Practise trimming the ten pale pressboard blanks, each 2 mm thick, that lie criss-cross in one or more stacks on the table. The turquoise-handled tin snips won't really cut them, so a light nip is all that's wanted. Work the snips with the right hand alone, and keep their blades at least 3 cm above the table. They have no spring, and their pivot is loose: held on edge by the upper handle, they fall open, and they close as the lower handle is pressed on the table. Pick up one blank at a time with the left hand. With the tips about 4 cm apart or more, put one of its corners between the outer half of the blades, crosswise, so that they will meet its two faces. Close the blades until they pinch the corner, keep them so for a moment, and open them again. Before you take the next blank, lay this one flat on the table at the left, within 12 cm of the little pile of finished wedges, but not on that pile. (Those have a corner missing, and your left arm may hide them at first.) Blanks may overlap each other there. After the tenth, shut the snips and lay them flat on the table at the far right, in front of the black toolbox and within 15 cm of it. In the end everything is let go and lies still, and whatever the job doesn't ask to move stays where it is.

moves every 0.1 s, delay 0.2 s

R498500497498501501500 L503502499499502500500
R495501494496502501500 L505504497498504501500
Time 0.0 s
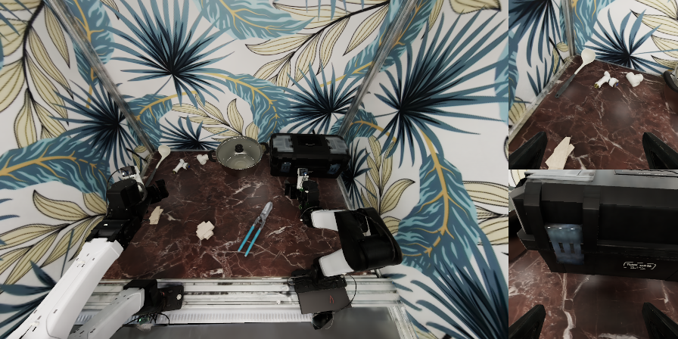C551 R553674371498538592600493505093 L402641341473543586594492533093

R488502485491504503492 L513511493494509502495
R482500478488506505492 L519516489491513503495
R478500471483509508488 L526521485489518504493
R479503468480512508492 L531524483487521505495
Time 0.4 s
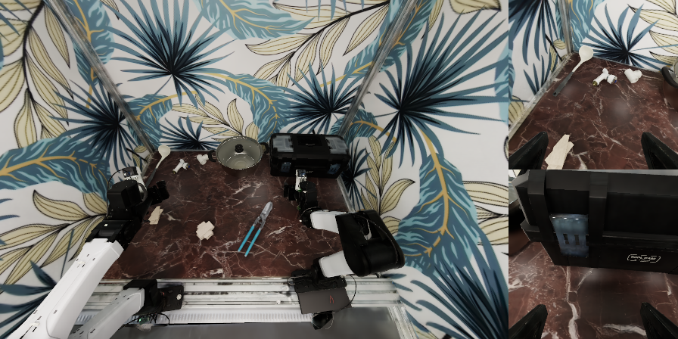C551 R550675368498544590600494505087 L404643340476545586595493530089

R489506475482512506500 L525520486490517504500
R491511470480513506492 L526521486489518505495
R490513466478514506492 L528522484488520505495
R490507472483512505500 L523518487490516504500
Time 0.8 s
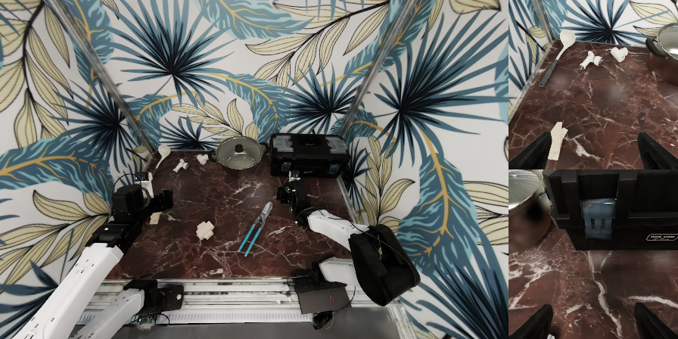C551 R541674360498556583600501501076 L411649336489554584599499514083

R488504471483513505492 L524519485489518504495
R488506467480514505492 L526522484489519505495
R490504472484512504500 L523518486490516504500
R489506470482512504492 L525521485489518504495
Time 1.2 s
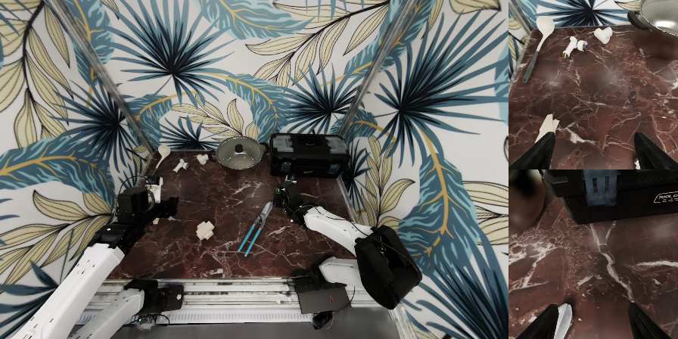C551 R535677352501571571600507493065 L418654332500562579600503498076

R489511465479514504492 L526524483488519505495
R490508471483511503495 L521520486490516504500
R487507468482512504492 L524522485489518504495
R485508464479512505492 L525524483487519504495
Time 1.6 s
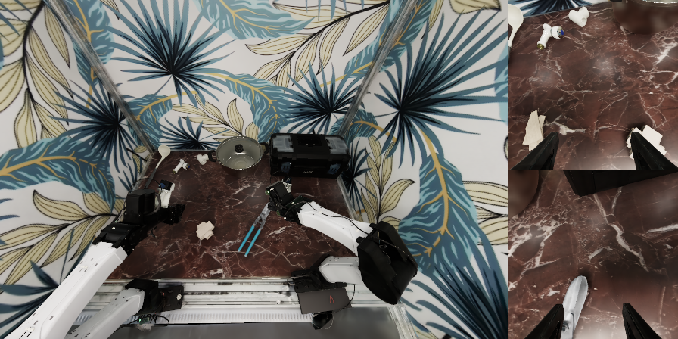C551 R528678344501581558598510484055 L425659328510570571598506480070

R487507470482510504500 L522520485489516504500
R485507467481510505492 L523520484489517504495
R484508463479511505492 L525519484489519504495
R485506469482509504500 L521515487491516503500
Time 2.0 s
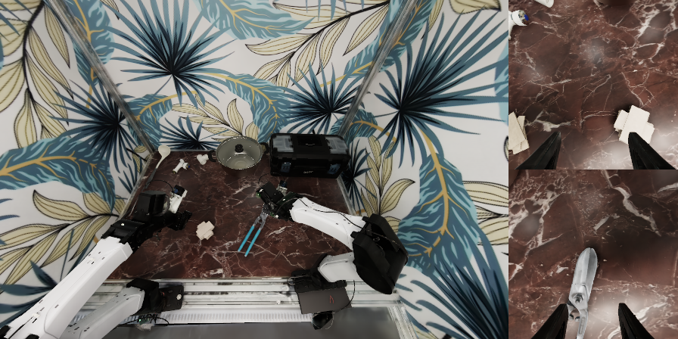C551 R523679336501590544596512474046 L431666324518578560593506464064

R484506468482510504492 L521515487490516503495
R487506469482510504492 L520511488492515502495
R485505469482509504500 L522511489492516502500
R491503477486507502500 L516505493495512501500
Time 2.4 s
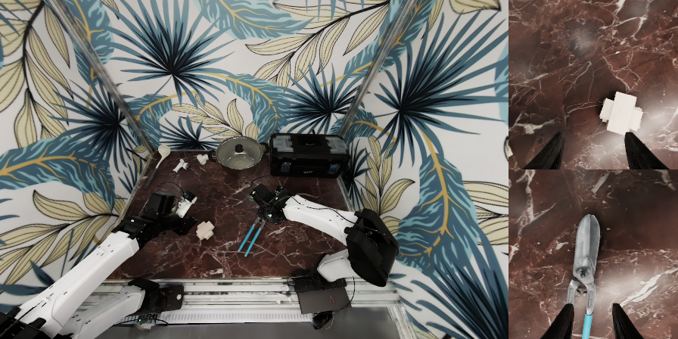C551 R516682327497596527592513464033 L438673319524585546585504448057

R493502479488506502494 L514501495496510501500
R494502480489505501494 L513500496497509501500
R493502481490505501500 L514501496496509501500
R494501483490504500500 L512502495496508500500
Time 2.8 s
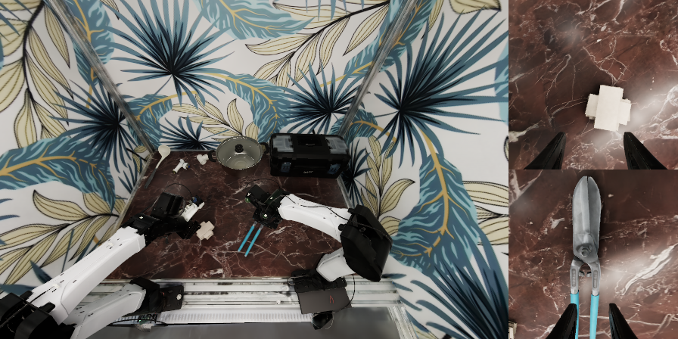C551 R512683323494598517589513457027 L442676317527588538579502439057

R495500485491504500500 L510500496496507500500
R497500487493503499500 L509499497497506500500
R497500487493503499500 L510499497497507500500
R497500486493503499500 L510499497497507500495
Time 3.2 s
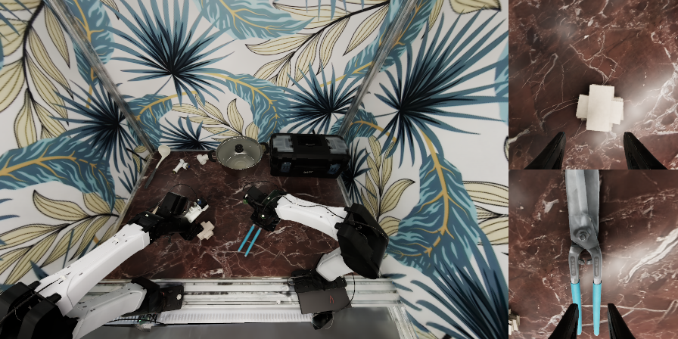C551 R509684320492599511588513454027 L444678316528590534576501435057

R498500487493503499500 L509499497497506500495
R499499490494502498500 L507497498498505499500
R501499492496501498500 L505496499499503499500
R502499494497501497500 L504496499
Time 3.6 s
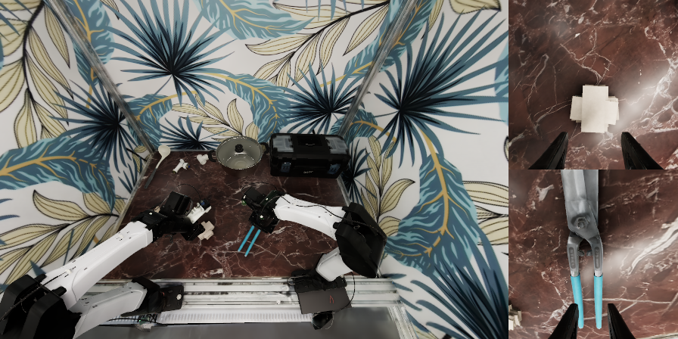C551 R508684318490599508587512452027 L446680315528591530573500432052

R503499494497501497500 L504496500
R504499494497501497500 L504496500
R504499494497500497500 L504496500
R503499495498500498500 L503498499
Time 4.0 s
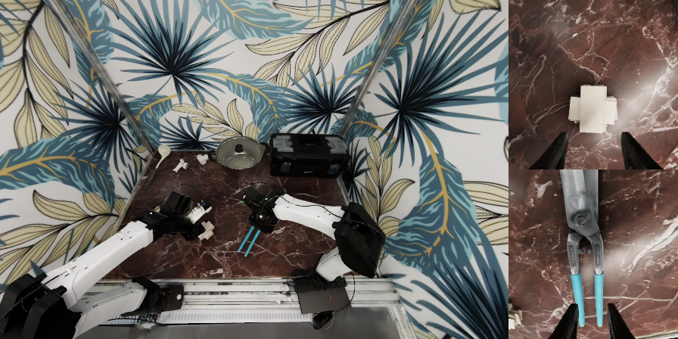C551 R507684317490599506586512451027 L446679315529591530572499431052

R502499496 L501500499
R502500498
hold
hold
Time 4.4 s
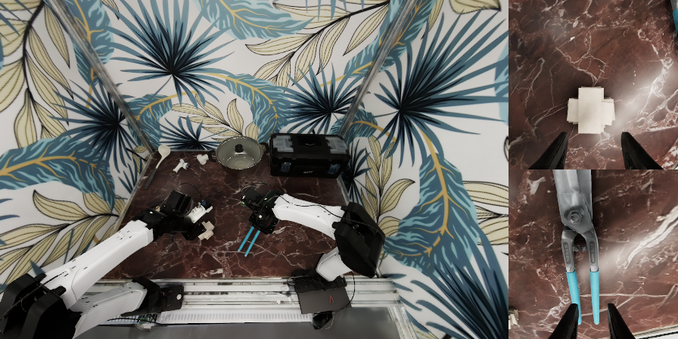C551 R508684316492600504587509451027 L447679315530591529571499430052

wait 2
R499503501 L499503501
R498505500 L499507502
R497514499 L499518503500501500500
R496522498 L498528504
R498521497 L498526502
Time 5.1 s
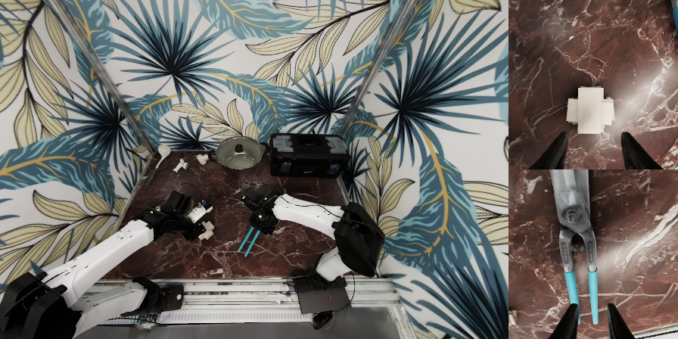C551 R508684316492600504587509451027 L447679315530591528571499430052

R498522497 L497525503
R497520498 L498520505
R497519498 L498520505
R499519498 L497518502
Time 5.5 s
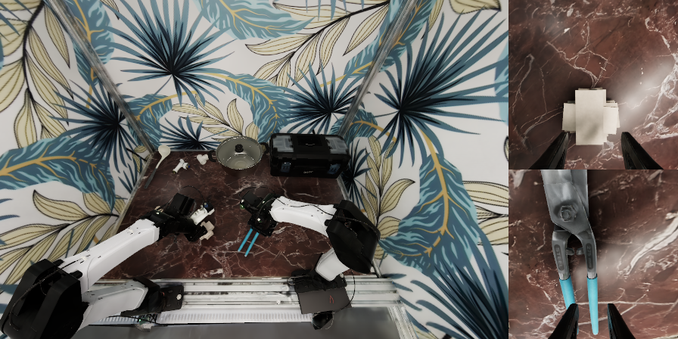C551 R507690315492600504587509451027 L447687316530591527570498429052

R498517500 L498514501
R499516500 L498512500
R500515500 L498512499
R500514499 L497512498
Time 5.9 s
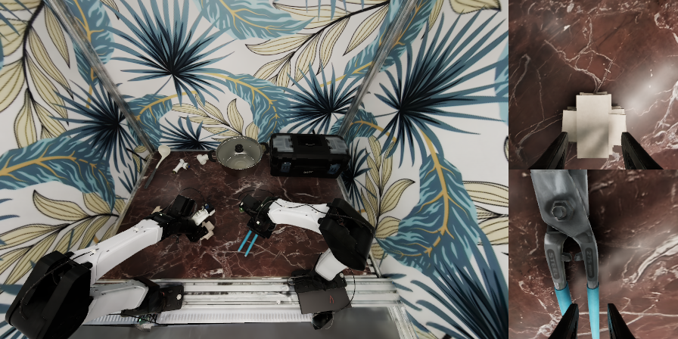C551 R506694315492600504587509451027 L447690317530591528570499429052

R501513499 L497512497
R501513499 L497512497
R502512498 L497512497
R502511498 L497512497
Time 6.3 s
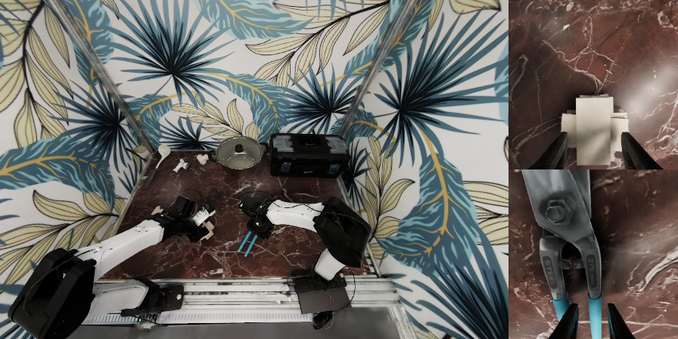C551 R506697315492600504587509451027 L447692317530591528570499429052

R502509498 L496510496
R503507498 L496508496
R503506497 L496507496
R503506497 L496507496
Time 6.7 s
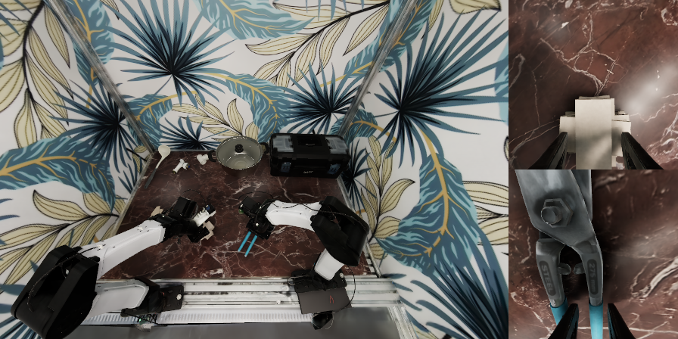C551 R505698316491600505587510451027 L447693317531591528570499428052

R504506497 L496507496
R503505498 L497505496
R502503499 L499503498
L499502499
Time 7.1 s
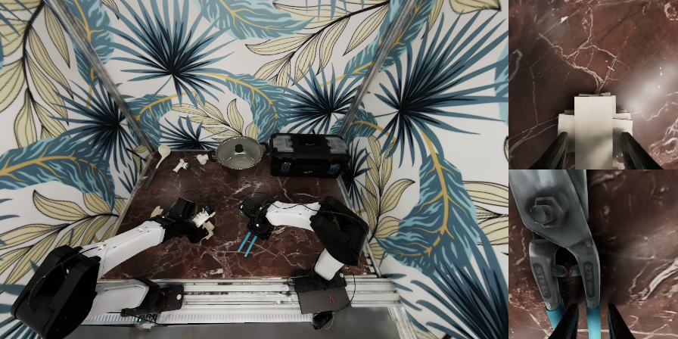C551 R506699315492600504587510451027 L447694317530591528570499429052

L499502499
L499501498
L499501498
L499501498
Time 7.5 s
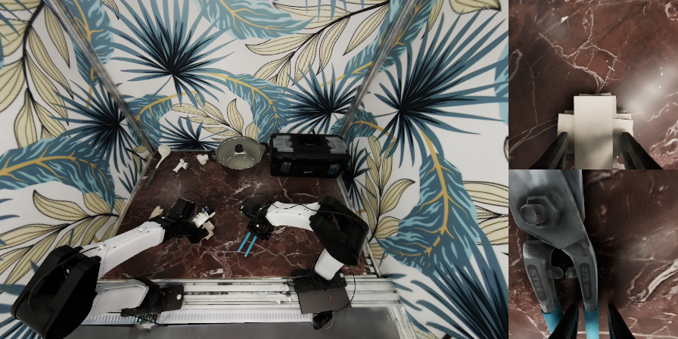C551 R506700315492600504587509451027 L447695317531591529570499429052

L499501498
L499501498
hold
L499501498
L499501498
R501501499 L499502499
R501502500 L499503499
R501503499 L499504499
R501505499 L499505499
R501504499 L499505499
R501504499 L499505499
R501504499 L499504499
R501504499 L499504499
R501504499 L499504499
R501504499 L499504499
R501504499 L499504499
R501504499 L499505499
R501504499 L499504499
R501504499 L499504499
R501504499 L499505498
R501504499 L499505498
R501504499 L499504499
R501503499499500499472 L499503499499501501475
R501502499499500499472 L499502498499501501475
R499501500500500500488 L499502498499501501487
R500501500500500500488 L499503497499501501494
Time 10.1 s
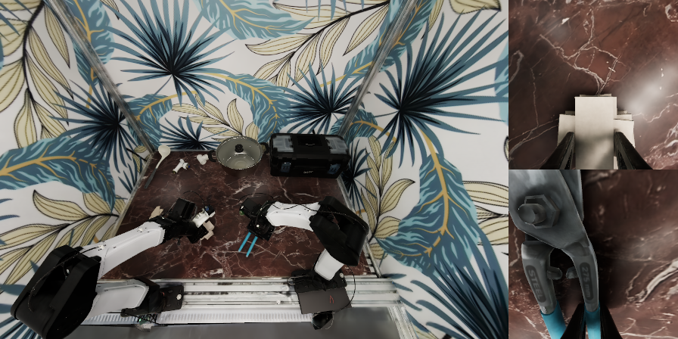C551 R507700315492600504587509451012 L447695317531590529570499429037

R500501500499500499488 L499503497499500501494
L499503497499500501494
L499503497499500501504
L499502497
L499502497
L498502498
L498502498
L498502498
L499502498
L499502498
L499502498
L499502498
L499502498
L499502499
L499502499
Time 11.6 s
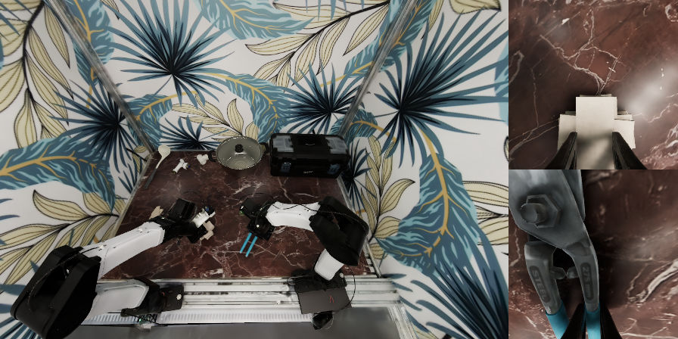C551 R506700315492600504587509451012 L447695317531590530570499429034

L499502499
L499502498
R498498501501500501490 L499502498
R497494502502500502490 L499502498
R498494505500496501490 L499502499
R499494507499492500490 L499502499
R500493513499485501490 L499502498
R501492517498478501490 L499502498
R501492522498474502490 L499502498
R500491524498471502490 L499502498
R500491524499468503490 L500501499
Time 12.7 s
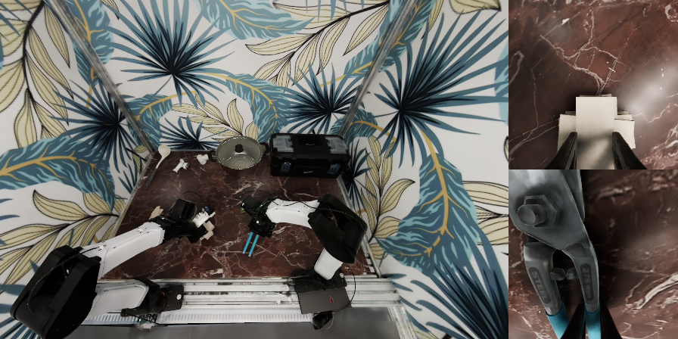C551 R508700317493600501592507461012 L447695317531590530570499429034

R500491524500467503490 L499502499
R499491524501466504490 L499501499
R499491525501466504490 L499501499
R499491526501466504490
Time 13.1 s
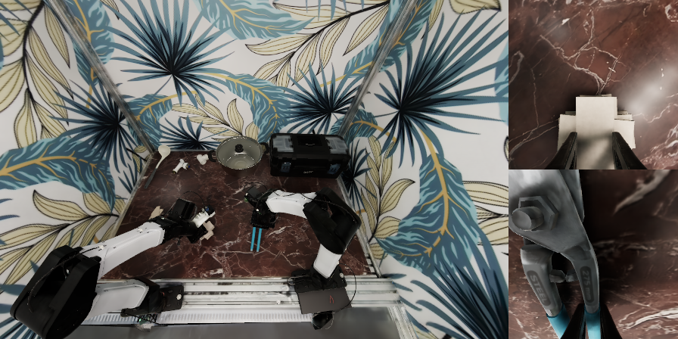C551 R510700322494600495599506487012 L447695317531590530570499429034

R499491527502467504490 L500502499
R499491526502467504490 L500501499
R500491527502467504490
R500491529503467504490 L499502499
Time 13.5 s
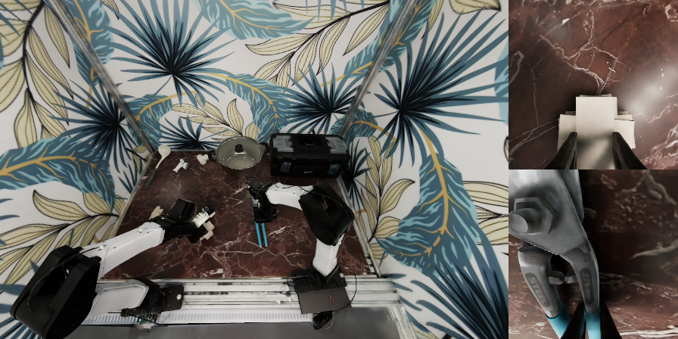C551 R512700327495599491599506516012 L447695317531590530570499429034

R500492530503467504490
R500492530504467504490
R500492532504467505490 L499502499
R501492533504468505490 L499502499
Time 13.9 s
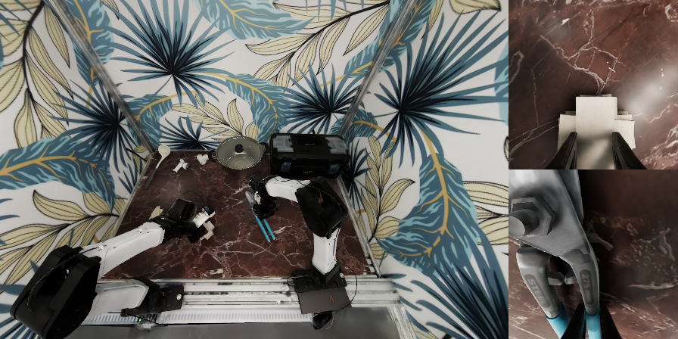C551 R514700332497599486588509547012 L447695317531590530570499429034

R501492535505468505490 L499502498
R502492535505468504490 L499502498
R502492536506468504490 L499502498
R502492534505470504490 L499501499
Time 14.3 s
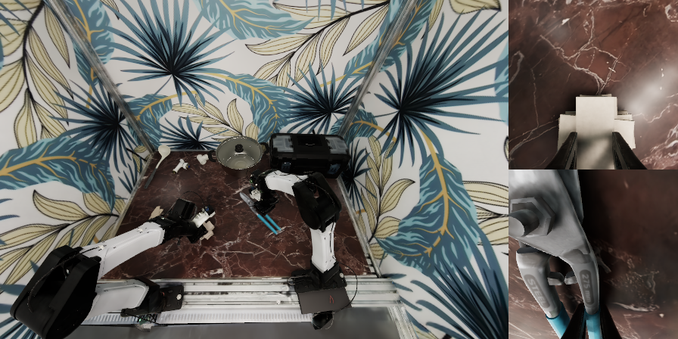C551 R515700336499599484573512568012 L447695317531590530570499429034

R502492532505473504490 L500502499
R502492529505477504490 L500501499
R500492523505484504490 L500501499
R500493521504486504490
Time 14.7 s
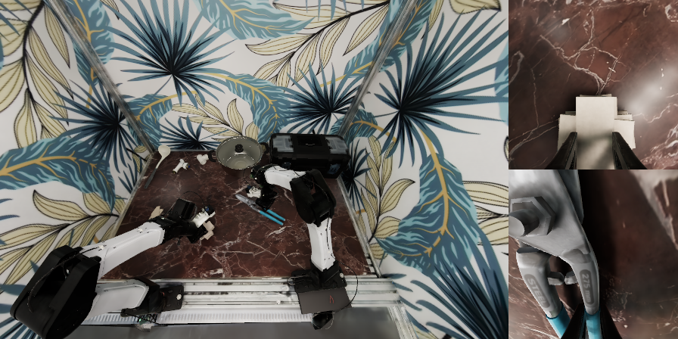C551 R517700343503599485549512586012 L447695317531590530570499429034

R499493521504487504490 L499501499
R500492523504486504490 L499501499
R499493522504489504490
R499493520504490504490 L499502499
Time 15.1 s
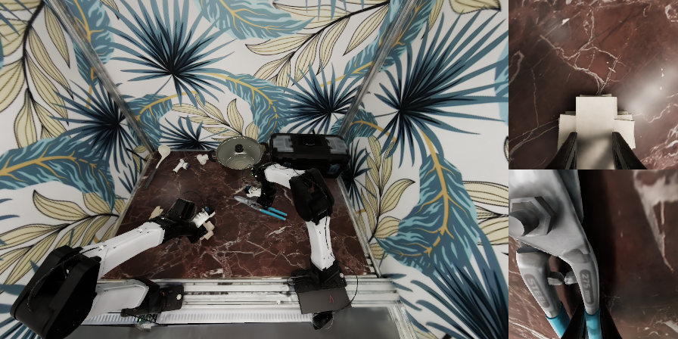C551 R518700345504599485537512592012 L447695317531590530570499429034

R499493518503491504490 L499501499
R499493516503494504490 L499502499
R498493516504496503490 L500501499
R498493514504498503490 L500502499
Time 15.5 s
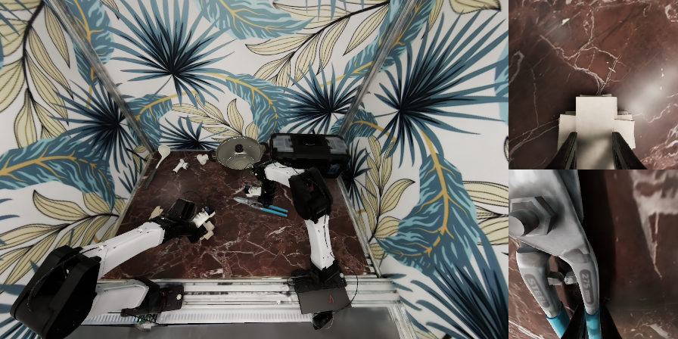C551 R519700347504599486530512595012 L447695317531590530570499429034

R498493514504499503490 L500501499
R498493514503499503490 L499501499
R497493514503499503490 L499501499
R497493512503500503490 L499502499
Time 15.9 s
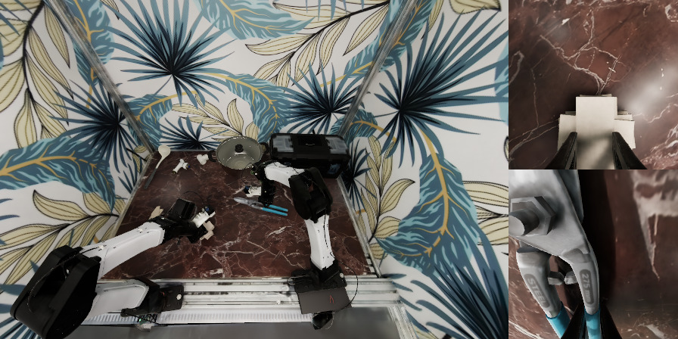C551 R519700348505599486528512595012 L447695317531590530570499429034

R497493506502500503490
R496494501
R496494499 L499502499
R496494498 L499502499
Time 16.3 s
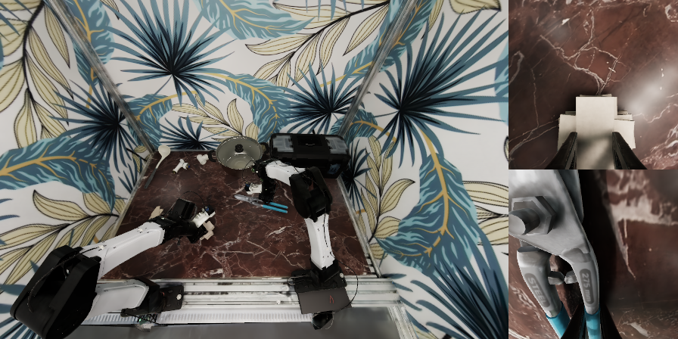C551 R520699351504599489528510596012 L447695317531590530570499429034

R497494498 L499501499
R498495498 L499502498
R498495498 L500501499
R499496498 L500502499
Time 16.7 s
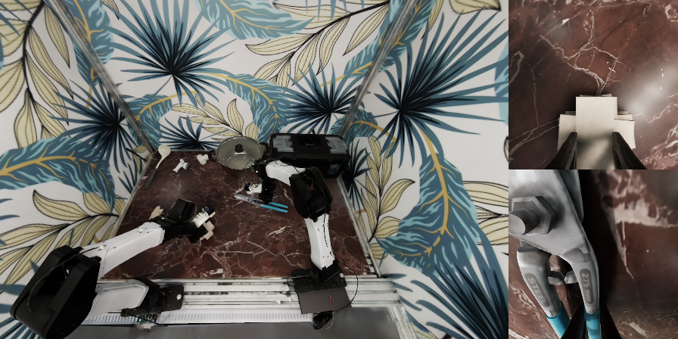C551 R519699352503599489527509596012 L447695317531590530570499429034

R500496498 L499501499
R500496498 L499501499
R500496498
R500497499
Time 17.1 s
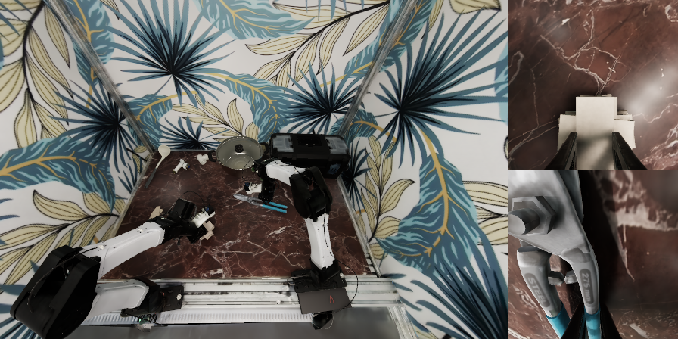C551 R519699351502599489527510596012 L447695317531590530570499429034

R501497500 L499502499
R500497500 L499501499
R500498500 L499502499
L500501499
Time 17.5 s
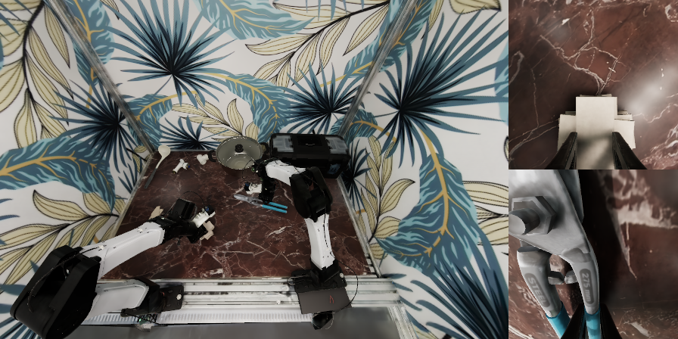C551 R519699351502599488527511596012 L447695317531590530570499429034

L500501499
L500502499
L499501499
R501501500502500500490
R501502500504499500490
R501502502509498499490
R501502505515497498490
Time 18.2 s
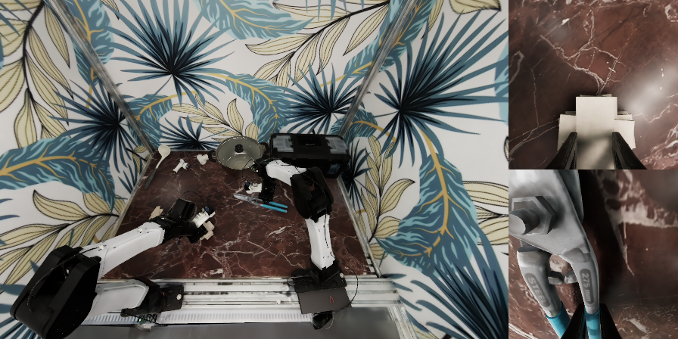C551 R519698351502599489527510596012 L447695317531590530570499429034

R499500509521495497490
R497497512526493495490
R495494515528492495490
R495492518530491494490
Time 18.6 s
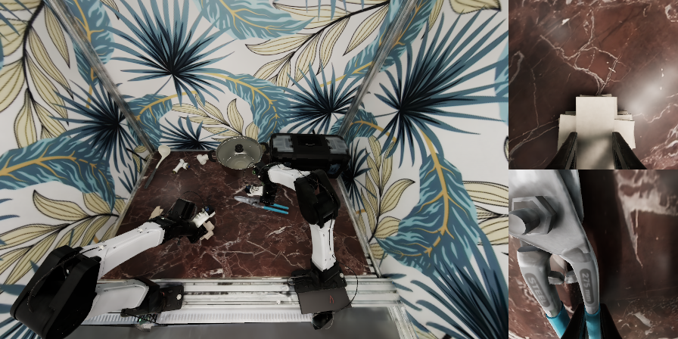C551 R520698349503600499524500597012 L447695317531590530570499429034

R495489520531489495490 L500499500
R495487520531488495490 L500497500500500500500
R494484520531487496490 L501492502503500499500
R492482519532487496490 L502487504505500498500
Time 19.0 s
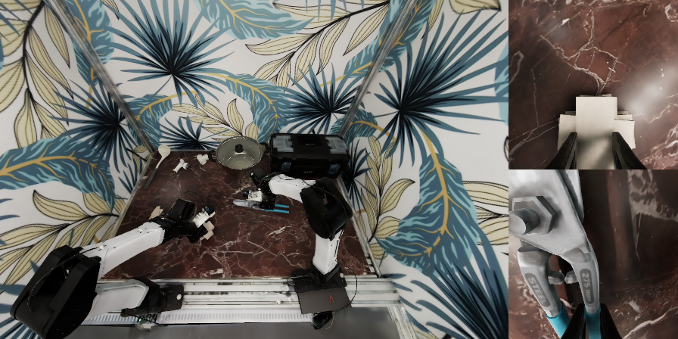C551 R520696347507597524512475596012 L447695317531590530570499429034

R490479518533487497490 L504483503503498499500
R490477517533487498490 L507478503503495499500
R489475517533487500490 L513472504502491499500
R488473517533487501490 L518466506502487499500
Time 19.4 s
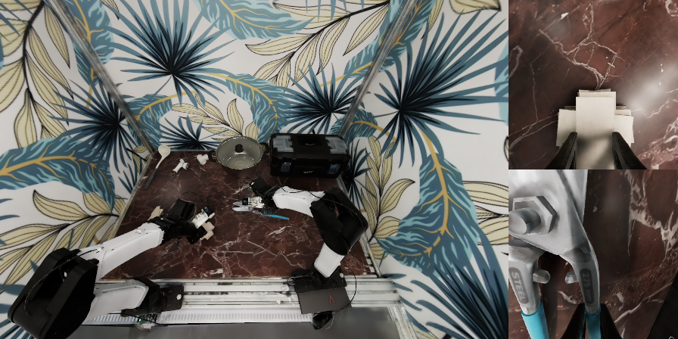C551 R520693346504590543497457590012 L446694315529591529571500429034

R485470518533486502490 L523460509502484499500
R482468519534486503490 L526456512503481498500
R480465520534486505490 L528456512503479498500
R479463521534486507490 L528460509502478498500
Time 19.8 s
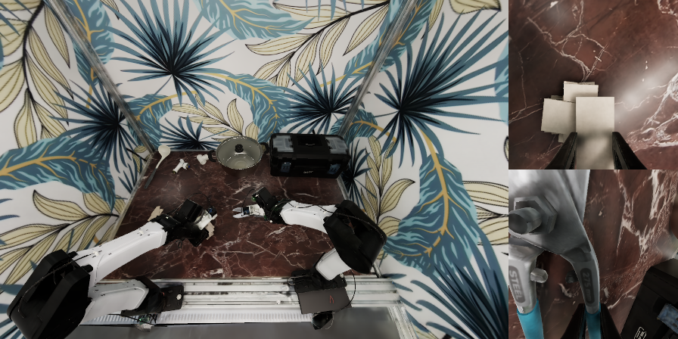C551 R520690344496579561481440577012 L450690311522595524576499435034

R479460521534486508490 L528464506501477499500
R477456521534486510490 L528466505500477499500
R476454520534485512490 L529467505500476499500
R475452519533484514490 L530468506500476498500
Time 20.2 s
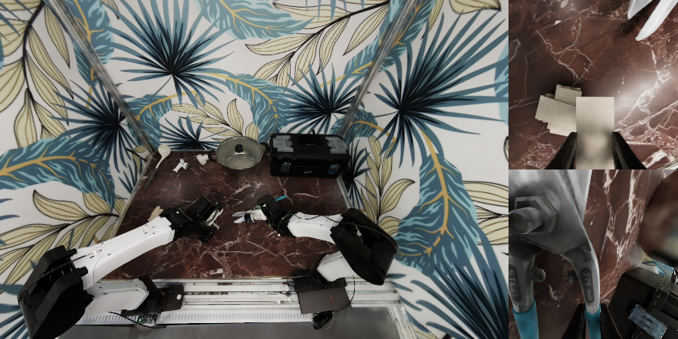C551 R518688345484565574469426559012 L458682310514596524585501448034

R476451520533483515490 L531470506500476498500
R477449520532482516490 L532472505500477498500
R479450522532482517490 L533473505500477498500
R480452520530480518490 L534475505500477498500
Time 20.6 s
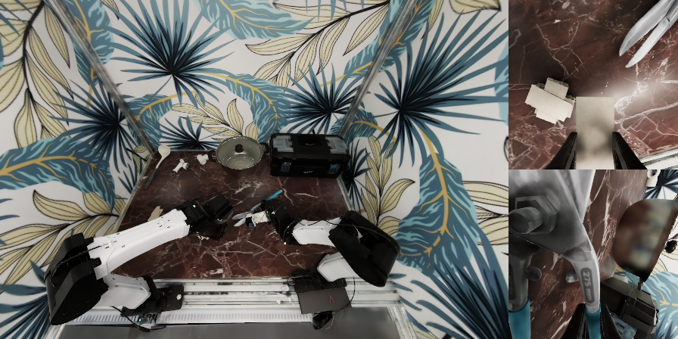C551 R514684346467550580463415537012 L466677309504598520594503465034

R480453520529479518490 L535477505500477499500
R481452518528478518490 L533479505500479499500
R482453513525483517490 L525482504501483498500
R483455512523484515490 L520483504502485497500
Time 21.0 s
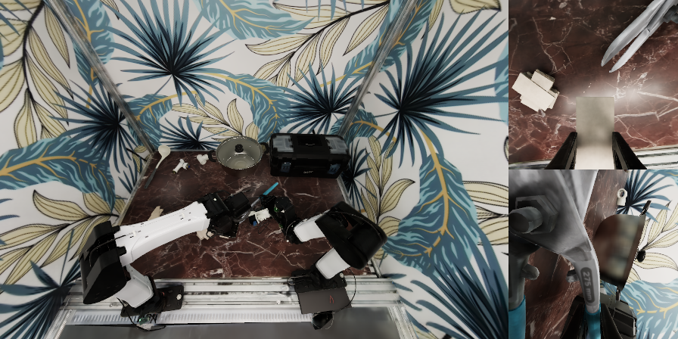C551 R511680353446532578467407516012 L478673308496599516599507485034

R484456513521487514490 L519484504502487497500
R486460514519488513490 L522484506502489496500
R490463514517491512490 L521485506502491496500
R492468511515493510490 L518486505502492496500
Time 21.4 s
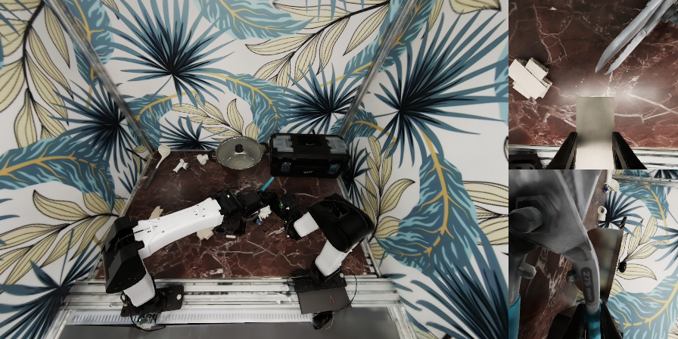C551 R508677355434522572472404505012 L482672308492599513599509496034

R492471509514495509490 L518486504502493496500
R493474509513496508490 L519486504502493495500
R495476509512497508490 L518487504502494495500
R497477509511499507490 L517487503502495495500
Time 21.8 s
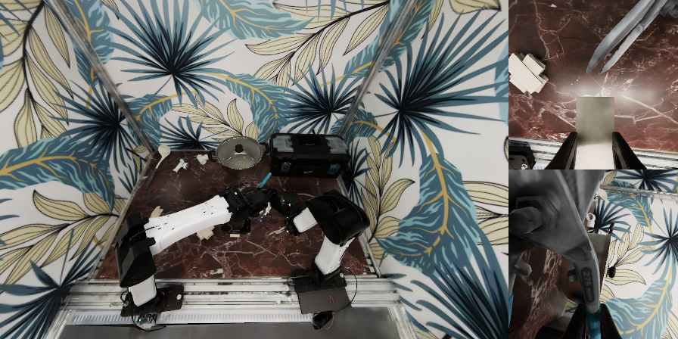C551 R506674357428516568476403498012 L485671308489599511599511502034

R499478508510500507490 L517487503502495495500
R499479507510501507490 L516487503503496494500
R499480507510502506490 L514488503503497494500
R499480507510502506490 L512489503503498494500
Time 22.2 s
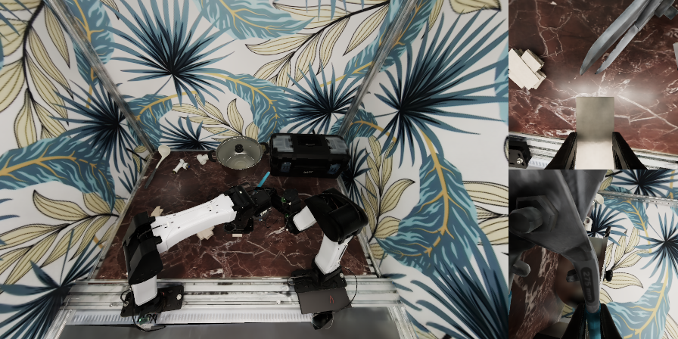C551 R506673357426514565478403496012 L487670308487599510599512506034

R500480507509502506490 L512489504503499494500
R501479507509503506490 L512489504503499493500
R501479505508502505490 L512489504503499493500
R501482504507502505490 L512489504503499494500
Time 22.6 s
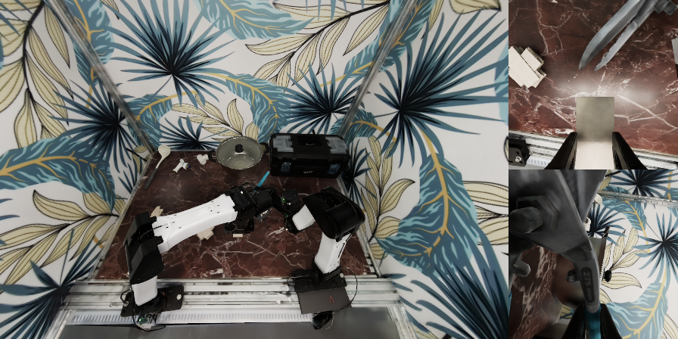C551 R505673358425512566479402494012 L487670308487599510599513508034

R501486502505501504490 L510491504503500495500
R501490501504501503490 L507493503502500496500
R500494501 L503497502
R500498500 L501498501
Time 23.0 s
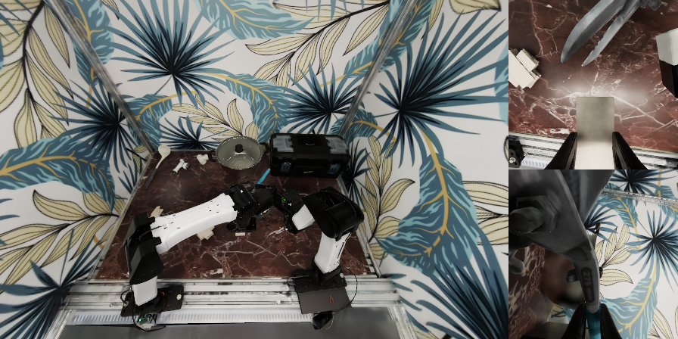C551 R505669359426505567483402488012 L490668309491599512599508508034

L500498501
R501503500 L499498501
R500503500 L499498501
R500503500 L499498500
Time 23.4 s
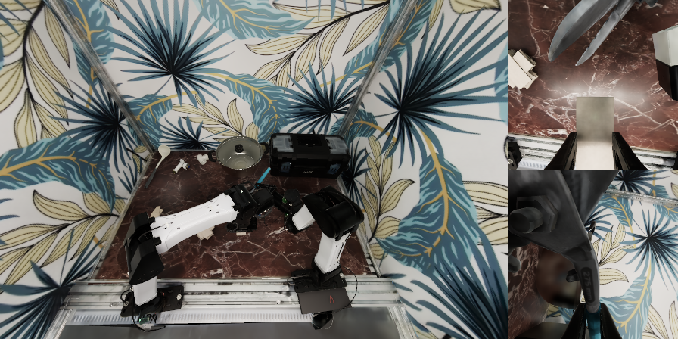C551 R505668359426503567484402487012 L490668309492599512599508508034

R500502500 L499498500
L499498500
L498498500
L499498500
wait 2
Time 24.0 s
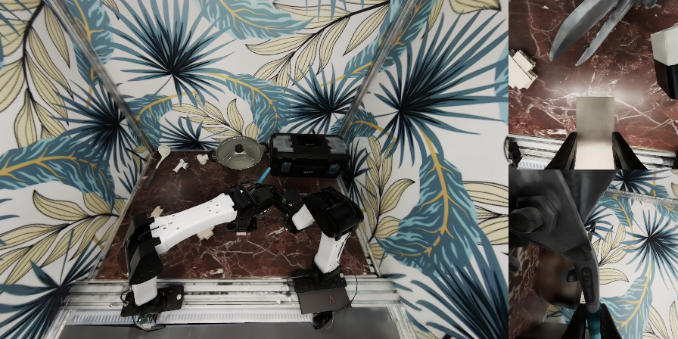C551 R505668359426504567484402487012 L490668309492599512599507508034

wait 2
L498502504
L497503509499500500500
L495506520498500499500
L493509530497499498500
R501505500494500503490 L496510529497500498500
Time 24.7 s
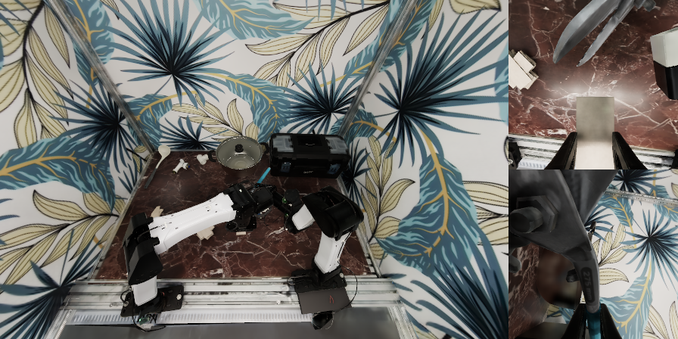C551 R505668359426504567484402487012 L490668310492599512599507509034

R502508501490501507490 L500513523497501499500
R503514502484502510490 L503515511497503501500
R505519503481503512490 L505514504497503501500
R506521502479504513490 L505512502498503501500
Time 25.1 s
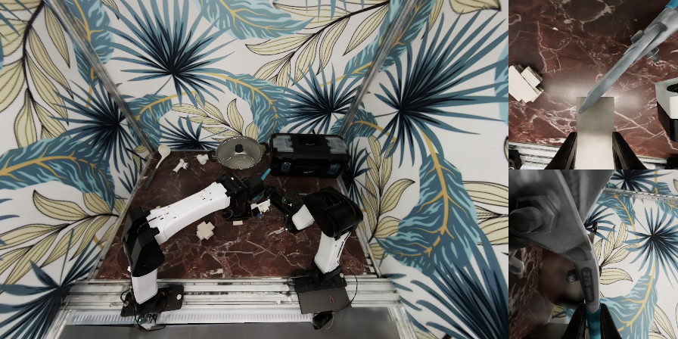C551 R505670359426505567486401493012 L486667318495599511599503513034

R506522501479505514490 L505511503
R504513500485504511490 L504511503
R504511498487503510490 L504511503
R504509497489503509490 L503509502
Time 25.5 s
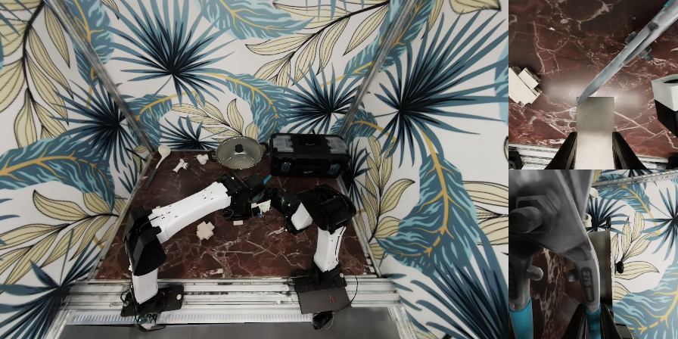C551 R506678360428513568496401515012 L487668318496599510599503511034

R503511496489503508490 L502505501
R503509496491502507490 L501502501
R503507495493502506490
R502506494495501505490
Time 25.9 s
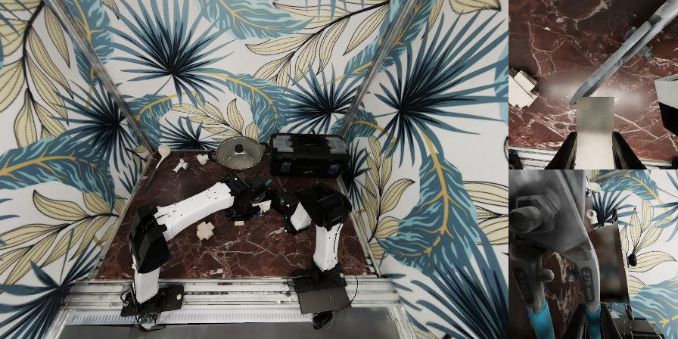C551 R507681360430516569504404526012 L488670319495599509599504509034

R502506493495501504490
R502506492496501503490
R502506492496501503490
R502505493497501503490
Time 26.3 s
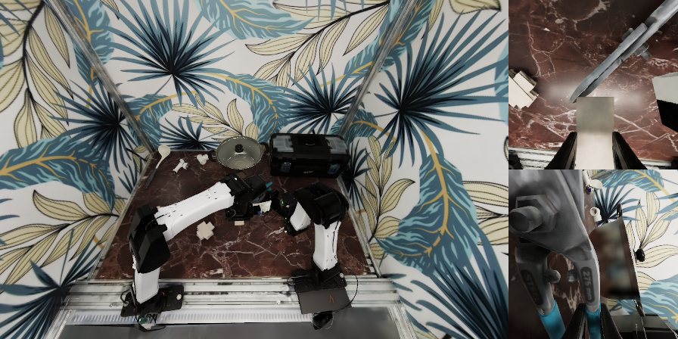C551 R508684359431518570507405532012 L488670319495599509599504509034

R501504494497500502490
R501505493497500502490
R501505493496500502490
R501505494496500502490
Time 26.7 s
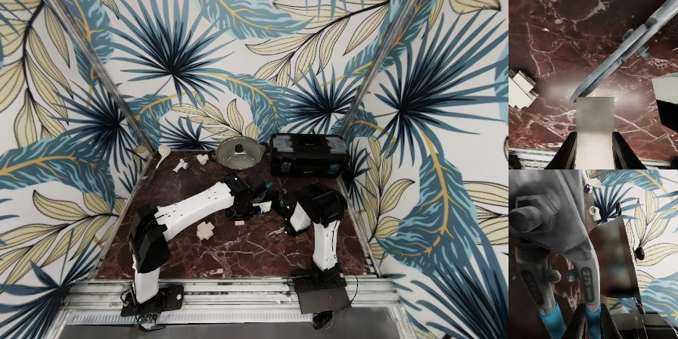C551 R508684359431517570509405531012 L488670319495599509599504509034

R501504494496500502490
R501505494496500502490
R500504494496499501490
R499504495497499501490
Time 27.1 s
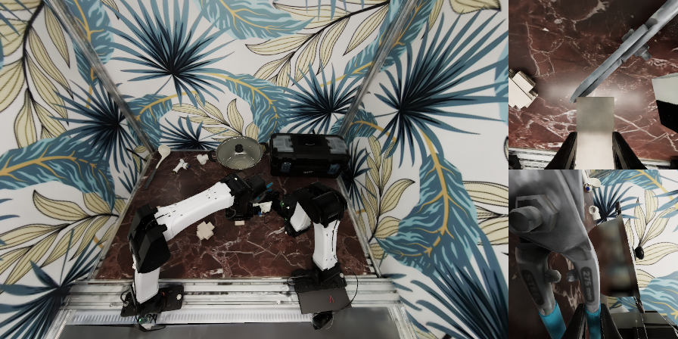C551 R508684359432517571509405531012 L488670319496599509600504509034

R498504496496499501490 L498501500
R498504496497498501490 L498501500
R498504496497498501490
R498504497497498501490
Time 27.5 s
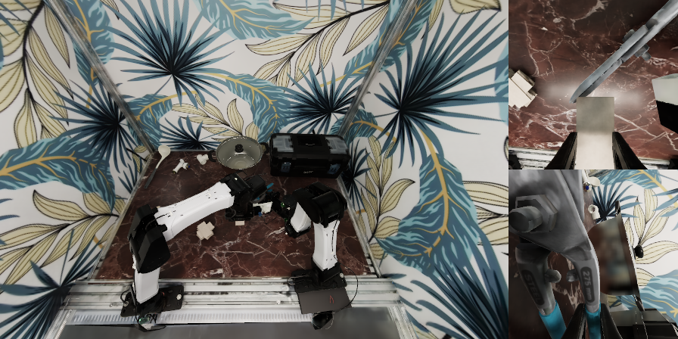C551 R509684359432517571510406532012 L488670319496600509600503509034

R498504497497498501490
R498504497497498501490
R498504497497499501490
R498504497497499501490
R498504497
R498504497
R498504497
R498503497
R498503497
R499503497
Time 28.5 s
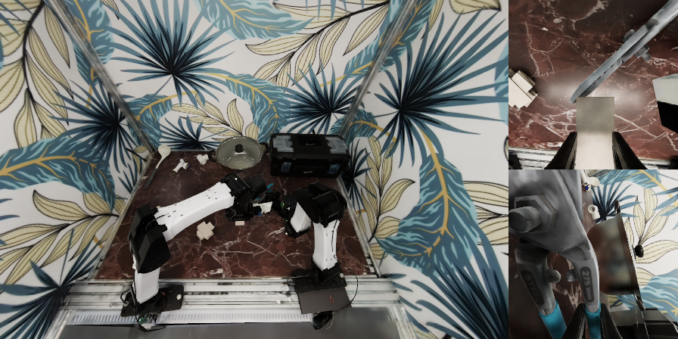C551 R509684359432517571511406532012 L488670319495599509600504509034

R499503497
R499503498
R499503498
R499503498
R499499499503498496490
R500496499508498492490
R499488501514497488490
R499481503521496485490
R497473505527494482490
R496464507534493480490 L500498502
R495456508539493480490 L502494501
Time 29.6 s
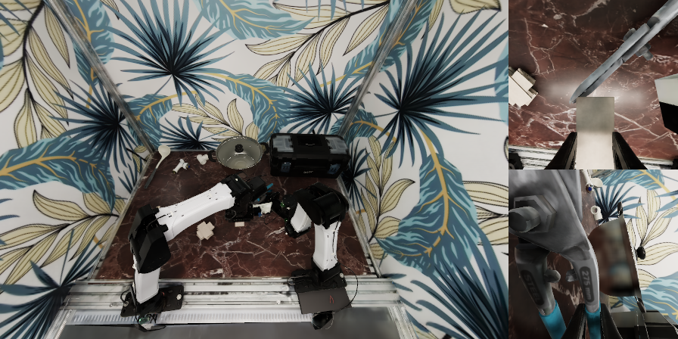C551 R508685358431519570507406532012 L488671318494600507600505508034

R496452511541494480490 L505491500503500498500
R498455513539497483490 L507491500503500497500
R498457514536499485490 L509490496503500496500
R499459515533500488490 L511489493503500496500
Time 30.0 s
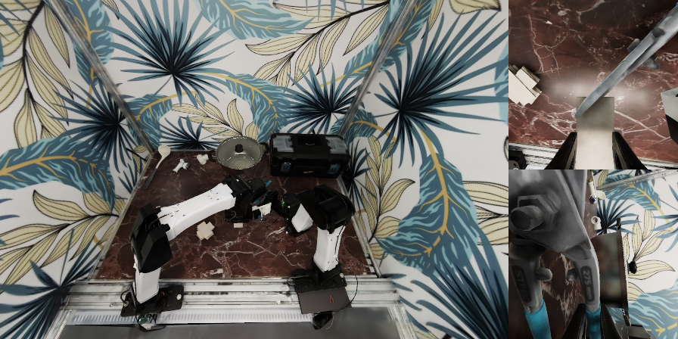C551 R506681356426517566496402521012 L486672317491599506599508508034

R500460515532501489490 L512488491503500496500
R500459515531502490490 L513487490503500495500
R501459516531503491490 L513486491503500494500
R503460518530504492490 L512485491503500494500
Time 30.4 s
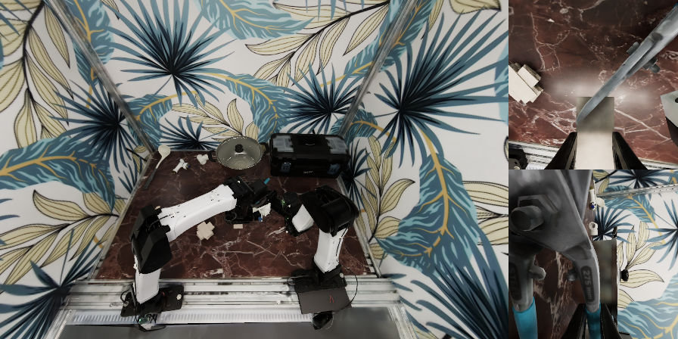C551 R505679355424516563490401513012 L487672316489599507599510508034

R504461519529505493490 L512484490503500494500
R505461520528506493490 L512484491503500493500
R506461521528506493490 L511484492502500493500
R506461521528506494490 L510484494502500493500
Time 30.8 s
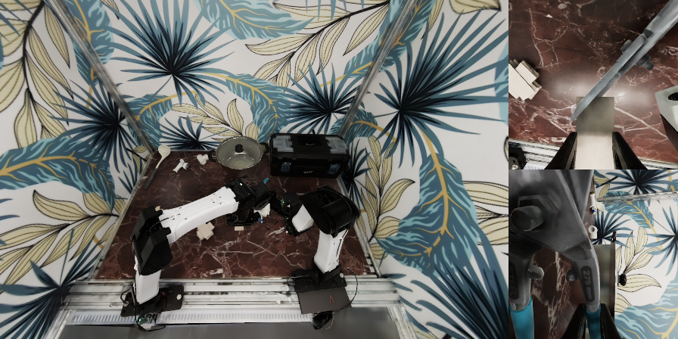C551 R504678354422516561488401511012 L488672314489599508599511508034

R506462521527506495490 L509484495502500493500
R507469518524507495490 L509484495502500493500
R507477513519506495490 L509484495502500493500
R505484508515504495490 L508486495501500494500
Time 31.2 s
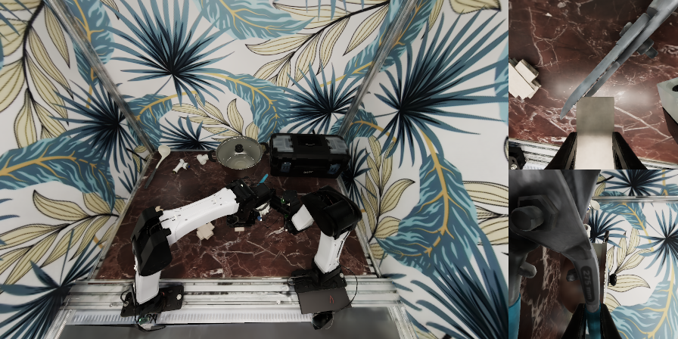C551 R504674357423511563487401502012 L488672314489599509599510509034

R503490504511502496490 L506492496500500496500
R502495502507501497490 L505498498
R501498501504500497490 L504501499
L503501500
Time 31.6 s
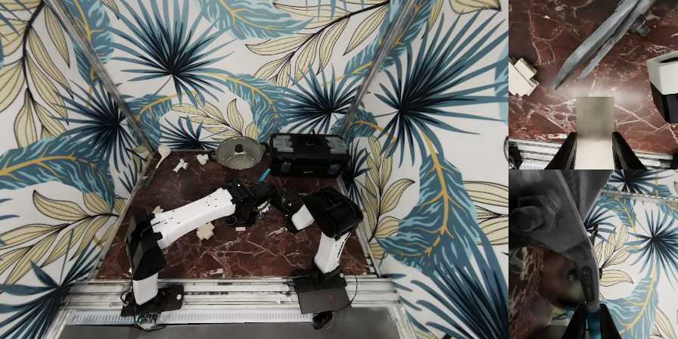C551 R505669359425505566485402490012 L489668313493599511599506509034

L503500500
L502500501
R500502500
R500502500 L500502500
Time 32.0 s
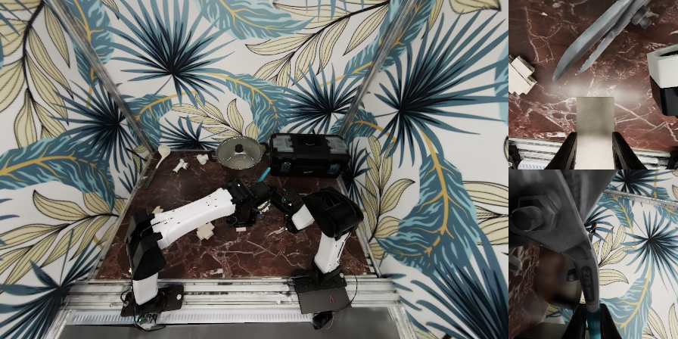C551 R505668360426504567482403486012 L490668313495599510600504509034

R500503500 L499503500
R499503499 L500503500
R499504499 L499503500
R499503499 L499503500
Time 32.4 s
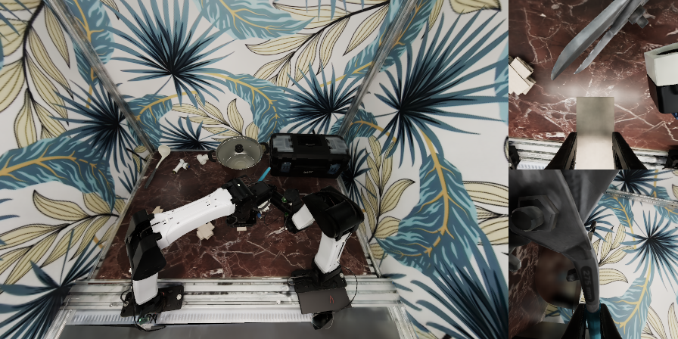C551 R505668360426504567482403486012 L490667313495599510600504509034

R500502499 L500503500
L499503500
L500503500
L499502500
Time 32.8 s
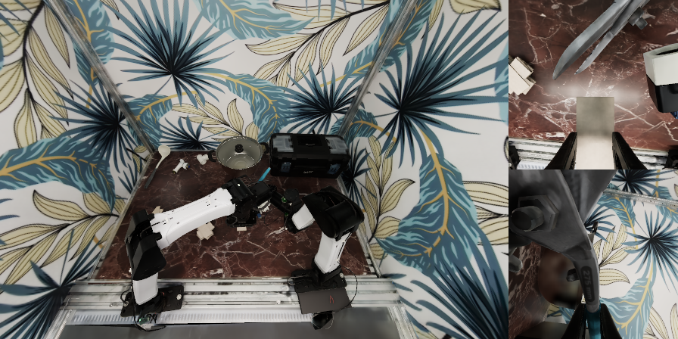C551 R505668360426505567482402487012 L490667313495599510600504509034

hold
hold
hold
hold
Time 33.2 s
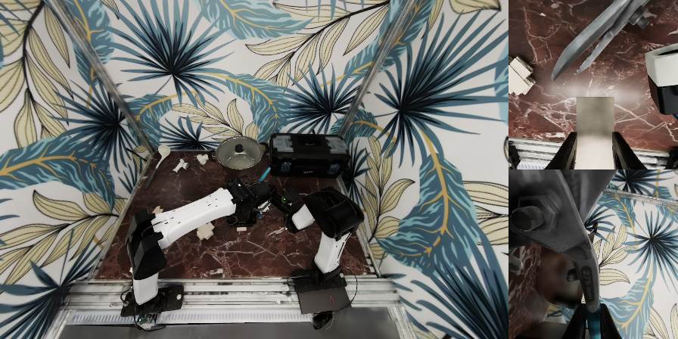C551 R505669360426505567482402488012 L490668313495599510600505509034

L498502504
L496504508
L492508518500501500500
L489512526
R501504500495501504490 L488512527
R501507501491501508490 L490511521
R504514502485502511490 L496507511
R505521503482503512490 L498504505
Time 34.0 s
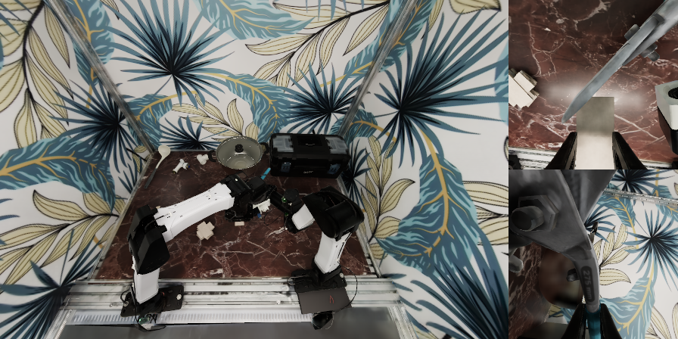C551 R505669360426505567484402490012 L487671320494599510599505510034

R506527502478504513490 L499503502
R505528501478505514490 L499503501
R504520500484504512490 L499503501
R504518499486504511490 L499503501
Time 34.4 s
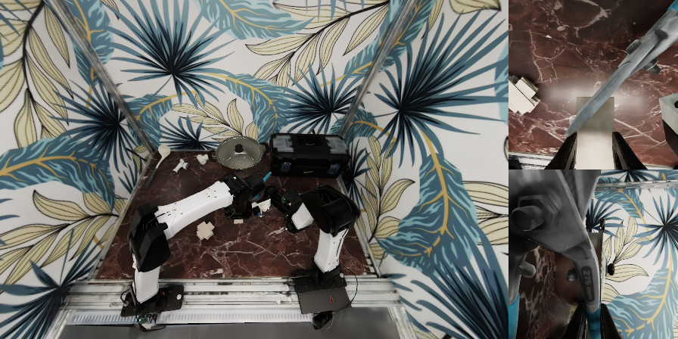C551 R506674360427510568493400507012 L487671321495599510600504509034

R505515498488505510490 L499503501
R505514498488505509490 L499503500
R504511498491504508490 L499503500
R504509499493504507490 L499503499
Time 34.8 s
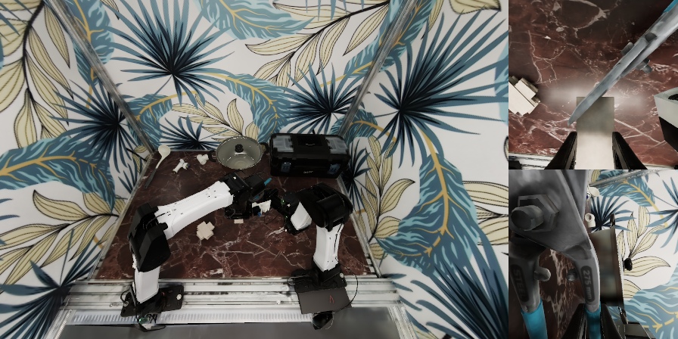C551 R507680359428514568502403523012 L487671322495599511600504508034

R503508498494503506490 L498502499499500500490
R503511497493503506490 L498502499499500500504
R503514496491504506490 L498502499
R503516496490504506490 L498501498
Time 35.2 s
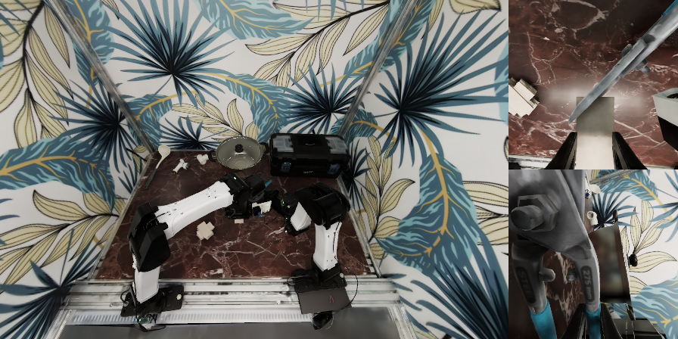C551 R507682359429515569505403525012 L487672322495599511600504507034

R503515496490504506490 L498500498
R503515496489503506490 L499500498
R503515496489503506490
R503515496489503506490
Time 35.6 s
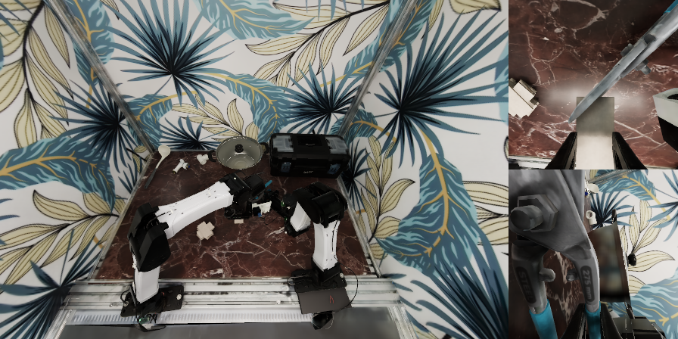C551 R507682359430513570505403524012 L487672322495599511600504507034

R503514497489503506490
R503515497489503505490
R503514497489503505490
R503514497489502504490
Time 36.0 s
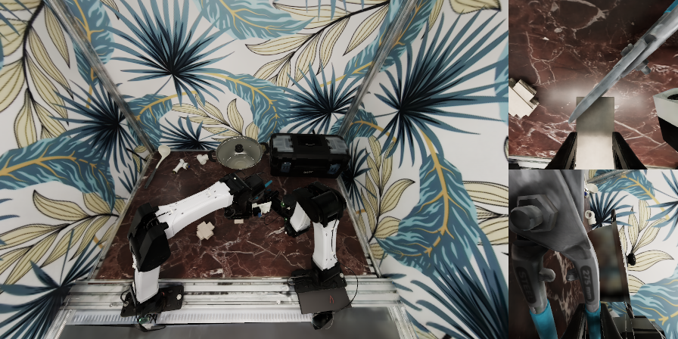C551 R507682359430512570507403524012 L487672322495599511600504507034

R502514497489502504490
R502514497489501503490
R502513497490501502490
R501513497490501502490
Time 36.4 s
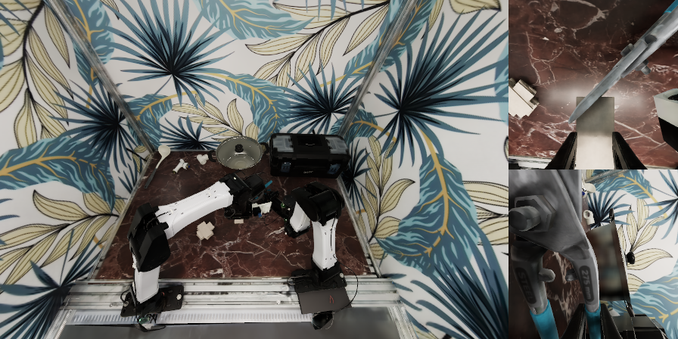C551 R507682359430511571509403524012 L487672322496599511600504507034

R501513497491501501490 L498500499
R501513497492500500490 L498500499
R501513497493500499490 L498501499
R501512497493500499490 L498501499
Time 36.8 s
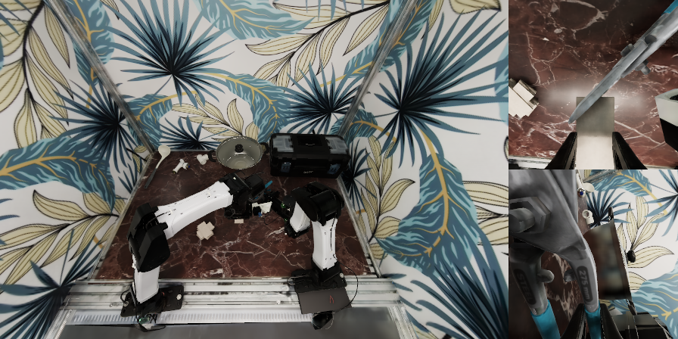C551 R508682359430511571511404526013 L487672322496599511600503507034

R501511498494500500490 L498501499
R501511498494500500490 L498501499
R501511498494500499490 L498501499
R501511498494500499490
R501510498494500500490
R501510498494500500490
R501509498495500500490
R500509498495500500490
R500508498495500500490
R500508499495500500490
R501508499495501500490
R500508499495500500490
R500508499495500500490
R501507499495501500490
R500508498495500500490
R501508499495500500490
R501507500496501500490
R500508499496500500490
R501504499500500496490
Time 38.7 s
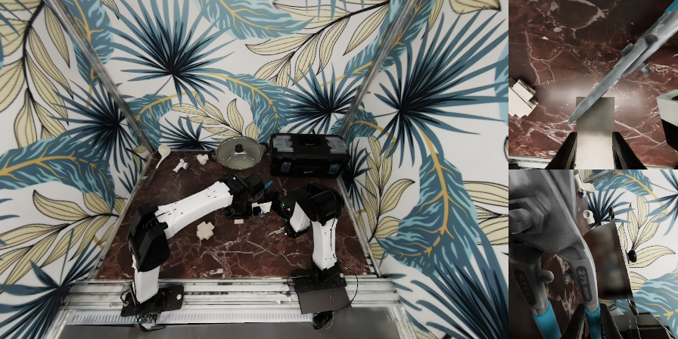C551 R507682359430512571512404527013 L487672322496599511600503507034

R502500500505500492490
R501492502511498489490
R501484504518497486490
R499476505525495483490
R498469504531493481490 L500498501
R496461505536492479490 L498497499502501501500
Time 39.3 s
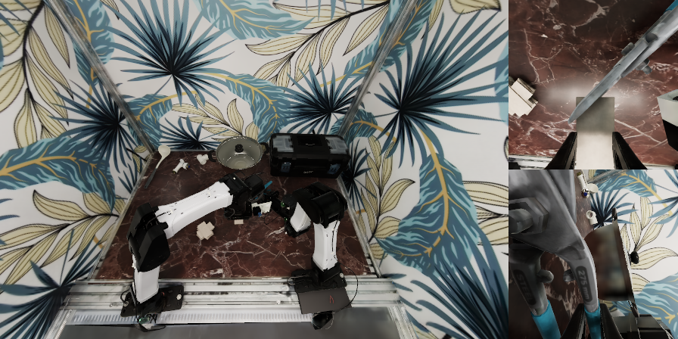C551 R507682358429515569508404528013 L487673321496600509600503507034

R495452506542491479490 L496496498504502500500
R494447506543492482490 L489495491506503499500
R491436507547491486490 L488490489510505496490
R491432509546493491490 L477485495513507494504
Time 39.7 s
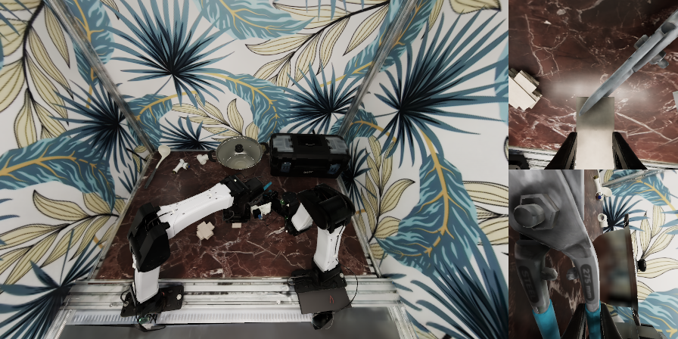C551 R507685356428523565494404528012 L484675317492600504600508506034

R491427512546493495490 L493482508514506490500
R491423514547494498490 L510484518514505488500
R490418515548494500490 L522489524512503488500
R490415516549494501490 L522493522510503489500
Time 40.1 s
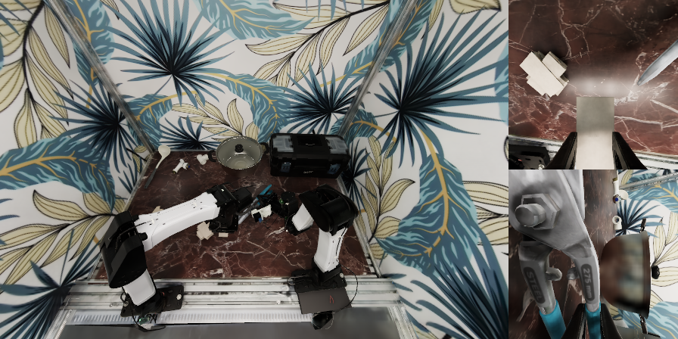C551 R508690354428533561483406530012 L472674310488599506599512502034

R490414516549494502490 L521493520510502489500
R490417516547494502490 L521493519510502489500
R491424515544495502490 L519493517509501490500
R493434513540496502490 L501495513509504491500
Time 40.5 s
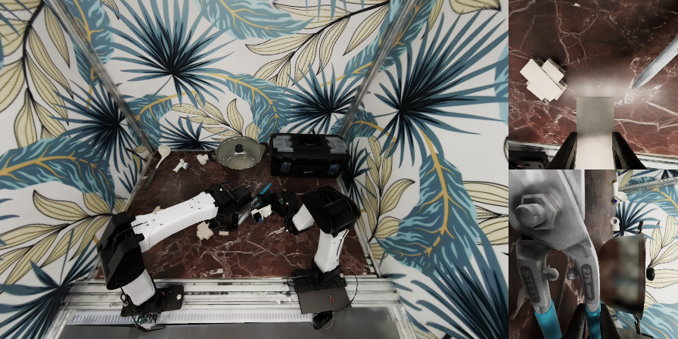C551 R507685355427528562482404522012 L474674311490599509600510500034

R495446510534498501490 L490497508509505492500
R497454507529499501490 L475501510508506494500
R498460506525499502490 L472503516508507495500
R499463506522500503490 L472506520508508495500
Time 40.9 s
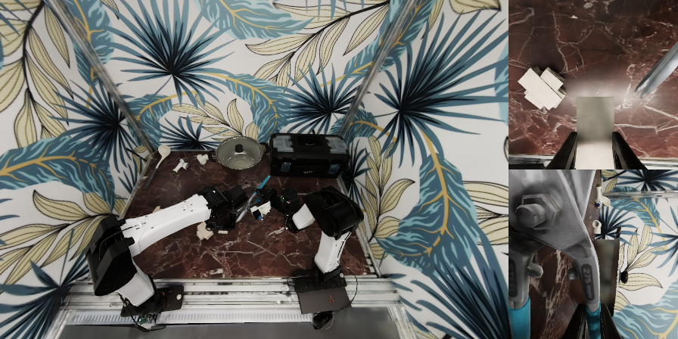C551 R506678358425519563482402508012 L471674312495599513600505498034

R499467505519500503490 L471508520508509496500
R500472504515501503490 L472507520509511495500
R500478503511501503490 L474505520509511495500
R500482502508501503490 L474505521509511494500
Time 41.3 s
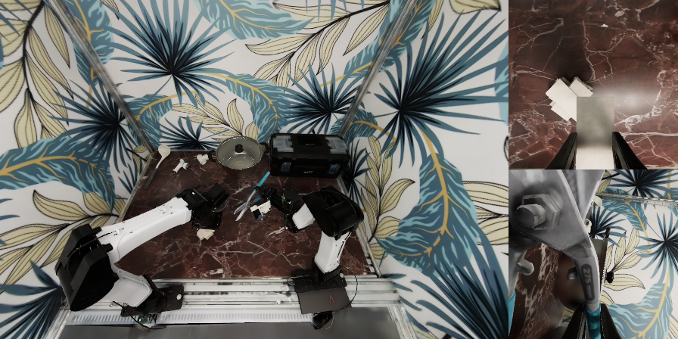C551 R505674359424512564480402496012 L457677315497598517600504494034

R501486502506501503490 L474505522509512494500
R501490502504501503490 L475506521508512494500
R501493501502501502490 L475506521508513494500
R501498501 L476506522509514494500
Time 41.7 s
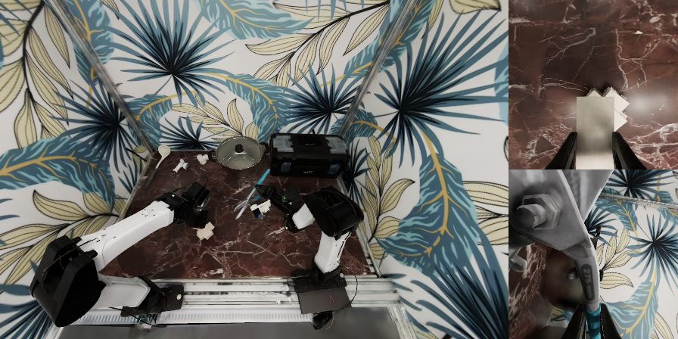C551 R505669359424506564482402488012 L441680320500597522599503488034

L476505521509513494500
R501502500 L476504522510514494500
L475504523510514494500
L476504523510514494500
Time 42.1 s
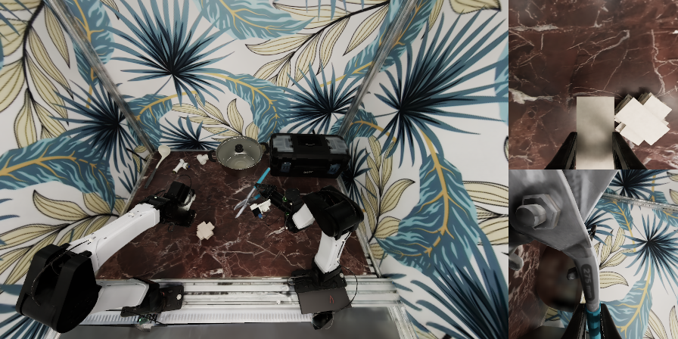C551 R505668359424504565483402486012 L430683323503597525598502482034

L476502528513515494500
L477502533515516493500
L479502535516516493500
L478507534515515494500
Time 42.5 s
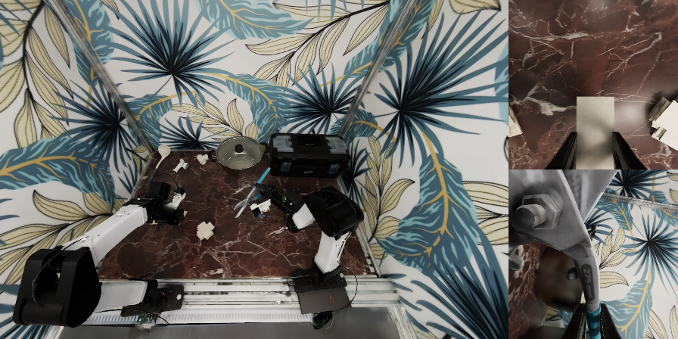C551 R505668359424504565483402487012 L416685328508594532597500474034

L478510533515514496500
L479510530514513498500
L485514525511511498500
L491516520509509497500
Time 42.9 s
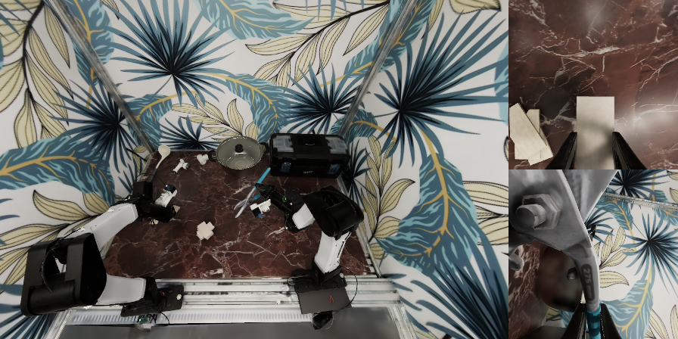C551 R505668359424504565484402487012 L407688333513592538595500467034

L498513516507507497500
L502511512506505497500
L505509511505504497500
L506510509504503496500
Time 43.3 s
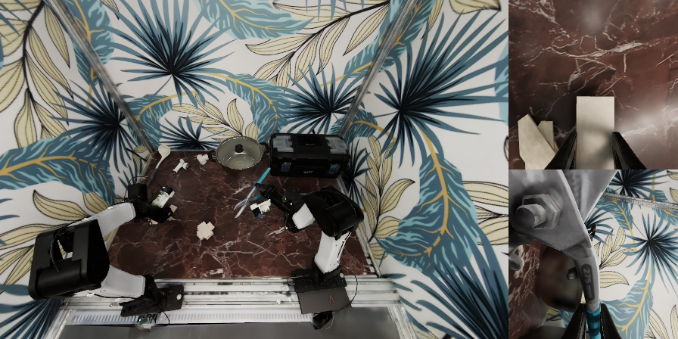C551 R505668359424504565484402487012 L402694336515590540592502462034

L506511508503503496500
L506510505502502496500
L505508504501502496500
L505507502501501497500
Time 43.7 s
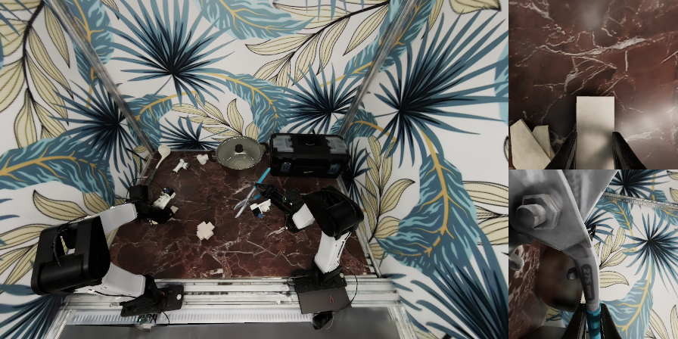C551 R505668359424504565484402487012 L402697336515591539592502461034

L505508500500501497500
L504509499499501497500
L504507500499501497500
L504506501
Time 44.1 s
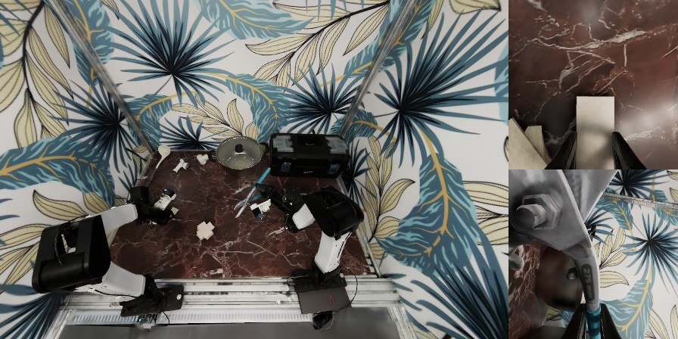C551 R505668359424504565484402487012 L402698335515591538592501461034

L503505502
L503504504
L503504504
L503504504
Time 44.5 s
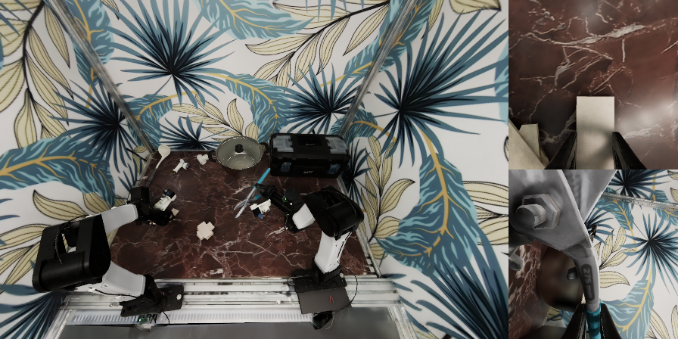C551 R505668359424505565483402487012 L402698334516592537592500461034

L503503505
L502502504
L502502502
L502501500
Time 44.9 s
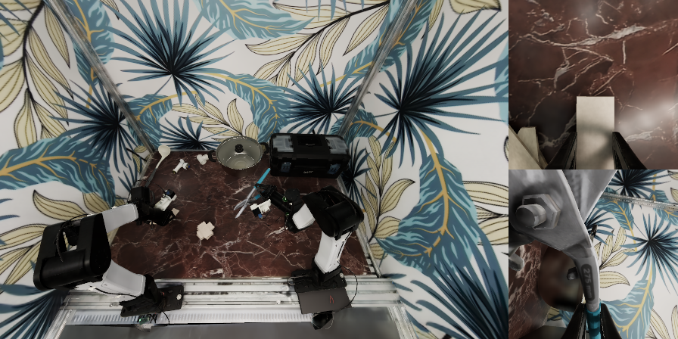C551 R505668359424505565483402487012 L403699335517591537592499460034

hold
hold
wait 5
L501501499499500500514
L500501499500500500513
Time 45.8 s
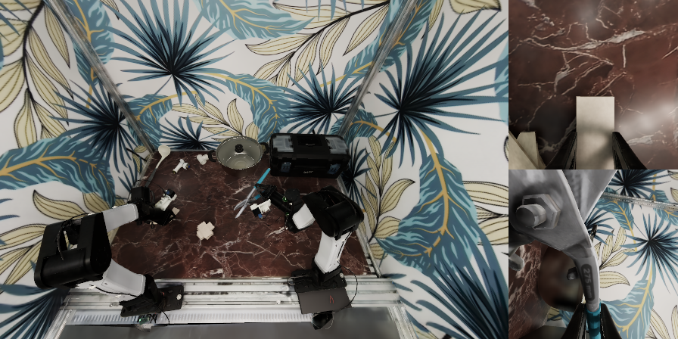C551 R505668359424505565483402487012 L403699335518591538592499460034

L500500500500499500508
L497500502
L497500502
L497500501
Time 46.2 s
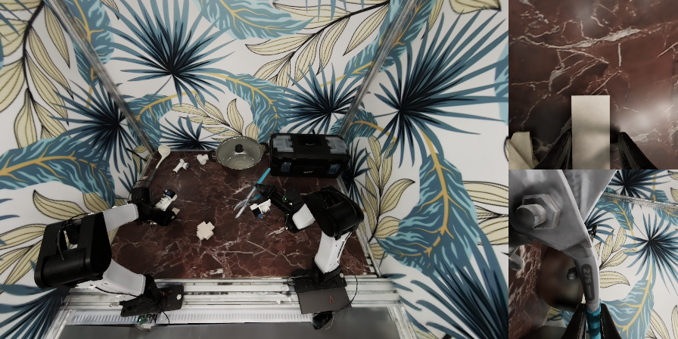C551 R505668359424505565483402487012 L404699335519591537592497460046

L496496503502499502500
L496492504504499502500
L500484503504494502500
L505477501503490502500
L513469498503483501500
L521465495503478500500
L527471489502473499500
L529478484501470499500
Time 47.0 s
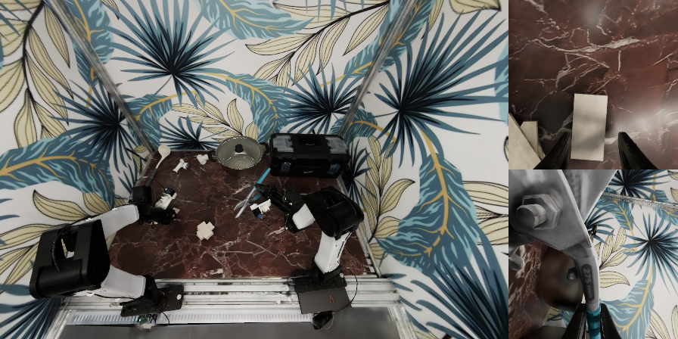C551 R505669359424505565483402487012 L407693334512591540596501471046

L531485481500468499500
L531489481500466499500
L530490482501464499505
L529490481502463499505
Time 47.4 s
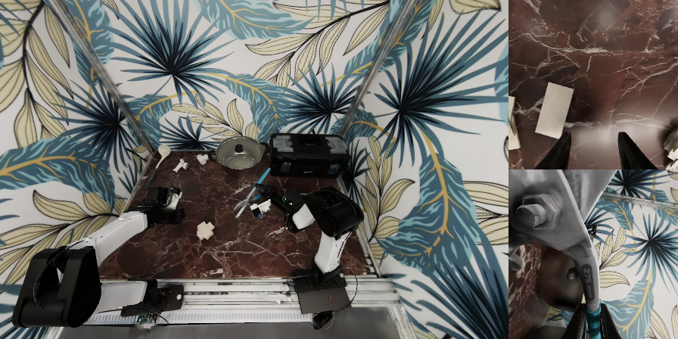C551 R505669359424505565483402487012 L419689330503591541600501490046

L528489481502462499500
L527486483503462500500
L525484488504463500500
L521486490504466500500
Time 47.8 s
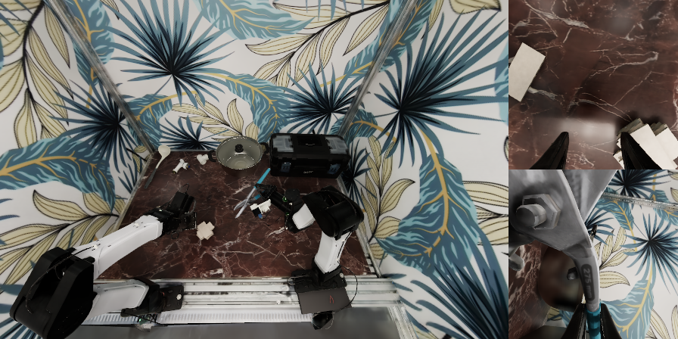C551 R505669359424505565483402487012 L432689322492592538598502517051

L514489490503470500500
L504491493503478501500
L503491495503482501500
L504491495503485502500
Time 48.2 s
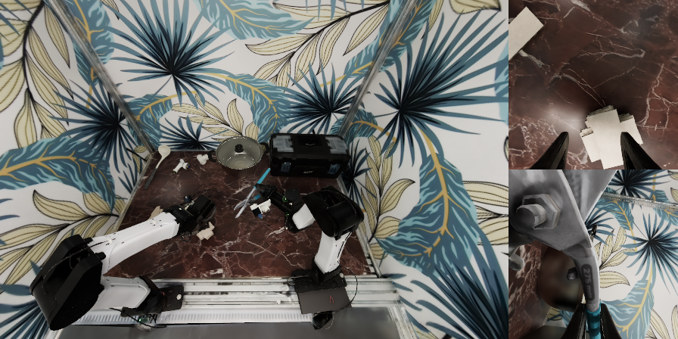C551 R505669359424505565483402487012 L442687319482592536590501543051

L508490496502488501500
L507491497502489501500
L504491497502490501500
L503492497502492502500
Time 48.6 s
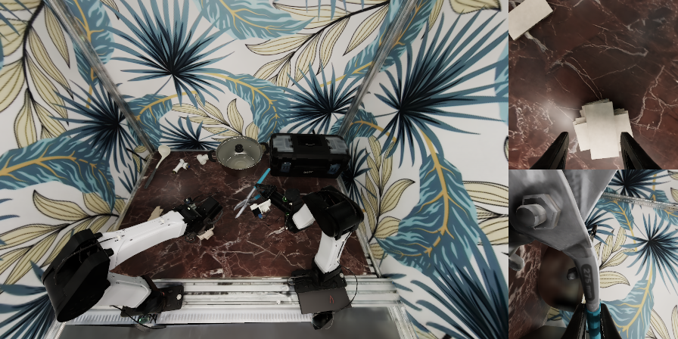C551 R505669359424505565483402487012 L446686317477591534583501555051

L503492497502493502500
L504491498502493502500
L503491499502494502500
L501491500502496502500
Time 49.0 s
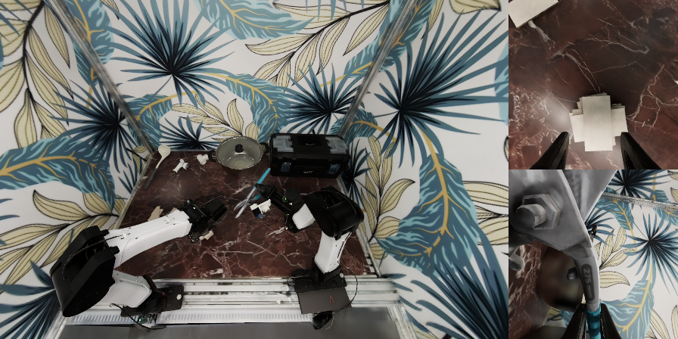C551 R505669359424505565483402487012 L448686316475591532580501560051

L498492500501497502500
L497492500
L497492501
L497493501
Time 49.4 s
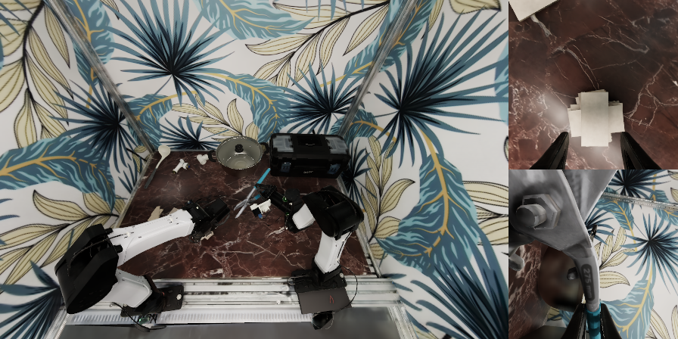C551 R505669359424505565483402487012 L449686315473591531577501563051

L498494501
L498496500
L499497500
L500498500
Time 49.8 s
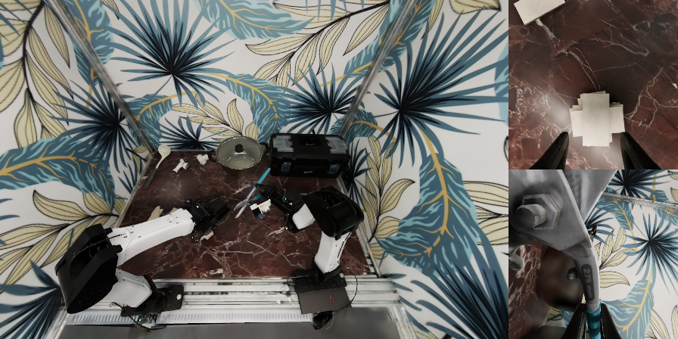C551 R505669359424505565483402487012 L448684316472591532577502564051

L501498501
L501498501
L501498501
hold
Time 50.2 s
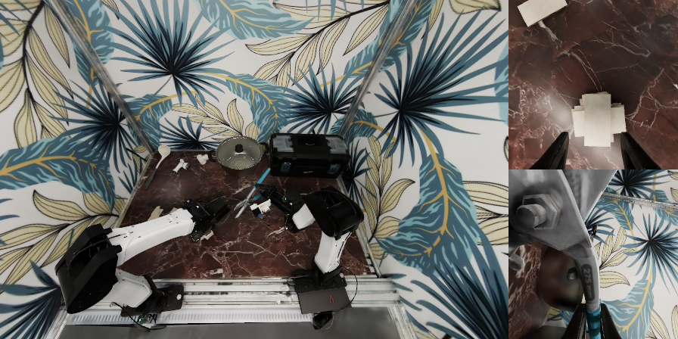C551 R505669359424505565483402487012 L448684316471590532577502564051

hold
L501504500
L502510500
L502517499
L502523498500501500500
L500526496
L500525497
L499522498
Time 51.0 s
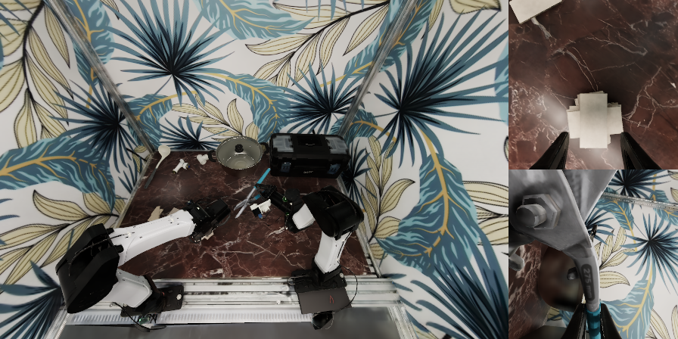C551 R505669359424505565483402487012 L449686316473590533577500563051

L499520498
L498518498
L498518498
L497518497
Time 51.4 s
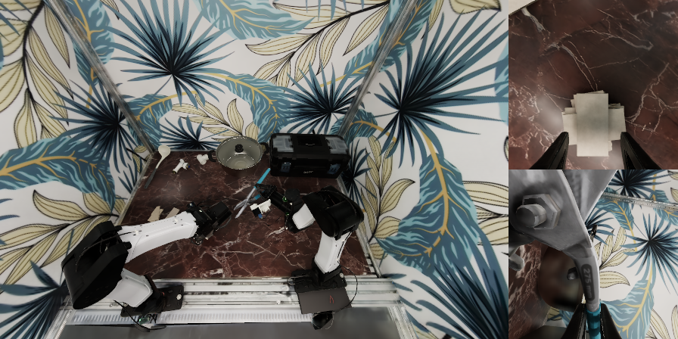C551 R505669359424505565483402487012 L449690316473590533578500563051

L497517497
L496516496
L496514496
L496513496
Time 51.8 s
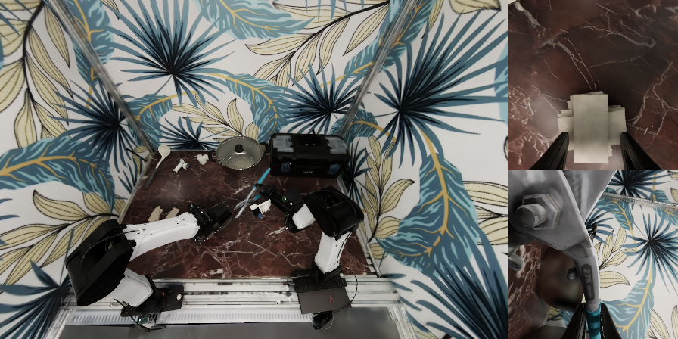C551 R505669359424505565483402488012 L450693316473590534578499563051

L495512496
L495511496
L495511495
L495511495
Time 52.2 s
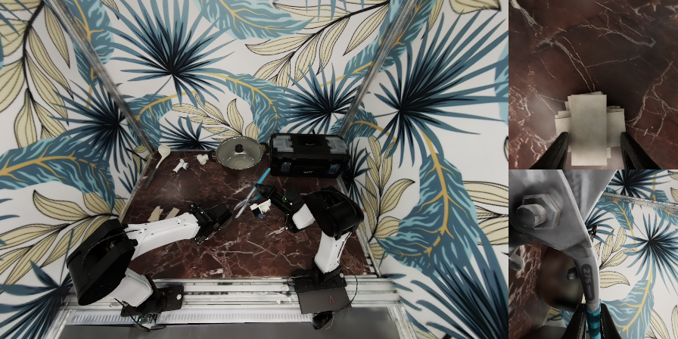C551 R505669359424505565483402487012 L450693316474590534578499563051

L496509496
L498505498
L499503499
L499503498
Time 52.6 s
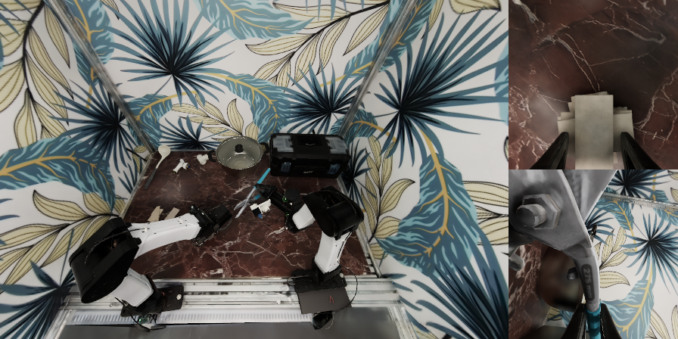C551 R505669359424505565483402487012 L449695315472590533578501563051

L499503498
L499503498
L499502498
L499502498
L499502498
L499502498
L499502498
L499502498
L499502498499500500476
L499502498499500500476
L500500498499500499488
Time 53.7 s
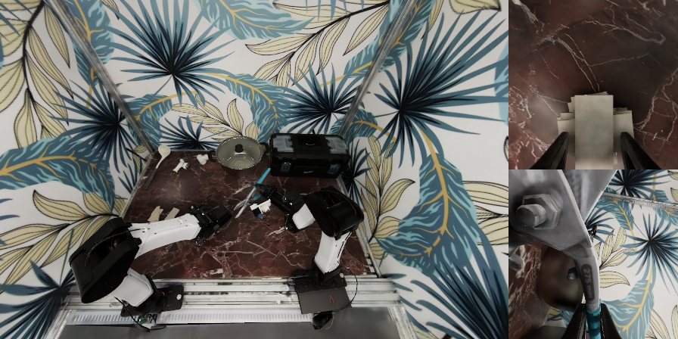C551 R505669359424505565483402487012 L449695316472590534578501563045

L501498498499500498494
L502493499501501497494
L504488500503501495494
L509479499500504495504
L515471499497508495500
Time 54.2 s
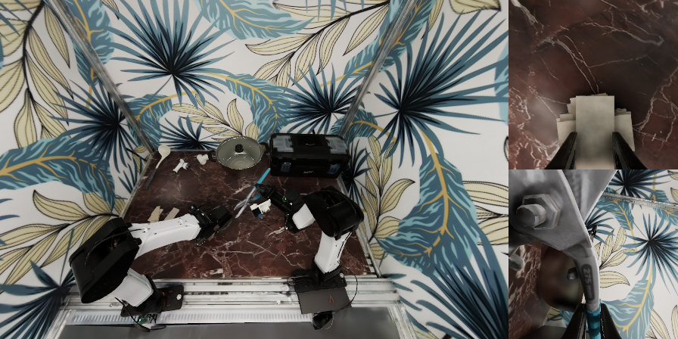C551 R505669359424505565483402487012 L449695316472590535578500563034

L527458499494513495500
L538447500493517494500
L546443497492521494500
L546446491490522495500
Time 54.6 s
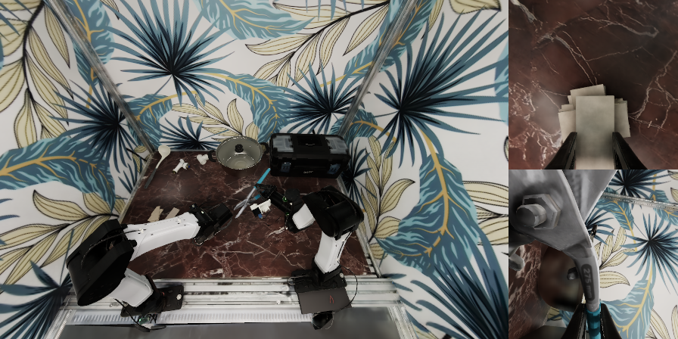C551 R505669359424505565483402488012 L452691315475592531581502559034

L542456488488522497500
L540465487487521499500
L530475488488517500500
L531477489489517499500
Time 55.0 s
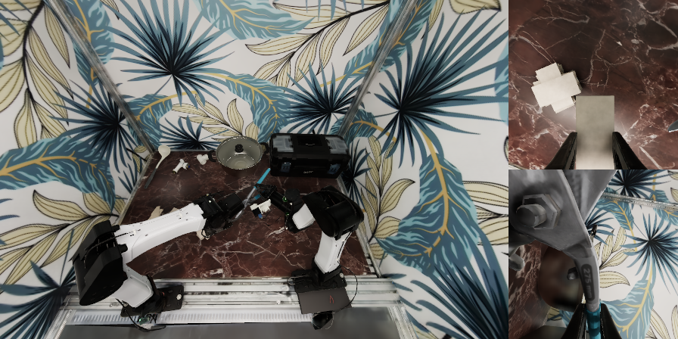C551 R505669359424505565483402488012 L468677315487595527591501541034

L531478491491516498500
L533477493492515497500
L525480494494512497500
L520482495495510497500
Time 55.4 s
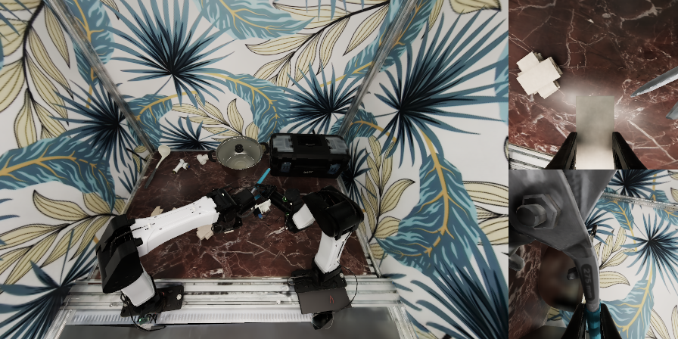C551 R505669359424505565483402488012 L478674313490598518596505527034

L517483495496509498500
L519483497497509497500
L518484497498508497500
L515484497498507497500
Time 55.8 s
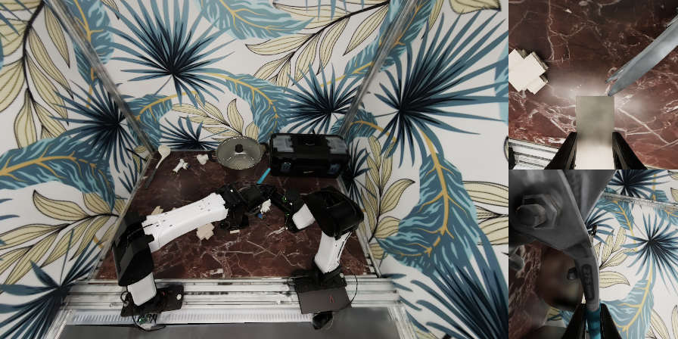C551 R505669359424505565483402487012 L484672312491599513598507518034

L513484498499506497500
L514484499499506496500
L514484499499506496500
L514484499499506496500
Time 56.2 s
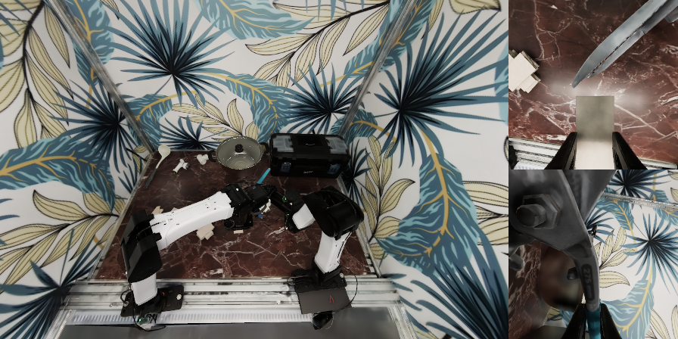C551 R505669359424505565483402487012 L487672311491599510599507514034

L511484499500505496500
L508484498500504497500
L506485498501503497500
L506485499501502496500
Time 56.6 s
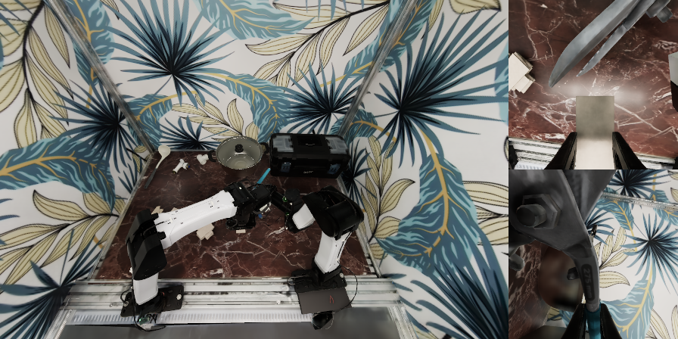C551 R505669359424505565483402487012 L489672311492599509599507511034

L506485500501502496500
L506485500501502496500
L505486500501502497500
L503490500501502498500
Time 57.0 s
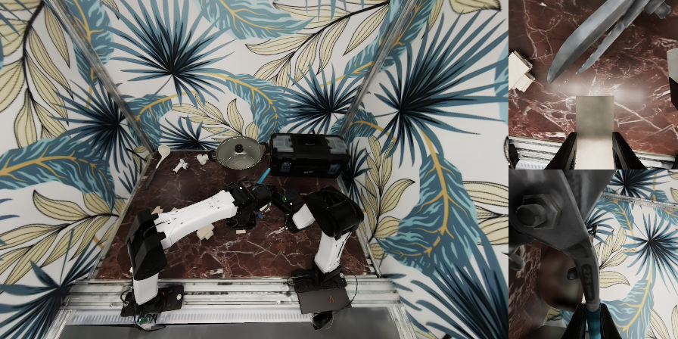C551 R505669359424505565483402487012 L490671311493599508599506510034

L501494499
L500496500
L500496500
L501496501
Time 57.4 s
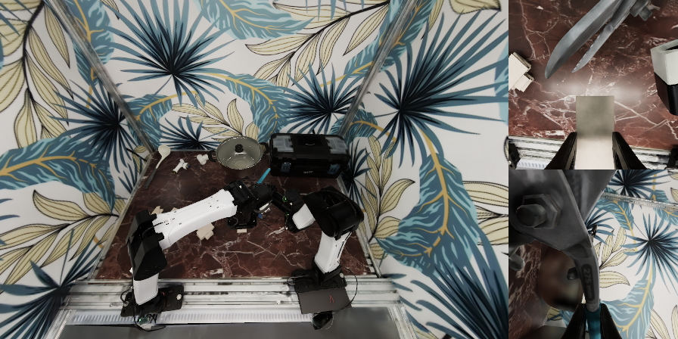C551 R505669359424505565483402487012 L491669311494599509600505508034

L501496501
L501496501
L500497501
L500497500
L500498500
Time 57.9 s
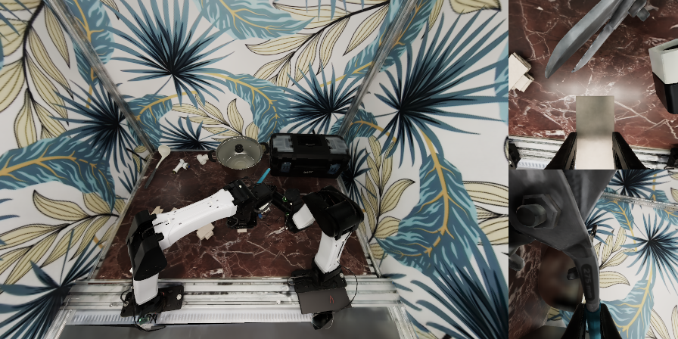C551 R505669359424505565483402488012 L491668311494599509600505508034

hold
hold
hold
hold
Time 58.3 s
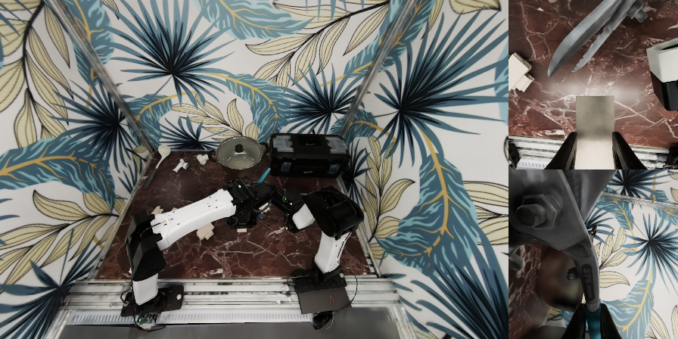C551 R505669359424505565483402487012 L491668311495599509600504508034

L498502504
L496503508
L492507517
L488511525500499500500
R501503501495500503490 L488512526
R501506502490501507490 L490513522
R503514503484502510490 L496513512
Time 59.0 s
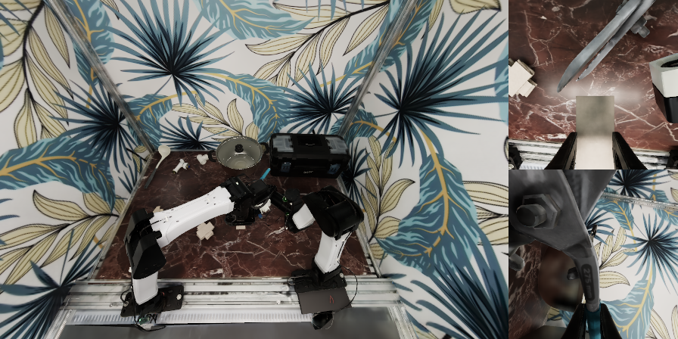C551 R505669359424505565483402488012 L489668315496599510600503509034

R504521504480503512490 L499513506
R505527503476504513490 L500513503
R506527502476504514490 L500513502
R504517502483504512490 L500513502
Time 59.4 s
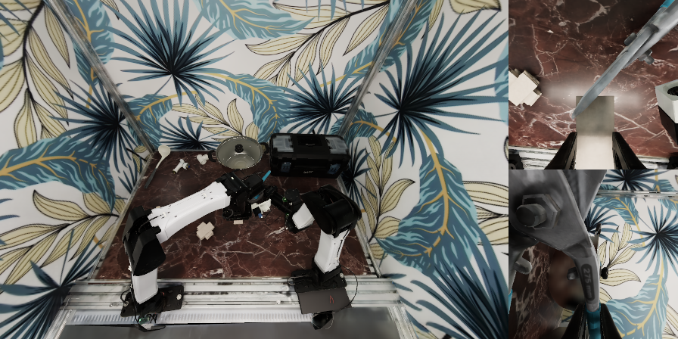C551 R506672359425508565490400501012 L487668319497599511600502509034

R504516500484504511490 L499513502
R503515499486503509490 L499513502
R503516497486503509490 L499512500
R503515497488503507490 L499509500
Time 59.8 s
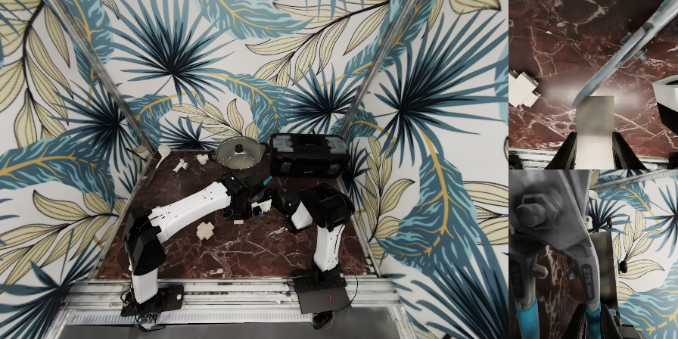C551 R507679360427512567501402520012 L487669319497599511600502508034

R502513497491502505490 L499504500
R502510497493502505490
R501510497494502505490
R501510496493502504490
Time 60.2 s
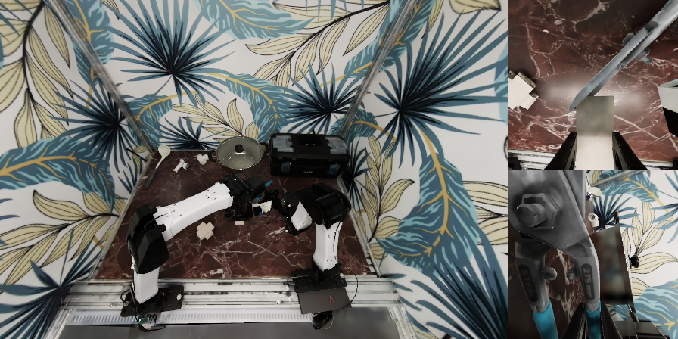C551 R507682359428516567505404528012 L487671319496599510600503508034

R501510496494502504490
R501509497494501503490
R501509497494501503490
R501509497494501502490 L498500499
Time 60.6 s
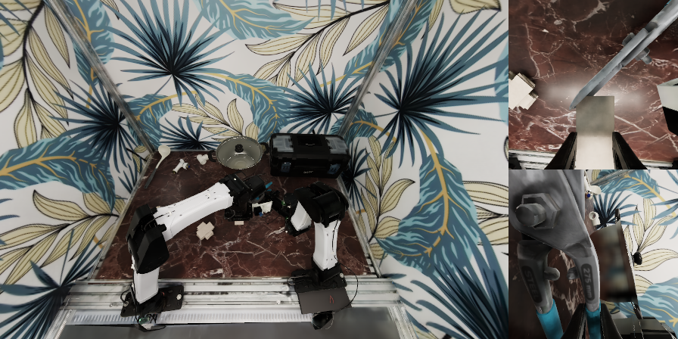C551 R508683359428515568508405529012 L488671319496599509600503508034

R501509497494501502490 L498500500
R501509497494501502490
R501509497494501502490
R500508497494501502490
R500508497494501502490
R500508497494500502490
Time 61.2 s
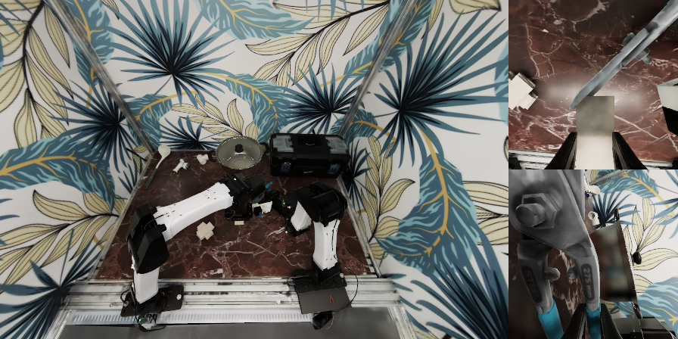C551 R508683359428515568508405529012 L488671319496599509600503508034

R501508497494500502490
R501508497494500501490
R500508497495500501490
R500508497495500501490
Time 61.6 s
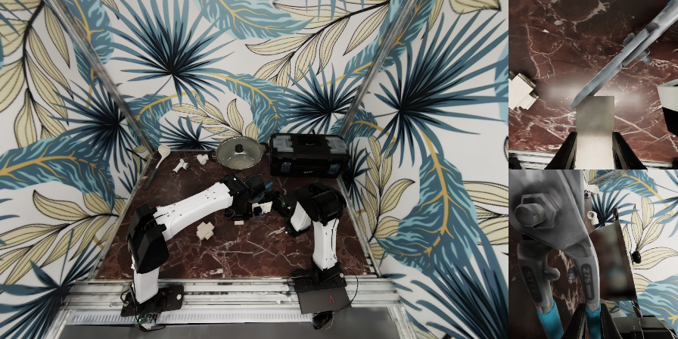C551 R508683359429514569509405529012 L487671320496599509600503508034

R500507497495500501490
R500507497495500500490
R500507498495500500490
R500507498495500500490
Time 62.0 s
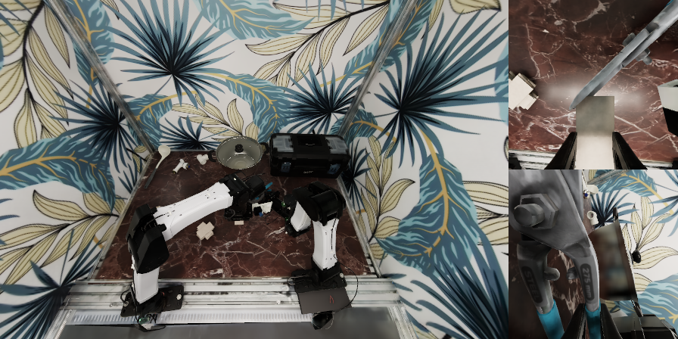C551 R508683359429514569510405530012 L487671320496599509600503508034

R500507498496499500490
R500507498496499500490
R500507498496499499490
R500507498496499499490
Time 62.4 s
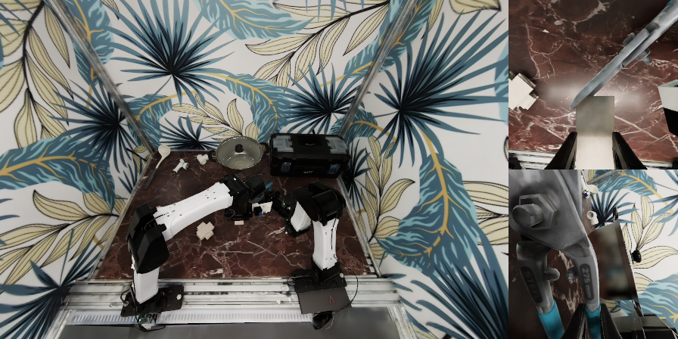C551 R508683359429514569510405530012 L487671320496599509600503508034

R500506498497499499490
R500505498
R500505498
R499505498
R499505497
R499505497
R499505498
R499505498
R499504498
R499504498
R499504498
R500504498
R500504498
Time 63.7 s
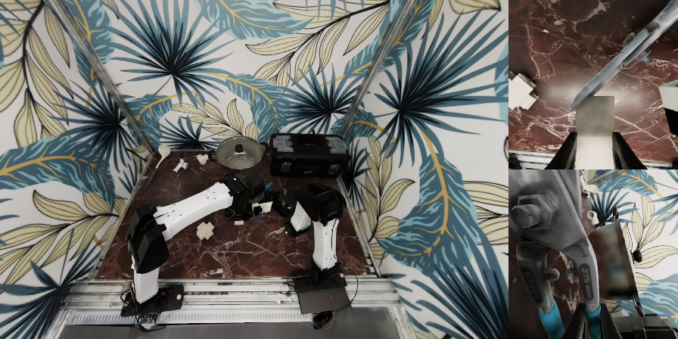C551 R508684359429515569511406531012 L487671320496599509600503508034

R500500499503499496490
R501496499508499493490
R500489501515498489490
R500480504521497486490
R499471506528496484490
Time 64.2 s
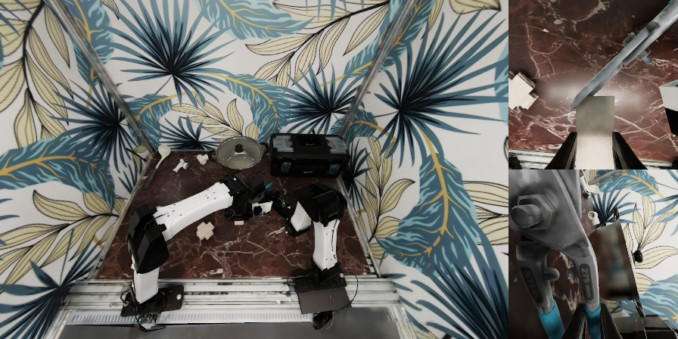C551 R508684358428516568509406532012 L487671319496600509600503508034

R498465507535495482490 L499498502
R496457507540494481490 L498497501504500500500
R494449508545493481490 L497496499505501499500
R493442509547494483490 L493493493507503496490
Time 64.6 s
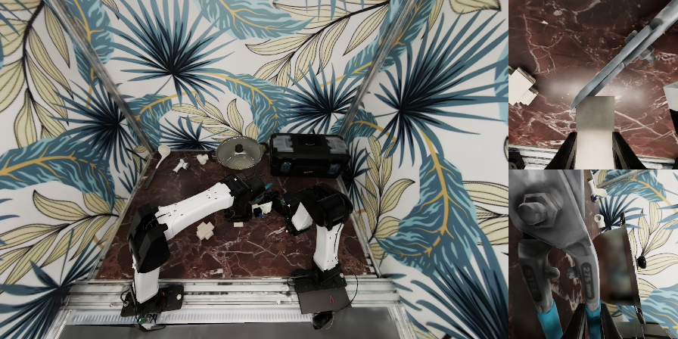C551 R507684357426521564500405531012 L486673317493600504599507508034

R493435510549495487490 L490488487510505493490
R494434513546497492490 L482485488512507491504
R496434516544499495490 L481486493513509488500
R496433518543500498490 L486490499513509487500
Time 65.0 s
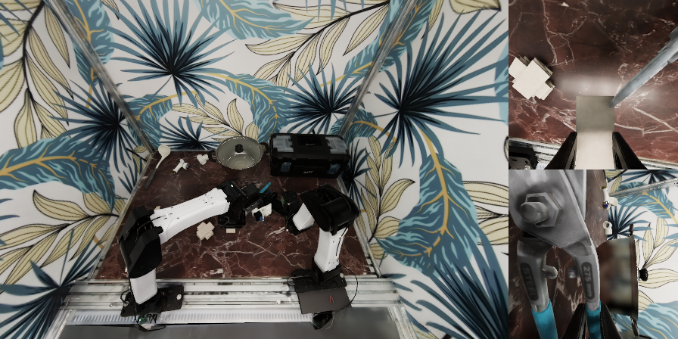C551 R507685355424526560487404525012 L477675312487599504599513506034

R497429520544501499490 L500494504510507488500
R497427520544501500490 L512494511508505489500
R497427521544501501490 L520494512507504489500
R497430520542501501490 L519494510505503490500
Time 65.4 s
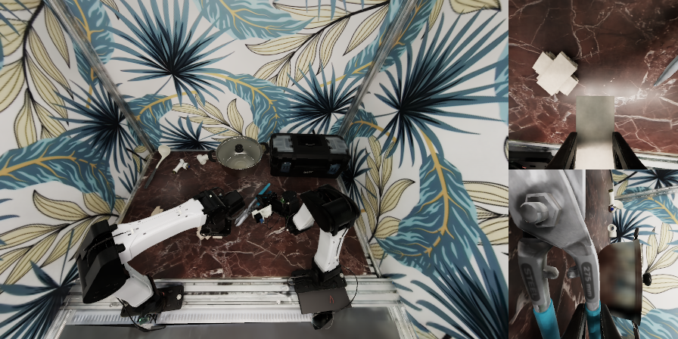C551 R507686354424528558483404524012 L468674307490599511599510500034

R497437519538502502490 L502498509506504491500
R498444516534502502490 L487501509507506491500
R498452511530501502490 L475502508508507491500
R498459507525500502490 L473500510509509490500
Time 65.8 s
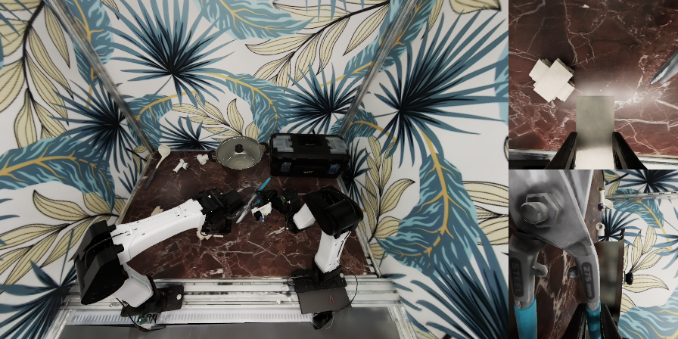C551 R506680357424521561482402511012 L467675309492599514600508498034

R498464504521500502490 L476500513510511490500
R498468503517500503490 L478502513510511491500
R499472502514500504490 L478503513510512491500
R499477502511500504490 L478503513510513491500
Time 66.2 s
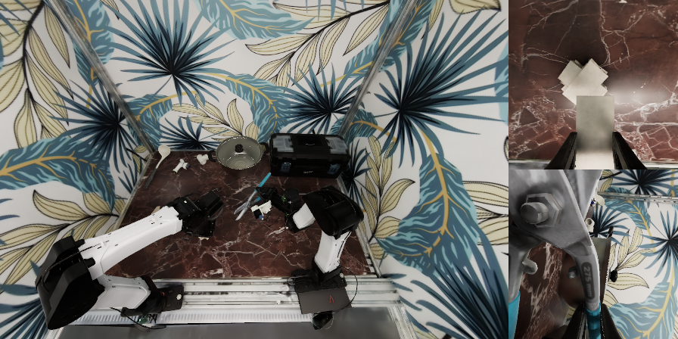C551 R506675359424514564480402498012 L451677308494598517600507494034

R500482502508500504490 L478502514510513490500
R500488501505500503490 L479502515510514490500
R500492501503500502490 L479503515511515491500
R500497500 L479503515511515491500
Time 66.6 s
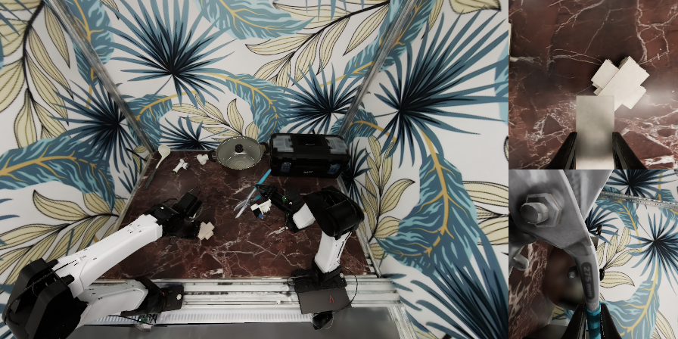C551 R506670360424507565482402489012 L437681308497598521599505489034

L478502516512516492500
L477501518513516492500
R500502500 L478500519513517492500
R500502500 L478498525517518492500
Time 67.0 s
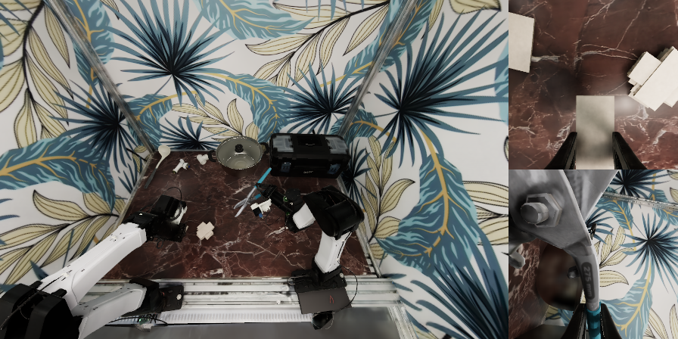C551 R506668360424504565483402486012 L424685308501597523599503483034

R500502500 L478496531520520491500
R500502500 L481495533522520491500
R500502500 L479496534522519495500
R500502500 L478500534521519498500
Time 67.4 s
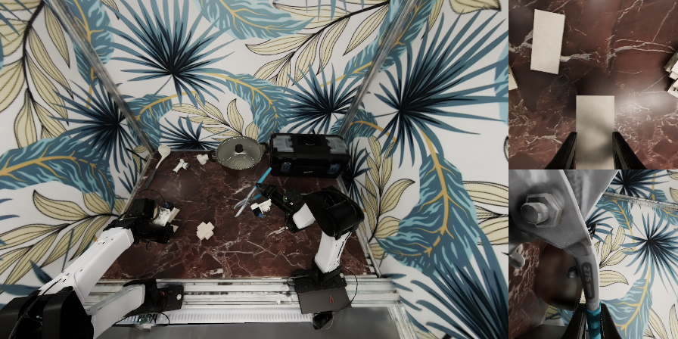C551 R506668360424504565483402486012 L411688310508596528597499477034

R500502500 L475502533521517500500
R500502500 L484498530519514500500
R500502500 L490502525515512500500
R500502500 L495505521513510499500
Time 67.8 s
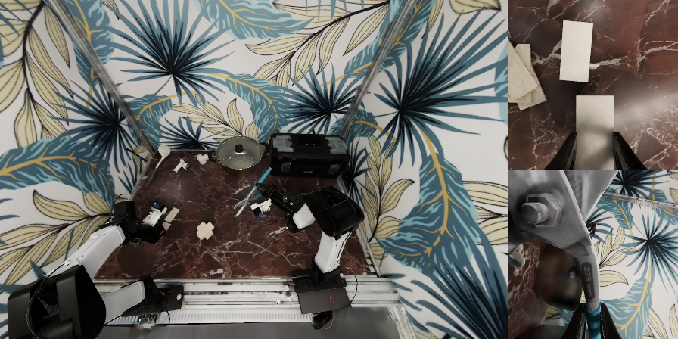C551 R506668360424504565483402486012 L401691313512593536595499468034

R500502500 L497506518510508498500
R500502500 L500504516510506498500
L503500518510505498500
L505501516510504498500
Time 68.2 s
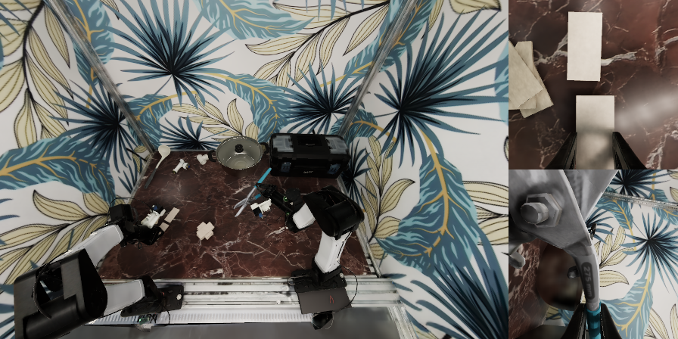C551 R506668360424504565484402487012 L397696314514592536593500463034

L505502515509503497500
L505501513507503497500
L505499512507503497500
L504498510506503497500
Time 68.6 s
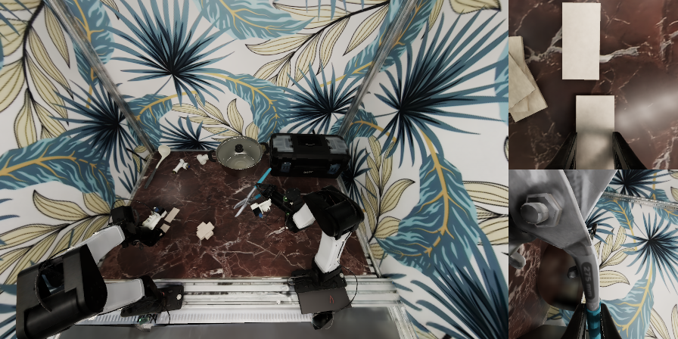C551 R506668360424504565483402487012 L398699313515592536593500462034

L505498508505502497500
L505500506504502497500
L506501505503502497500
L506501505503502497500
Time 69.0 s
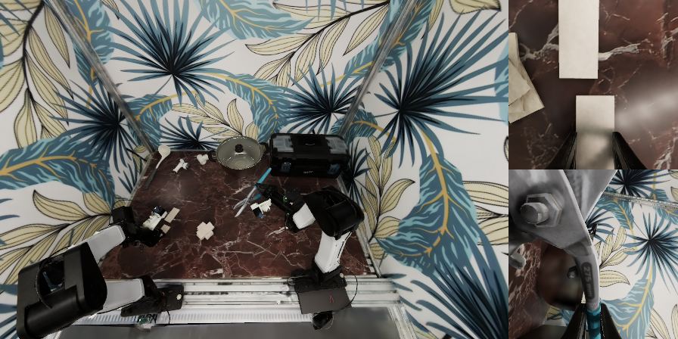C551 R506668360424504565483402487012 L398699313515592535592499462034

L505501505503502497500
L505500506504502497500
L505500506504502497500
L505500506504502497500
L505500506504502497500
L505500505503502497500
L504500504503502498500
L503500503
L502499502
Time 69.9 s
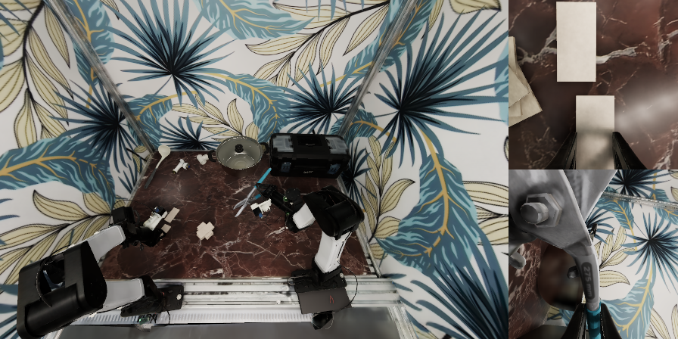C551 R506668360424505565483402487012 L399699314517591537592498461034

hold
hold
hold
hold
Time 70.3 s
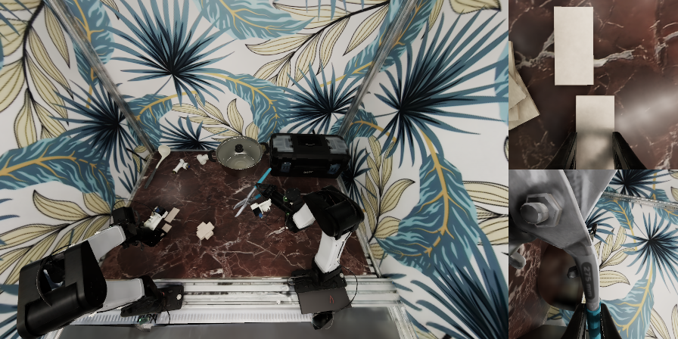C551 R506668360424505565483402487012 L399700314518591538592498460034

L500499501500500500514
L500499501500500500513
L499499501500499501509
L497500502
L496500502
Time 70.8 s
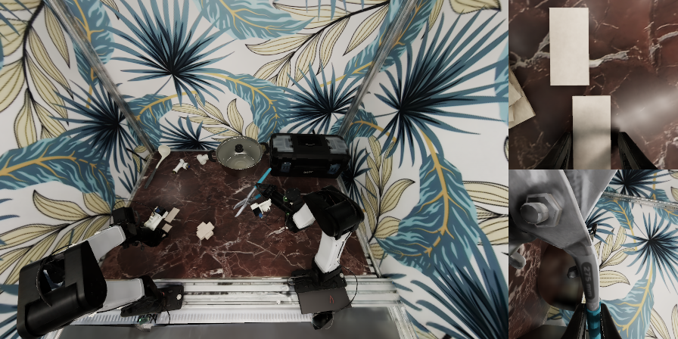C551 R506668360424505565483402487012 L400699314520591537591496460046

L496500502
L495495504502499503500
L494492505504499504500
L502480505504502504500
L511469505503505502500
L526467504502508501500
L535469504501509500500
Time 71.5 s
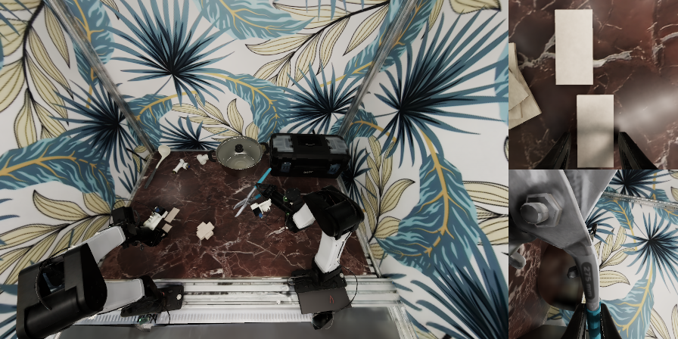C551 R506668360424505565483402487012 L400698314518591538591499459047

L541475500499508499500
L542482499498507498500
L541485501499505499500
L541488502500505499500
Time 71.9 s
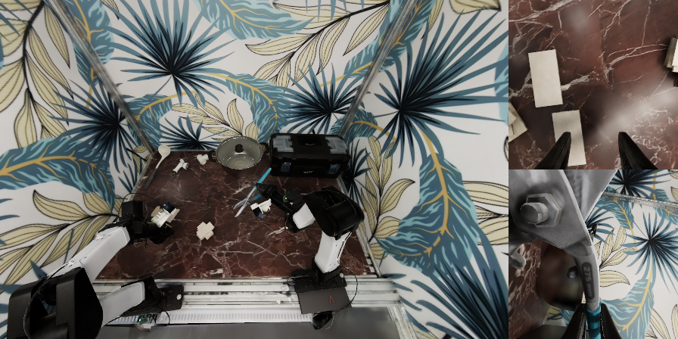C551 R506668360424505565483402487012 L413690315522591536584500446047

L528488504
L528488505502501499506
L531487507502502499506
L539485508503504499500
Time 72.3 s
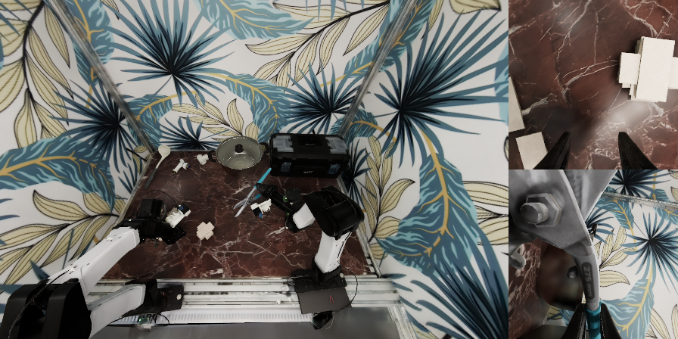C551 R506668360424505565483402487012 L424689314525592531580499440048

L530485510503502499500
L525488510503501499500
L522490510502500499500
L522490510503501499500
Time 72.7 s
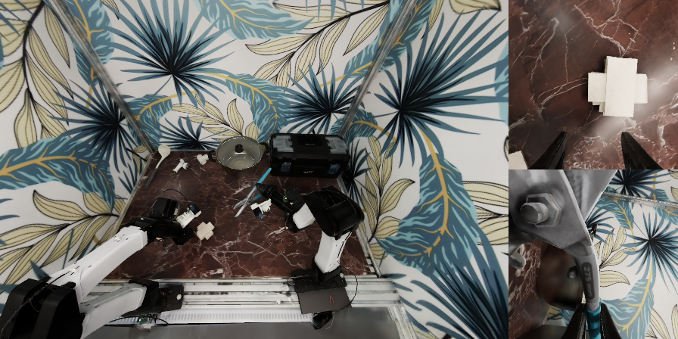C551 R506668360424505565483402487012 L436688313527592529576498435052

L520489510503501498500
L516489511504500498500
L514489511504500498500
L511489511504500498500
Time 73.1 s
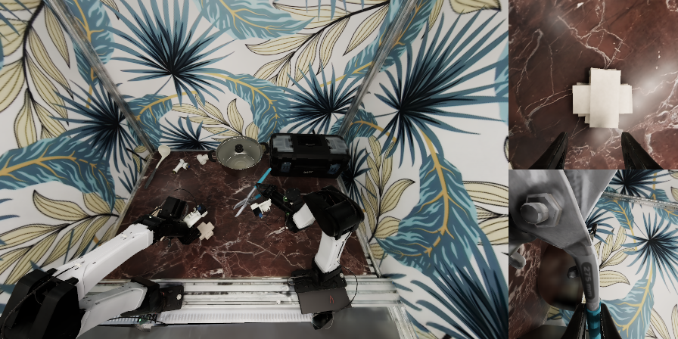C551 R506668360424505565483402487012 L441688313527592527574498432052

L511489511504500498500
L511489510504501498500
L513490510503501498500
L513490510503501498500
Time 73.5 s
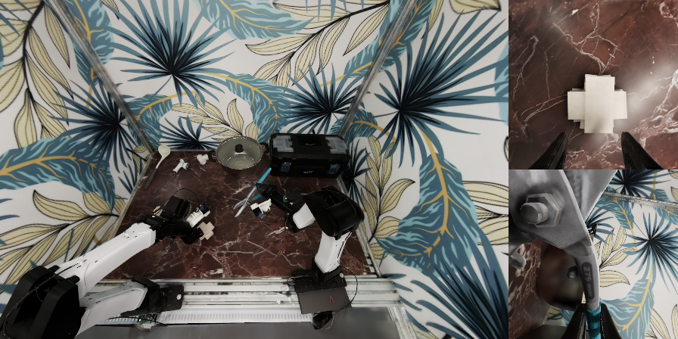C551 R506668360424505565483402487012 L443687313528592527573498432052

L511490510504500498500
L508490509504500498500
L505490509504500498500
L504490509504500498500
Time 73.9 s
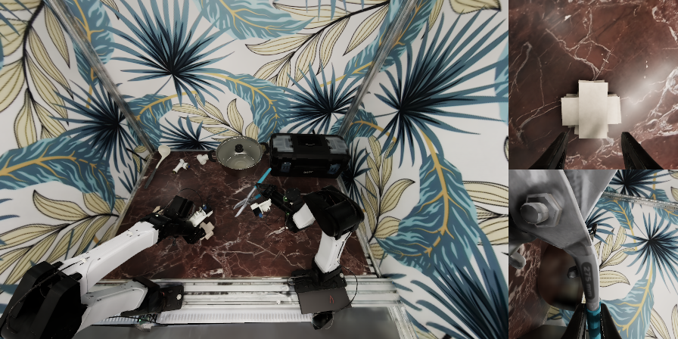C551 R506668360424505565483402487012 L446687313528592526572498431052

L505490509504500498500
L505490509504500498500
L504491509503500499500
L503493506
L502496503
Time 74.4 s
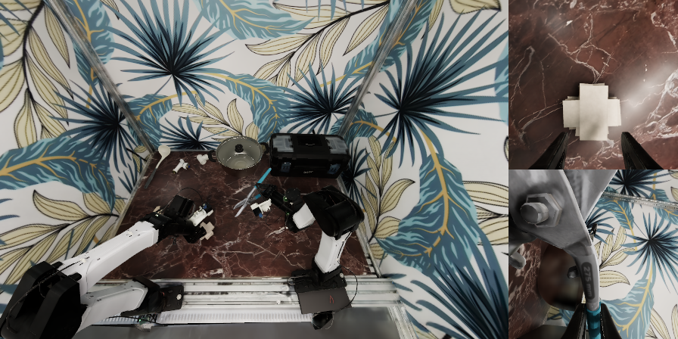C551 R506668360424505565483402487012 L446686315529592528572498431052

hold
hold
hold
hold
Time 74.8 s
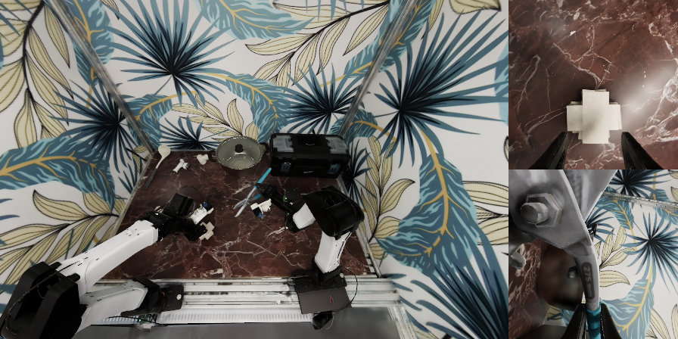C551 R506668360424505565483402487012 L447685316529591529572499431052

L499506499
L499511498500501500500
L499519497
L498525495
L497526494499502500500
L498521496
L499516498
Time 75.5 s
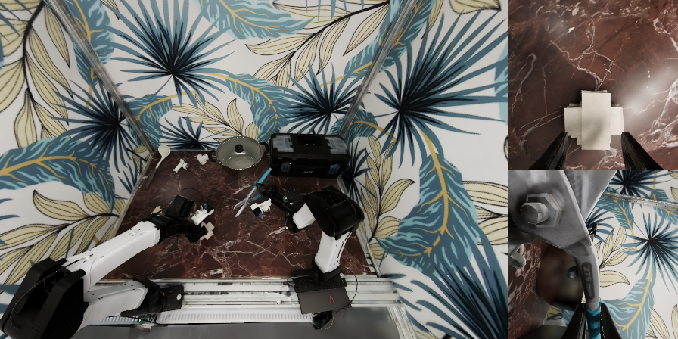C551 R506668360424505565483402487012 L447689316529591529572499431052

L500515498
L499514497
L499514496
L499514495
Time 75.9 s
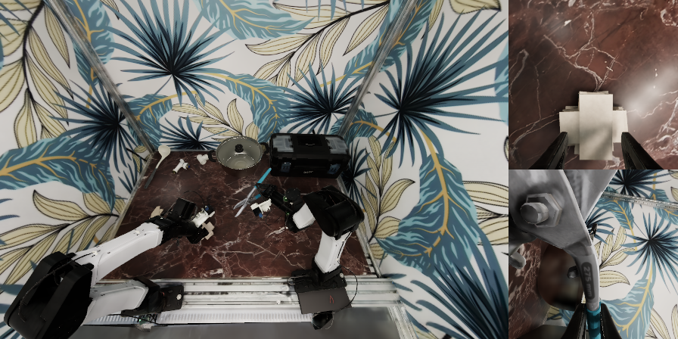C551 R506668360424505565483402487012 L447692316529591530572500431052

L498513495
L498513494
L498511494
L498509494
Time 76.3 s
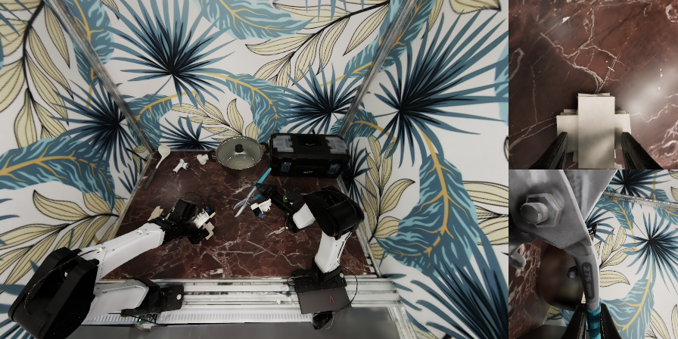C551 R506668360424505565483402487012 L447694316530591530572500430052

L498508494
L498508494
L498508493498502500500
L497508493497502501500
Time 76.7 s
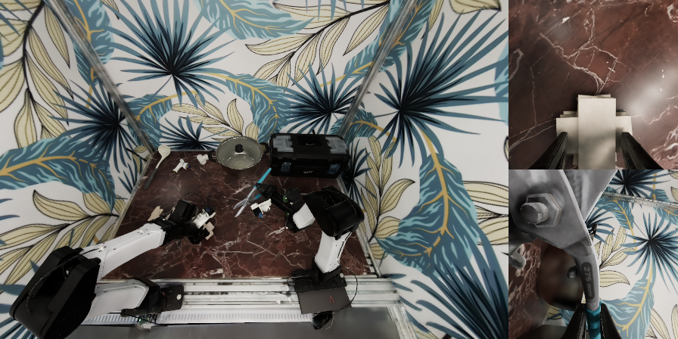C551 R506668360424505565483402487012 L447695317530590531572500430052

L498507494
L498505495
L498505495
L498505495
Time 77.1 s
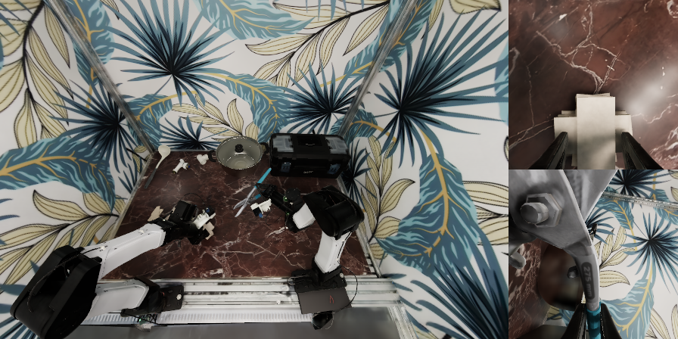C551 R506668360424505565483402487012 L447696316530590530571500429052

L498505495
L498504495
L498504495
L498504495
L498504495
L498504495
L498504495
L498503495498500501475
L498502495498500501475
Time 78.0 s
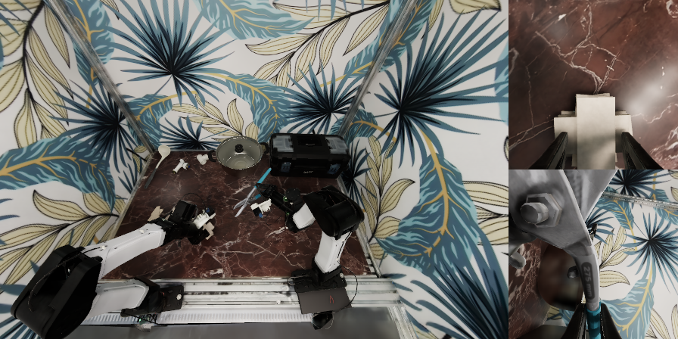C551 R506668360424505565483402487012 L447696316531590530571500429052

L498500496499500500487
L498498496499500500494
L499493497501500500494
L500488499503500499494
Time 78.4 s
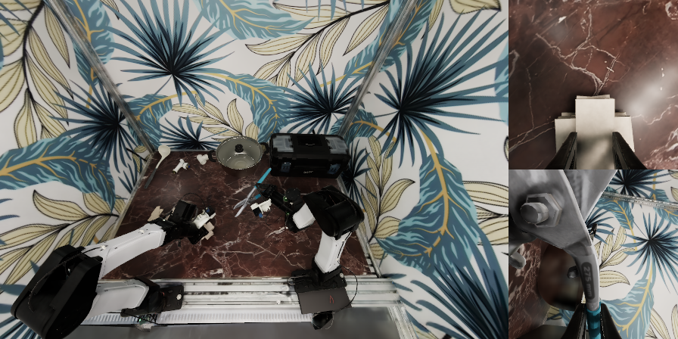C551 R506668360424505565483402487012 L447696317531590530570500429034

L504480498501495500504
L509473499499490501500
L519461502498483502500
L527451507498477502500
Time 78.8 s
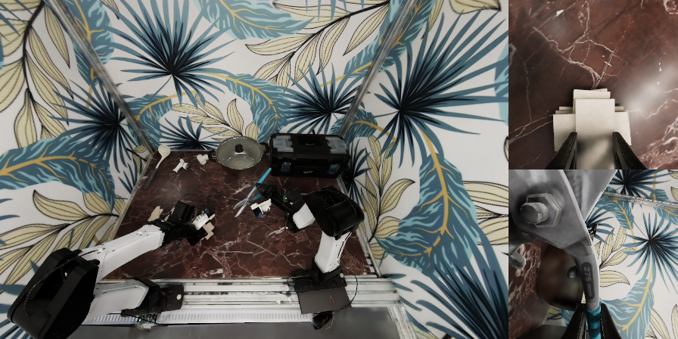C551 R506668360424505565483402487012 L447695314530591528571499430034

L532448507497472502500
L530452503494469503500
L528461498491467505500
L527465496490466506500
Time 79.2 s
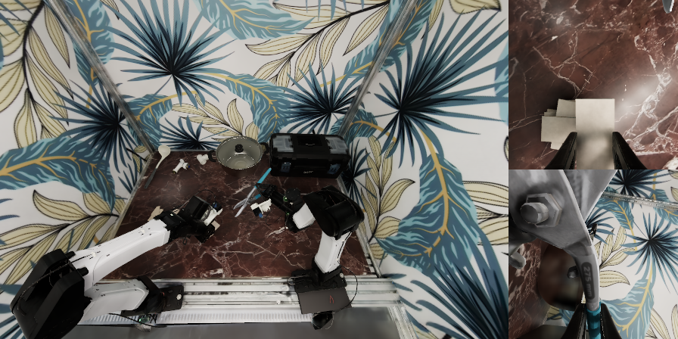C551 R506668360424505565483402487012 L458684314524593527580497440034

L529468496491466506500
L530470497492466506500
L518477499496473505500
L517480499496475505500
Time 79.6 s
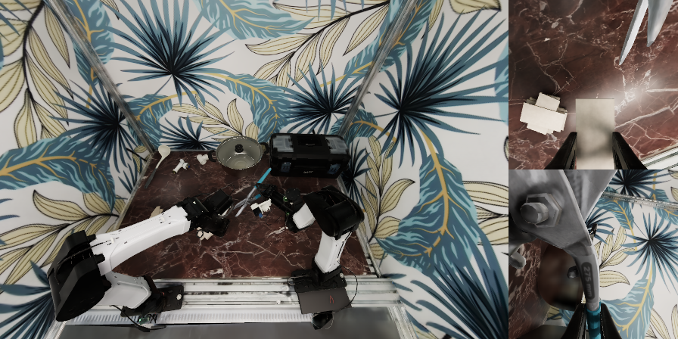C551 R506668360424505565483402487012 L473675312511598520594497466034

L516481498497477505500
L522480500497478504500
L515483500500484502500
L509484500500486502500
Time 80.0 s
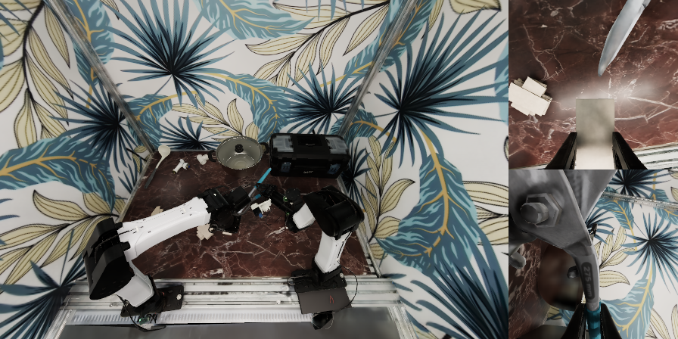C551 R506668360424505565483402487012 L480672311503599514599499484034

L508485500500487502500
L513484502500489502500
L513486501501490501500
L510486500501491501500
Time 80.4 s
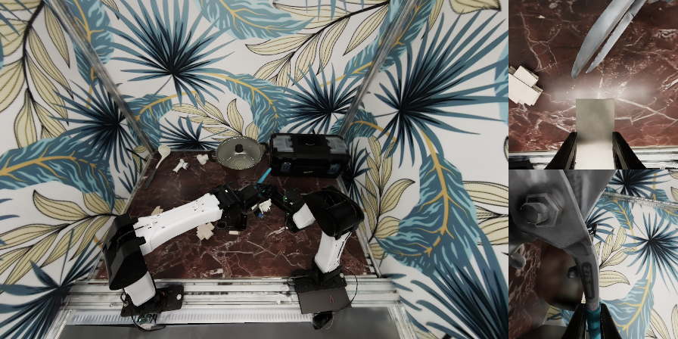C551 R506668360424505565483402487012 L484671311499599511600502496034

L508486499501492501500
L509486500501493500500
L509487500501493500500
L508487499501494500500
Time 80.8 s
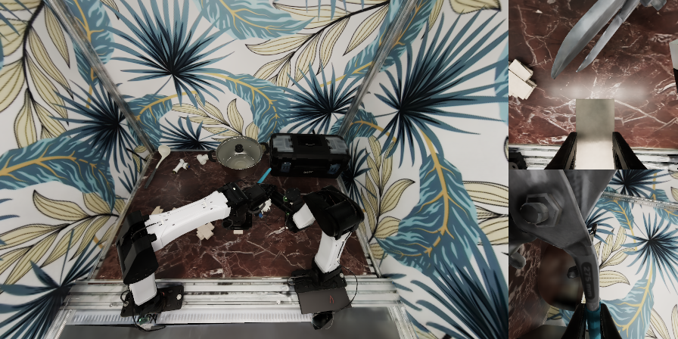C551 R506668360424505565483402487012 L488671311496599509600503503034

L506487500501495500500
L504487500502497500500
L502488500502498500500
L502488500502498499500
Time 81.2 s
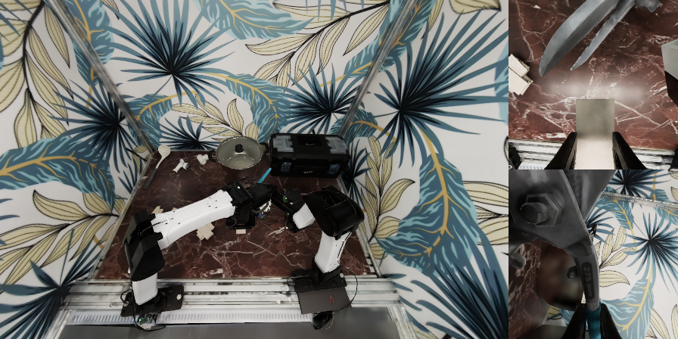C551 R506668360424505565483402487012 L490670311495600508600504507034

L503488500502498499500
L503488501503498499500
L502490501
L500494501
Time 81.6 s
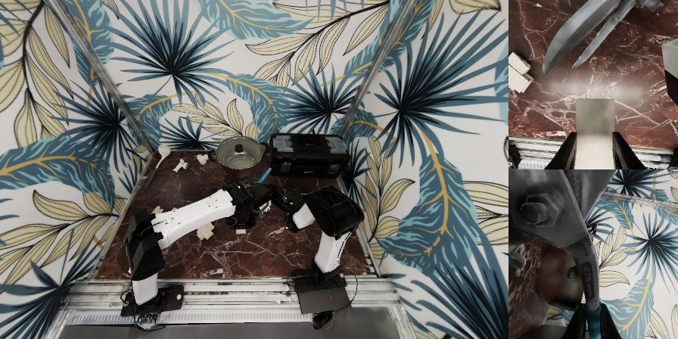C551 R506668360424505565483402487012 L490669311495600508600504508034

L498496501
L499496502
L499496502
L500497502
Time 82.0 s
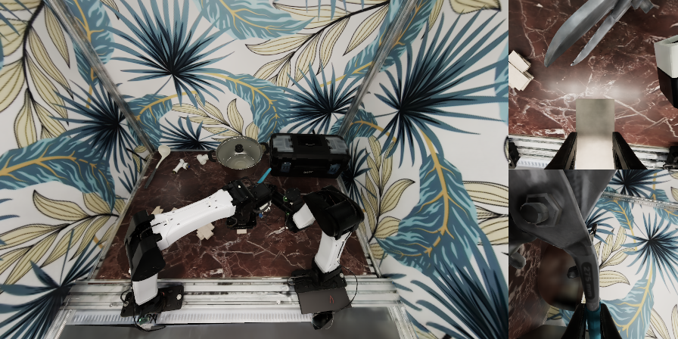C551 R506668360424505565483402487012 L490668311495600508600504509034

L500497501
L500497501
L501498500
L501498500
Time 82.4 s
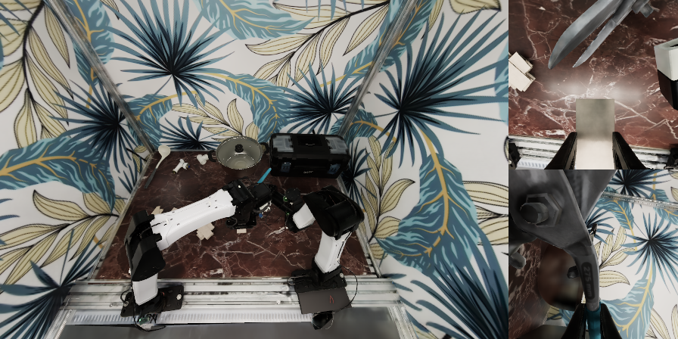C551 R506668360424505565483402487012 L490668311495599509599505509034

L501498500
L501498500
L501498500
L500498500
L500498500
L500498500
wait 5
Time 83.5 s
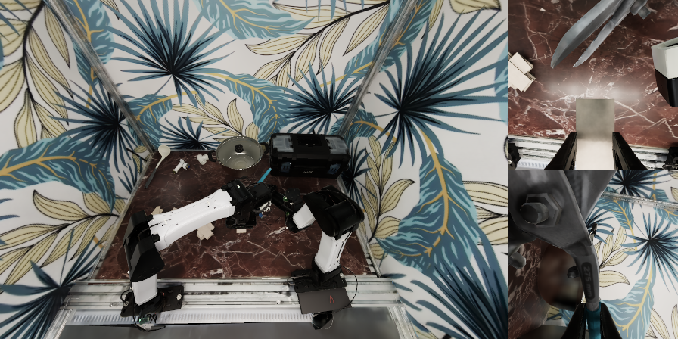C551 R506668360424505565483402487012 L490667311495599510600504509034

L498503505
L496504509
L492509520499501500500
L488513530
R501503501495500504490 L488514530499502501500
R502507502490501507490 L492516524498503501500
R503514503484502511490 L498516512498503502500
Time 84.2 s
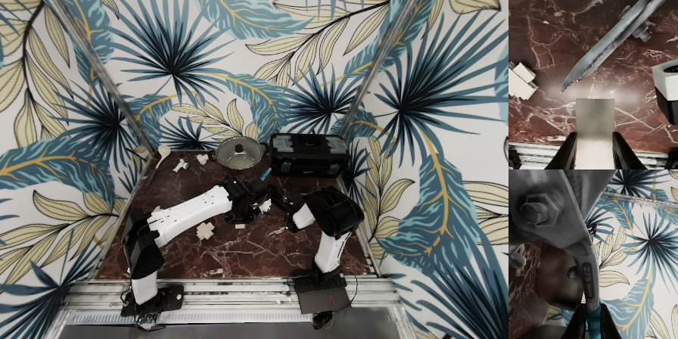C551 R506668360424505565484402488012 L488667317497599511600502509034

R504519503480502513490 L502515506498503502500
R505522503478503514490 L502513503497502502500
R506522502478504515490 L502513502497501502500
R505516502483503511490 L502513502497501502500
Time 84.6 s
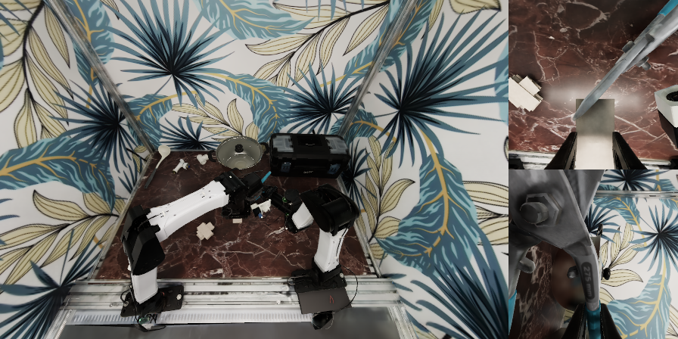C551 R506673360424508565491400502012 L486668321497599512600502508034

R505516500484503510490 L502512502497500502500
R505516499485504508490 L501510502
R505517498486504508490 L501506501499500500490
R505515498488504506490
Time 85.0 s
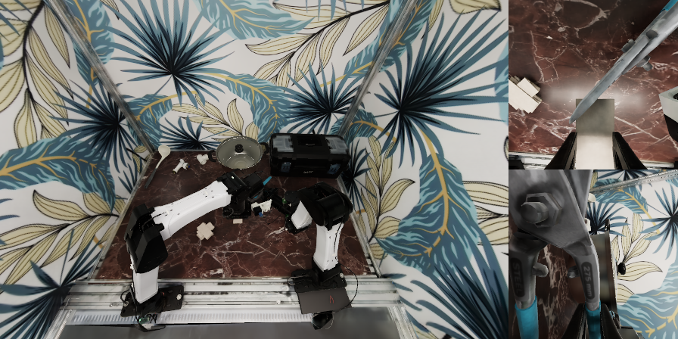C551 R506678360425510565502402517012 L486670321496599510600504507034

R504512498491503505490 L500501499499500500504
R504510499492503504490
R504511498493503504490
R505512497493503503490 L498501499500500500490
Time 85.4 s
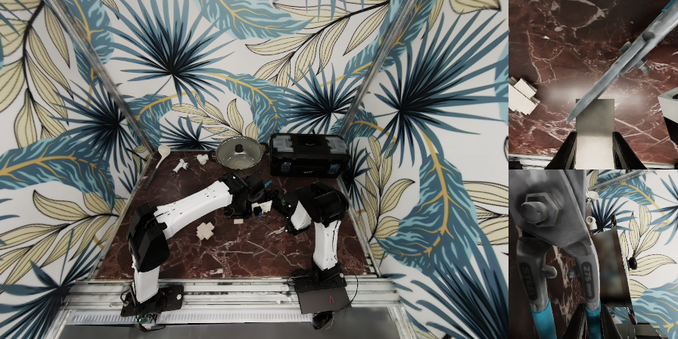C551 R507682359426513566507404527012 L487671321496599510600503507034

R505514497492504503490
R504514497491503503490 L498501499500500501504
R504514497491503502490
R504514497491503502490 L498501499
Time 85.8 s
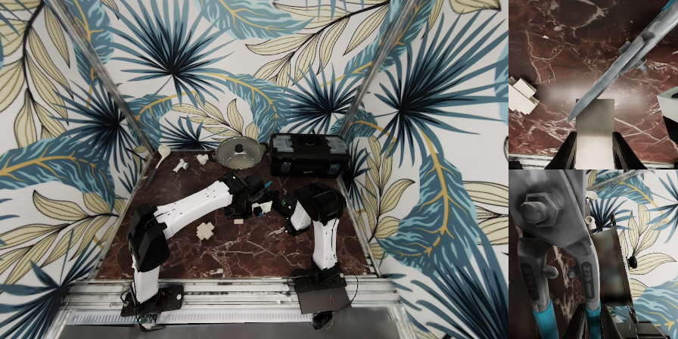C551 R507682359426512566508404526012 L487671321496599510600503506034

R504514497491503502490 L498500499500500501490
R504514497491502502490 L498501499
R503514497491502502490 L498500499500500501504
R503513497491502502490
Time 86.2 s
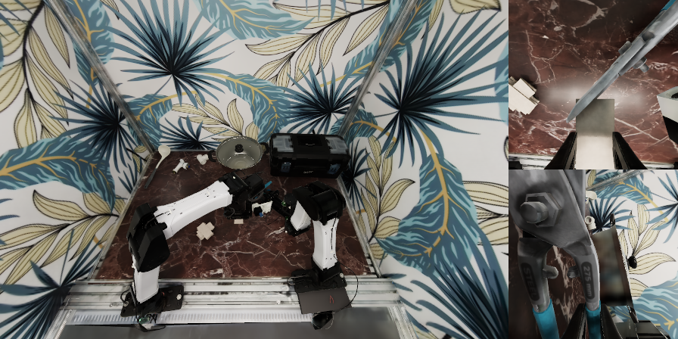C551 R507682359426511567509404526012 L487671321496599510600503506034

R503513497491502501490
R503513497491502501490 L498501499500500501490
R502513497491501501490
R502513498492501500490 L498500500500500500504
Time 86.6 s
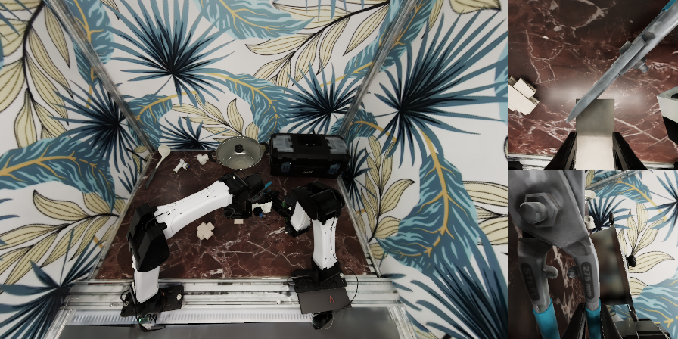C551 R507682358427511567510404526012 L487671321496599510600503506034

R502512498492501500490
R502512498492501500490
R502512497493500500490 L499500499499500501490
R501511498493500500490
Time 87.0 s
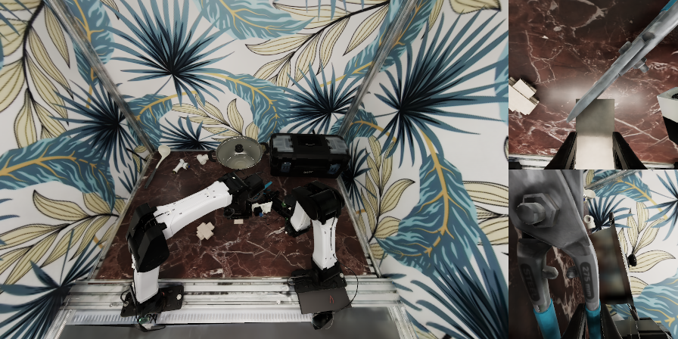C551 R507682358427511567511404527012 L487671321497599510600503506034

R501510498494500500490 L498500500499500501504
R500509498495500500490 L499500499
R500509498495500499490
R500508498496500499490 L499500499499500501490
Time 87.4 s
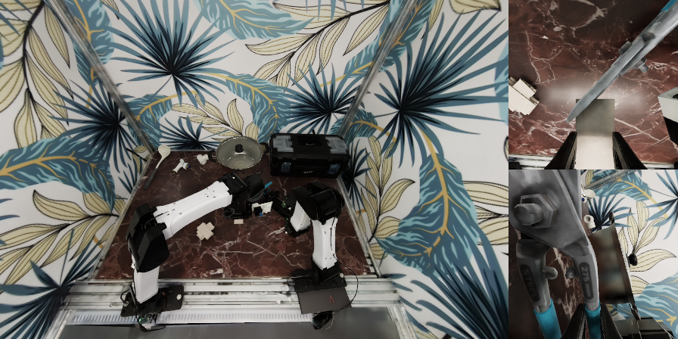C551 R507682358427511568512405528012 L487671321497599510600503506034

R500508498496500499490
R500508498496500499490 L499501499499500501504
R500508499497500499490 L499501499
R500508499497500498490 L499502499
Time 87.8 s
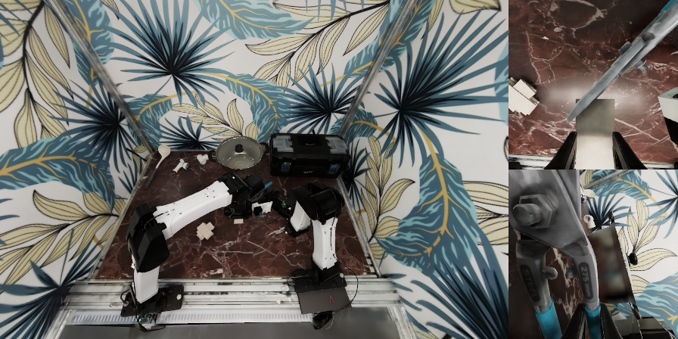C551 R507682358427511568513405529012 L487671322497599510600503506034

R501507499497500498490 L499502498499499501490
R501508499497499498490 L499502498
R500508499498499498490 L499502498499500500504
R500507498498499498490 L499502498
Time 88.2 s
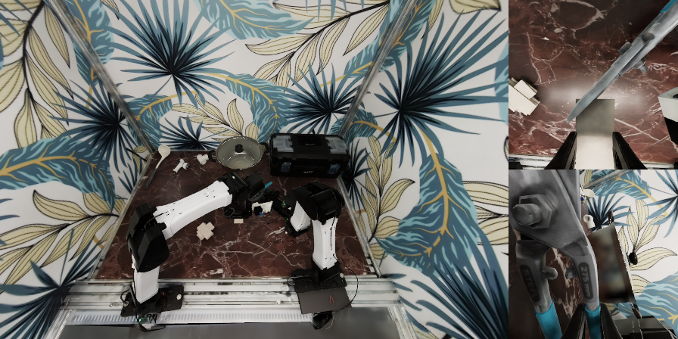C551 R507682359427511568513405529012 L487671322496599511600503506034

R500508498497500498490 L499502498
R501504499502499494490 L499502498499500500490
R501499500508499491490 L499502498
R501492502514497488490 L499502498499500500504
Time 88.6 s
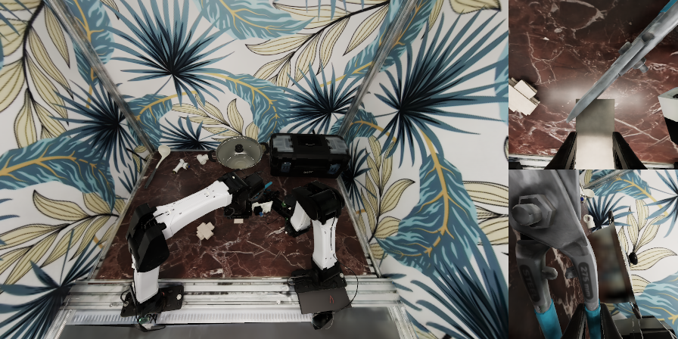C551 R507682359427511568513405529013 L487671322496599511600503506034

R500484503520496485490 L499502499
R499475504526494483490
R499468505532494481490 L499497502501500500490
R498459505538493481490 L497494500503500500490
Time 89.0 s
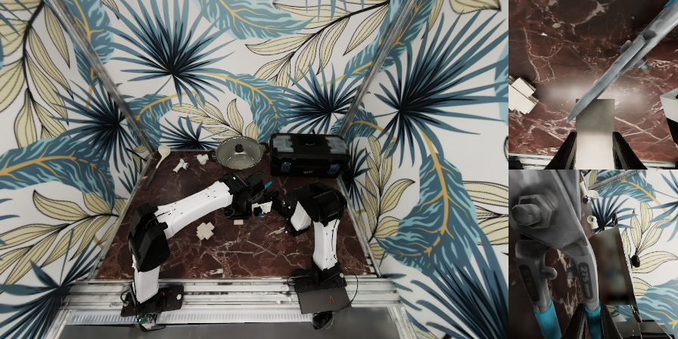C551 R507683358426514566507405529013 L487672320496600508600503506034

R496451506543491481490 L495493499505501500504
R494446506545491484490 L488492492507503499500
R490434506548490487490 L487485489511505495490
R489430507547491492490 L480481495514507492490
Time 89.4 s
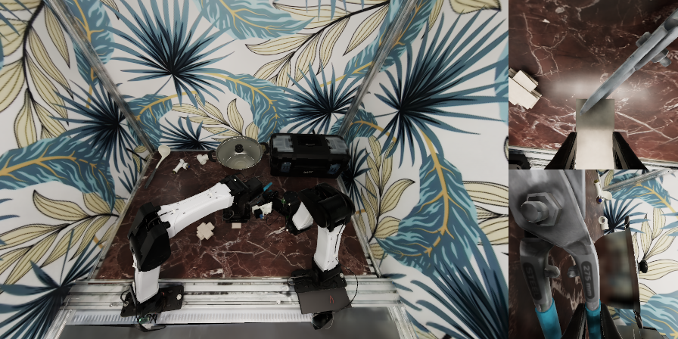C551 R508685357426523563494404529012 L484676317492600502600508505034

R490427510546492496490 L494478506515506489504
R490425512546493499490 L508482514513505489500
R490420514547493501490 L517489517510503490500
R489418514548493502490 L517493515508502492490
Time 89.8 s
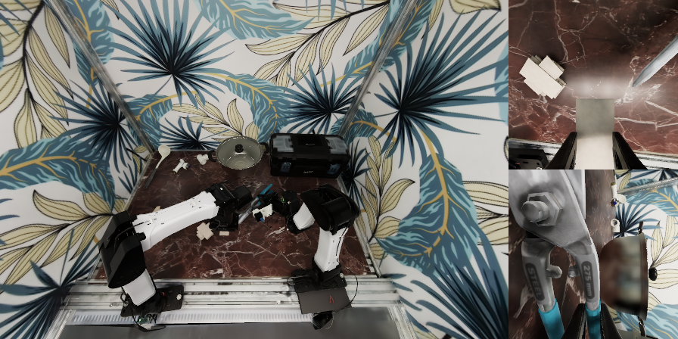C551 R508689355426531559483406528012 L474673311491599507600509501034

R489417515548493503490 L515493514507502492490
R489419515546494503490 L515493513507502492504
R490424514543495504490 L514493511506501493500
R493435512539497503490 L496496507507503494500
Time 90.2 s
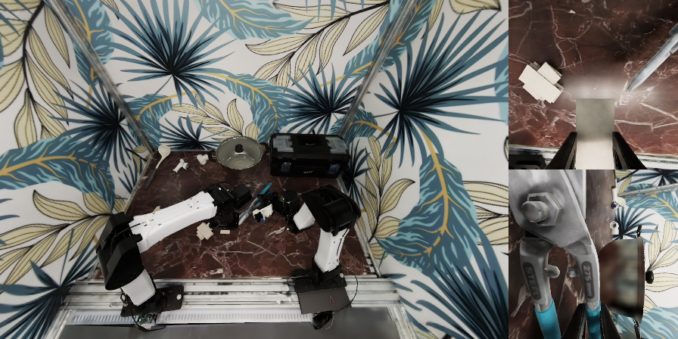C551 R508686355424529559481404523012 L475673312492599509600508500034

R496448509533498503490 L485497504507504495490
R498458506527499502490 L470500506507506496490
R499464505523500502490 L467502513507507496504
R499468505519501503490 L467505516507508497500
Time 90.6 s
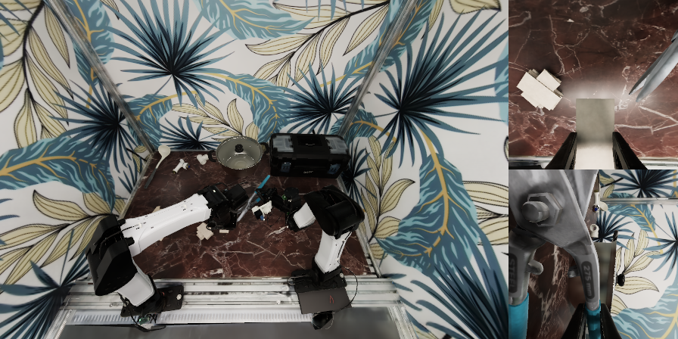C551 R506677357422517560482402505012 L472674313497599514600503498034

R500471505516501504490 L467507516507510498500
R501474505513501504490 L468507516507511497490
R501479504510501504490 L469506516507511497490
R500483503507501504490 L469506517507511496504
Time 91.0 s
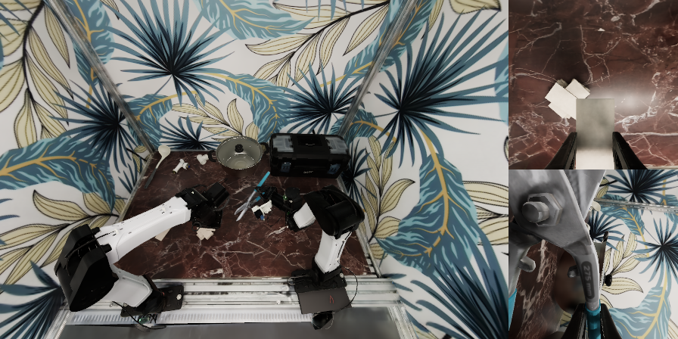C551 R505673358421512560481402494012 L458676316499598519600502494034

R500488502505501503490 L471506516507512496500
R501493501503501502490 L473506516506512496500
R501497501 L473506516507513495490
L473506517507513495490
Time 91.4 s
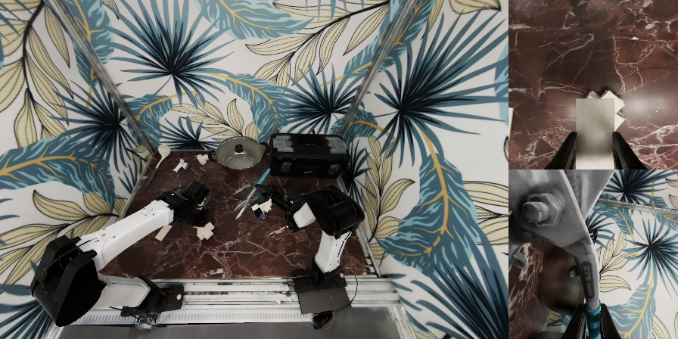C551 R505668359421505561484402486012 L442679321501597524599502487034

R501502501 L473506516507513495504
R501503501 L473505518507514495500
R500503500 L473505518508515495500
R500503500 L474505518508514495490
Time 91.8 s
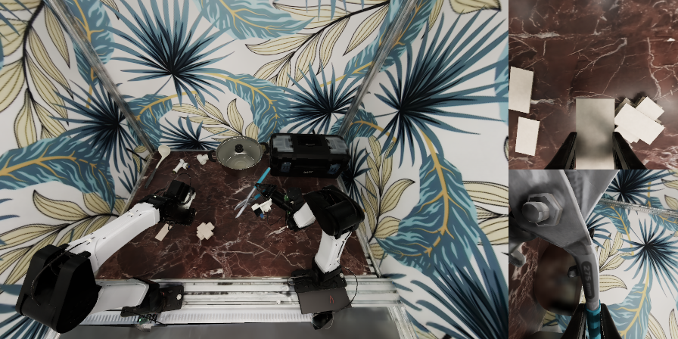C551 R505668359421503561484402485012 L431682324503596527598502482034

R501503500 L476503522511515494490
R501503500 L478502527513516493504
R500503500 L479502530514516493500
R500503500 L479507529513515495490
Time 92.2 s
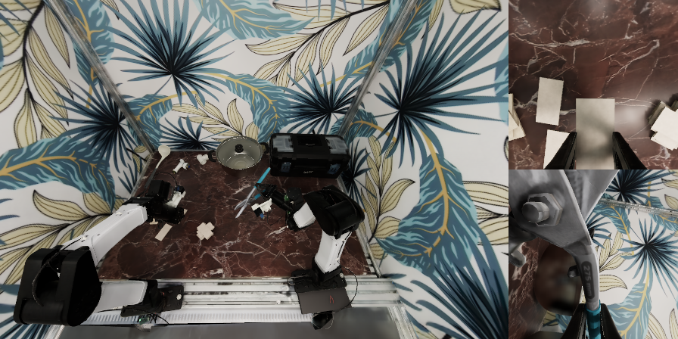C551 R505668359421503561485402485012 L418684329508594532597501475034

R500503500 L478511528512515497490
R500503500 L479512525512513498504
R500503500 L485516520509511497500
R500503500 L492518515507509497490
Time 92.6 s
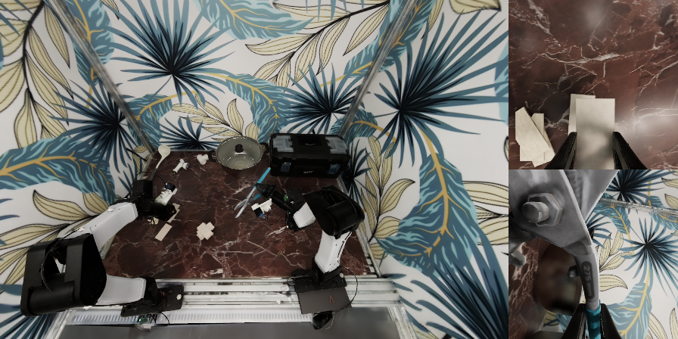C551 R505668359421503561485402486012 L407687335512591540594501467034

R500503500 L500514511505507497490
R500502500 L505512507503505496504
R500502500 L507510506503504496500
R500502500 L507511504502503496490
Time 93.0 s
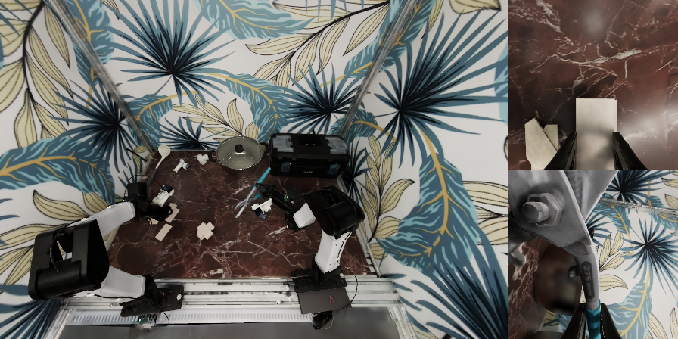C551 R505668359421503561485402486012 L402692338514590542593503462034

L507513502501503496490
L506511500499502496504
L506510499499502496500
L505509497498501496490
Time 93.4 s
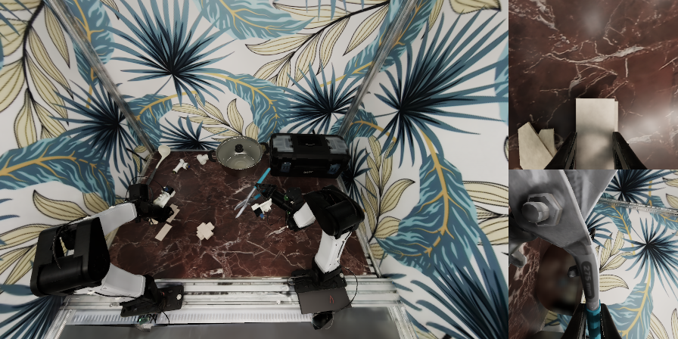C551 R505668359421504561485402486012 L402695338515590542592503461034

L505510495497501496490
L505511494496501496504
L505510494496501496500
L506509495497501497490
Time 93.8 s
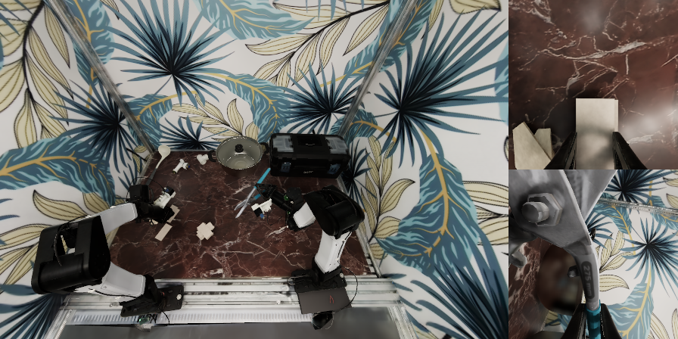C551 R505668359421504561484402487012 L402696337515590540592502461034

L505507496498500497490
L505506497498500497504
L505505498499501497500
L505505499499501497490
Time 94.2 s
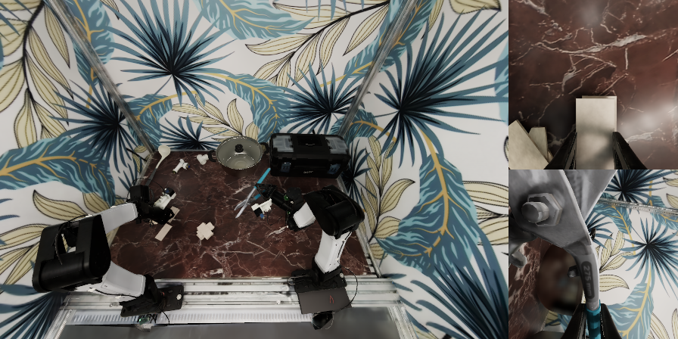C551 R505668359421504561484402487012 L402697336515591538592501461034

L505504499499501497490
L505503500500501497504
L504501501
L503500501501500498490
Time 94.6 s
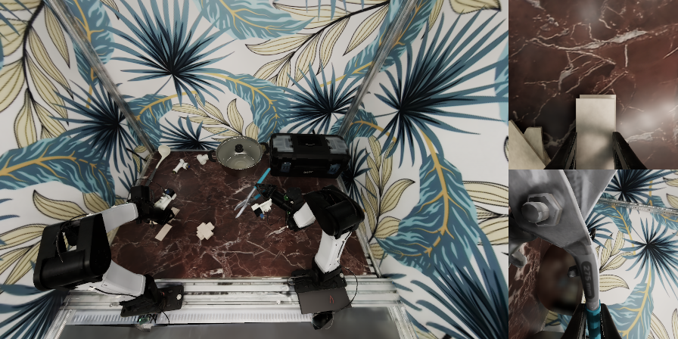C551 R505668359421504561484402487012 L402698335516591537592500461034

L502499502
L500499502501500500504
hold
L500499501500500500490
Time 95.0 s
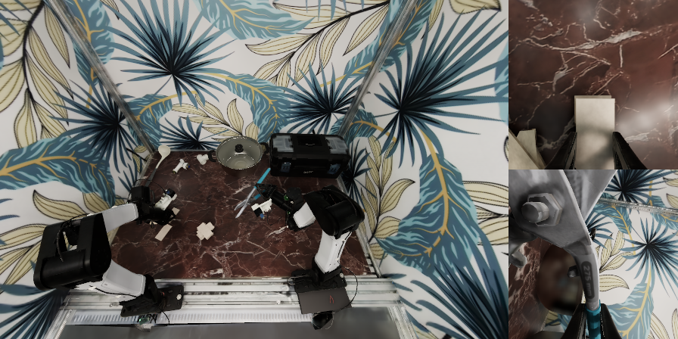C551 R505668359421504561484402487012 L403698335518591537592498460034

hold
L500500501500500500504
L500500500500500500514
L500500501500500500513
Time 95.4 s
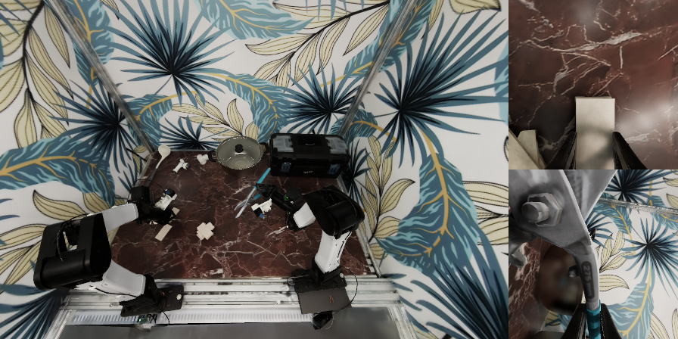C551 R505668359421504561484402487012 L403698335518591537592498460034

L500499501500500500508
hold
hold
hold
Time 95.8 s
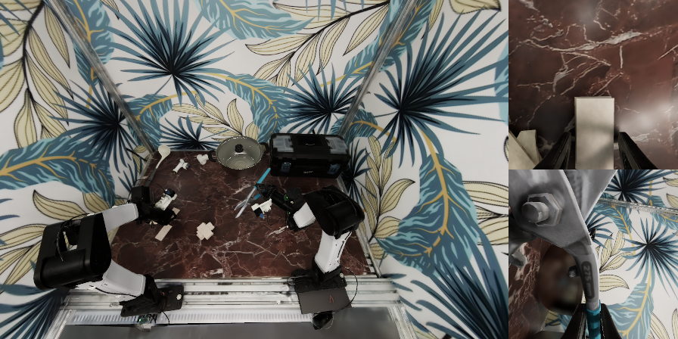C551 R505668359421504561484402487012 L403699335518591537592498460046

L499495502502500501500
L498491504503500501500
L502485502503495501500
L505478501503490501500
L510472497502483501500
L515471492501477501500
L520478485499472501500
L520485480497469501500
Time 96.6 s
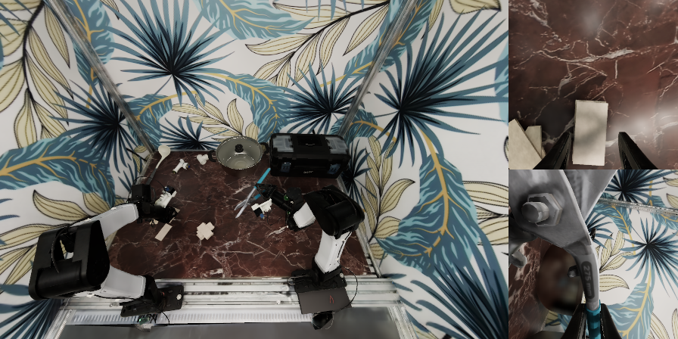C551 R505668359421504561484402487012 L407691336514589543595499470046

L521492478497467501500
L520496478497465501500
L521498478498464502500
L520497478499463502500
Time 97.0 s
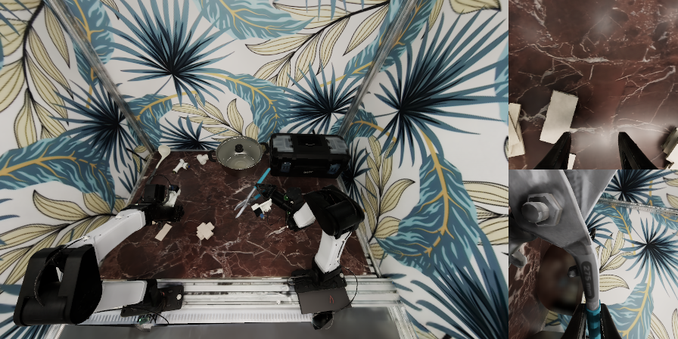C551 R505668359421504561484402487012 L419687331505590543600498492046

L519497479500462503505
L517495479501461503505
L516493482502461503500
L517492485503461504500
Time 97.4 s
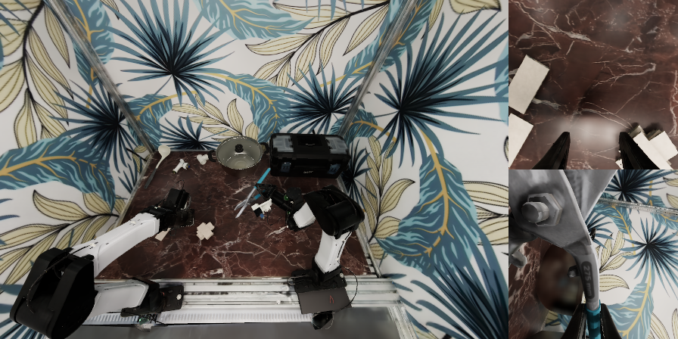C551 R505668359421504561484402487012 L430688325495592539599498516050

L505493491503470504500
L503494490503472505500
L501493490502474505500
L506493491502476505500
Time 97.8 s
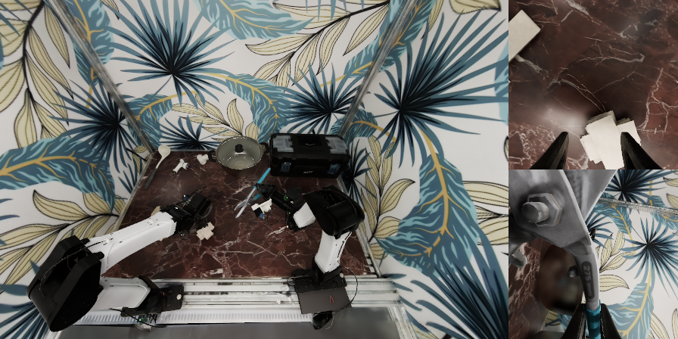C551 R505668359421504561484402487012 L440687320484592536589498545051

L502494493502483505500
L497494493502484506500
L495494493502486506500
L498494494502488506500
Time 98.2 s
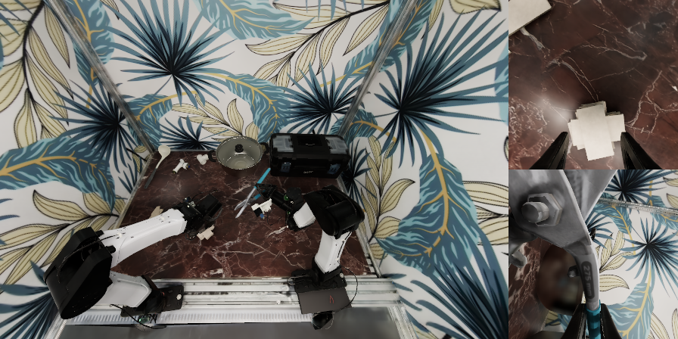C551 R505668359421504561484402487012 L445687318479592532581498559051

L498494495502489506500
L497494496502490506500
L495494497502492506500
L494495497502493506500
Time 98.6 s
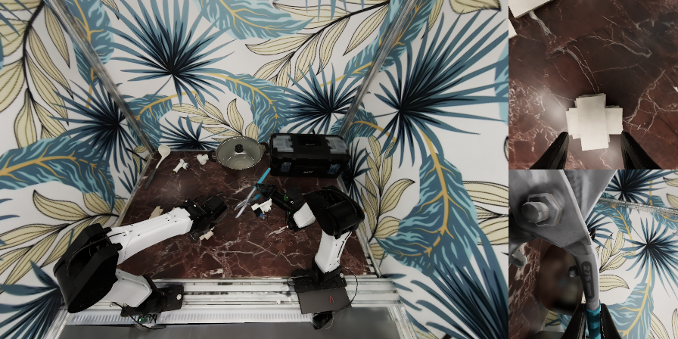C551 R505668359421504561484402487012 L449686317475592529574498568051

L495495496502493507500
L494495497502495507500
L493494498502496507500
L489494500502498507500
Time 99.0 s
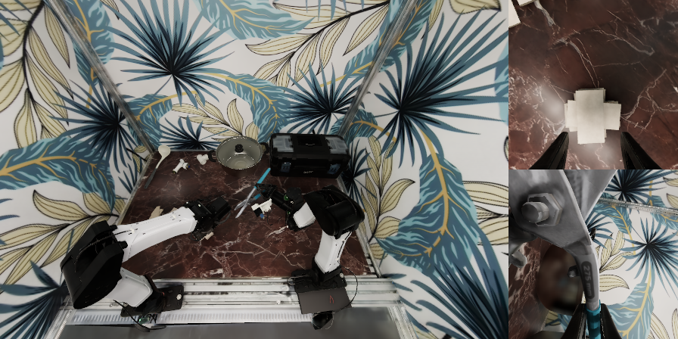C551 R505668359421504561484402487012 L450686316474592528570498571051

L489494501502499507500
L490494501502499507500
L490494501502499507500
L491495500501500505500
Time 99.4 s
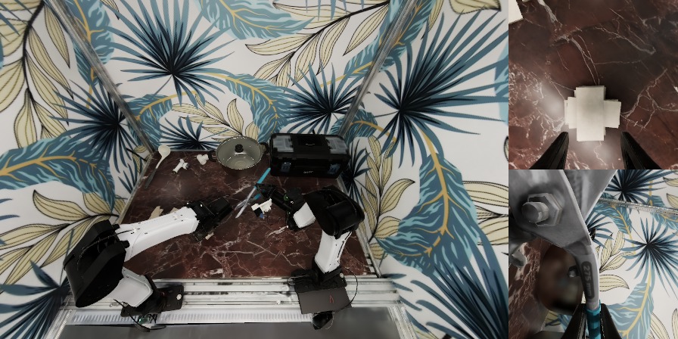C551 R505668359421504561484402487012 L450686315472592528568499573051

L493497500501500504500
L496498500
L498499500
hold
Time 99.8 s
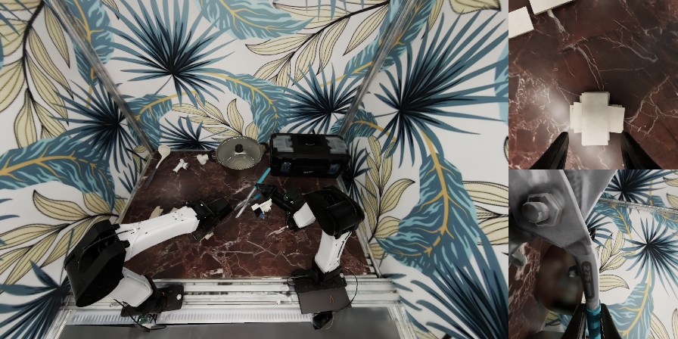C551 R505668359421504561484402487012 L448685315468590529568501573051

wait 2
L502505499
L502511498500501499500
L503518498
L503524497499502500500
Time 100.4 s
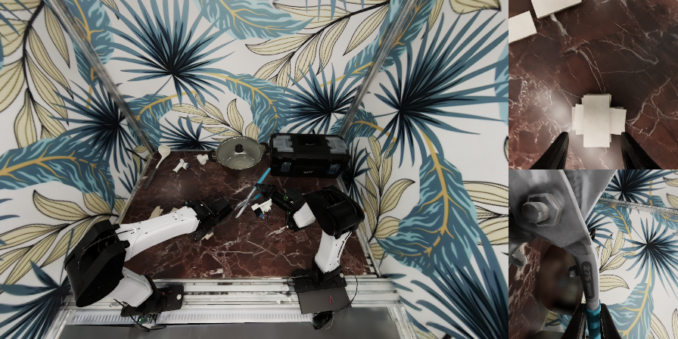C551 R505668359421504561484402487012 L448685316467590529568501573051

L503524497
L503521498
L502517499
L502515499
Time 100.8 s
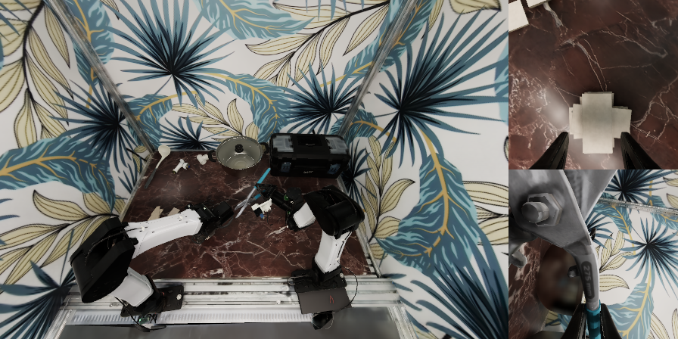C551 R505668359421504561484402487012 L449691315467590529569502572051

L501514499
L500513499
L500513499
L499513498
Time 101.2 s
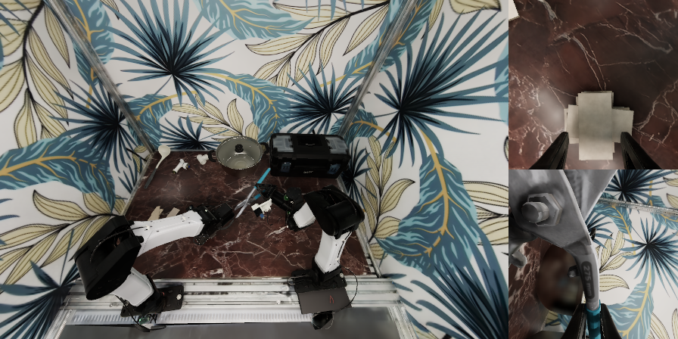C551 R505668359421504561484402487012 L449693315468590529569501572051

L499512498
L499510498
L499508498
L499507498
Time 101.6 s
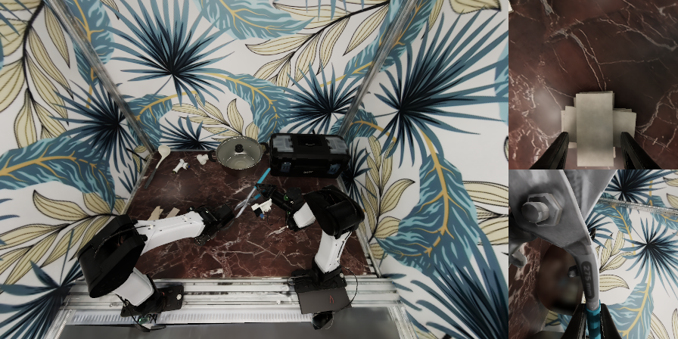C551 R505668359421504561484402487012 L449695315468590530569501572051

L498507497
L498507497
L498505497
L499503498
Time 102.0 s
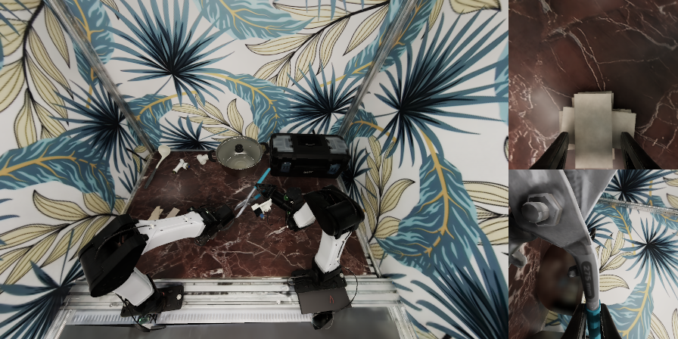C551 R505668359421504561484402487012 L449696315468590530569501572051

L499503498
L499503498
L499503499
L499502499
L499502499
L500502498
L500502498
L500502498
L499502499
L499502499499500500476
L499502498499500500476
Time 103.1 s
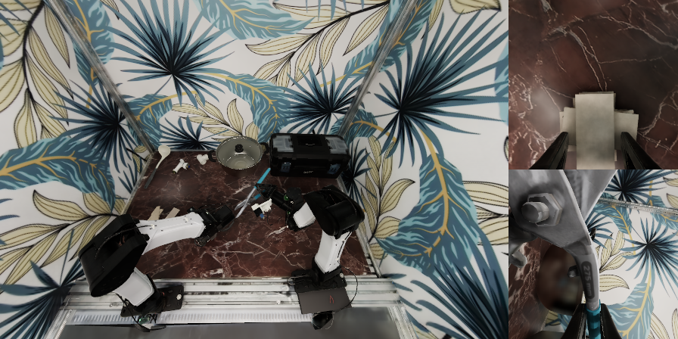C551 R505668359421504561484402487012 L449696315468590530569501572051

L500500497499500499487
L501498497499500498494
L502493499501500496494
L504488501502500495494
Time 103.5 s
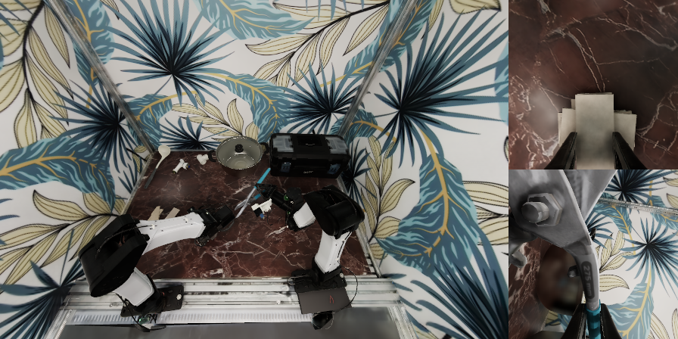C551 R505668359421504561484402487012 L449696315468589531570500572034

L510479500500505495490
L515470499497509495490
L526457499494515495504
L536445501493520494500
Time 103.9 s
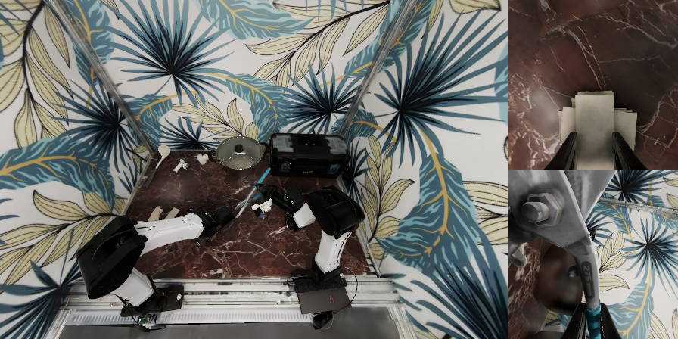C551 R505668359421504561484402487012 L450696314470591529571501570034

L544441499492524493500
L542443494490525495500
L542449491489526496500
L543456490488526497500
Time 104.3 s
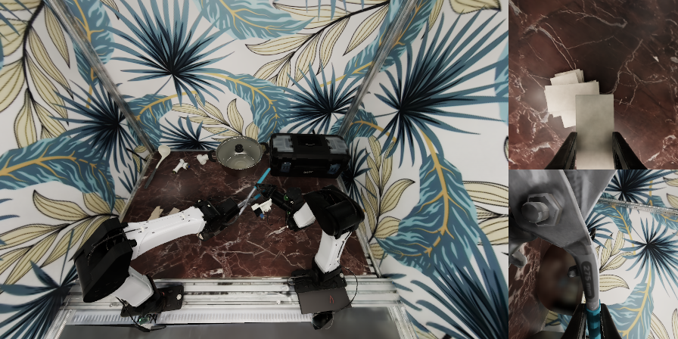C551 R505668359421504561484402487012 L463682315482595527584501554034

L542468490487525499500
L538476490488522500500
L532479491490519499500
L519482493494513499500
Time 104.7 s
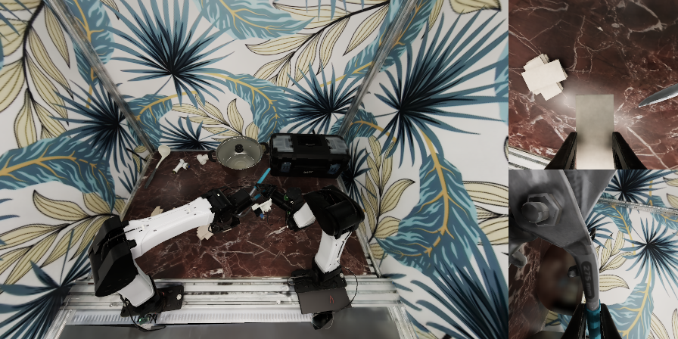C551 R505668359421504561484402487012 L475673314490597520594502535034

L516482495496510498500
L516483496497509498500
L519484498497509497500
L518485499498508497500
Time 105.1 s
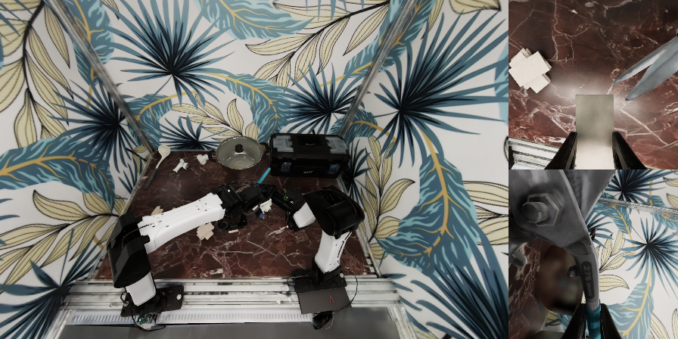C551 R505668359421504561484402487012 L483671312492599513598506521034

L515485499499507497500
L514484499499506497500
L513484500500505497500
L513485500500505497500
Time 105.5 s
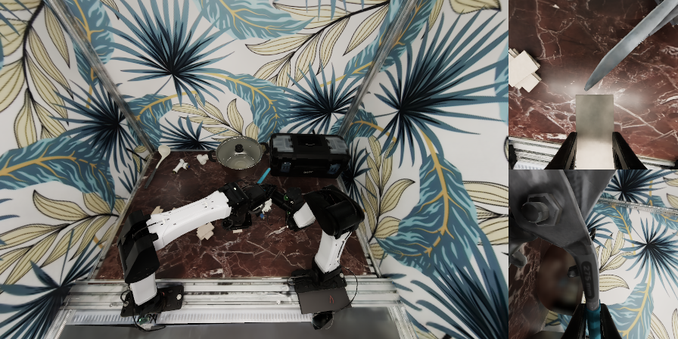C551 R505668359421504561484402487012 L486671311493599510599506515034

L513485500500505497500
L511486500500504497500
L508486501501503497500
L505486501501502498500
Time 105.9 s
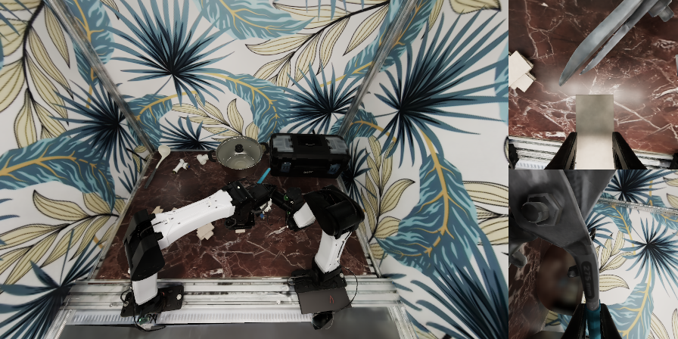C551 R505668359421504561484402487012 L489671311494599508599505511034

L505486501502501498500
L505486502502501497500
L505486502502501497500
L504488501502501497500
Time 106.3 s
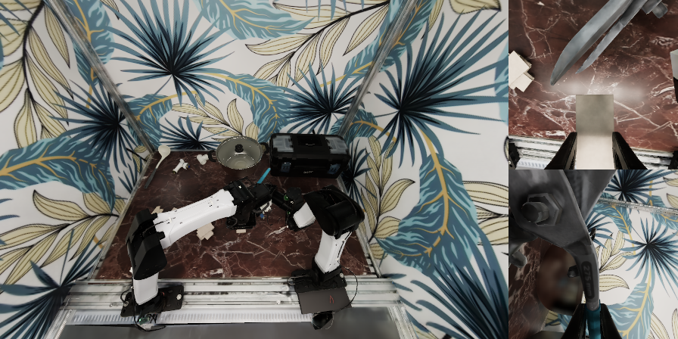C551 R505668359421504561484402487012 L490670311494600507599505509034

L502491501
L500494500
L500494500
L500494500
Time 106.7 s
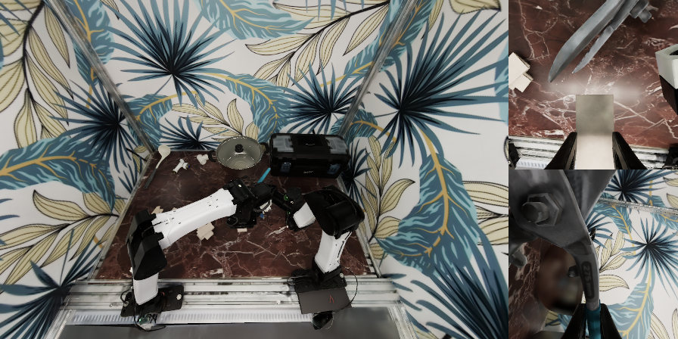C551 R505668359421504561484402487012 L491669311495600508600504509034

L501495501
L501495501
L501495501
L500496500
L500498500
hold
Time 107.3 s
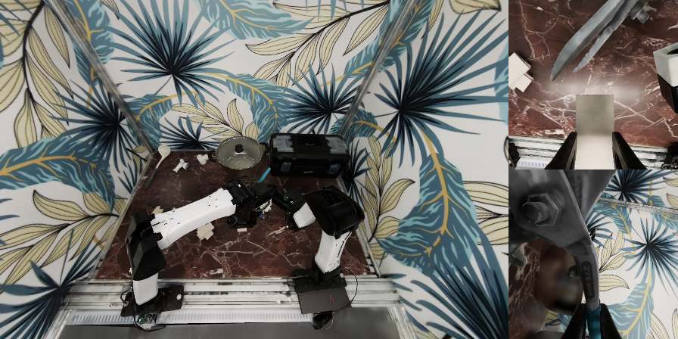C551 R505668359421504561484402487012 L491668311496600508600503509034

hold
hold
L500502500
L500502500
L500502500
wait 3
L499504503
L497505507
L492510515500499501500
L488514522
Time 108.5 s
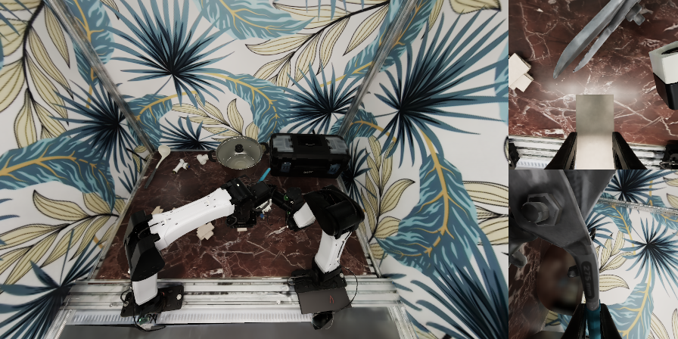C551 R505668359421504561484402487012 L491667312497600509600502508034

R501503501495500503490 L487516523499497502500
R502507502489501507490 L489516519499498502500
R503514503483502510490 L495515510
R504519504479503512490 L497515505498500503500
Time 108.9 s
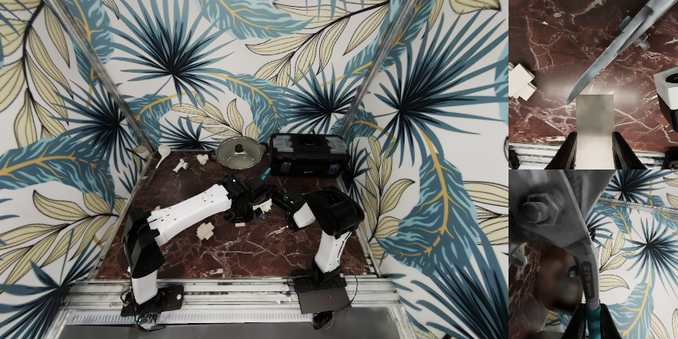C551 R505669359421505561485402488012 L488667317498599510599501510034

R505521503477503513490 L498514502498500503500
R505521503477504514490 L497514502498500503500
R504512502483503511490 L497514502498500503500
R503512500485503510490 L497513502498500503500
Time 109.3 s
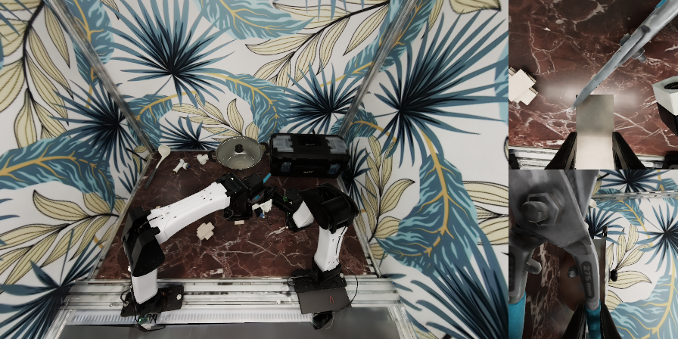C551 R506676359422510562494401508012 L488668319498599511599501511034

R502511499486503508490 L498511501498500503500
R502514498486503508490 L499507501
R502512498488503506490 L498503501
R502510497490502506490
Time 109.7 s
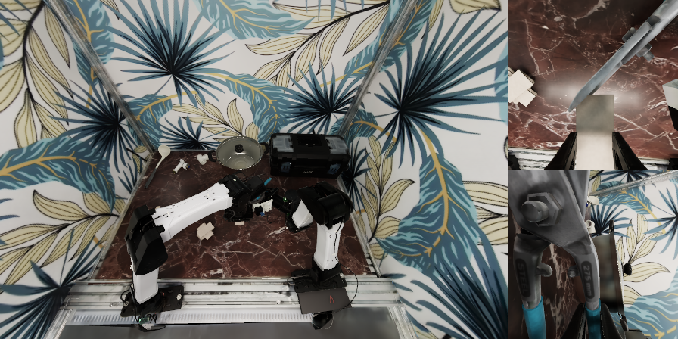C551 R507681359423514563502403523012 L488671319496600509599503510034

R502507496492502505490
R502508495493502505490
R502508495493502504490
R503508494493502504490
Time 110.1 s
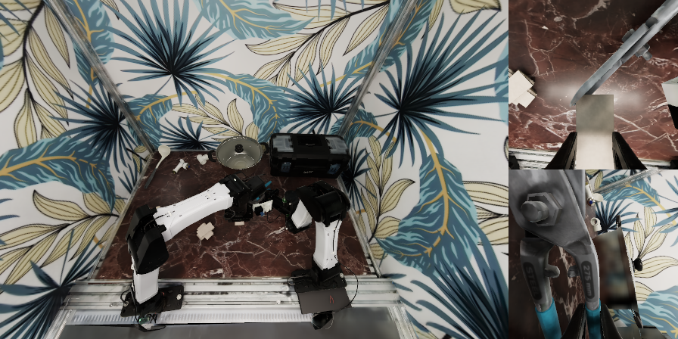C551 R507684359424516563505405530012 L488671319496600509599503510034

R502506494494501503490
R502506495494501503490
R502506494494501503490
R502506495494501503490
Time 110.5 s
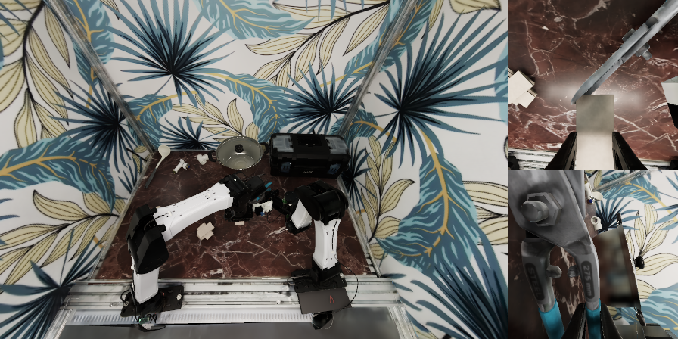C551 R507684359425516564506405531012 L488671319496600509599503510034

R502506495494501503490
R502506494494501503490
R502506495494501502490
R501506495494500502490
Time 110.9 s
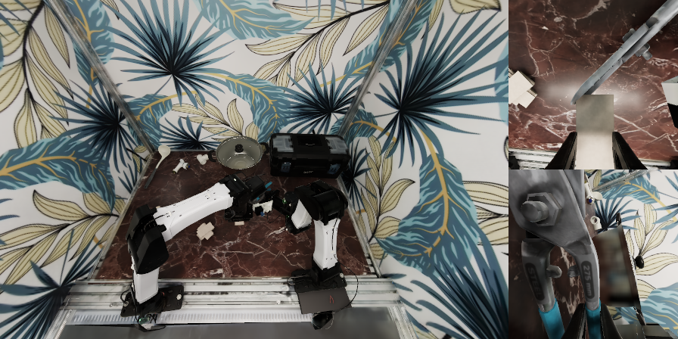C551 R508684359425515564507405530012 L488671319496600509599503510034

R500506496494500502490
R499506496494500502490
R499506496495499502490
R499506497495499501490
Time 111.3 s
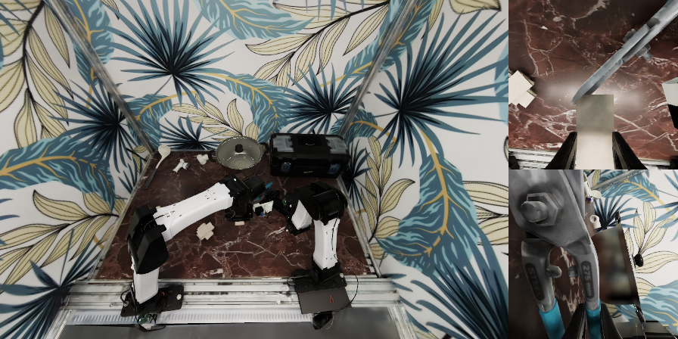C551 R508684359426515565508405531012 L488671319496600509600503509034

R499506497495499501490
R499506497495499501490
R499505497496499501490
R499505497496499500490
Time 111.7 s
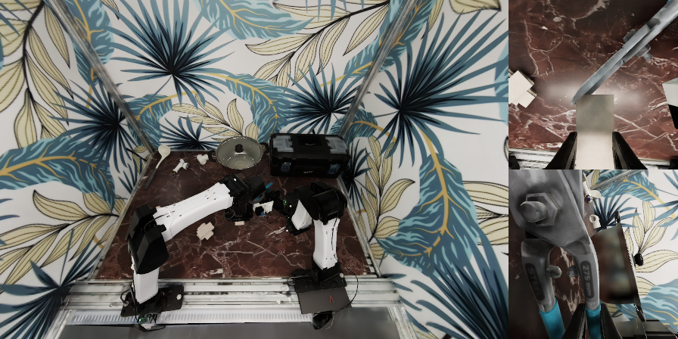C551 R508684359426515565509405531012 L488671319496600509600503509034

R499505497496499500490
R499505497496499500490
R499505497497499500490
R499505497497499500490
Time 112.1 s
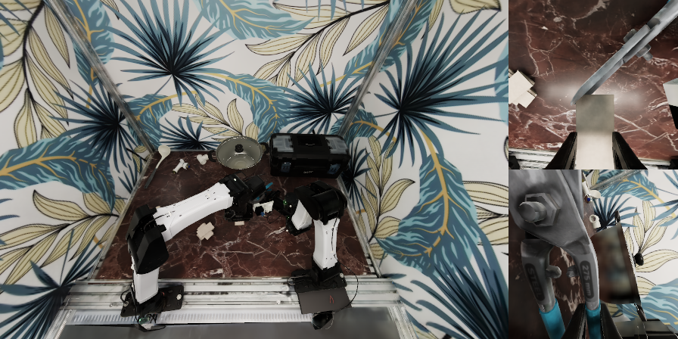C551 R508684359426515565509406532012 L488671319496600509600503509034

R500501498502499496490
R500497499507498493490
R500490500514497490490
R499482502520497487490
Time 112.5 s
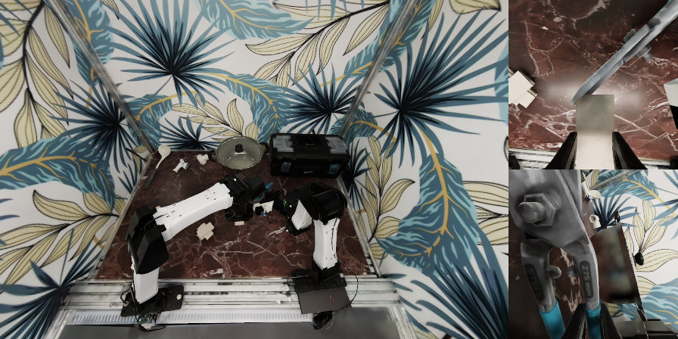C551 R508684359426515565509406532012 L488671319496600509600503509034

R498474503528495484490
R496466505535494482490
R495457505541493481490 L498498498502500499500
R494449506545494481490 L501496497504501497500
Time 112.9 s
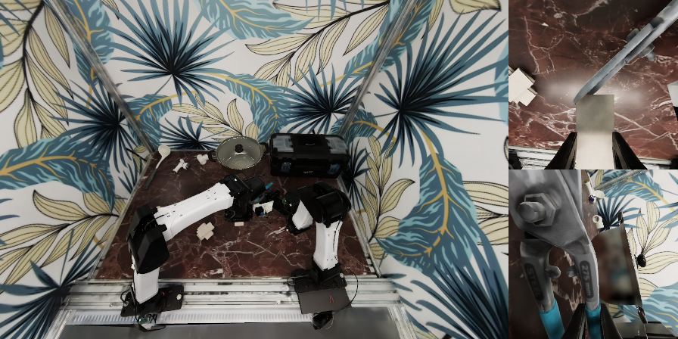C551 R508684358425518564504405532012 L487672318494600507599505510034

R494446507545495484490 L496493490506504495500
R493442507544496487490 L493488483508506492500
R494445508540497491490 L482486483510508491500
R496451509536499492490 L482486489511511488500
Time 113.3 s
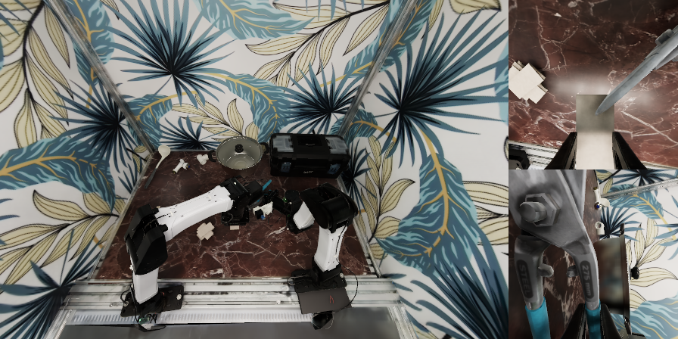C551 R507681356422519560492402520012 L481675314488599505599511510034

R498459510533500493490 L486488497512511488500
R499461511531501494490 L485492505512512488500
R499461511531501494490 L482495512511512488500
R499461511531501494490 L479497515511512489500
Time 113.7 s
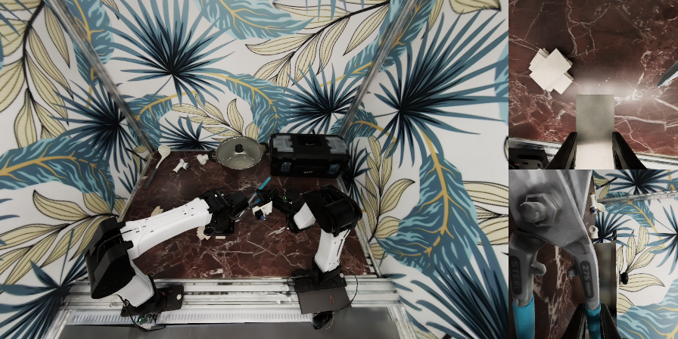C551 R506678356421516559490401513012 L467675307490599511599510503034

R499462511530501495490 L479496516512513489500
R499465511528501495490 L480496516512514489500
R500471510524502496490 L480496516512514489500
R501479507519502496490 L480496517513514489500
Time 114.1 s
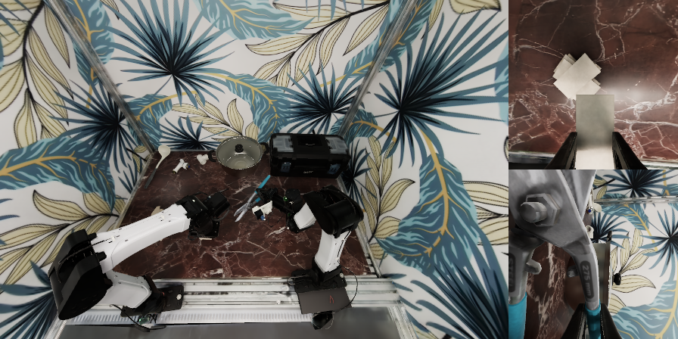C551 R506675357421513560488401505012 L455678307492599514600508498034

R501486504514501496490 L480497516513515489500
R500492502510500496490 L481497516513516489500
R500496501506500497490 L481496517513517489500
R500499500503500498490 L481496519513518490500
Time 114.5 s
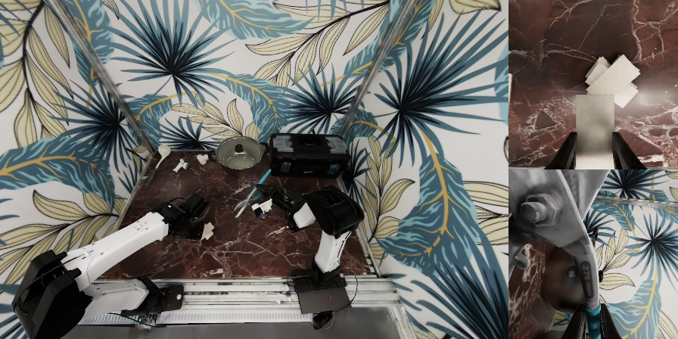C551 R506669359422505562487401491012 L440681307495598518600507493034

L482496519514518490500
L481496520514518491500
L480496521515519491500
R500502500 L479495522516519492500
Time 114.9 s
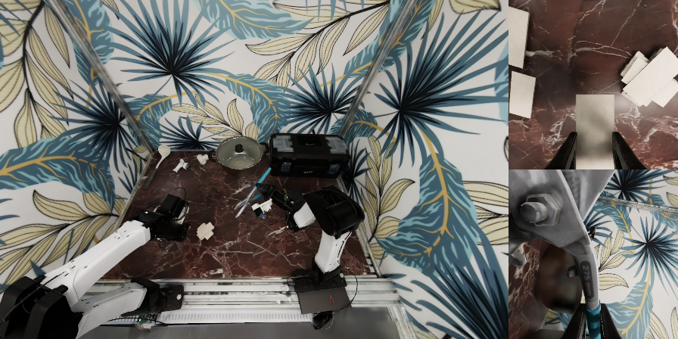C551 R506668359422504562484402486012 L425685307500598520599503486034

R500502500 L479494528520521491500
R500502500 L479491534523522491500
R500502500 L481488538525522492500
R500502500 L480490539525522496500
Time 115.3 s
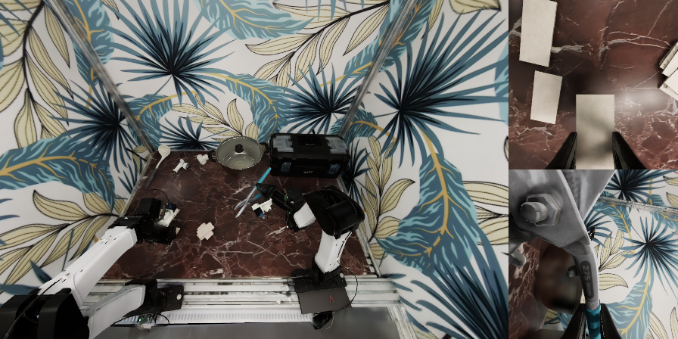C551 R506668359422504562484402486012 L414688307506597523598499481034

L478494538525521499500
R500502500 L475497537524519501500
R500502500 L483492534522517502500
L489496531519515501500
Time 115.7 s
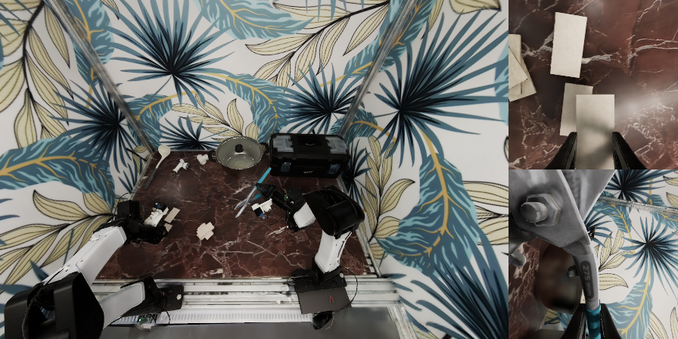C551 R506668359422504562484402486012 L402691311513594533596497472034

L493499526516513501500
L495500522514510500500
L499498521513508500500
L502495522514508500500
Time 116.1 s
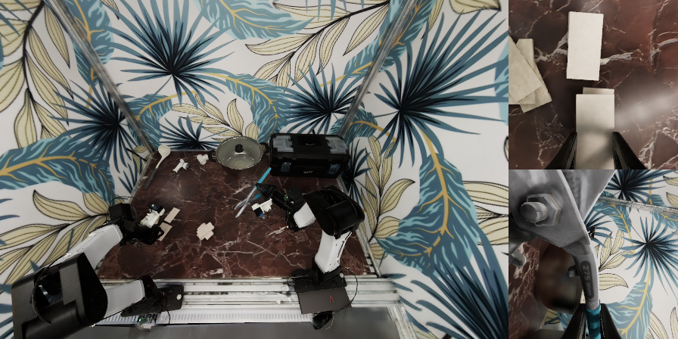C551 R506668359422504562484402486012 L398694313515593535594498466034

L503496522513507500500
L503496520512506499500
L503495518511505499500
L503493517510505499500
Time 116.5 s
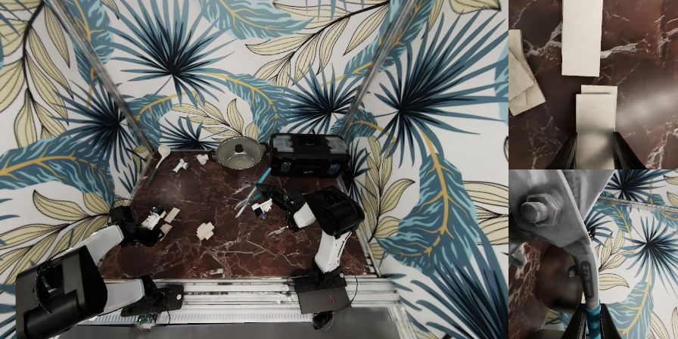C551 R506668359422504562485402487012 L398698312516593534593498464034

L504495513508505499500
L504496510506504499500
L505498508505504499500
L505498507505504499500
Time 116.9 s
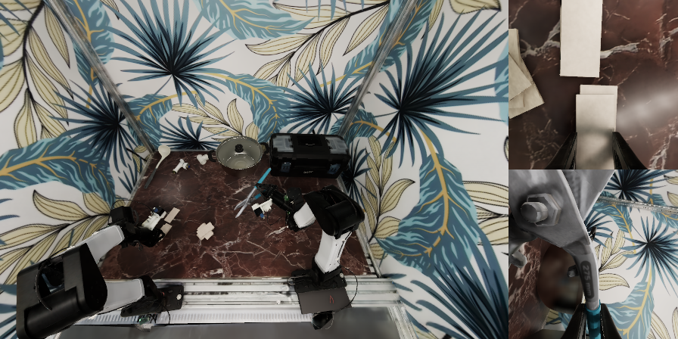C551 R506668359422504562485402487012 L398699313516592535593498463034

L504498508505504499500
L504498508505504499500
L504498508505504499500
L504498508505504499500
L504497508506504499500
L504497508505504499500
L504497507504503499500
L503497506503502499500
L502497504
L501497504
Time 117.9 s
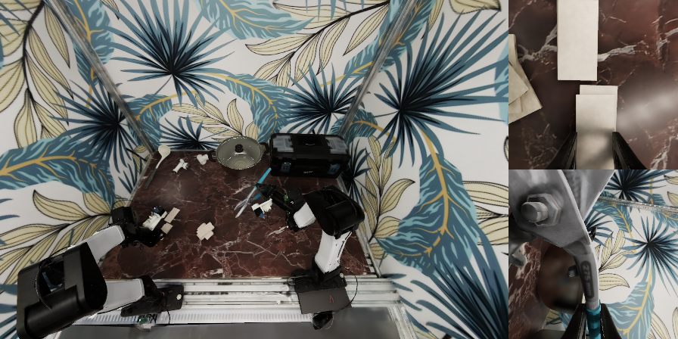C551 R506668359422504562485402487012 L398699313517592536592498461034

L500497503
L500497503
L499497503
L499497503
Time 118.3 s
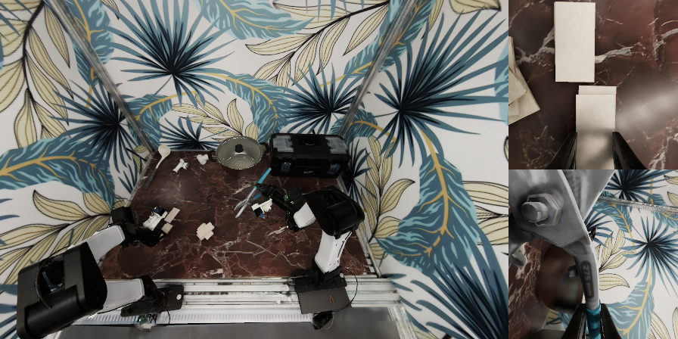C551 R506668359422504562485402487012 L399699313518591536592497461034

L499498503
L498498503
L498498503
L499498503
L499498502
L499498502
L499498502
L499498502
L499498502
L499498501
L499498501
L499498501
L499499501
hold
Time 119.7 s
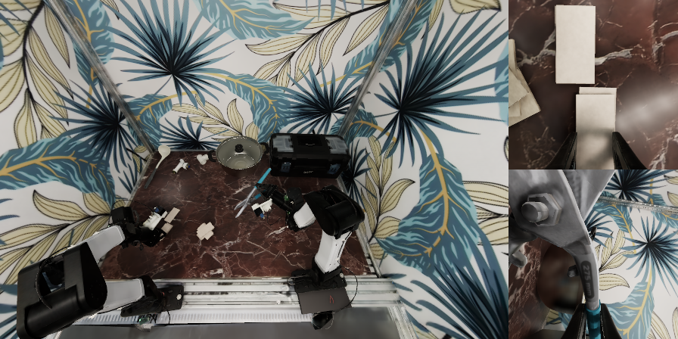C551 R506668359422504562485402487012 L399699314518591537592497461034

hold
L499499501501500500514
L499499501501500500513
L500500501500500500508
hold
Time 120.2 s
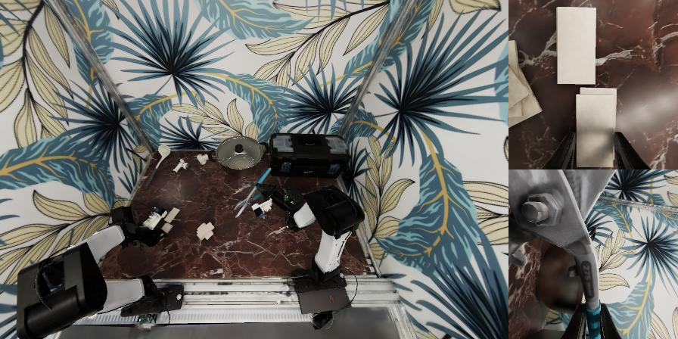C551 R506668359422504562485402487012 L399698314518591537592498461042

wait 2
L499497501502500501500
L498493503504500502500
L506482503503503502500
L515473501501507501500
L529474499499510500500
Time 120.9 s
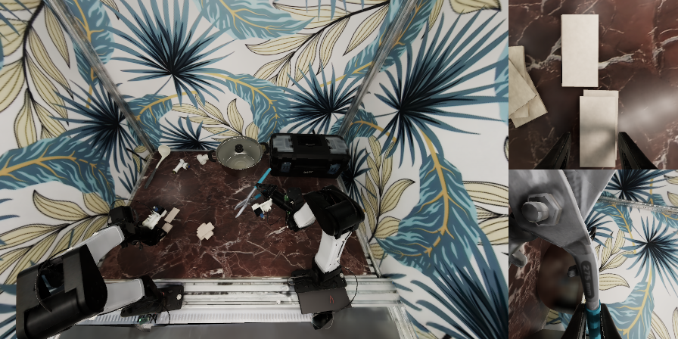C551 R506668359422504562485402487012 L398697315517590540592500460046

L538481496497511499500
L543490490494511498500
L543497489493509499505
L541499492494507500505
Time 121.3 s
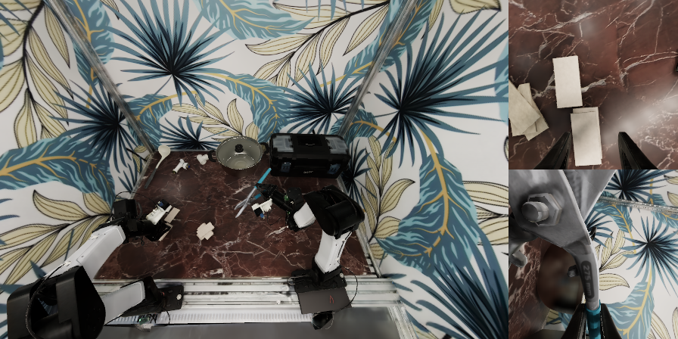C551 R506668359422504562485402487012 L410687318523588541585503447046

L540501494495506501500
L524502496496502501500
L523501498497502502500
L527500500497502502500
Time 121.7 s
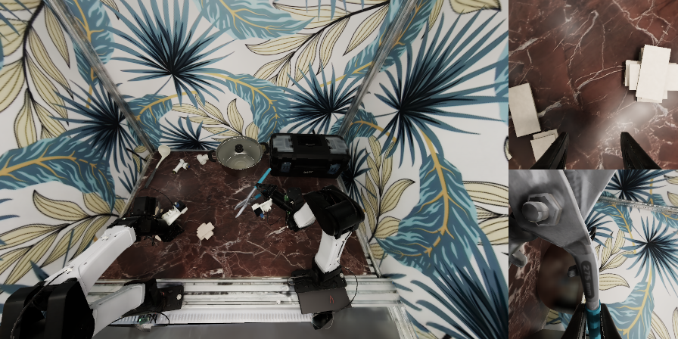C551 R506668359422504562485402487012 L423686316529589534577500436051

L534500501498505502500
L525501502498503502500
L518503503498501502500
L516503503499500502500
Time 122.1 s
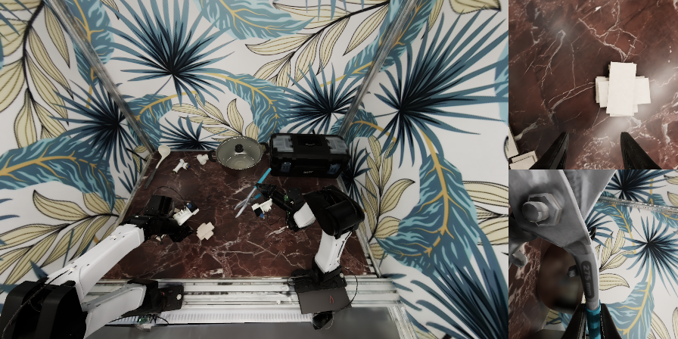C551 R506668359422504562485402487012 L435686316532590530571498429051

L516502503499501502500
L514502503
L510502505500500503500
L507503504
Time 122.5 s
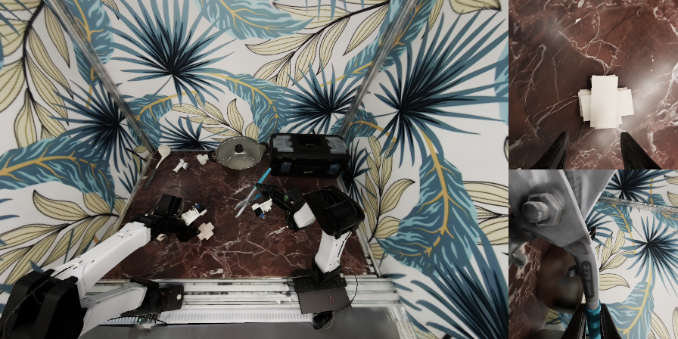C551 R506668359422504562485402487012 L441686315533590528568497427051

L503503504
L503503504500499502500
L504503504
L506503504500500502500
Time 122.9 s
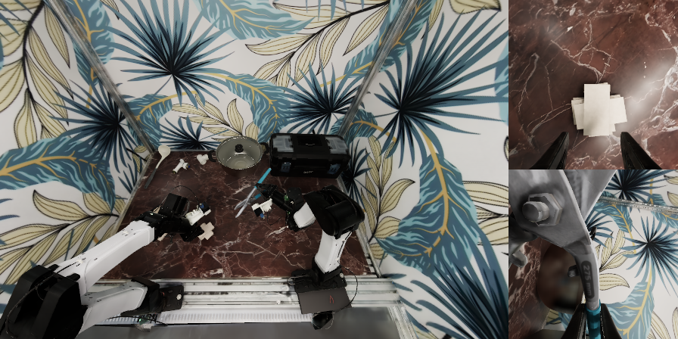C551 R506668359422504562485402487012 L444685316533590527567498426051

L506503504
L502502504
L499503504
L498503504
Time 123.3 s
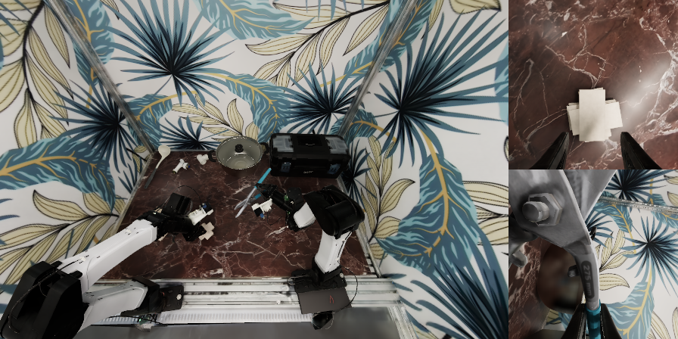C551 R506668359422504562485402487012 L447685316534590526566497425051

L498503503
L498503503
L497503503
L498503503
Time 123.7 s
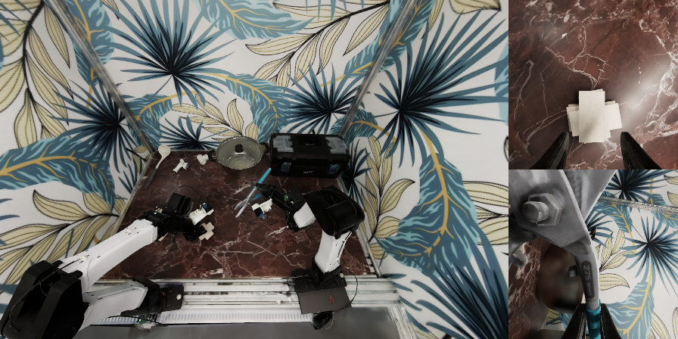C551 R506668359422504562485402487012 L447685316534590527566497425051

L498502502
hold
hold
hold
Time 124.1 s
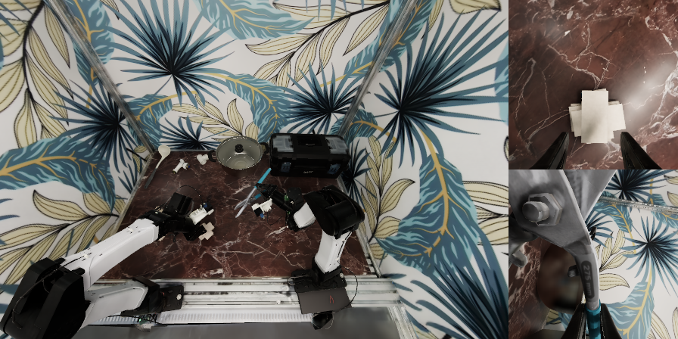C551 R506668359422504562485402487012 L446686317532591527567499426051

hold
L500505499499501500500
L500510499499502500500
L499517498
L498521496500503500500
L497523493499504500500
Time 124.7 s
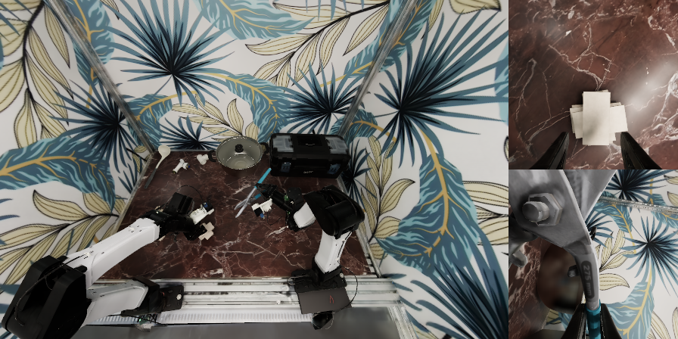C551 R506668359422504562485402487012 L447687318531591527567499426051

L498521493499504500500
L498517495499503499500
L499515495
L499514494
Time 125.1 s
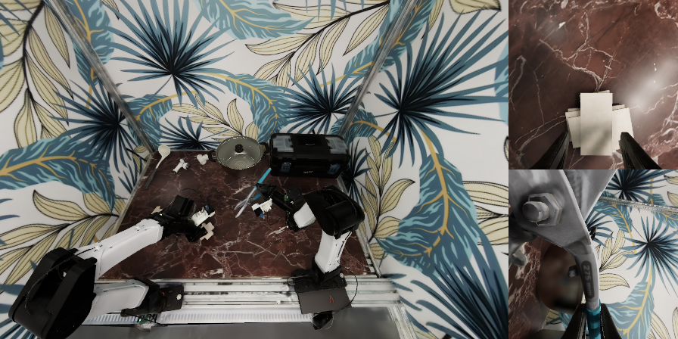C551 R506668359422504562485402487012 L446693317531591527565500424051

L499514494
L499513493
L498513493
L498512492
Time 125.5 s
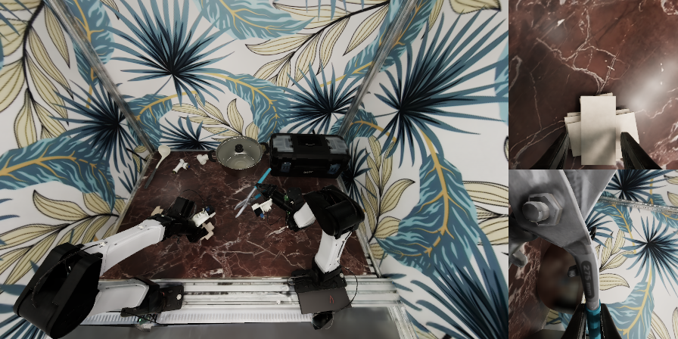C551 R506668359422504562485402487012 L446695318532591527565500424051

L498510492
L498509492
L498508491
L498508491
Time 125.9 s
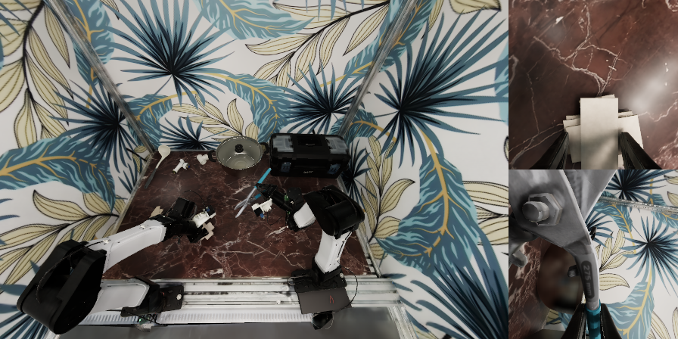C551 R506668359422504562485402487012 L446696318532591528565500424051

L497508490497502500500
L498508490497502500500
L498506492
L498505493
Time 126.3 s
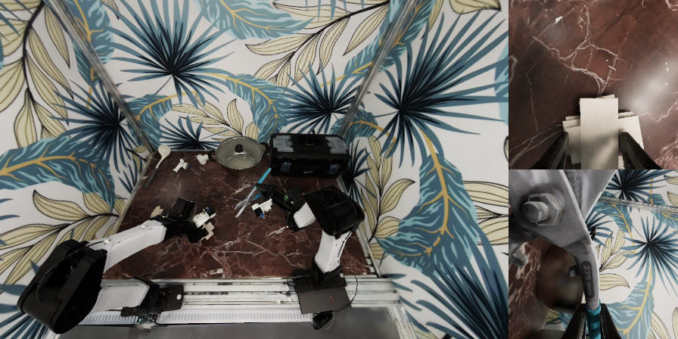C551 R506668359422504562485402487012 L446697317532591527565500424051

L498505493
L499504493
L498504493
L498504493
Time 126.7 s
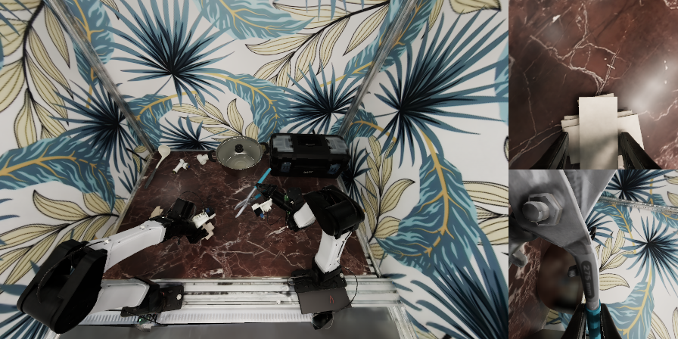C551 R506668359422504562485402487012 L446697318533590527564500423051

L498504493
L498504493
L498504493
L498504493
L498504493
L498503493498500501476
L498502493498500501476
L498500494498500501488
L498498495498499501494
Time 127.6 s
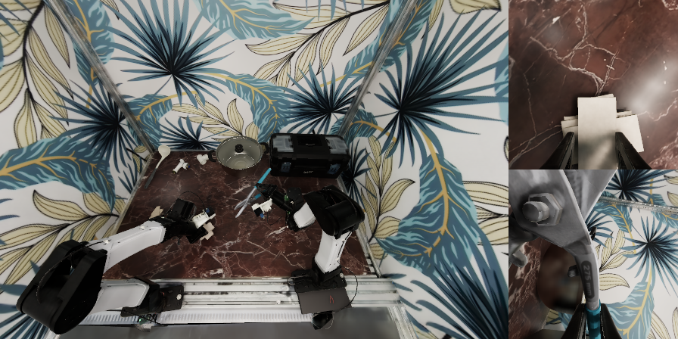C551 R506668359422504562485402487012 L447697318534590528564500423034

L499493497500499500494
L500488499503499499494
L504481498501495500504
L509475500500491501500
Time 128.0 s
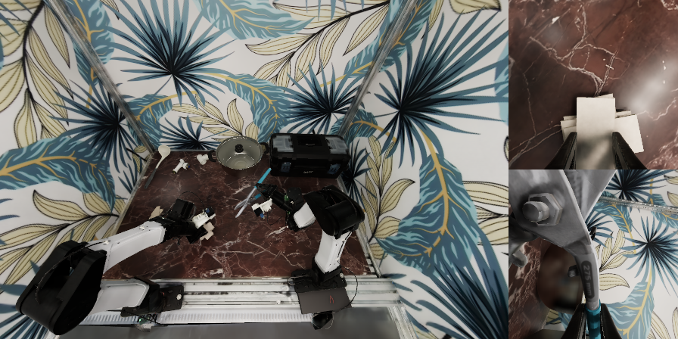C551 R506668359422504562485402487012 L446697317534590527564500423034

L517466503498484502500
L522458506497478503500
L525455506496473504500
L525457502494470504500
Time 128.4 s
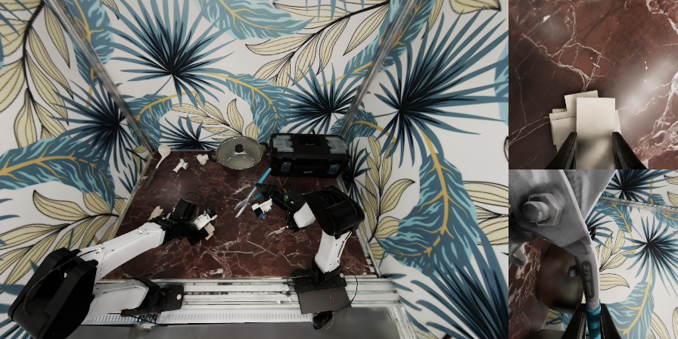C551 R506668359422504562485402487012 L451691314530592526569498427034

L523462499492468505500
L522467497491466506500
L522472496491466507500
L524473496491466507500
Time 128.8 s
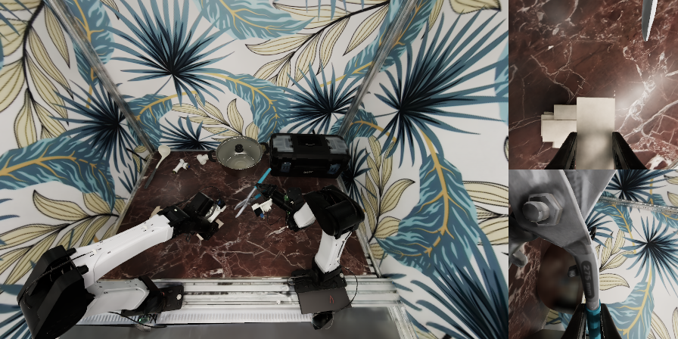C551 R506668359422504562485402487012 L463679314522594524583495444034

L526475497492466507500
L527477498492467507500
L526481498493469507500
L521484498495472507500
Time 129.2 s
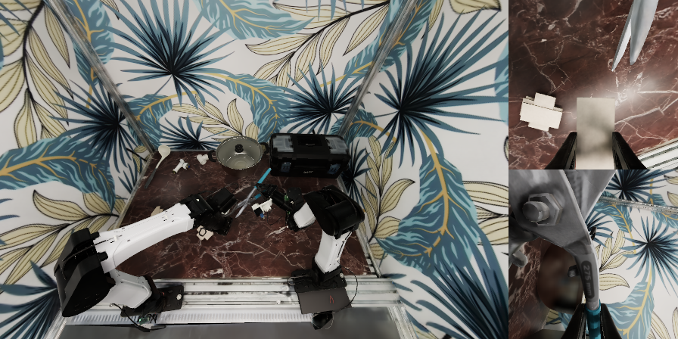C551 R506668359422504562485402487012 L474673312512597519594495466034

L516487498496476507500
L506489499498482506500
L505490500499485505500
L505490501500487505500
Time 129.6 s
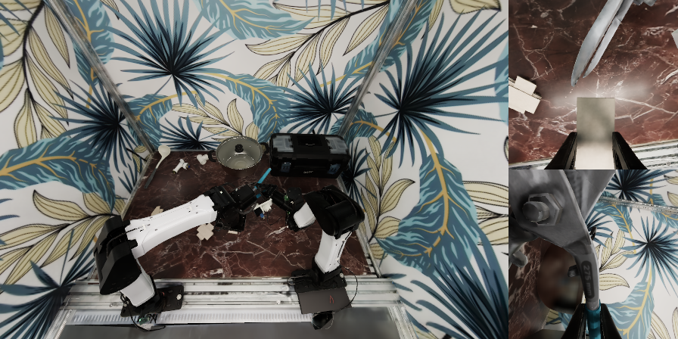C551 R506668359422504562485402487012 L484671311504599513599498487034

L509490501500489504500
L508491501501490503500
L505491501501491503500
L504491501501492503500
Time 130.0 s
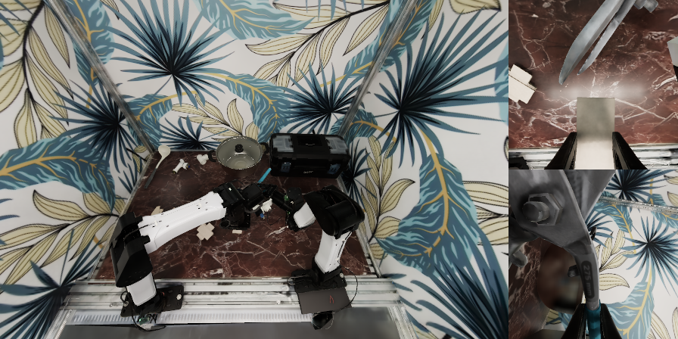C551 R506668359422504562485402487012 L487670311500599510600500498034

L506491502501493503500
L507491501501493503500
L505492500501494503500
L502492500501496502500
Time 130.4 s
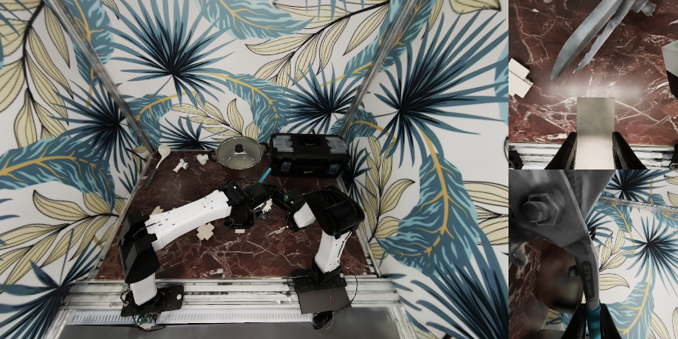C551 R506668359422504562485402487012 L490669311498600509600502505034

L499492500502497502500
L499492501502497502500
L500492501502498501500
L500492501502498501500
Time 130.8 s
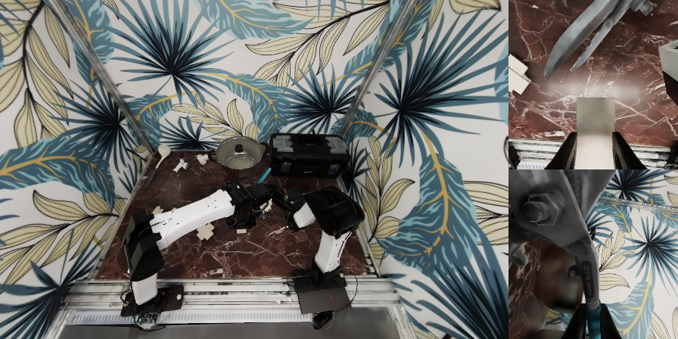C551 R506668359422504562485402487012 L490669311497600508600503507034

L500494501
L499497501
L498499502
L498500502
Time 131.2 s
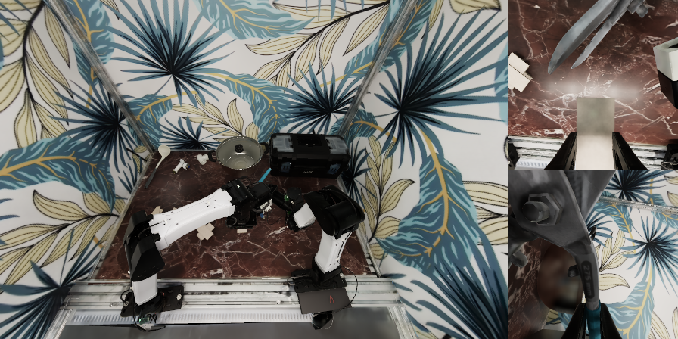C551 R506668359422504562485402487012 L491668311497600508600503508034

hold
hold
hold
hold
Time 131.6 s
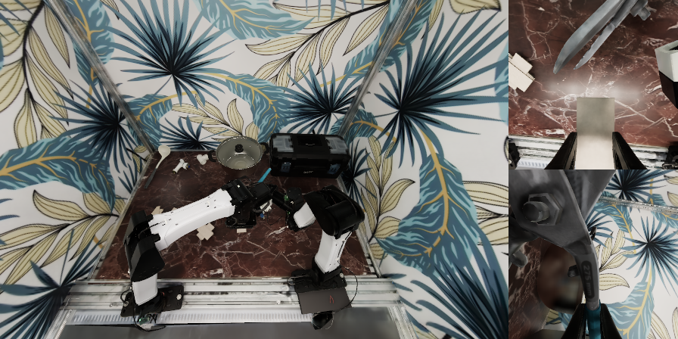C551 R506668359422504562485402487012 L490667311496599509600504509034

L499502505
L497504509
L494508519
L491511528
R501503501495500503490 L491511529
R502507502490501507490 L494508524
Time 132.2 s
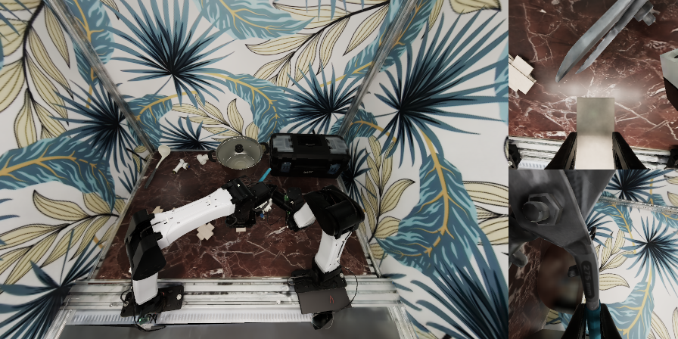C551 R506668359422504562485402487012 L489669314494599509599505510034

R503514503484502510490 L500503514502502498500
R504520504479502512490 L503500507502503498500
R505523503477503513490 L504499504501502498500
R506523503476504514490 L503499503
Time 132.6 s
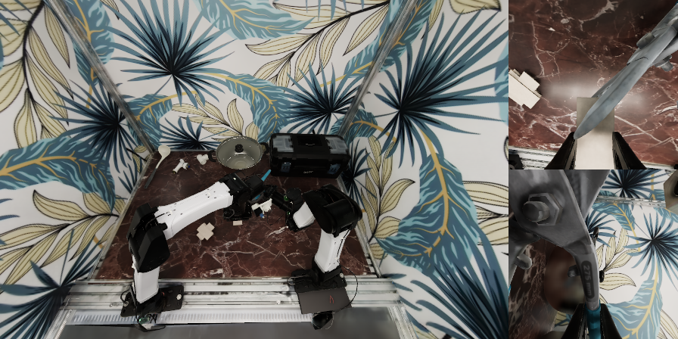C551 R506671359422506562489401496012 L486672320494599508599505511034

R505515502482503511490 L503499503
R504513501484503510490 L502500503
R504512500486504509490 L502500503
R504514499486504509490 L502500502
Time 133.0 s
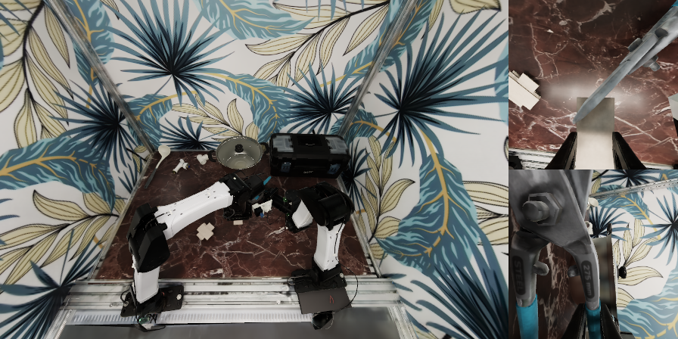C551 R506678359423511562498401516012 L486671320494599509599505510034

R503511499488503508490
R504509498490503506490
R503508497492502505490
R503509496493502505490
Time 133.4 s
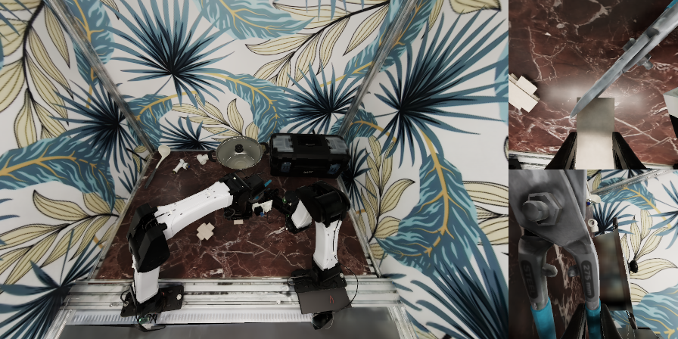C551 R507682359424514563505404527012 L487671321495599510600504509034

R503510495492502504490 L500501498
R504511495492502504490 L500501498
R504511495492502503490 L500501498
R504511495492502503490
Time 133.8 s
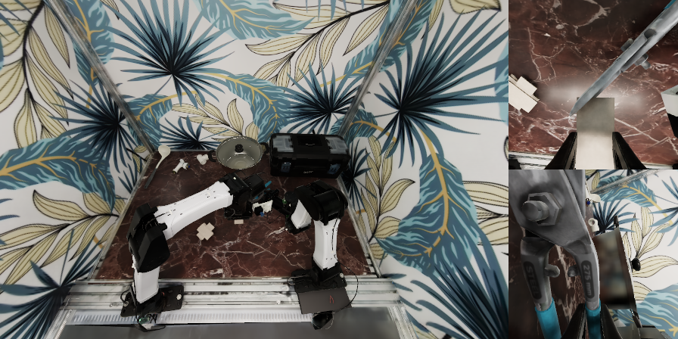C551 R507683359424514564506404528012 L487671321495599510600504509034

R504511495491502503490
R503511495491502503490
R503511495491502503490
R503511495491501503490
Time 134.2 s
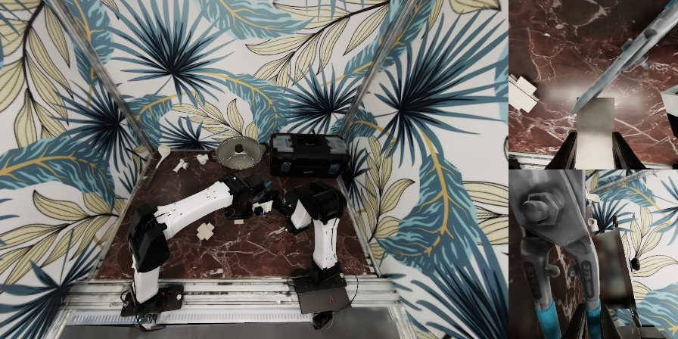C551 R507683359424513564507404528012 L487671321496599510600504509034

R503511495491501502490
R502510496491501502490
R502510497491501502490
R502510497492501502490
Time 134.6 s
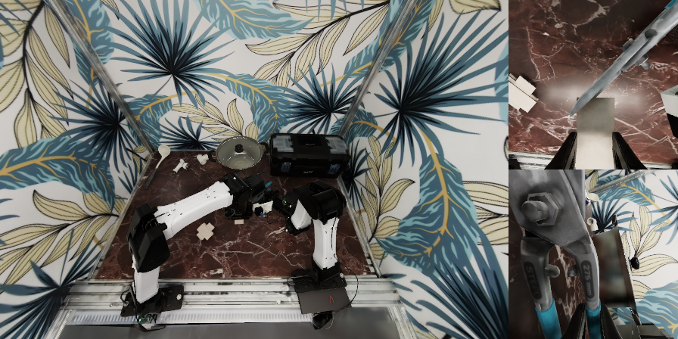C551 R507683359425512565508404528012 L487671321496599510600503509034

R501510497492501501490
R501510497493501501490
R501510497493500501490
R501509498493500501490
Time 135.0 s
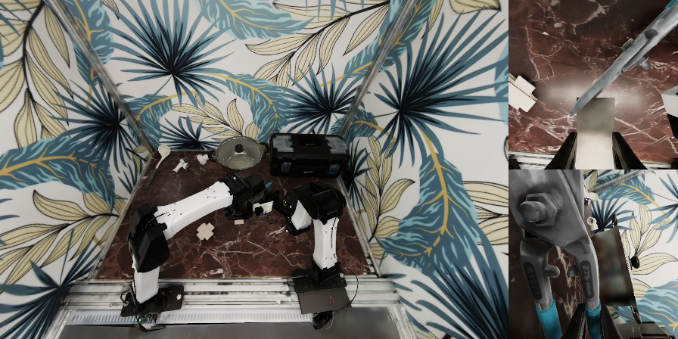C551 R508683359425512565509405528012 L487671321496599509600503509034

R501509498494500500490
R500509497494500500490
R500509497495500500490
R500509498495500500490
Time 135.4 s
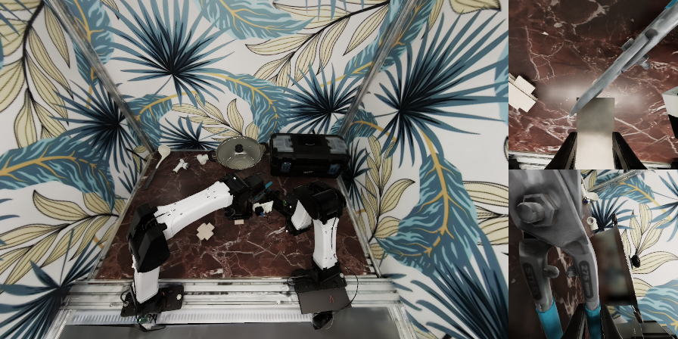C551 R508683359425512565510405530012 L487671321496599509600503509034

R501508498495500499490
R501508498496500499490
R500507498496500500490
R500507498496500500490
R500506498497500500490
R500506498497500500490
R500506499497500500490
R500505499
R500505499
R500505499497500500490
R500505499
R500505499
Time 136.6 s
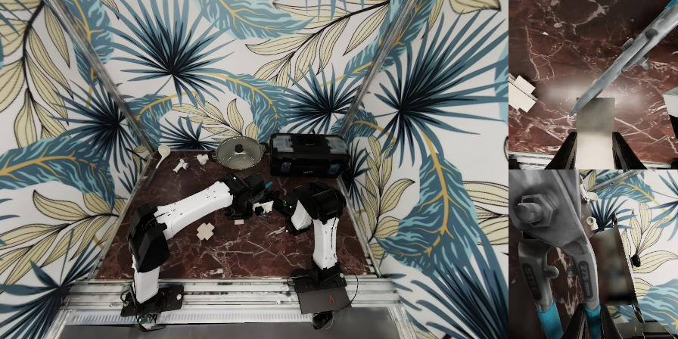C551 R508683359425512565511405530013 L487671321496599509600503509034

R500505499
R500504500
R500504499
R501505499
R500504499
R500504500
R500504500
R500504499
R501500500503499496490
R502496501508499493490
R501488502514498489490
R500481503521497486490
R498472504528495484490
R497464505535494482490 L500498501
R496456504540493481490 L498496498502501500500
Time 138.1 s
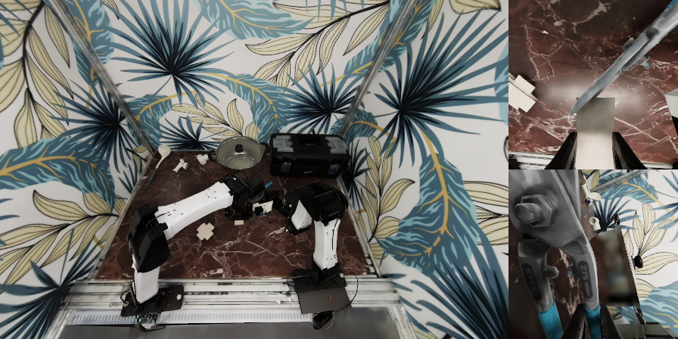C551 R507683358425515564507405531013 L487672320496600509600503509034

R494448504545492481490 L496494496503501499500
R493442504547492483490 L488492489505503499500
R492434505549493487490 L482487485508505497500
R493430508548494491490 L471483489510507495500
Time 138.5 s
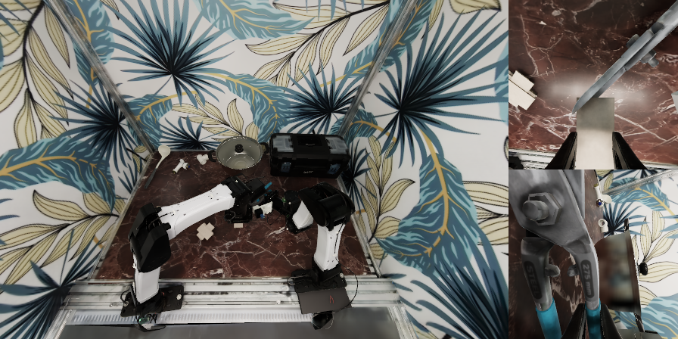C551 R507686356424524560493404528012 L486676317493600505600507507034

R493427510548494495490 L486481501511506492500
R493424513548495497490 L503483512511504490500
R492417516550495500490 L514488516509503490500
R491413518551495501490 L515493513507502491490
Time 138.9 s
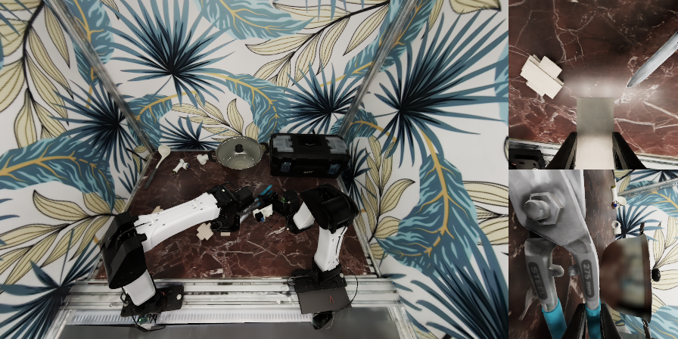C551 R508690354424531558485406531012 L475674310489599508599510503034

R491412518551495502490 L513492511506502492504
R491414518550495502490 L513492510505501492500
R491421516547496502490 L511491509505501493500
R493432513542496502490 L494494505505503494500
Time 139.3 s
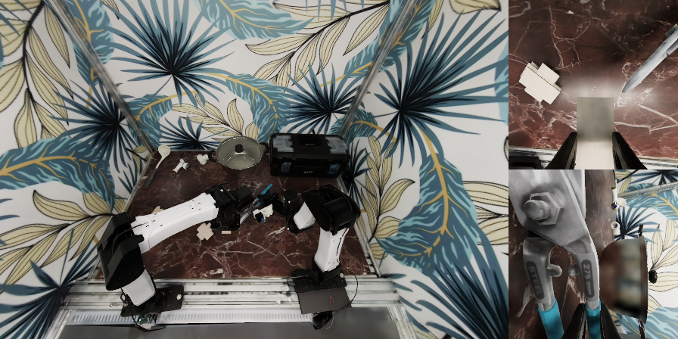C551 R508687355424529558483405525012 L476674312492599511600508502034

R495445509535497501490 L483496502505505495500
R497456505530498501490 L469502504505506497500
R498462505525499501490 L467505510505508497500
R499465504522500502490 L467508514505509498500
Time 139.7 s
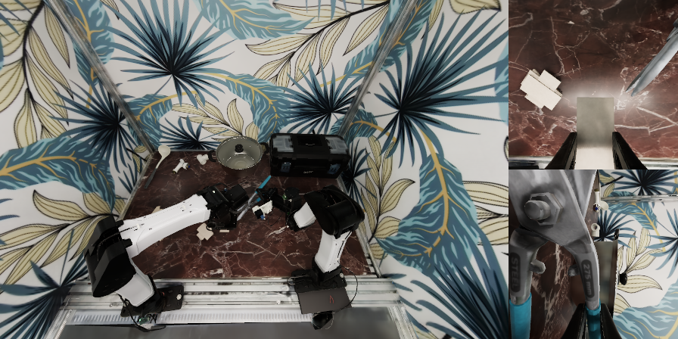C551 R506677358422517560483402506012 L471673313498599516600502499034

R499470504518500502490 L467509515505510498500
R500474503515501503490 L468509515506511498500
R500478503511501503490 L470508515506511497500
R500482502508501503490 L470508515506512497500
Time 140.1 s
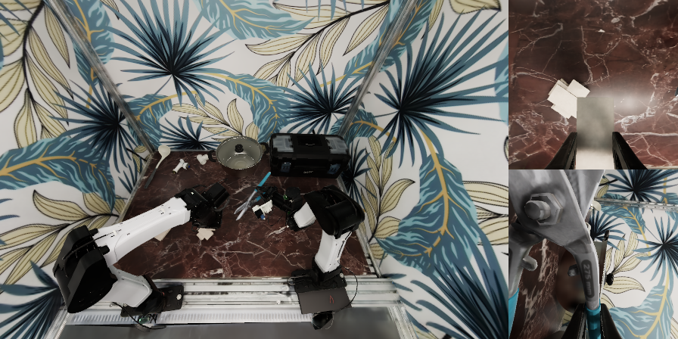C551 R506673359421511561482402494012 L456676317499598520600502494034

R500487502505501503490 L471508516506512496500
R500491501503501502490 L472508515505513497500
R500496501 L472507515505513496500
L472507516506514496500
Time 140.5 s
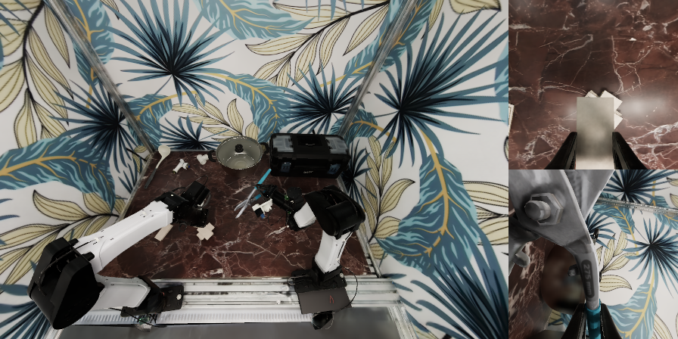C551 R506669359421505561484402487012 L443679321501597525599502488034

L472508515506513496500
R500502501 L472508516506514496500
L473507518507515496500
R501502501 L474507518507515496500
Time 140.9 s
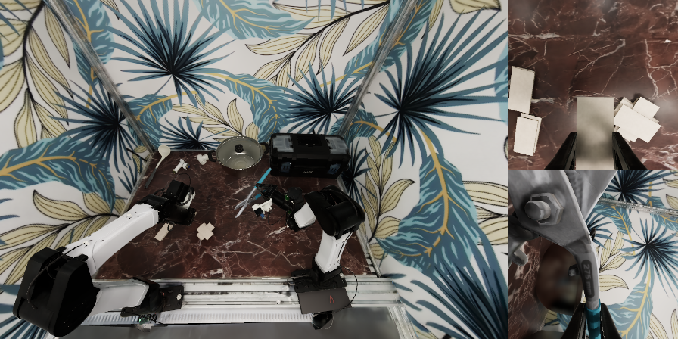C551 R506668359421504561484402486012 L429682324504596528598501482034

L475505522510515495500
L476504526512516494500
L478504529512516493500
L479509529512516495500
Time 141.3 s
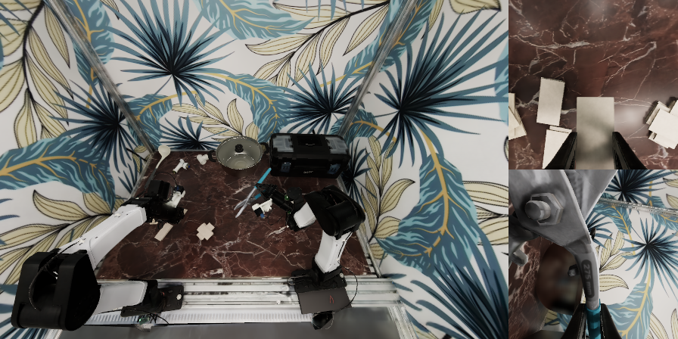C551 R506668359421504561484402486012 L416683329508593535597501475034

L478513528511515497500
L479512526511513498500
L485517520508511498500
L492519515505509497500
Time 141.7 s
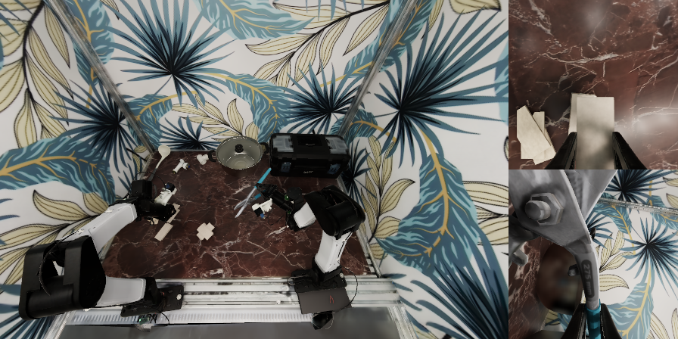C551 R506668359421504561484402487012 L407686335513591541595502467034

L499517511503507497500
L504515507502505496500
L507514504502504496500
L507514502501503495500
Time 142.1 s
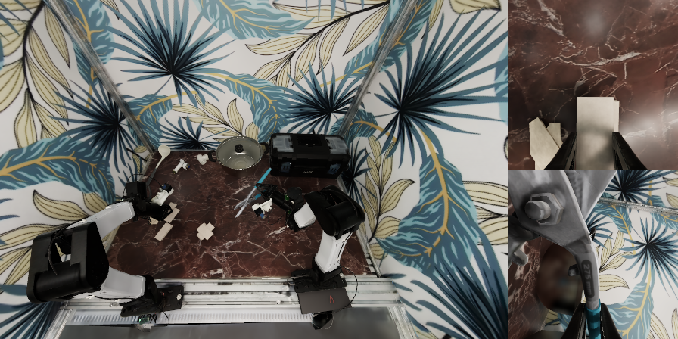C551 R506668359421504561485402487012 L401691338514589543593504462034

L507515501500503495500
L506514500499502496500
L506512498498502496500
L506512496497501496500
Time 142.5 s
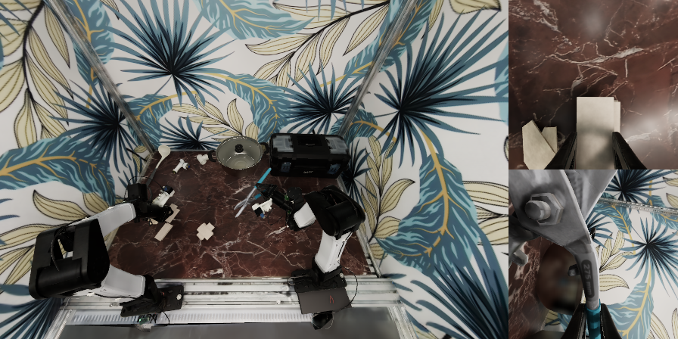C551 R506668359421504561485402487012 L402694338515589543592503461034

L506512495496501496500
L506513492495501496500
L505513493495501497500
L505512494495501497500
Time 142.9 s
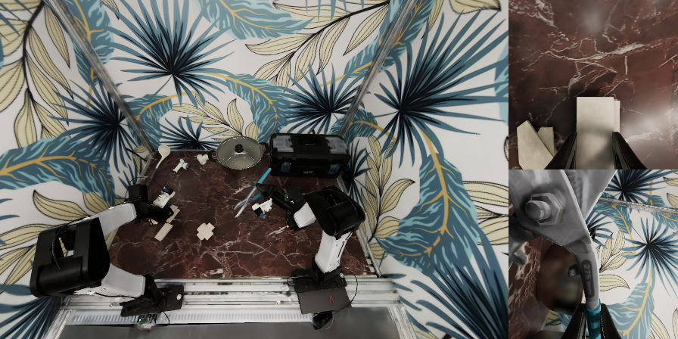C551 R506668359421505561484402487012 L402695337515590542592503461034

L505510495496500497500
L505509496497500497500
L505508497497501497500
L505508497498501497500
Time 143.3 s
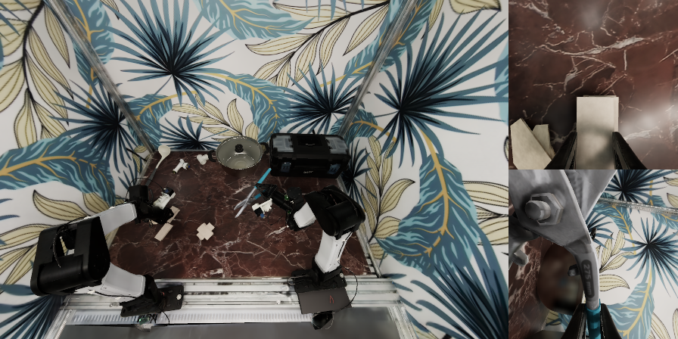C551 R506668359421505561484402487012 L402696336515591540592502461034

L505507498498500497500
L505504499499500497500
L504502500
L504502500
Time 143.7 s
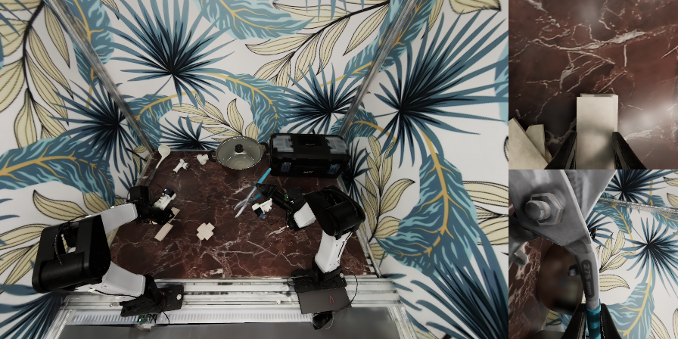C551 R506668359421505561484402487012 L402697335516591538592501461034

L503501500
L502501499
hold
hold
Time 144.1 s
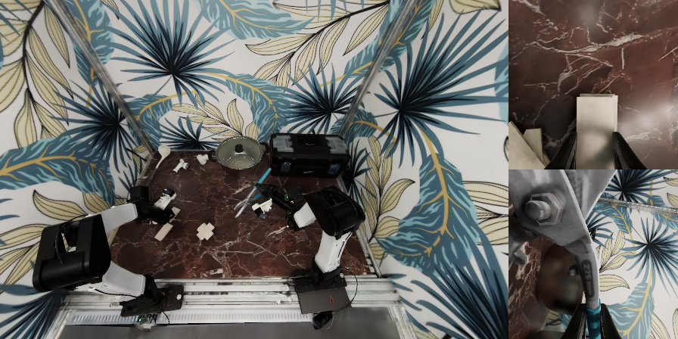C551 R506668359421505561484402487012 L403697335517591538592499460034

hold
hold
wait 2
L500501499499500500514
L500501499499501500513
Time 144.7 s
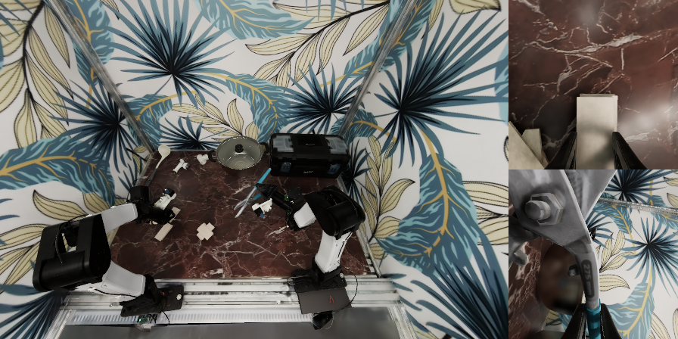C551 R506668359421505561484402487012 L403697335518591538592499461034

L500500499500500500508
L499497503
L499496504
L498495505
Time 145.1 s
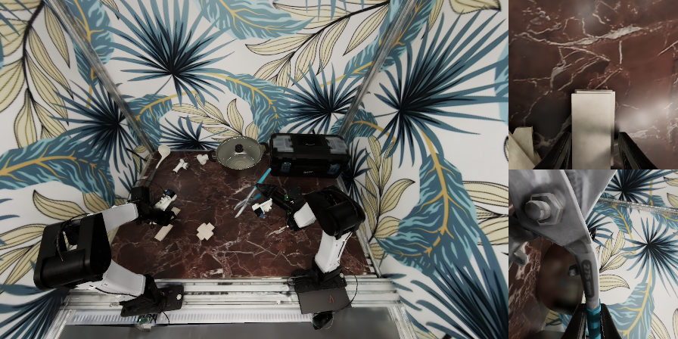C551 R506668359421505561484402487012 L403699334518592535592497461046

L498491506504501501500
L498487507505501502500
L501482506505496502500
L504477504505491502500
L509474499503484501500
L513476494501479501500
L516481489499474501500
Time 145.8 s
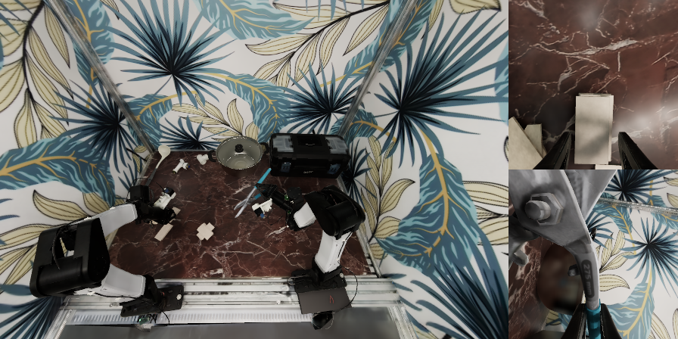C551 R506668359421505561484402487012 L404694335516590540593499464046

L517485486498471501500
L518491484498468500500
L518494484498466501500
L518497483498465501500
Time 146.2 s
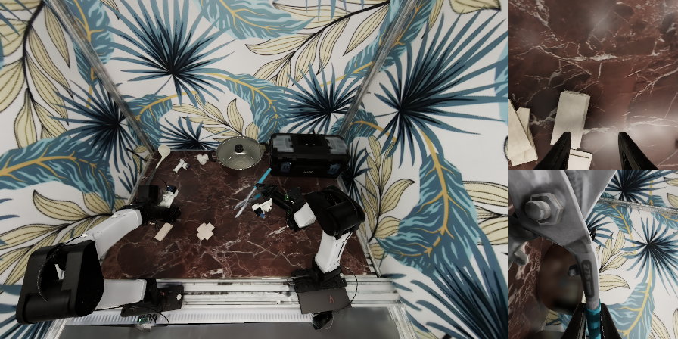C551 R506668359421505561484402487012 L413688333509590543598499482046

L518498484499465502500
L516498483500464502504
L516497483501463502500
L515496484501463503500
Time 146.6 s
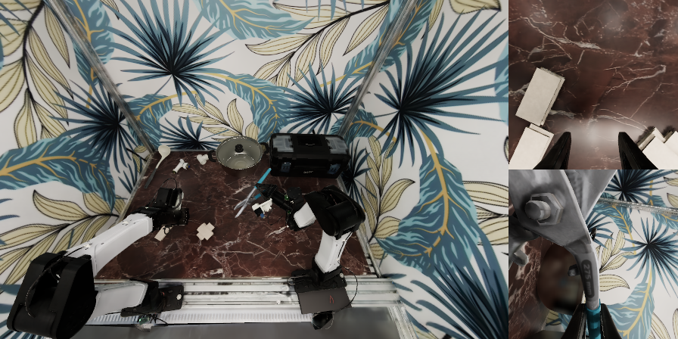C551 R506668359421505561484402487012 L424688327499591541600498507047

L515494486502463503500
L516493489502463504500
L517493489503464504500
L506494493503472504500
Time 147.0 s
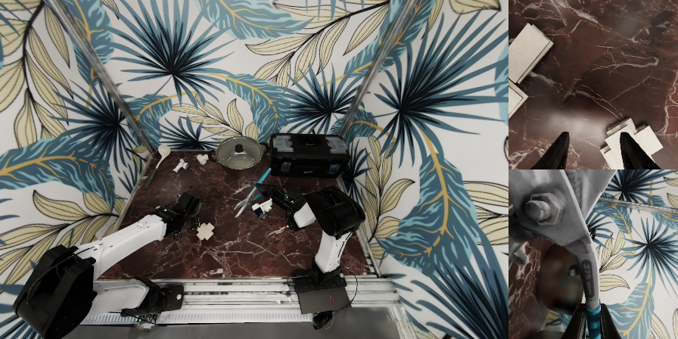C551 R506668359421505561484402487012 L435688321487592537594499534050

L503494492503474504500
L502494492502475505500
L506494493502478505500
L503495495502483505500
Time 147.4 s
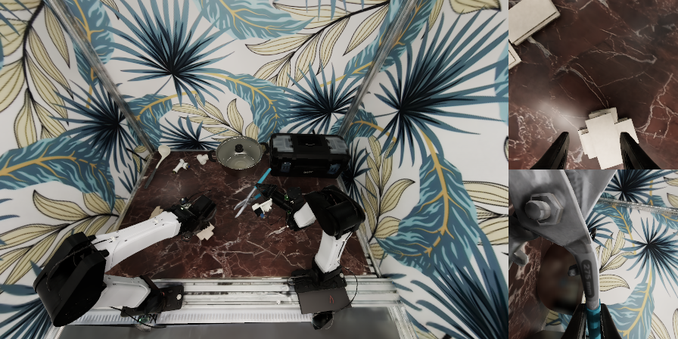C551 R506668359421505561484402487012 L442688318479592533583499556050

L498495496502485506500
L497494496502487506500
L500494497502489506500
L500494497502490506500
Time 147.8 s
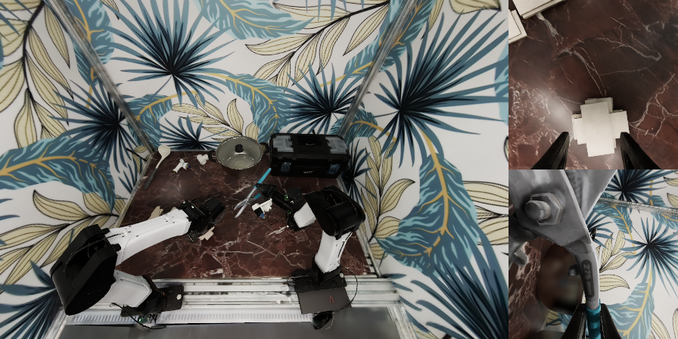C551 R506668359421505561484402487012 L446688316474592529573499568050

L499495498502491506500
L498495498502491506500
L498495498502492506500
L496494499501494506500
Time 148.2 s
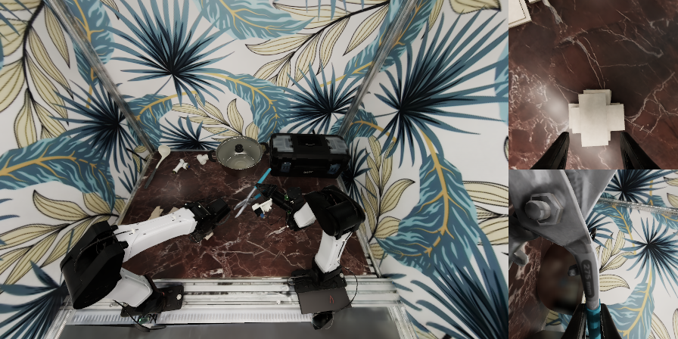C551 R506668359421505561484402487012 L449687314472592527566499575050

L494494501501496506500
L492495501501497506500
L492495501501499506500
L492496501501499507500
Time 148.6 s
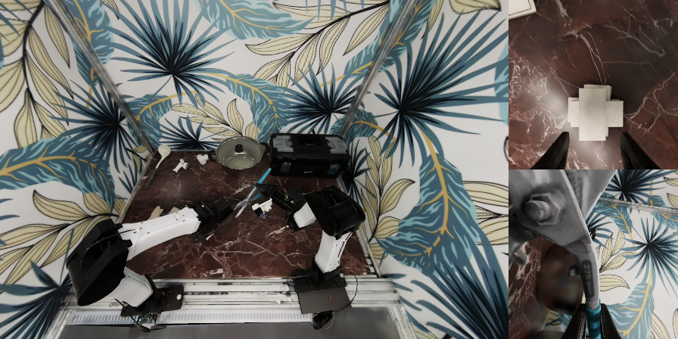C551 R506668359421505561484402487012 L450687314471592526563498578050

L492496502501500507500
L494496502501500506500
L495497501501500504500
L497498500
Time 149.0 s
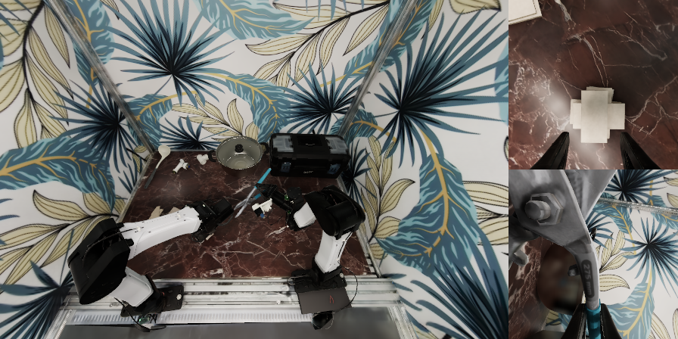C551 R506668359421505561484402487012 L449687314468591525562500578050

hold
hold
hold
hold
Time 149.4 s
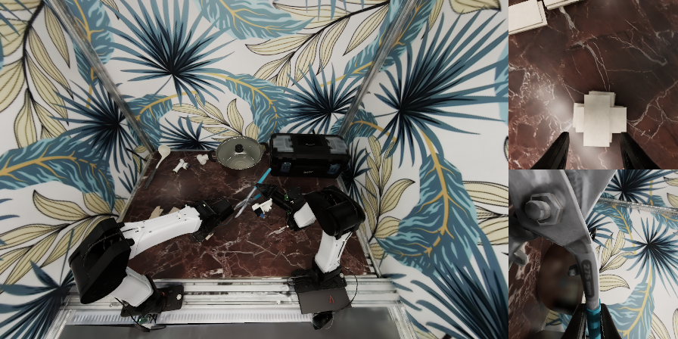C551 R506668359421505561484402487012 L448686314465590526562501578050

L501506500
L501511500500501499500
L502518500500502499500
L501523499
L502523499500503500500
L503519499500503499500
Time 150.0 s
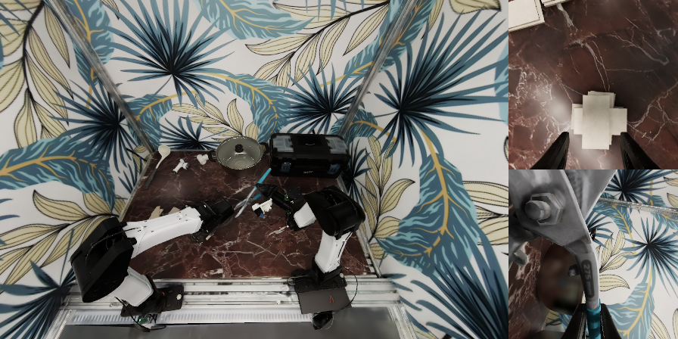C551 R506668359421505561484402487012 L448689314465590526562501578050

L503516500500503499500
L501514501
L500513500
L500513499
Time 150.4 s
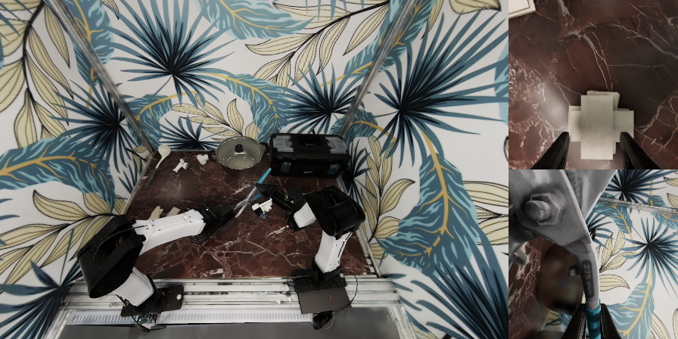C551 R506668359421505561484402487012 L449693314465590527563501578050

L499512499
L499512499
L499511499
L499509499
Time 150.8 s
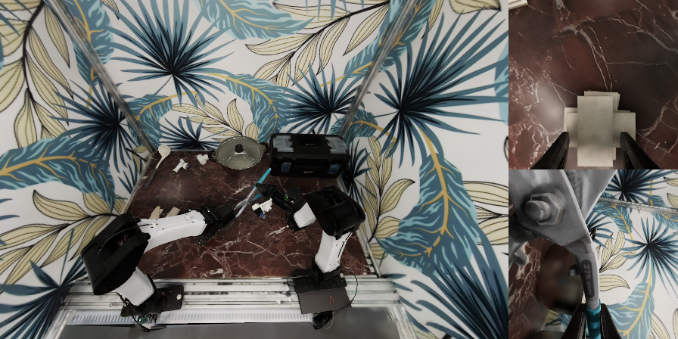C551 R506668359421505561484402487012 L449696314466590527563501577050

L499507499
L498505498
L498505498
L497505498
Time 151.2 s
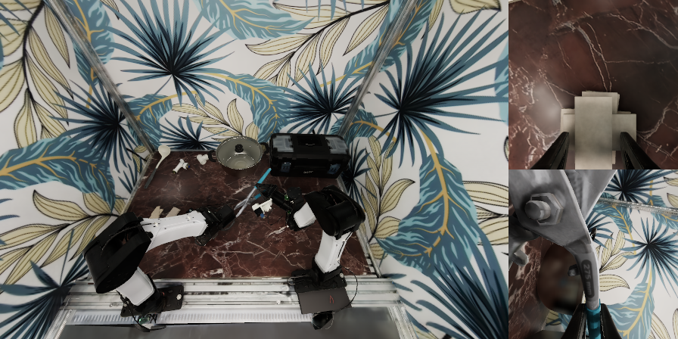C551 R506668359421505561484402487012 L449697314466590527564501577050

L498504498
L499503499
L499503498
L499503498
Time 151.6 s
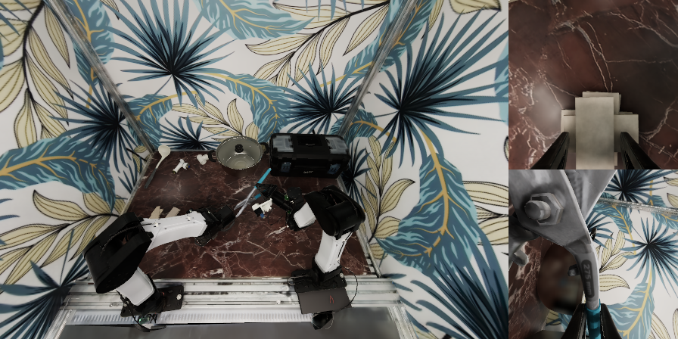C551 R506668359421505561484402487012 L449697314466590527564501577050

L499503498
L499502498
L500502498
L500502498
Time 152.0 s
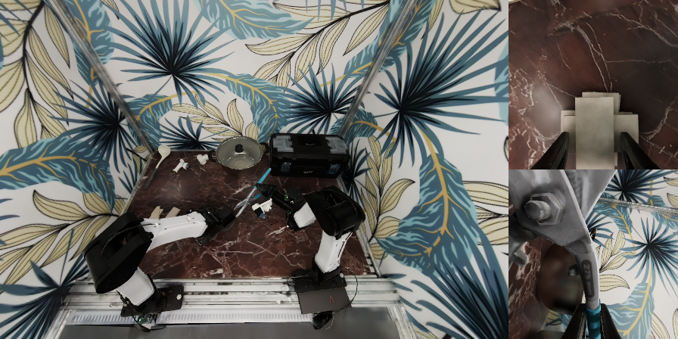C551 R506668359421505561484402487012 L449698314466590528565501576050

L500502498
L500502498
L500502498
L500502498499500499477
L500502498499500499477
L500500496499500499488
L501498497499499498494
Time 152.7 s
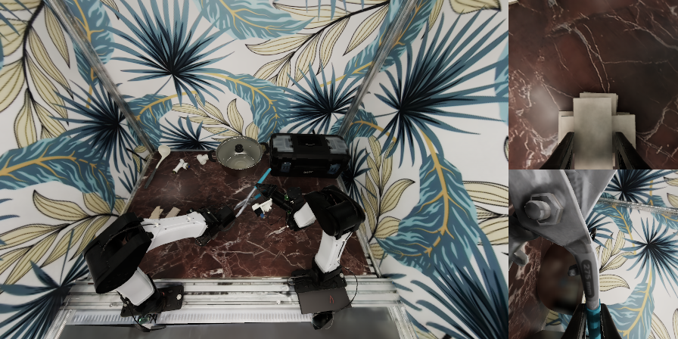C551 R506668359421505561484402487012 L449697315466589529565500576037

L502493499501499496494
L504488500502499495494
L509480499500503494504
L514473500498507495500
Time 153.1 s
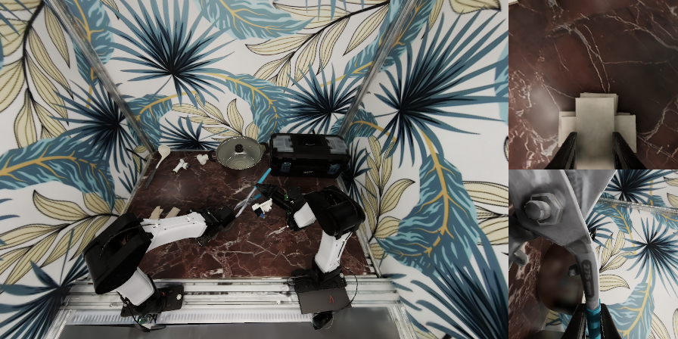C551 R506668359421505561484402487012 L449697315466589529565500576034

L522463500496513495500
L530455501494518495500
L537451498492521494500
L538451494490523495500
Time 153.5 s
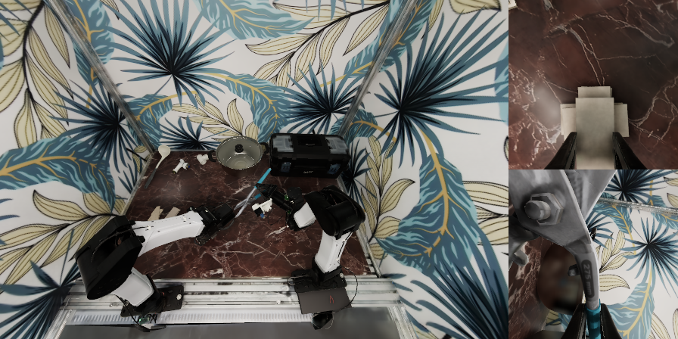C551 R506668359421505561484402487012 L453691315472592529572500569034

L538454491489524496500
L537458489488524497500
L538466488487524498500
L539474488487524499500
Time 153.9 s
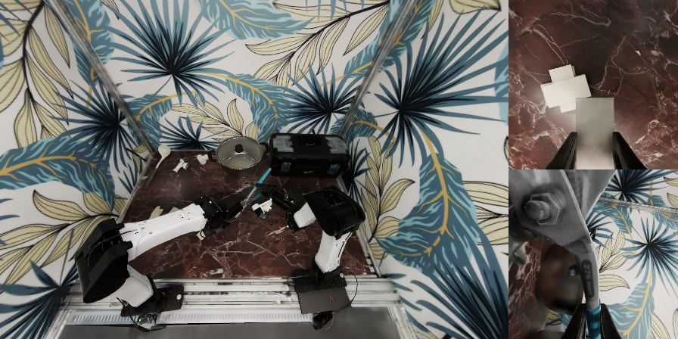C551 R506668359421505561484402487012 L464679315483595527584500553034

L527483489489517500500
L527485490490516499500
L526485491491515499500
L529485493493514498500
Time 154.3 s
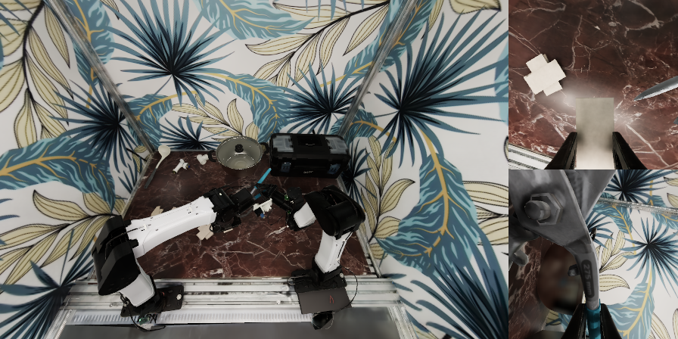C551 R506668359421505561484402487012 L475673314489597520594504534034

L522488494495511498500
L518489494495509498500
L516490496495508498500
L518489497496507497500
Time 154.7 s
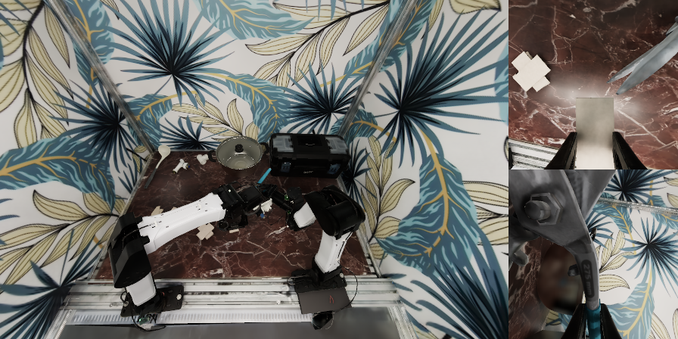C551 R506668359421505561484402487012 L482671312491598515597505522034

L517490496497506497500
L516490495497506497500
L514490496498505498500
L514490497498504498500
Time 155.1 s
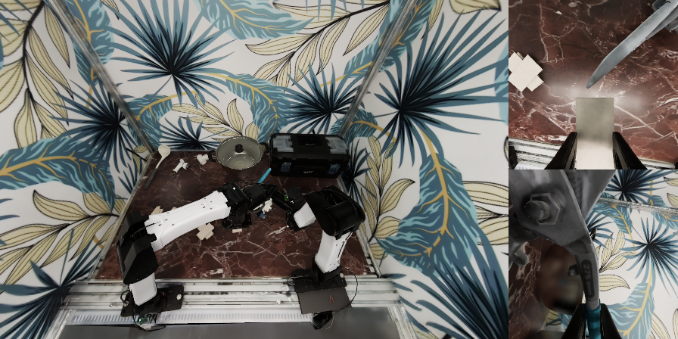C551 R506668359421505561484402487012 L486670312493599512599506514034

L513491497498504498500
L512491498498504497500
L510491498498503497500
L508491498499502497500
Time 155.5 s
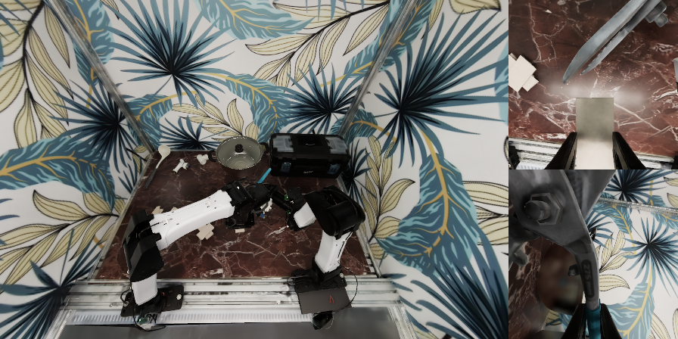C551 R506668359421505561484402487012 L489670312493599510599506510034

L507491498
L506492498
L506492498
L506492498
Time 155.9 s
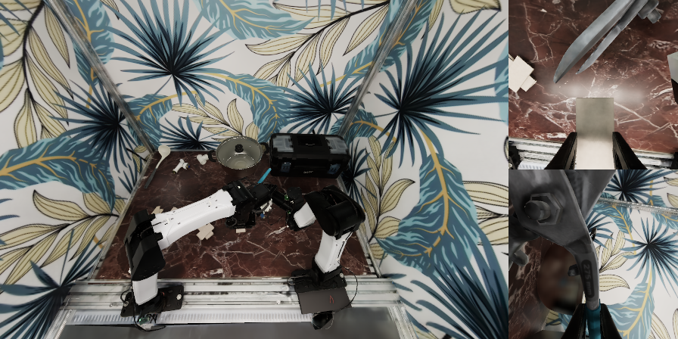C551 R506668359421505561484402487012 L489670312494599510599506509034

L505493499
L503495499
L501497500
hold
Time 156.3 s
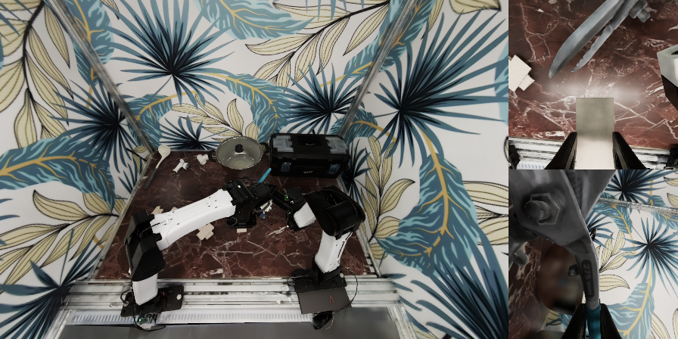C551 R506668359421505561484402487012 L491668311496599509600504508034

hold
hold
hold
hold
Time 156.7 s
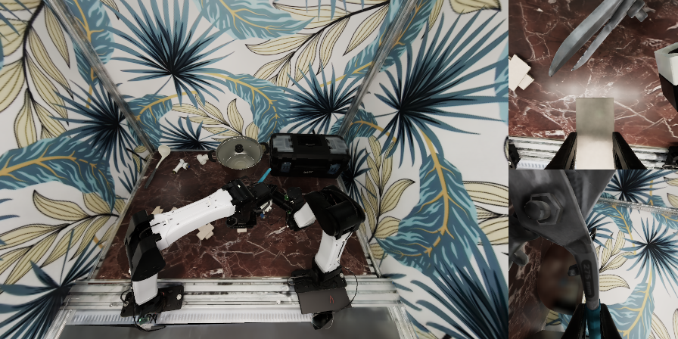C551 R506668359421505561484402487012 L491668311496599509600504508034

L498501504
L496502508
L491506518
L488510526501499500500
R500503501495500504490 L487511528
R501506501490501507490 L490513523
R502513503484501510490 L495511513
R503516504480502512490 L498509507
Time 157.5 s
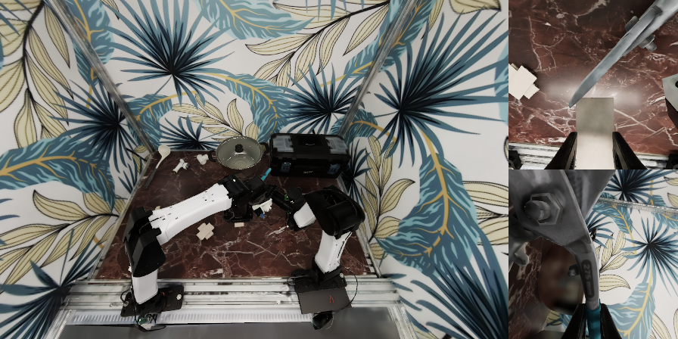C551 R506670359421506561486402490012 L487669318496599510599503510034

R504519504478503514490 L499508504
R504519503477503514490 L499508503
R502510502484503512490 L499508503
R502509501486503510490 L499507503
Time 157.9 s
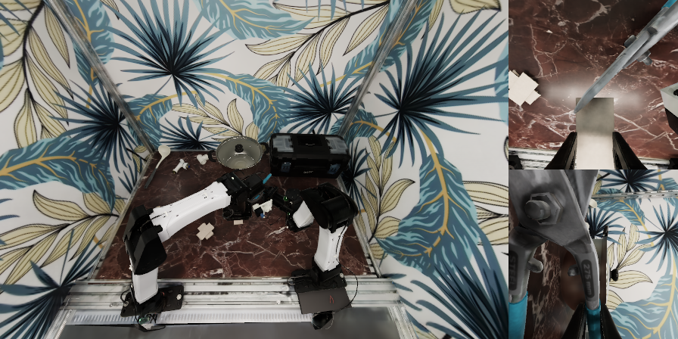C551 R506676359422510562494401509012 L487669320497599510600503509034

R501509500487502509490 L498505502
R502510499487502509490 L498503501
R501508499489502507490 L498501500
R501506498492502506490
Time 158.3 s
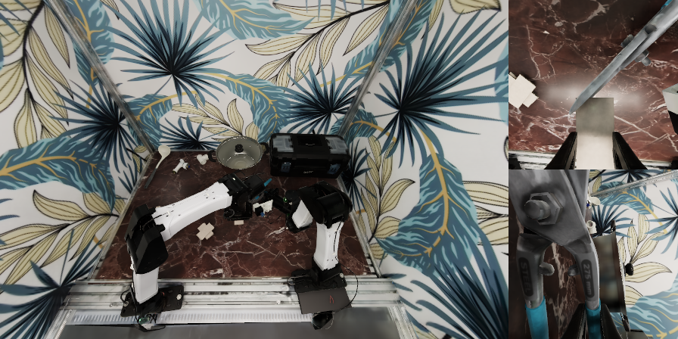C551 R507681359423513562502403523012 L487671320496599510600503508034

R501505498493502505490
R501507497494502504490
R501508496494501504490
R501508496494501503490
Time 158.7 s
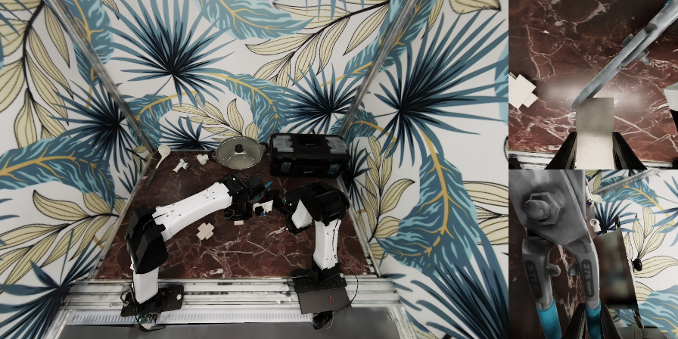C551 R507683359424515563506405530012 L487671320496599510600503508034

R501507497494501503490
R501507496494501502490
R501507497494501502490
R501507497494500502490
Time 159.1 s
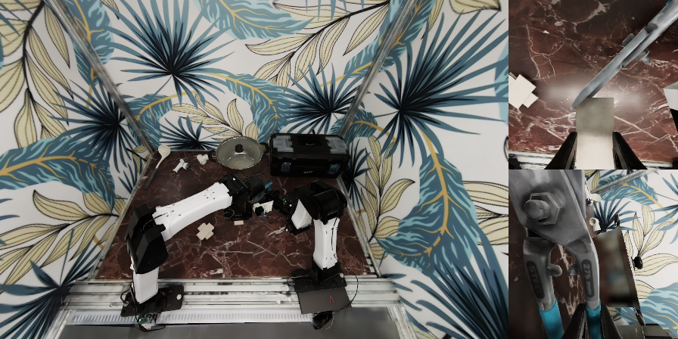C551 R508684359424514564508405530012 L487671320496599510600503508034

R500507497494500502490
R500507497494500502490
R500507497494500502490
R500507497494500502490
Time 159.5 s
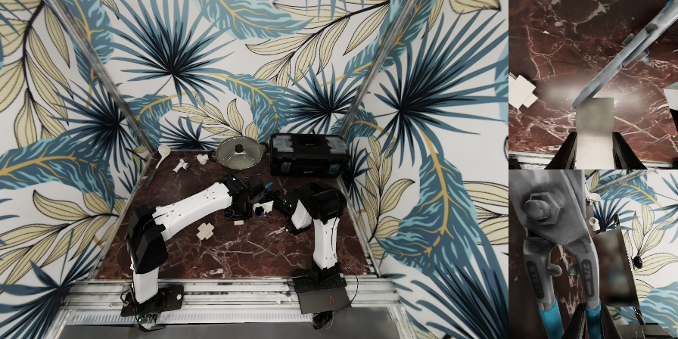C551 R508684359424514564508405530012 L487671320496599510600503508034

R500507497494500502490
R500507497494500501490
R500506497494500501490
R500507497494500501490
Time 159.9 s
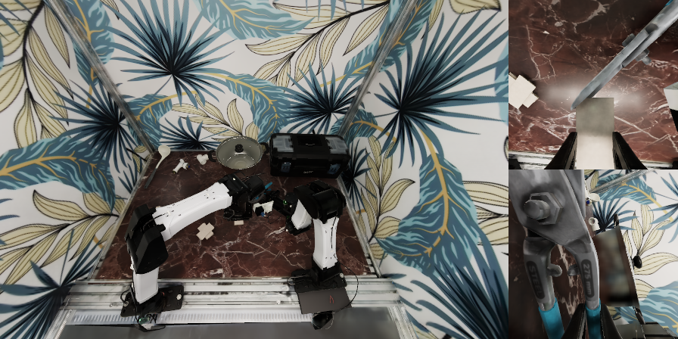C551 R508684359424513564509405530012 L487671320496599510600503508034

R500506497494500501490
R500506497495500501490
R500506497495500500490
R500506497495500500490
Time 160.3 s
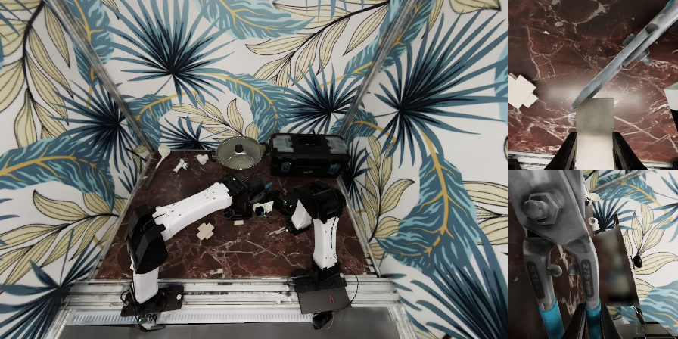C551 R508684359424513564509405530012 L487671320496599510600503508034

R500506497495500500490
R500506497496500500490
R500506497496499500490
R500505498496499500490
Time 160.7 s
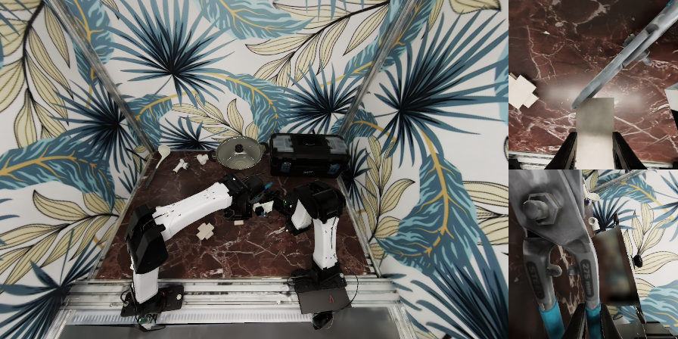C551 R508684359425513564510405531012 L487671320496599510600503508034

R500505498497499500490
R500504498
R500504498
R500503499
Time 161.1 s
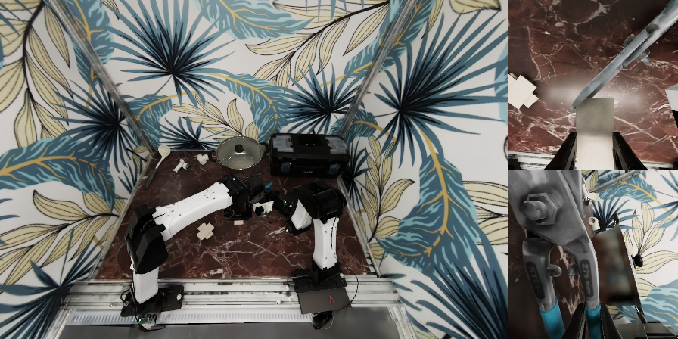C551 R508684359425513564510406532012 L487671320496599510600503508034

R500503499
R499503498
R499503498
R499503498
R499503499
R499503498
R499503498
R500499499504499496490
R500495500509499493490
R500488501515498490490
R500480504522497487490
R499471505529495484490
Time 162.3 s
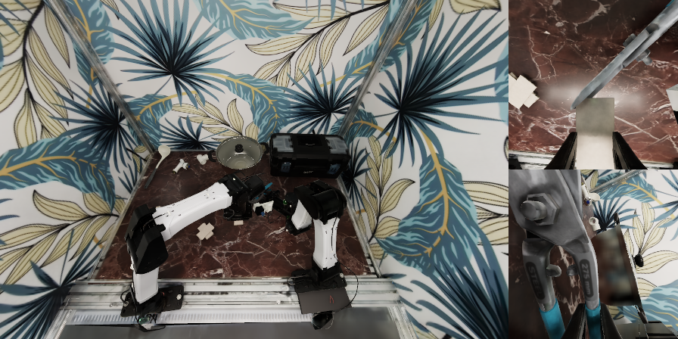C551 R508684358424514564510406533012 L487671320496599510600503508034

R497466505535494482490 L500500502
R495458506542493480490 L498499500
R494450507548493480490 L497499498503501500500
R493445507549494482490 L491498491505503499500
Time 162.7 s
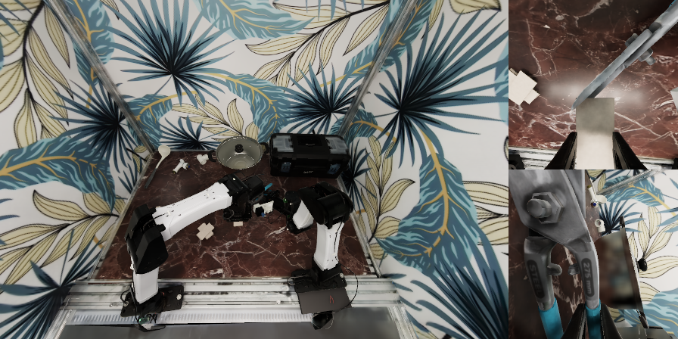C551 R508683357423519561501405532012 L486671318495600507600505508034

R493440508548495486490 L488493484507506496500
R494440511546497490490 L481490483509508493500
R495440514544499493490 L479489488511510490500
R496442516542500495490 L483494494510510490500
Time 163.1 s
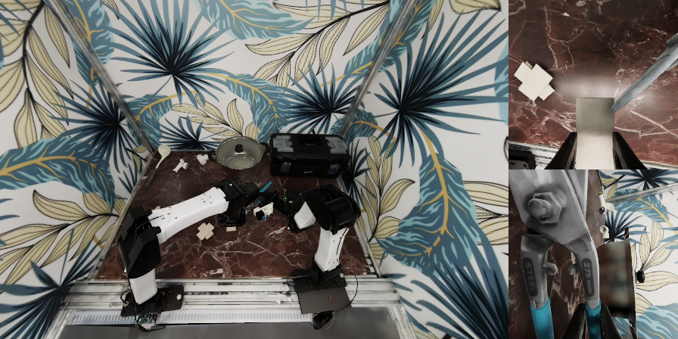C551 R507683355421523557490404524012 L478674314489599507599511507034

R496442516541501496490 L483499502509511490500
R496441517541501497490 L481503509509511491500
R496441517541501497490 L478504510509512491500
R497443517539501498490 L478502510509513491500
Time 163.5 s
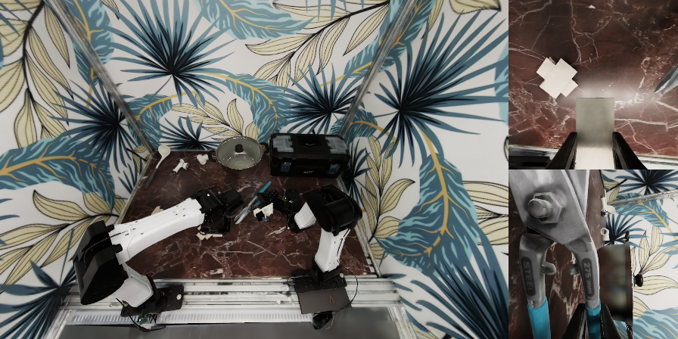C551 R507683354420523556487403522012 L466674309492599513600508501034

R498448517537502498490 L478501511510514491500
R499455514532501498490 L479501511510514491500
R500464510527501498490 L479503511509514492500
R500472505522500498490 L479503512509515491500
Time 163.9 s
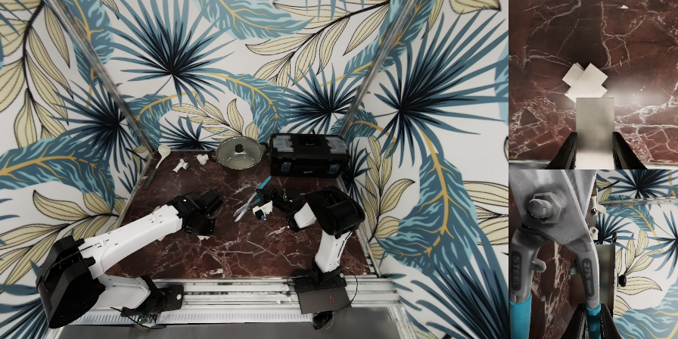C551 R506677357420516558486401508012 L451677309495598518600506496034

R500477504518500499490 L481503512509515491500
R500482503514500500490 L480503512510516491500
R500486502511500500490 L481502513510517491500
R500490501507500500490 L481502514511518491500
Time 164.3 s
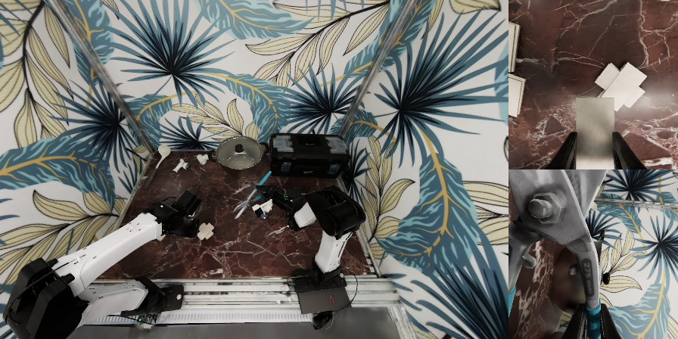C551 R506672359421510560484401495012 L437680310496598521599506491034

R500496501503500500490 L481502515511518491500
L480502515512519491500
L481501517512519492500
R500502500 L481498522516521492500
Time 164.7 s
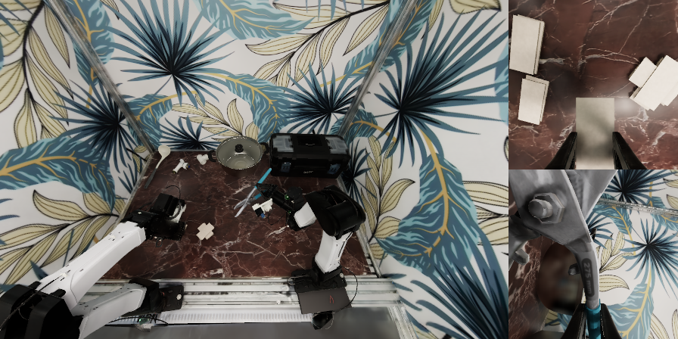C551 R506668359421504561484402486012 L423683309501597524599503485034

R501503500 L481496529520522491500
R501503500 L483494531521522491500
R500503500 L483496533522522494500
R500502500 L482500533521521498500
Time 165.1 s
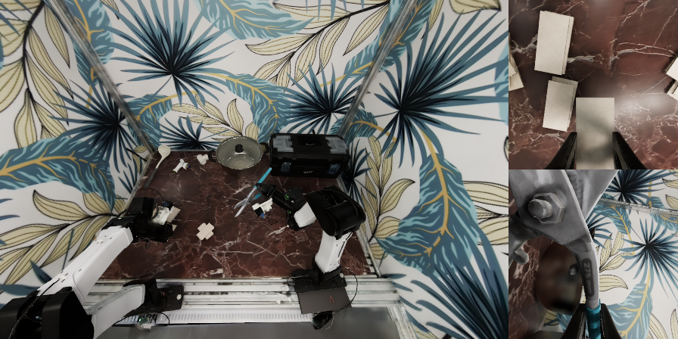C551 R506668359421504561484402486012 L410686310507596529598499479034

R500503500 L479503532520519500500
R500502500 L488498529518516500500
R500502500 L493501526515514499500
R500502500 L498505521513512498500
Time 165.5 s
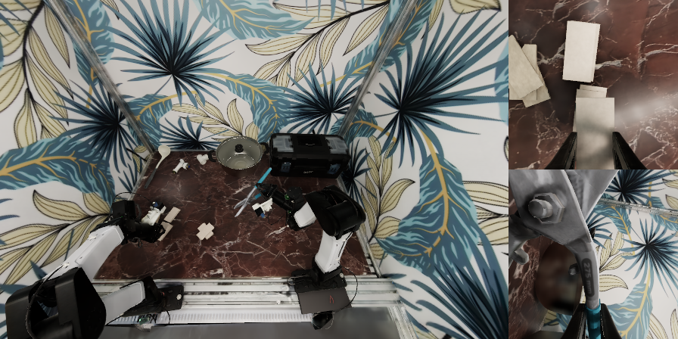C551 R506668359421504561484402486012 L400689314511593536595500470034

R500502500 L499507517511510498500
R500502500 L504505516510508498500
R500502500 L507502517510508498500
R500502500 L508501517510507497500
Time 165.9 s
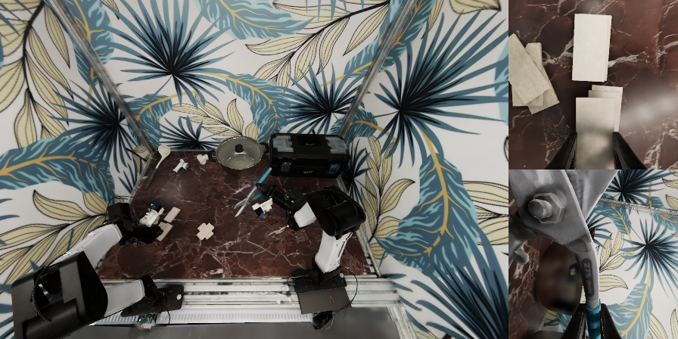C551 R506668359421504561484402486012 L397694314513592537594501465034

L509502516509506497500
L509501513508506497500
L508499512507505497500
L508499510506505497500
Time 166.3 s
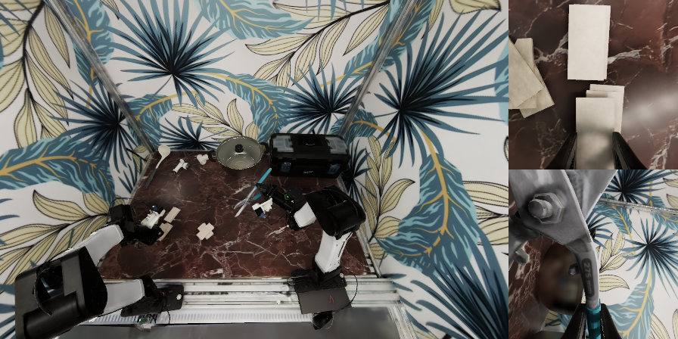C551 R506668359421505561484402487012 L397697314514592536593500464034

L508499509505505497500
L508501507504505497500
L508501506504504497500
L508500507504504497500
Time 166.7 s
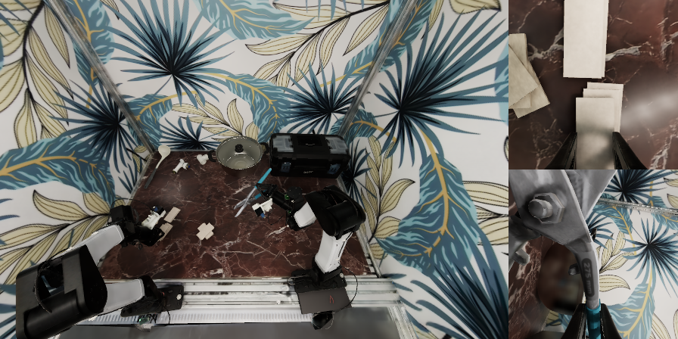C551 R506668359421505561484402487012 L397698313514593535593499464034

L508499508505504497500
L508499508505504497500
L508499508505504497500
L508499508505504497500
L507499507504504497500
L506499506504503498500
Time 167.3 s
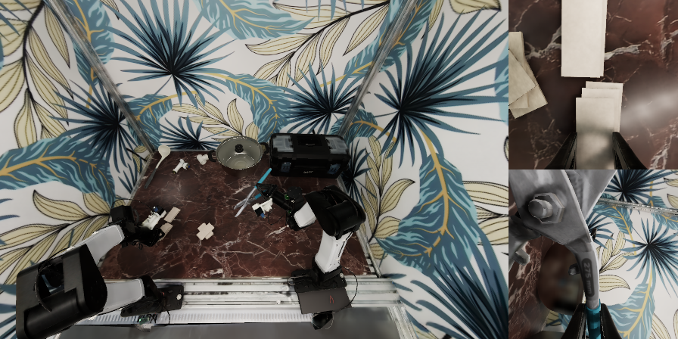C551 R506668359421505561484402487012 L398698313515592535593499463034

L504498505503502498500
L503498504
L501498503
L500498502
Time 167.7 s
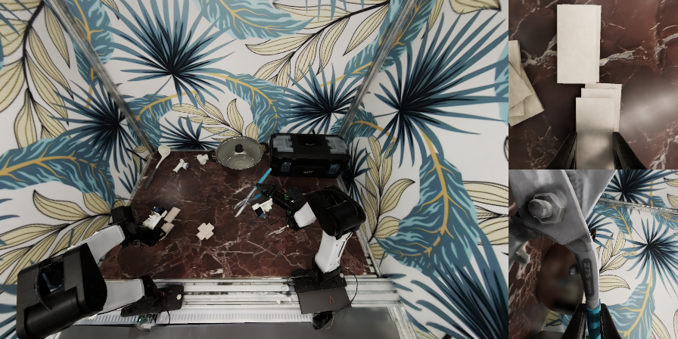C551 R506668359421505561484402487012 L399698314518591537592498461034

L500498502
L499498502
L499498502
L499498502
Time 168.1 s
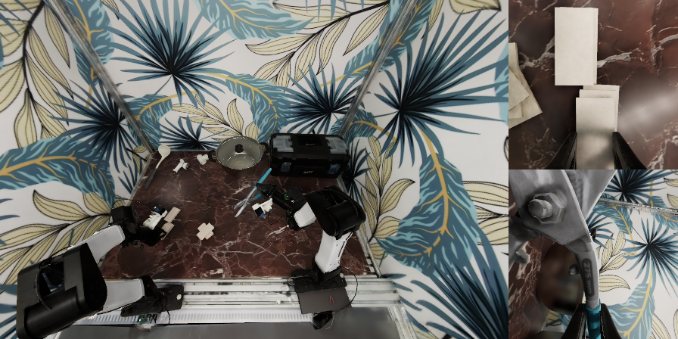C551 R506668359421505561484402487012 L399698314519591537592497461034

L499498502
L499499502
L499499502
L498499501
L499499501
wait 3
L499499501500500501514
L499499501500500501513
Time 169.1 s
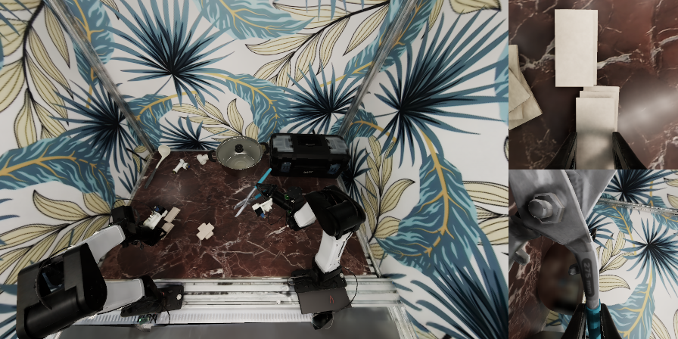C551 R506668359421505561484402487012 L399698315518591538592498461034

L499499501500500501509
hold
hold
L498499500
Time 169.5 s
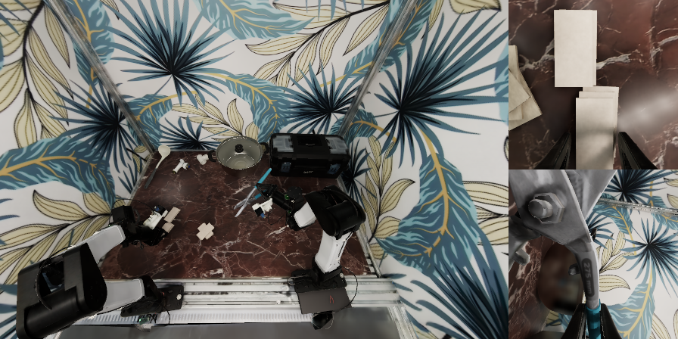C551 R506668359421505561484402487012 L399698315518591538592498460046

L497495502502500501500
L497491504504500502500
L505480504503502502500
L514472502502505501500
L527474499500507500500
L537482494497507499500
L542491490494506498500
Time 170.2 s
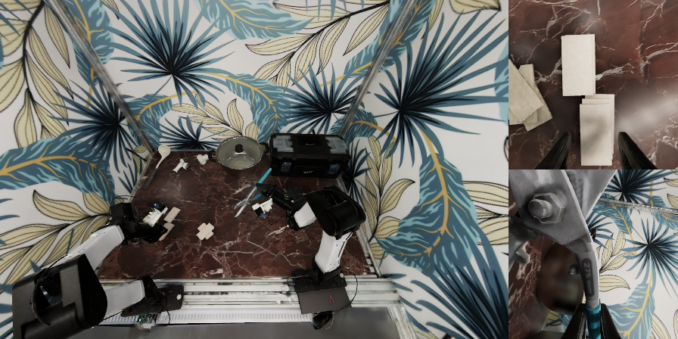C551 R506668359421505561484402487012 L401691317517589542590503457046

L542497490493504498500
L540500492495503498500
L540501494496502499500
L525502495497499500500
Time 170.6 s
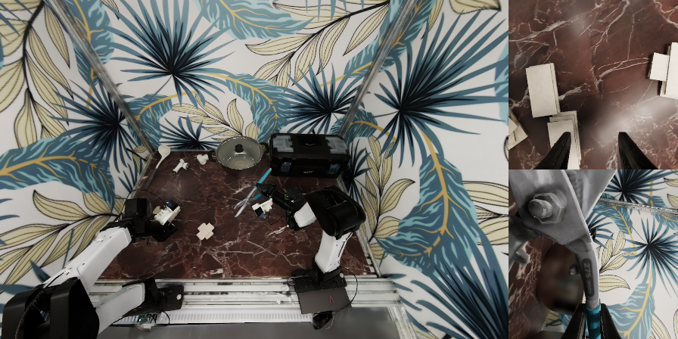C551 R506668359421505561484402487012 L416687317523590538584502446046

L525503496497499500506
L528503497497499500506
L535503498498502500500
L526503500
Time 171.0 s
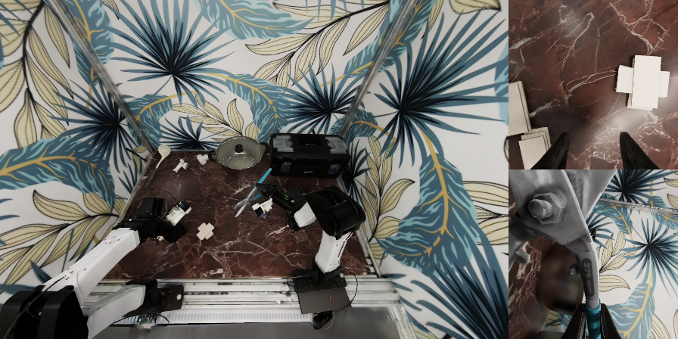C551 R506668359421505561484402487012 L429686315525590534580500440052

L519502504499498500500
L517501505500498500500
L517501506500499500500
L516501505500500500500
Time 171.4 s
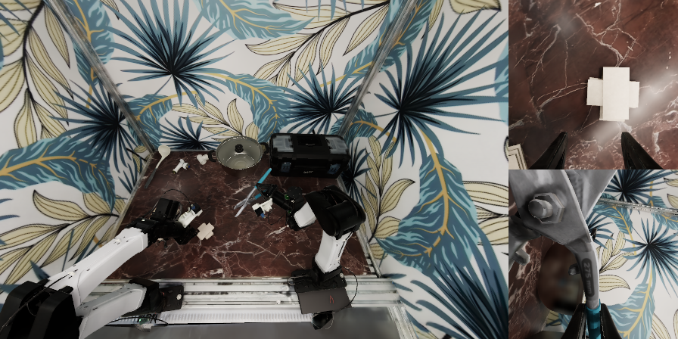C551 R506668359421505561484402487012 L438687314527591531578499437052

L512501505
L510501505
L506501505501499501500
L505501505
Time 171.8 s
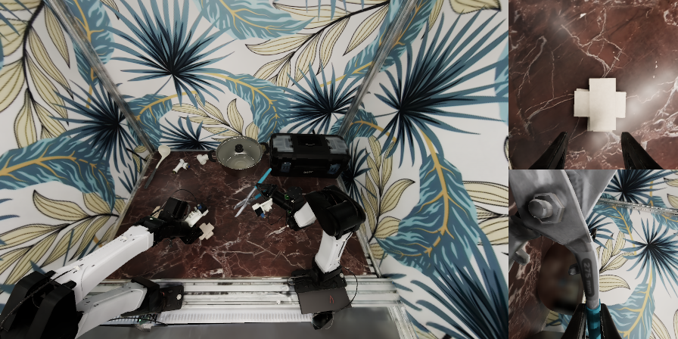C551 R506668359421505561484402487012 L443687314528591531576498435052

L505501504
L507501504500500500500
L507501504
L505501504
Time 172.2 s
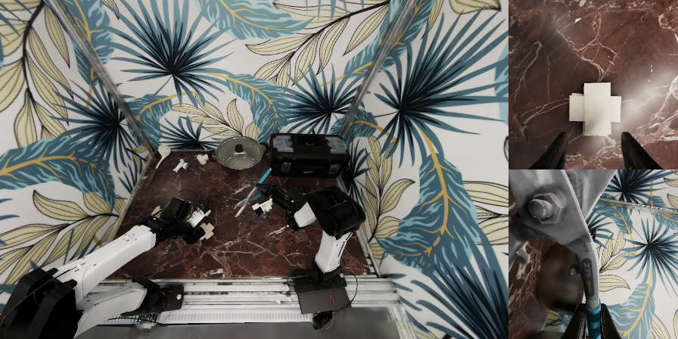C551 R506668359421505561484402487012 L445687314528591531576499435052

L503501504
L501501504
L500501504
L500502504
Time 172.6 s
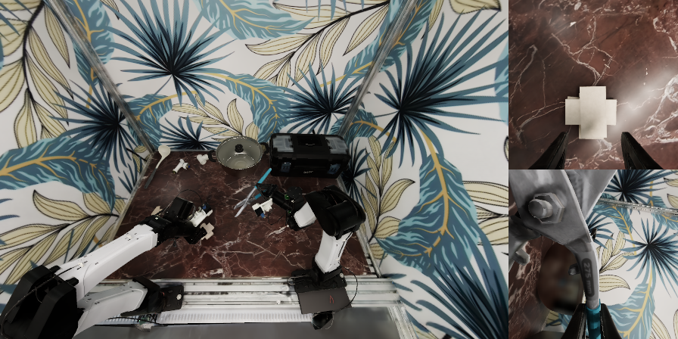C551 R506668359421505561484402487012 L446687314528591530576498434052

L500502504
L500501503
L500500502
hold
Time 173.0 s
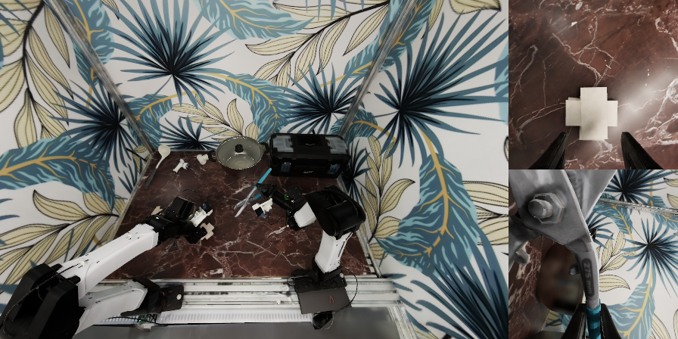C551 R506668359421505561484402487012 L446687314528591530576498435052

hold
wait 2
L500506499
L500511499
L500518498
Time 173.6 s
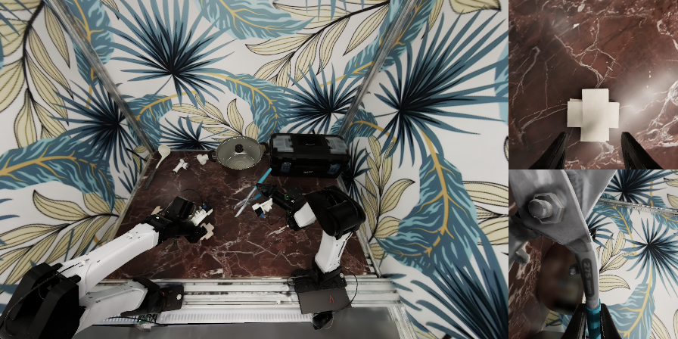C551 R506668359421505561484402487012 L446687315528591531576499435052

L499523495
L497525493
L498521494
L498517496
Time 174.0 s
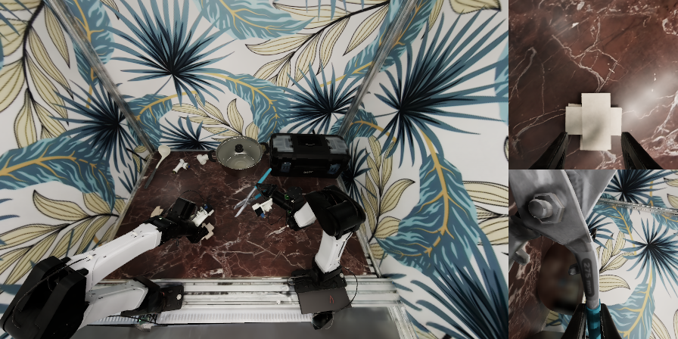C551 R506668359421505561484402487012 L447691316528591531576499435052

L498515496
L498514495
L497514495
L497514494
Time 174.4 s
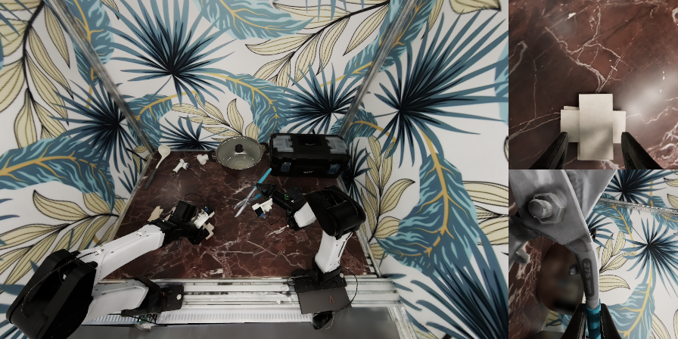C551 R506668359421505561484402487012 L447695316528591532576499435052

L497513494
L497513493
L497510493
L496509493
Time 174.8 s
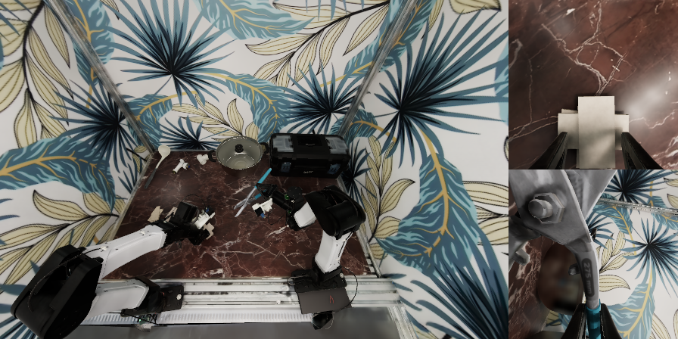C551 R506668359421505561484402487012 L447697316528590532576499435052

L496508492
L496508492
L496508491
L496508491498499502500
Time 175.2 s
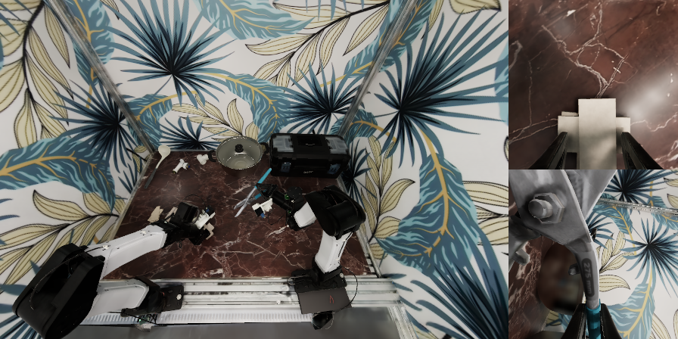C551 R506668359421505561484402487012 L447697317529590533576499435052

L496507493
L497505494
L497505494
L498505494
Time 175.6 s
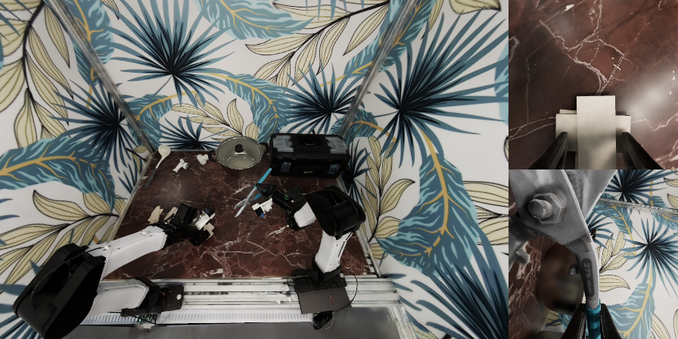C551 R506668359421505561484402487012 L447698316528590533576500436052

L498504494
L498504494497500501500
L498504494497500501500
L498504494497500501500
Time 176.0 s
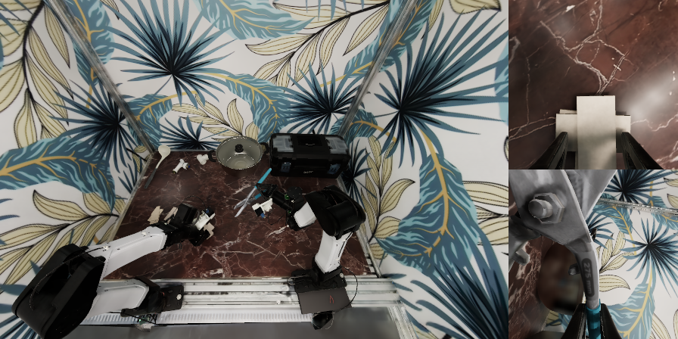C551 R506668359421505561484402487012 L447698316528590533577500436052

L497504494497500501500
L497505494497500501500
L497504494
L497503494497500501475
L497502494497500501475
L498500496499500501487
L499498497499500500494
L499493499501500499494
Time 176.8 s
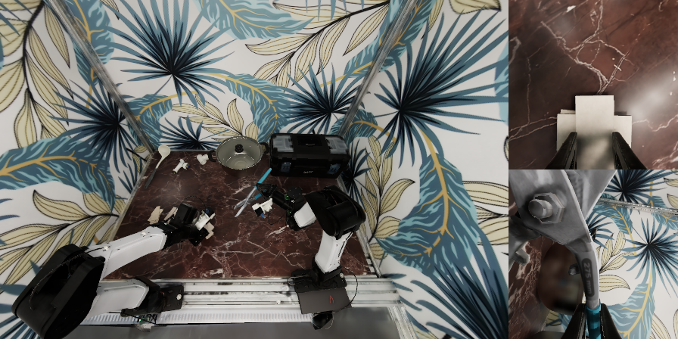C551 R506668359421505561484402487012 L447698316528590534577500436034

L500488501503500498494
L505480501501496499504
L512472502500492500500
L523460505498486500500
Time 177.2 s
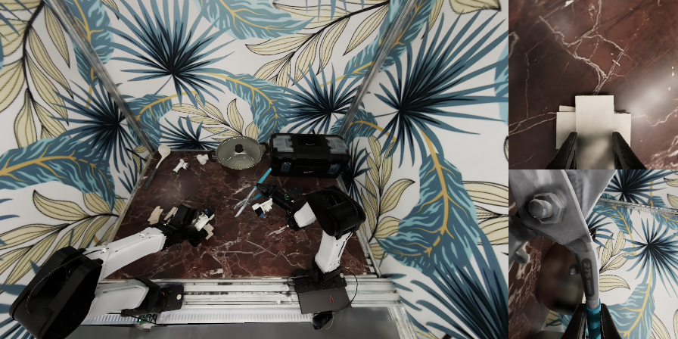C551 R506668359421505561484402487012 L446698314527591532577499436034

L530450509498481500500
L533446509497476501500
L531450505494473502500
L530459501491471504500
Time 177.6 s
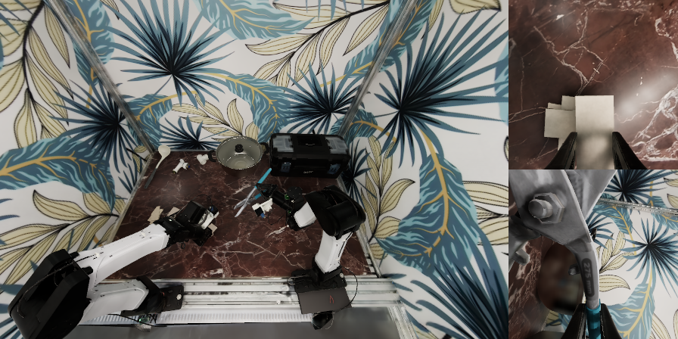C551 R506668359421505561484402487012 L456687313522593530583498445034

L529464498490470505500
L531469498490471505500
L532471498491471504500
L521478499494477503500
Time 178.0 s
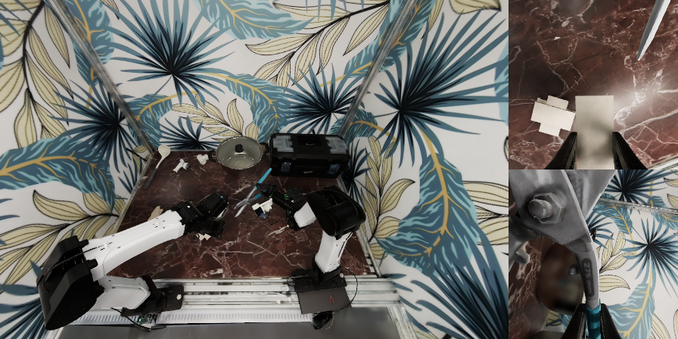C551 R506668359421505561484402487012 L469676312510597523594498466034

L521482499495479503500
L520484500495480503500
L526484502496482502500
L519486502498487501500
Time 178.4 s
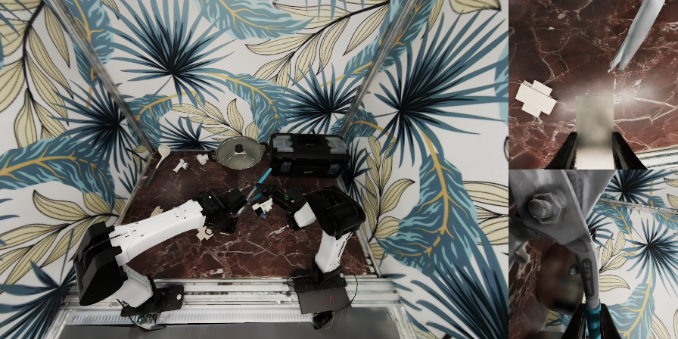C551 R506668359421505561484402487012 L478672311501599516599501486034

L514487500498489501500
L512488501498490500500
L516488503499491500500
L516490502499492499500
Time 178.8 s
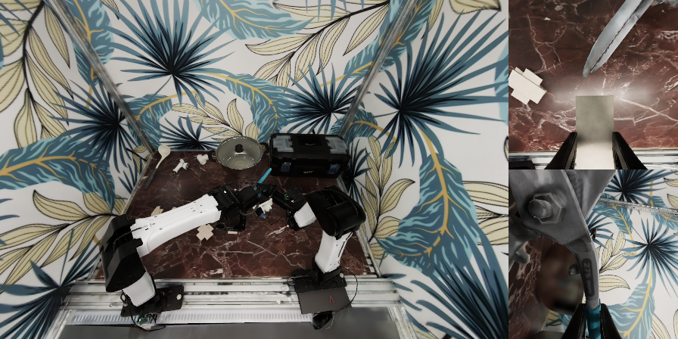C551 R506668359421505561484402487012 L483671311498599513600503496034

L514490501499494499500
L512491500499495499500
L512490501499495499500
L513491501499495498500
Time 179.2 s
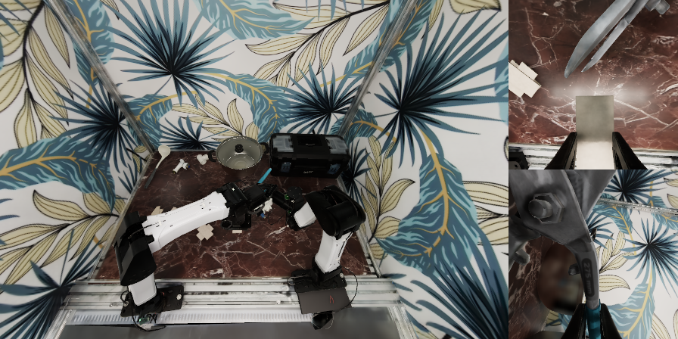C551 R506668359421505561484402487012 L487670311495599511600505503034

L513491501499496498500
L509492501500497498500
L507492501
L505492501
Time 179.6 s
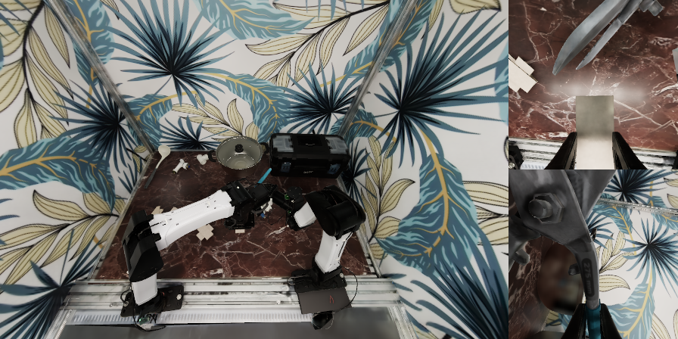C551 R506668359421505561484402487012 L489669311494599509600506508034

L506492502
L506492502
L506493502
L503496501
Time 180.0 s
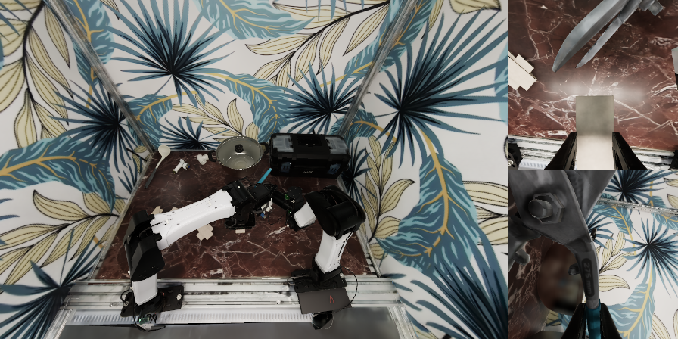C551 R506668359421505561484402487012 L489669311494599509599505509034

L502499501
L501500500
L501500500
hold
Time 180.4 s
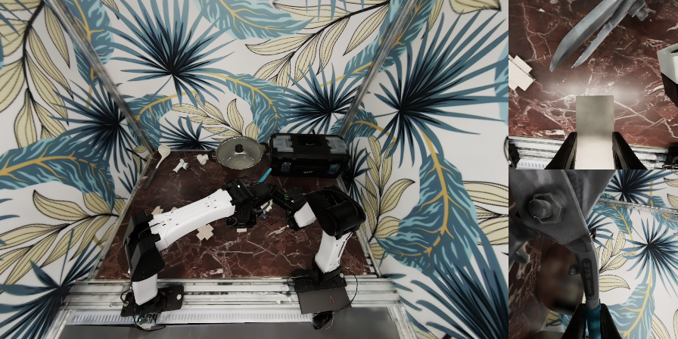C551 R506668359421505561484402487012 L491667311495599510600504509034

hold
L498501505
L496503509
L491507520500501500500
L487511529
R501504501495500504490 L487511530
R502507502490501507490 L490509525501503499500
R503514503483502510490 L496506514501504499500
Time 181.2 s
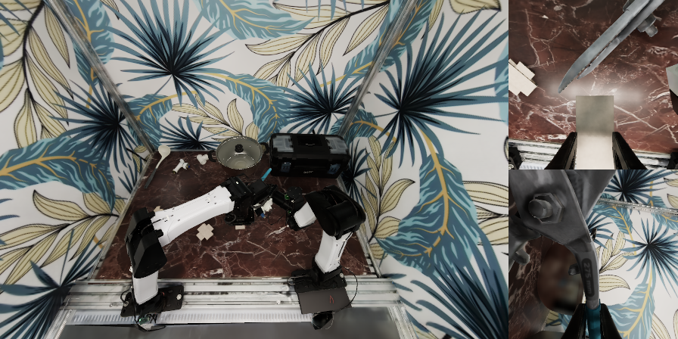C551 R506668359421505561484402487012 L488669316495599509599505510034

R504521504479502512490 L500504507501504499500
R505526503476503513490 L500503504501503500500
R505528503475503514490 L500503503
R505520502481503511490 L500503503
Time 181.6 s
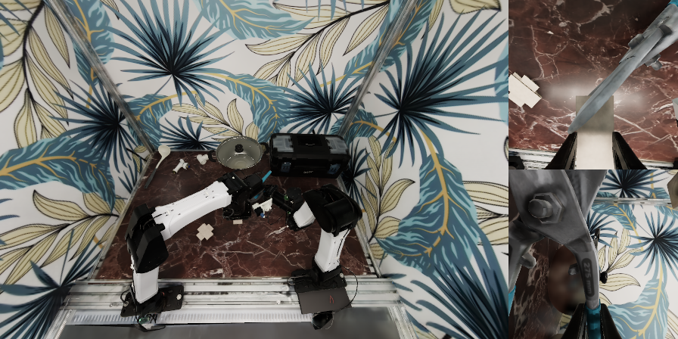C551 R506672359421507561492400500012 L486670320495599509600504509034

R505517501483503510490 L500503503
R504515500485503509490 L499503503
R504516499485503508490 L499502502
R504515499487502507490 L499502501
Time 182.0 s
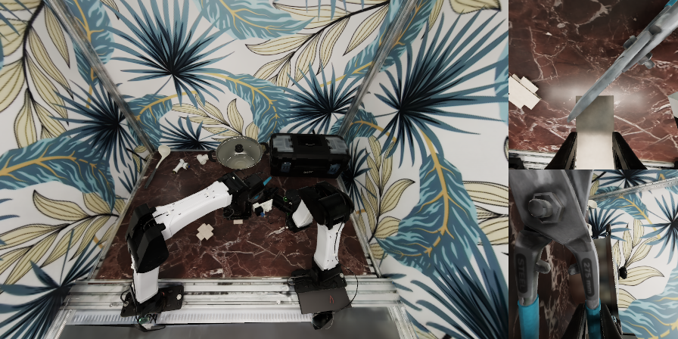C551 R506679359422511561502402519012 L486671321496599510600504507034

R504513498489502506490 L498502500
R503512497490502505490 L498502499
R503512496491502504490 L498502499
R503512496492502504490 L498501499
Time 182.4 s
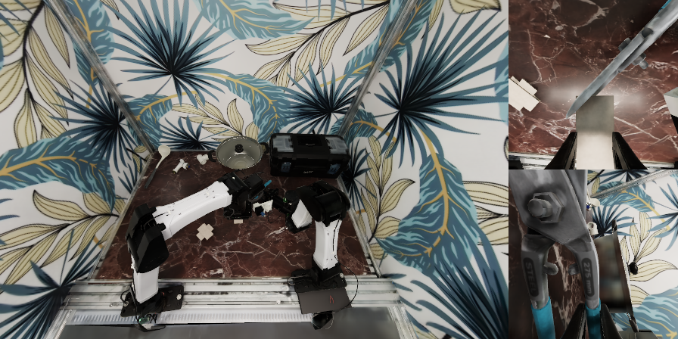C551 R506682359422513561506404528012 L487671321496599510600503507034

R504513495491502504490 L498501499
R504513496491502504490 L498501498
R505513495491502503490 L498501498
R505513496491502503490 L498500498
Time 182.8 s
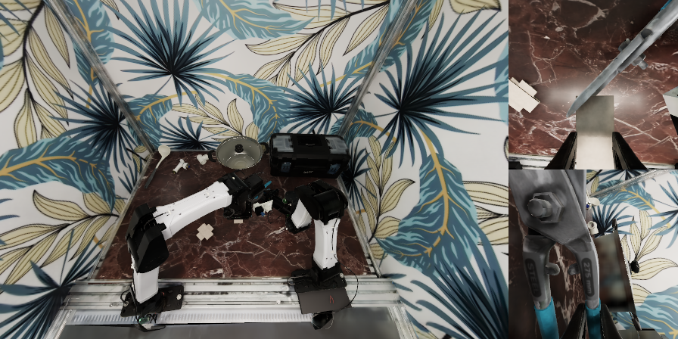C551 R507682359422512562507404527012 L487671321496599511600503507034

R504513496490502503490 L498500498
R504513495490502503490 L498500498
R504513495490502503490 L498500498
R504513495490502503490 L498500498
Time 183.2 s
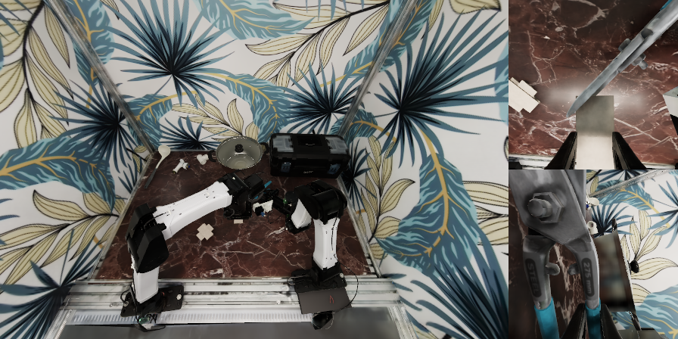C551 R507682359423512562507404527012 L487671321496599511600503507034

R503513496490501502490 L498500498
R502512496490501502490 L498500498
R501512496491500501490 L498500498
R501512496491500501490 L498500498
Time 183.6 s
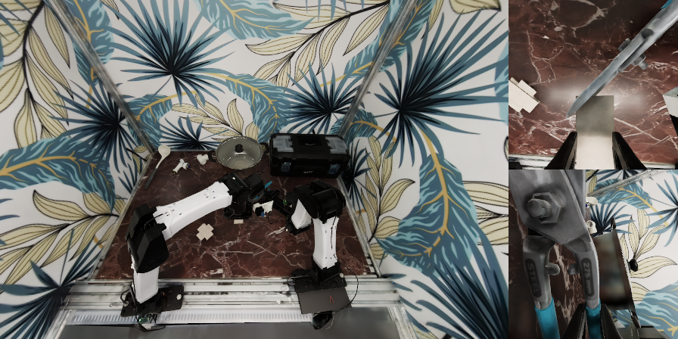C551 R507682359423511563509404527012 L487671321496599511600503506034

R501512496492500501490 L498500498
R500511496492500501490 L498500498
R500511496492500500490 L498500499
R500511497493500500490 L498500499
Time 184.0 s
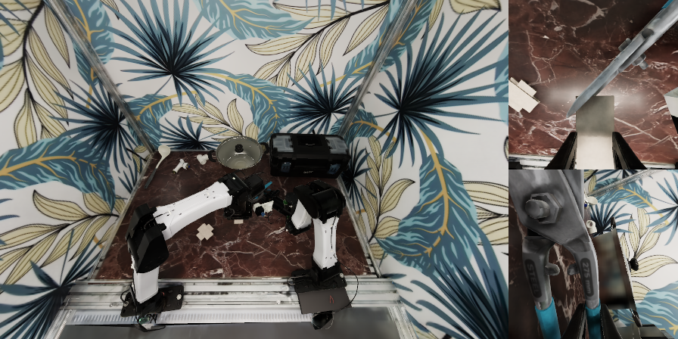C551 R507682359423511563510405528012 L487671321496599511600503506034

R501511497494500500490 L498500499
R501510497494500500490 L498500499
R500509498495500499490 L498500499
R500508498495499499490 L498500499
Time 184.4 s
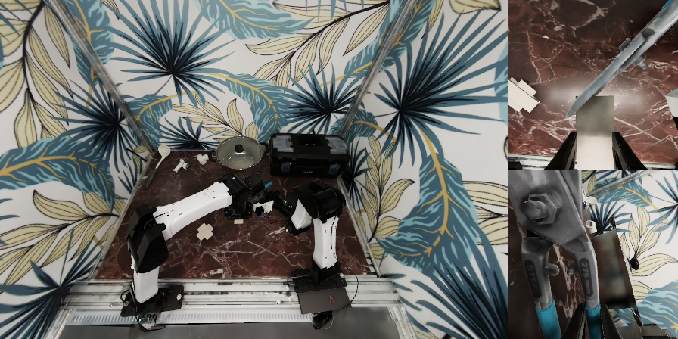C551 R507682358423511563511405529012 L487671321496599511600503506034

R500508498496500499490 L498500499
R500508498496500499490 L498500499
R500508498496499499490 L498500499
R501507500496500499490 L498500499
R500507499496500499490 L498500499
R500507498496499499490 L498500499
R500507498496499499490 L498500499
R500507498497500499490 L498500499
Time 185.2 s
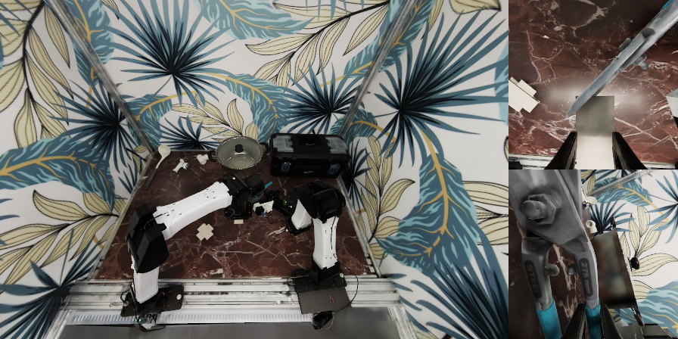C551 R507682358423511563511405530013 L487671321496599511600503506034

R500507498497500499490 L498500499
R500506499 L498500499
R500506499 L498500499
R500506499
R500506499 L498500499
R500506500
R500506499
R500506499
R501506499
R501505500
R501505500
R501502500503499496490
R502498501508499493490
R501490502515498489490
R500482503521496486490
R499474504528495484490
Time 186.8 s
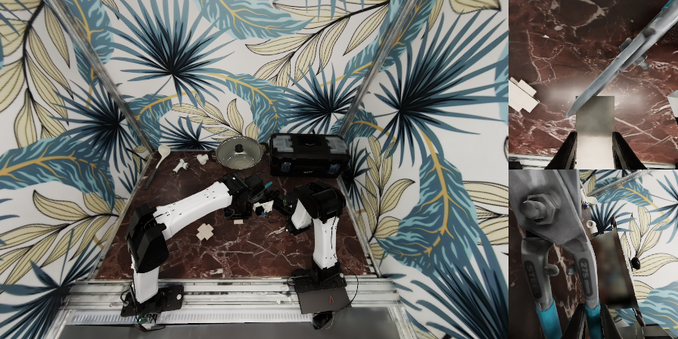C551 R507683358423512563510405531013 L487672321496599510600503506034

R499466505534494482490 L499497502
R499459505540494482490 L498497501
R498451506545494482490 L497496499504501499500
R497443507548494484490 L494495495508503497500
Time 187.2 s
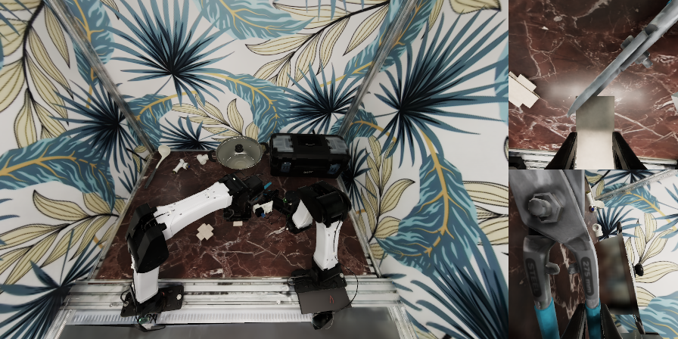C551 R506683357421517559502405531012 L486672318495600506600505506034

R495433507551494488490 L493490492511505493500
R494429509550494492490 L504485500513505490500
R493424512550494496490 L520484513514505486500
R493418516551495499490 L531490519512504485500
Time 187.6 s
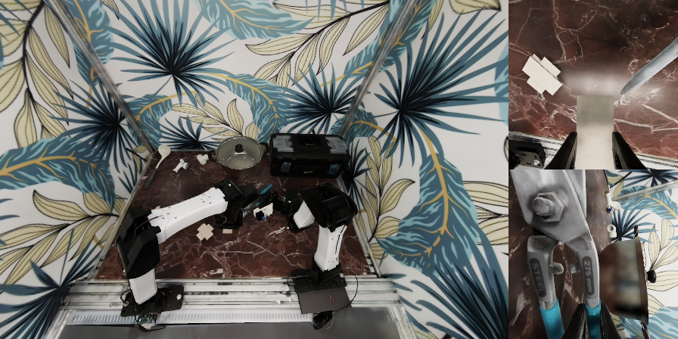C551 R508688354422528555488406531012 L475674311484599501599516505034

R492414517552495501490 L532496518510504487500
R491413518552495502490 L532496517509504487500
R491413518552495502490 L532496517509504487500
R492416517550495502490 L531496517509504487500
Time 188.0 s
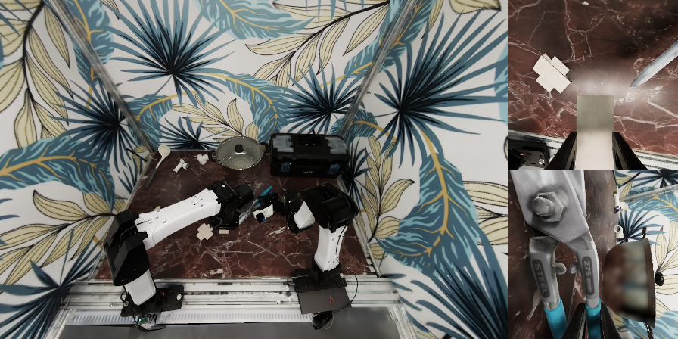C551 R508690353422531554484406531012 L473672311485599505599514505034

R493422516547496502490 L527496516508503488500
R494434513541497502490 L508498513509504489500
R496448509535498501490 L489500509509506490500
R498459506529499501490 L478501504508507492500
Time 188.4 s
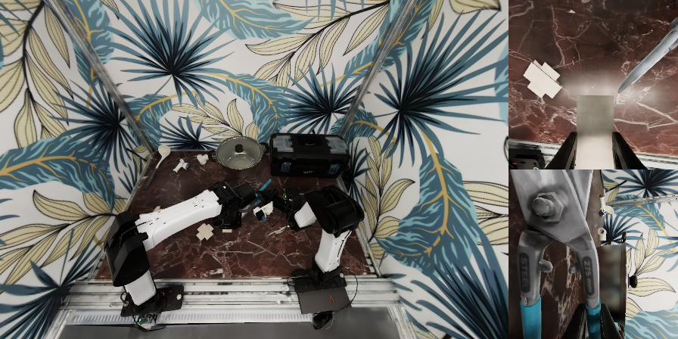C551 R507680356420521556485402515012 L477672312490599509600510502034

R499465505525499501490 L472501512509507493500
R500468505521500502490 L472504520509507493500
R500472504518500502490 L471508522508507495500
R500476504514501503490 L470509523509508495500
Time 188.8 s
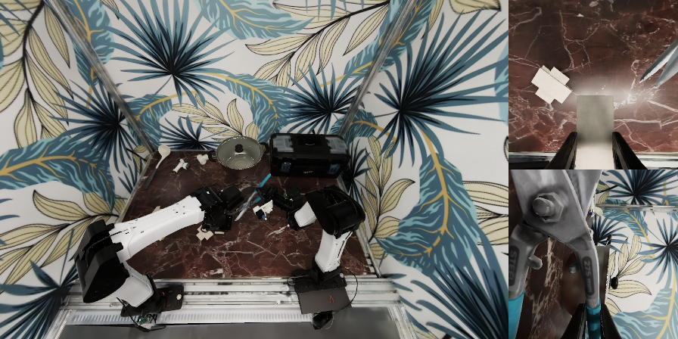C551 R506675357419514557483401500012 L468672311496599514600504496034

R500480503511501503490 L470508523509510495500
R500485503507501503490 L470507522509510495500
R501489502505501502490 L470506523509510494500
R501494502503501502490 L471506523510511494500
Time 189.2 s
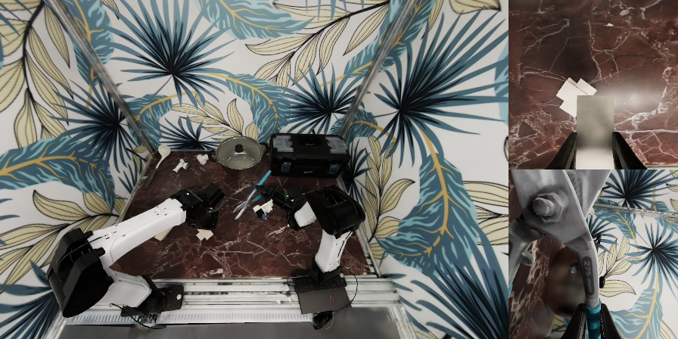C551 R505670358418507557484402489012 L452676316498598518599504490034

R501497501 L472506523509511494500
L472506523510511494500
R501503501 L471506524510512494500
R501505501 L471506523510512495500
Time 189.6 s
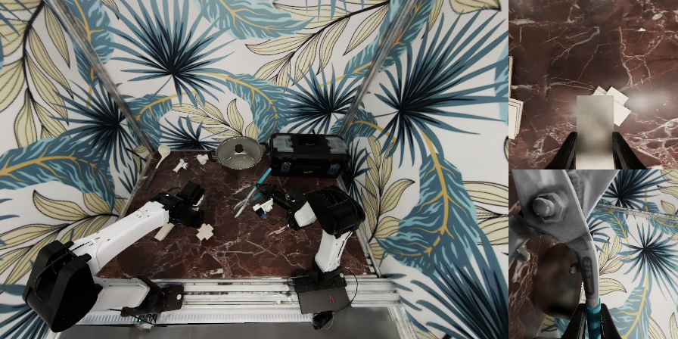C551 R505667359418503557486402485012 L441679319501598522599502485034

R501505501 L471506524511512495500
R501505501 L471505525511513495500
R500505501 L471505524511512495500
R500504500 L472503529514513495500
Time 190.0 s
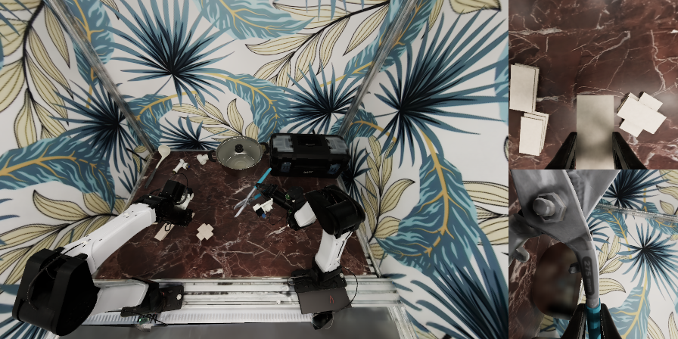C551 R505667359418503557486402484012 L428682323505597525598501479034

R500503500 L473503533516514494500
L474503535516514494500
L473507535516514495500
L472510533516513497500
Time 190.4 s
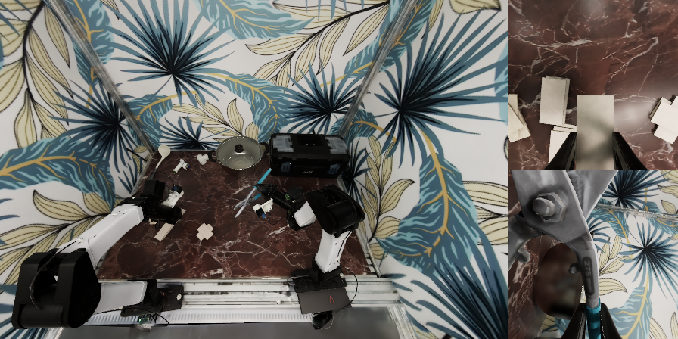C551 R505668359418503558486402485012 L415684329511594533596499471034

L474510532515512499500
L480514525512509499500
L487517520509507499500
L493513516508505498500
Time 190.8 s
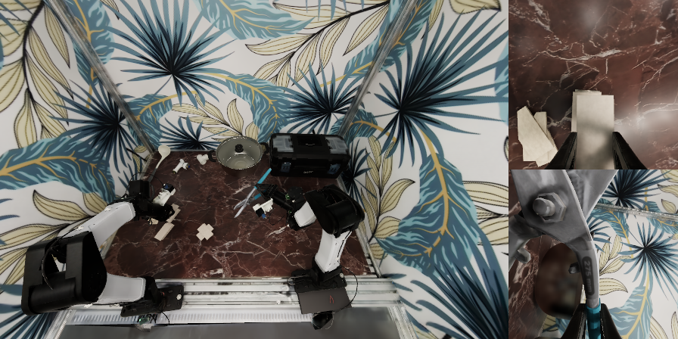C551 R505668359418503558486402486012 L405688335515591539593500464034

L497512512506504498500
L500510509506503497500
L501511508505502497500
L501512506503501497500
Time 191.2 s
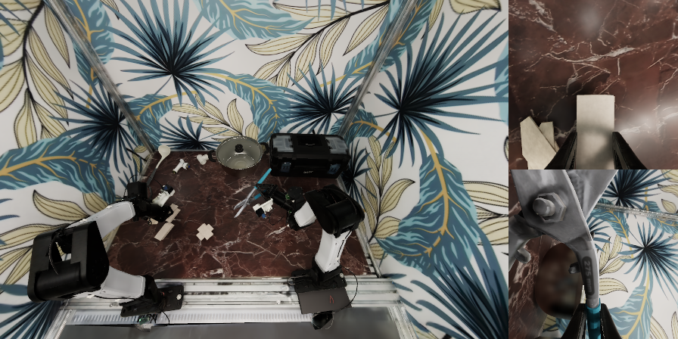C551 R505668359418503558486402486012 L403691336516590540592501460034

L500511504502500498500
L500509502502500498500
L500509500501499498500
L499509500500499498500
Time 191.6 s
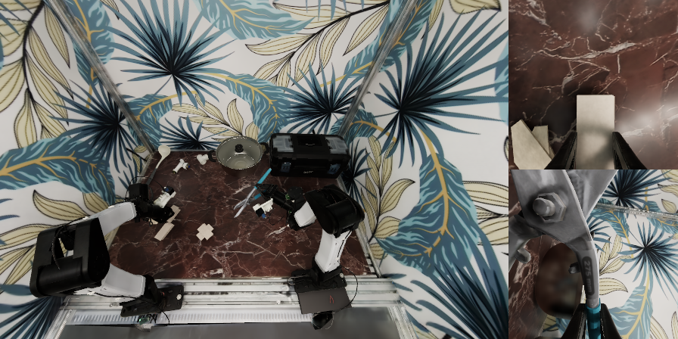C551 R505668359418503558486402486012 L403694336517591539591500460034

L498509499499499499500
L498509499
L498508500
L498507501
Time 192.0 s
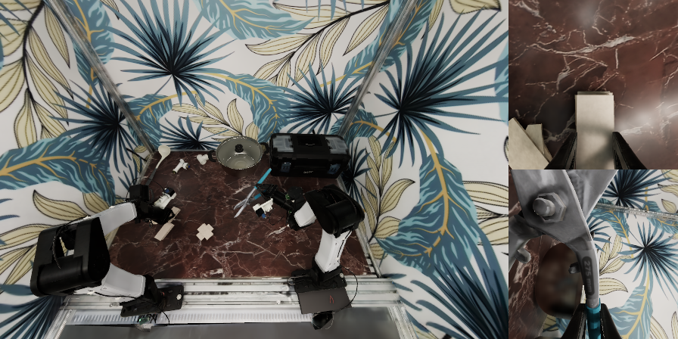C551 R505668359418503558486402486012 L403695335517591537591499460034

L498506502
L499506502
L499506502
L499506502
L499505503
L499503503
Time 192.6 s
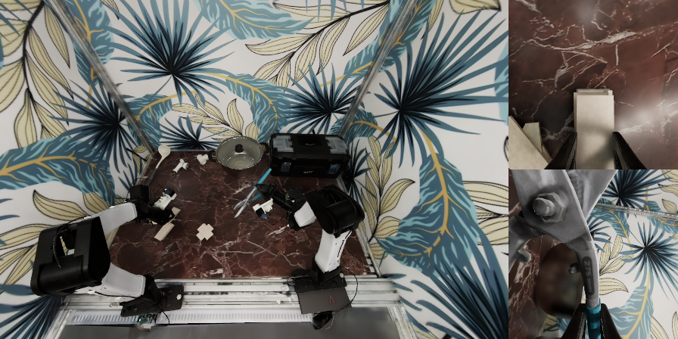C551 R505668359418503558486402486012 L403696334517592536592499460034

L500502502
hold
L501502499
L501501498
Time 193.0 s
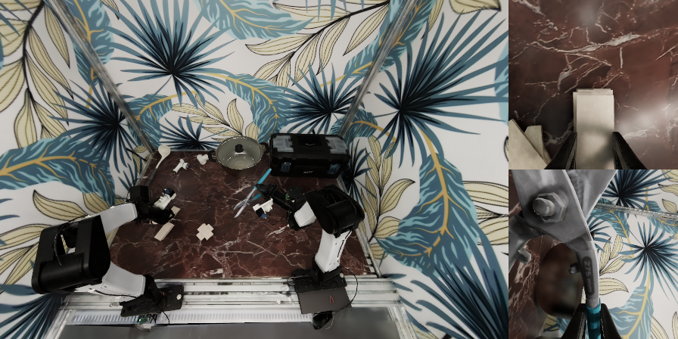C551 R505668359418504558486402486012 L403697335517591538592499460034

L501501498
L501501498
L501501498
L501501498
L501501498
L501501498
L501501498499500499514
L501501498499500499513
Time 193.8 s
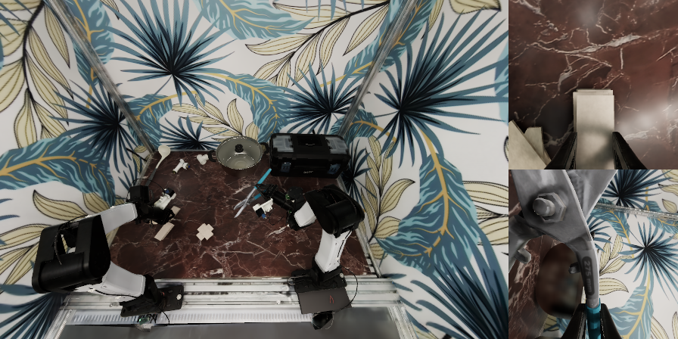C551 R505668359418504558486402486012 L403697335517591538592499460034

L501500498499500499509
L499497502
L499497502
L499497503
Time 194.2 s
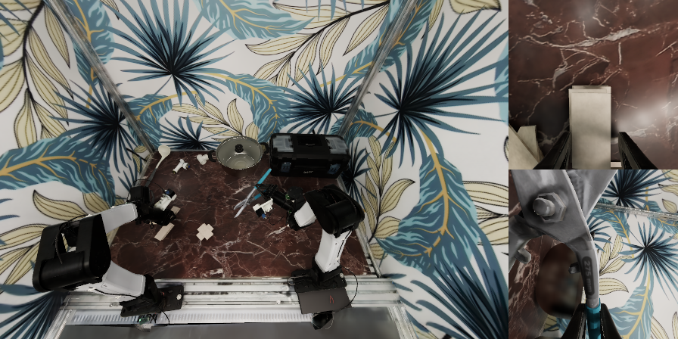C551 R505668359418504558486402486012 L403698334518591536592498460046

L499493504503500501500
L499489506504500502500
L501483504504496502500
L504478503504491502500
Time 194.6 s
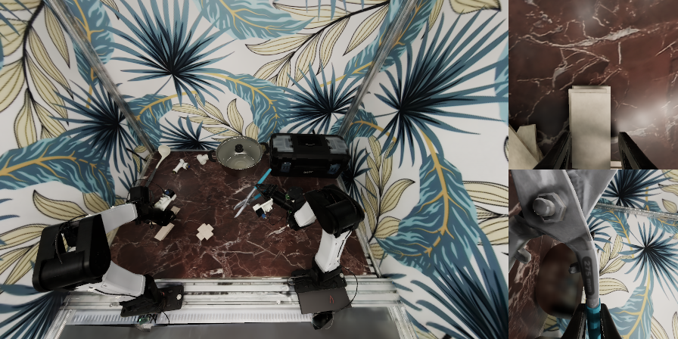C551 R505668359418504558486402486012 L403698334518591536592497460047

L509473501504484502500
L514472497503479502500
L518477493501475501500
L518482491501472501500
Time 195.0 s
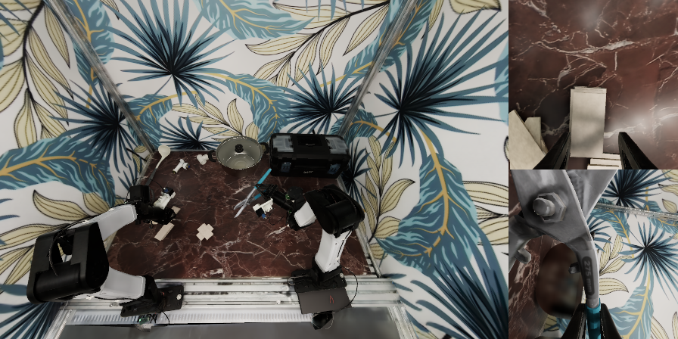C551 R505668359418504558486402486012 L405693334515591540595498468047

L519488489501469501500
L520492488501468502500
L521494488501467502500
L520494490502466502500
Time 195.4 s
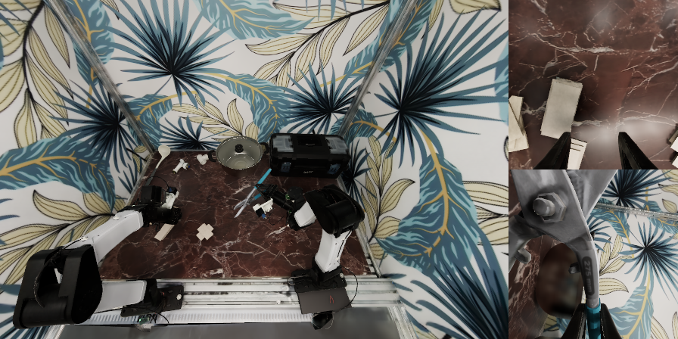C551 R505668359418504558486402486012 L415688330507591540599498488047

L519495489503465503500
L518494489504464503500
L519494489505464503505
L518493491505464503505
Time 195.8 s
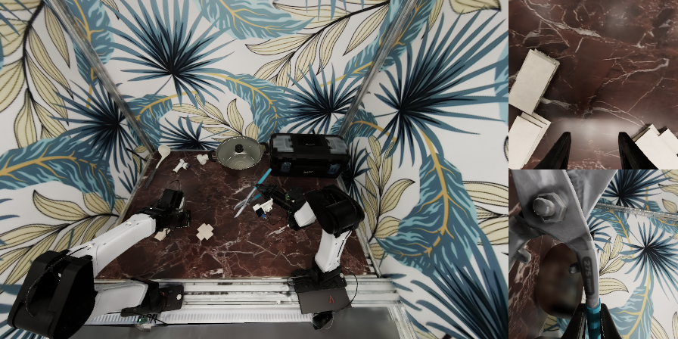C551 R505668359418504558486402486012 L426689324496593538599499513047

L519492494505464503500
L520491495506464503500
L510490498506472503500
L508491497506475503500
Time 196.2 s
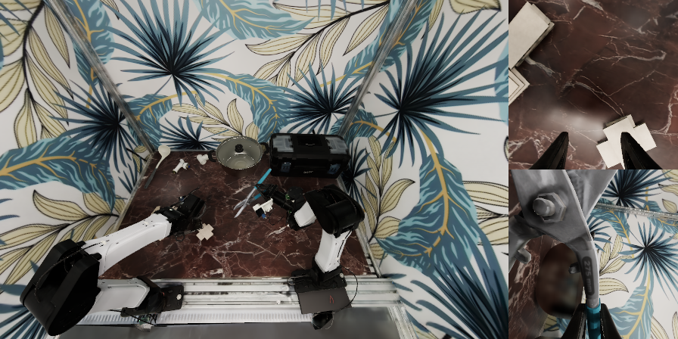C551 R505668359418504558486402486012 L436689319484593533592502539051

L507492496506477504500
L510492497505479504500
L508493499505484503500
L503492500505486503500
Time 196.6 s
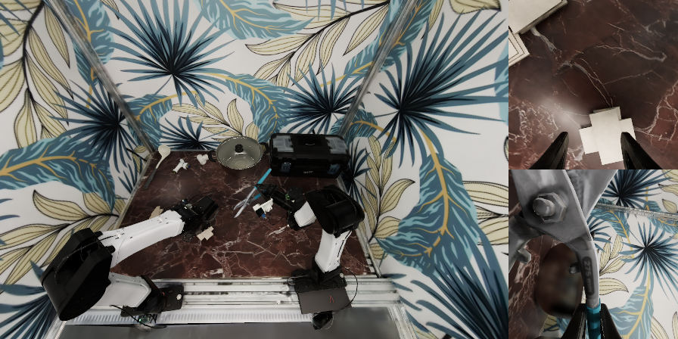C551 R505668359418504558486402486012 L442689317476592530581502559051

L502492500505488504500
L505492500505490504500
L505493501504491504500
L503493501504491504500
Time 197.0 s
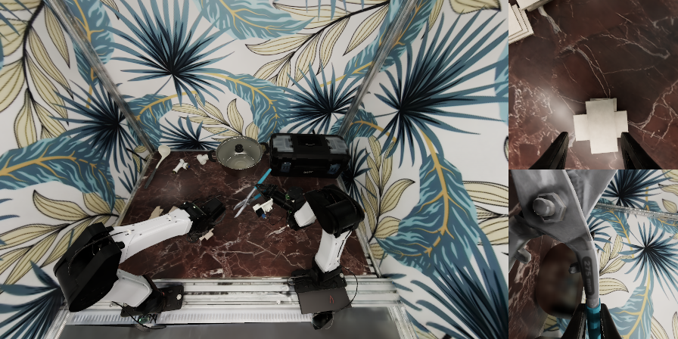C551 R505668359418504558486402486012 L446689315473592527573501569051

L503493501504492504500
L504493501504493504500
L501493502504495505500
L499493503504496505500
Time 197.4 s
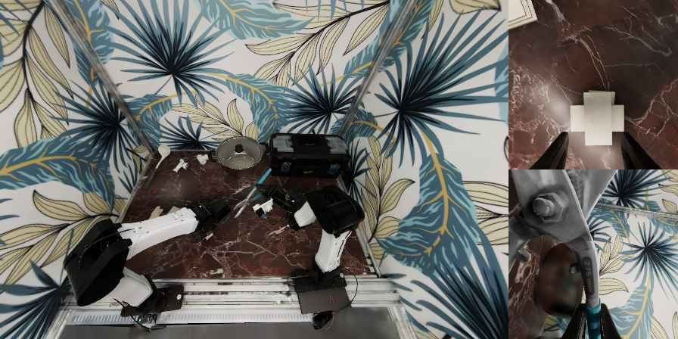C551 R505668359418504558486402486012 L449689314471592525567501575051

L496493504504498505500
L496493504504499504500
L497493505504500504500
L497493505504500504500
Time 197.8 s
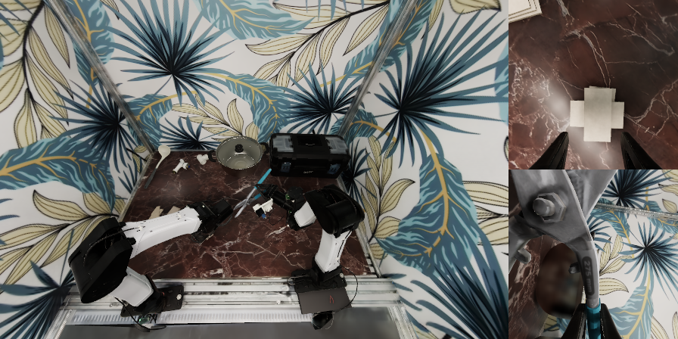C551 R505668359418504558486402486012 L449689313469592524564502577051

L498494505504501504500
L498496503503501503500
L498498501
hold
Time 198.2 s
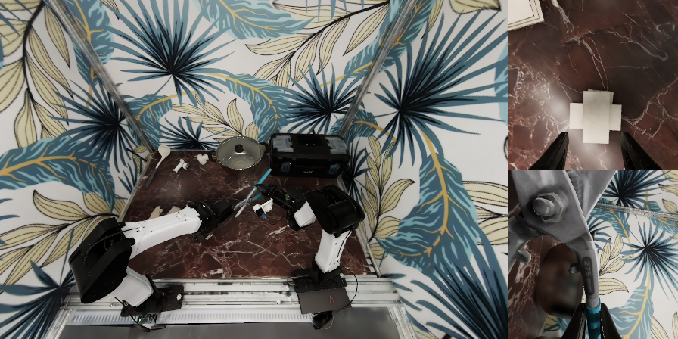C551 R505668359418504558486402486012 L449688314467591526564501577051

hold
hold
hold
L501506499
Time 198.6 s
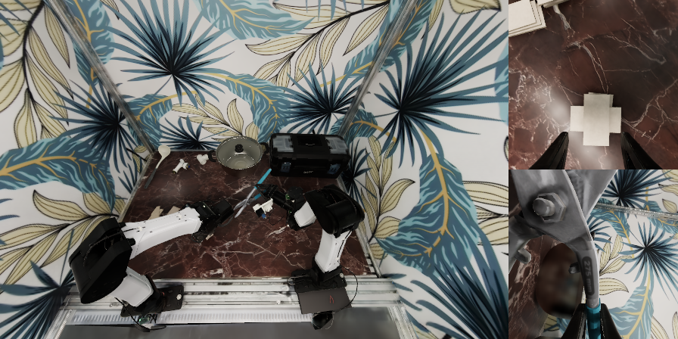C551 R505668359418504558486402486012 L448687315466590528564501576051

L502511499
L502519498499501499500
L502524498
L501524497499502499500
L503520499
L503517499
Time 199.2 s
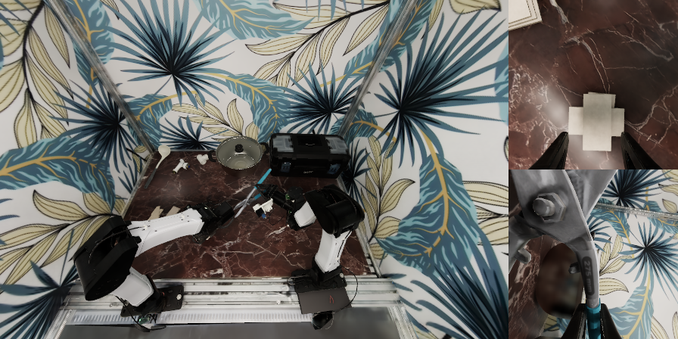C551 R505668359418504558486402486012 L448692314465590527565502576051

L503515500
L502514499
L501514498
L500514498
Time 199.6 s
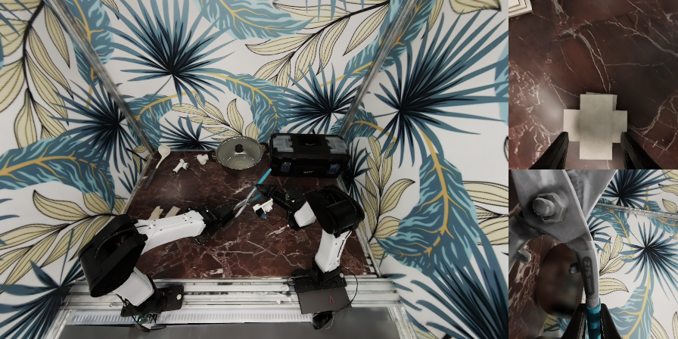C551 R505668359418504558486402486012 L449695314466590528565501576051

L500513498
L500512498
L500510498
L500508497
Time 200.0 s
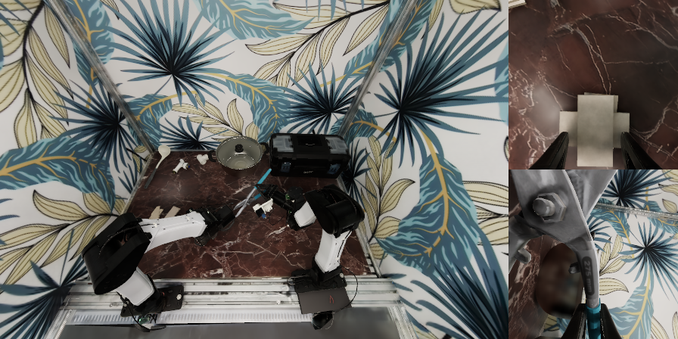C551 R505668359418504558486402486012 L449697315466590528565500576051

L499507497
L499506497
L499506496
L499506496
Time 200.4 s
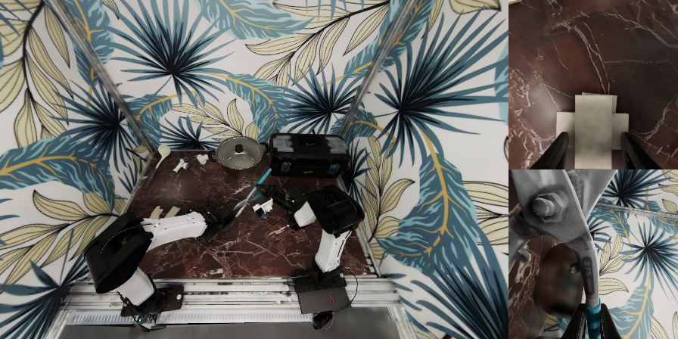C551 R505668359418504558486402486012 L449698315467590529565500576051

L499506497
L500504498
L501503498
L501503498
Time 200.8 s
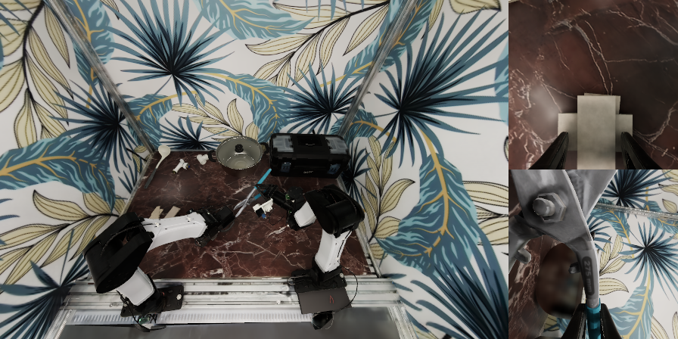C551 R505668359418504558486402486012 L449699314467590528566500575051

L501502498
L501502499
L501502499
L501502499
L500502498
L501502499
L500502499
L500502499
L500502499499500500476
L500502499499500500476
L500500498499499500487
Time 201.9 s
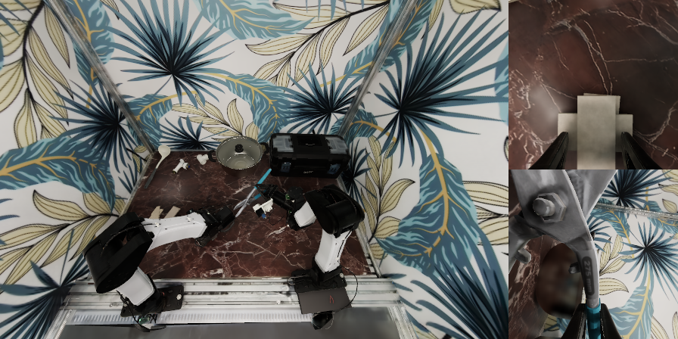C551 R505668359418504558486402486012 L449699315467590529566500575046

L500498498500499499494
L502493500501499497494
L503488502503499496494
L508480501501503495504
L513472500499507495500
L521460500497513495500
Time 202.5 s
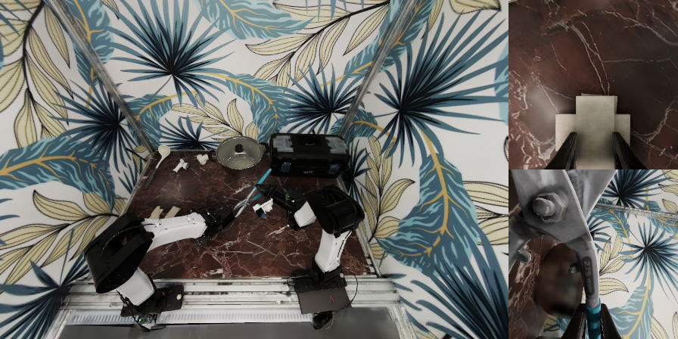C551 R505668359418504558486402486012 L449699315468590529567500575034

L527449502496517496500
L533442503496520496500
L532442500494522497500
L531446496493523499500
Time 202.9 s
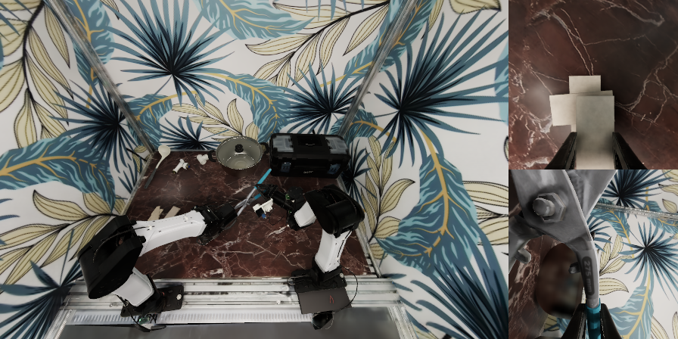C551 R505668359418504558486402486012 L456692314476594526575501566034

L530450494492523499500
L532457493492523500500
L532466493491522501500
L520476494493516502500
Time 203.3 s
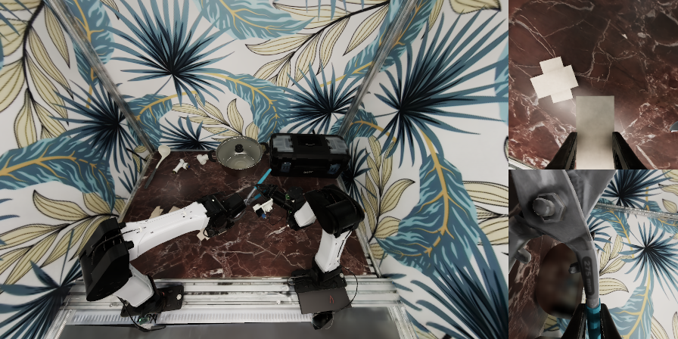C551 R505668359418504558486402486012 L469678314488596523588500547034

L520479495494515501500
L519479496496514501500
L523478498497514500500
L517480499499510499500
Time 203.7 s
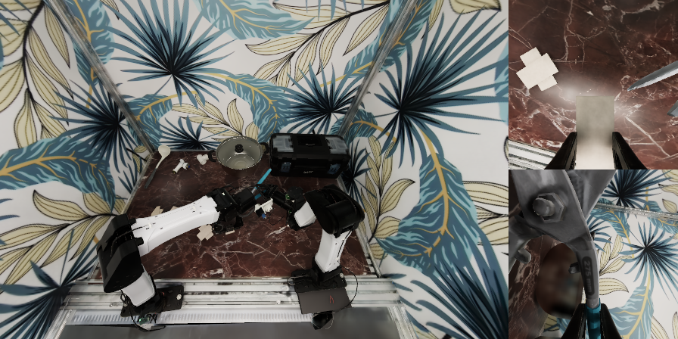C551 R505668359418504558486402486012 L478674312491598515595504530034

L512482500499508500500
L510483501500507500500
L512483502500506500500
L511484502501506499500
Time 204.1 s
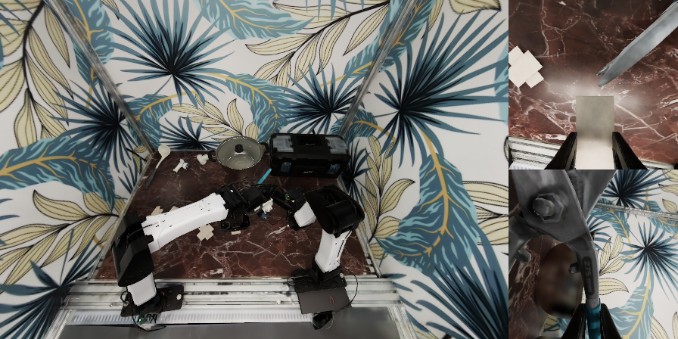C551 R505668359418504558486402486012 L485672311493599511598504519034

L509484502501505499500
L506484502502504499500
L507484503502503499500
L507484503502503499500
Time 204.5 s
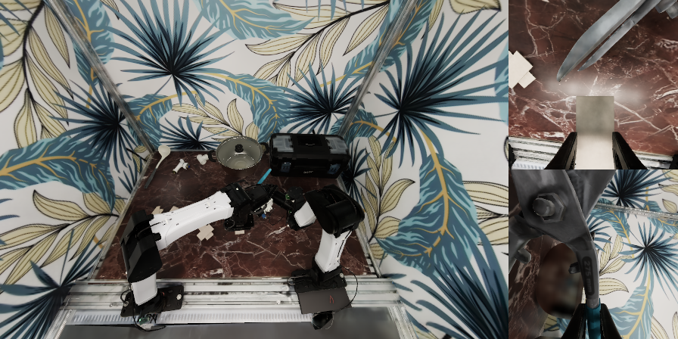C551 R505668359418504558486402486012 L488672311495600508599504513034

L507484504503503499500
L504485503503502500500
L501485503503501500500
L500485504504500500500
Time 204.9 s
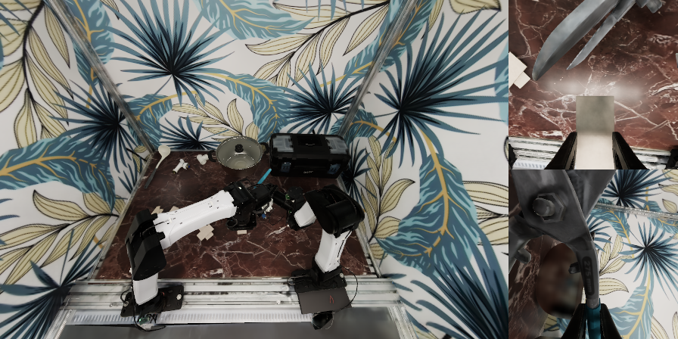C551 R505668359418504558486402486012 L491671310495600506599504509034

L500485504504500500500
L500485505504500499500
L500485505504500499500
L499487505504500499500
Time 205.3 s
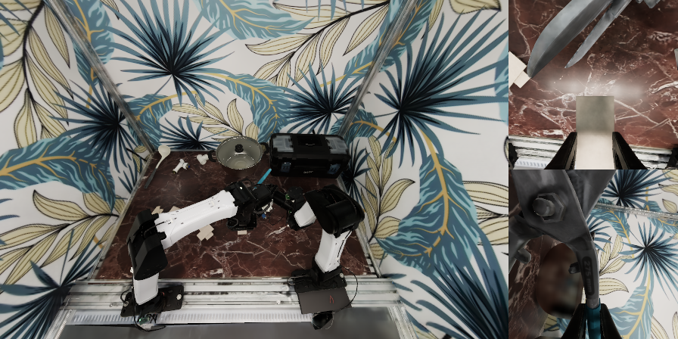C551 R505668359418504558486402486012 L491671310495600506600505509034

L498490504504500500500
L498493503503500500500
L499493502
L500494501
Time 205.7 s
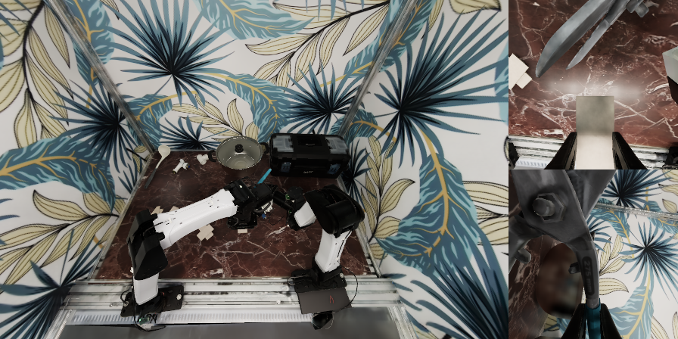C551 R505668359418504558486402486012 L491669311495600507600504508034

L500494501
L500495500
L500496500
L500498500
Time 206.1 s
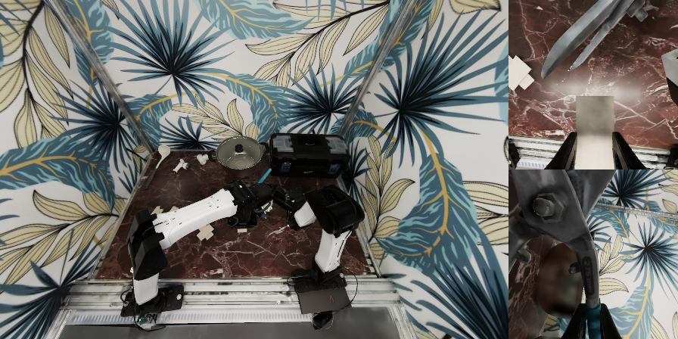C551 R505668359418504558486402486012 L491668311495599509600505508034

hold
hold
hold
hold
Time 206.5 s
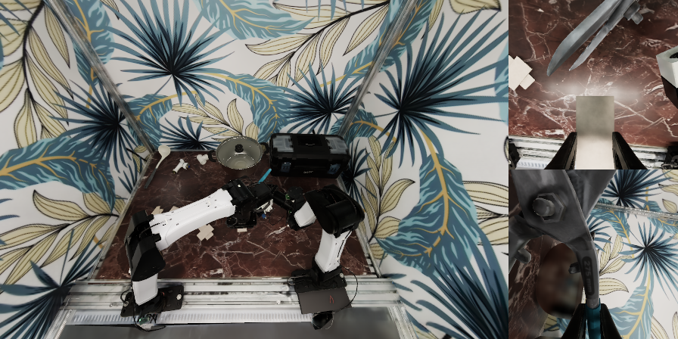C551 R505668359418504558486402486012 L491667311496599510600503508034

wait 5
L498503504
L495505508
L489509518
L484513526
R501503501494500503490 L484513527
R501506502489501506490 L489512521
R502514504482501509490 L496510511499503501500
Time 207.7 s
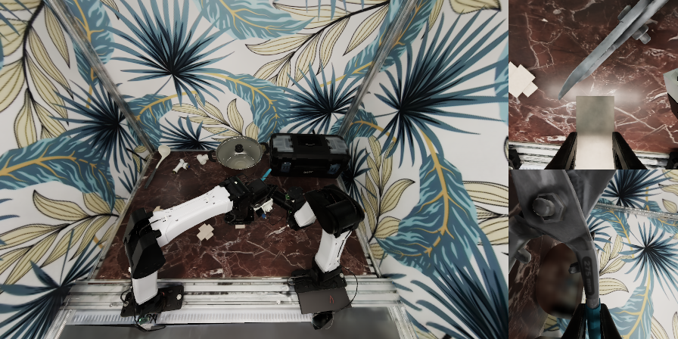C551 R505668359418504558486402486012 L488668316496599510600503509034

R503520505478502511490 L499510504498503501500
R504524505475502513490 L500510501498502502500
R504521504476503514490 L500510500498501502500
R502511503483502511490 L500510500
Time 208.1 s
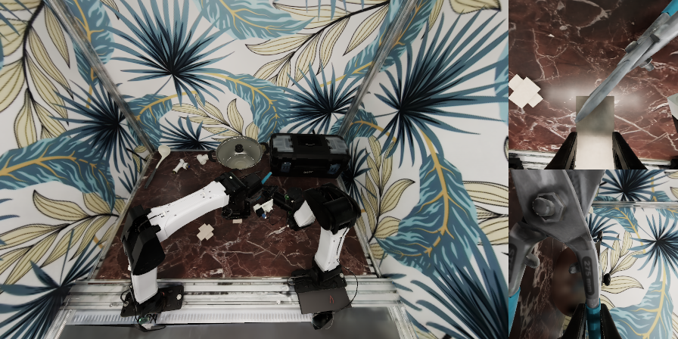C551 R506674359419508558492400502012 L486669320497599511600502508034

R501511501485502509490 L499510501
R500511500486502508490 L500509501
R501513500486502508490 L500508500
R501510500488502507490 L500505500
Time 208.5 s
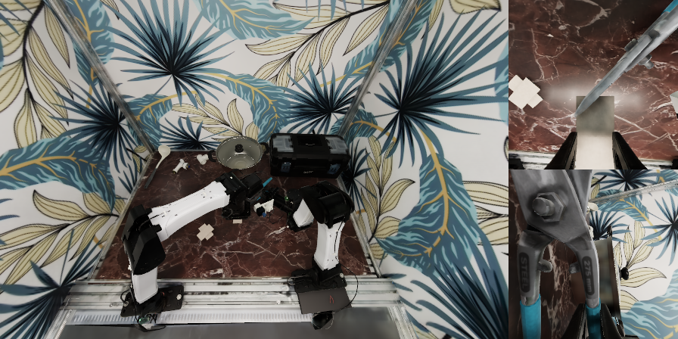C551 R507679359420511559501402520012 L486670320497599511600503508034

R501507499491501506490
R500505499493501505490
R500507498493502505490
R501509497492502505490
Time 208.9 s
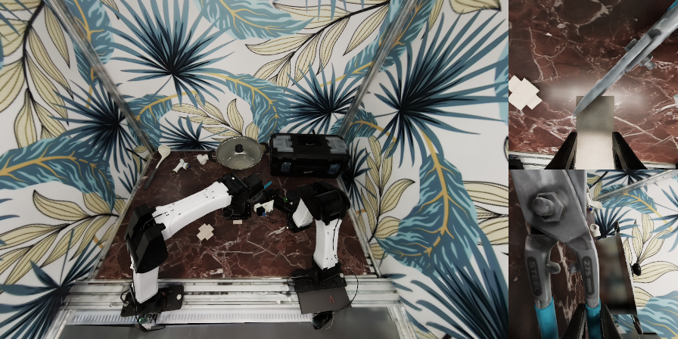C551 R507683358420513559505404528012 L486671321496599510600504507034

R501511496490502505490
R502511497490502504490
R502511497490501503490
R501511497489501503490
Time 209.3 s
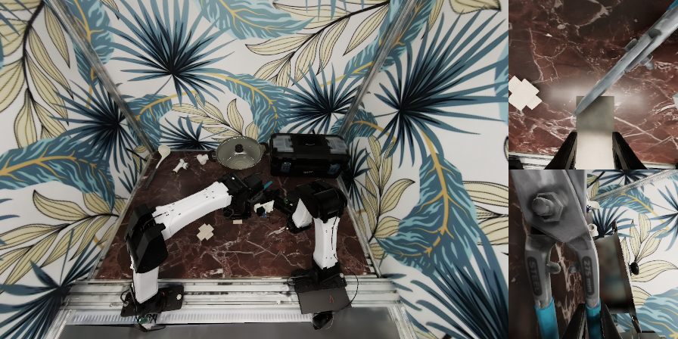C551 R507682359421511560507404527012 L486671321496599510600504507034

R501511496489501503490
R501511497489501503490
R502511497489501503490
R501511497490501503490
R501511497490501503490
R501511497490501503490
R501511497490501502490
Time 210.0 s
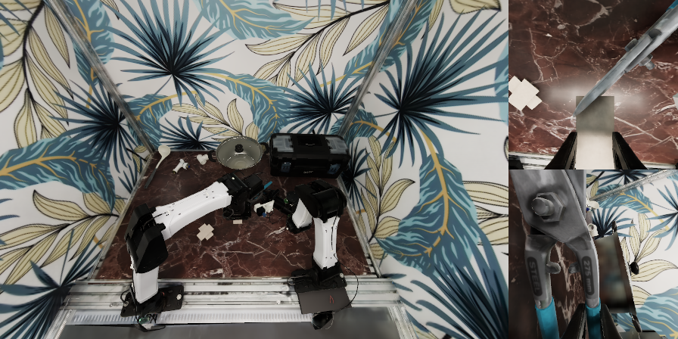C551 R507683359421511560507404527012 L486671321496599510600504507034

R501510497491501502490
R501510497491501501490
R501510497492501501490
R501510497493500500490
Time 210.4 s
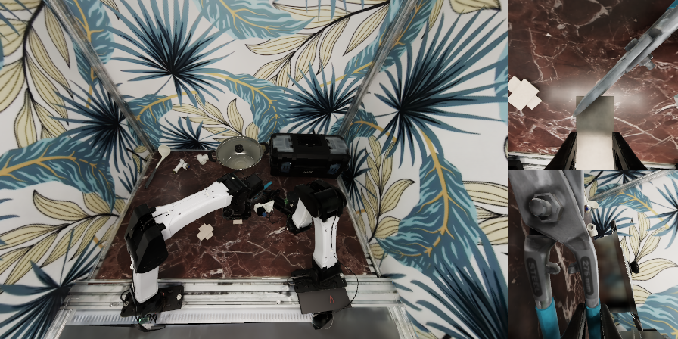C551 R507683358421511560509405528012 L486671321496599510600504507034

R501510497493500500490
R501509497494500500490
R500508498495500500490
R500508498495500500490
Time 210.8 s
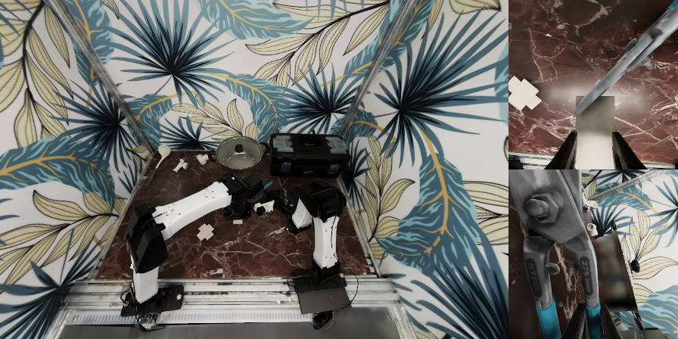C551 R507683358421511560510405530012 L486671321496599510600503507034

R500507498495500500490
R500508498495500500490
R500507499496500500490
R500507499496500500490
R500507499496500500490
R500507498496500500490
R500506499496500499490
R500506499496500499490
R500506499497500500490
R500506499497500499490
R500506499497500499490
R500506499497500499490
R501502499502500496490
R501498500508499493490
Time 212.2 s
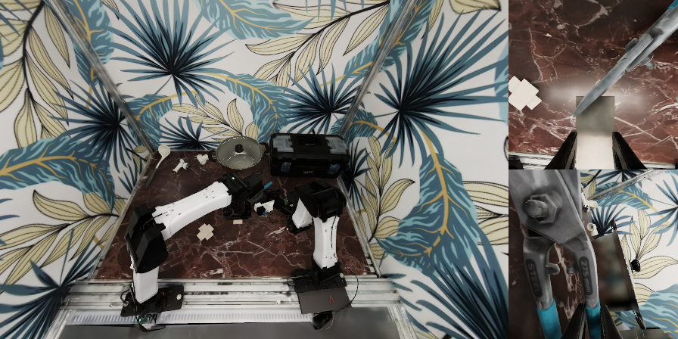C551 R507683358421511561511405531013 L486671321496599510600504507034

R501490502514498490490
R501482504521497487490
R500474504528496485490
R498467504536494483490
R496458503542493483490 L497497499
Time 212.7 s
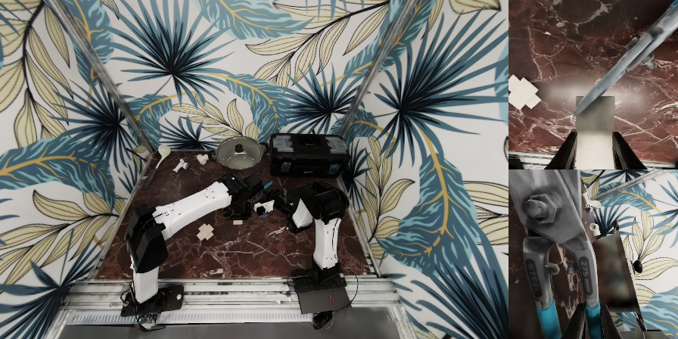C551 R507683358421514559507405532013 L486672320496600509600503507034

R495449503547492483490 L495495497503501500500
R494444503548492485490 L487493490506503499500
R493436503551492488490 L481488484508505498500
R493431506550492492490 L472484487512507496490
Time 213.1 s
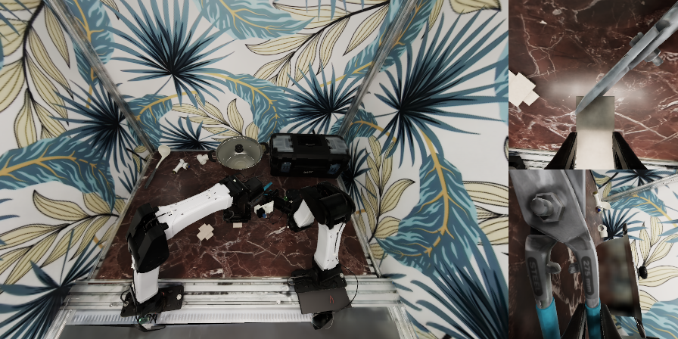C551 R508685356420523556494405530012 L485676316494600504600506506034

R493427509551493496490 L485480499513505493490
R493426511550493498490 L499482509512504492504
R492423512550494499490 L510487515510502493500
R492422513550494500490 L510492513508502495500
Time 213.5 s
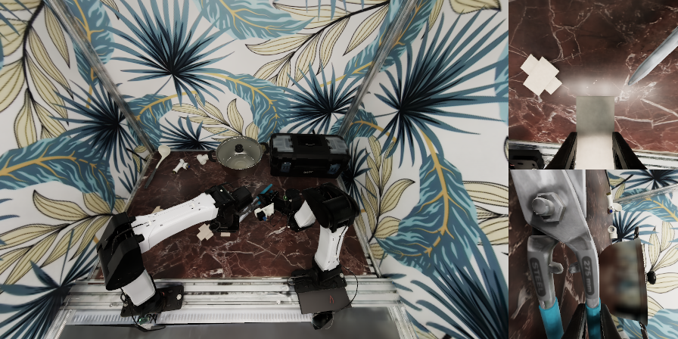C551 R508688354421528554487405529012 L475674309492600507600507502034

R492421514550494501490 L508492511507501496500
R492423514549494501490 L507492510506501496500
R493430513545495501490 L492494504507503496500
R494439511541496501490 L482496499507504496500
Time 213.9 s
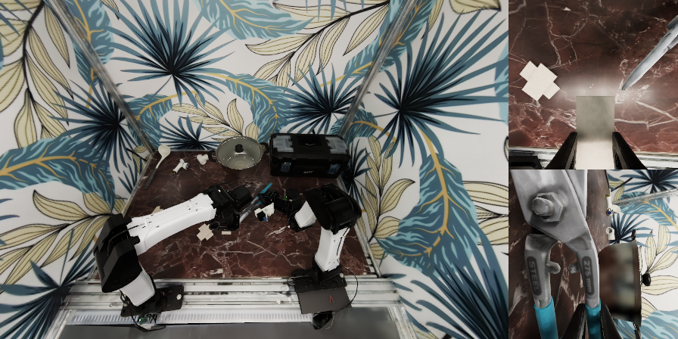C551 R508684355419524554486403522012 L476673311495599511600505501034

R496450508535498501490 L469499498507506496500
R498459506530499501490 L464500504507507496500
R499465506526500501490 L464503508507507497500
R500469505522500501490 L464504508507509497500
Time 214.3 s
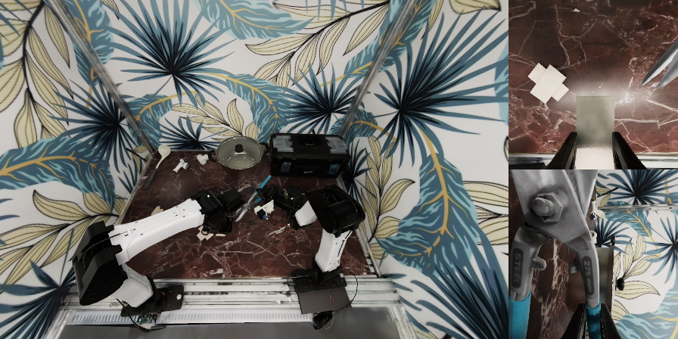C551 R506676357417515554485401505012 L467674310498599516600502497034

R500474505518501502490 L465505508507510497500
R500478504514501502490 L466505507507510497500
R500482503510501503490 L466505507507511496500
R501487503507501502490 L467505507507512496500
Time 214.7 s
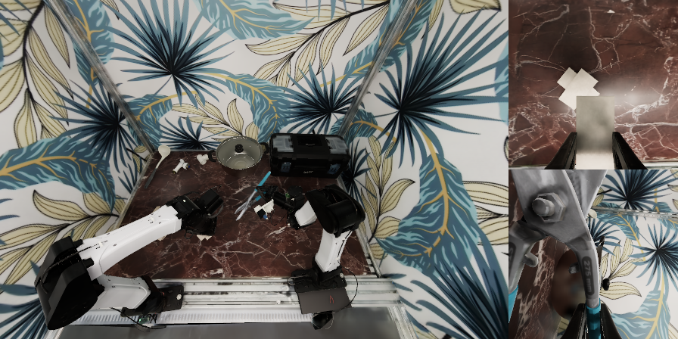C551 R506672358417508555484402492012 L452677310499598520600502492034

R501491502504501502490 L469505507507512496500
R501496501 L470505507507512496500
L470505507507513496500
L470505507507513495500
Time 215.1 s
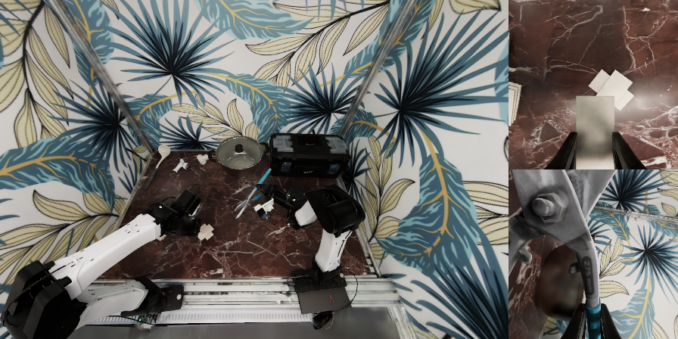C551 R506668358417503555486402485012 L438679311502597525599502486034

R501503501 L470505507507514495500
R501503501 L470505507508515495500
R500503500 L472505508508515496500
R500504500 L473503513511517495500
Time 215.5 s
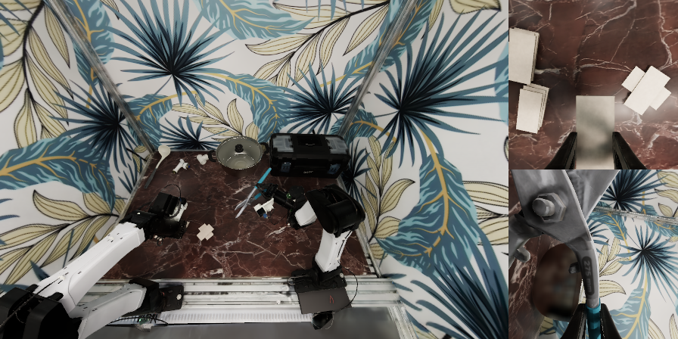C551 R506667359417502555487402484012 L425682311504596528598501482034

R500503500 L473501519514518494500
R501503501 L476499521515518493500
R500503500 L477502522515517496500
R500503500 L476506522514517498500
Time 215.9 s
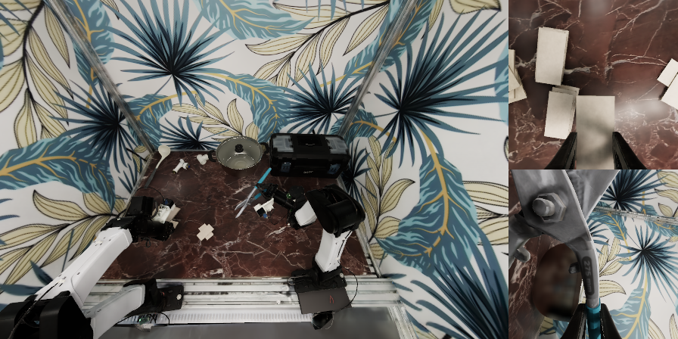C551 R506667359417502555487402484012 L411684313509594534597500475034

R500503500 L474508520514515500500
R500503500 L484504518512512500500
R500503500 L492507513509510499500
R500503500 L496511510506508498500
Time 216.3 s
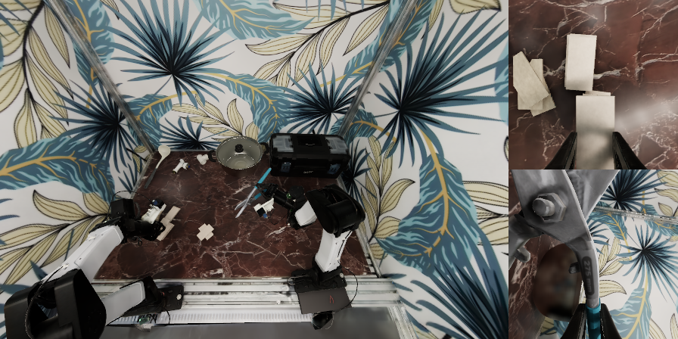C551 R506667359417503555487402485012 L400688316512591540594502467034

R500502500 L498512506504506497500
L500511505503504496500
L504508506504504496500
L506508505504503496500
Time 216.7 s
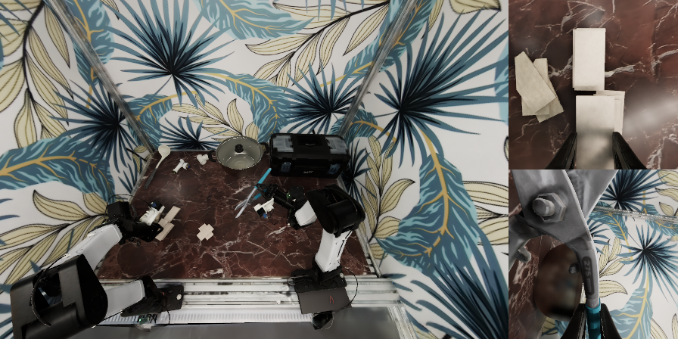C551 R506668358417503555487402486012 L397692317513590541592504462034

L506508504503502496500
L506506502502501496500
L505505501501501496500
L506505499499501496500
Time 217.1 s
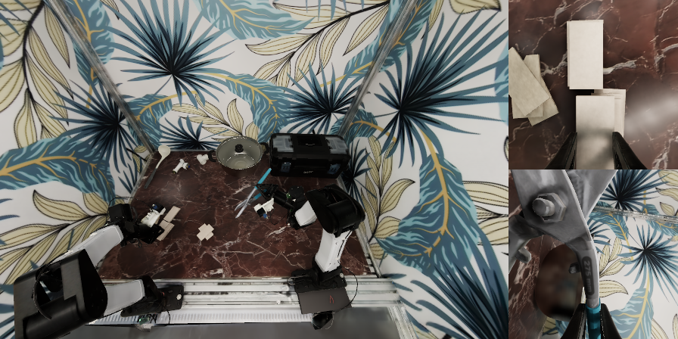C551 R506668359417503555487402486012 L397695316514590541592503461034

L506506497498501496500
L506506495498500496500
L506505495498500496500
L505505496498500496500
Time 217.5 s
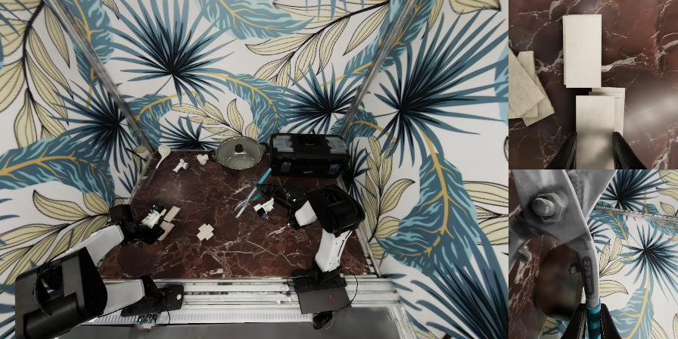C551 R506668359417503555487402486012 L398696316515591539592502461034

L504503498499500497500
L504502499499500497500
L504502500500500497500
L504502500500500497500
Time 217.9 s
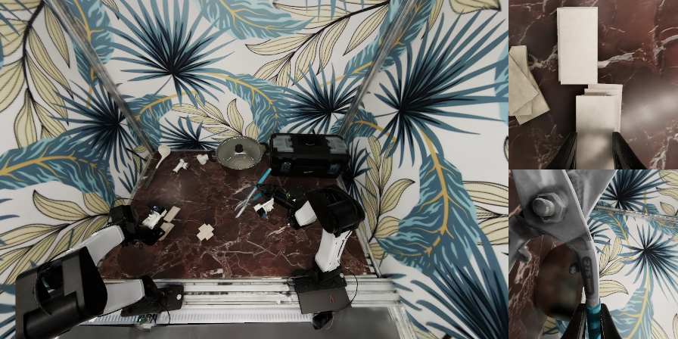C551 R506668359417503556487402486012 L398697314515591538592501461034

L504501500500500497500
L504501501500500497500
L503500501
L503500501
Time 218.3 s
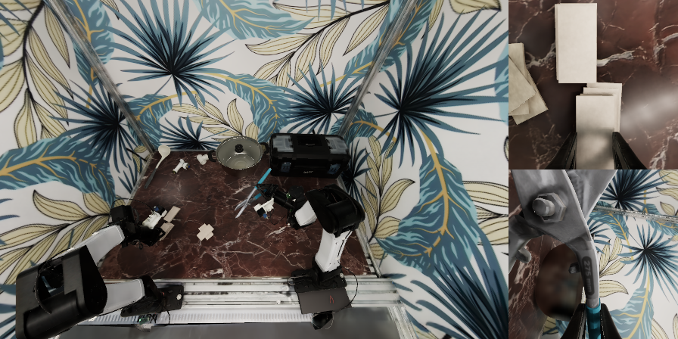C551 R506668359417503556487402486012 L398697314516591537592500461034

L501499501
hold
hold
hold
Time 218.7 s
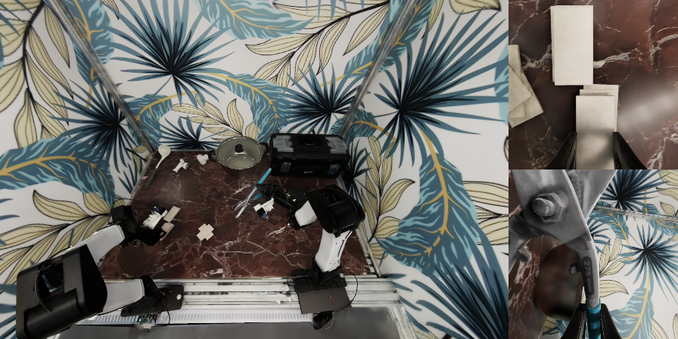C551 R506668359417503556487402486012 L399697314518591537592498460034

L500499501501500500514
L500499501501500500513
L499499500500500500509
L499499500
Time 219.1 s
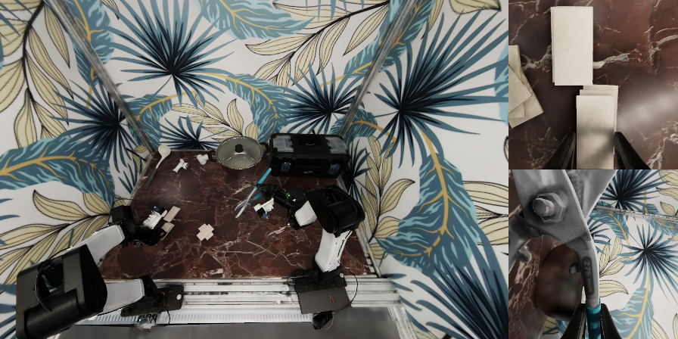C551 R506668359417503556487402486012 L399697314518591537592498460042

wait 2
L499495503502501502500
L498491504504500503500
L506481504504503502500
L514471503503505502500
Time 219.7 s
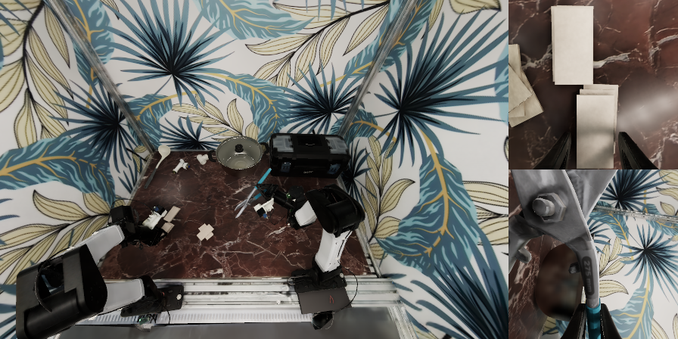C551 R506668359417503556487402486012 L399697314518591538592498461047

L527472502501508501500
L537476502500509501500
L540484499498508500500
L540492496497506501500
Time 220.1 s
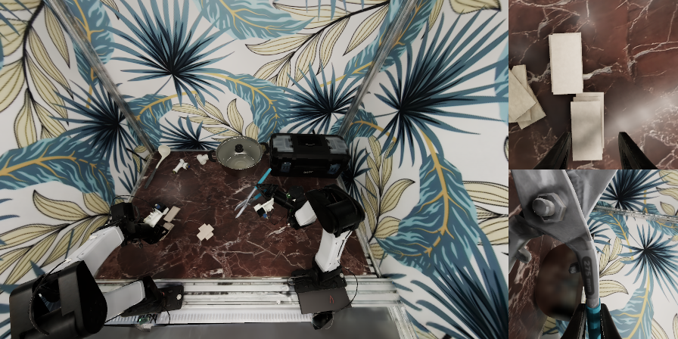C551 R506668359417503556487402486012 L405690316520590540589500454047

L538495498498504501500
L539497500499504502500
L524499501
L524500502501500502506
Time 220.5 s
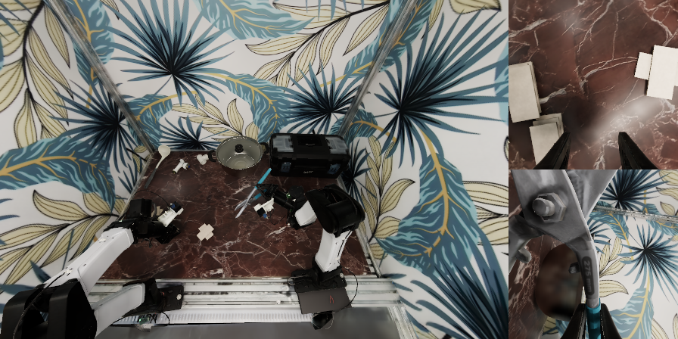C551 R506668359417503556487402486012 L420688314526590535583498444047

L526500503501500503506
L534500503502503502500
L526500504502501502500
L519500506502499502500
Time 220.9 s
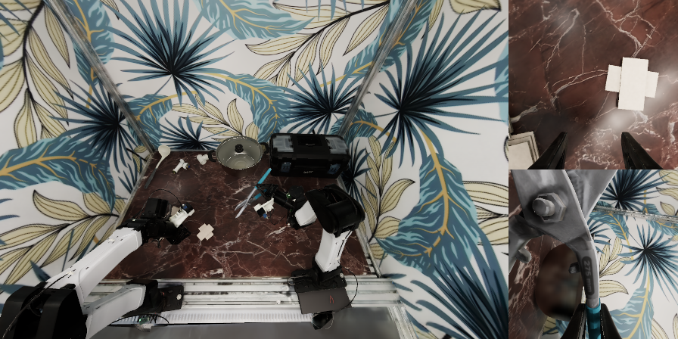C551 R506668359417503556487402486012 L431688313528591531579497438052

L517500507502499502500
L517499508503500502500
L515497509503500502500
L513495511504500502500
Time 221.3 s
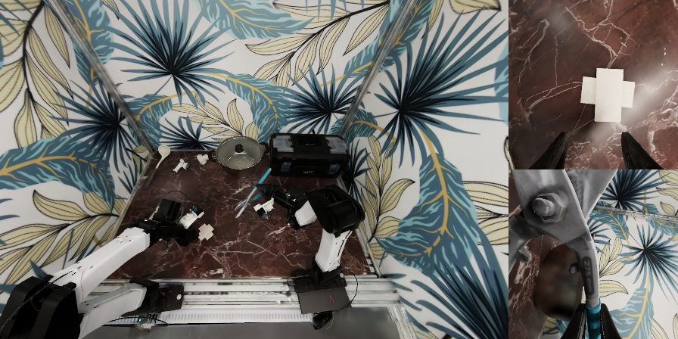C551 R506668359417503556487402486012 L439689312529592528576496435052

L511494512505500501500
L507494513505499501500
L507494512505499501500
L508494512505500501500
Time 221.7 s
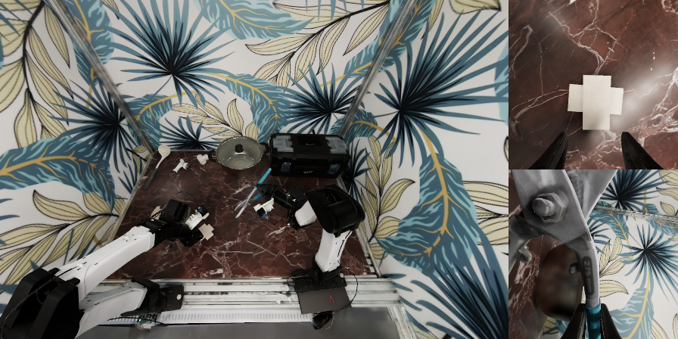C551 R506668359417503556487402486012 L443690311529592527575495434052

L510494511505500501500
L510494512505500501500
L507494512505500501500
L504494512505499501500
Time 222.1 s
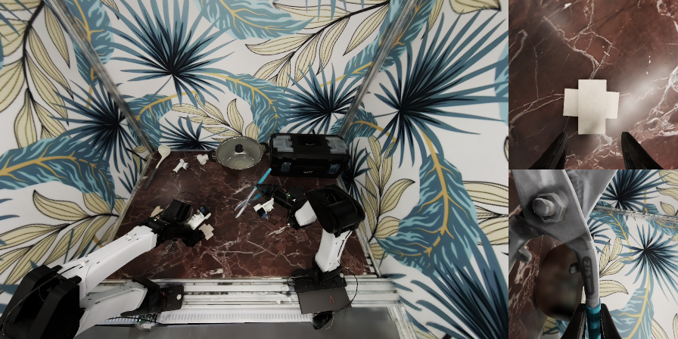C551 R506668359417503556487402486012 L445690311529592526575495434052

L502494512505499501500
L502494511505499501500
L502494511505500501500
L502494511505500501500
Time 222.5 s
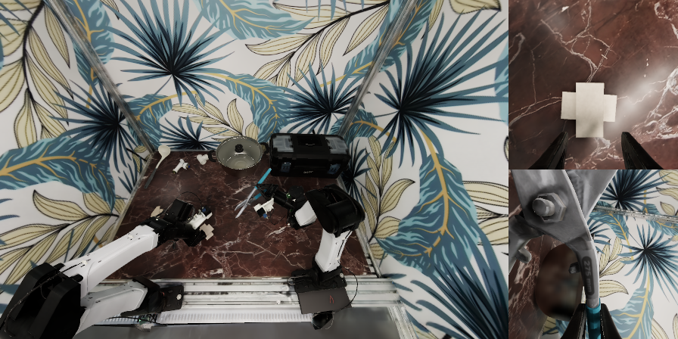C551 R506668359417503556487402486012 L446690312529592527575495434052

L502494509504500501500
L501496506
L500499503
hold
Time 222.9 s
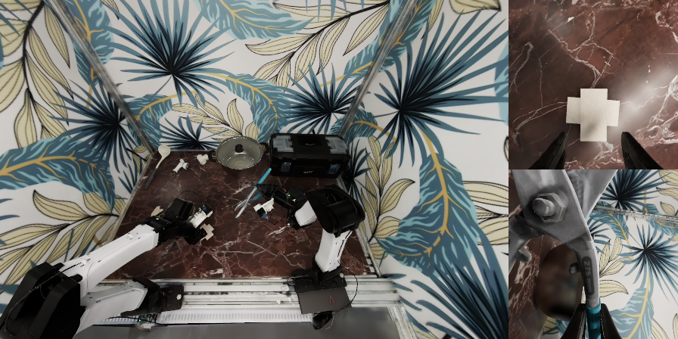C551 R506668359417503556487402486012 L446689314529591530575498433052

hold
hold
hold
L500505499
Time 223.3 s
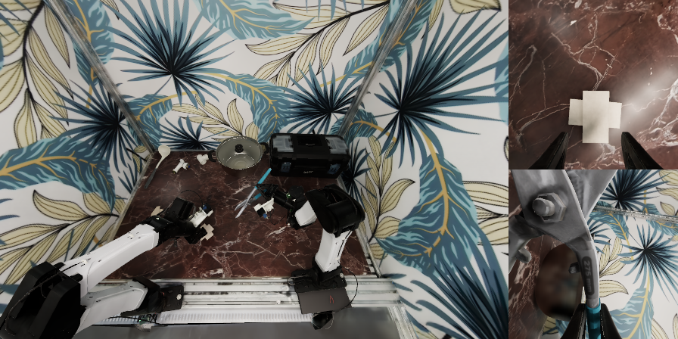C551 R506668359417503556487402486012 L446688315528591531575499434052

L500511499
L500518498500501500500
L499523495
L498524494499502501500
L499519496
L499515498
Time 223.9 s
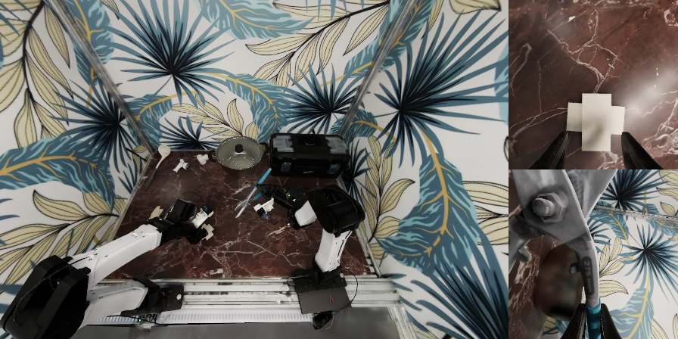C551 R506668359417503556487402486012 L446693315528591531575499434052

L499514497
L499513496
L498513495
L498513495
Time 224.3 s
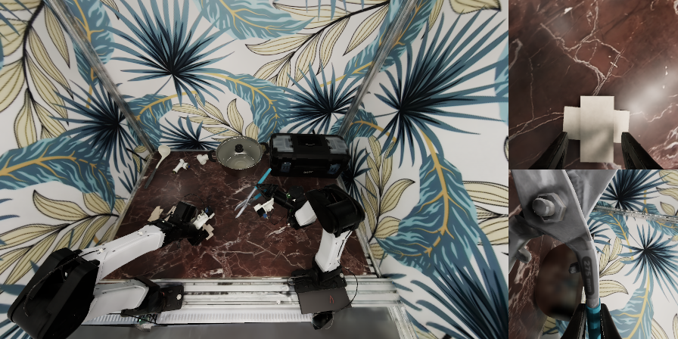C551 R506668359417503556487402486012 L446696315528591531574500433052

L498512494
L497512494
L497509494
L497508493
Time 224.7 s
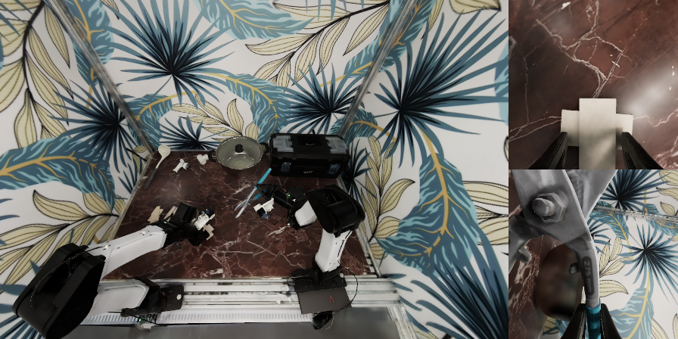C551 R506668359417503556487402486012 L447698316529590531574500433052

L497507493
L497507493
L497507492
L497507492497501501500
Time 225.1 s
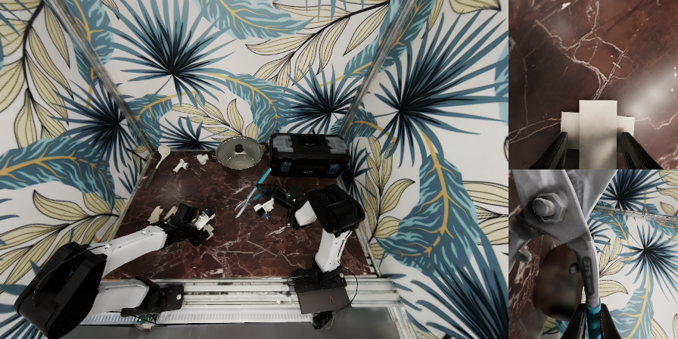C551 R506668359417503556487402486012 L447699316529590532574500433052

L497506493
L497505494
L498505494
L499505494
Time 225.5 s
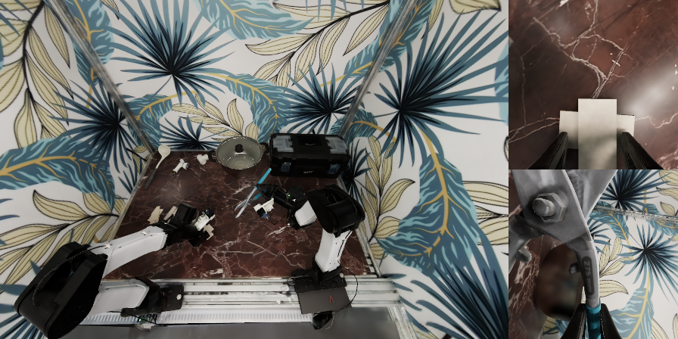C551 R506668359417503556487402486012 L447699316529590532574500433052

L499504494
L498504494
L498504494
L499504494
L499504494
L499504494
L499504495
L499503495
L499503495
L499503495
L499503495
L499503495
L499503495
L499503495
L499503495
L499503495
L499503495498501500475
L499502495498501500475
L498501496499500500487
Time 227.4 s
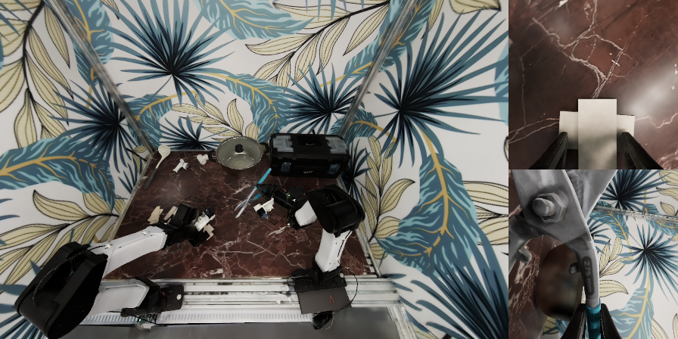C551 R506668359417503556487402486012 L447699316529590532573500432047

L499498497499500500494
L500493499501500499494
L500488501503500499494
L505480500502495499504
L511472501500491500500
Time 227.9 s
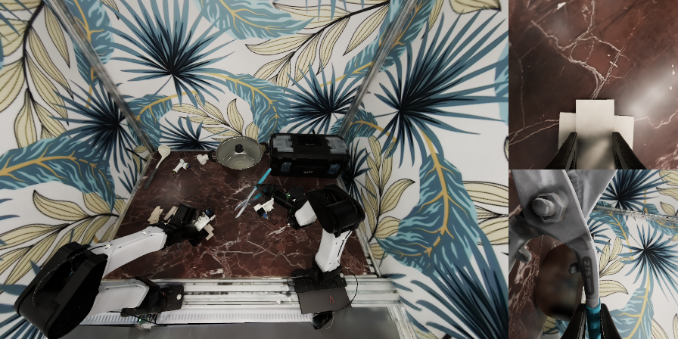C551 R506668359417503556487402486012 L447699315530590532573500431034

L521460505498484501500
L528448511498478502500
L533441515499472502500
L532444512497469503500
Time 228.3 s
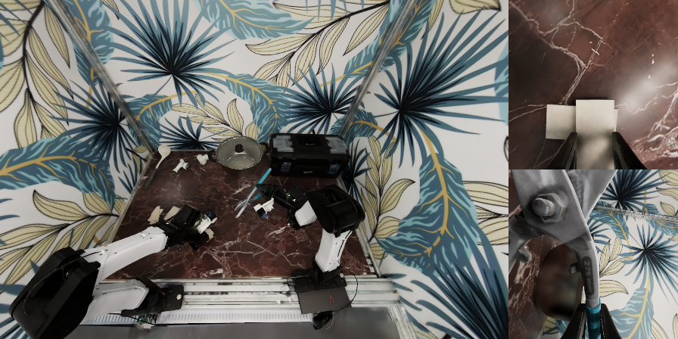C551 R506668359417503556487402486012 L450695310525593525576497435034

L530452506494467504500
L529456504493466505500
L531461504494466505500
L532464504495467504500
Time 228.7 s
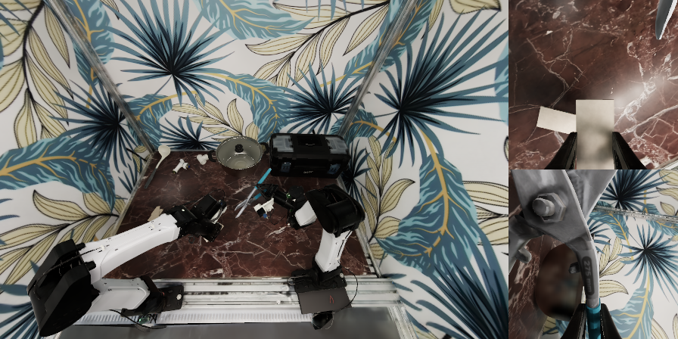C551 R506668359417503556487402486012 L465680311514597521589497455034

L522472505498473503500
L522475504499475502500
L523477505499477502500
L529477507500479501500
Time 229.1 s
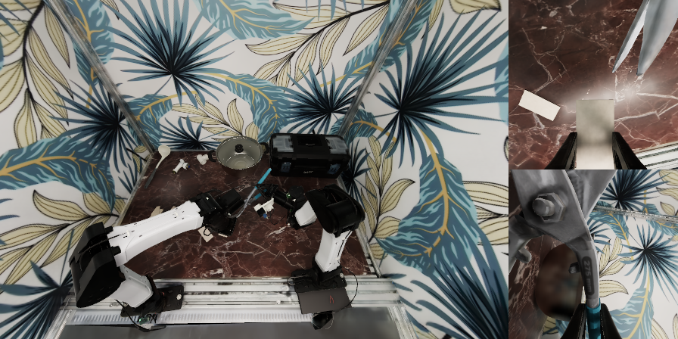C551 R506668359417503556487402486012 L475674310505599516597499475034

L521480507502484500500
L516482506502486500500
L514482506503487500500
L519482508503488499500
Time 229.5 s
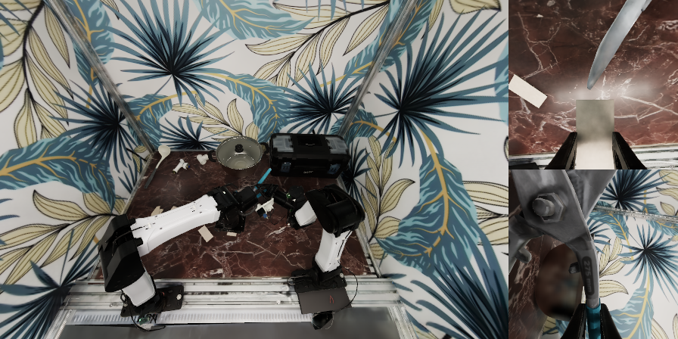C551 R506668359417503556487402486012 L482672310499599510600502491034

L518483507503490498500
L515484506503491498500
L513484506504492498500
L514485506504493498500
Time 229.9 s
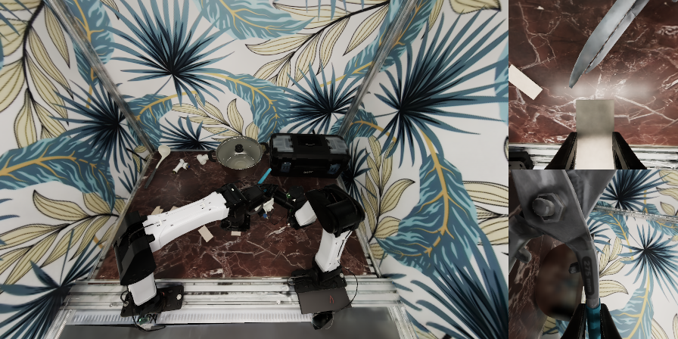C551 R506668359417503556487402486012 L486671310495600508600505499034

L515485506504493498500
L515485506503493497500
L512485506504495497500
L509486506504496497500
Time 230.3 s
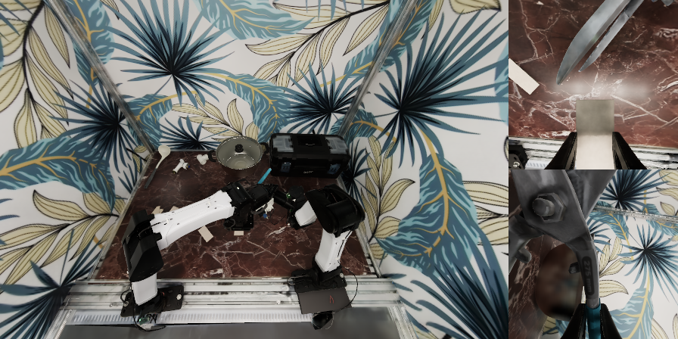C551 R506668359417503556487402486012 L489671310493600506600507505034

L507486506505497497500
L508487506505497496500
L508487507505498496500
L508487507505498496500
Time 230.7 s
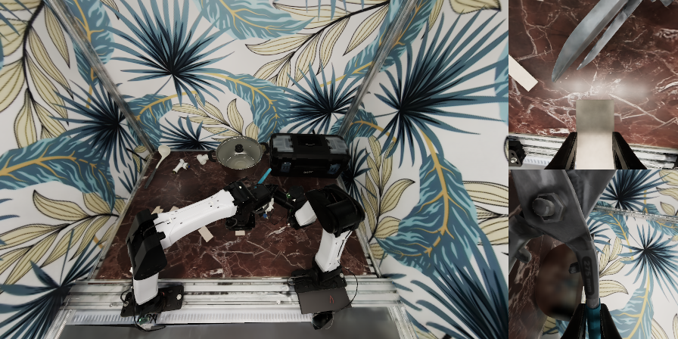C551 R506668359417503556487402486012 L489670310492600505600507506034

L507488507505498496500
L504491505504499498500
L501494504503499499500
L501495503
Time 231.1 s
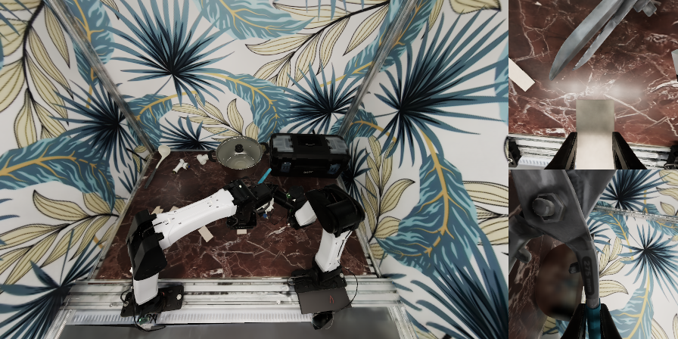C551 R506668359417503556487402486012 L491669310495600507600505508034

L500496502
L500497502
L500497501
L501497501
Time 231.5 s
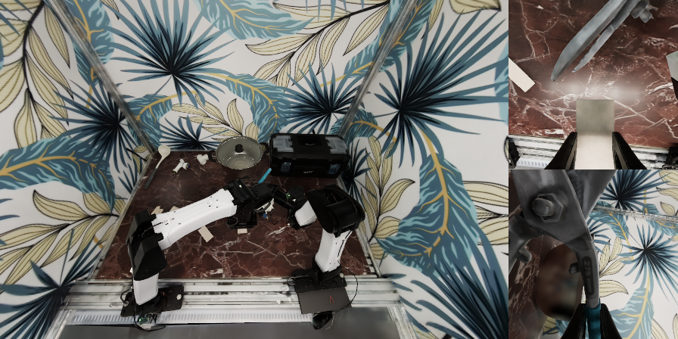C551 R506668359417503556487402486012 L491668311495600508599505509034

L501497500
L501497500
hold
hold
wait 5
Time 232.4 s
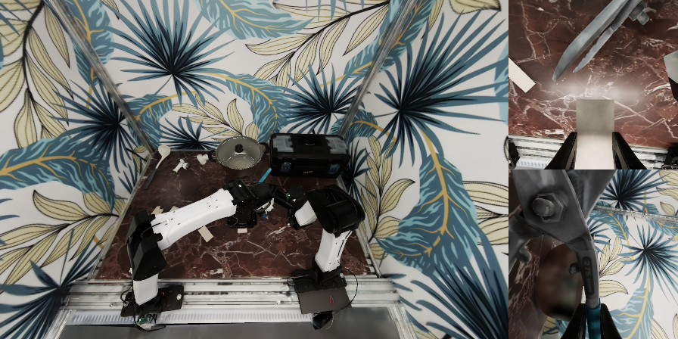C551 R506668359417503556487402486012 L491667311495599509600504509034

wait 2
L498502504
L496504508
L491508518
L487512525500499500500
R501503501495500503490 L485513526
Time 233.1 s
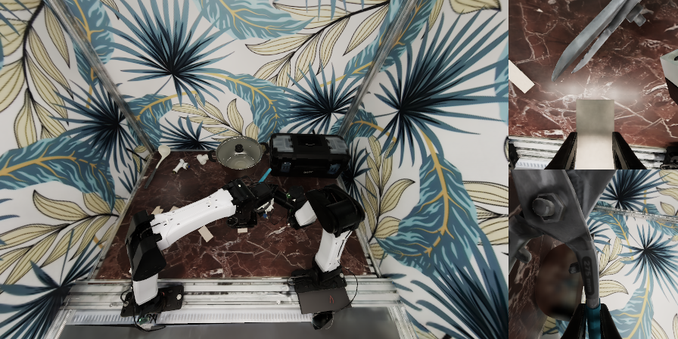C551 R506668359417503556486402486012 L491667312496599510600503509034

R502507502489501506490 L487515520
R502514504482501509490 L492515509497501503500
R502519505479501511490 L495515502497501503500
R503522505476502511490 L496515499497501504500
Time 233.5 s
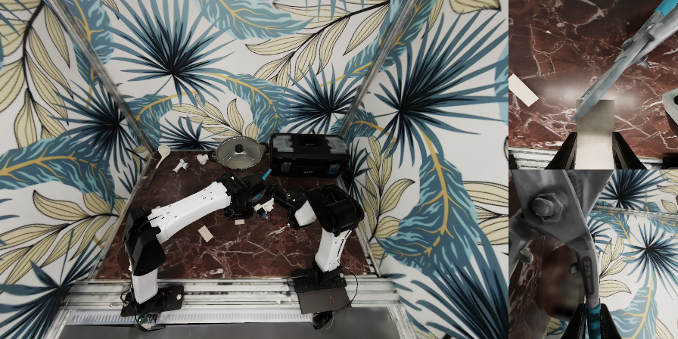C551 R506670359417504556489401491012 L488667320498599512599500512034

R503521505476502512490 L496515499496501503500
R501515503482501509490 L496515499497501503500
R500515501484501508490 L496515499497501504500
R500514500485501507490 L497513499497501503500
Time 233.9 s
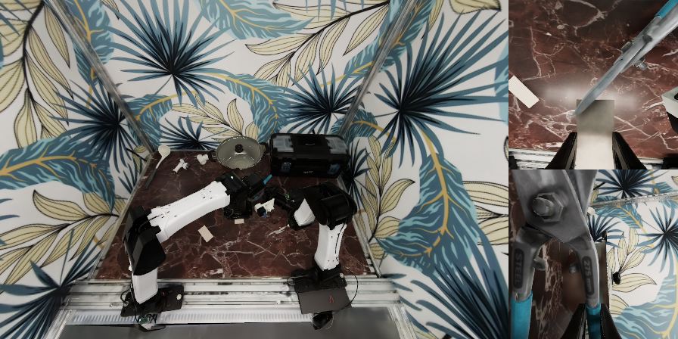C551 R507677359418509557500401515012 L488668320498599512599501511034

R500513500486501506490 L498511500497500503500
R500510500489501505490 L498508499
R500508499491501504490 L498504499
R500509499492501504490
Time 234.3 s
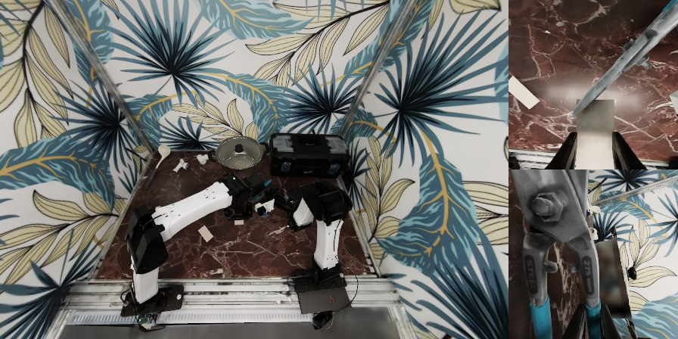C551 R507681358418512556504404526012 L487670320496599510599503510034

R500508498493501503490
R501509498493501503490
R501510497493501503490
R501510497493501502490
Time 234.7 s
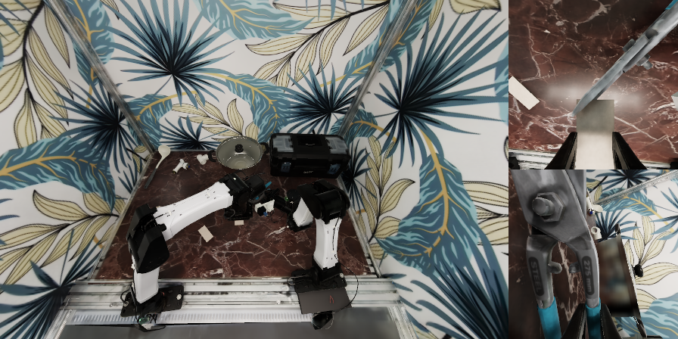C551 R507683358419513556506405530012 L487671320496599510599503510034

R500510497492501502490
R501510497492501502490
R501510498492501502490
R501510498492501501490
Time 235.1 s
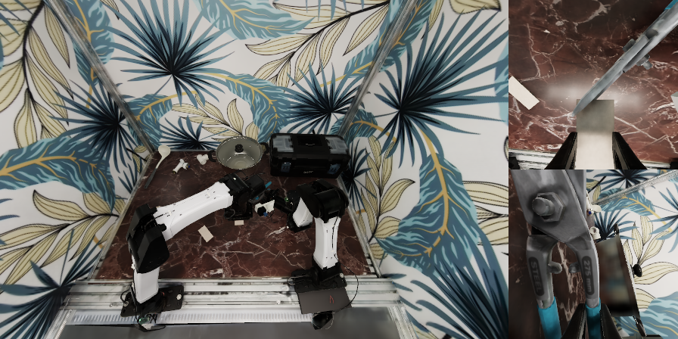C551 R507683358419512557507405530012 L487671320496599510599503510034

R501510498492501501490
R501510498492501501490
R501510498492501501490
R501509498492501501490
R501509498493501501490
R501509498493501501490
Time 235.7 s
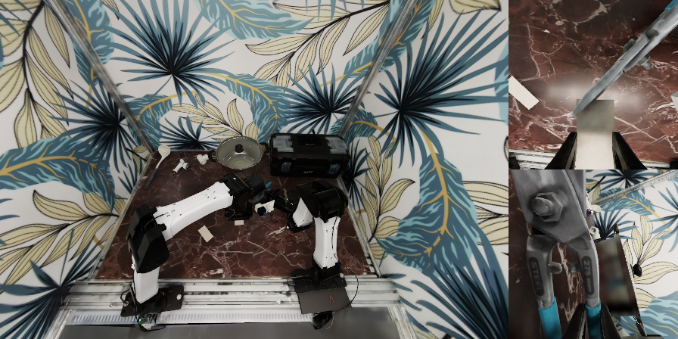C551 R507683358419512557507405530012 L487671320496599510599503510034

R501509498493500501490
R501508498493500501490
R501508498494500500490
R500508497494500500490
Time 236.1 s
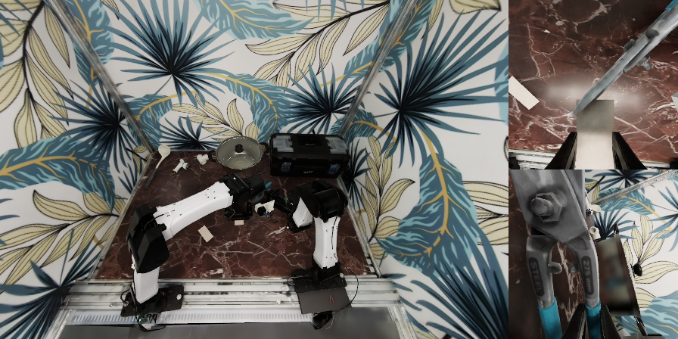C551 R507683358419512557508405531012 L487671320496599510599503510034

R500508498494500500490
R501507498495500500490
R501506498496500500490
R500507498496500500490
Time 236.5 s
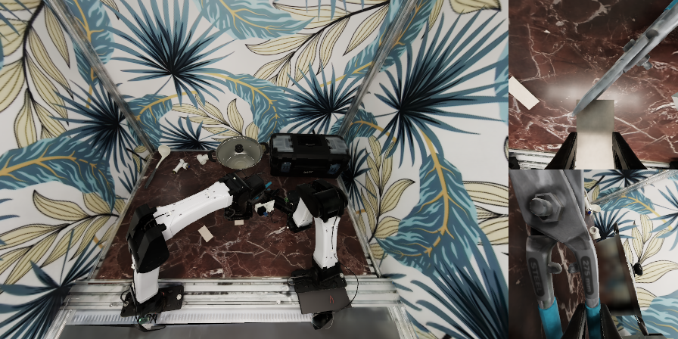C551 R507683358419512557508405531012 L487671320496599510599503510034

R500506498496500500490
R500506498496500500490
R501506498497500499490
R500506498497500499490
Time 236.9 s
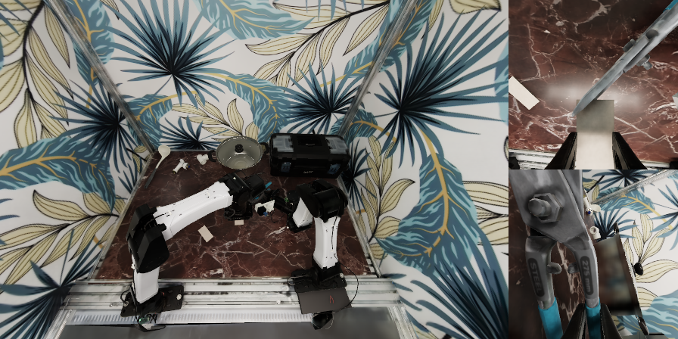C551 R507683358419512557509406532012 L487671320496599510599503510034

R500506498497500499490
R500505499
R501505499
R501505499
R500505499
R500504499
R500504499
R501504500
R501504500
R500504500
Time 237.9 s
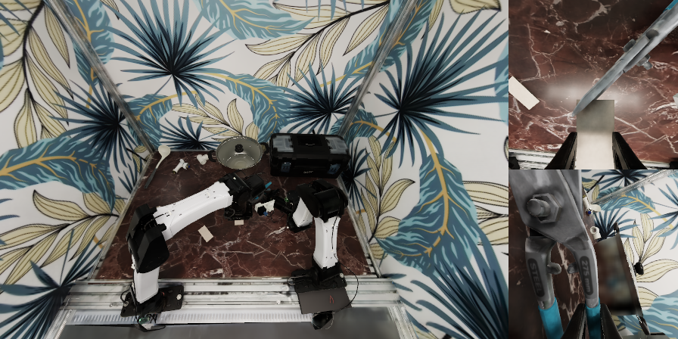C551 R507683358419512557509406533012 L487671320496599510599503510034

R500504499
R500504499
R501500500504500496490
R502496501509500494490
R501488503516499491490
R500480504523498488490
R498472505530497486490
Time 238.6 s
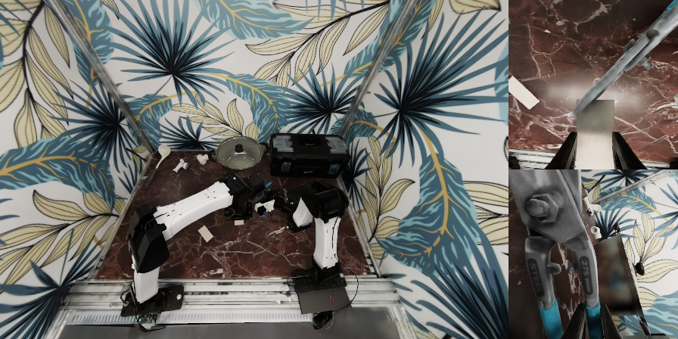C551 R507683358419513557508406533012 L487671320496599509599503510034

R498464505537496485490 L500498502
R497456506543495485490 L499496501504501499500
R496448506548495485490 L497493498505501499500
R494440506551494487490 L492491493508503497500
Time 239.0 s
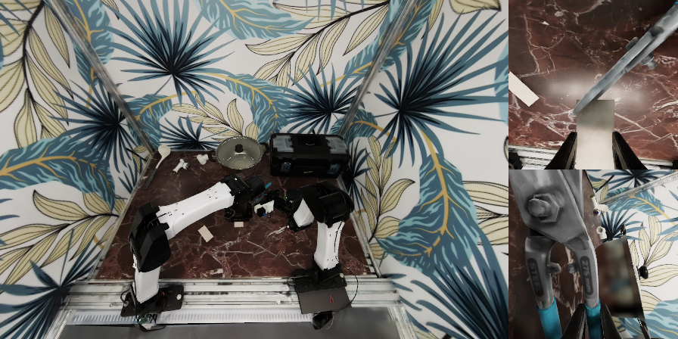C551 R507684356419520555499405533012 L486673318493600505599506510034

R493431506552494490490 L487485489511505494500
R492428509551494494490 L496480497512505491500
R492424512551495497490 L514478508513504487500
R491424514550495499490 L524483517512503487500
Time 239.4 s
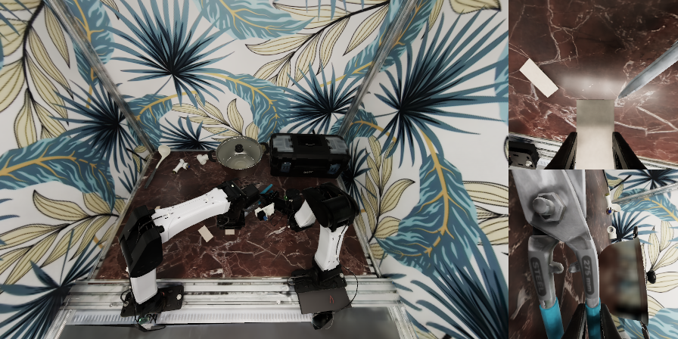C551 R509687354420527554487405530012 L475675310485599502599515508034

R490424514549495500490 L524489516510503488500
R490423514549494501490 L523489515509502489500
R490422514549494501490 L523490515509502489500
R490425514547495501490 L521490514509502490500
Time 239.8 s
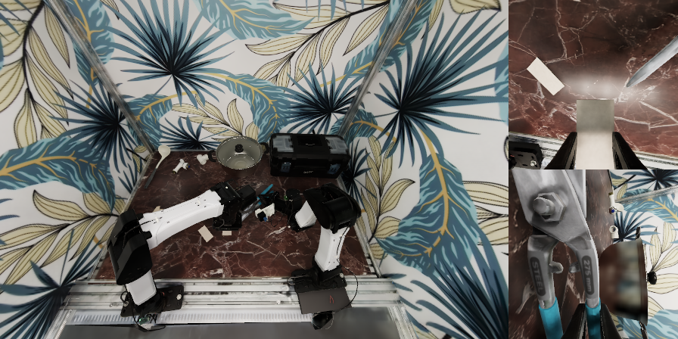C551 R509687354421528554485405528012 L476673310487599505599512507034

R490432512544495502490 L503492512509504490500
R492443510539496502490 L484495508510506491500
R495453507533497501490 L473499504508507494500
R498461505528498501490 L467503511507507496500
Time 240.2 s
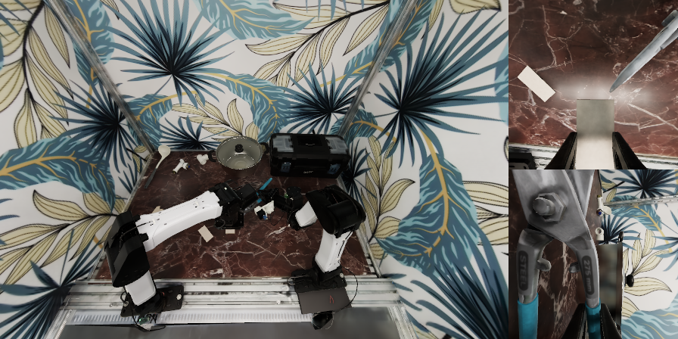C551 R507678357419519556485402511012 L477672311495599512600504503034

R498466504524499501490 L468508519507508497500
R499469504521499502490 L467512520507508498500
R500473504517500503490 L466511520507509498500
R500477503513500503490 L467509521507510497500
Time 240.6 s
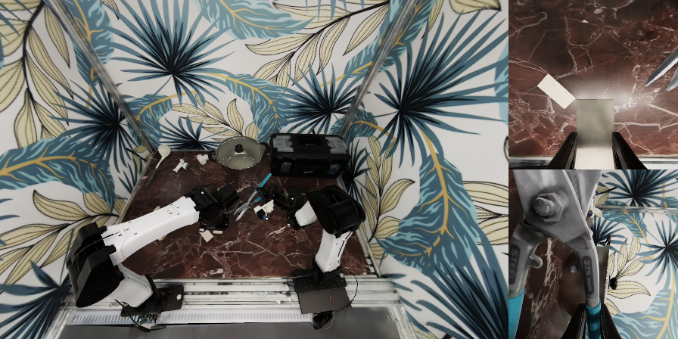C551 R506674358418513555483401498012 L464673313498599517600502498034

R501482503510501503490 L468508522507510496500
R501486503507501503490 L468509521507511496500
R501490502504501502490 L469510519507512496500
R501495502 L471510518507512496500
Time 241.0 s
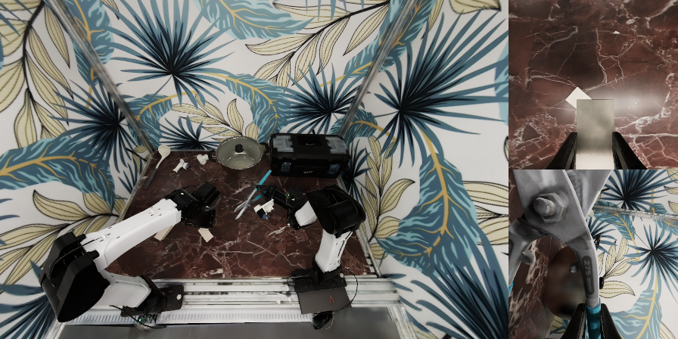C551 R506670358417507556484402489012 L452675317499598521600503492034

R501499501 L471509520507512495500
L470508521507513495500
L471508521507513495500
L471508520508513495500
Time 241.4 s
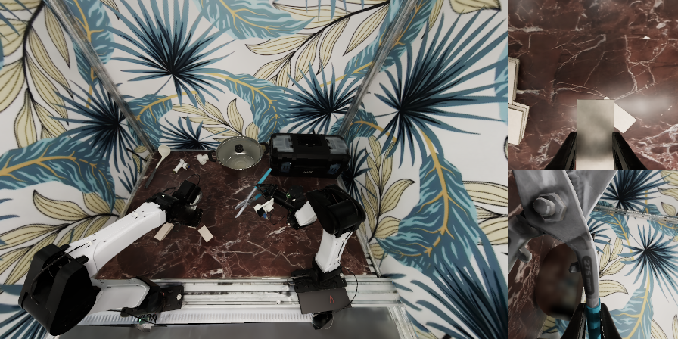C551 R506668359417504556485402485012 L438678321502597525599502486034

R501501501 L471508520508514495500
L472508520508513495500
L473505526511514494500
L474505530513515493500
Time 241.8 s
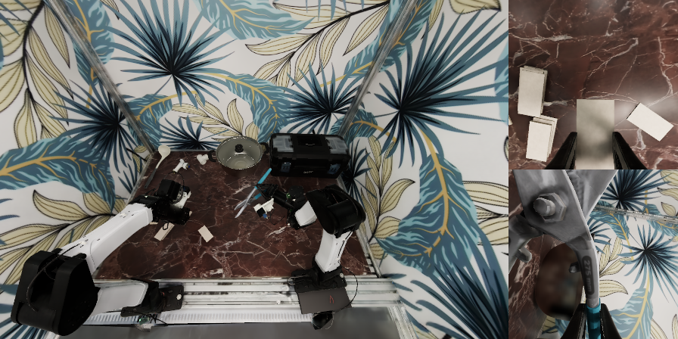C551 R506668359417504556485402485012 L425681325505596528598501479034

L475506532514516493500
L475511531513515495500
L475514529513514497500
L476515527512512498500
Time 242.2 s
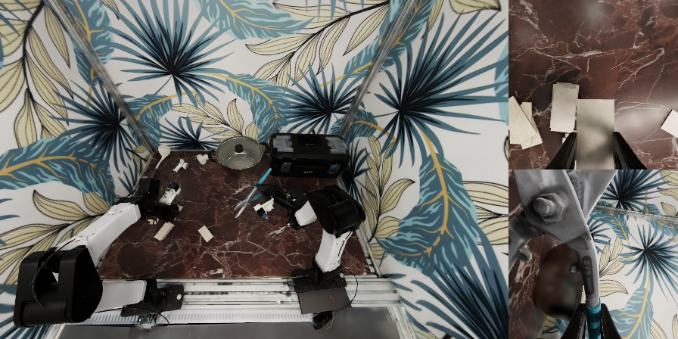C551 R506668359417504556486402486012 L412683333512592537595500470034

L481519521509510498500
L488521517506508497500
L495518512505506496500
L500515508504504496500
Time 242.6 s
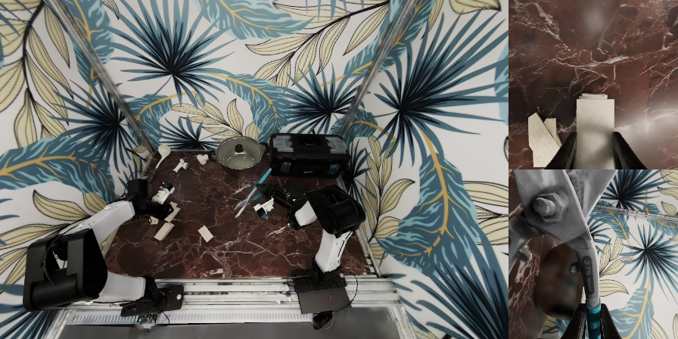C551 R506668359417504556486402486012 L403688338514590541593503463034

L503514506503503496500
L504514505502502496500
L504515503501502496500
L504514500500501496500
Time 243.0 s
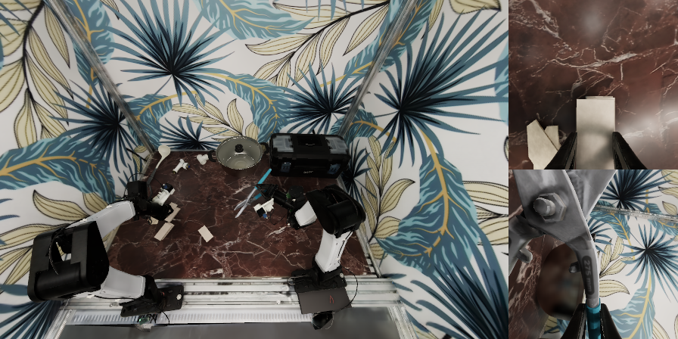C551 R506668359417505556486402487012 L403691338515590542592503461034

L503513498499501496500
L503513497498500496500
L503513496498500496500
L502514494497500497500
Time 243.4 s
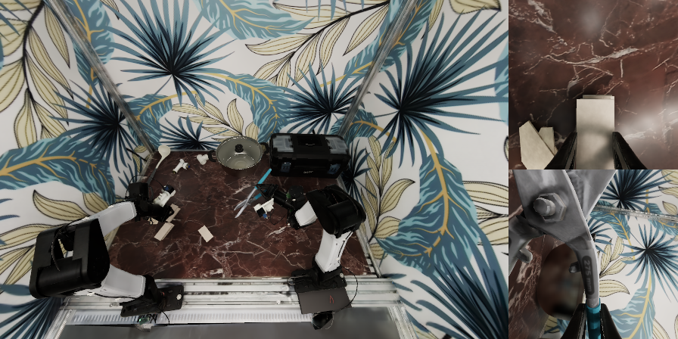C551 R506668359417505556486402487012 L403693337515590540592502460034

L502513494497500497500
L501511496497500497500
L501510497498500497500
L501510498498500497500
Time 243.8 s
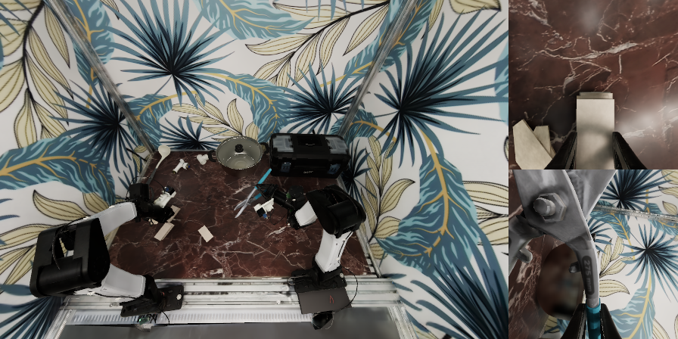C551 R506668359417505556486402487012 L403694336515591539592502460034

L501509499499499497500
L501509500499499497500
L501507500
L501503502
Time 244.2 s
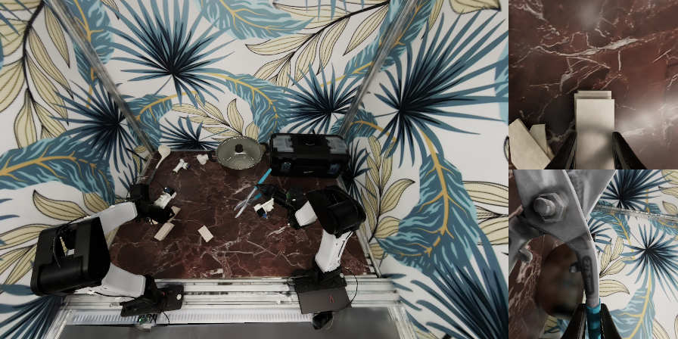C551 R506668359417505556486402487012 L403695335516592537592500460034

L502500502
L502500502
hold
hold
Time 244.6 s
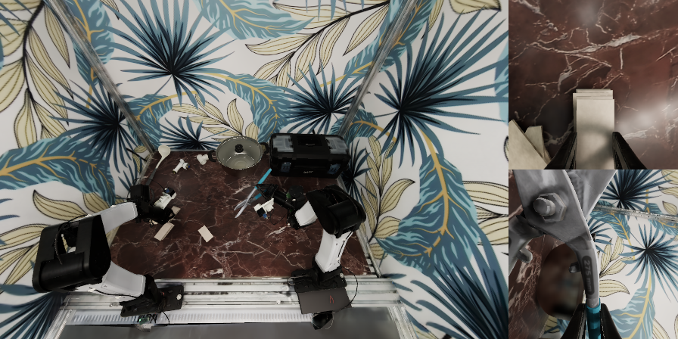C551 R506668359417505556486402487012 L403697335517591537592499460034

hold
hold
hold
L500500500500500500514
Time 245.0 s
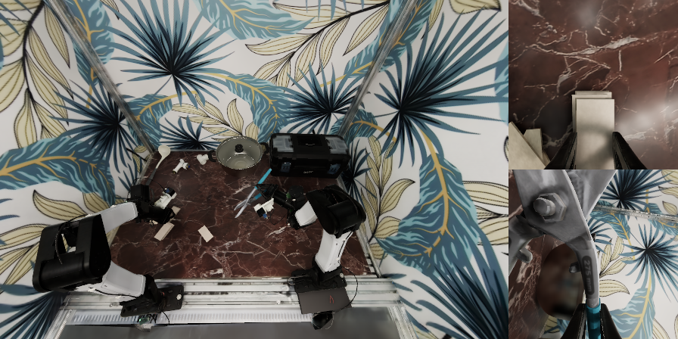C551 R506668359417505556486402487012 L403697336518591537592499460034

L500500500500500500513
L500500500500500500508
hold
hold
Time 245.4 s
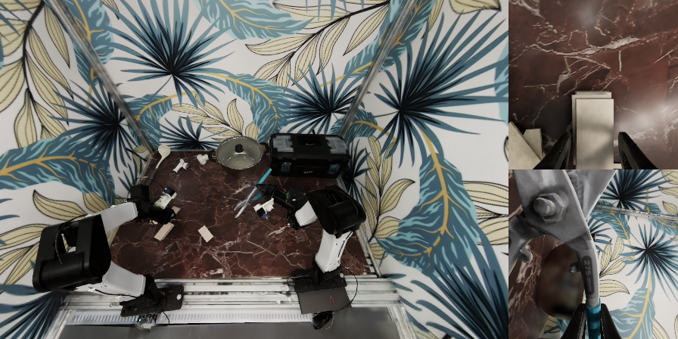C551 R506668359417505556486402487012 L403697336518591538592498461046

hold
L500496501501501500500
L499492502503500501500
L502486501503496501500
L505480499503491501500
L512473495502484501500
L517471492501479502500
L522478486500475501500
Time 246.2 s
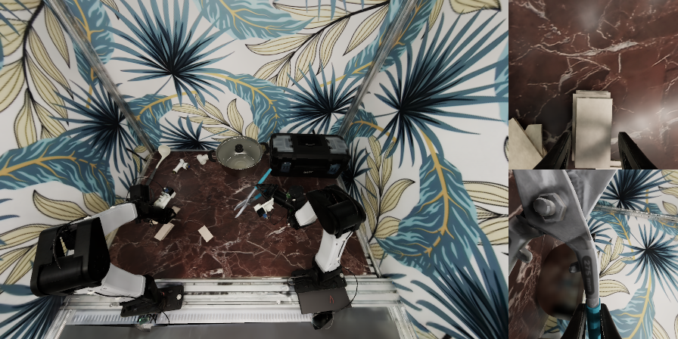C551 R506668359417505556486402487012 L405693335516590540594499467046

L522485482498471501500
L523494479498468501500
L524496480498467502500
L523498480499466502500
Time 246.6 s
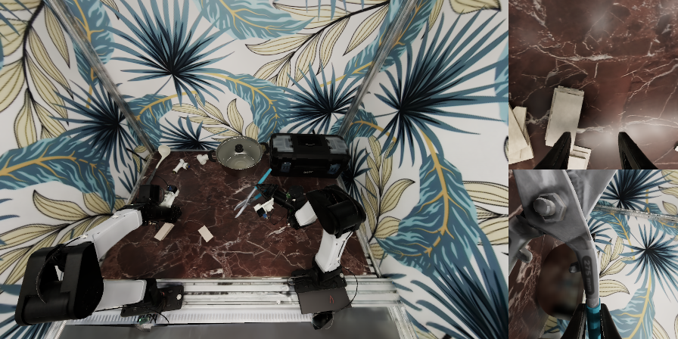C551 R506668359417505556486402487012 L414688332509590543599498483046

L521497481500465503500
L520497481501463503505
L519497481502463503505
L519497481502463503500
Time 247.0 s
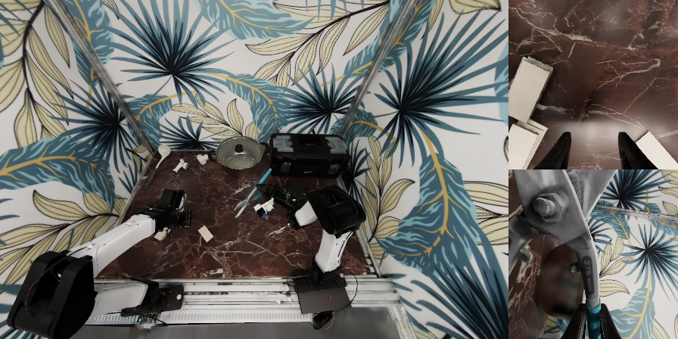C551 R506668359417505556486402487012 L427689325499592540600498507047

L518496483503463504500
L508493492504471504500
L506492494504473504500
L504492494504475504500
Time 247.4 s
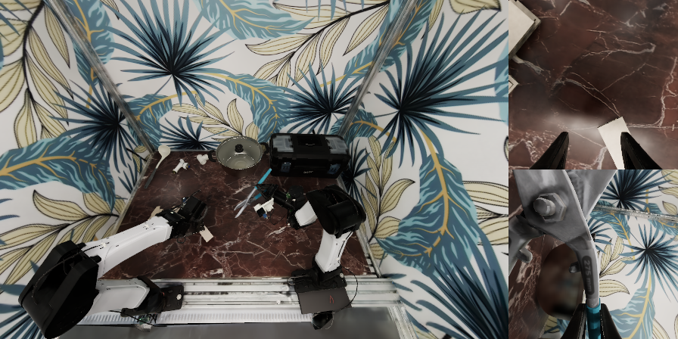C551 R506668359417505556486402487012 L439690318488593536594499534051

L509492493503478505500
L505493494503484505500
L501492496503485505500
L499492496503487506500
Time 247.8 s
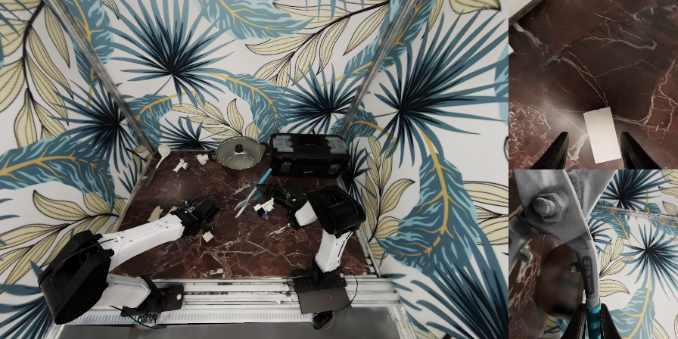C551 R506668359417505556486402487012 L445690316481592533585499553051

L501492496503489506500
L501492497503490506500
L499492497503491505500
L497492499503493506500
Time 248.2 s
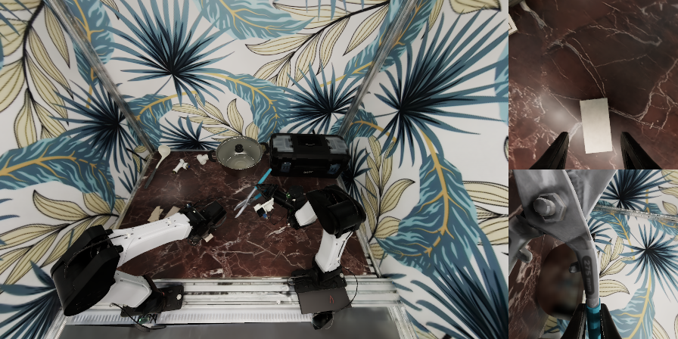C551 R506668359417505556486402487012 L448690314477592531578499562051

L497492499503494506500
L498493499502494506500
L498492499502496506500
L495492500502497506500
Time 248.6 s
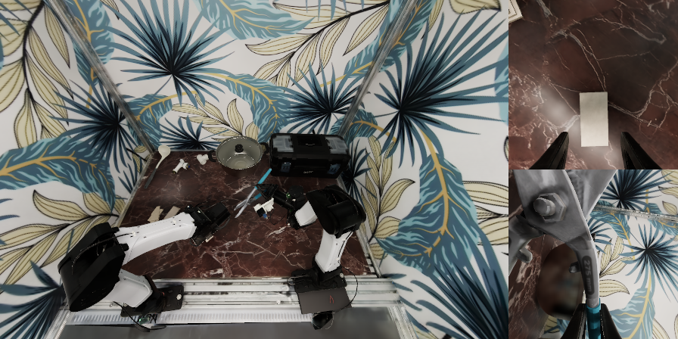C551 R506668359417505556486402487012 L450691313475592529574499568051

L493492501503499506500
L492492501502500506500
L493492502502500506500
L493492502502500506500
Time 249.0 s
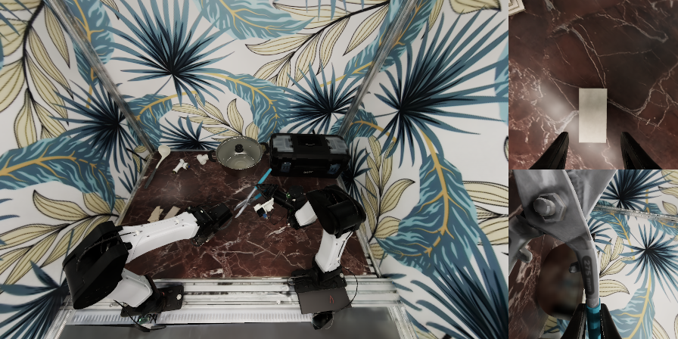C551 R506668359417505556486402487012 L451691312474592528571499570051

L494493502502501505500
L496496501502501504500
L497498500
hold
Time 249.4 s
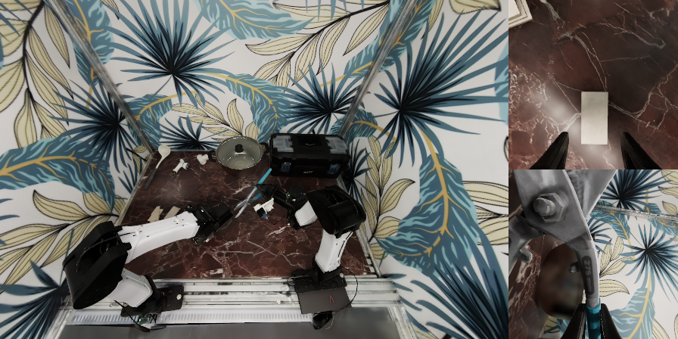C551 R506668359417505556486402487012 L449689313470591530571501570051

hold
hold
hold
hold
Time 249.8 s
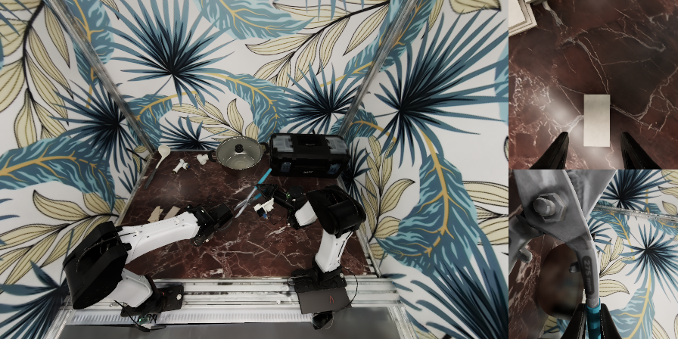C551 R506668359417504556486402487012 L449689313469590531572501570051

L501505500
L501511500
L501518500
L501524499499501500500
L500524498
L501520499
L502516500
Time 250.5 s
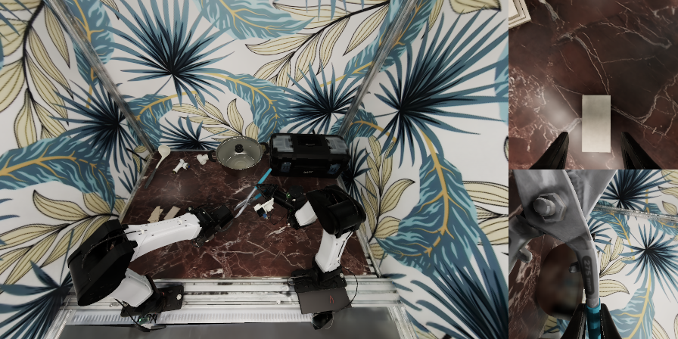C551 R506668359417504556486402487012 L449693313468590530572502570051

L501515499
L501514499
L500514498
L500513498
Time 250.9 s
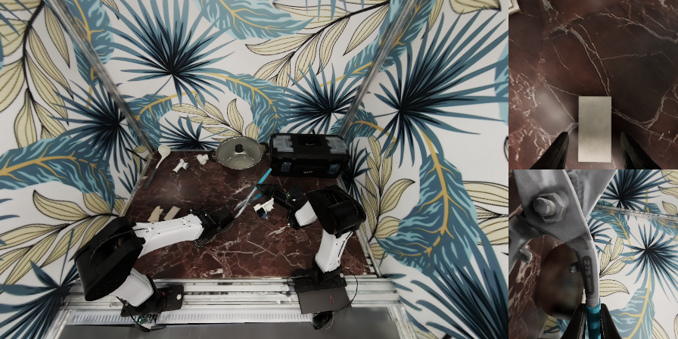C551 R506668359417504556486402487012 L449696313469590531572501570051

L499513498
L499512497
L499510497
L499508497
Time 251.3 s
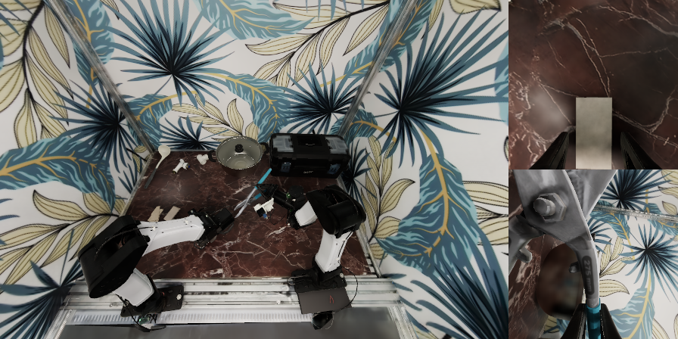C551 R506668359417504556486402487012 L449699313469590531572501570051

L499506497
L498506497
L498505497
L499504498
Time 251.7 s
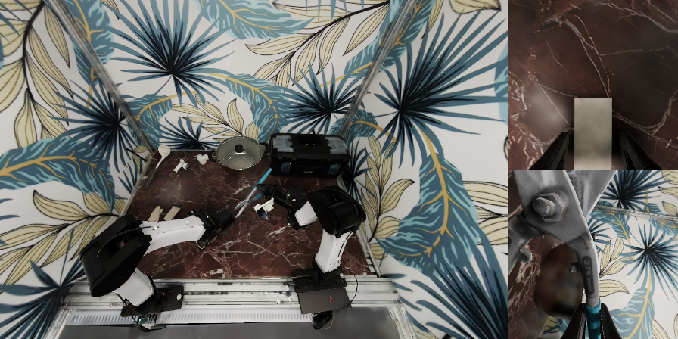C551 R506668359417504556486402487012 L449700313469590531572500570051

L499504498
L499504498
L499504498
L499504498
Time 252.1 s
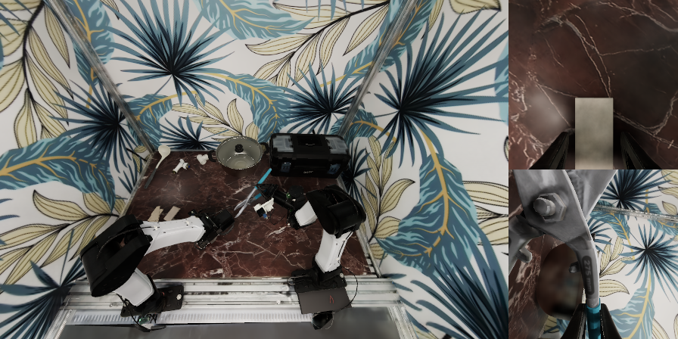C551 R506668359417504556486402487012 L449700313469590532572500569051

L499504498
L499504498
L499504498
L499504498
L499504498
L499503498499501499476
L499502498499501499476
L499500497498501499487
L500498497499500498494
L502493499500500496494
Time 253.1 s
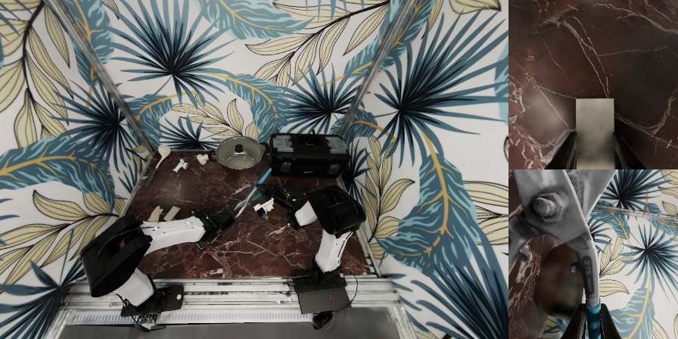C551 R506668359417504556486402487012 L449700314469589533573500569034

L504488501502500495494
L509478500499504495504
L516469500497508495500
L525456500494514495500
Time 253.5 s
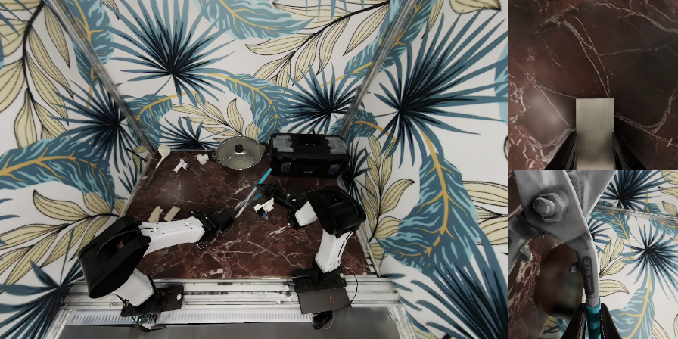C551 R506668359417504556486402487012 L450699313471590533573499568034

L535447499491518494500
L540443495489522495500
L539444491487523497500
L539451487485524498500
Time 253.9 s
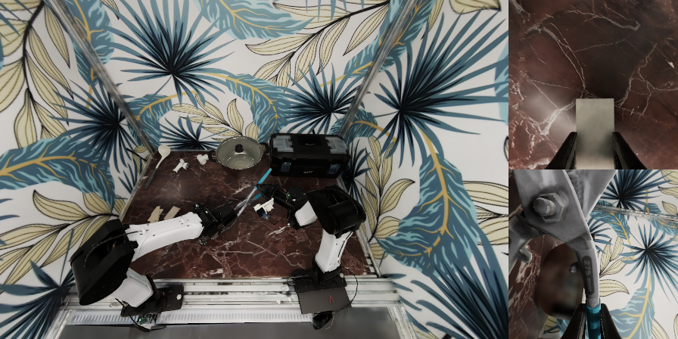C551 R506668359417504556486402486012 L460687315480593532583498556034

L539458485484524499500
L538471485483523501500
L535480485485521501500
L529484486487517501500
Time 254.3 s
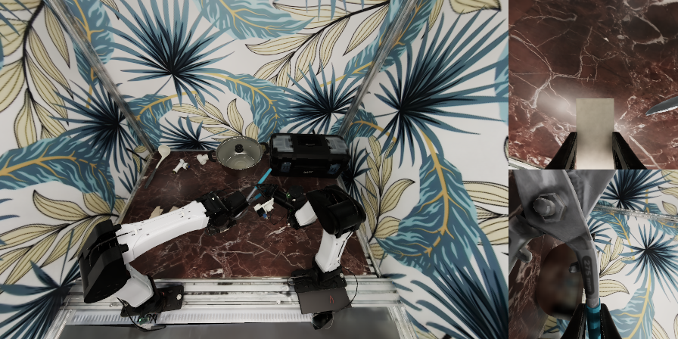C551 R506668359417504556486402486012 L472673315490596527592499538034

L517487488490512500500
L515488491492509499500
L515489493493508499500
L518490494494508498500
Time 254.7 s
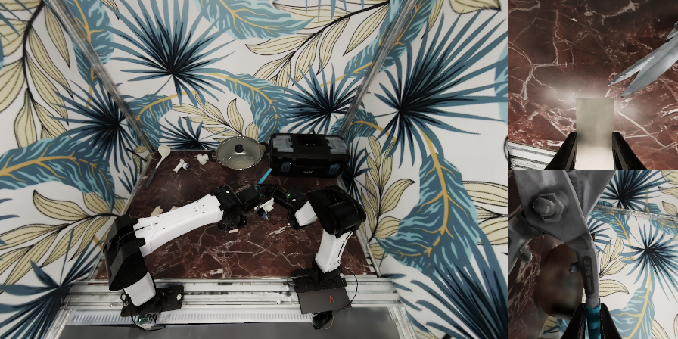C551 R506668359417504556486402486012 L482670313492598518597504522034

L518491494495507498500
L514491494496506498500
L512490496496505498500
L511490497497504498500
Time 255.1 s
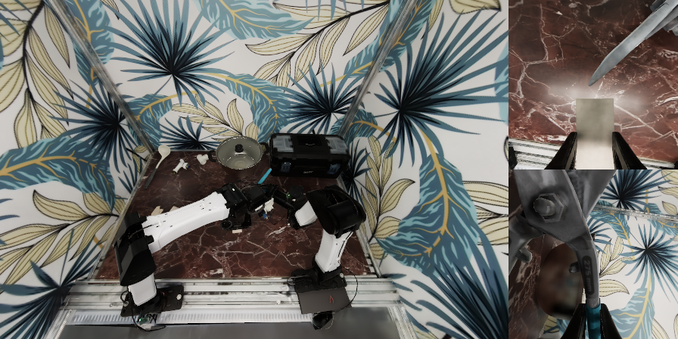C551 R506668359417504556486402486012 L486670312493599514599505515034

L511491497497504498500
L512491496497504498500
L510491496497503498500
L507492497498502498500
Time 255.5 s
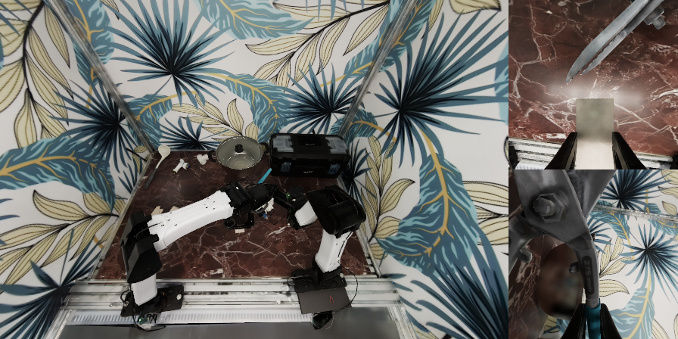C551 R506668359417504556486402486012 L489669312494599512599505511034

L504492497
L503492497
L503492498
L504492498
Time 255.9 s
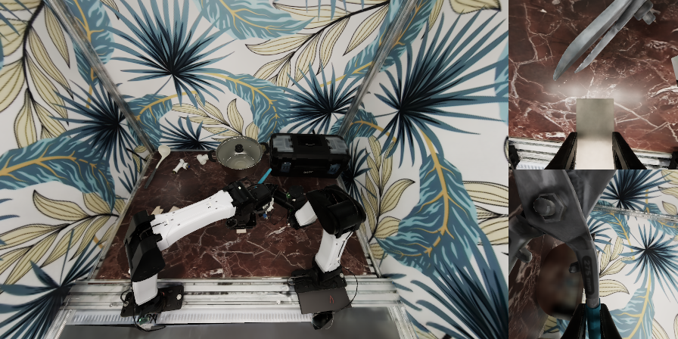C551 R506668359417504556486402486012 L490669311494599511599505509034

L504493498
L502496498
L501498499
hold
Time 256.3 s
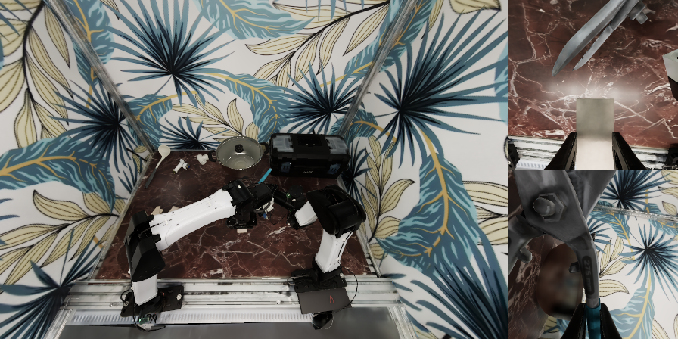C551 R506668359417504556486402486012 L491667311495599510600504509034

hold
hold
hold
hold
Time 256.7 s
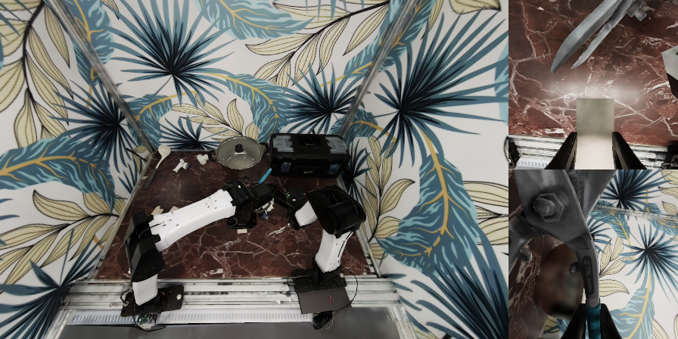C551 R506668359417504556486402486012 L491667311495599510600504508034

L498502506
L496504510
L491509522
L487514532
R501504501495500504490 L488516532
R501507502489501507490 L491515525
R502514504483501509490 L497510513
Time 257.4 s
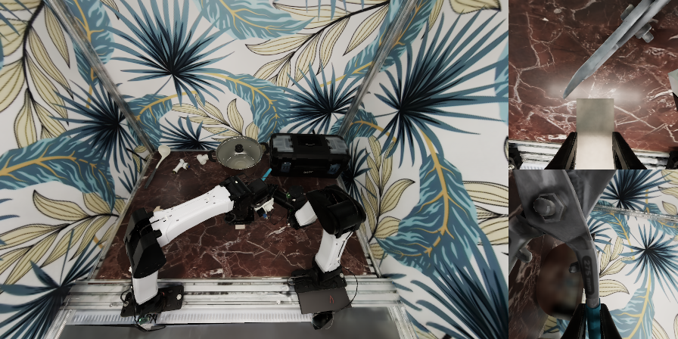C551 R506668359417504556486402487012 L487669318495599509599504510034

R502523505478501511490 L501506506
R503529505474502512490 L501506503
R503530504473502512490 L500506502
R501519503481501510490 L500506502
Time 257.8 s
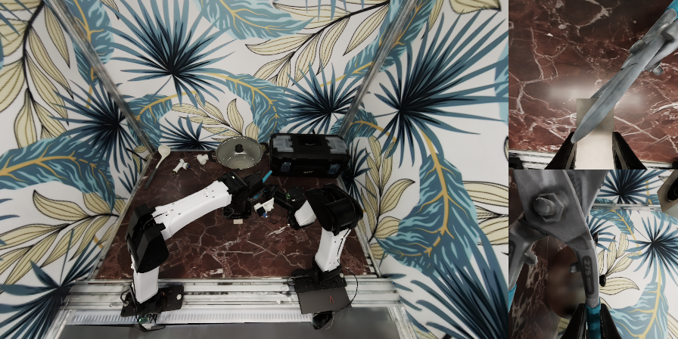C551 R506672359418506557493400500012 L486670321496599510600504509034

R500516501483501509490 L500506502
R500515500485501508490 L500506501
R500517499485501507490 L499505500
R500514499487501507490 L499504499
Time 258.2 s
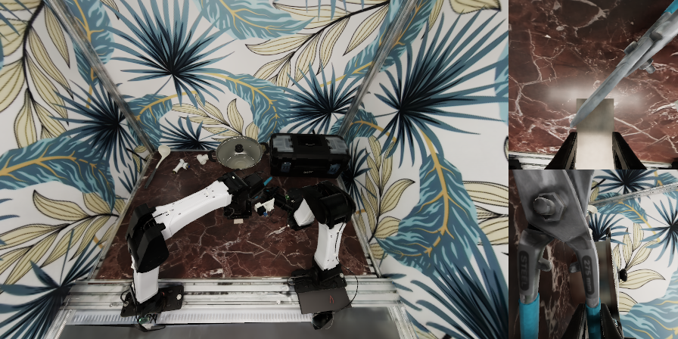C551 R507678359419511557501402519012 L487670321496599510600503508034

R500512499490501506490 L499504499
R500510499491501505490 L499503499
R500510498492501505490 L499502499
R500512497491502505490
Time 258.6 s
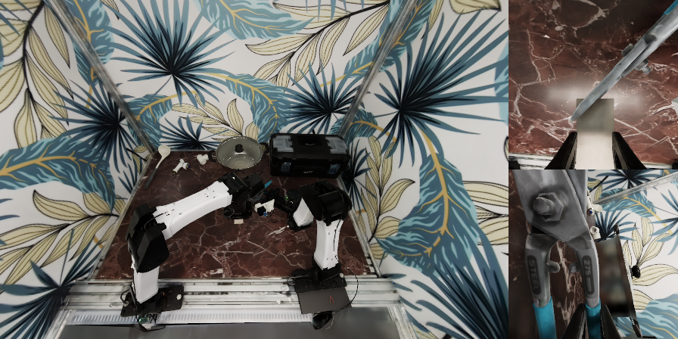C551 R507682358419513557504404528012 L487671321496599510600503508034

R500514497490502505490 L499501499
R501514497490502504490 L499501499
R502514497489501504490 L499501499
R501513497489501504490
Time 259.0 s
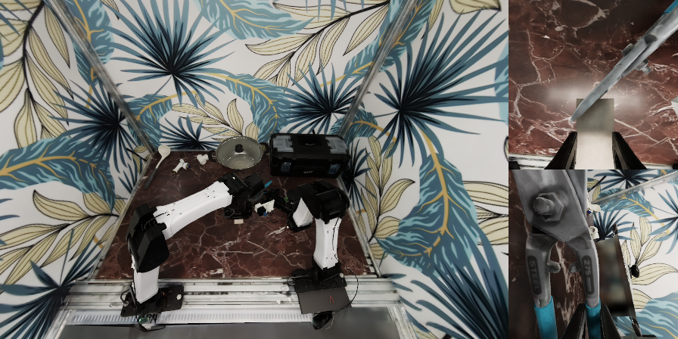C551 R507682358419512557506404527012 L487671321496599511600503508034

R501513497489501503490
R501514497489501503490
R501513497489501503490
R501513497489501503490
R501513497489501503490
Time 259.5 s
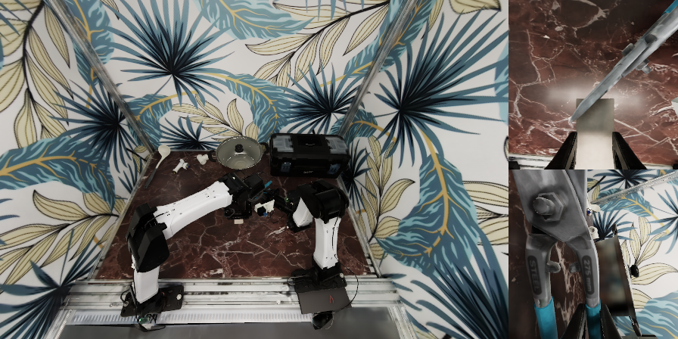C551 R507682358419511558506404527012 L487671321496599510600503508034

R501513497489501502490
R501512497490501502490
R501512497490501502490
R501512497490501501490
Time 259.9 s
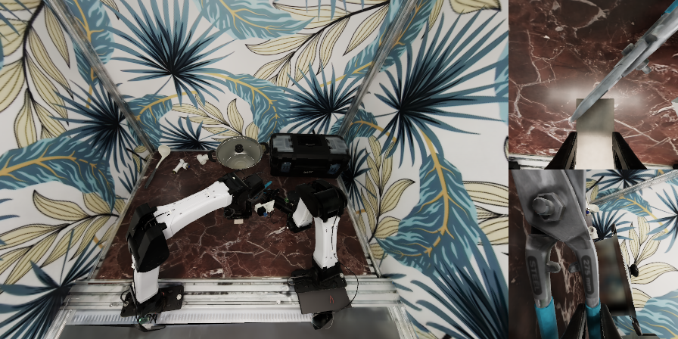C551 R507682358419510558507404527012 L487671321496599510600503508034

R501511497491501501490
R501511497492500500490
R501511497492500500490
R501510497493500500490
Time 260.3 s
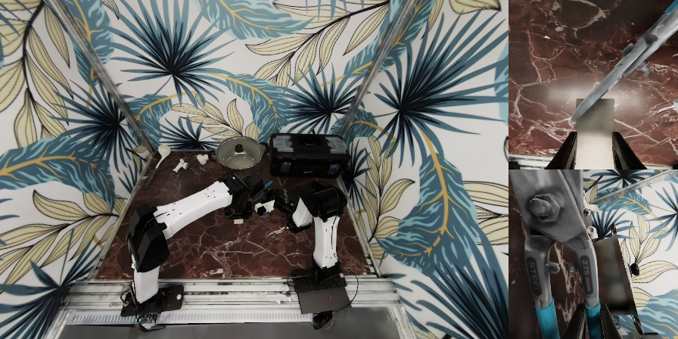C551 R507682358419510558509405529012 L487671322496599511600503508034

R500510497494500500490
R501510497494500499490
R501509497494500499490
R501509498494500499490
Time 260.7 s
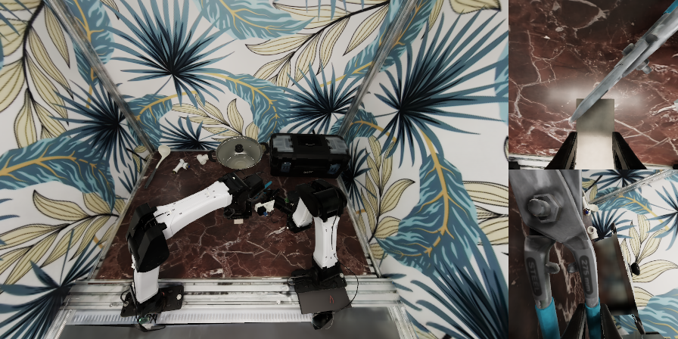C551 R507682358419510558510405530013 L487671322496599511600503508034

R500508498495500499490
R500508498495500499490
R500508498495500500490
R501508499495500500490
R501507499496500500490
R500507498496500500490
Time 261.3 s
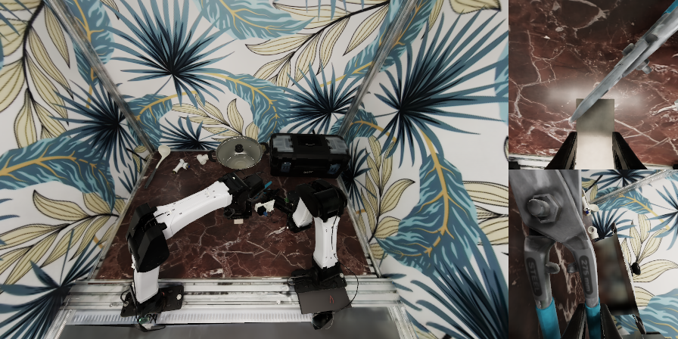C551 R507682358419511558509405530013 L487671322496599510600503508034

R499507498496500500490
R500507499496500500490
R501506499496500500490
R501507499496500500490
R500507498496500500490
R499506499496500500490
R500506499496500500490
R501506499496500500490
R501503500502500497490
R501498500507500494490
R501490502514499491490
R501483504521498488490
R500474504527497486490
R498465505534496485490 L500496501
R497457504540496484490 L498494499
R496449504546495484490 L495493497504501500500
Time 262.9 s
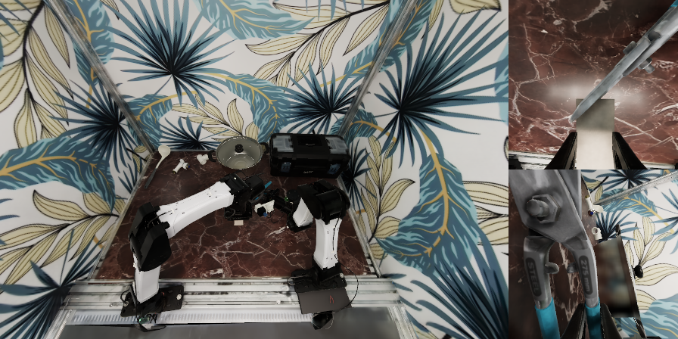C551 R507683358418514556504405530013 L487673320495600507600504508034

R495444503548495486490 L487492489506503499500
R495437504549495489490 L480487484509504498500
R495432507549496493490 L471483486512506496500
R495427512550496496490 L485480500513505493500
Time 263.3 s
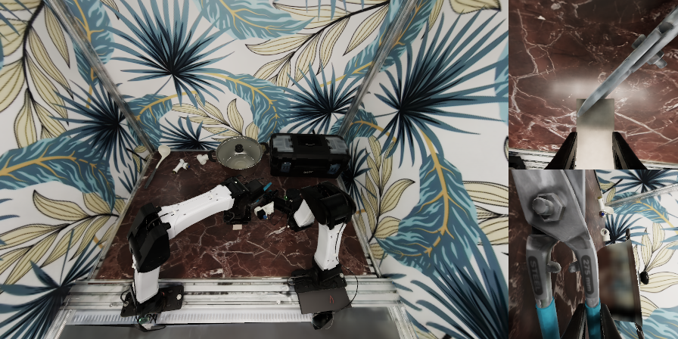C551 R507686355419523553492404528012 L484676315492600503600507506034

R494424514550496498490 L502481513513504491500
R493420516552496499490 L514486518512502491500
R493417517552496500490 L514491517510501492500
R493416518553496501490 L513491516509501493500
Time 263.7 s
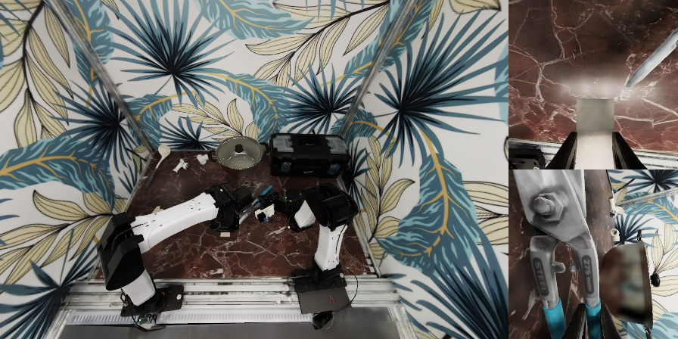C551 R508689353419529552487406531012 L475674310491599507600509502034

R493418517551496501490 L512491514508501493500
R493427515547497501490 L510491512507501494500
R495437512542497501490 L494493505508503494500
R496449508535498501490 L483495500507504495500
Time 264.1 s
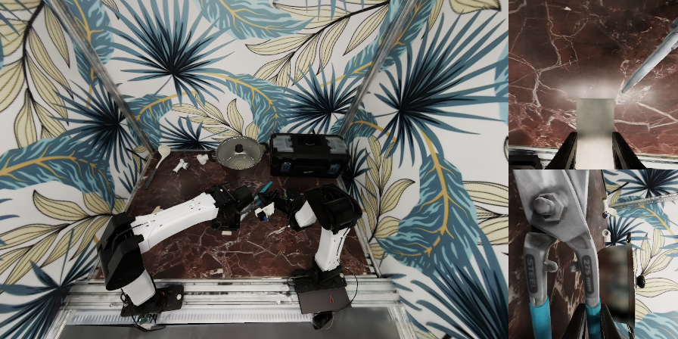C551 R508683355419523554486403519012 L476674311493599510600507501034

R497459505530498501490 L469500498506506496500
R498464503525498501490 L466503503506507497500
R498468502522499502490 L465507506506508498500
R498472502518499502490 L464508507506509498500
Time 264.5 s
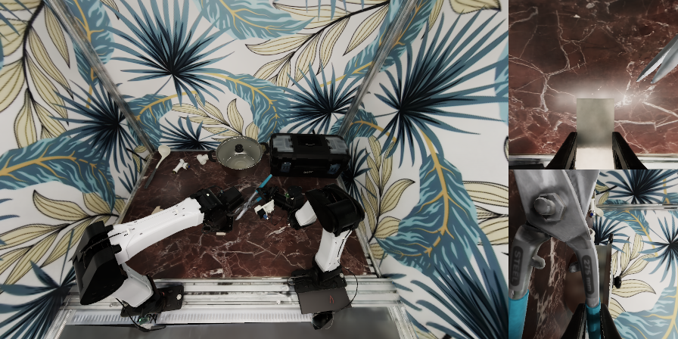C551 R507676358418514555485401503012 L469673311498599516600502498034

R499476502514500503490 L465508507507510498500
R499481501511500503490 L466507507507510497500
R499485501508500502490 L467507507506511497500
R500490501505500502490 L467507507506512497500
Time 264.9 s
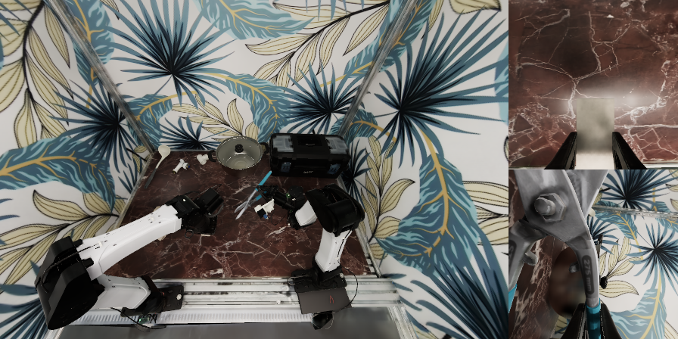C551 R506671358417508556485402491012 L454676311500598520600502493034

R500495501 L469507506505512497500
R500500501498500502490 L470507505505513496500
R501505502495501502490 L470507506506514496500
R501509503492501503490 L471508505506514496500
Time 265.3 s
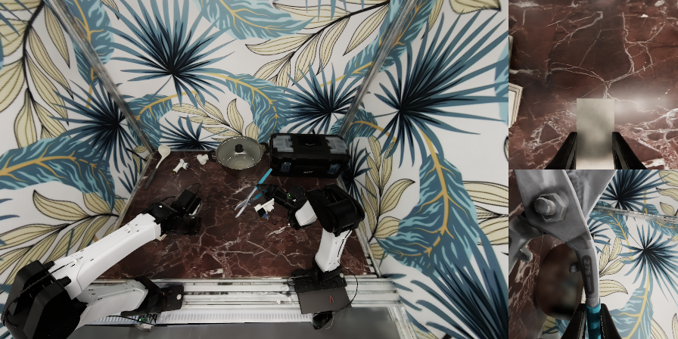C551 R506668359417503555487402485012 L439678312501597526599502488034

R502514504488501504490 L471508506506515496500
R503519505485501505490 L471507507506515496500
R504524505482501506490 L472506508506515496500
R504527504480502506490 L473505512509517494500
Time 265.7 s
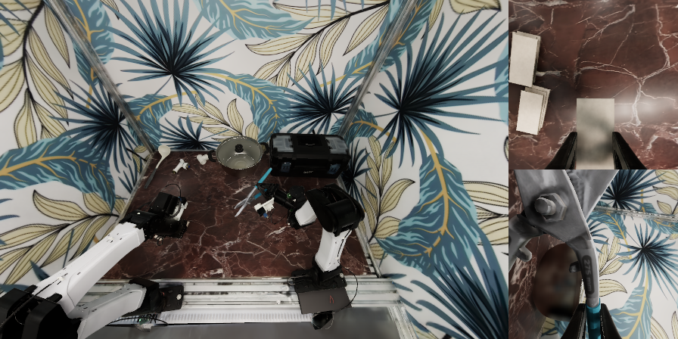C551 R506667359417502555489401487012 L425681312504595529598502482034

R505528503479502507490 L474503517512519493500
R506526503480503506490 L478501519514518493500
R506526503480503506490 L479503520514518496500
R506526502480504506490 L478508520513517498500
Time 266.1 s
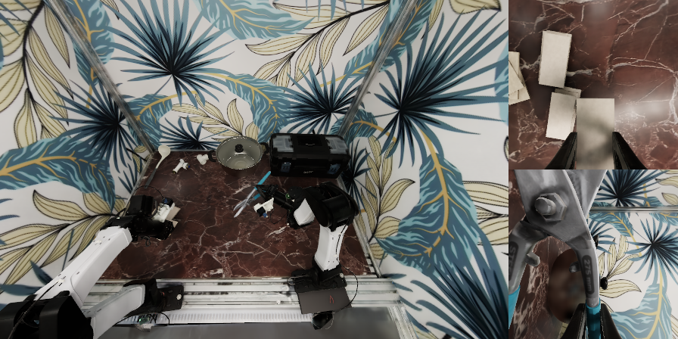C551 R505672359416504554495400500012 L411683314508594534597500476034

R506527502479504506490 L474511520512515499500
R506524502483503505490 L485507517510513499500
R506526500481504505490 L492510513508511498500
R506528499479504506490 L497514509506509497500
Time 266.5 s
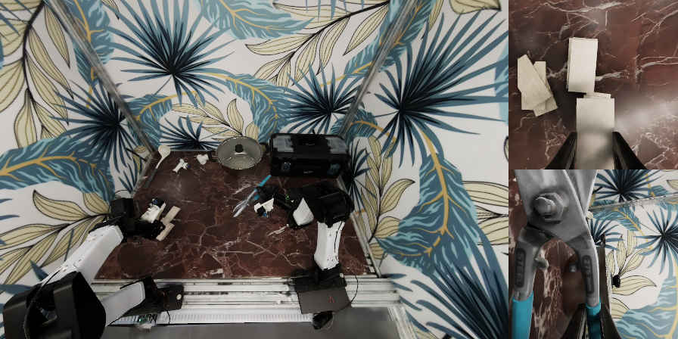C551 R505676359416506554500401512012 L400686317511590541595503468034

R506527499481504505490 L499515506503506496500
R507528497481505505490 L502513505502504496500
R507528496481505505490 L506509506503504496500
R507524497484505503490 L507509505503503495500
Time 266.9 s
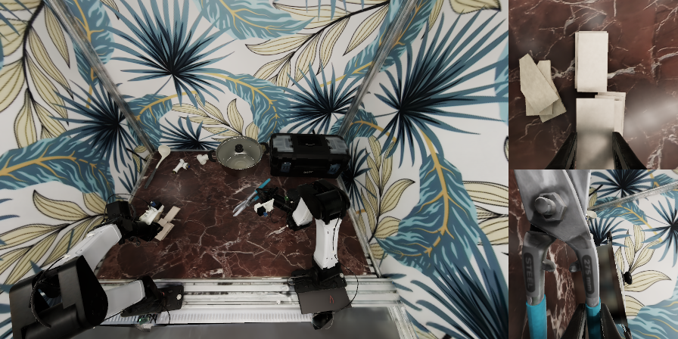C551 R506680358416508554506403524012 L397691318513590542593504462034

R507519498488504502490 L508511503502503495500
R507514498491504501490 L508510501500502495500
R507514498492504501490 L507508500499502495500
R507514498493504500490 L507507498499501495500
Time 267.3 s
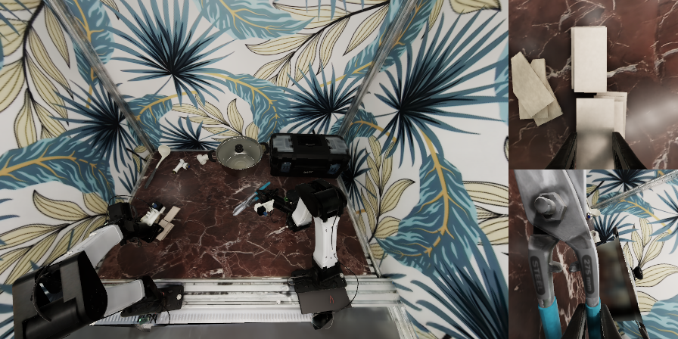C551 R506682358417511555509406532012 L397694317514590541592504461034

R507514498493503500490 L507508497498501495500
R506512498494503500490 L508508495497501495500
R503508499496502500490 L507508495497501495500
R502504500 L507507496497501495500
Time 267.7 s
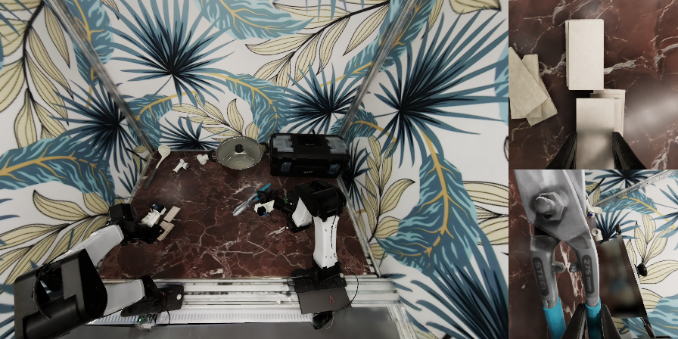C551 R506684357418513556510407536012 L398695316514590540592503461034

L506506497498501496500
L506505498498500496500
L506504499499500496500
L506504499499500496500
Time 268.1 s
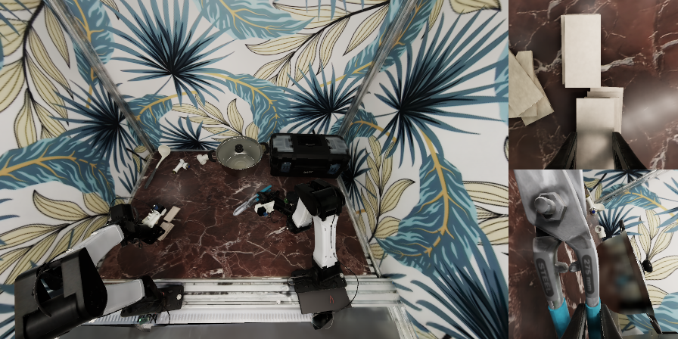C551 R507686357419514557510408538012 L398695316515591539592502461034

L506504499499501496500
L506504499499501496500
L505502500500501496500
L504500500
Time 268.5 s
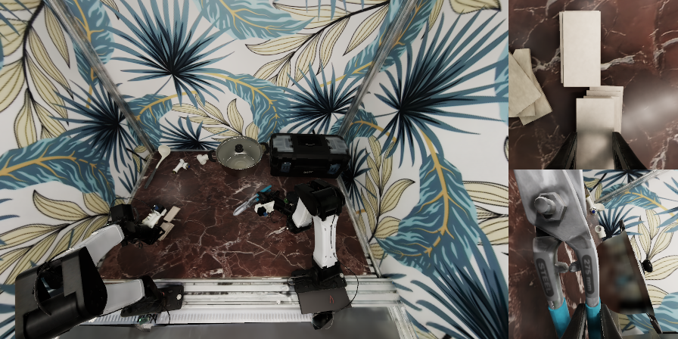C551 R507686357419514557510408538012 L398696315515591538592501461034

L503499501
hold
hold
hold
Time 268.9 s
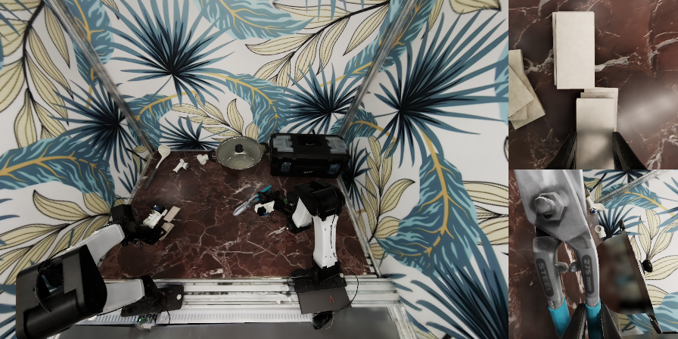C551 R507686357419514557510408538012 L399696315518591538592498460034

hold
hold
R501499500499500499490 L499500500500500501514
R502499500498501497490 L499500500500500501513
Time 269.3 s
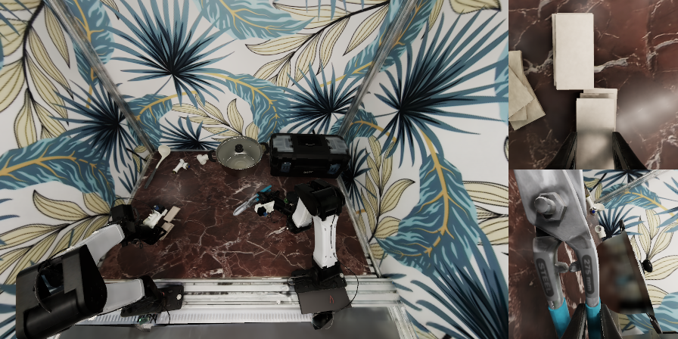C551 R507686357419514557510408538012 L400696315519591538592498460034

R507500501494503493490 L498496501502500502508
R510501502490505488490 L497492503503500502500
R518503504486508484490 L498480502503500502500
R523510504481509481490 L499467500503500502500
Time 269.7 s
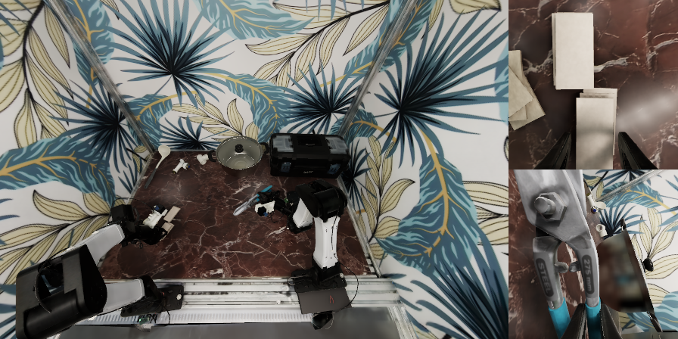C551 R508685357420518558508408539012 L400696315519591538592498460046

R526520502477509480490 L501456496503500502523
R527526501476509481490 L502450493503500502523
R525526499477507483490 L504454487501500501511
R529524498476507483490 L507457480499500500518
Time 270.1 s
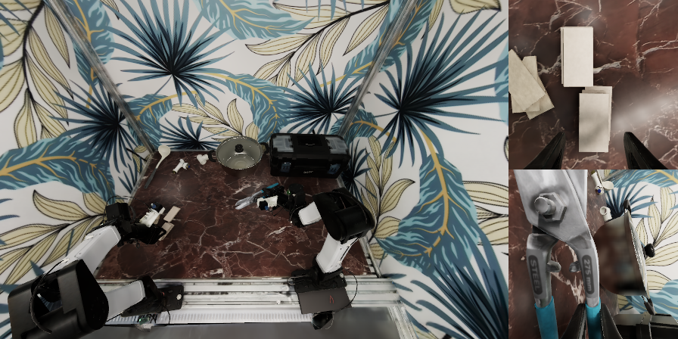C551 R514682360429533562501412547012 L400688315517590541592500460063

R532520498475507483490 L509459477498500499518
R524512497481505486490 L508469482498501499509
R528511495480505487490 L507476486499501499506
R532514493477505486490 L506483489498501499506
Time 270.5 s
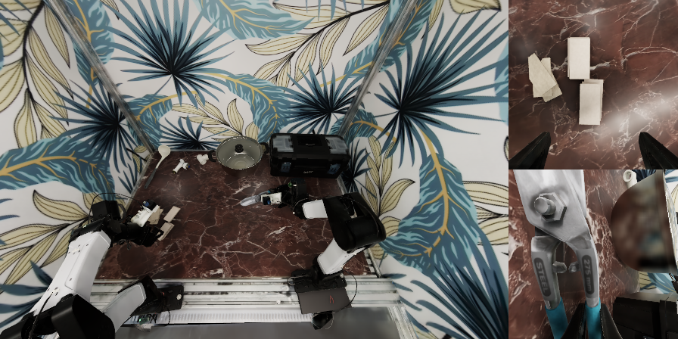C551 R525688363443556561494424564012 L401674309516589542592502461086

R539514495474505486490 L503486493
R544513497473506487490 L501486499
R532514490477503490490 L499489501503501502500
R531520483474501491490 L499490503503501502500
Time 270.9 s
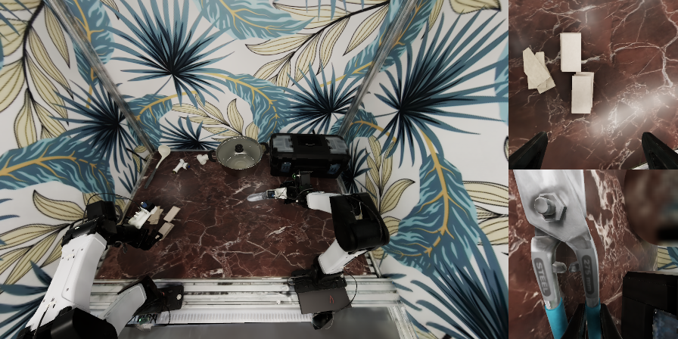C551 R535689366455569556493434575012 L403672306518591538592498461092

R532523479472501492490 L498490504504501502500
R531518483474500494490 L498490504503501502500
R536515486476501494490 L498491504503500502500
R536513484476501495490 L499494503
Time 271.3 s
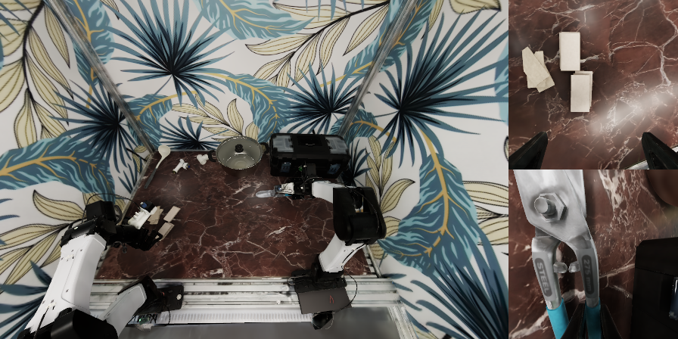C551 R549693369466582546494450586012 L403671306518591539592499461092

R534514482475500496490 L500497501
R523512478477499498490
R518511475479497500490
R513510472480496501490
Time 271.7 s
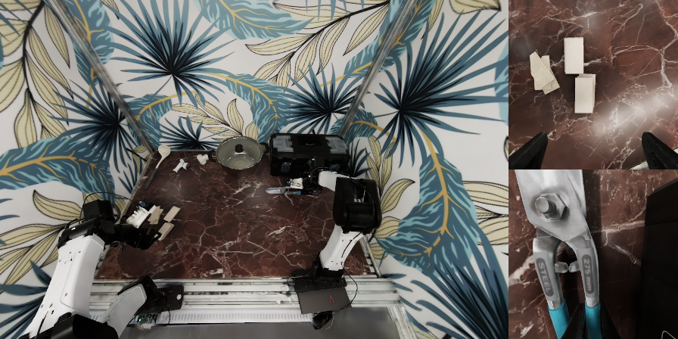C551 R563695373475589538497460592012 L402669307517590541592501460092

R512509473481496502490
R511508474482497502490
R507507473482497503490
R499506469484499505490
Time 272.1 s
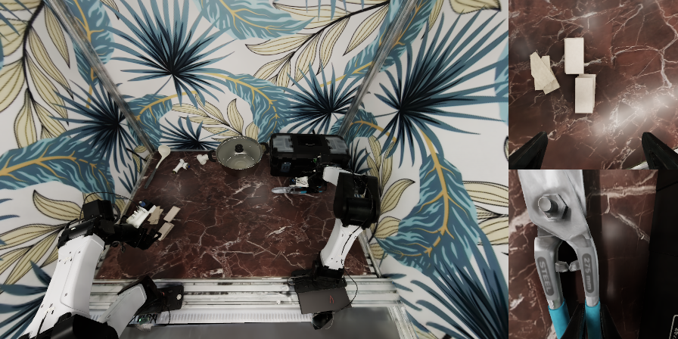C551 R569697374477591533497465594012 L402669307517590541592501460092

R494506466486502507490
R490505465486502507490
R489505463486504508490
R489505460486506510490
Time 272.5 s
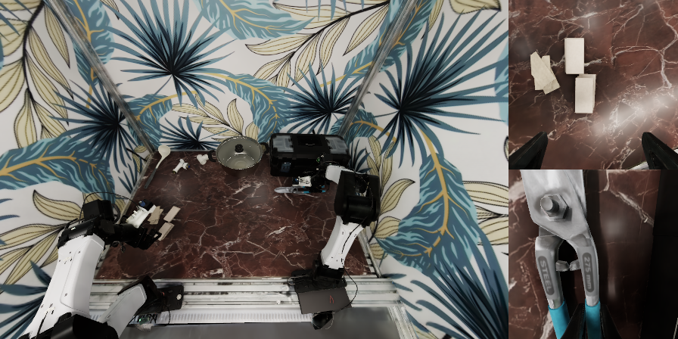C551 R572697374478592532498466594012 L402669307517590541592501461092

R488505458485507510490
R487505457484507511490
R486504460484505511490
R485503462484503510490
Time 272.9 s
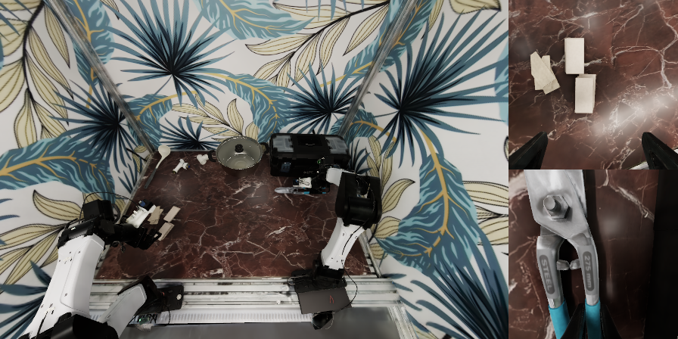C551 R573698373479591536503464593012 L402669307517590541592501461092

R485503462484502510490
R484503462484501510490
R484503462484500510490
R484503464484500509490
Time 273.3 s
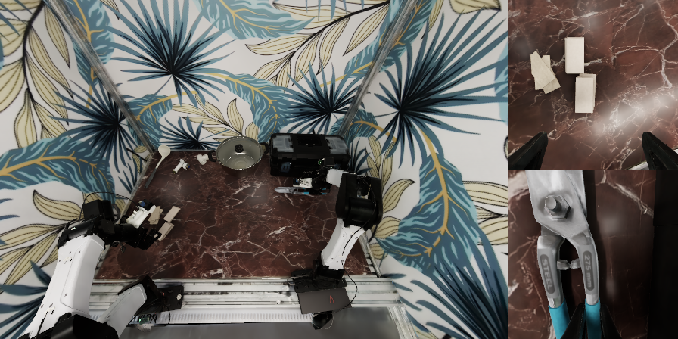C551 R573698373479591536505464593012 L402669307516590541592501461092

R485504467485499508490
R487504471487498506490
R490504475489498505490
R492504479490499504490
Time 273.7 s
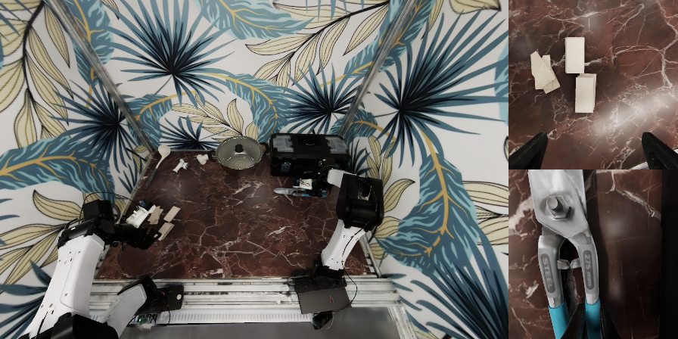C551 R571698369476591532508469595012 L402669307516590541592501461092

R495504483492499502490
R496503486493499501490
R499503491495500500490
R500502495
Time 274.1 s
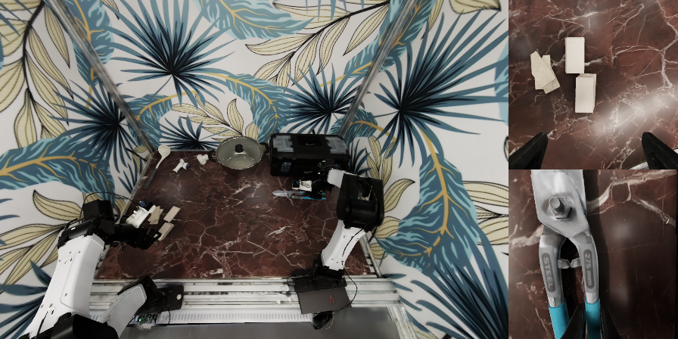C551 R570698365472592527509475596012 L402669307516590541592501461092

hold
R502501503
R503500504
R503500504
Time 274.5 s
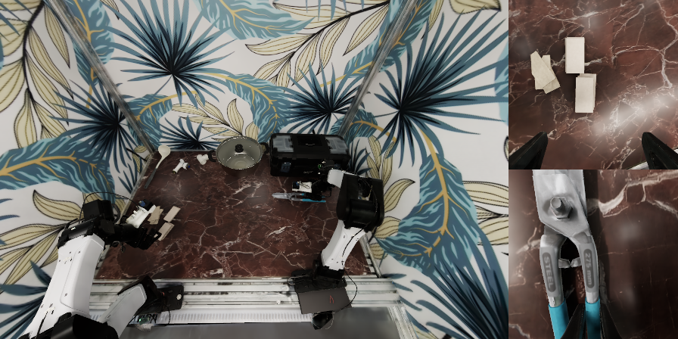C551 R569698362471593522509480597012 L402669307516590541592501461092

R503500504
R503500504
R502500504
R502500504
R503500504
R502500504502499499514
R502500503502499499509
R502500502501499499507
R502501501
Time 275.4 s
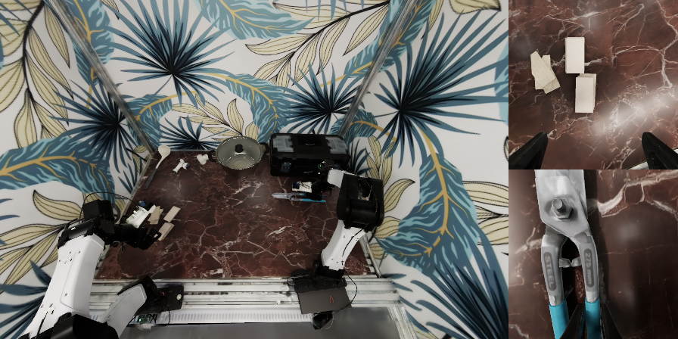C551 R569698363470593524509478597023 L402669307516590541592501461092

R502501500
R502501500
R502501499
R503497499
R503493498
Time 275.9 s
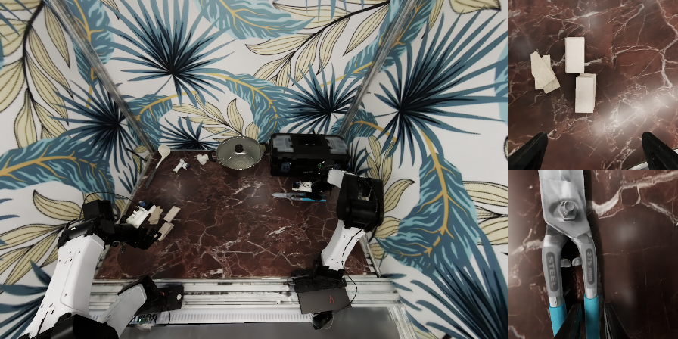C551 R569698363470592524509478597021 L402669307516590541592501461092

R504484497
R505476495
R503462491
R501452487
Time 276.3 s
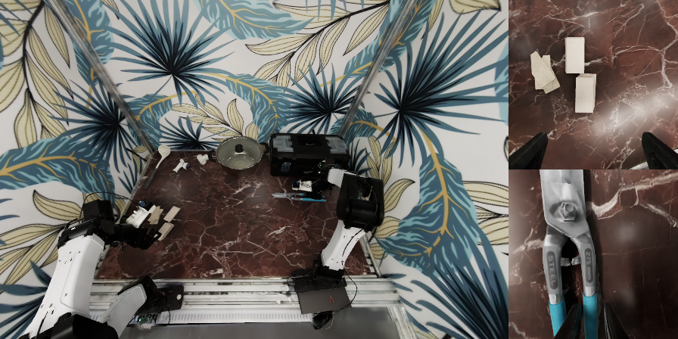C551 R569697363470593523508478597021 L402669307516590541592501461092

R500452481
R501458476
R501472475496501500540
R502482478496501500540
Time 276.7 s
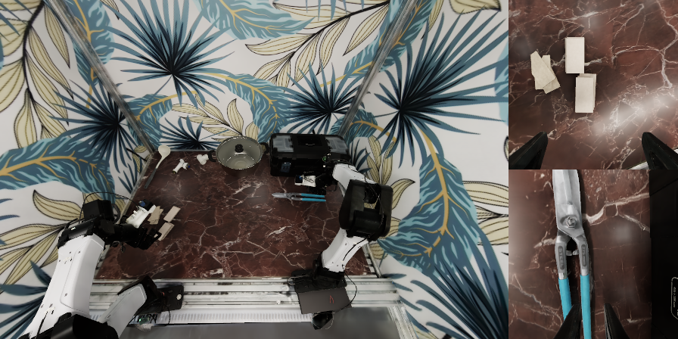C551 R569683362471592526508475596021 L402669307516590541592501461092

R501490484496500500540
R501494490498500500532
R501496494499500500522
R501495496500501499507
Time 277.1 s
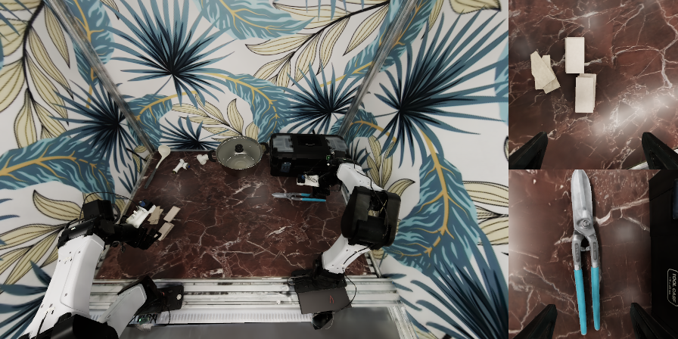C551 R570678357471593524508477597078 L402669307516590541592501461092

R501495496
R501495496
R501497496
R501499497
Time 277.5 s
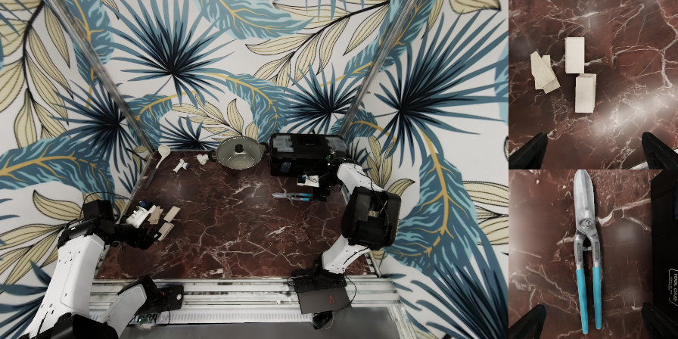C551 R570677357471593524508477597092 L402669307516590541592501461092

R501502498
R501502498
R501502498
R500502499
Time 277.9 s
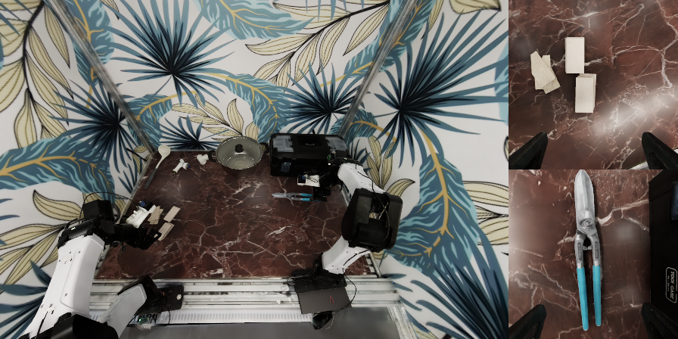C551 R570676356472593524508477597092 L402669307516590541592501461092

R500502499
R500502499
hold
hold
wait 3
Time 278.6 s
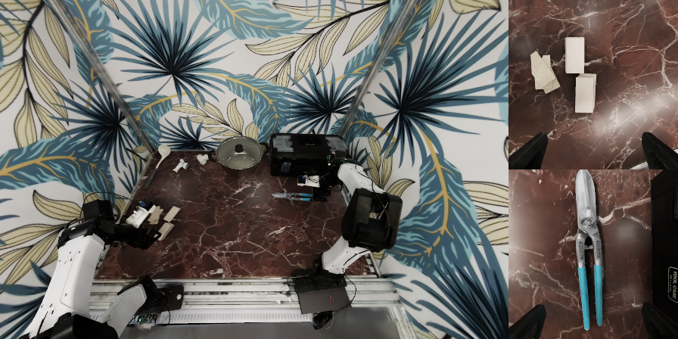C551 R570676356472593524508477597092 L402669307516590541592501461092

hold
hold
hold
hold
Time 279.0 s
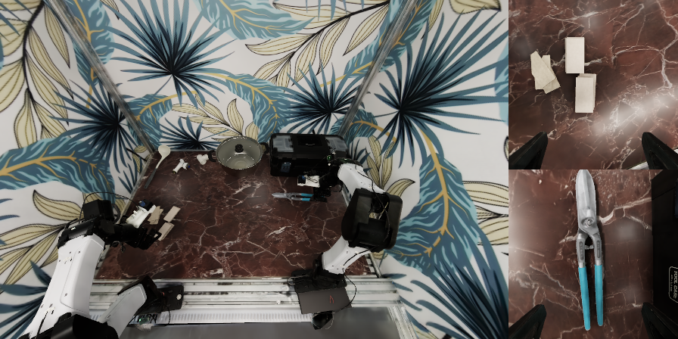C551 R570676356472593524508478597092 L402669307516590541592501461092

hold
hold
hold
hold
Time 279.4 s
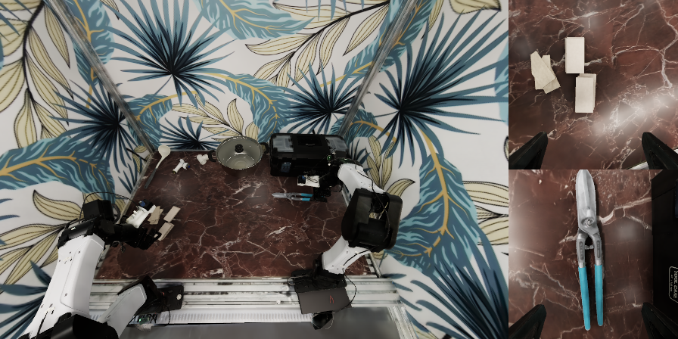C551 R570676356472593524508478597092 L402669307516590541592501461092

hold
hold
hold
hold
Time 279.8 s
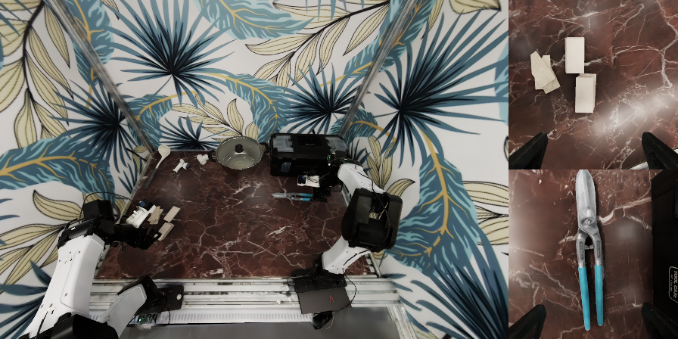C551 R570676356472593524508478597092 L402669307516590541592501461092

done
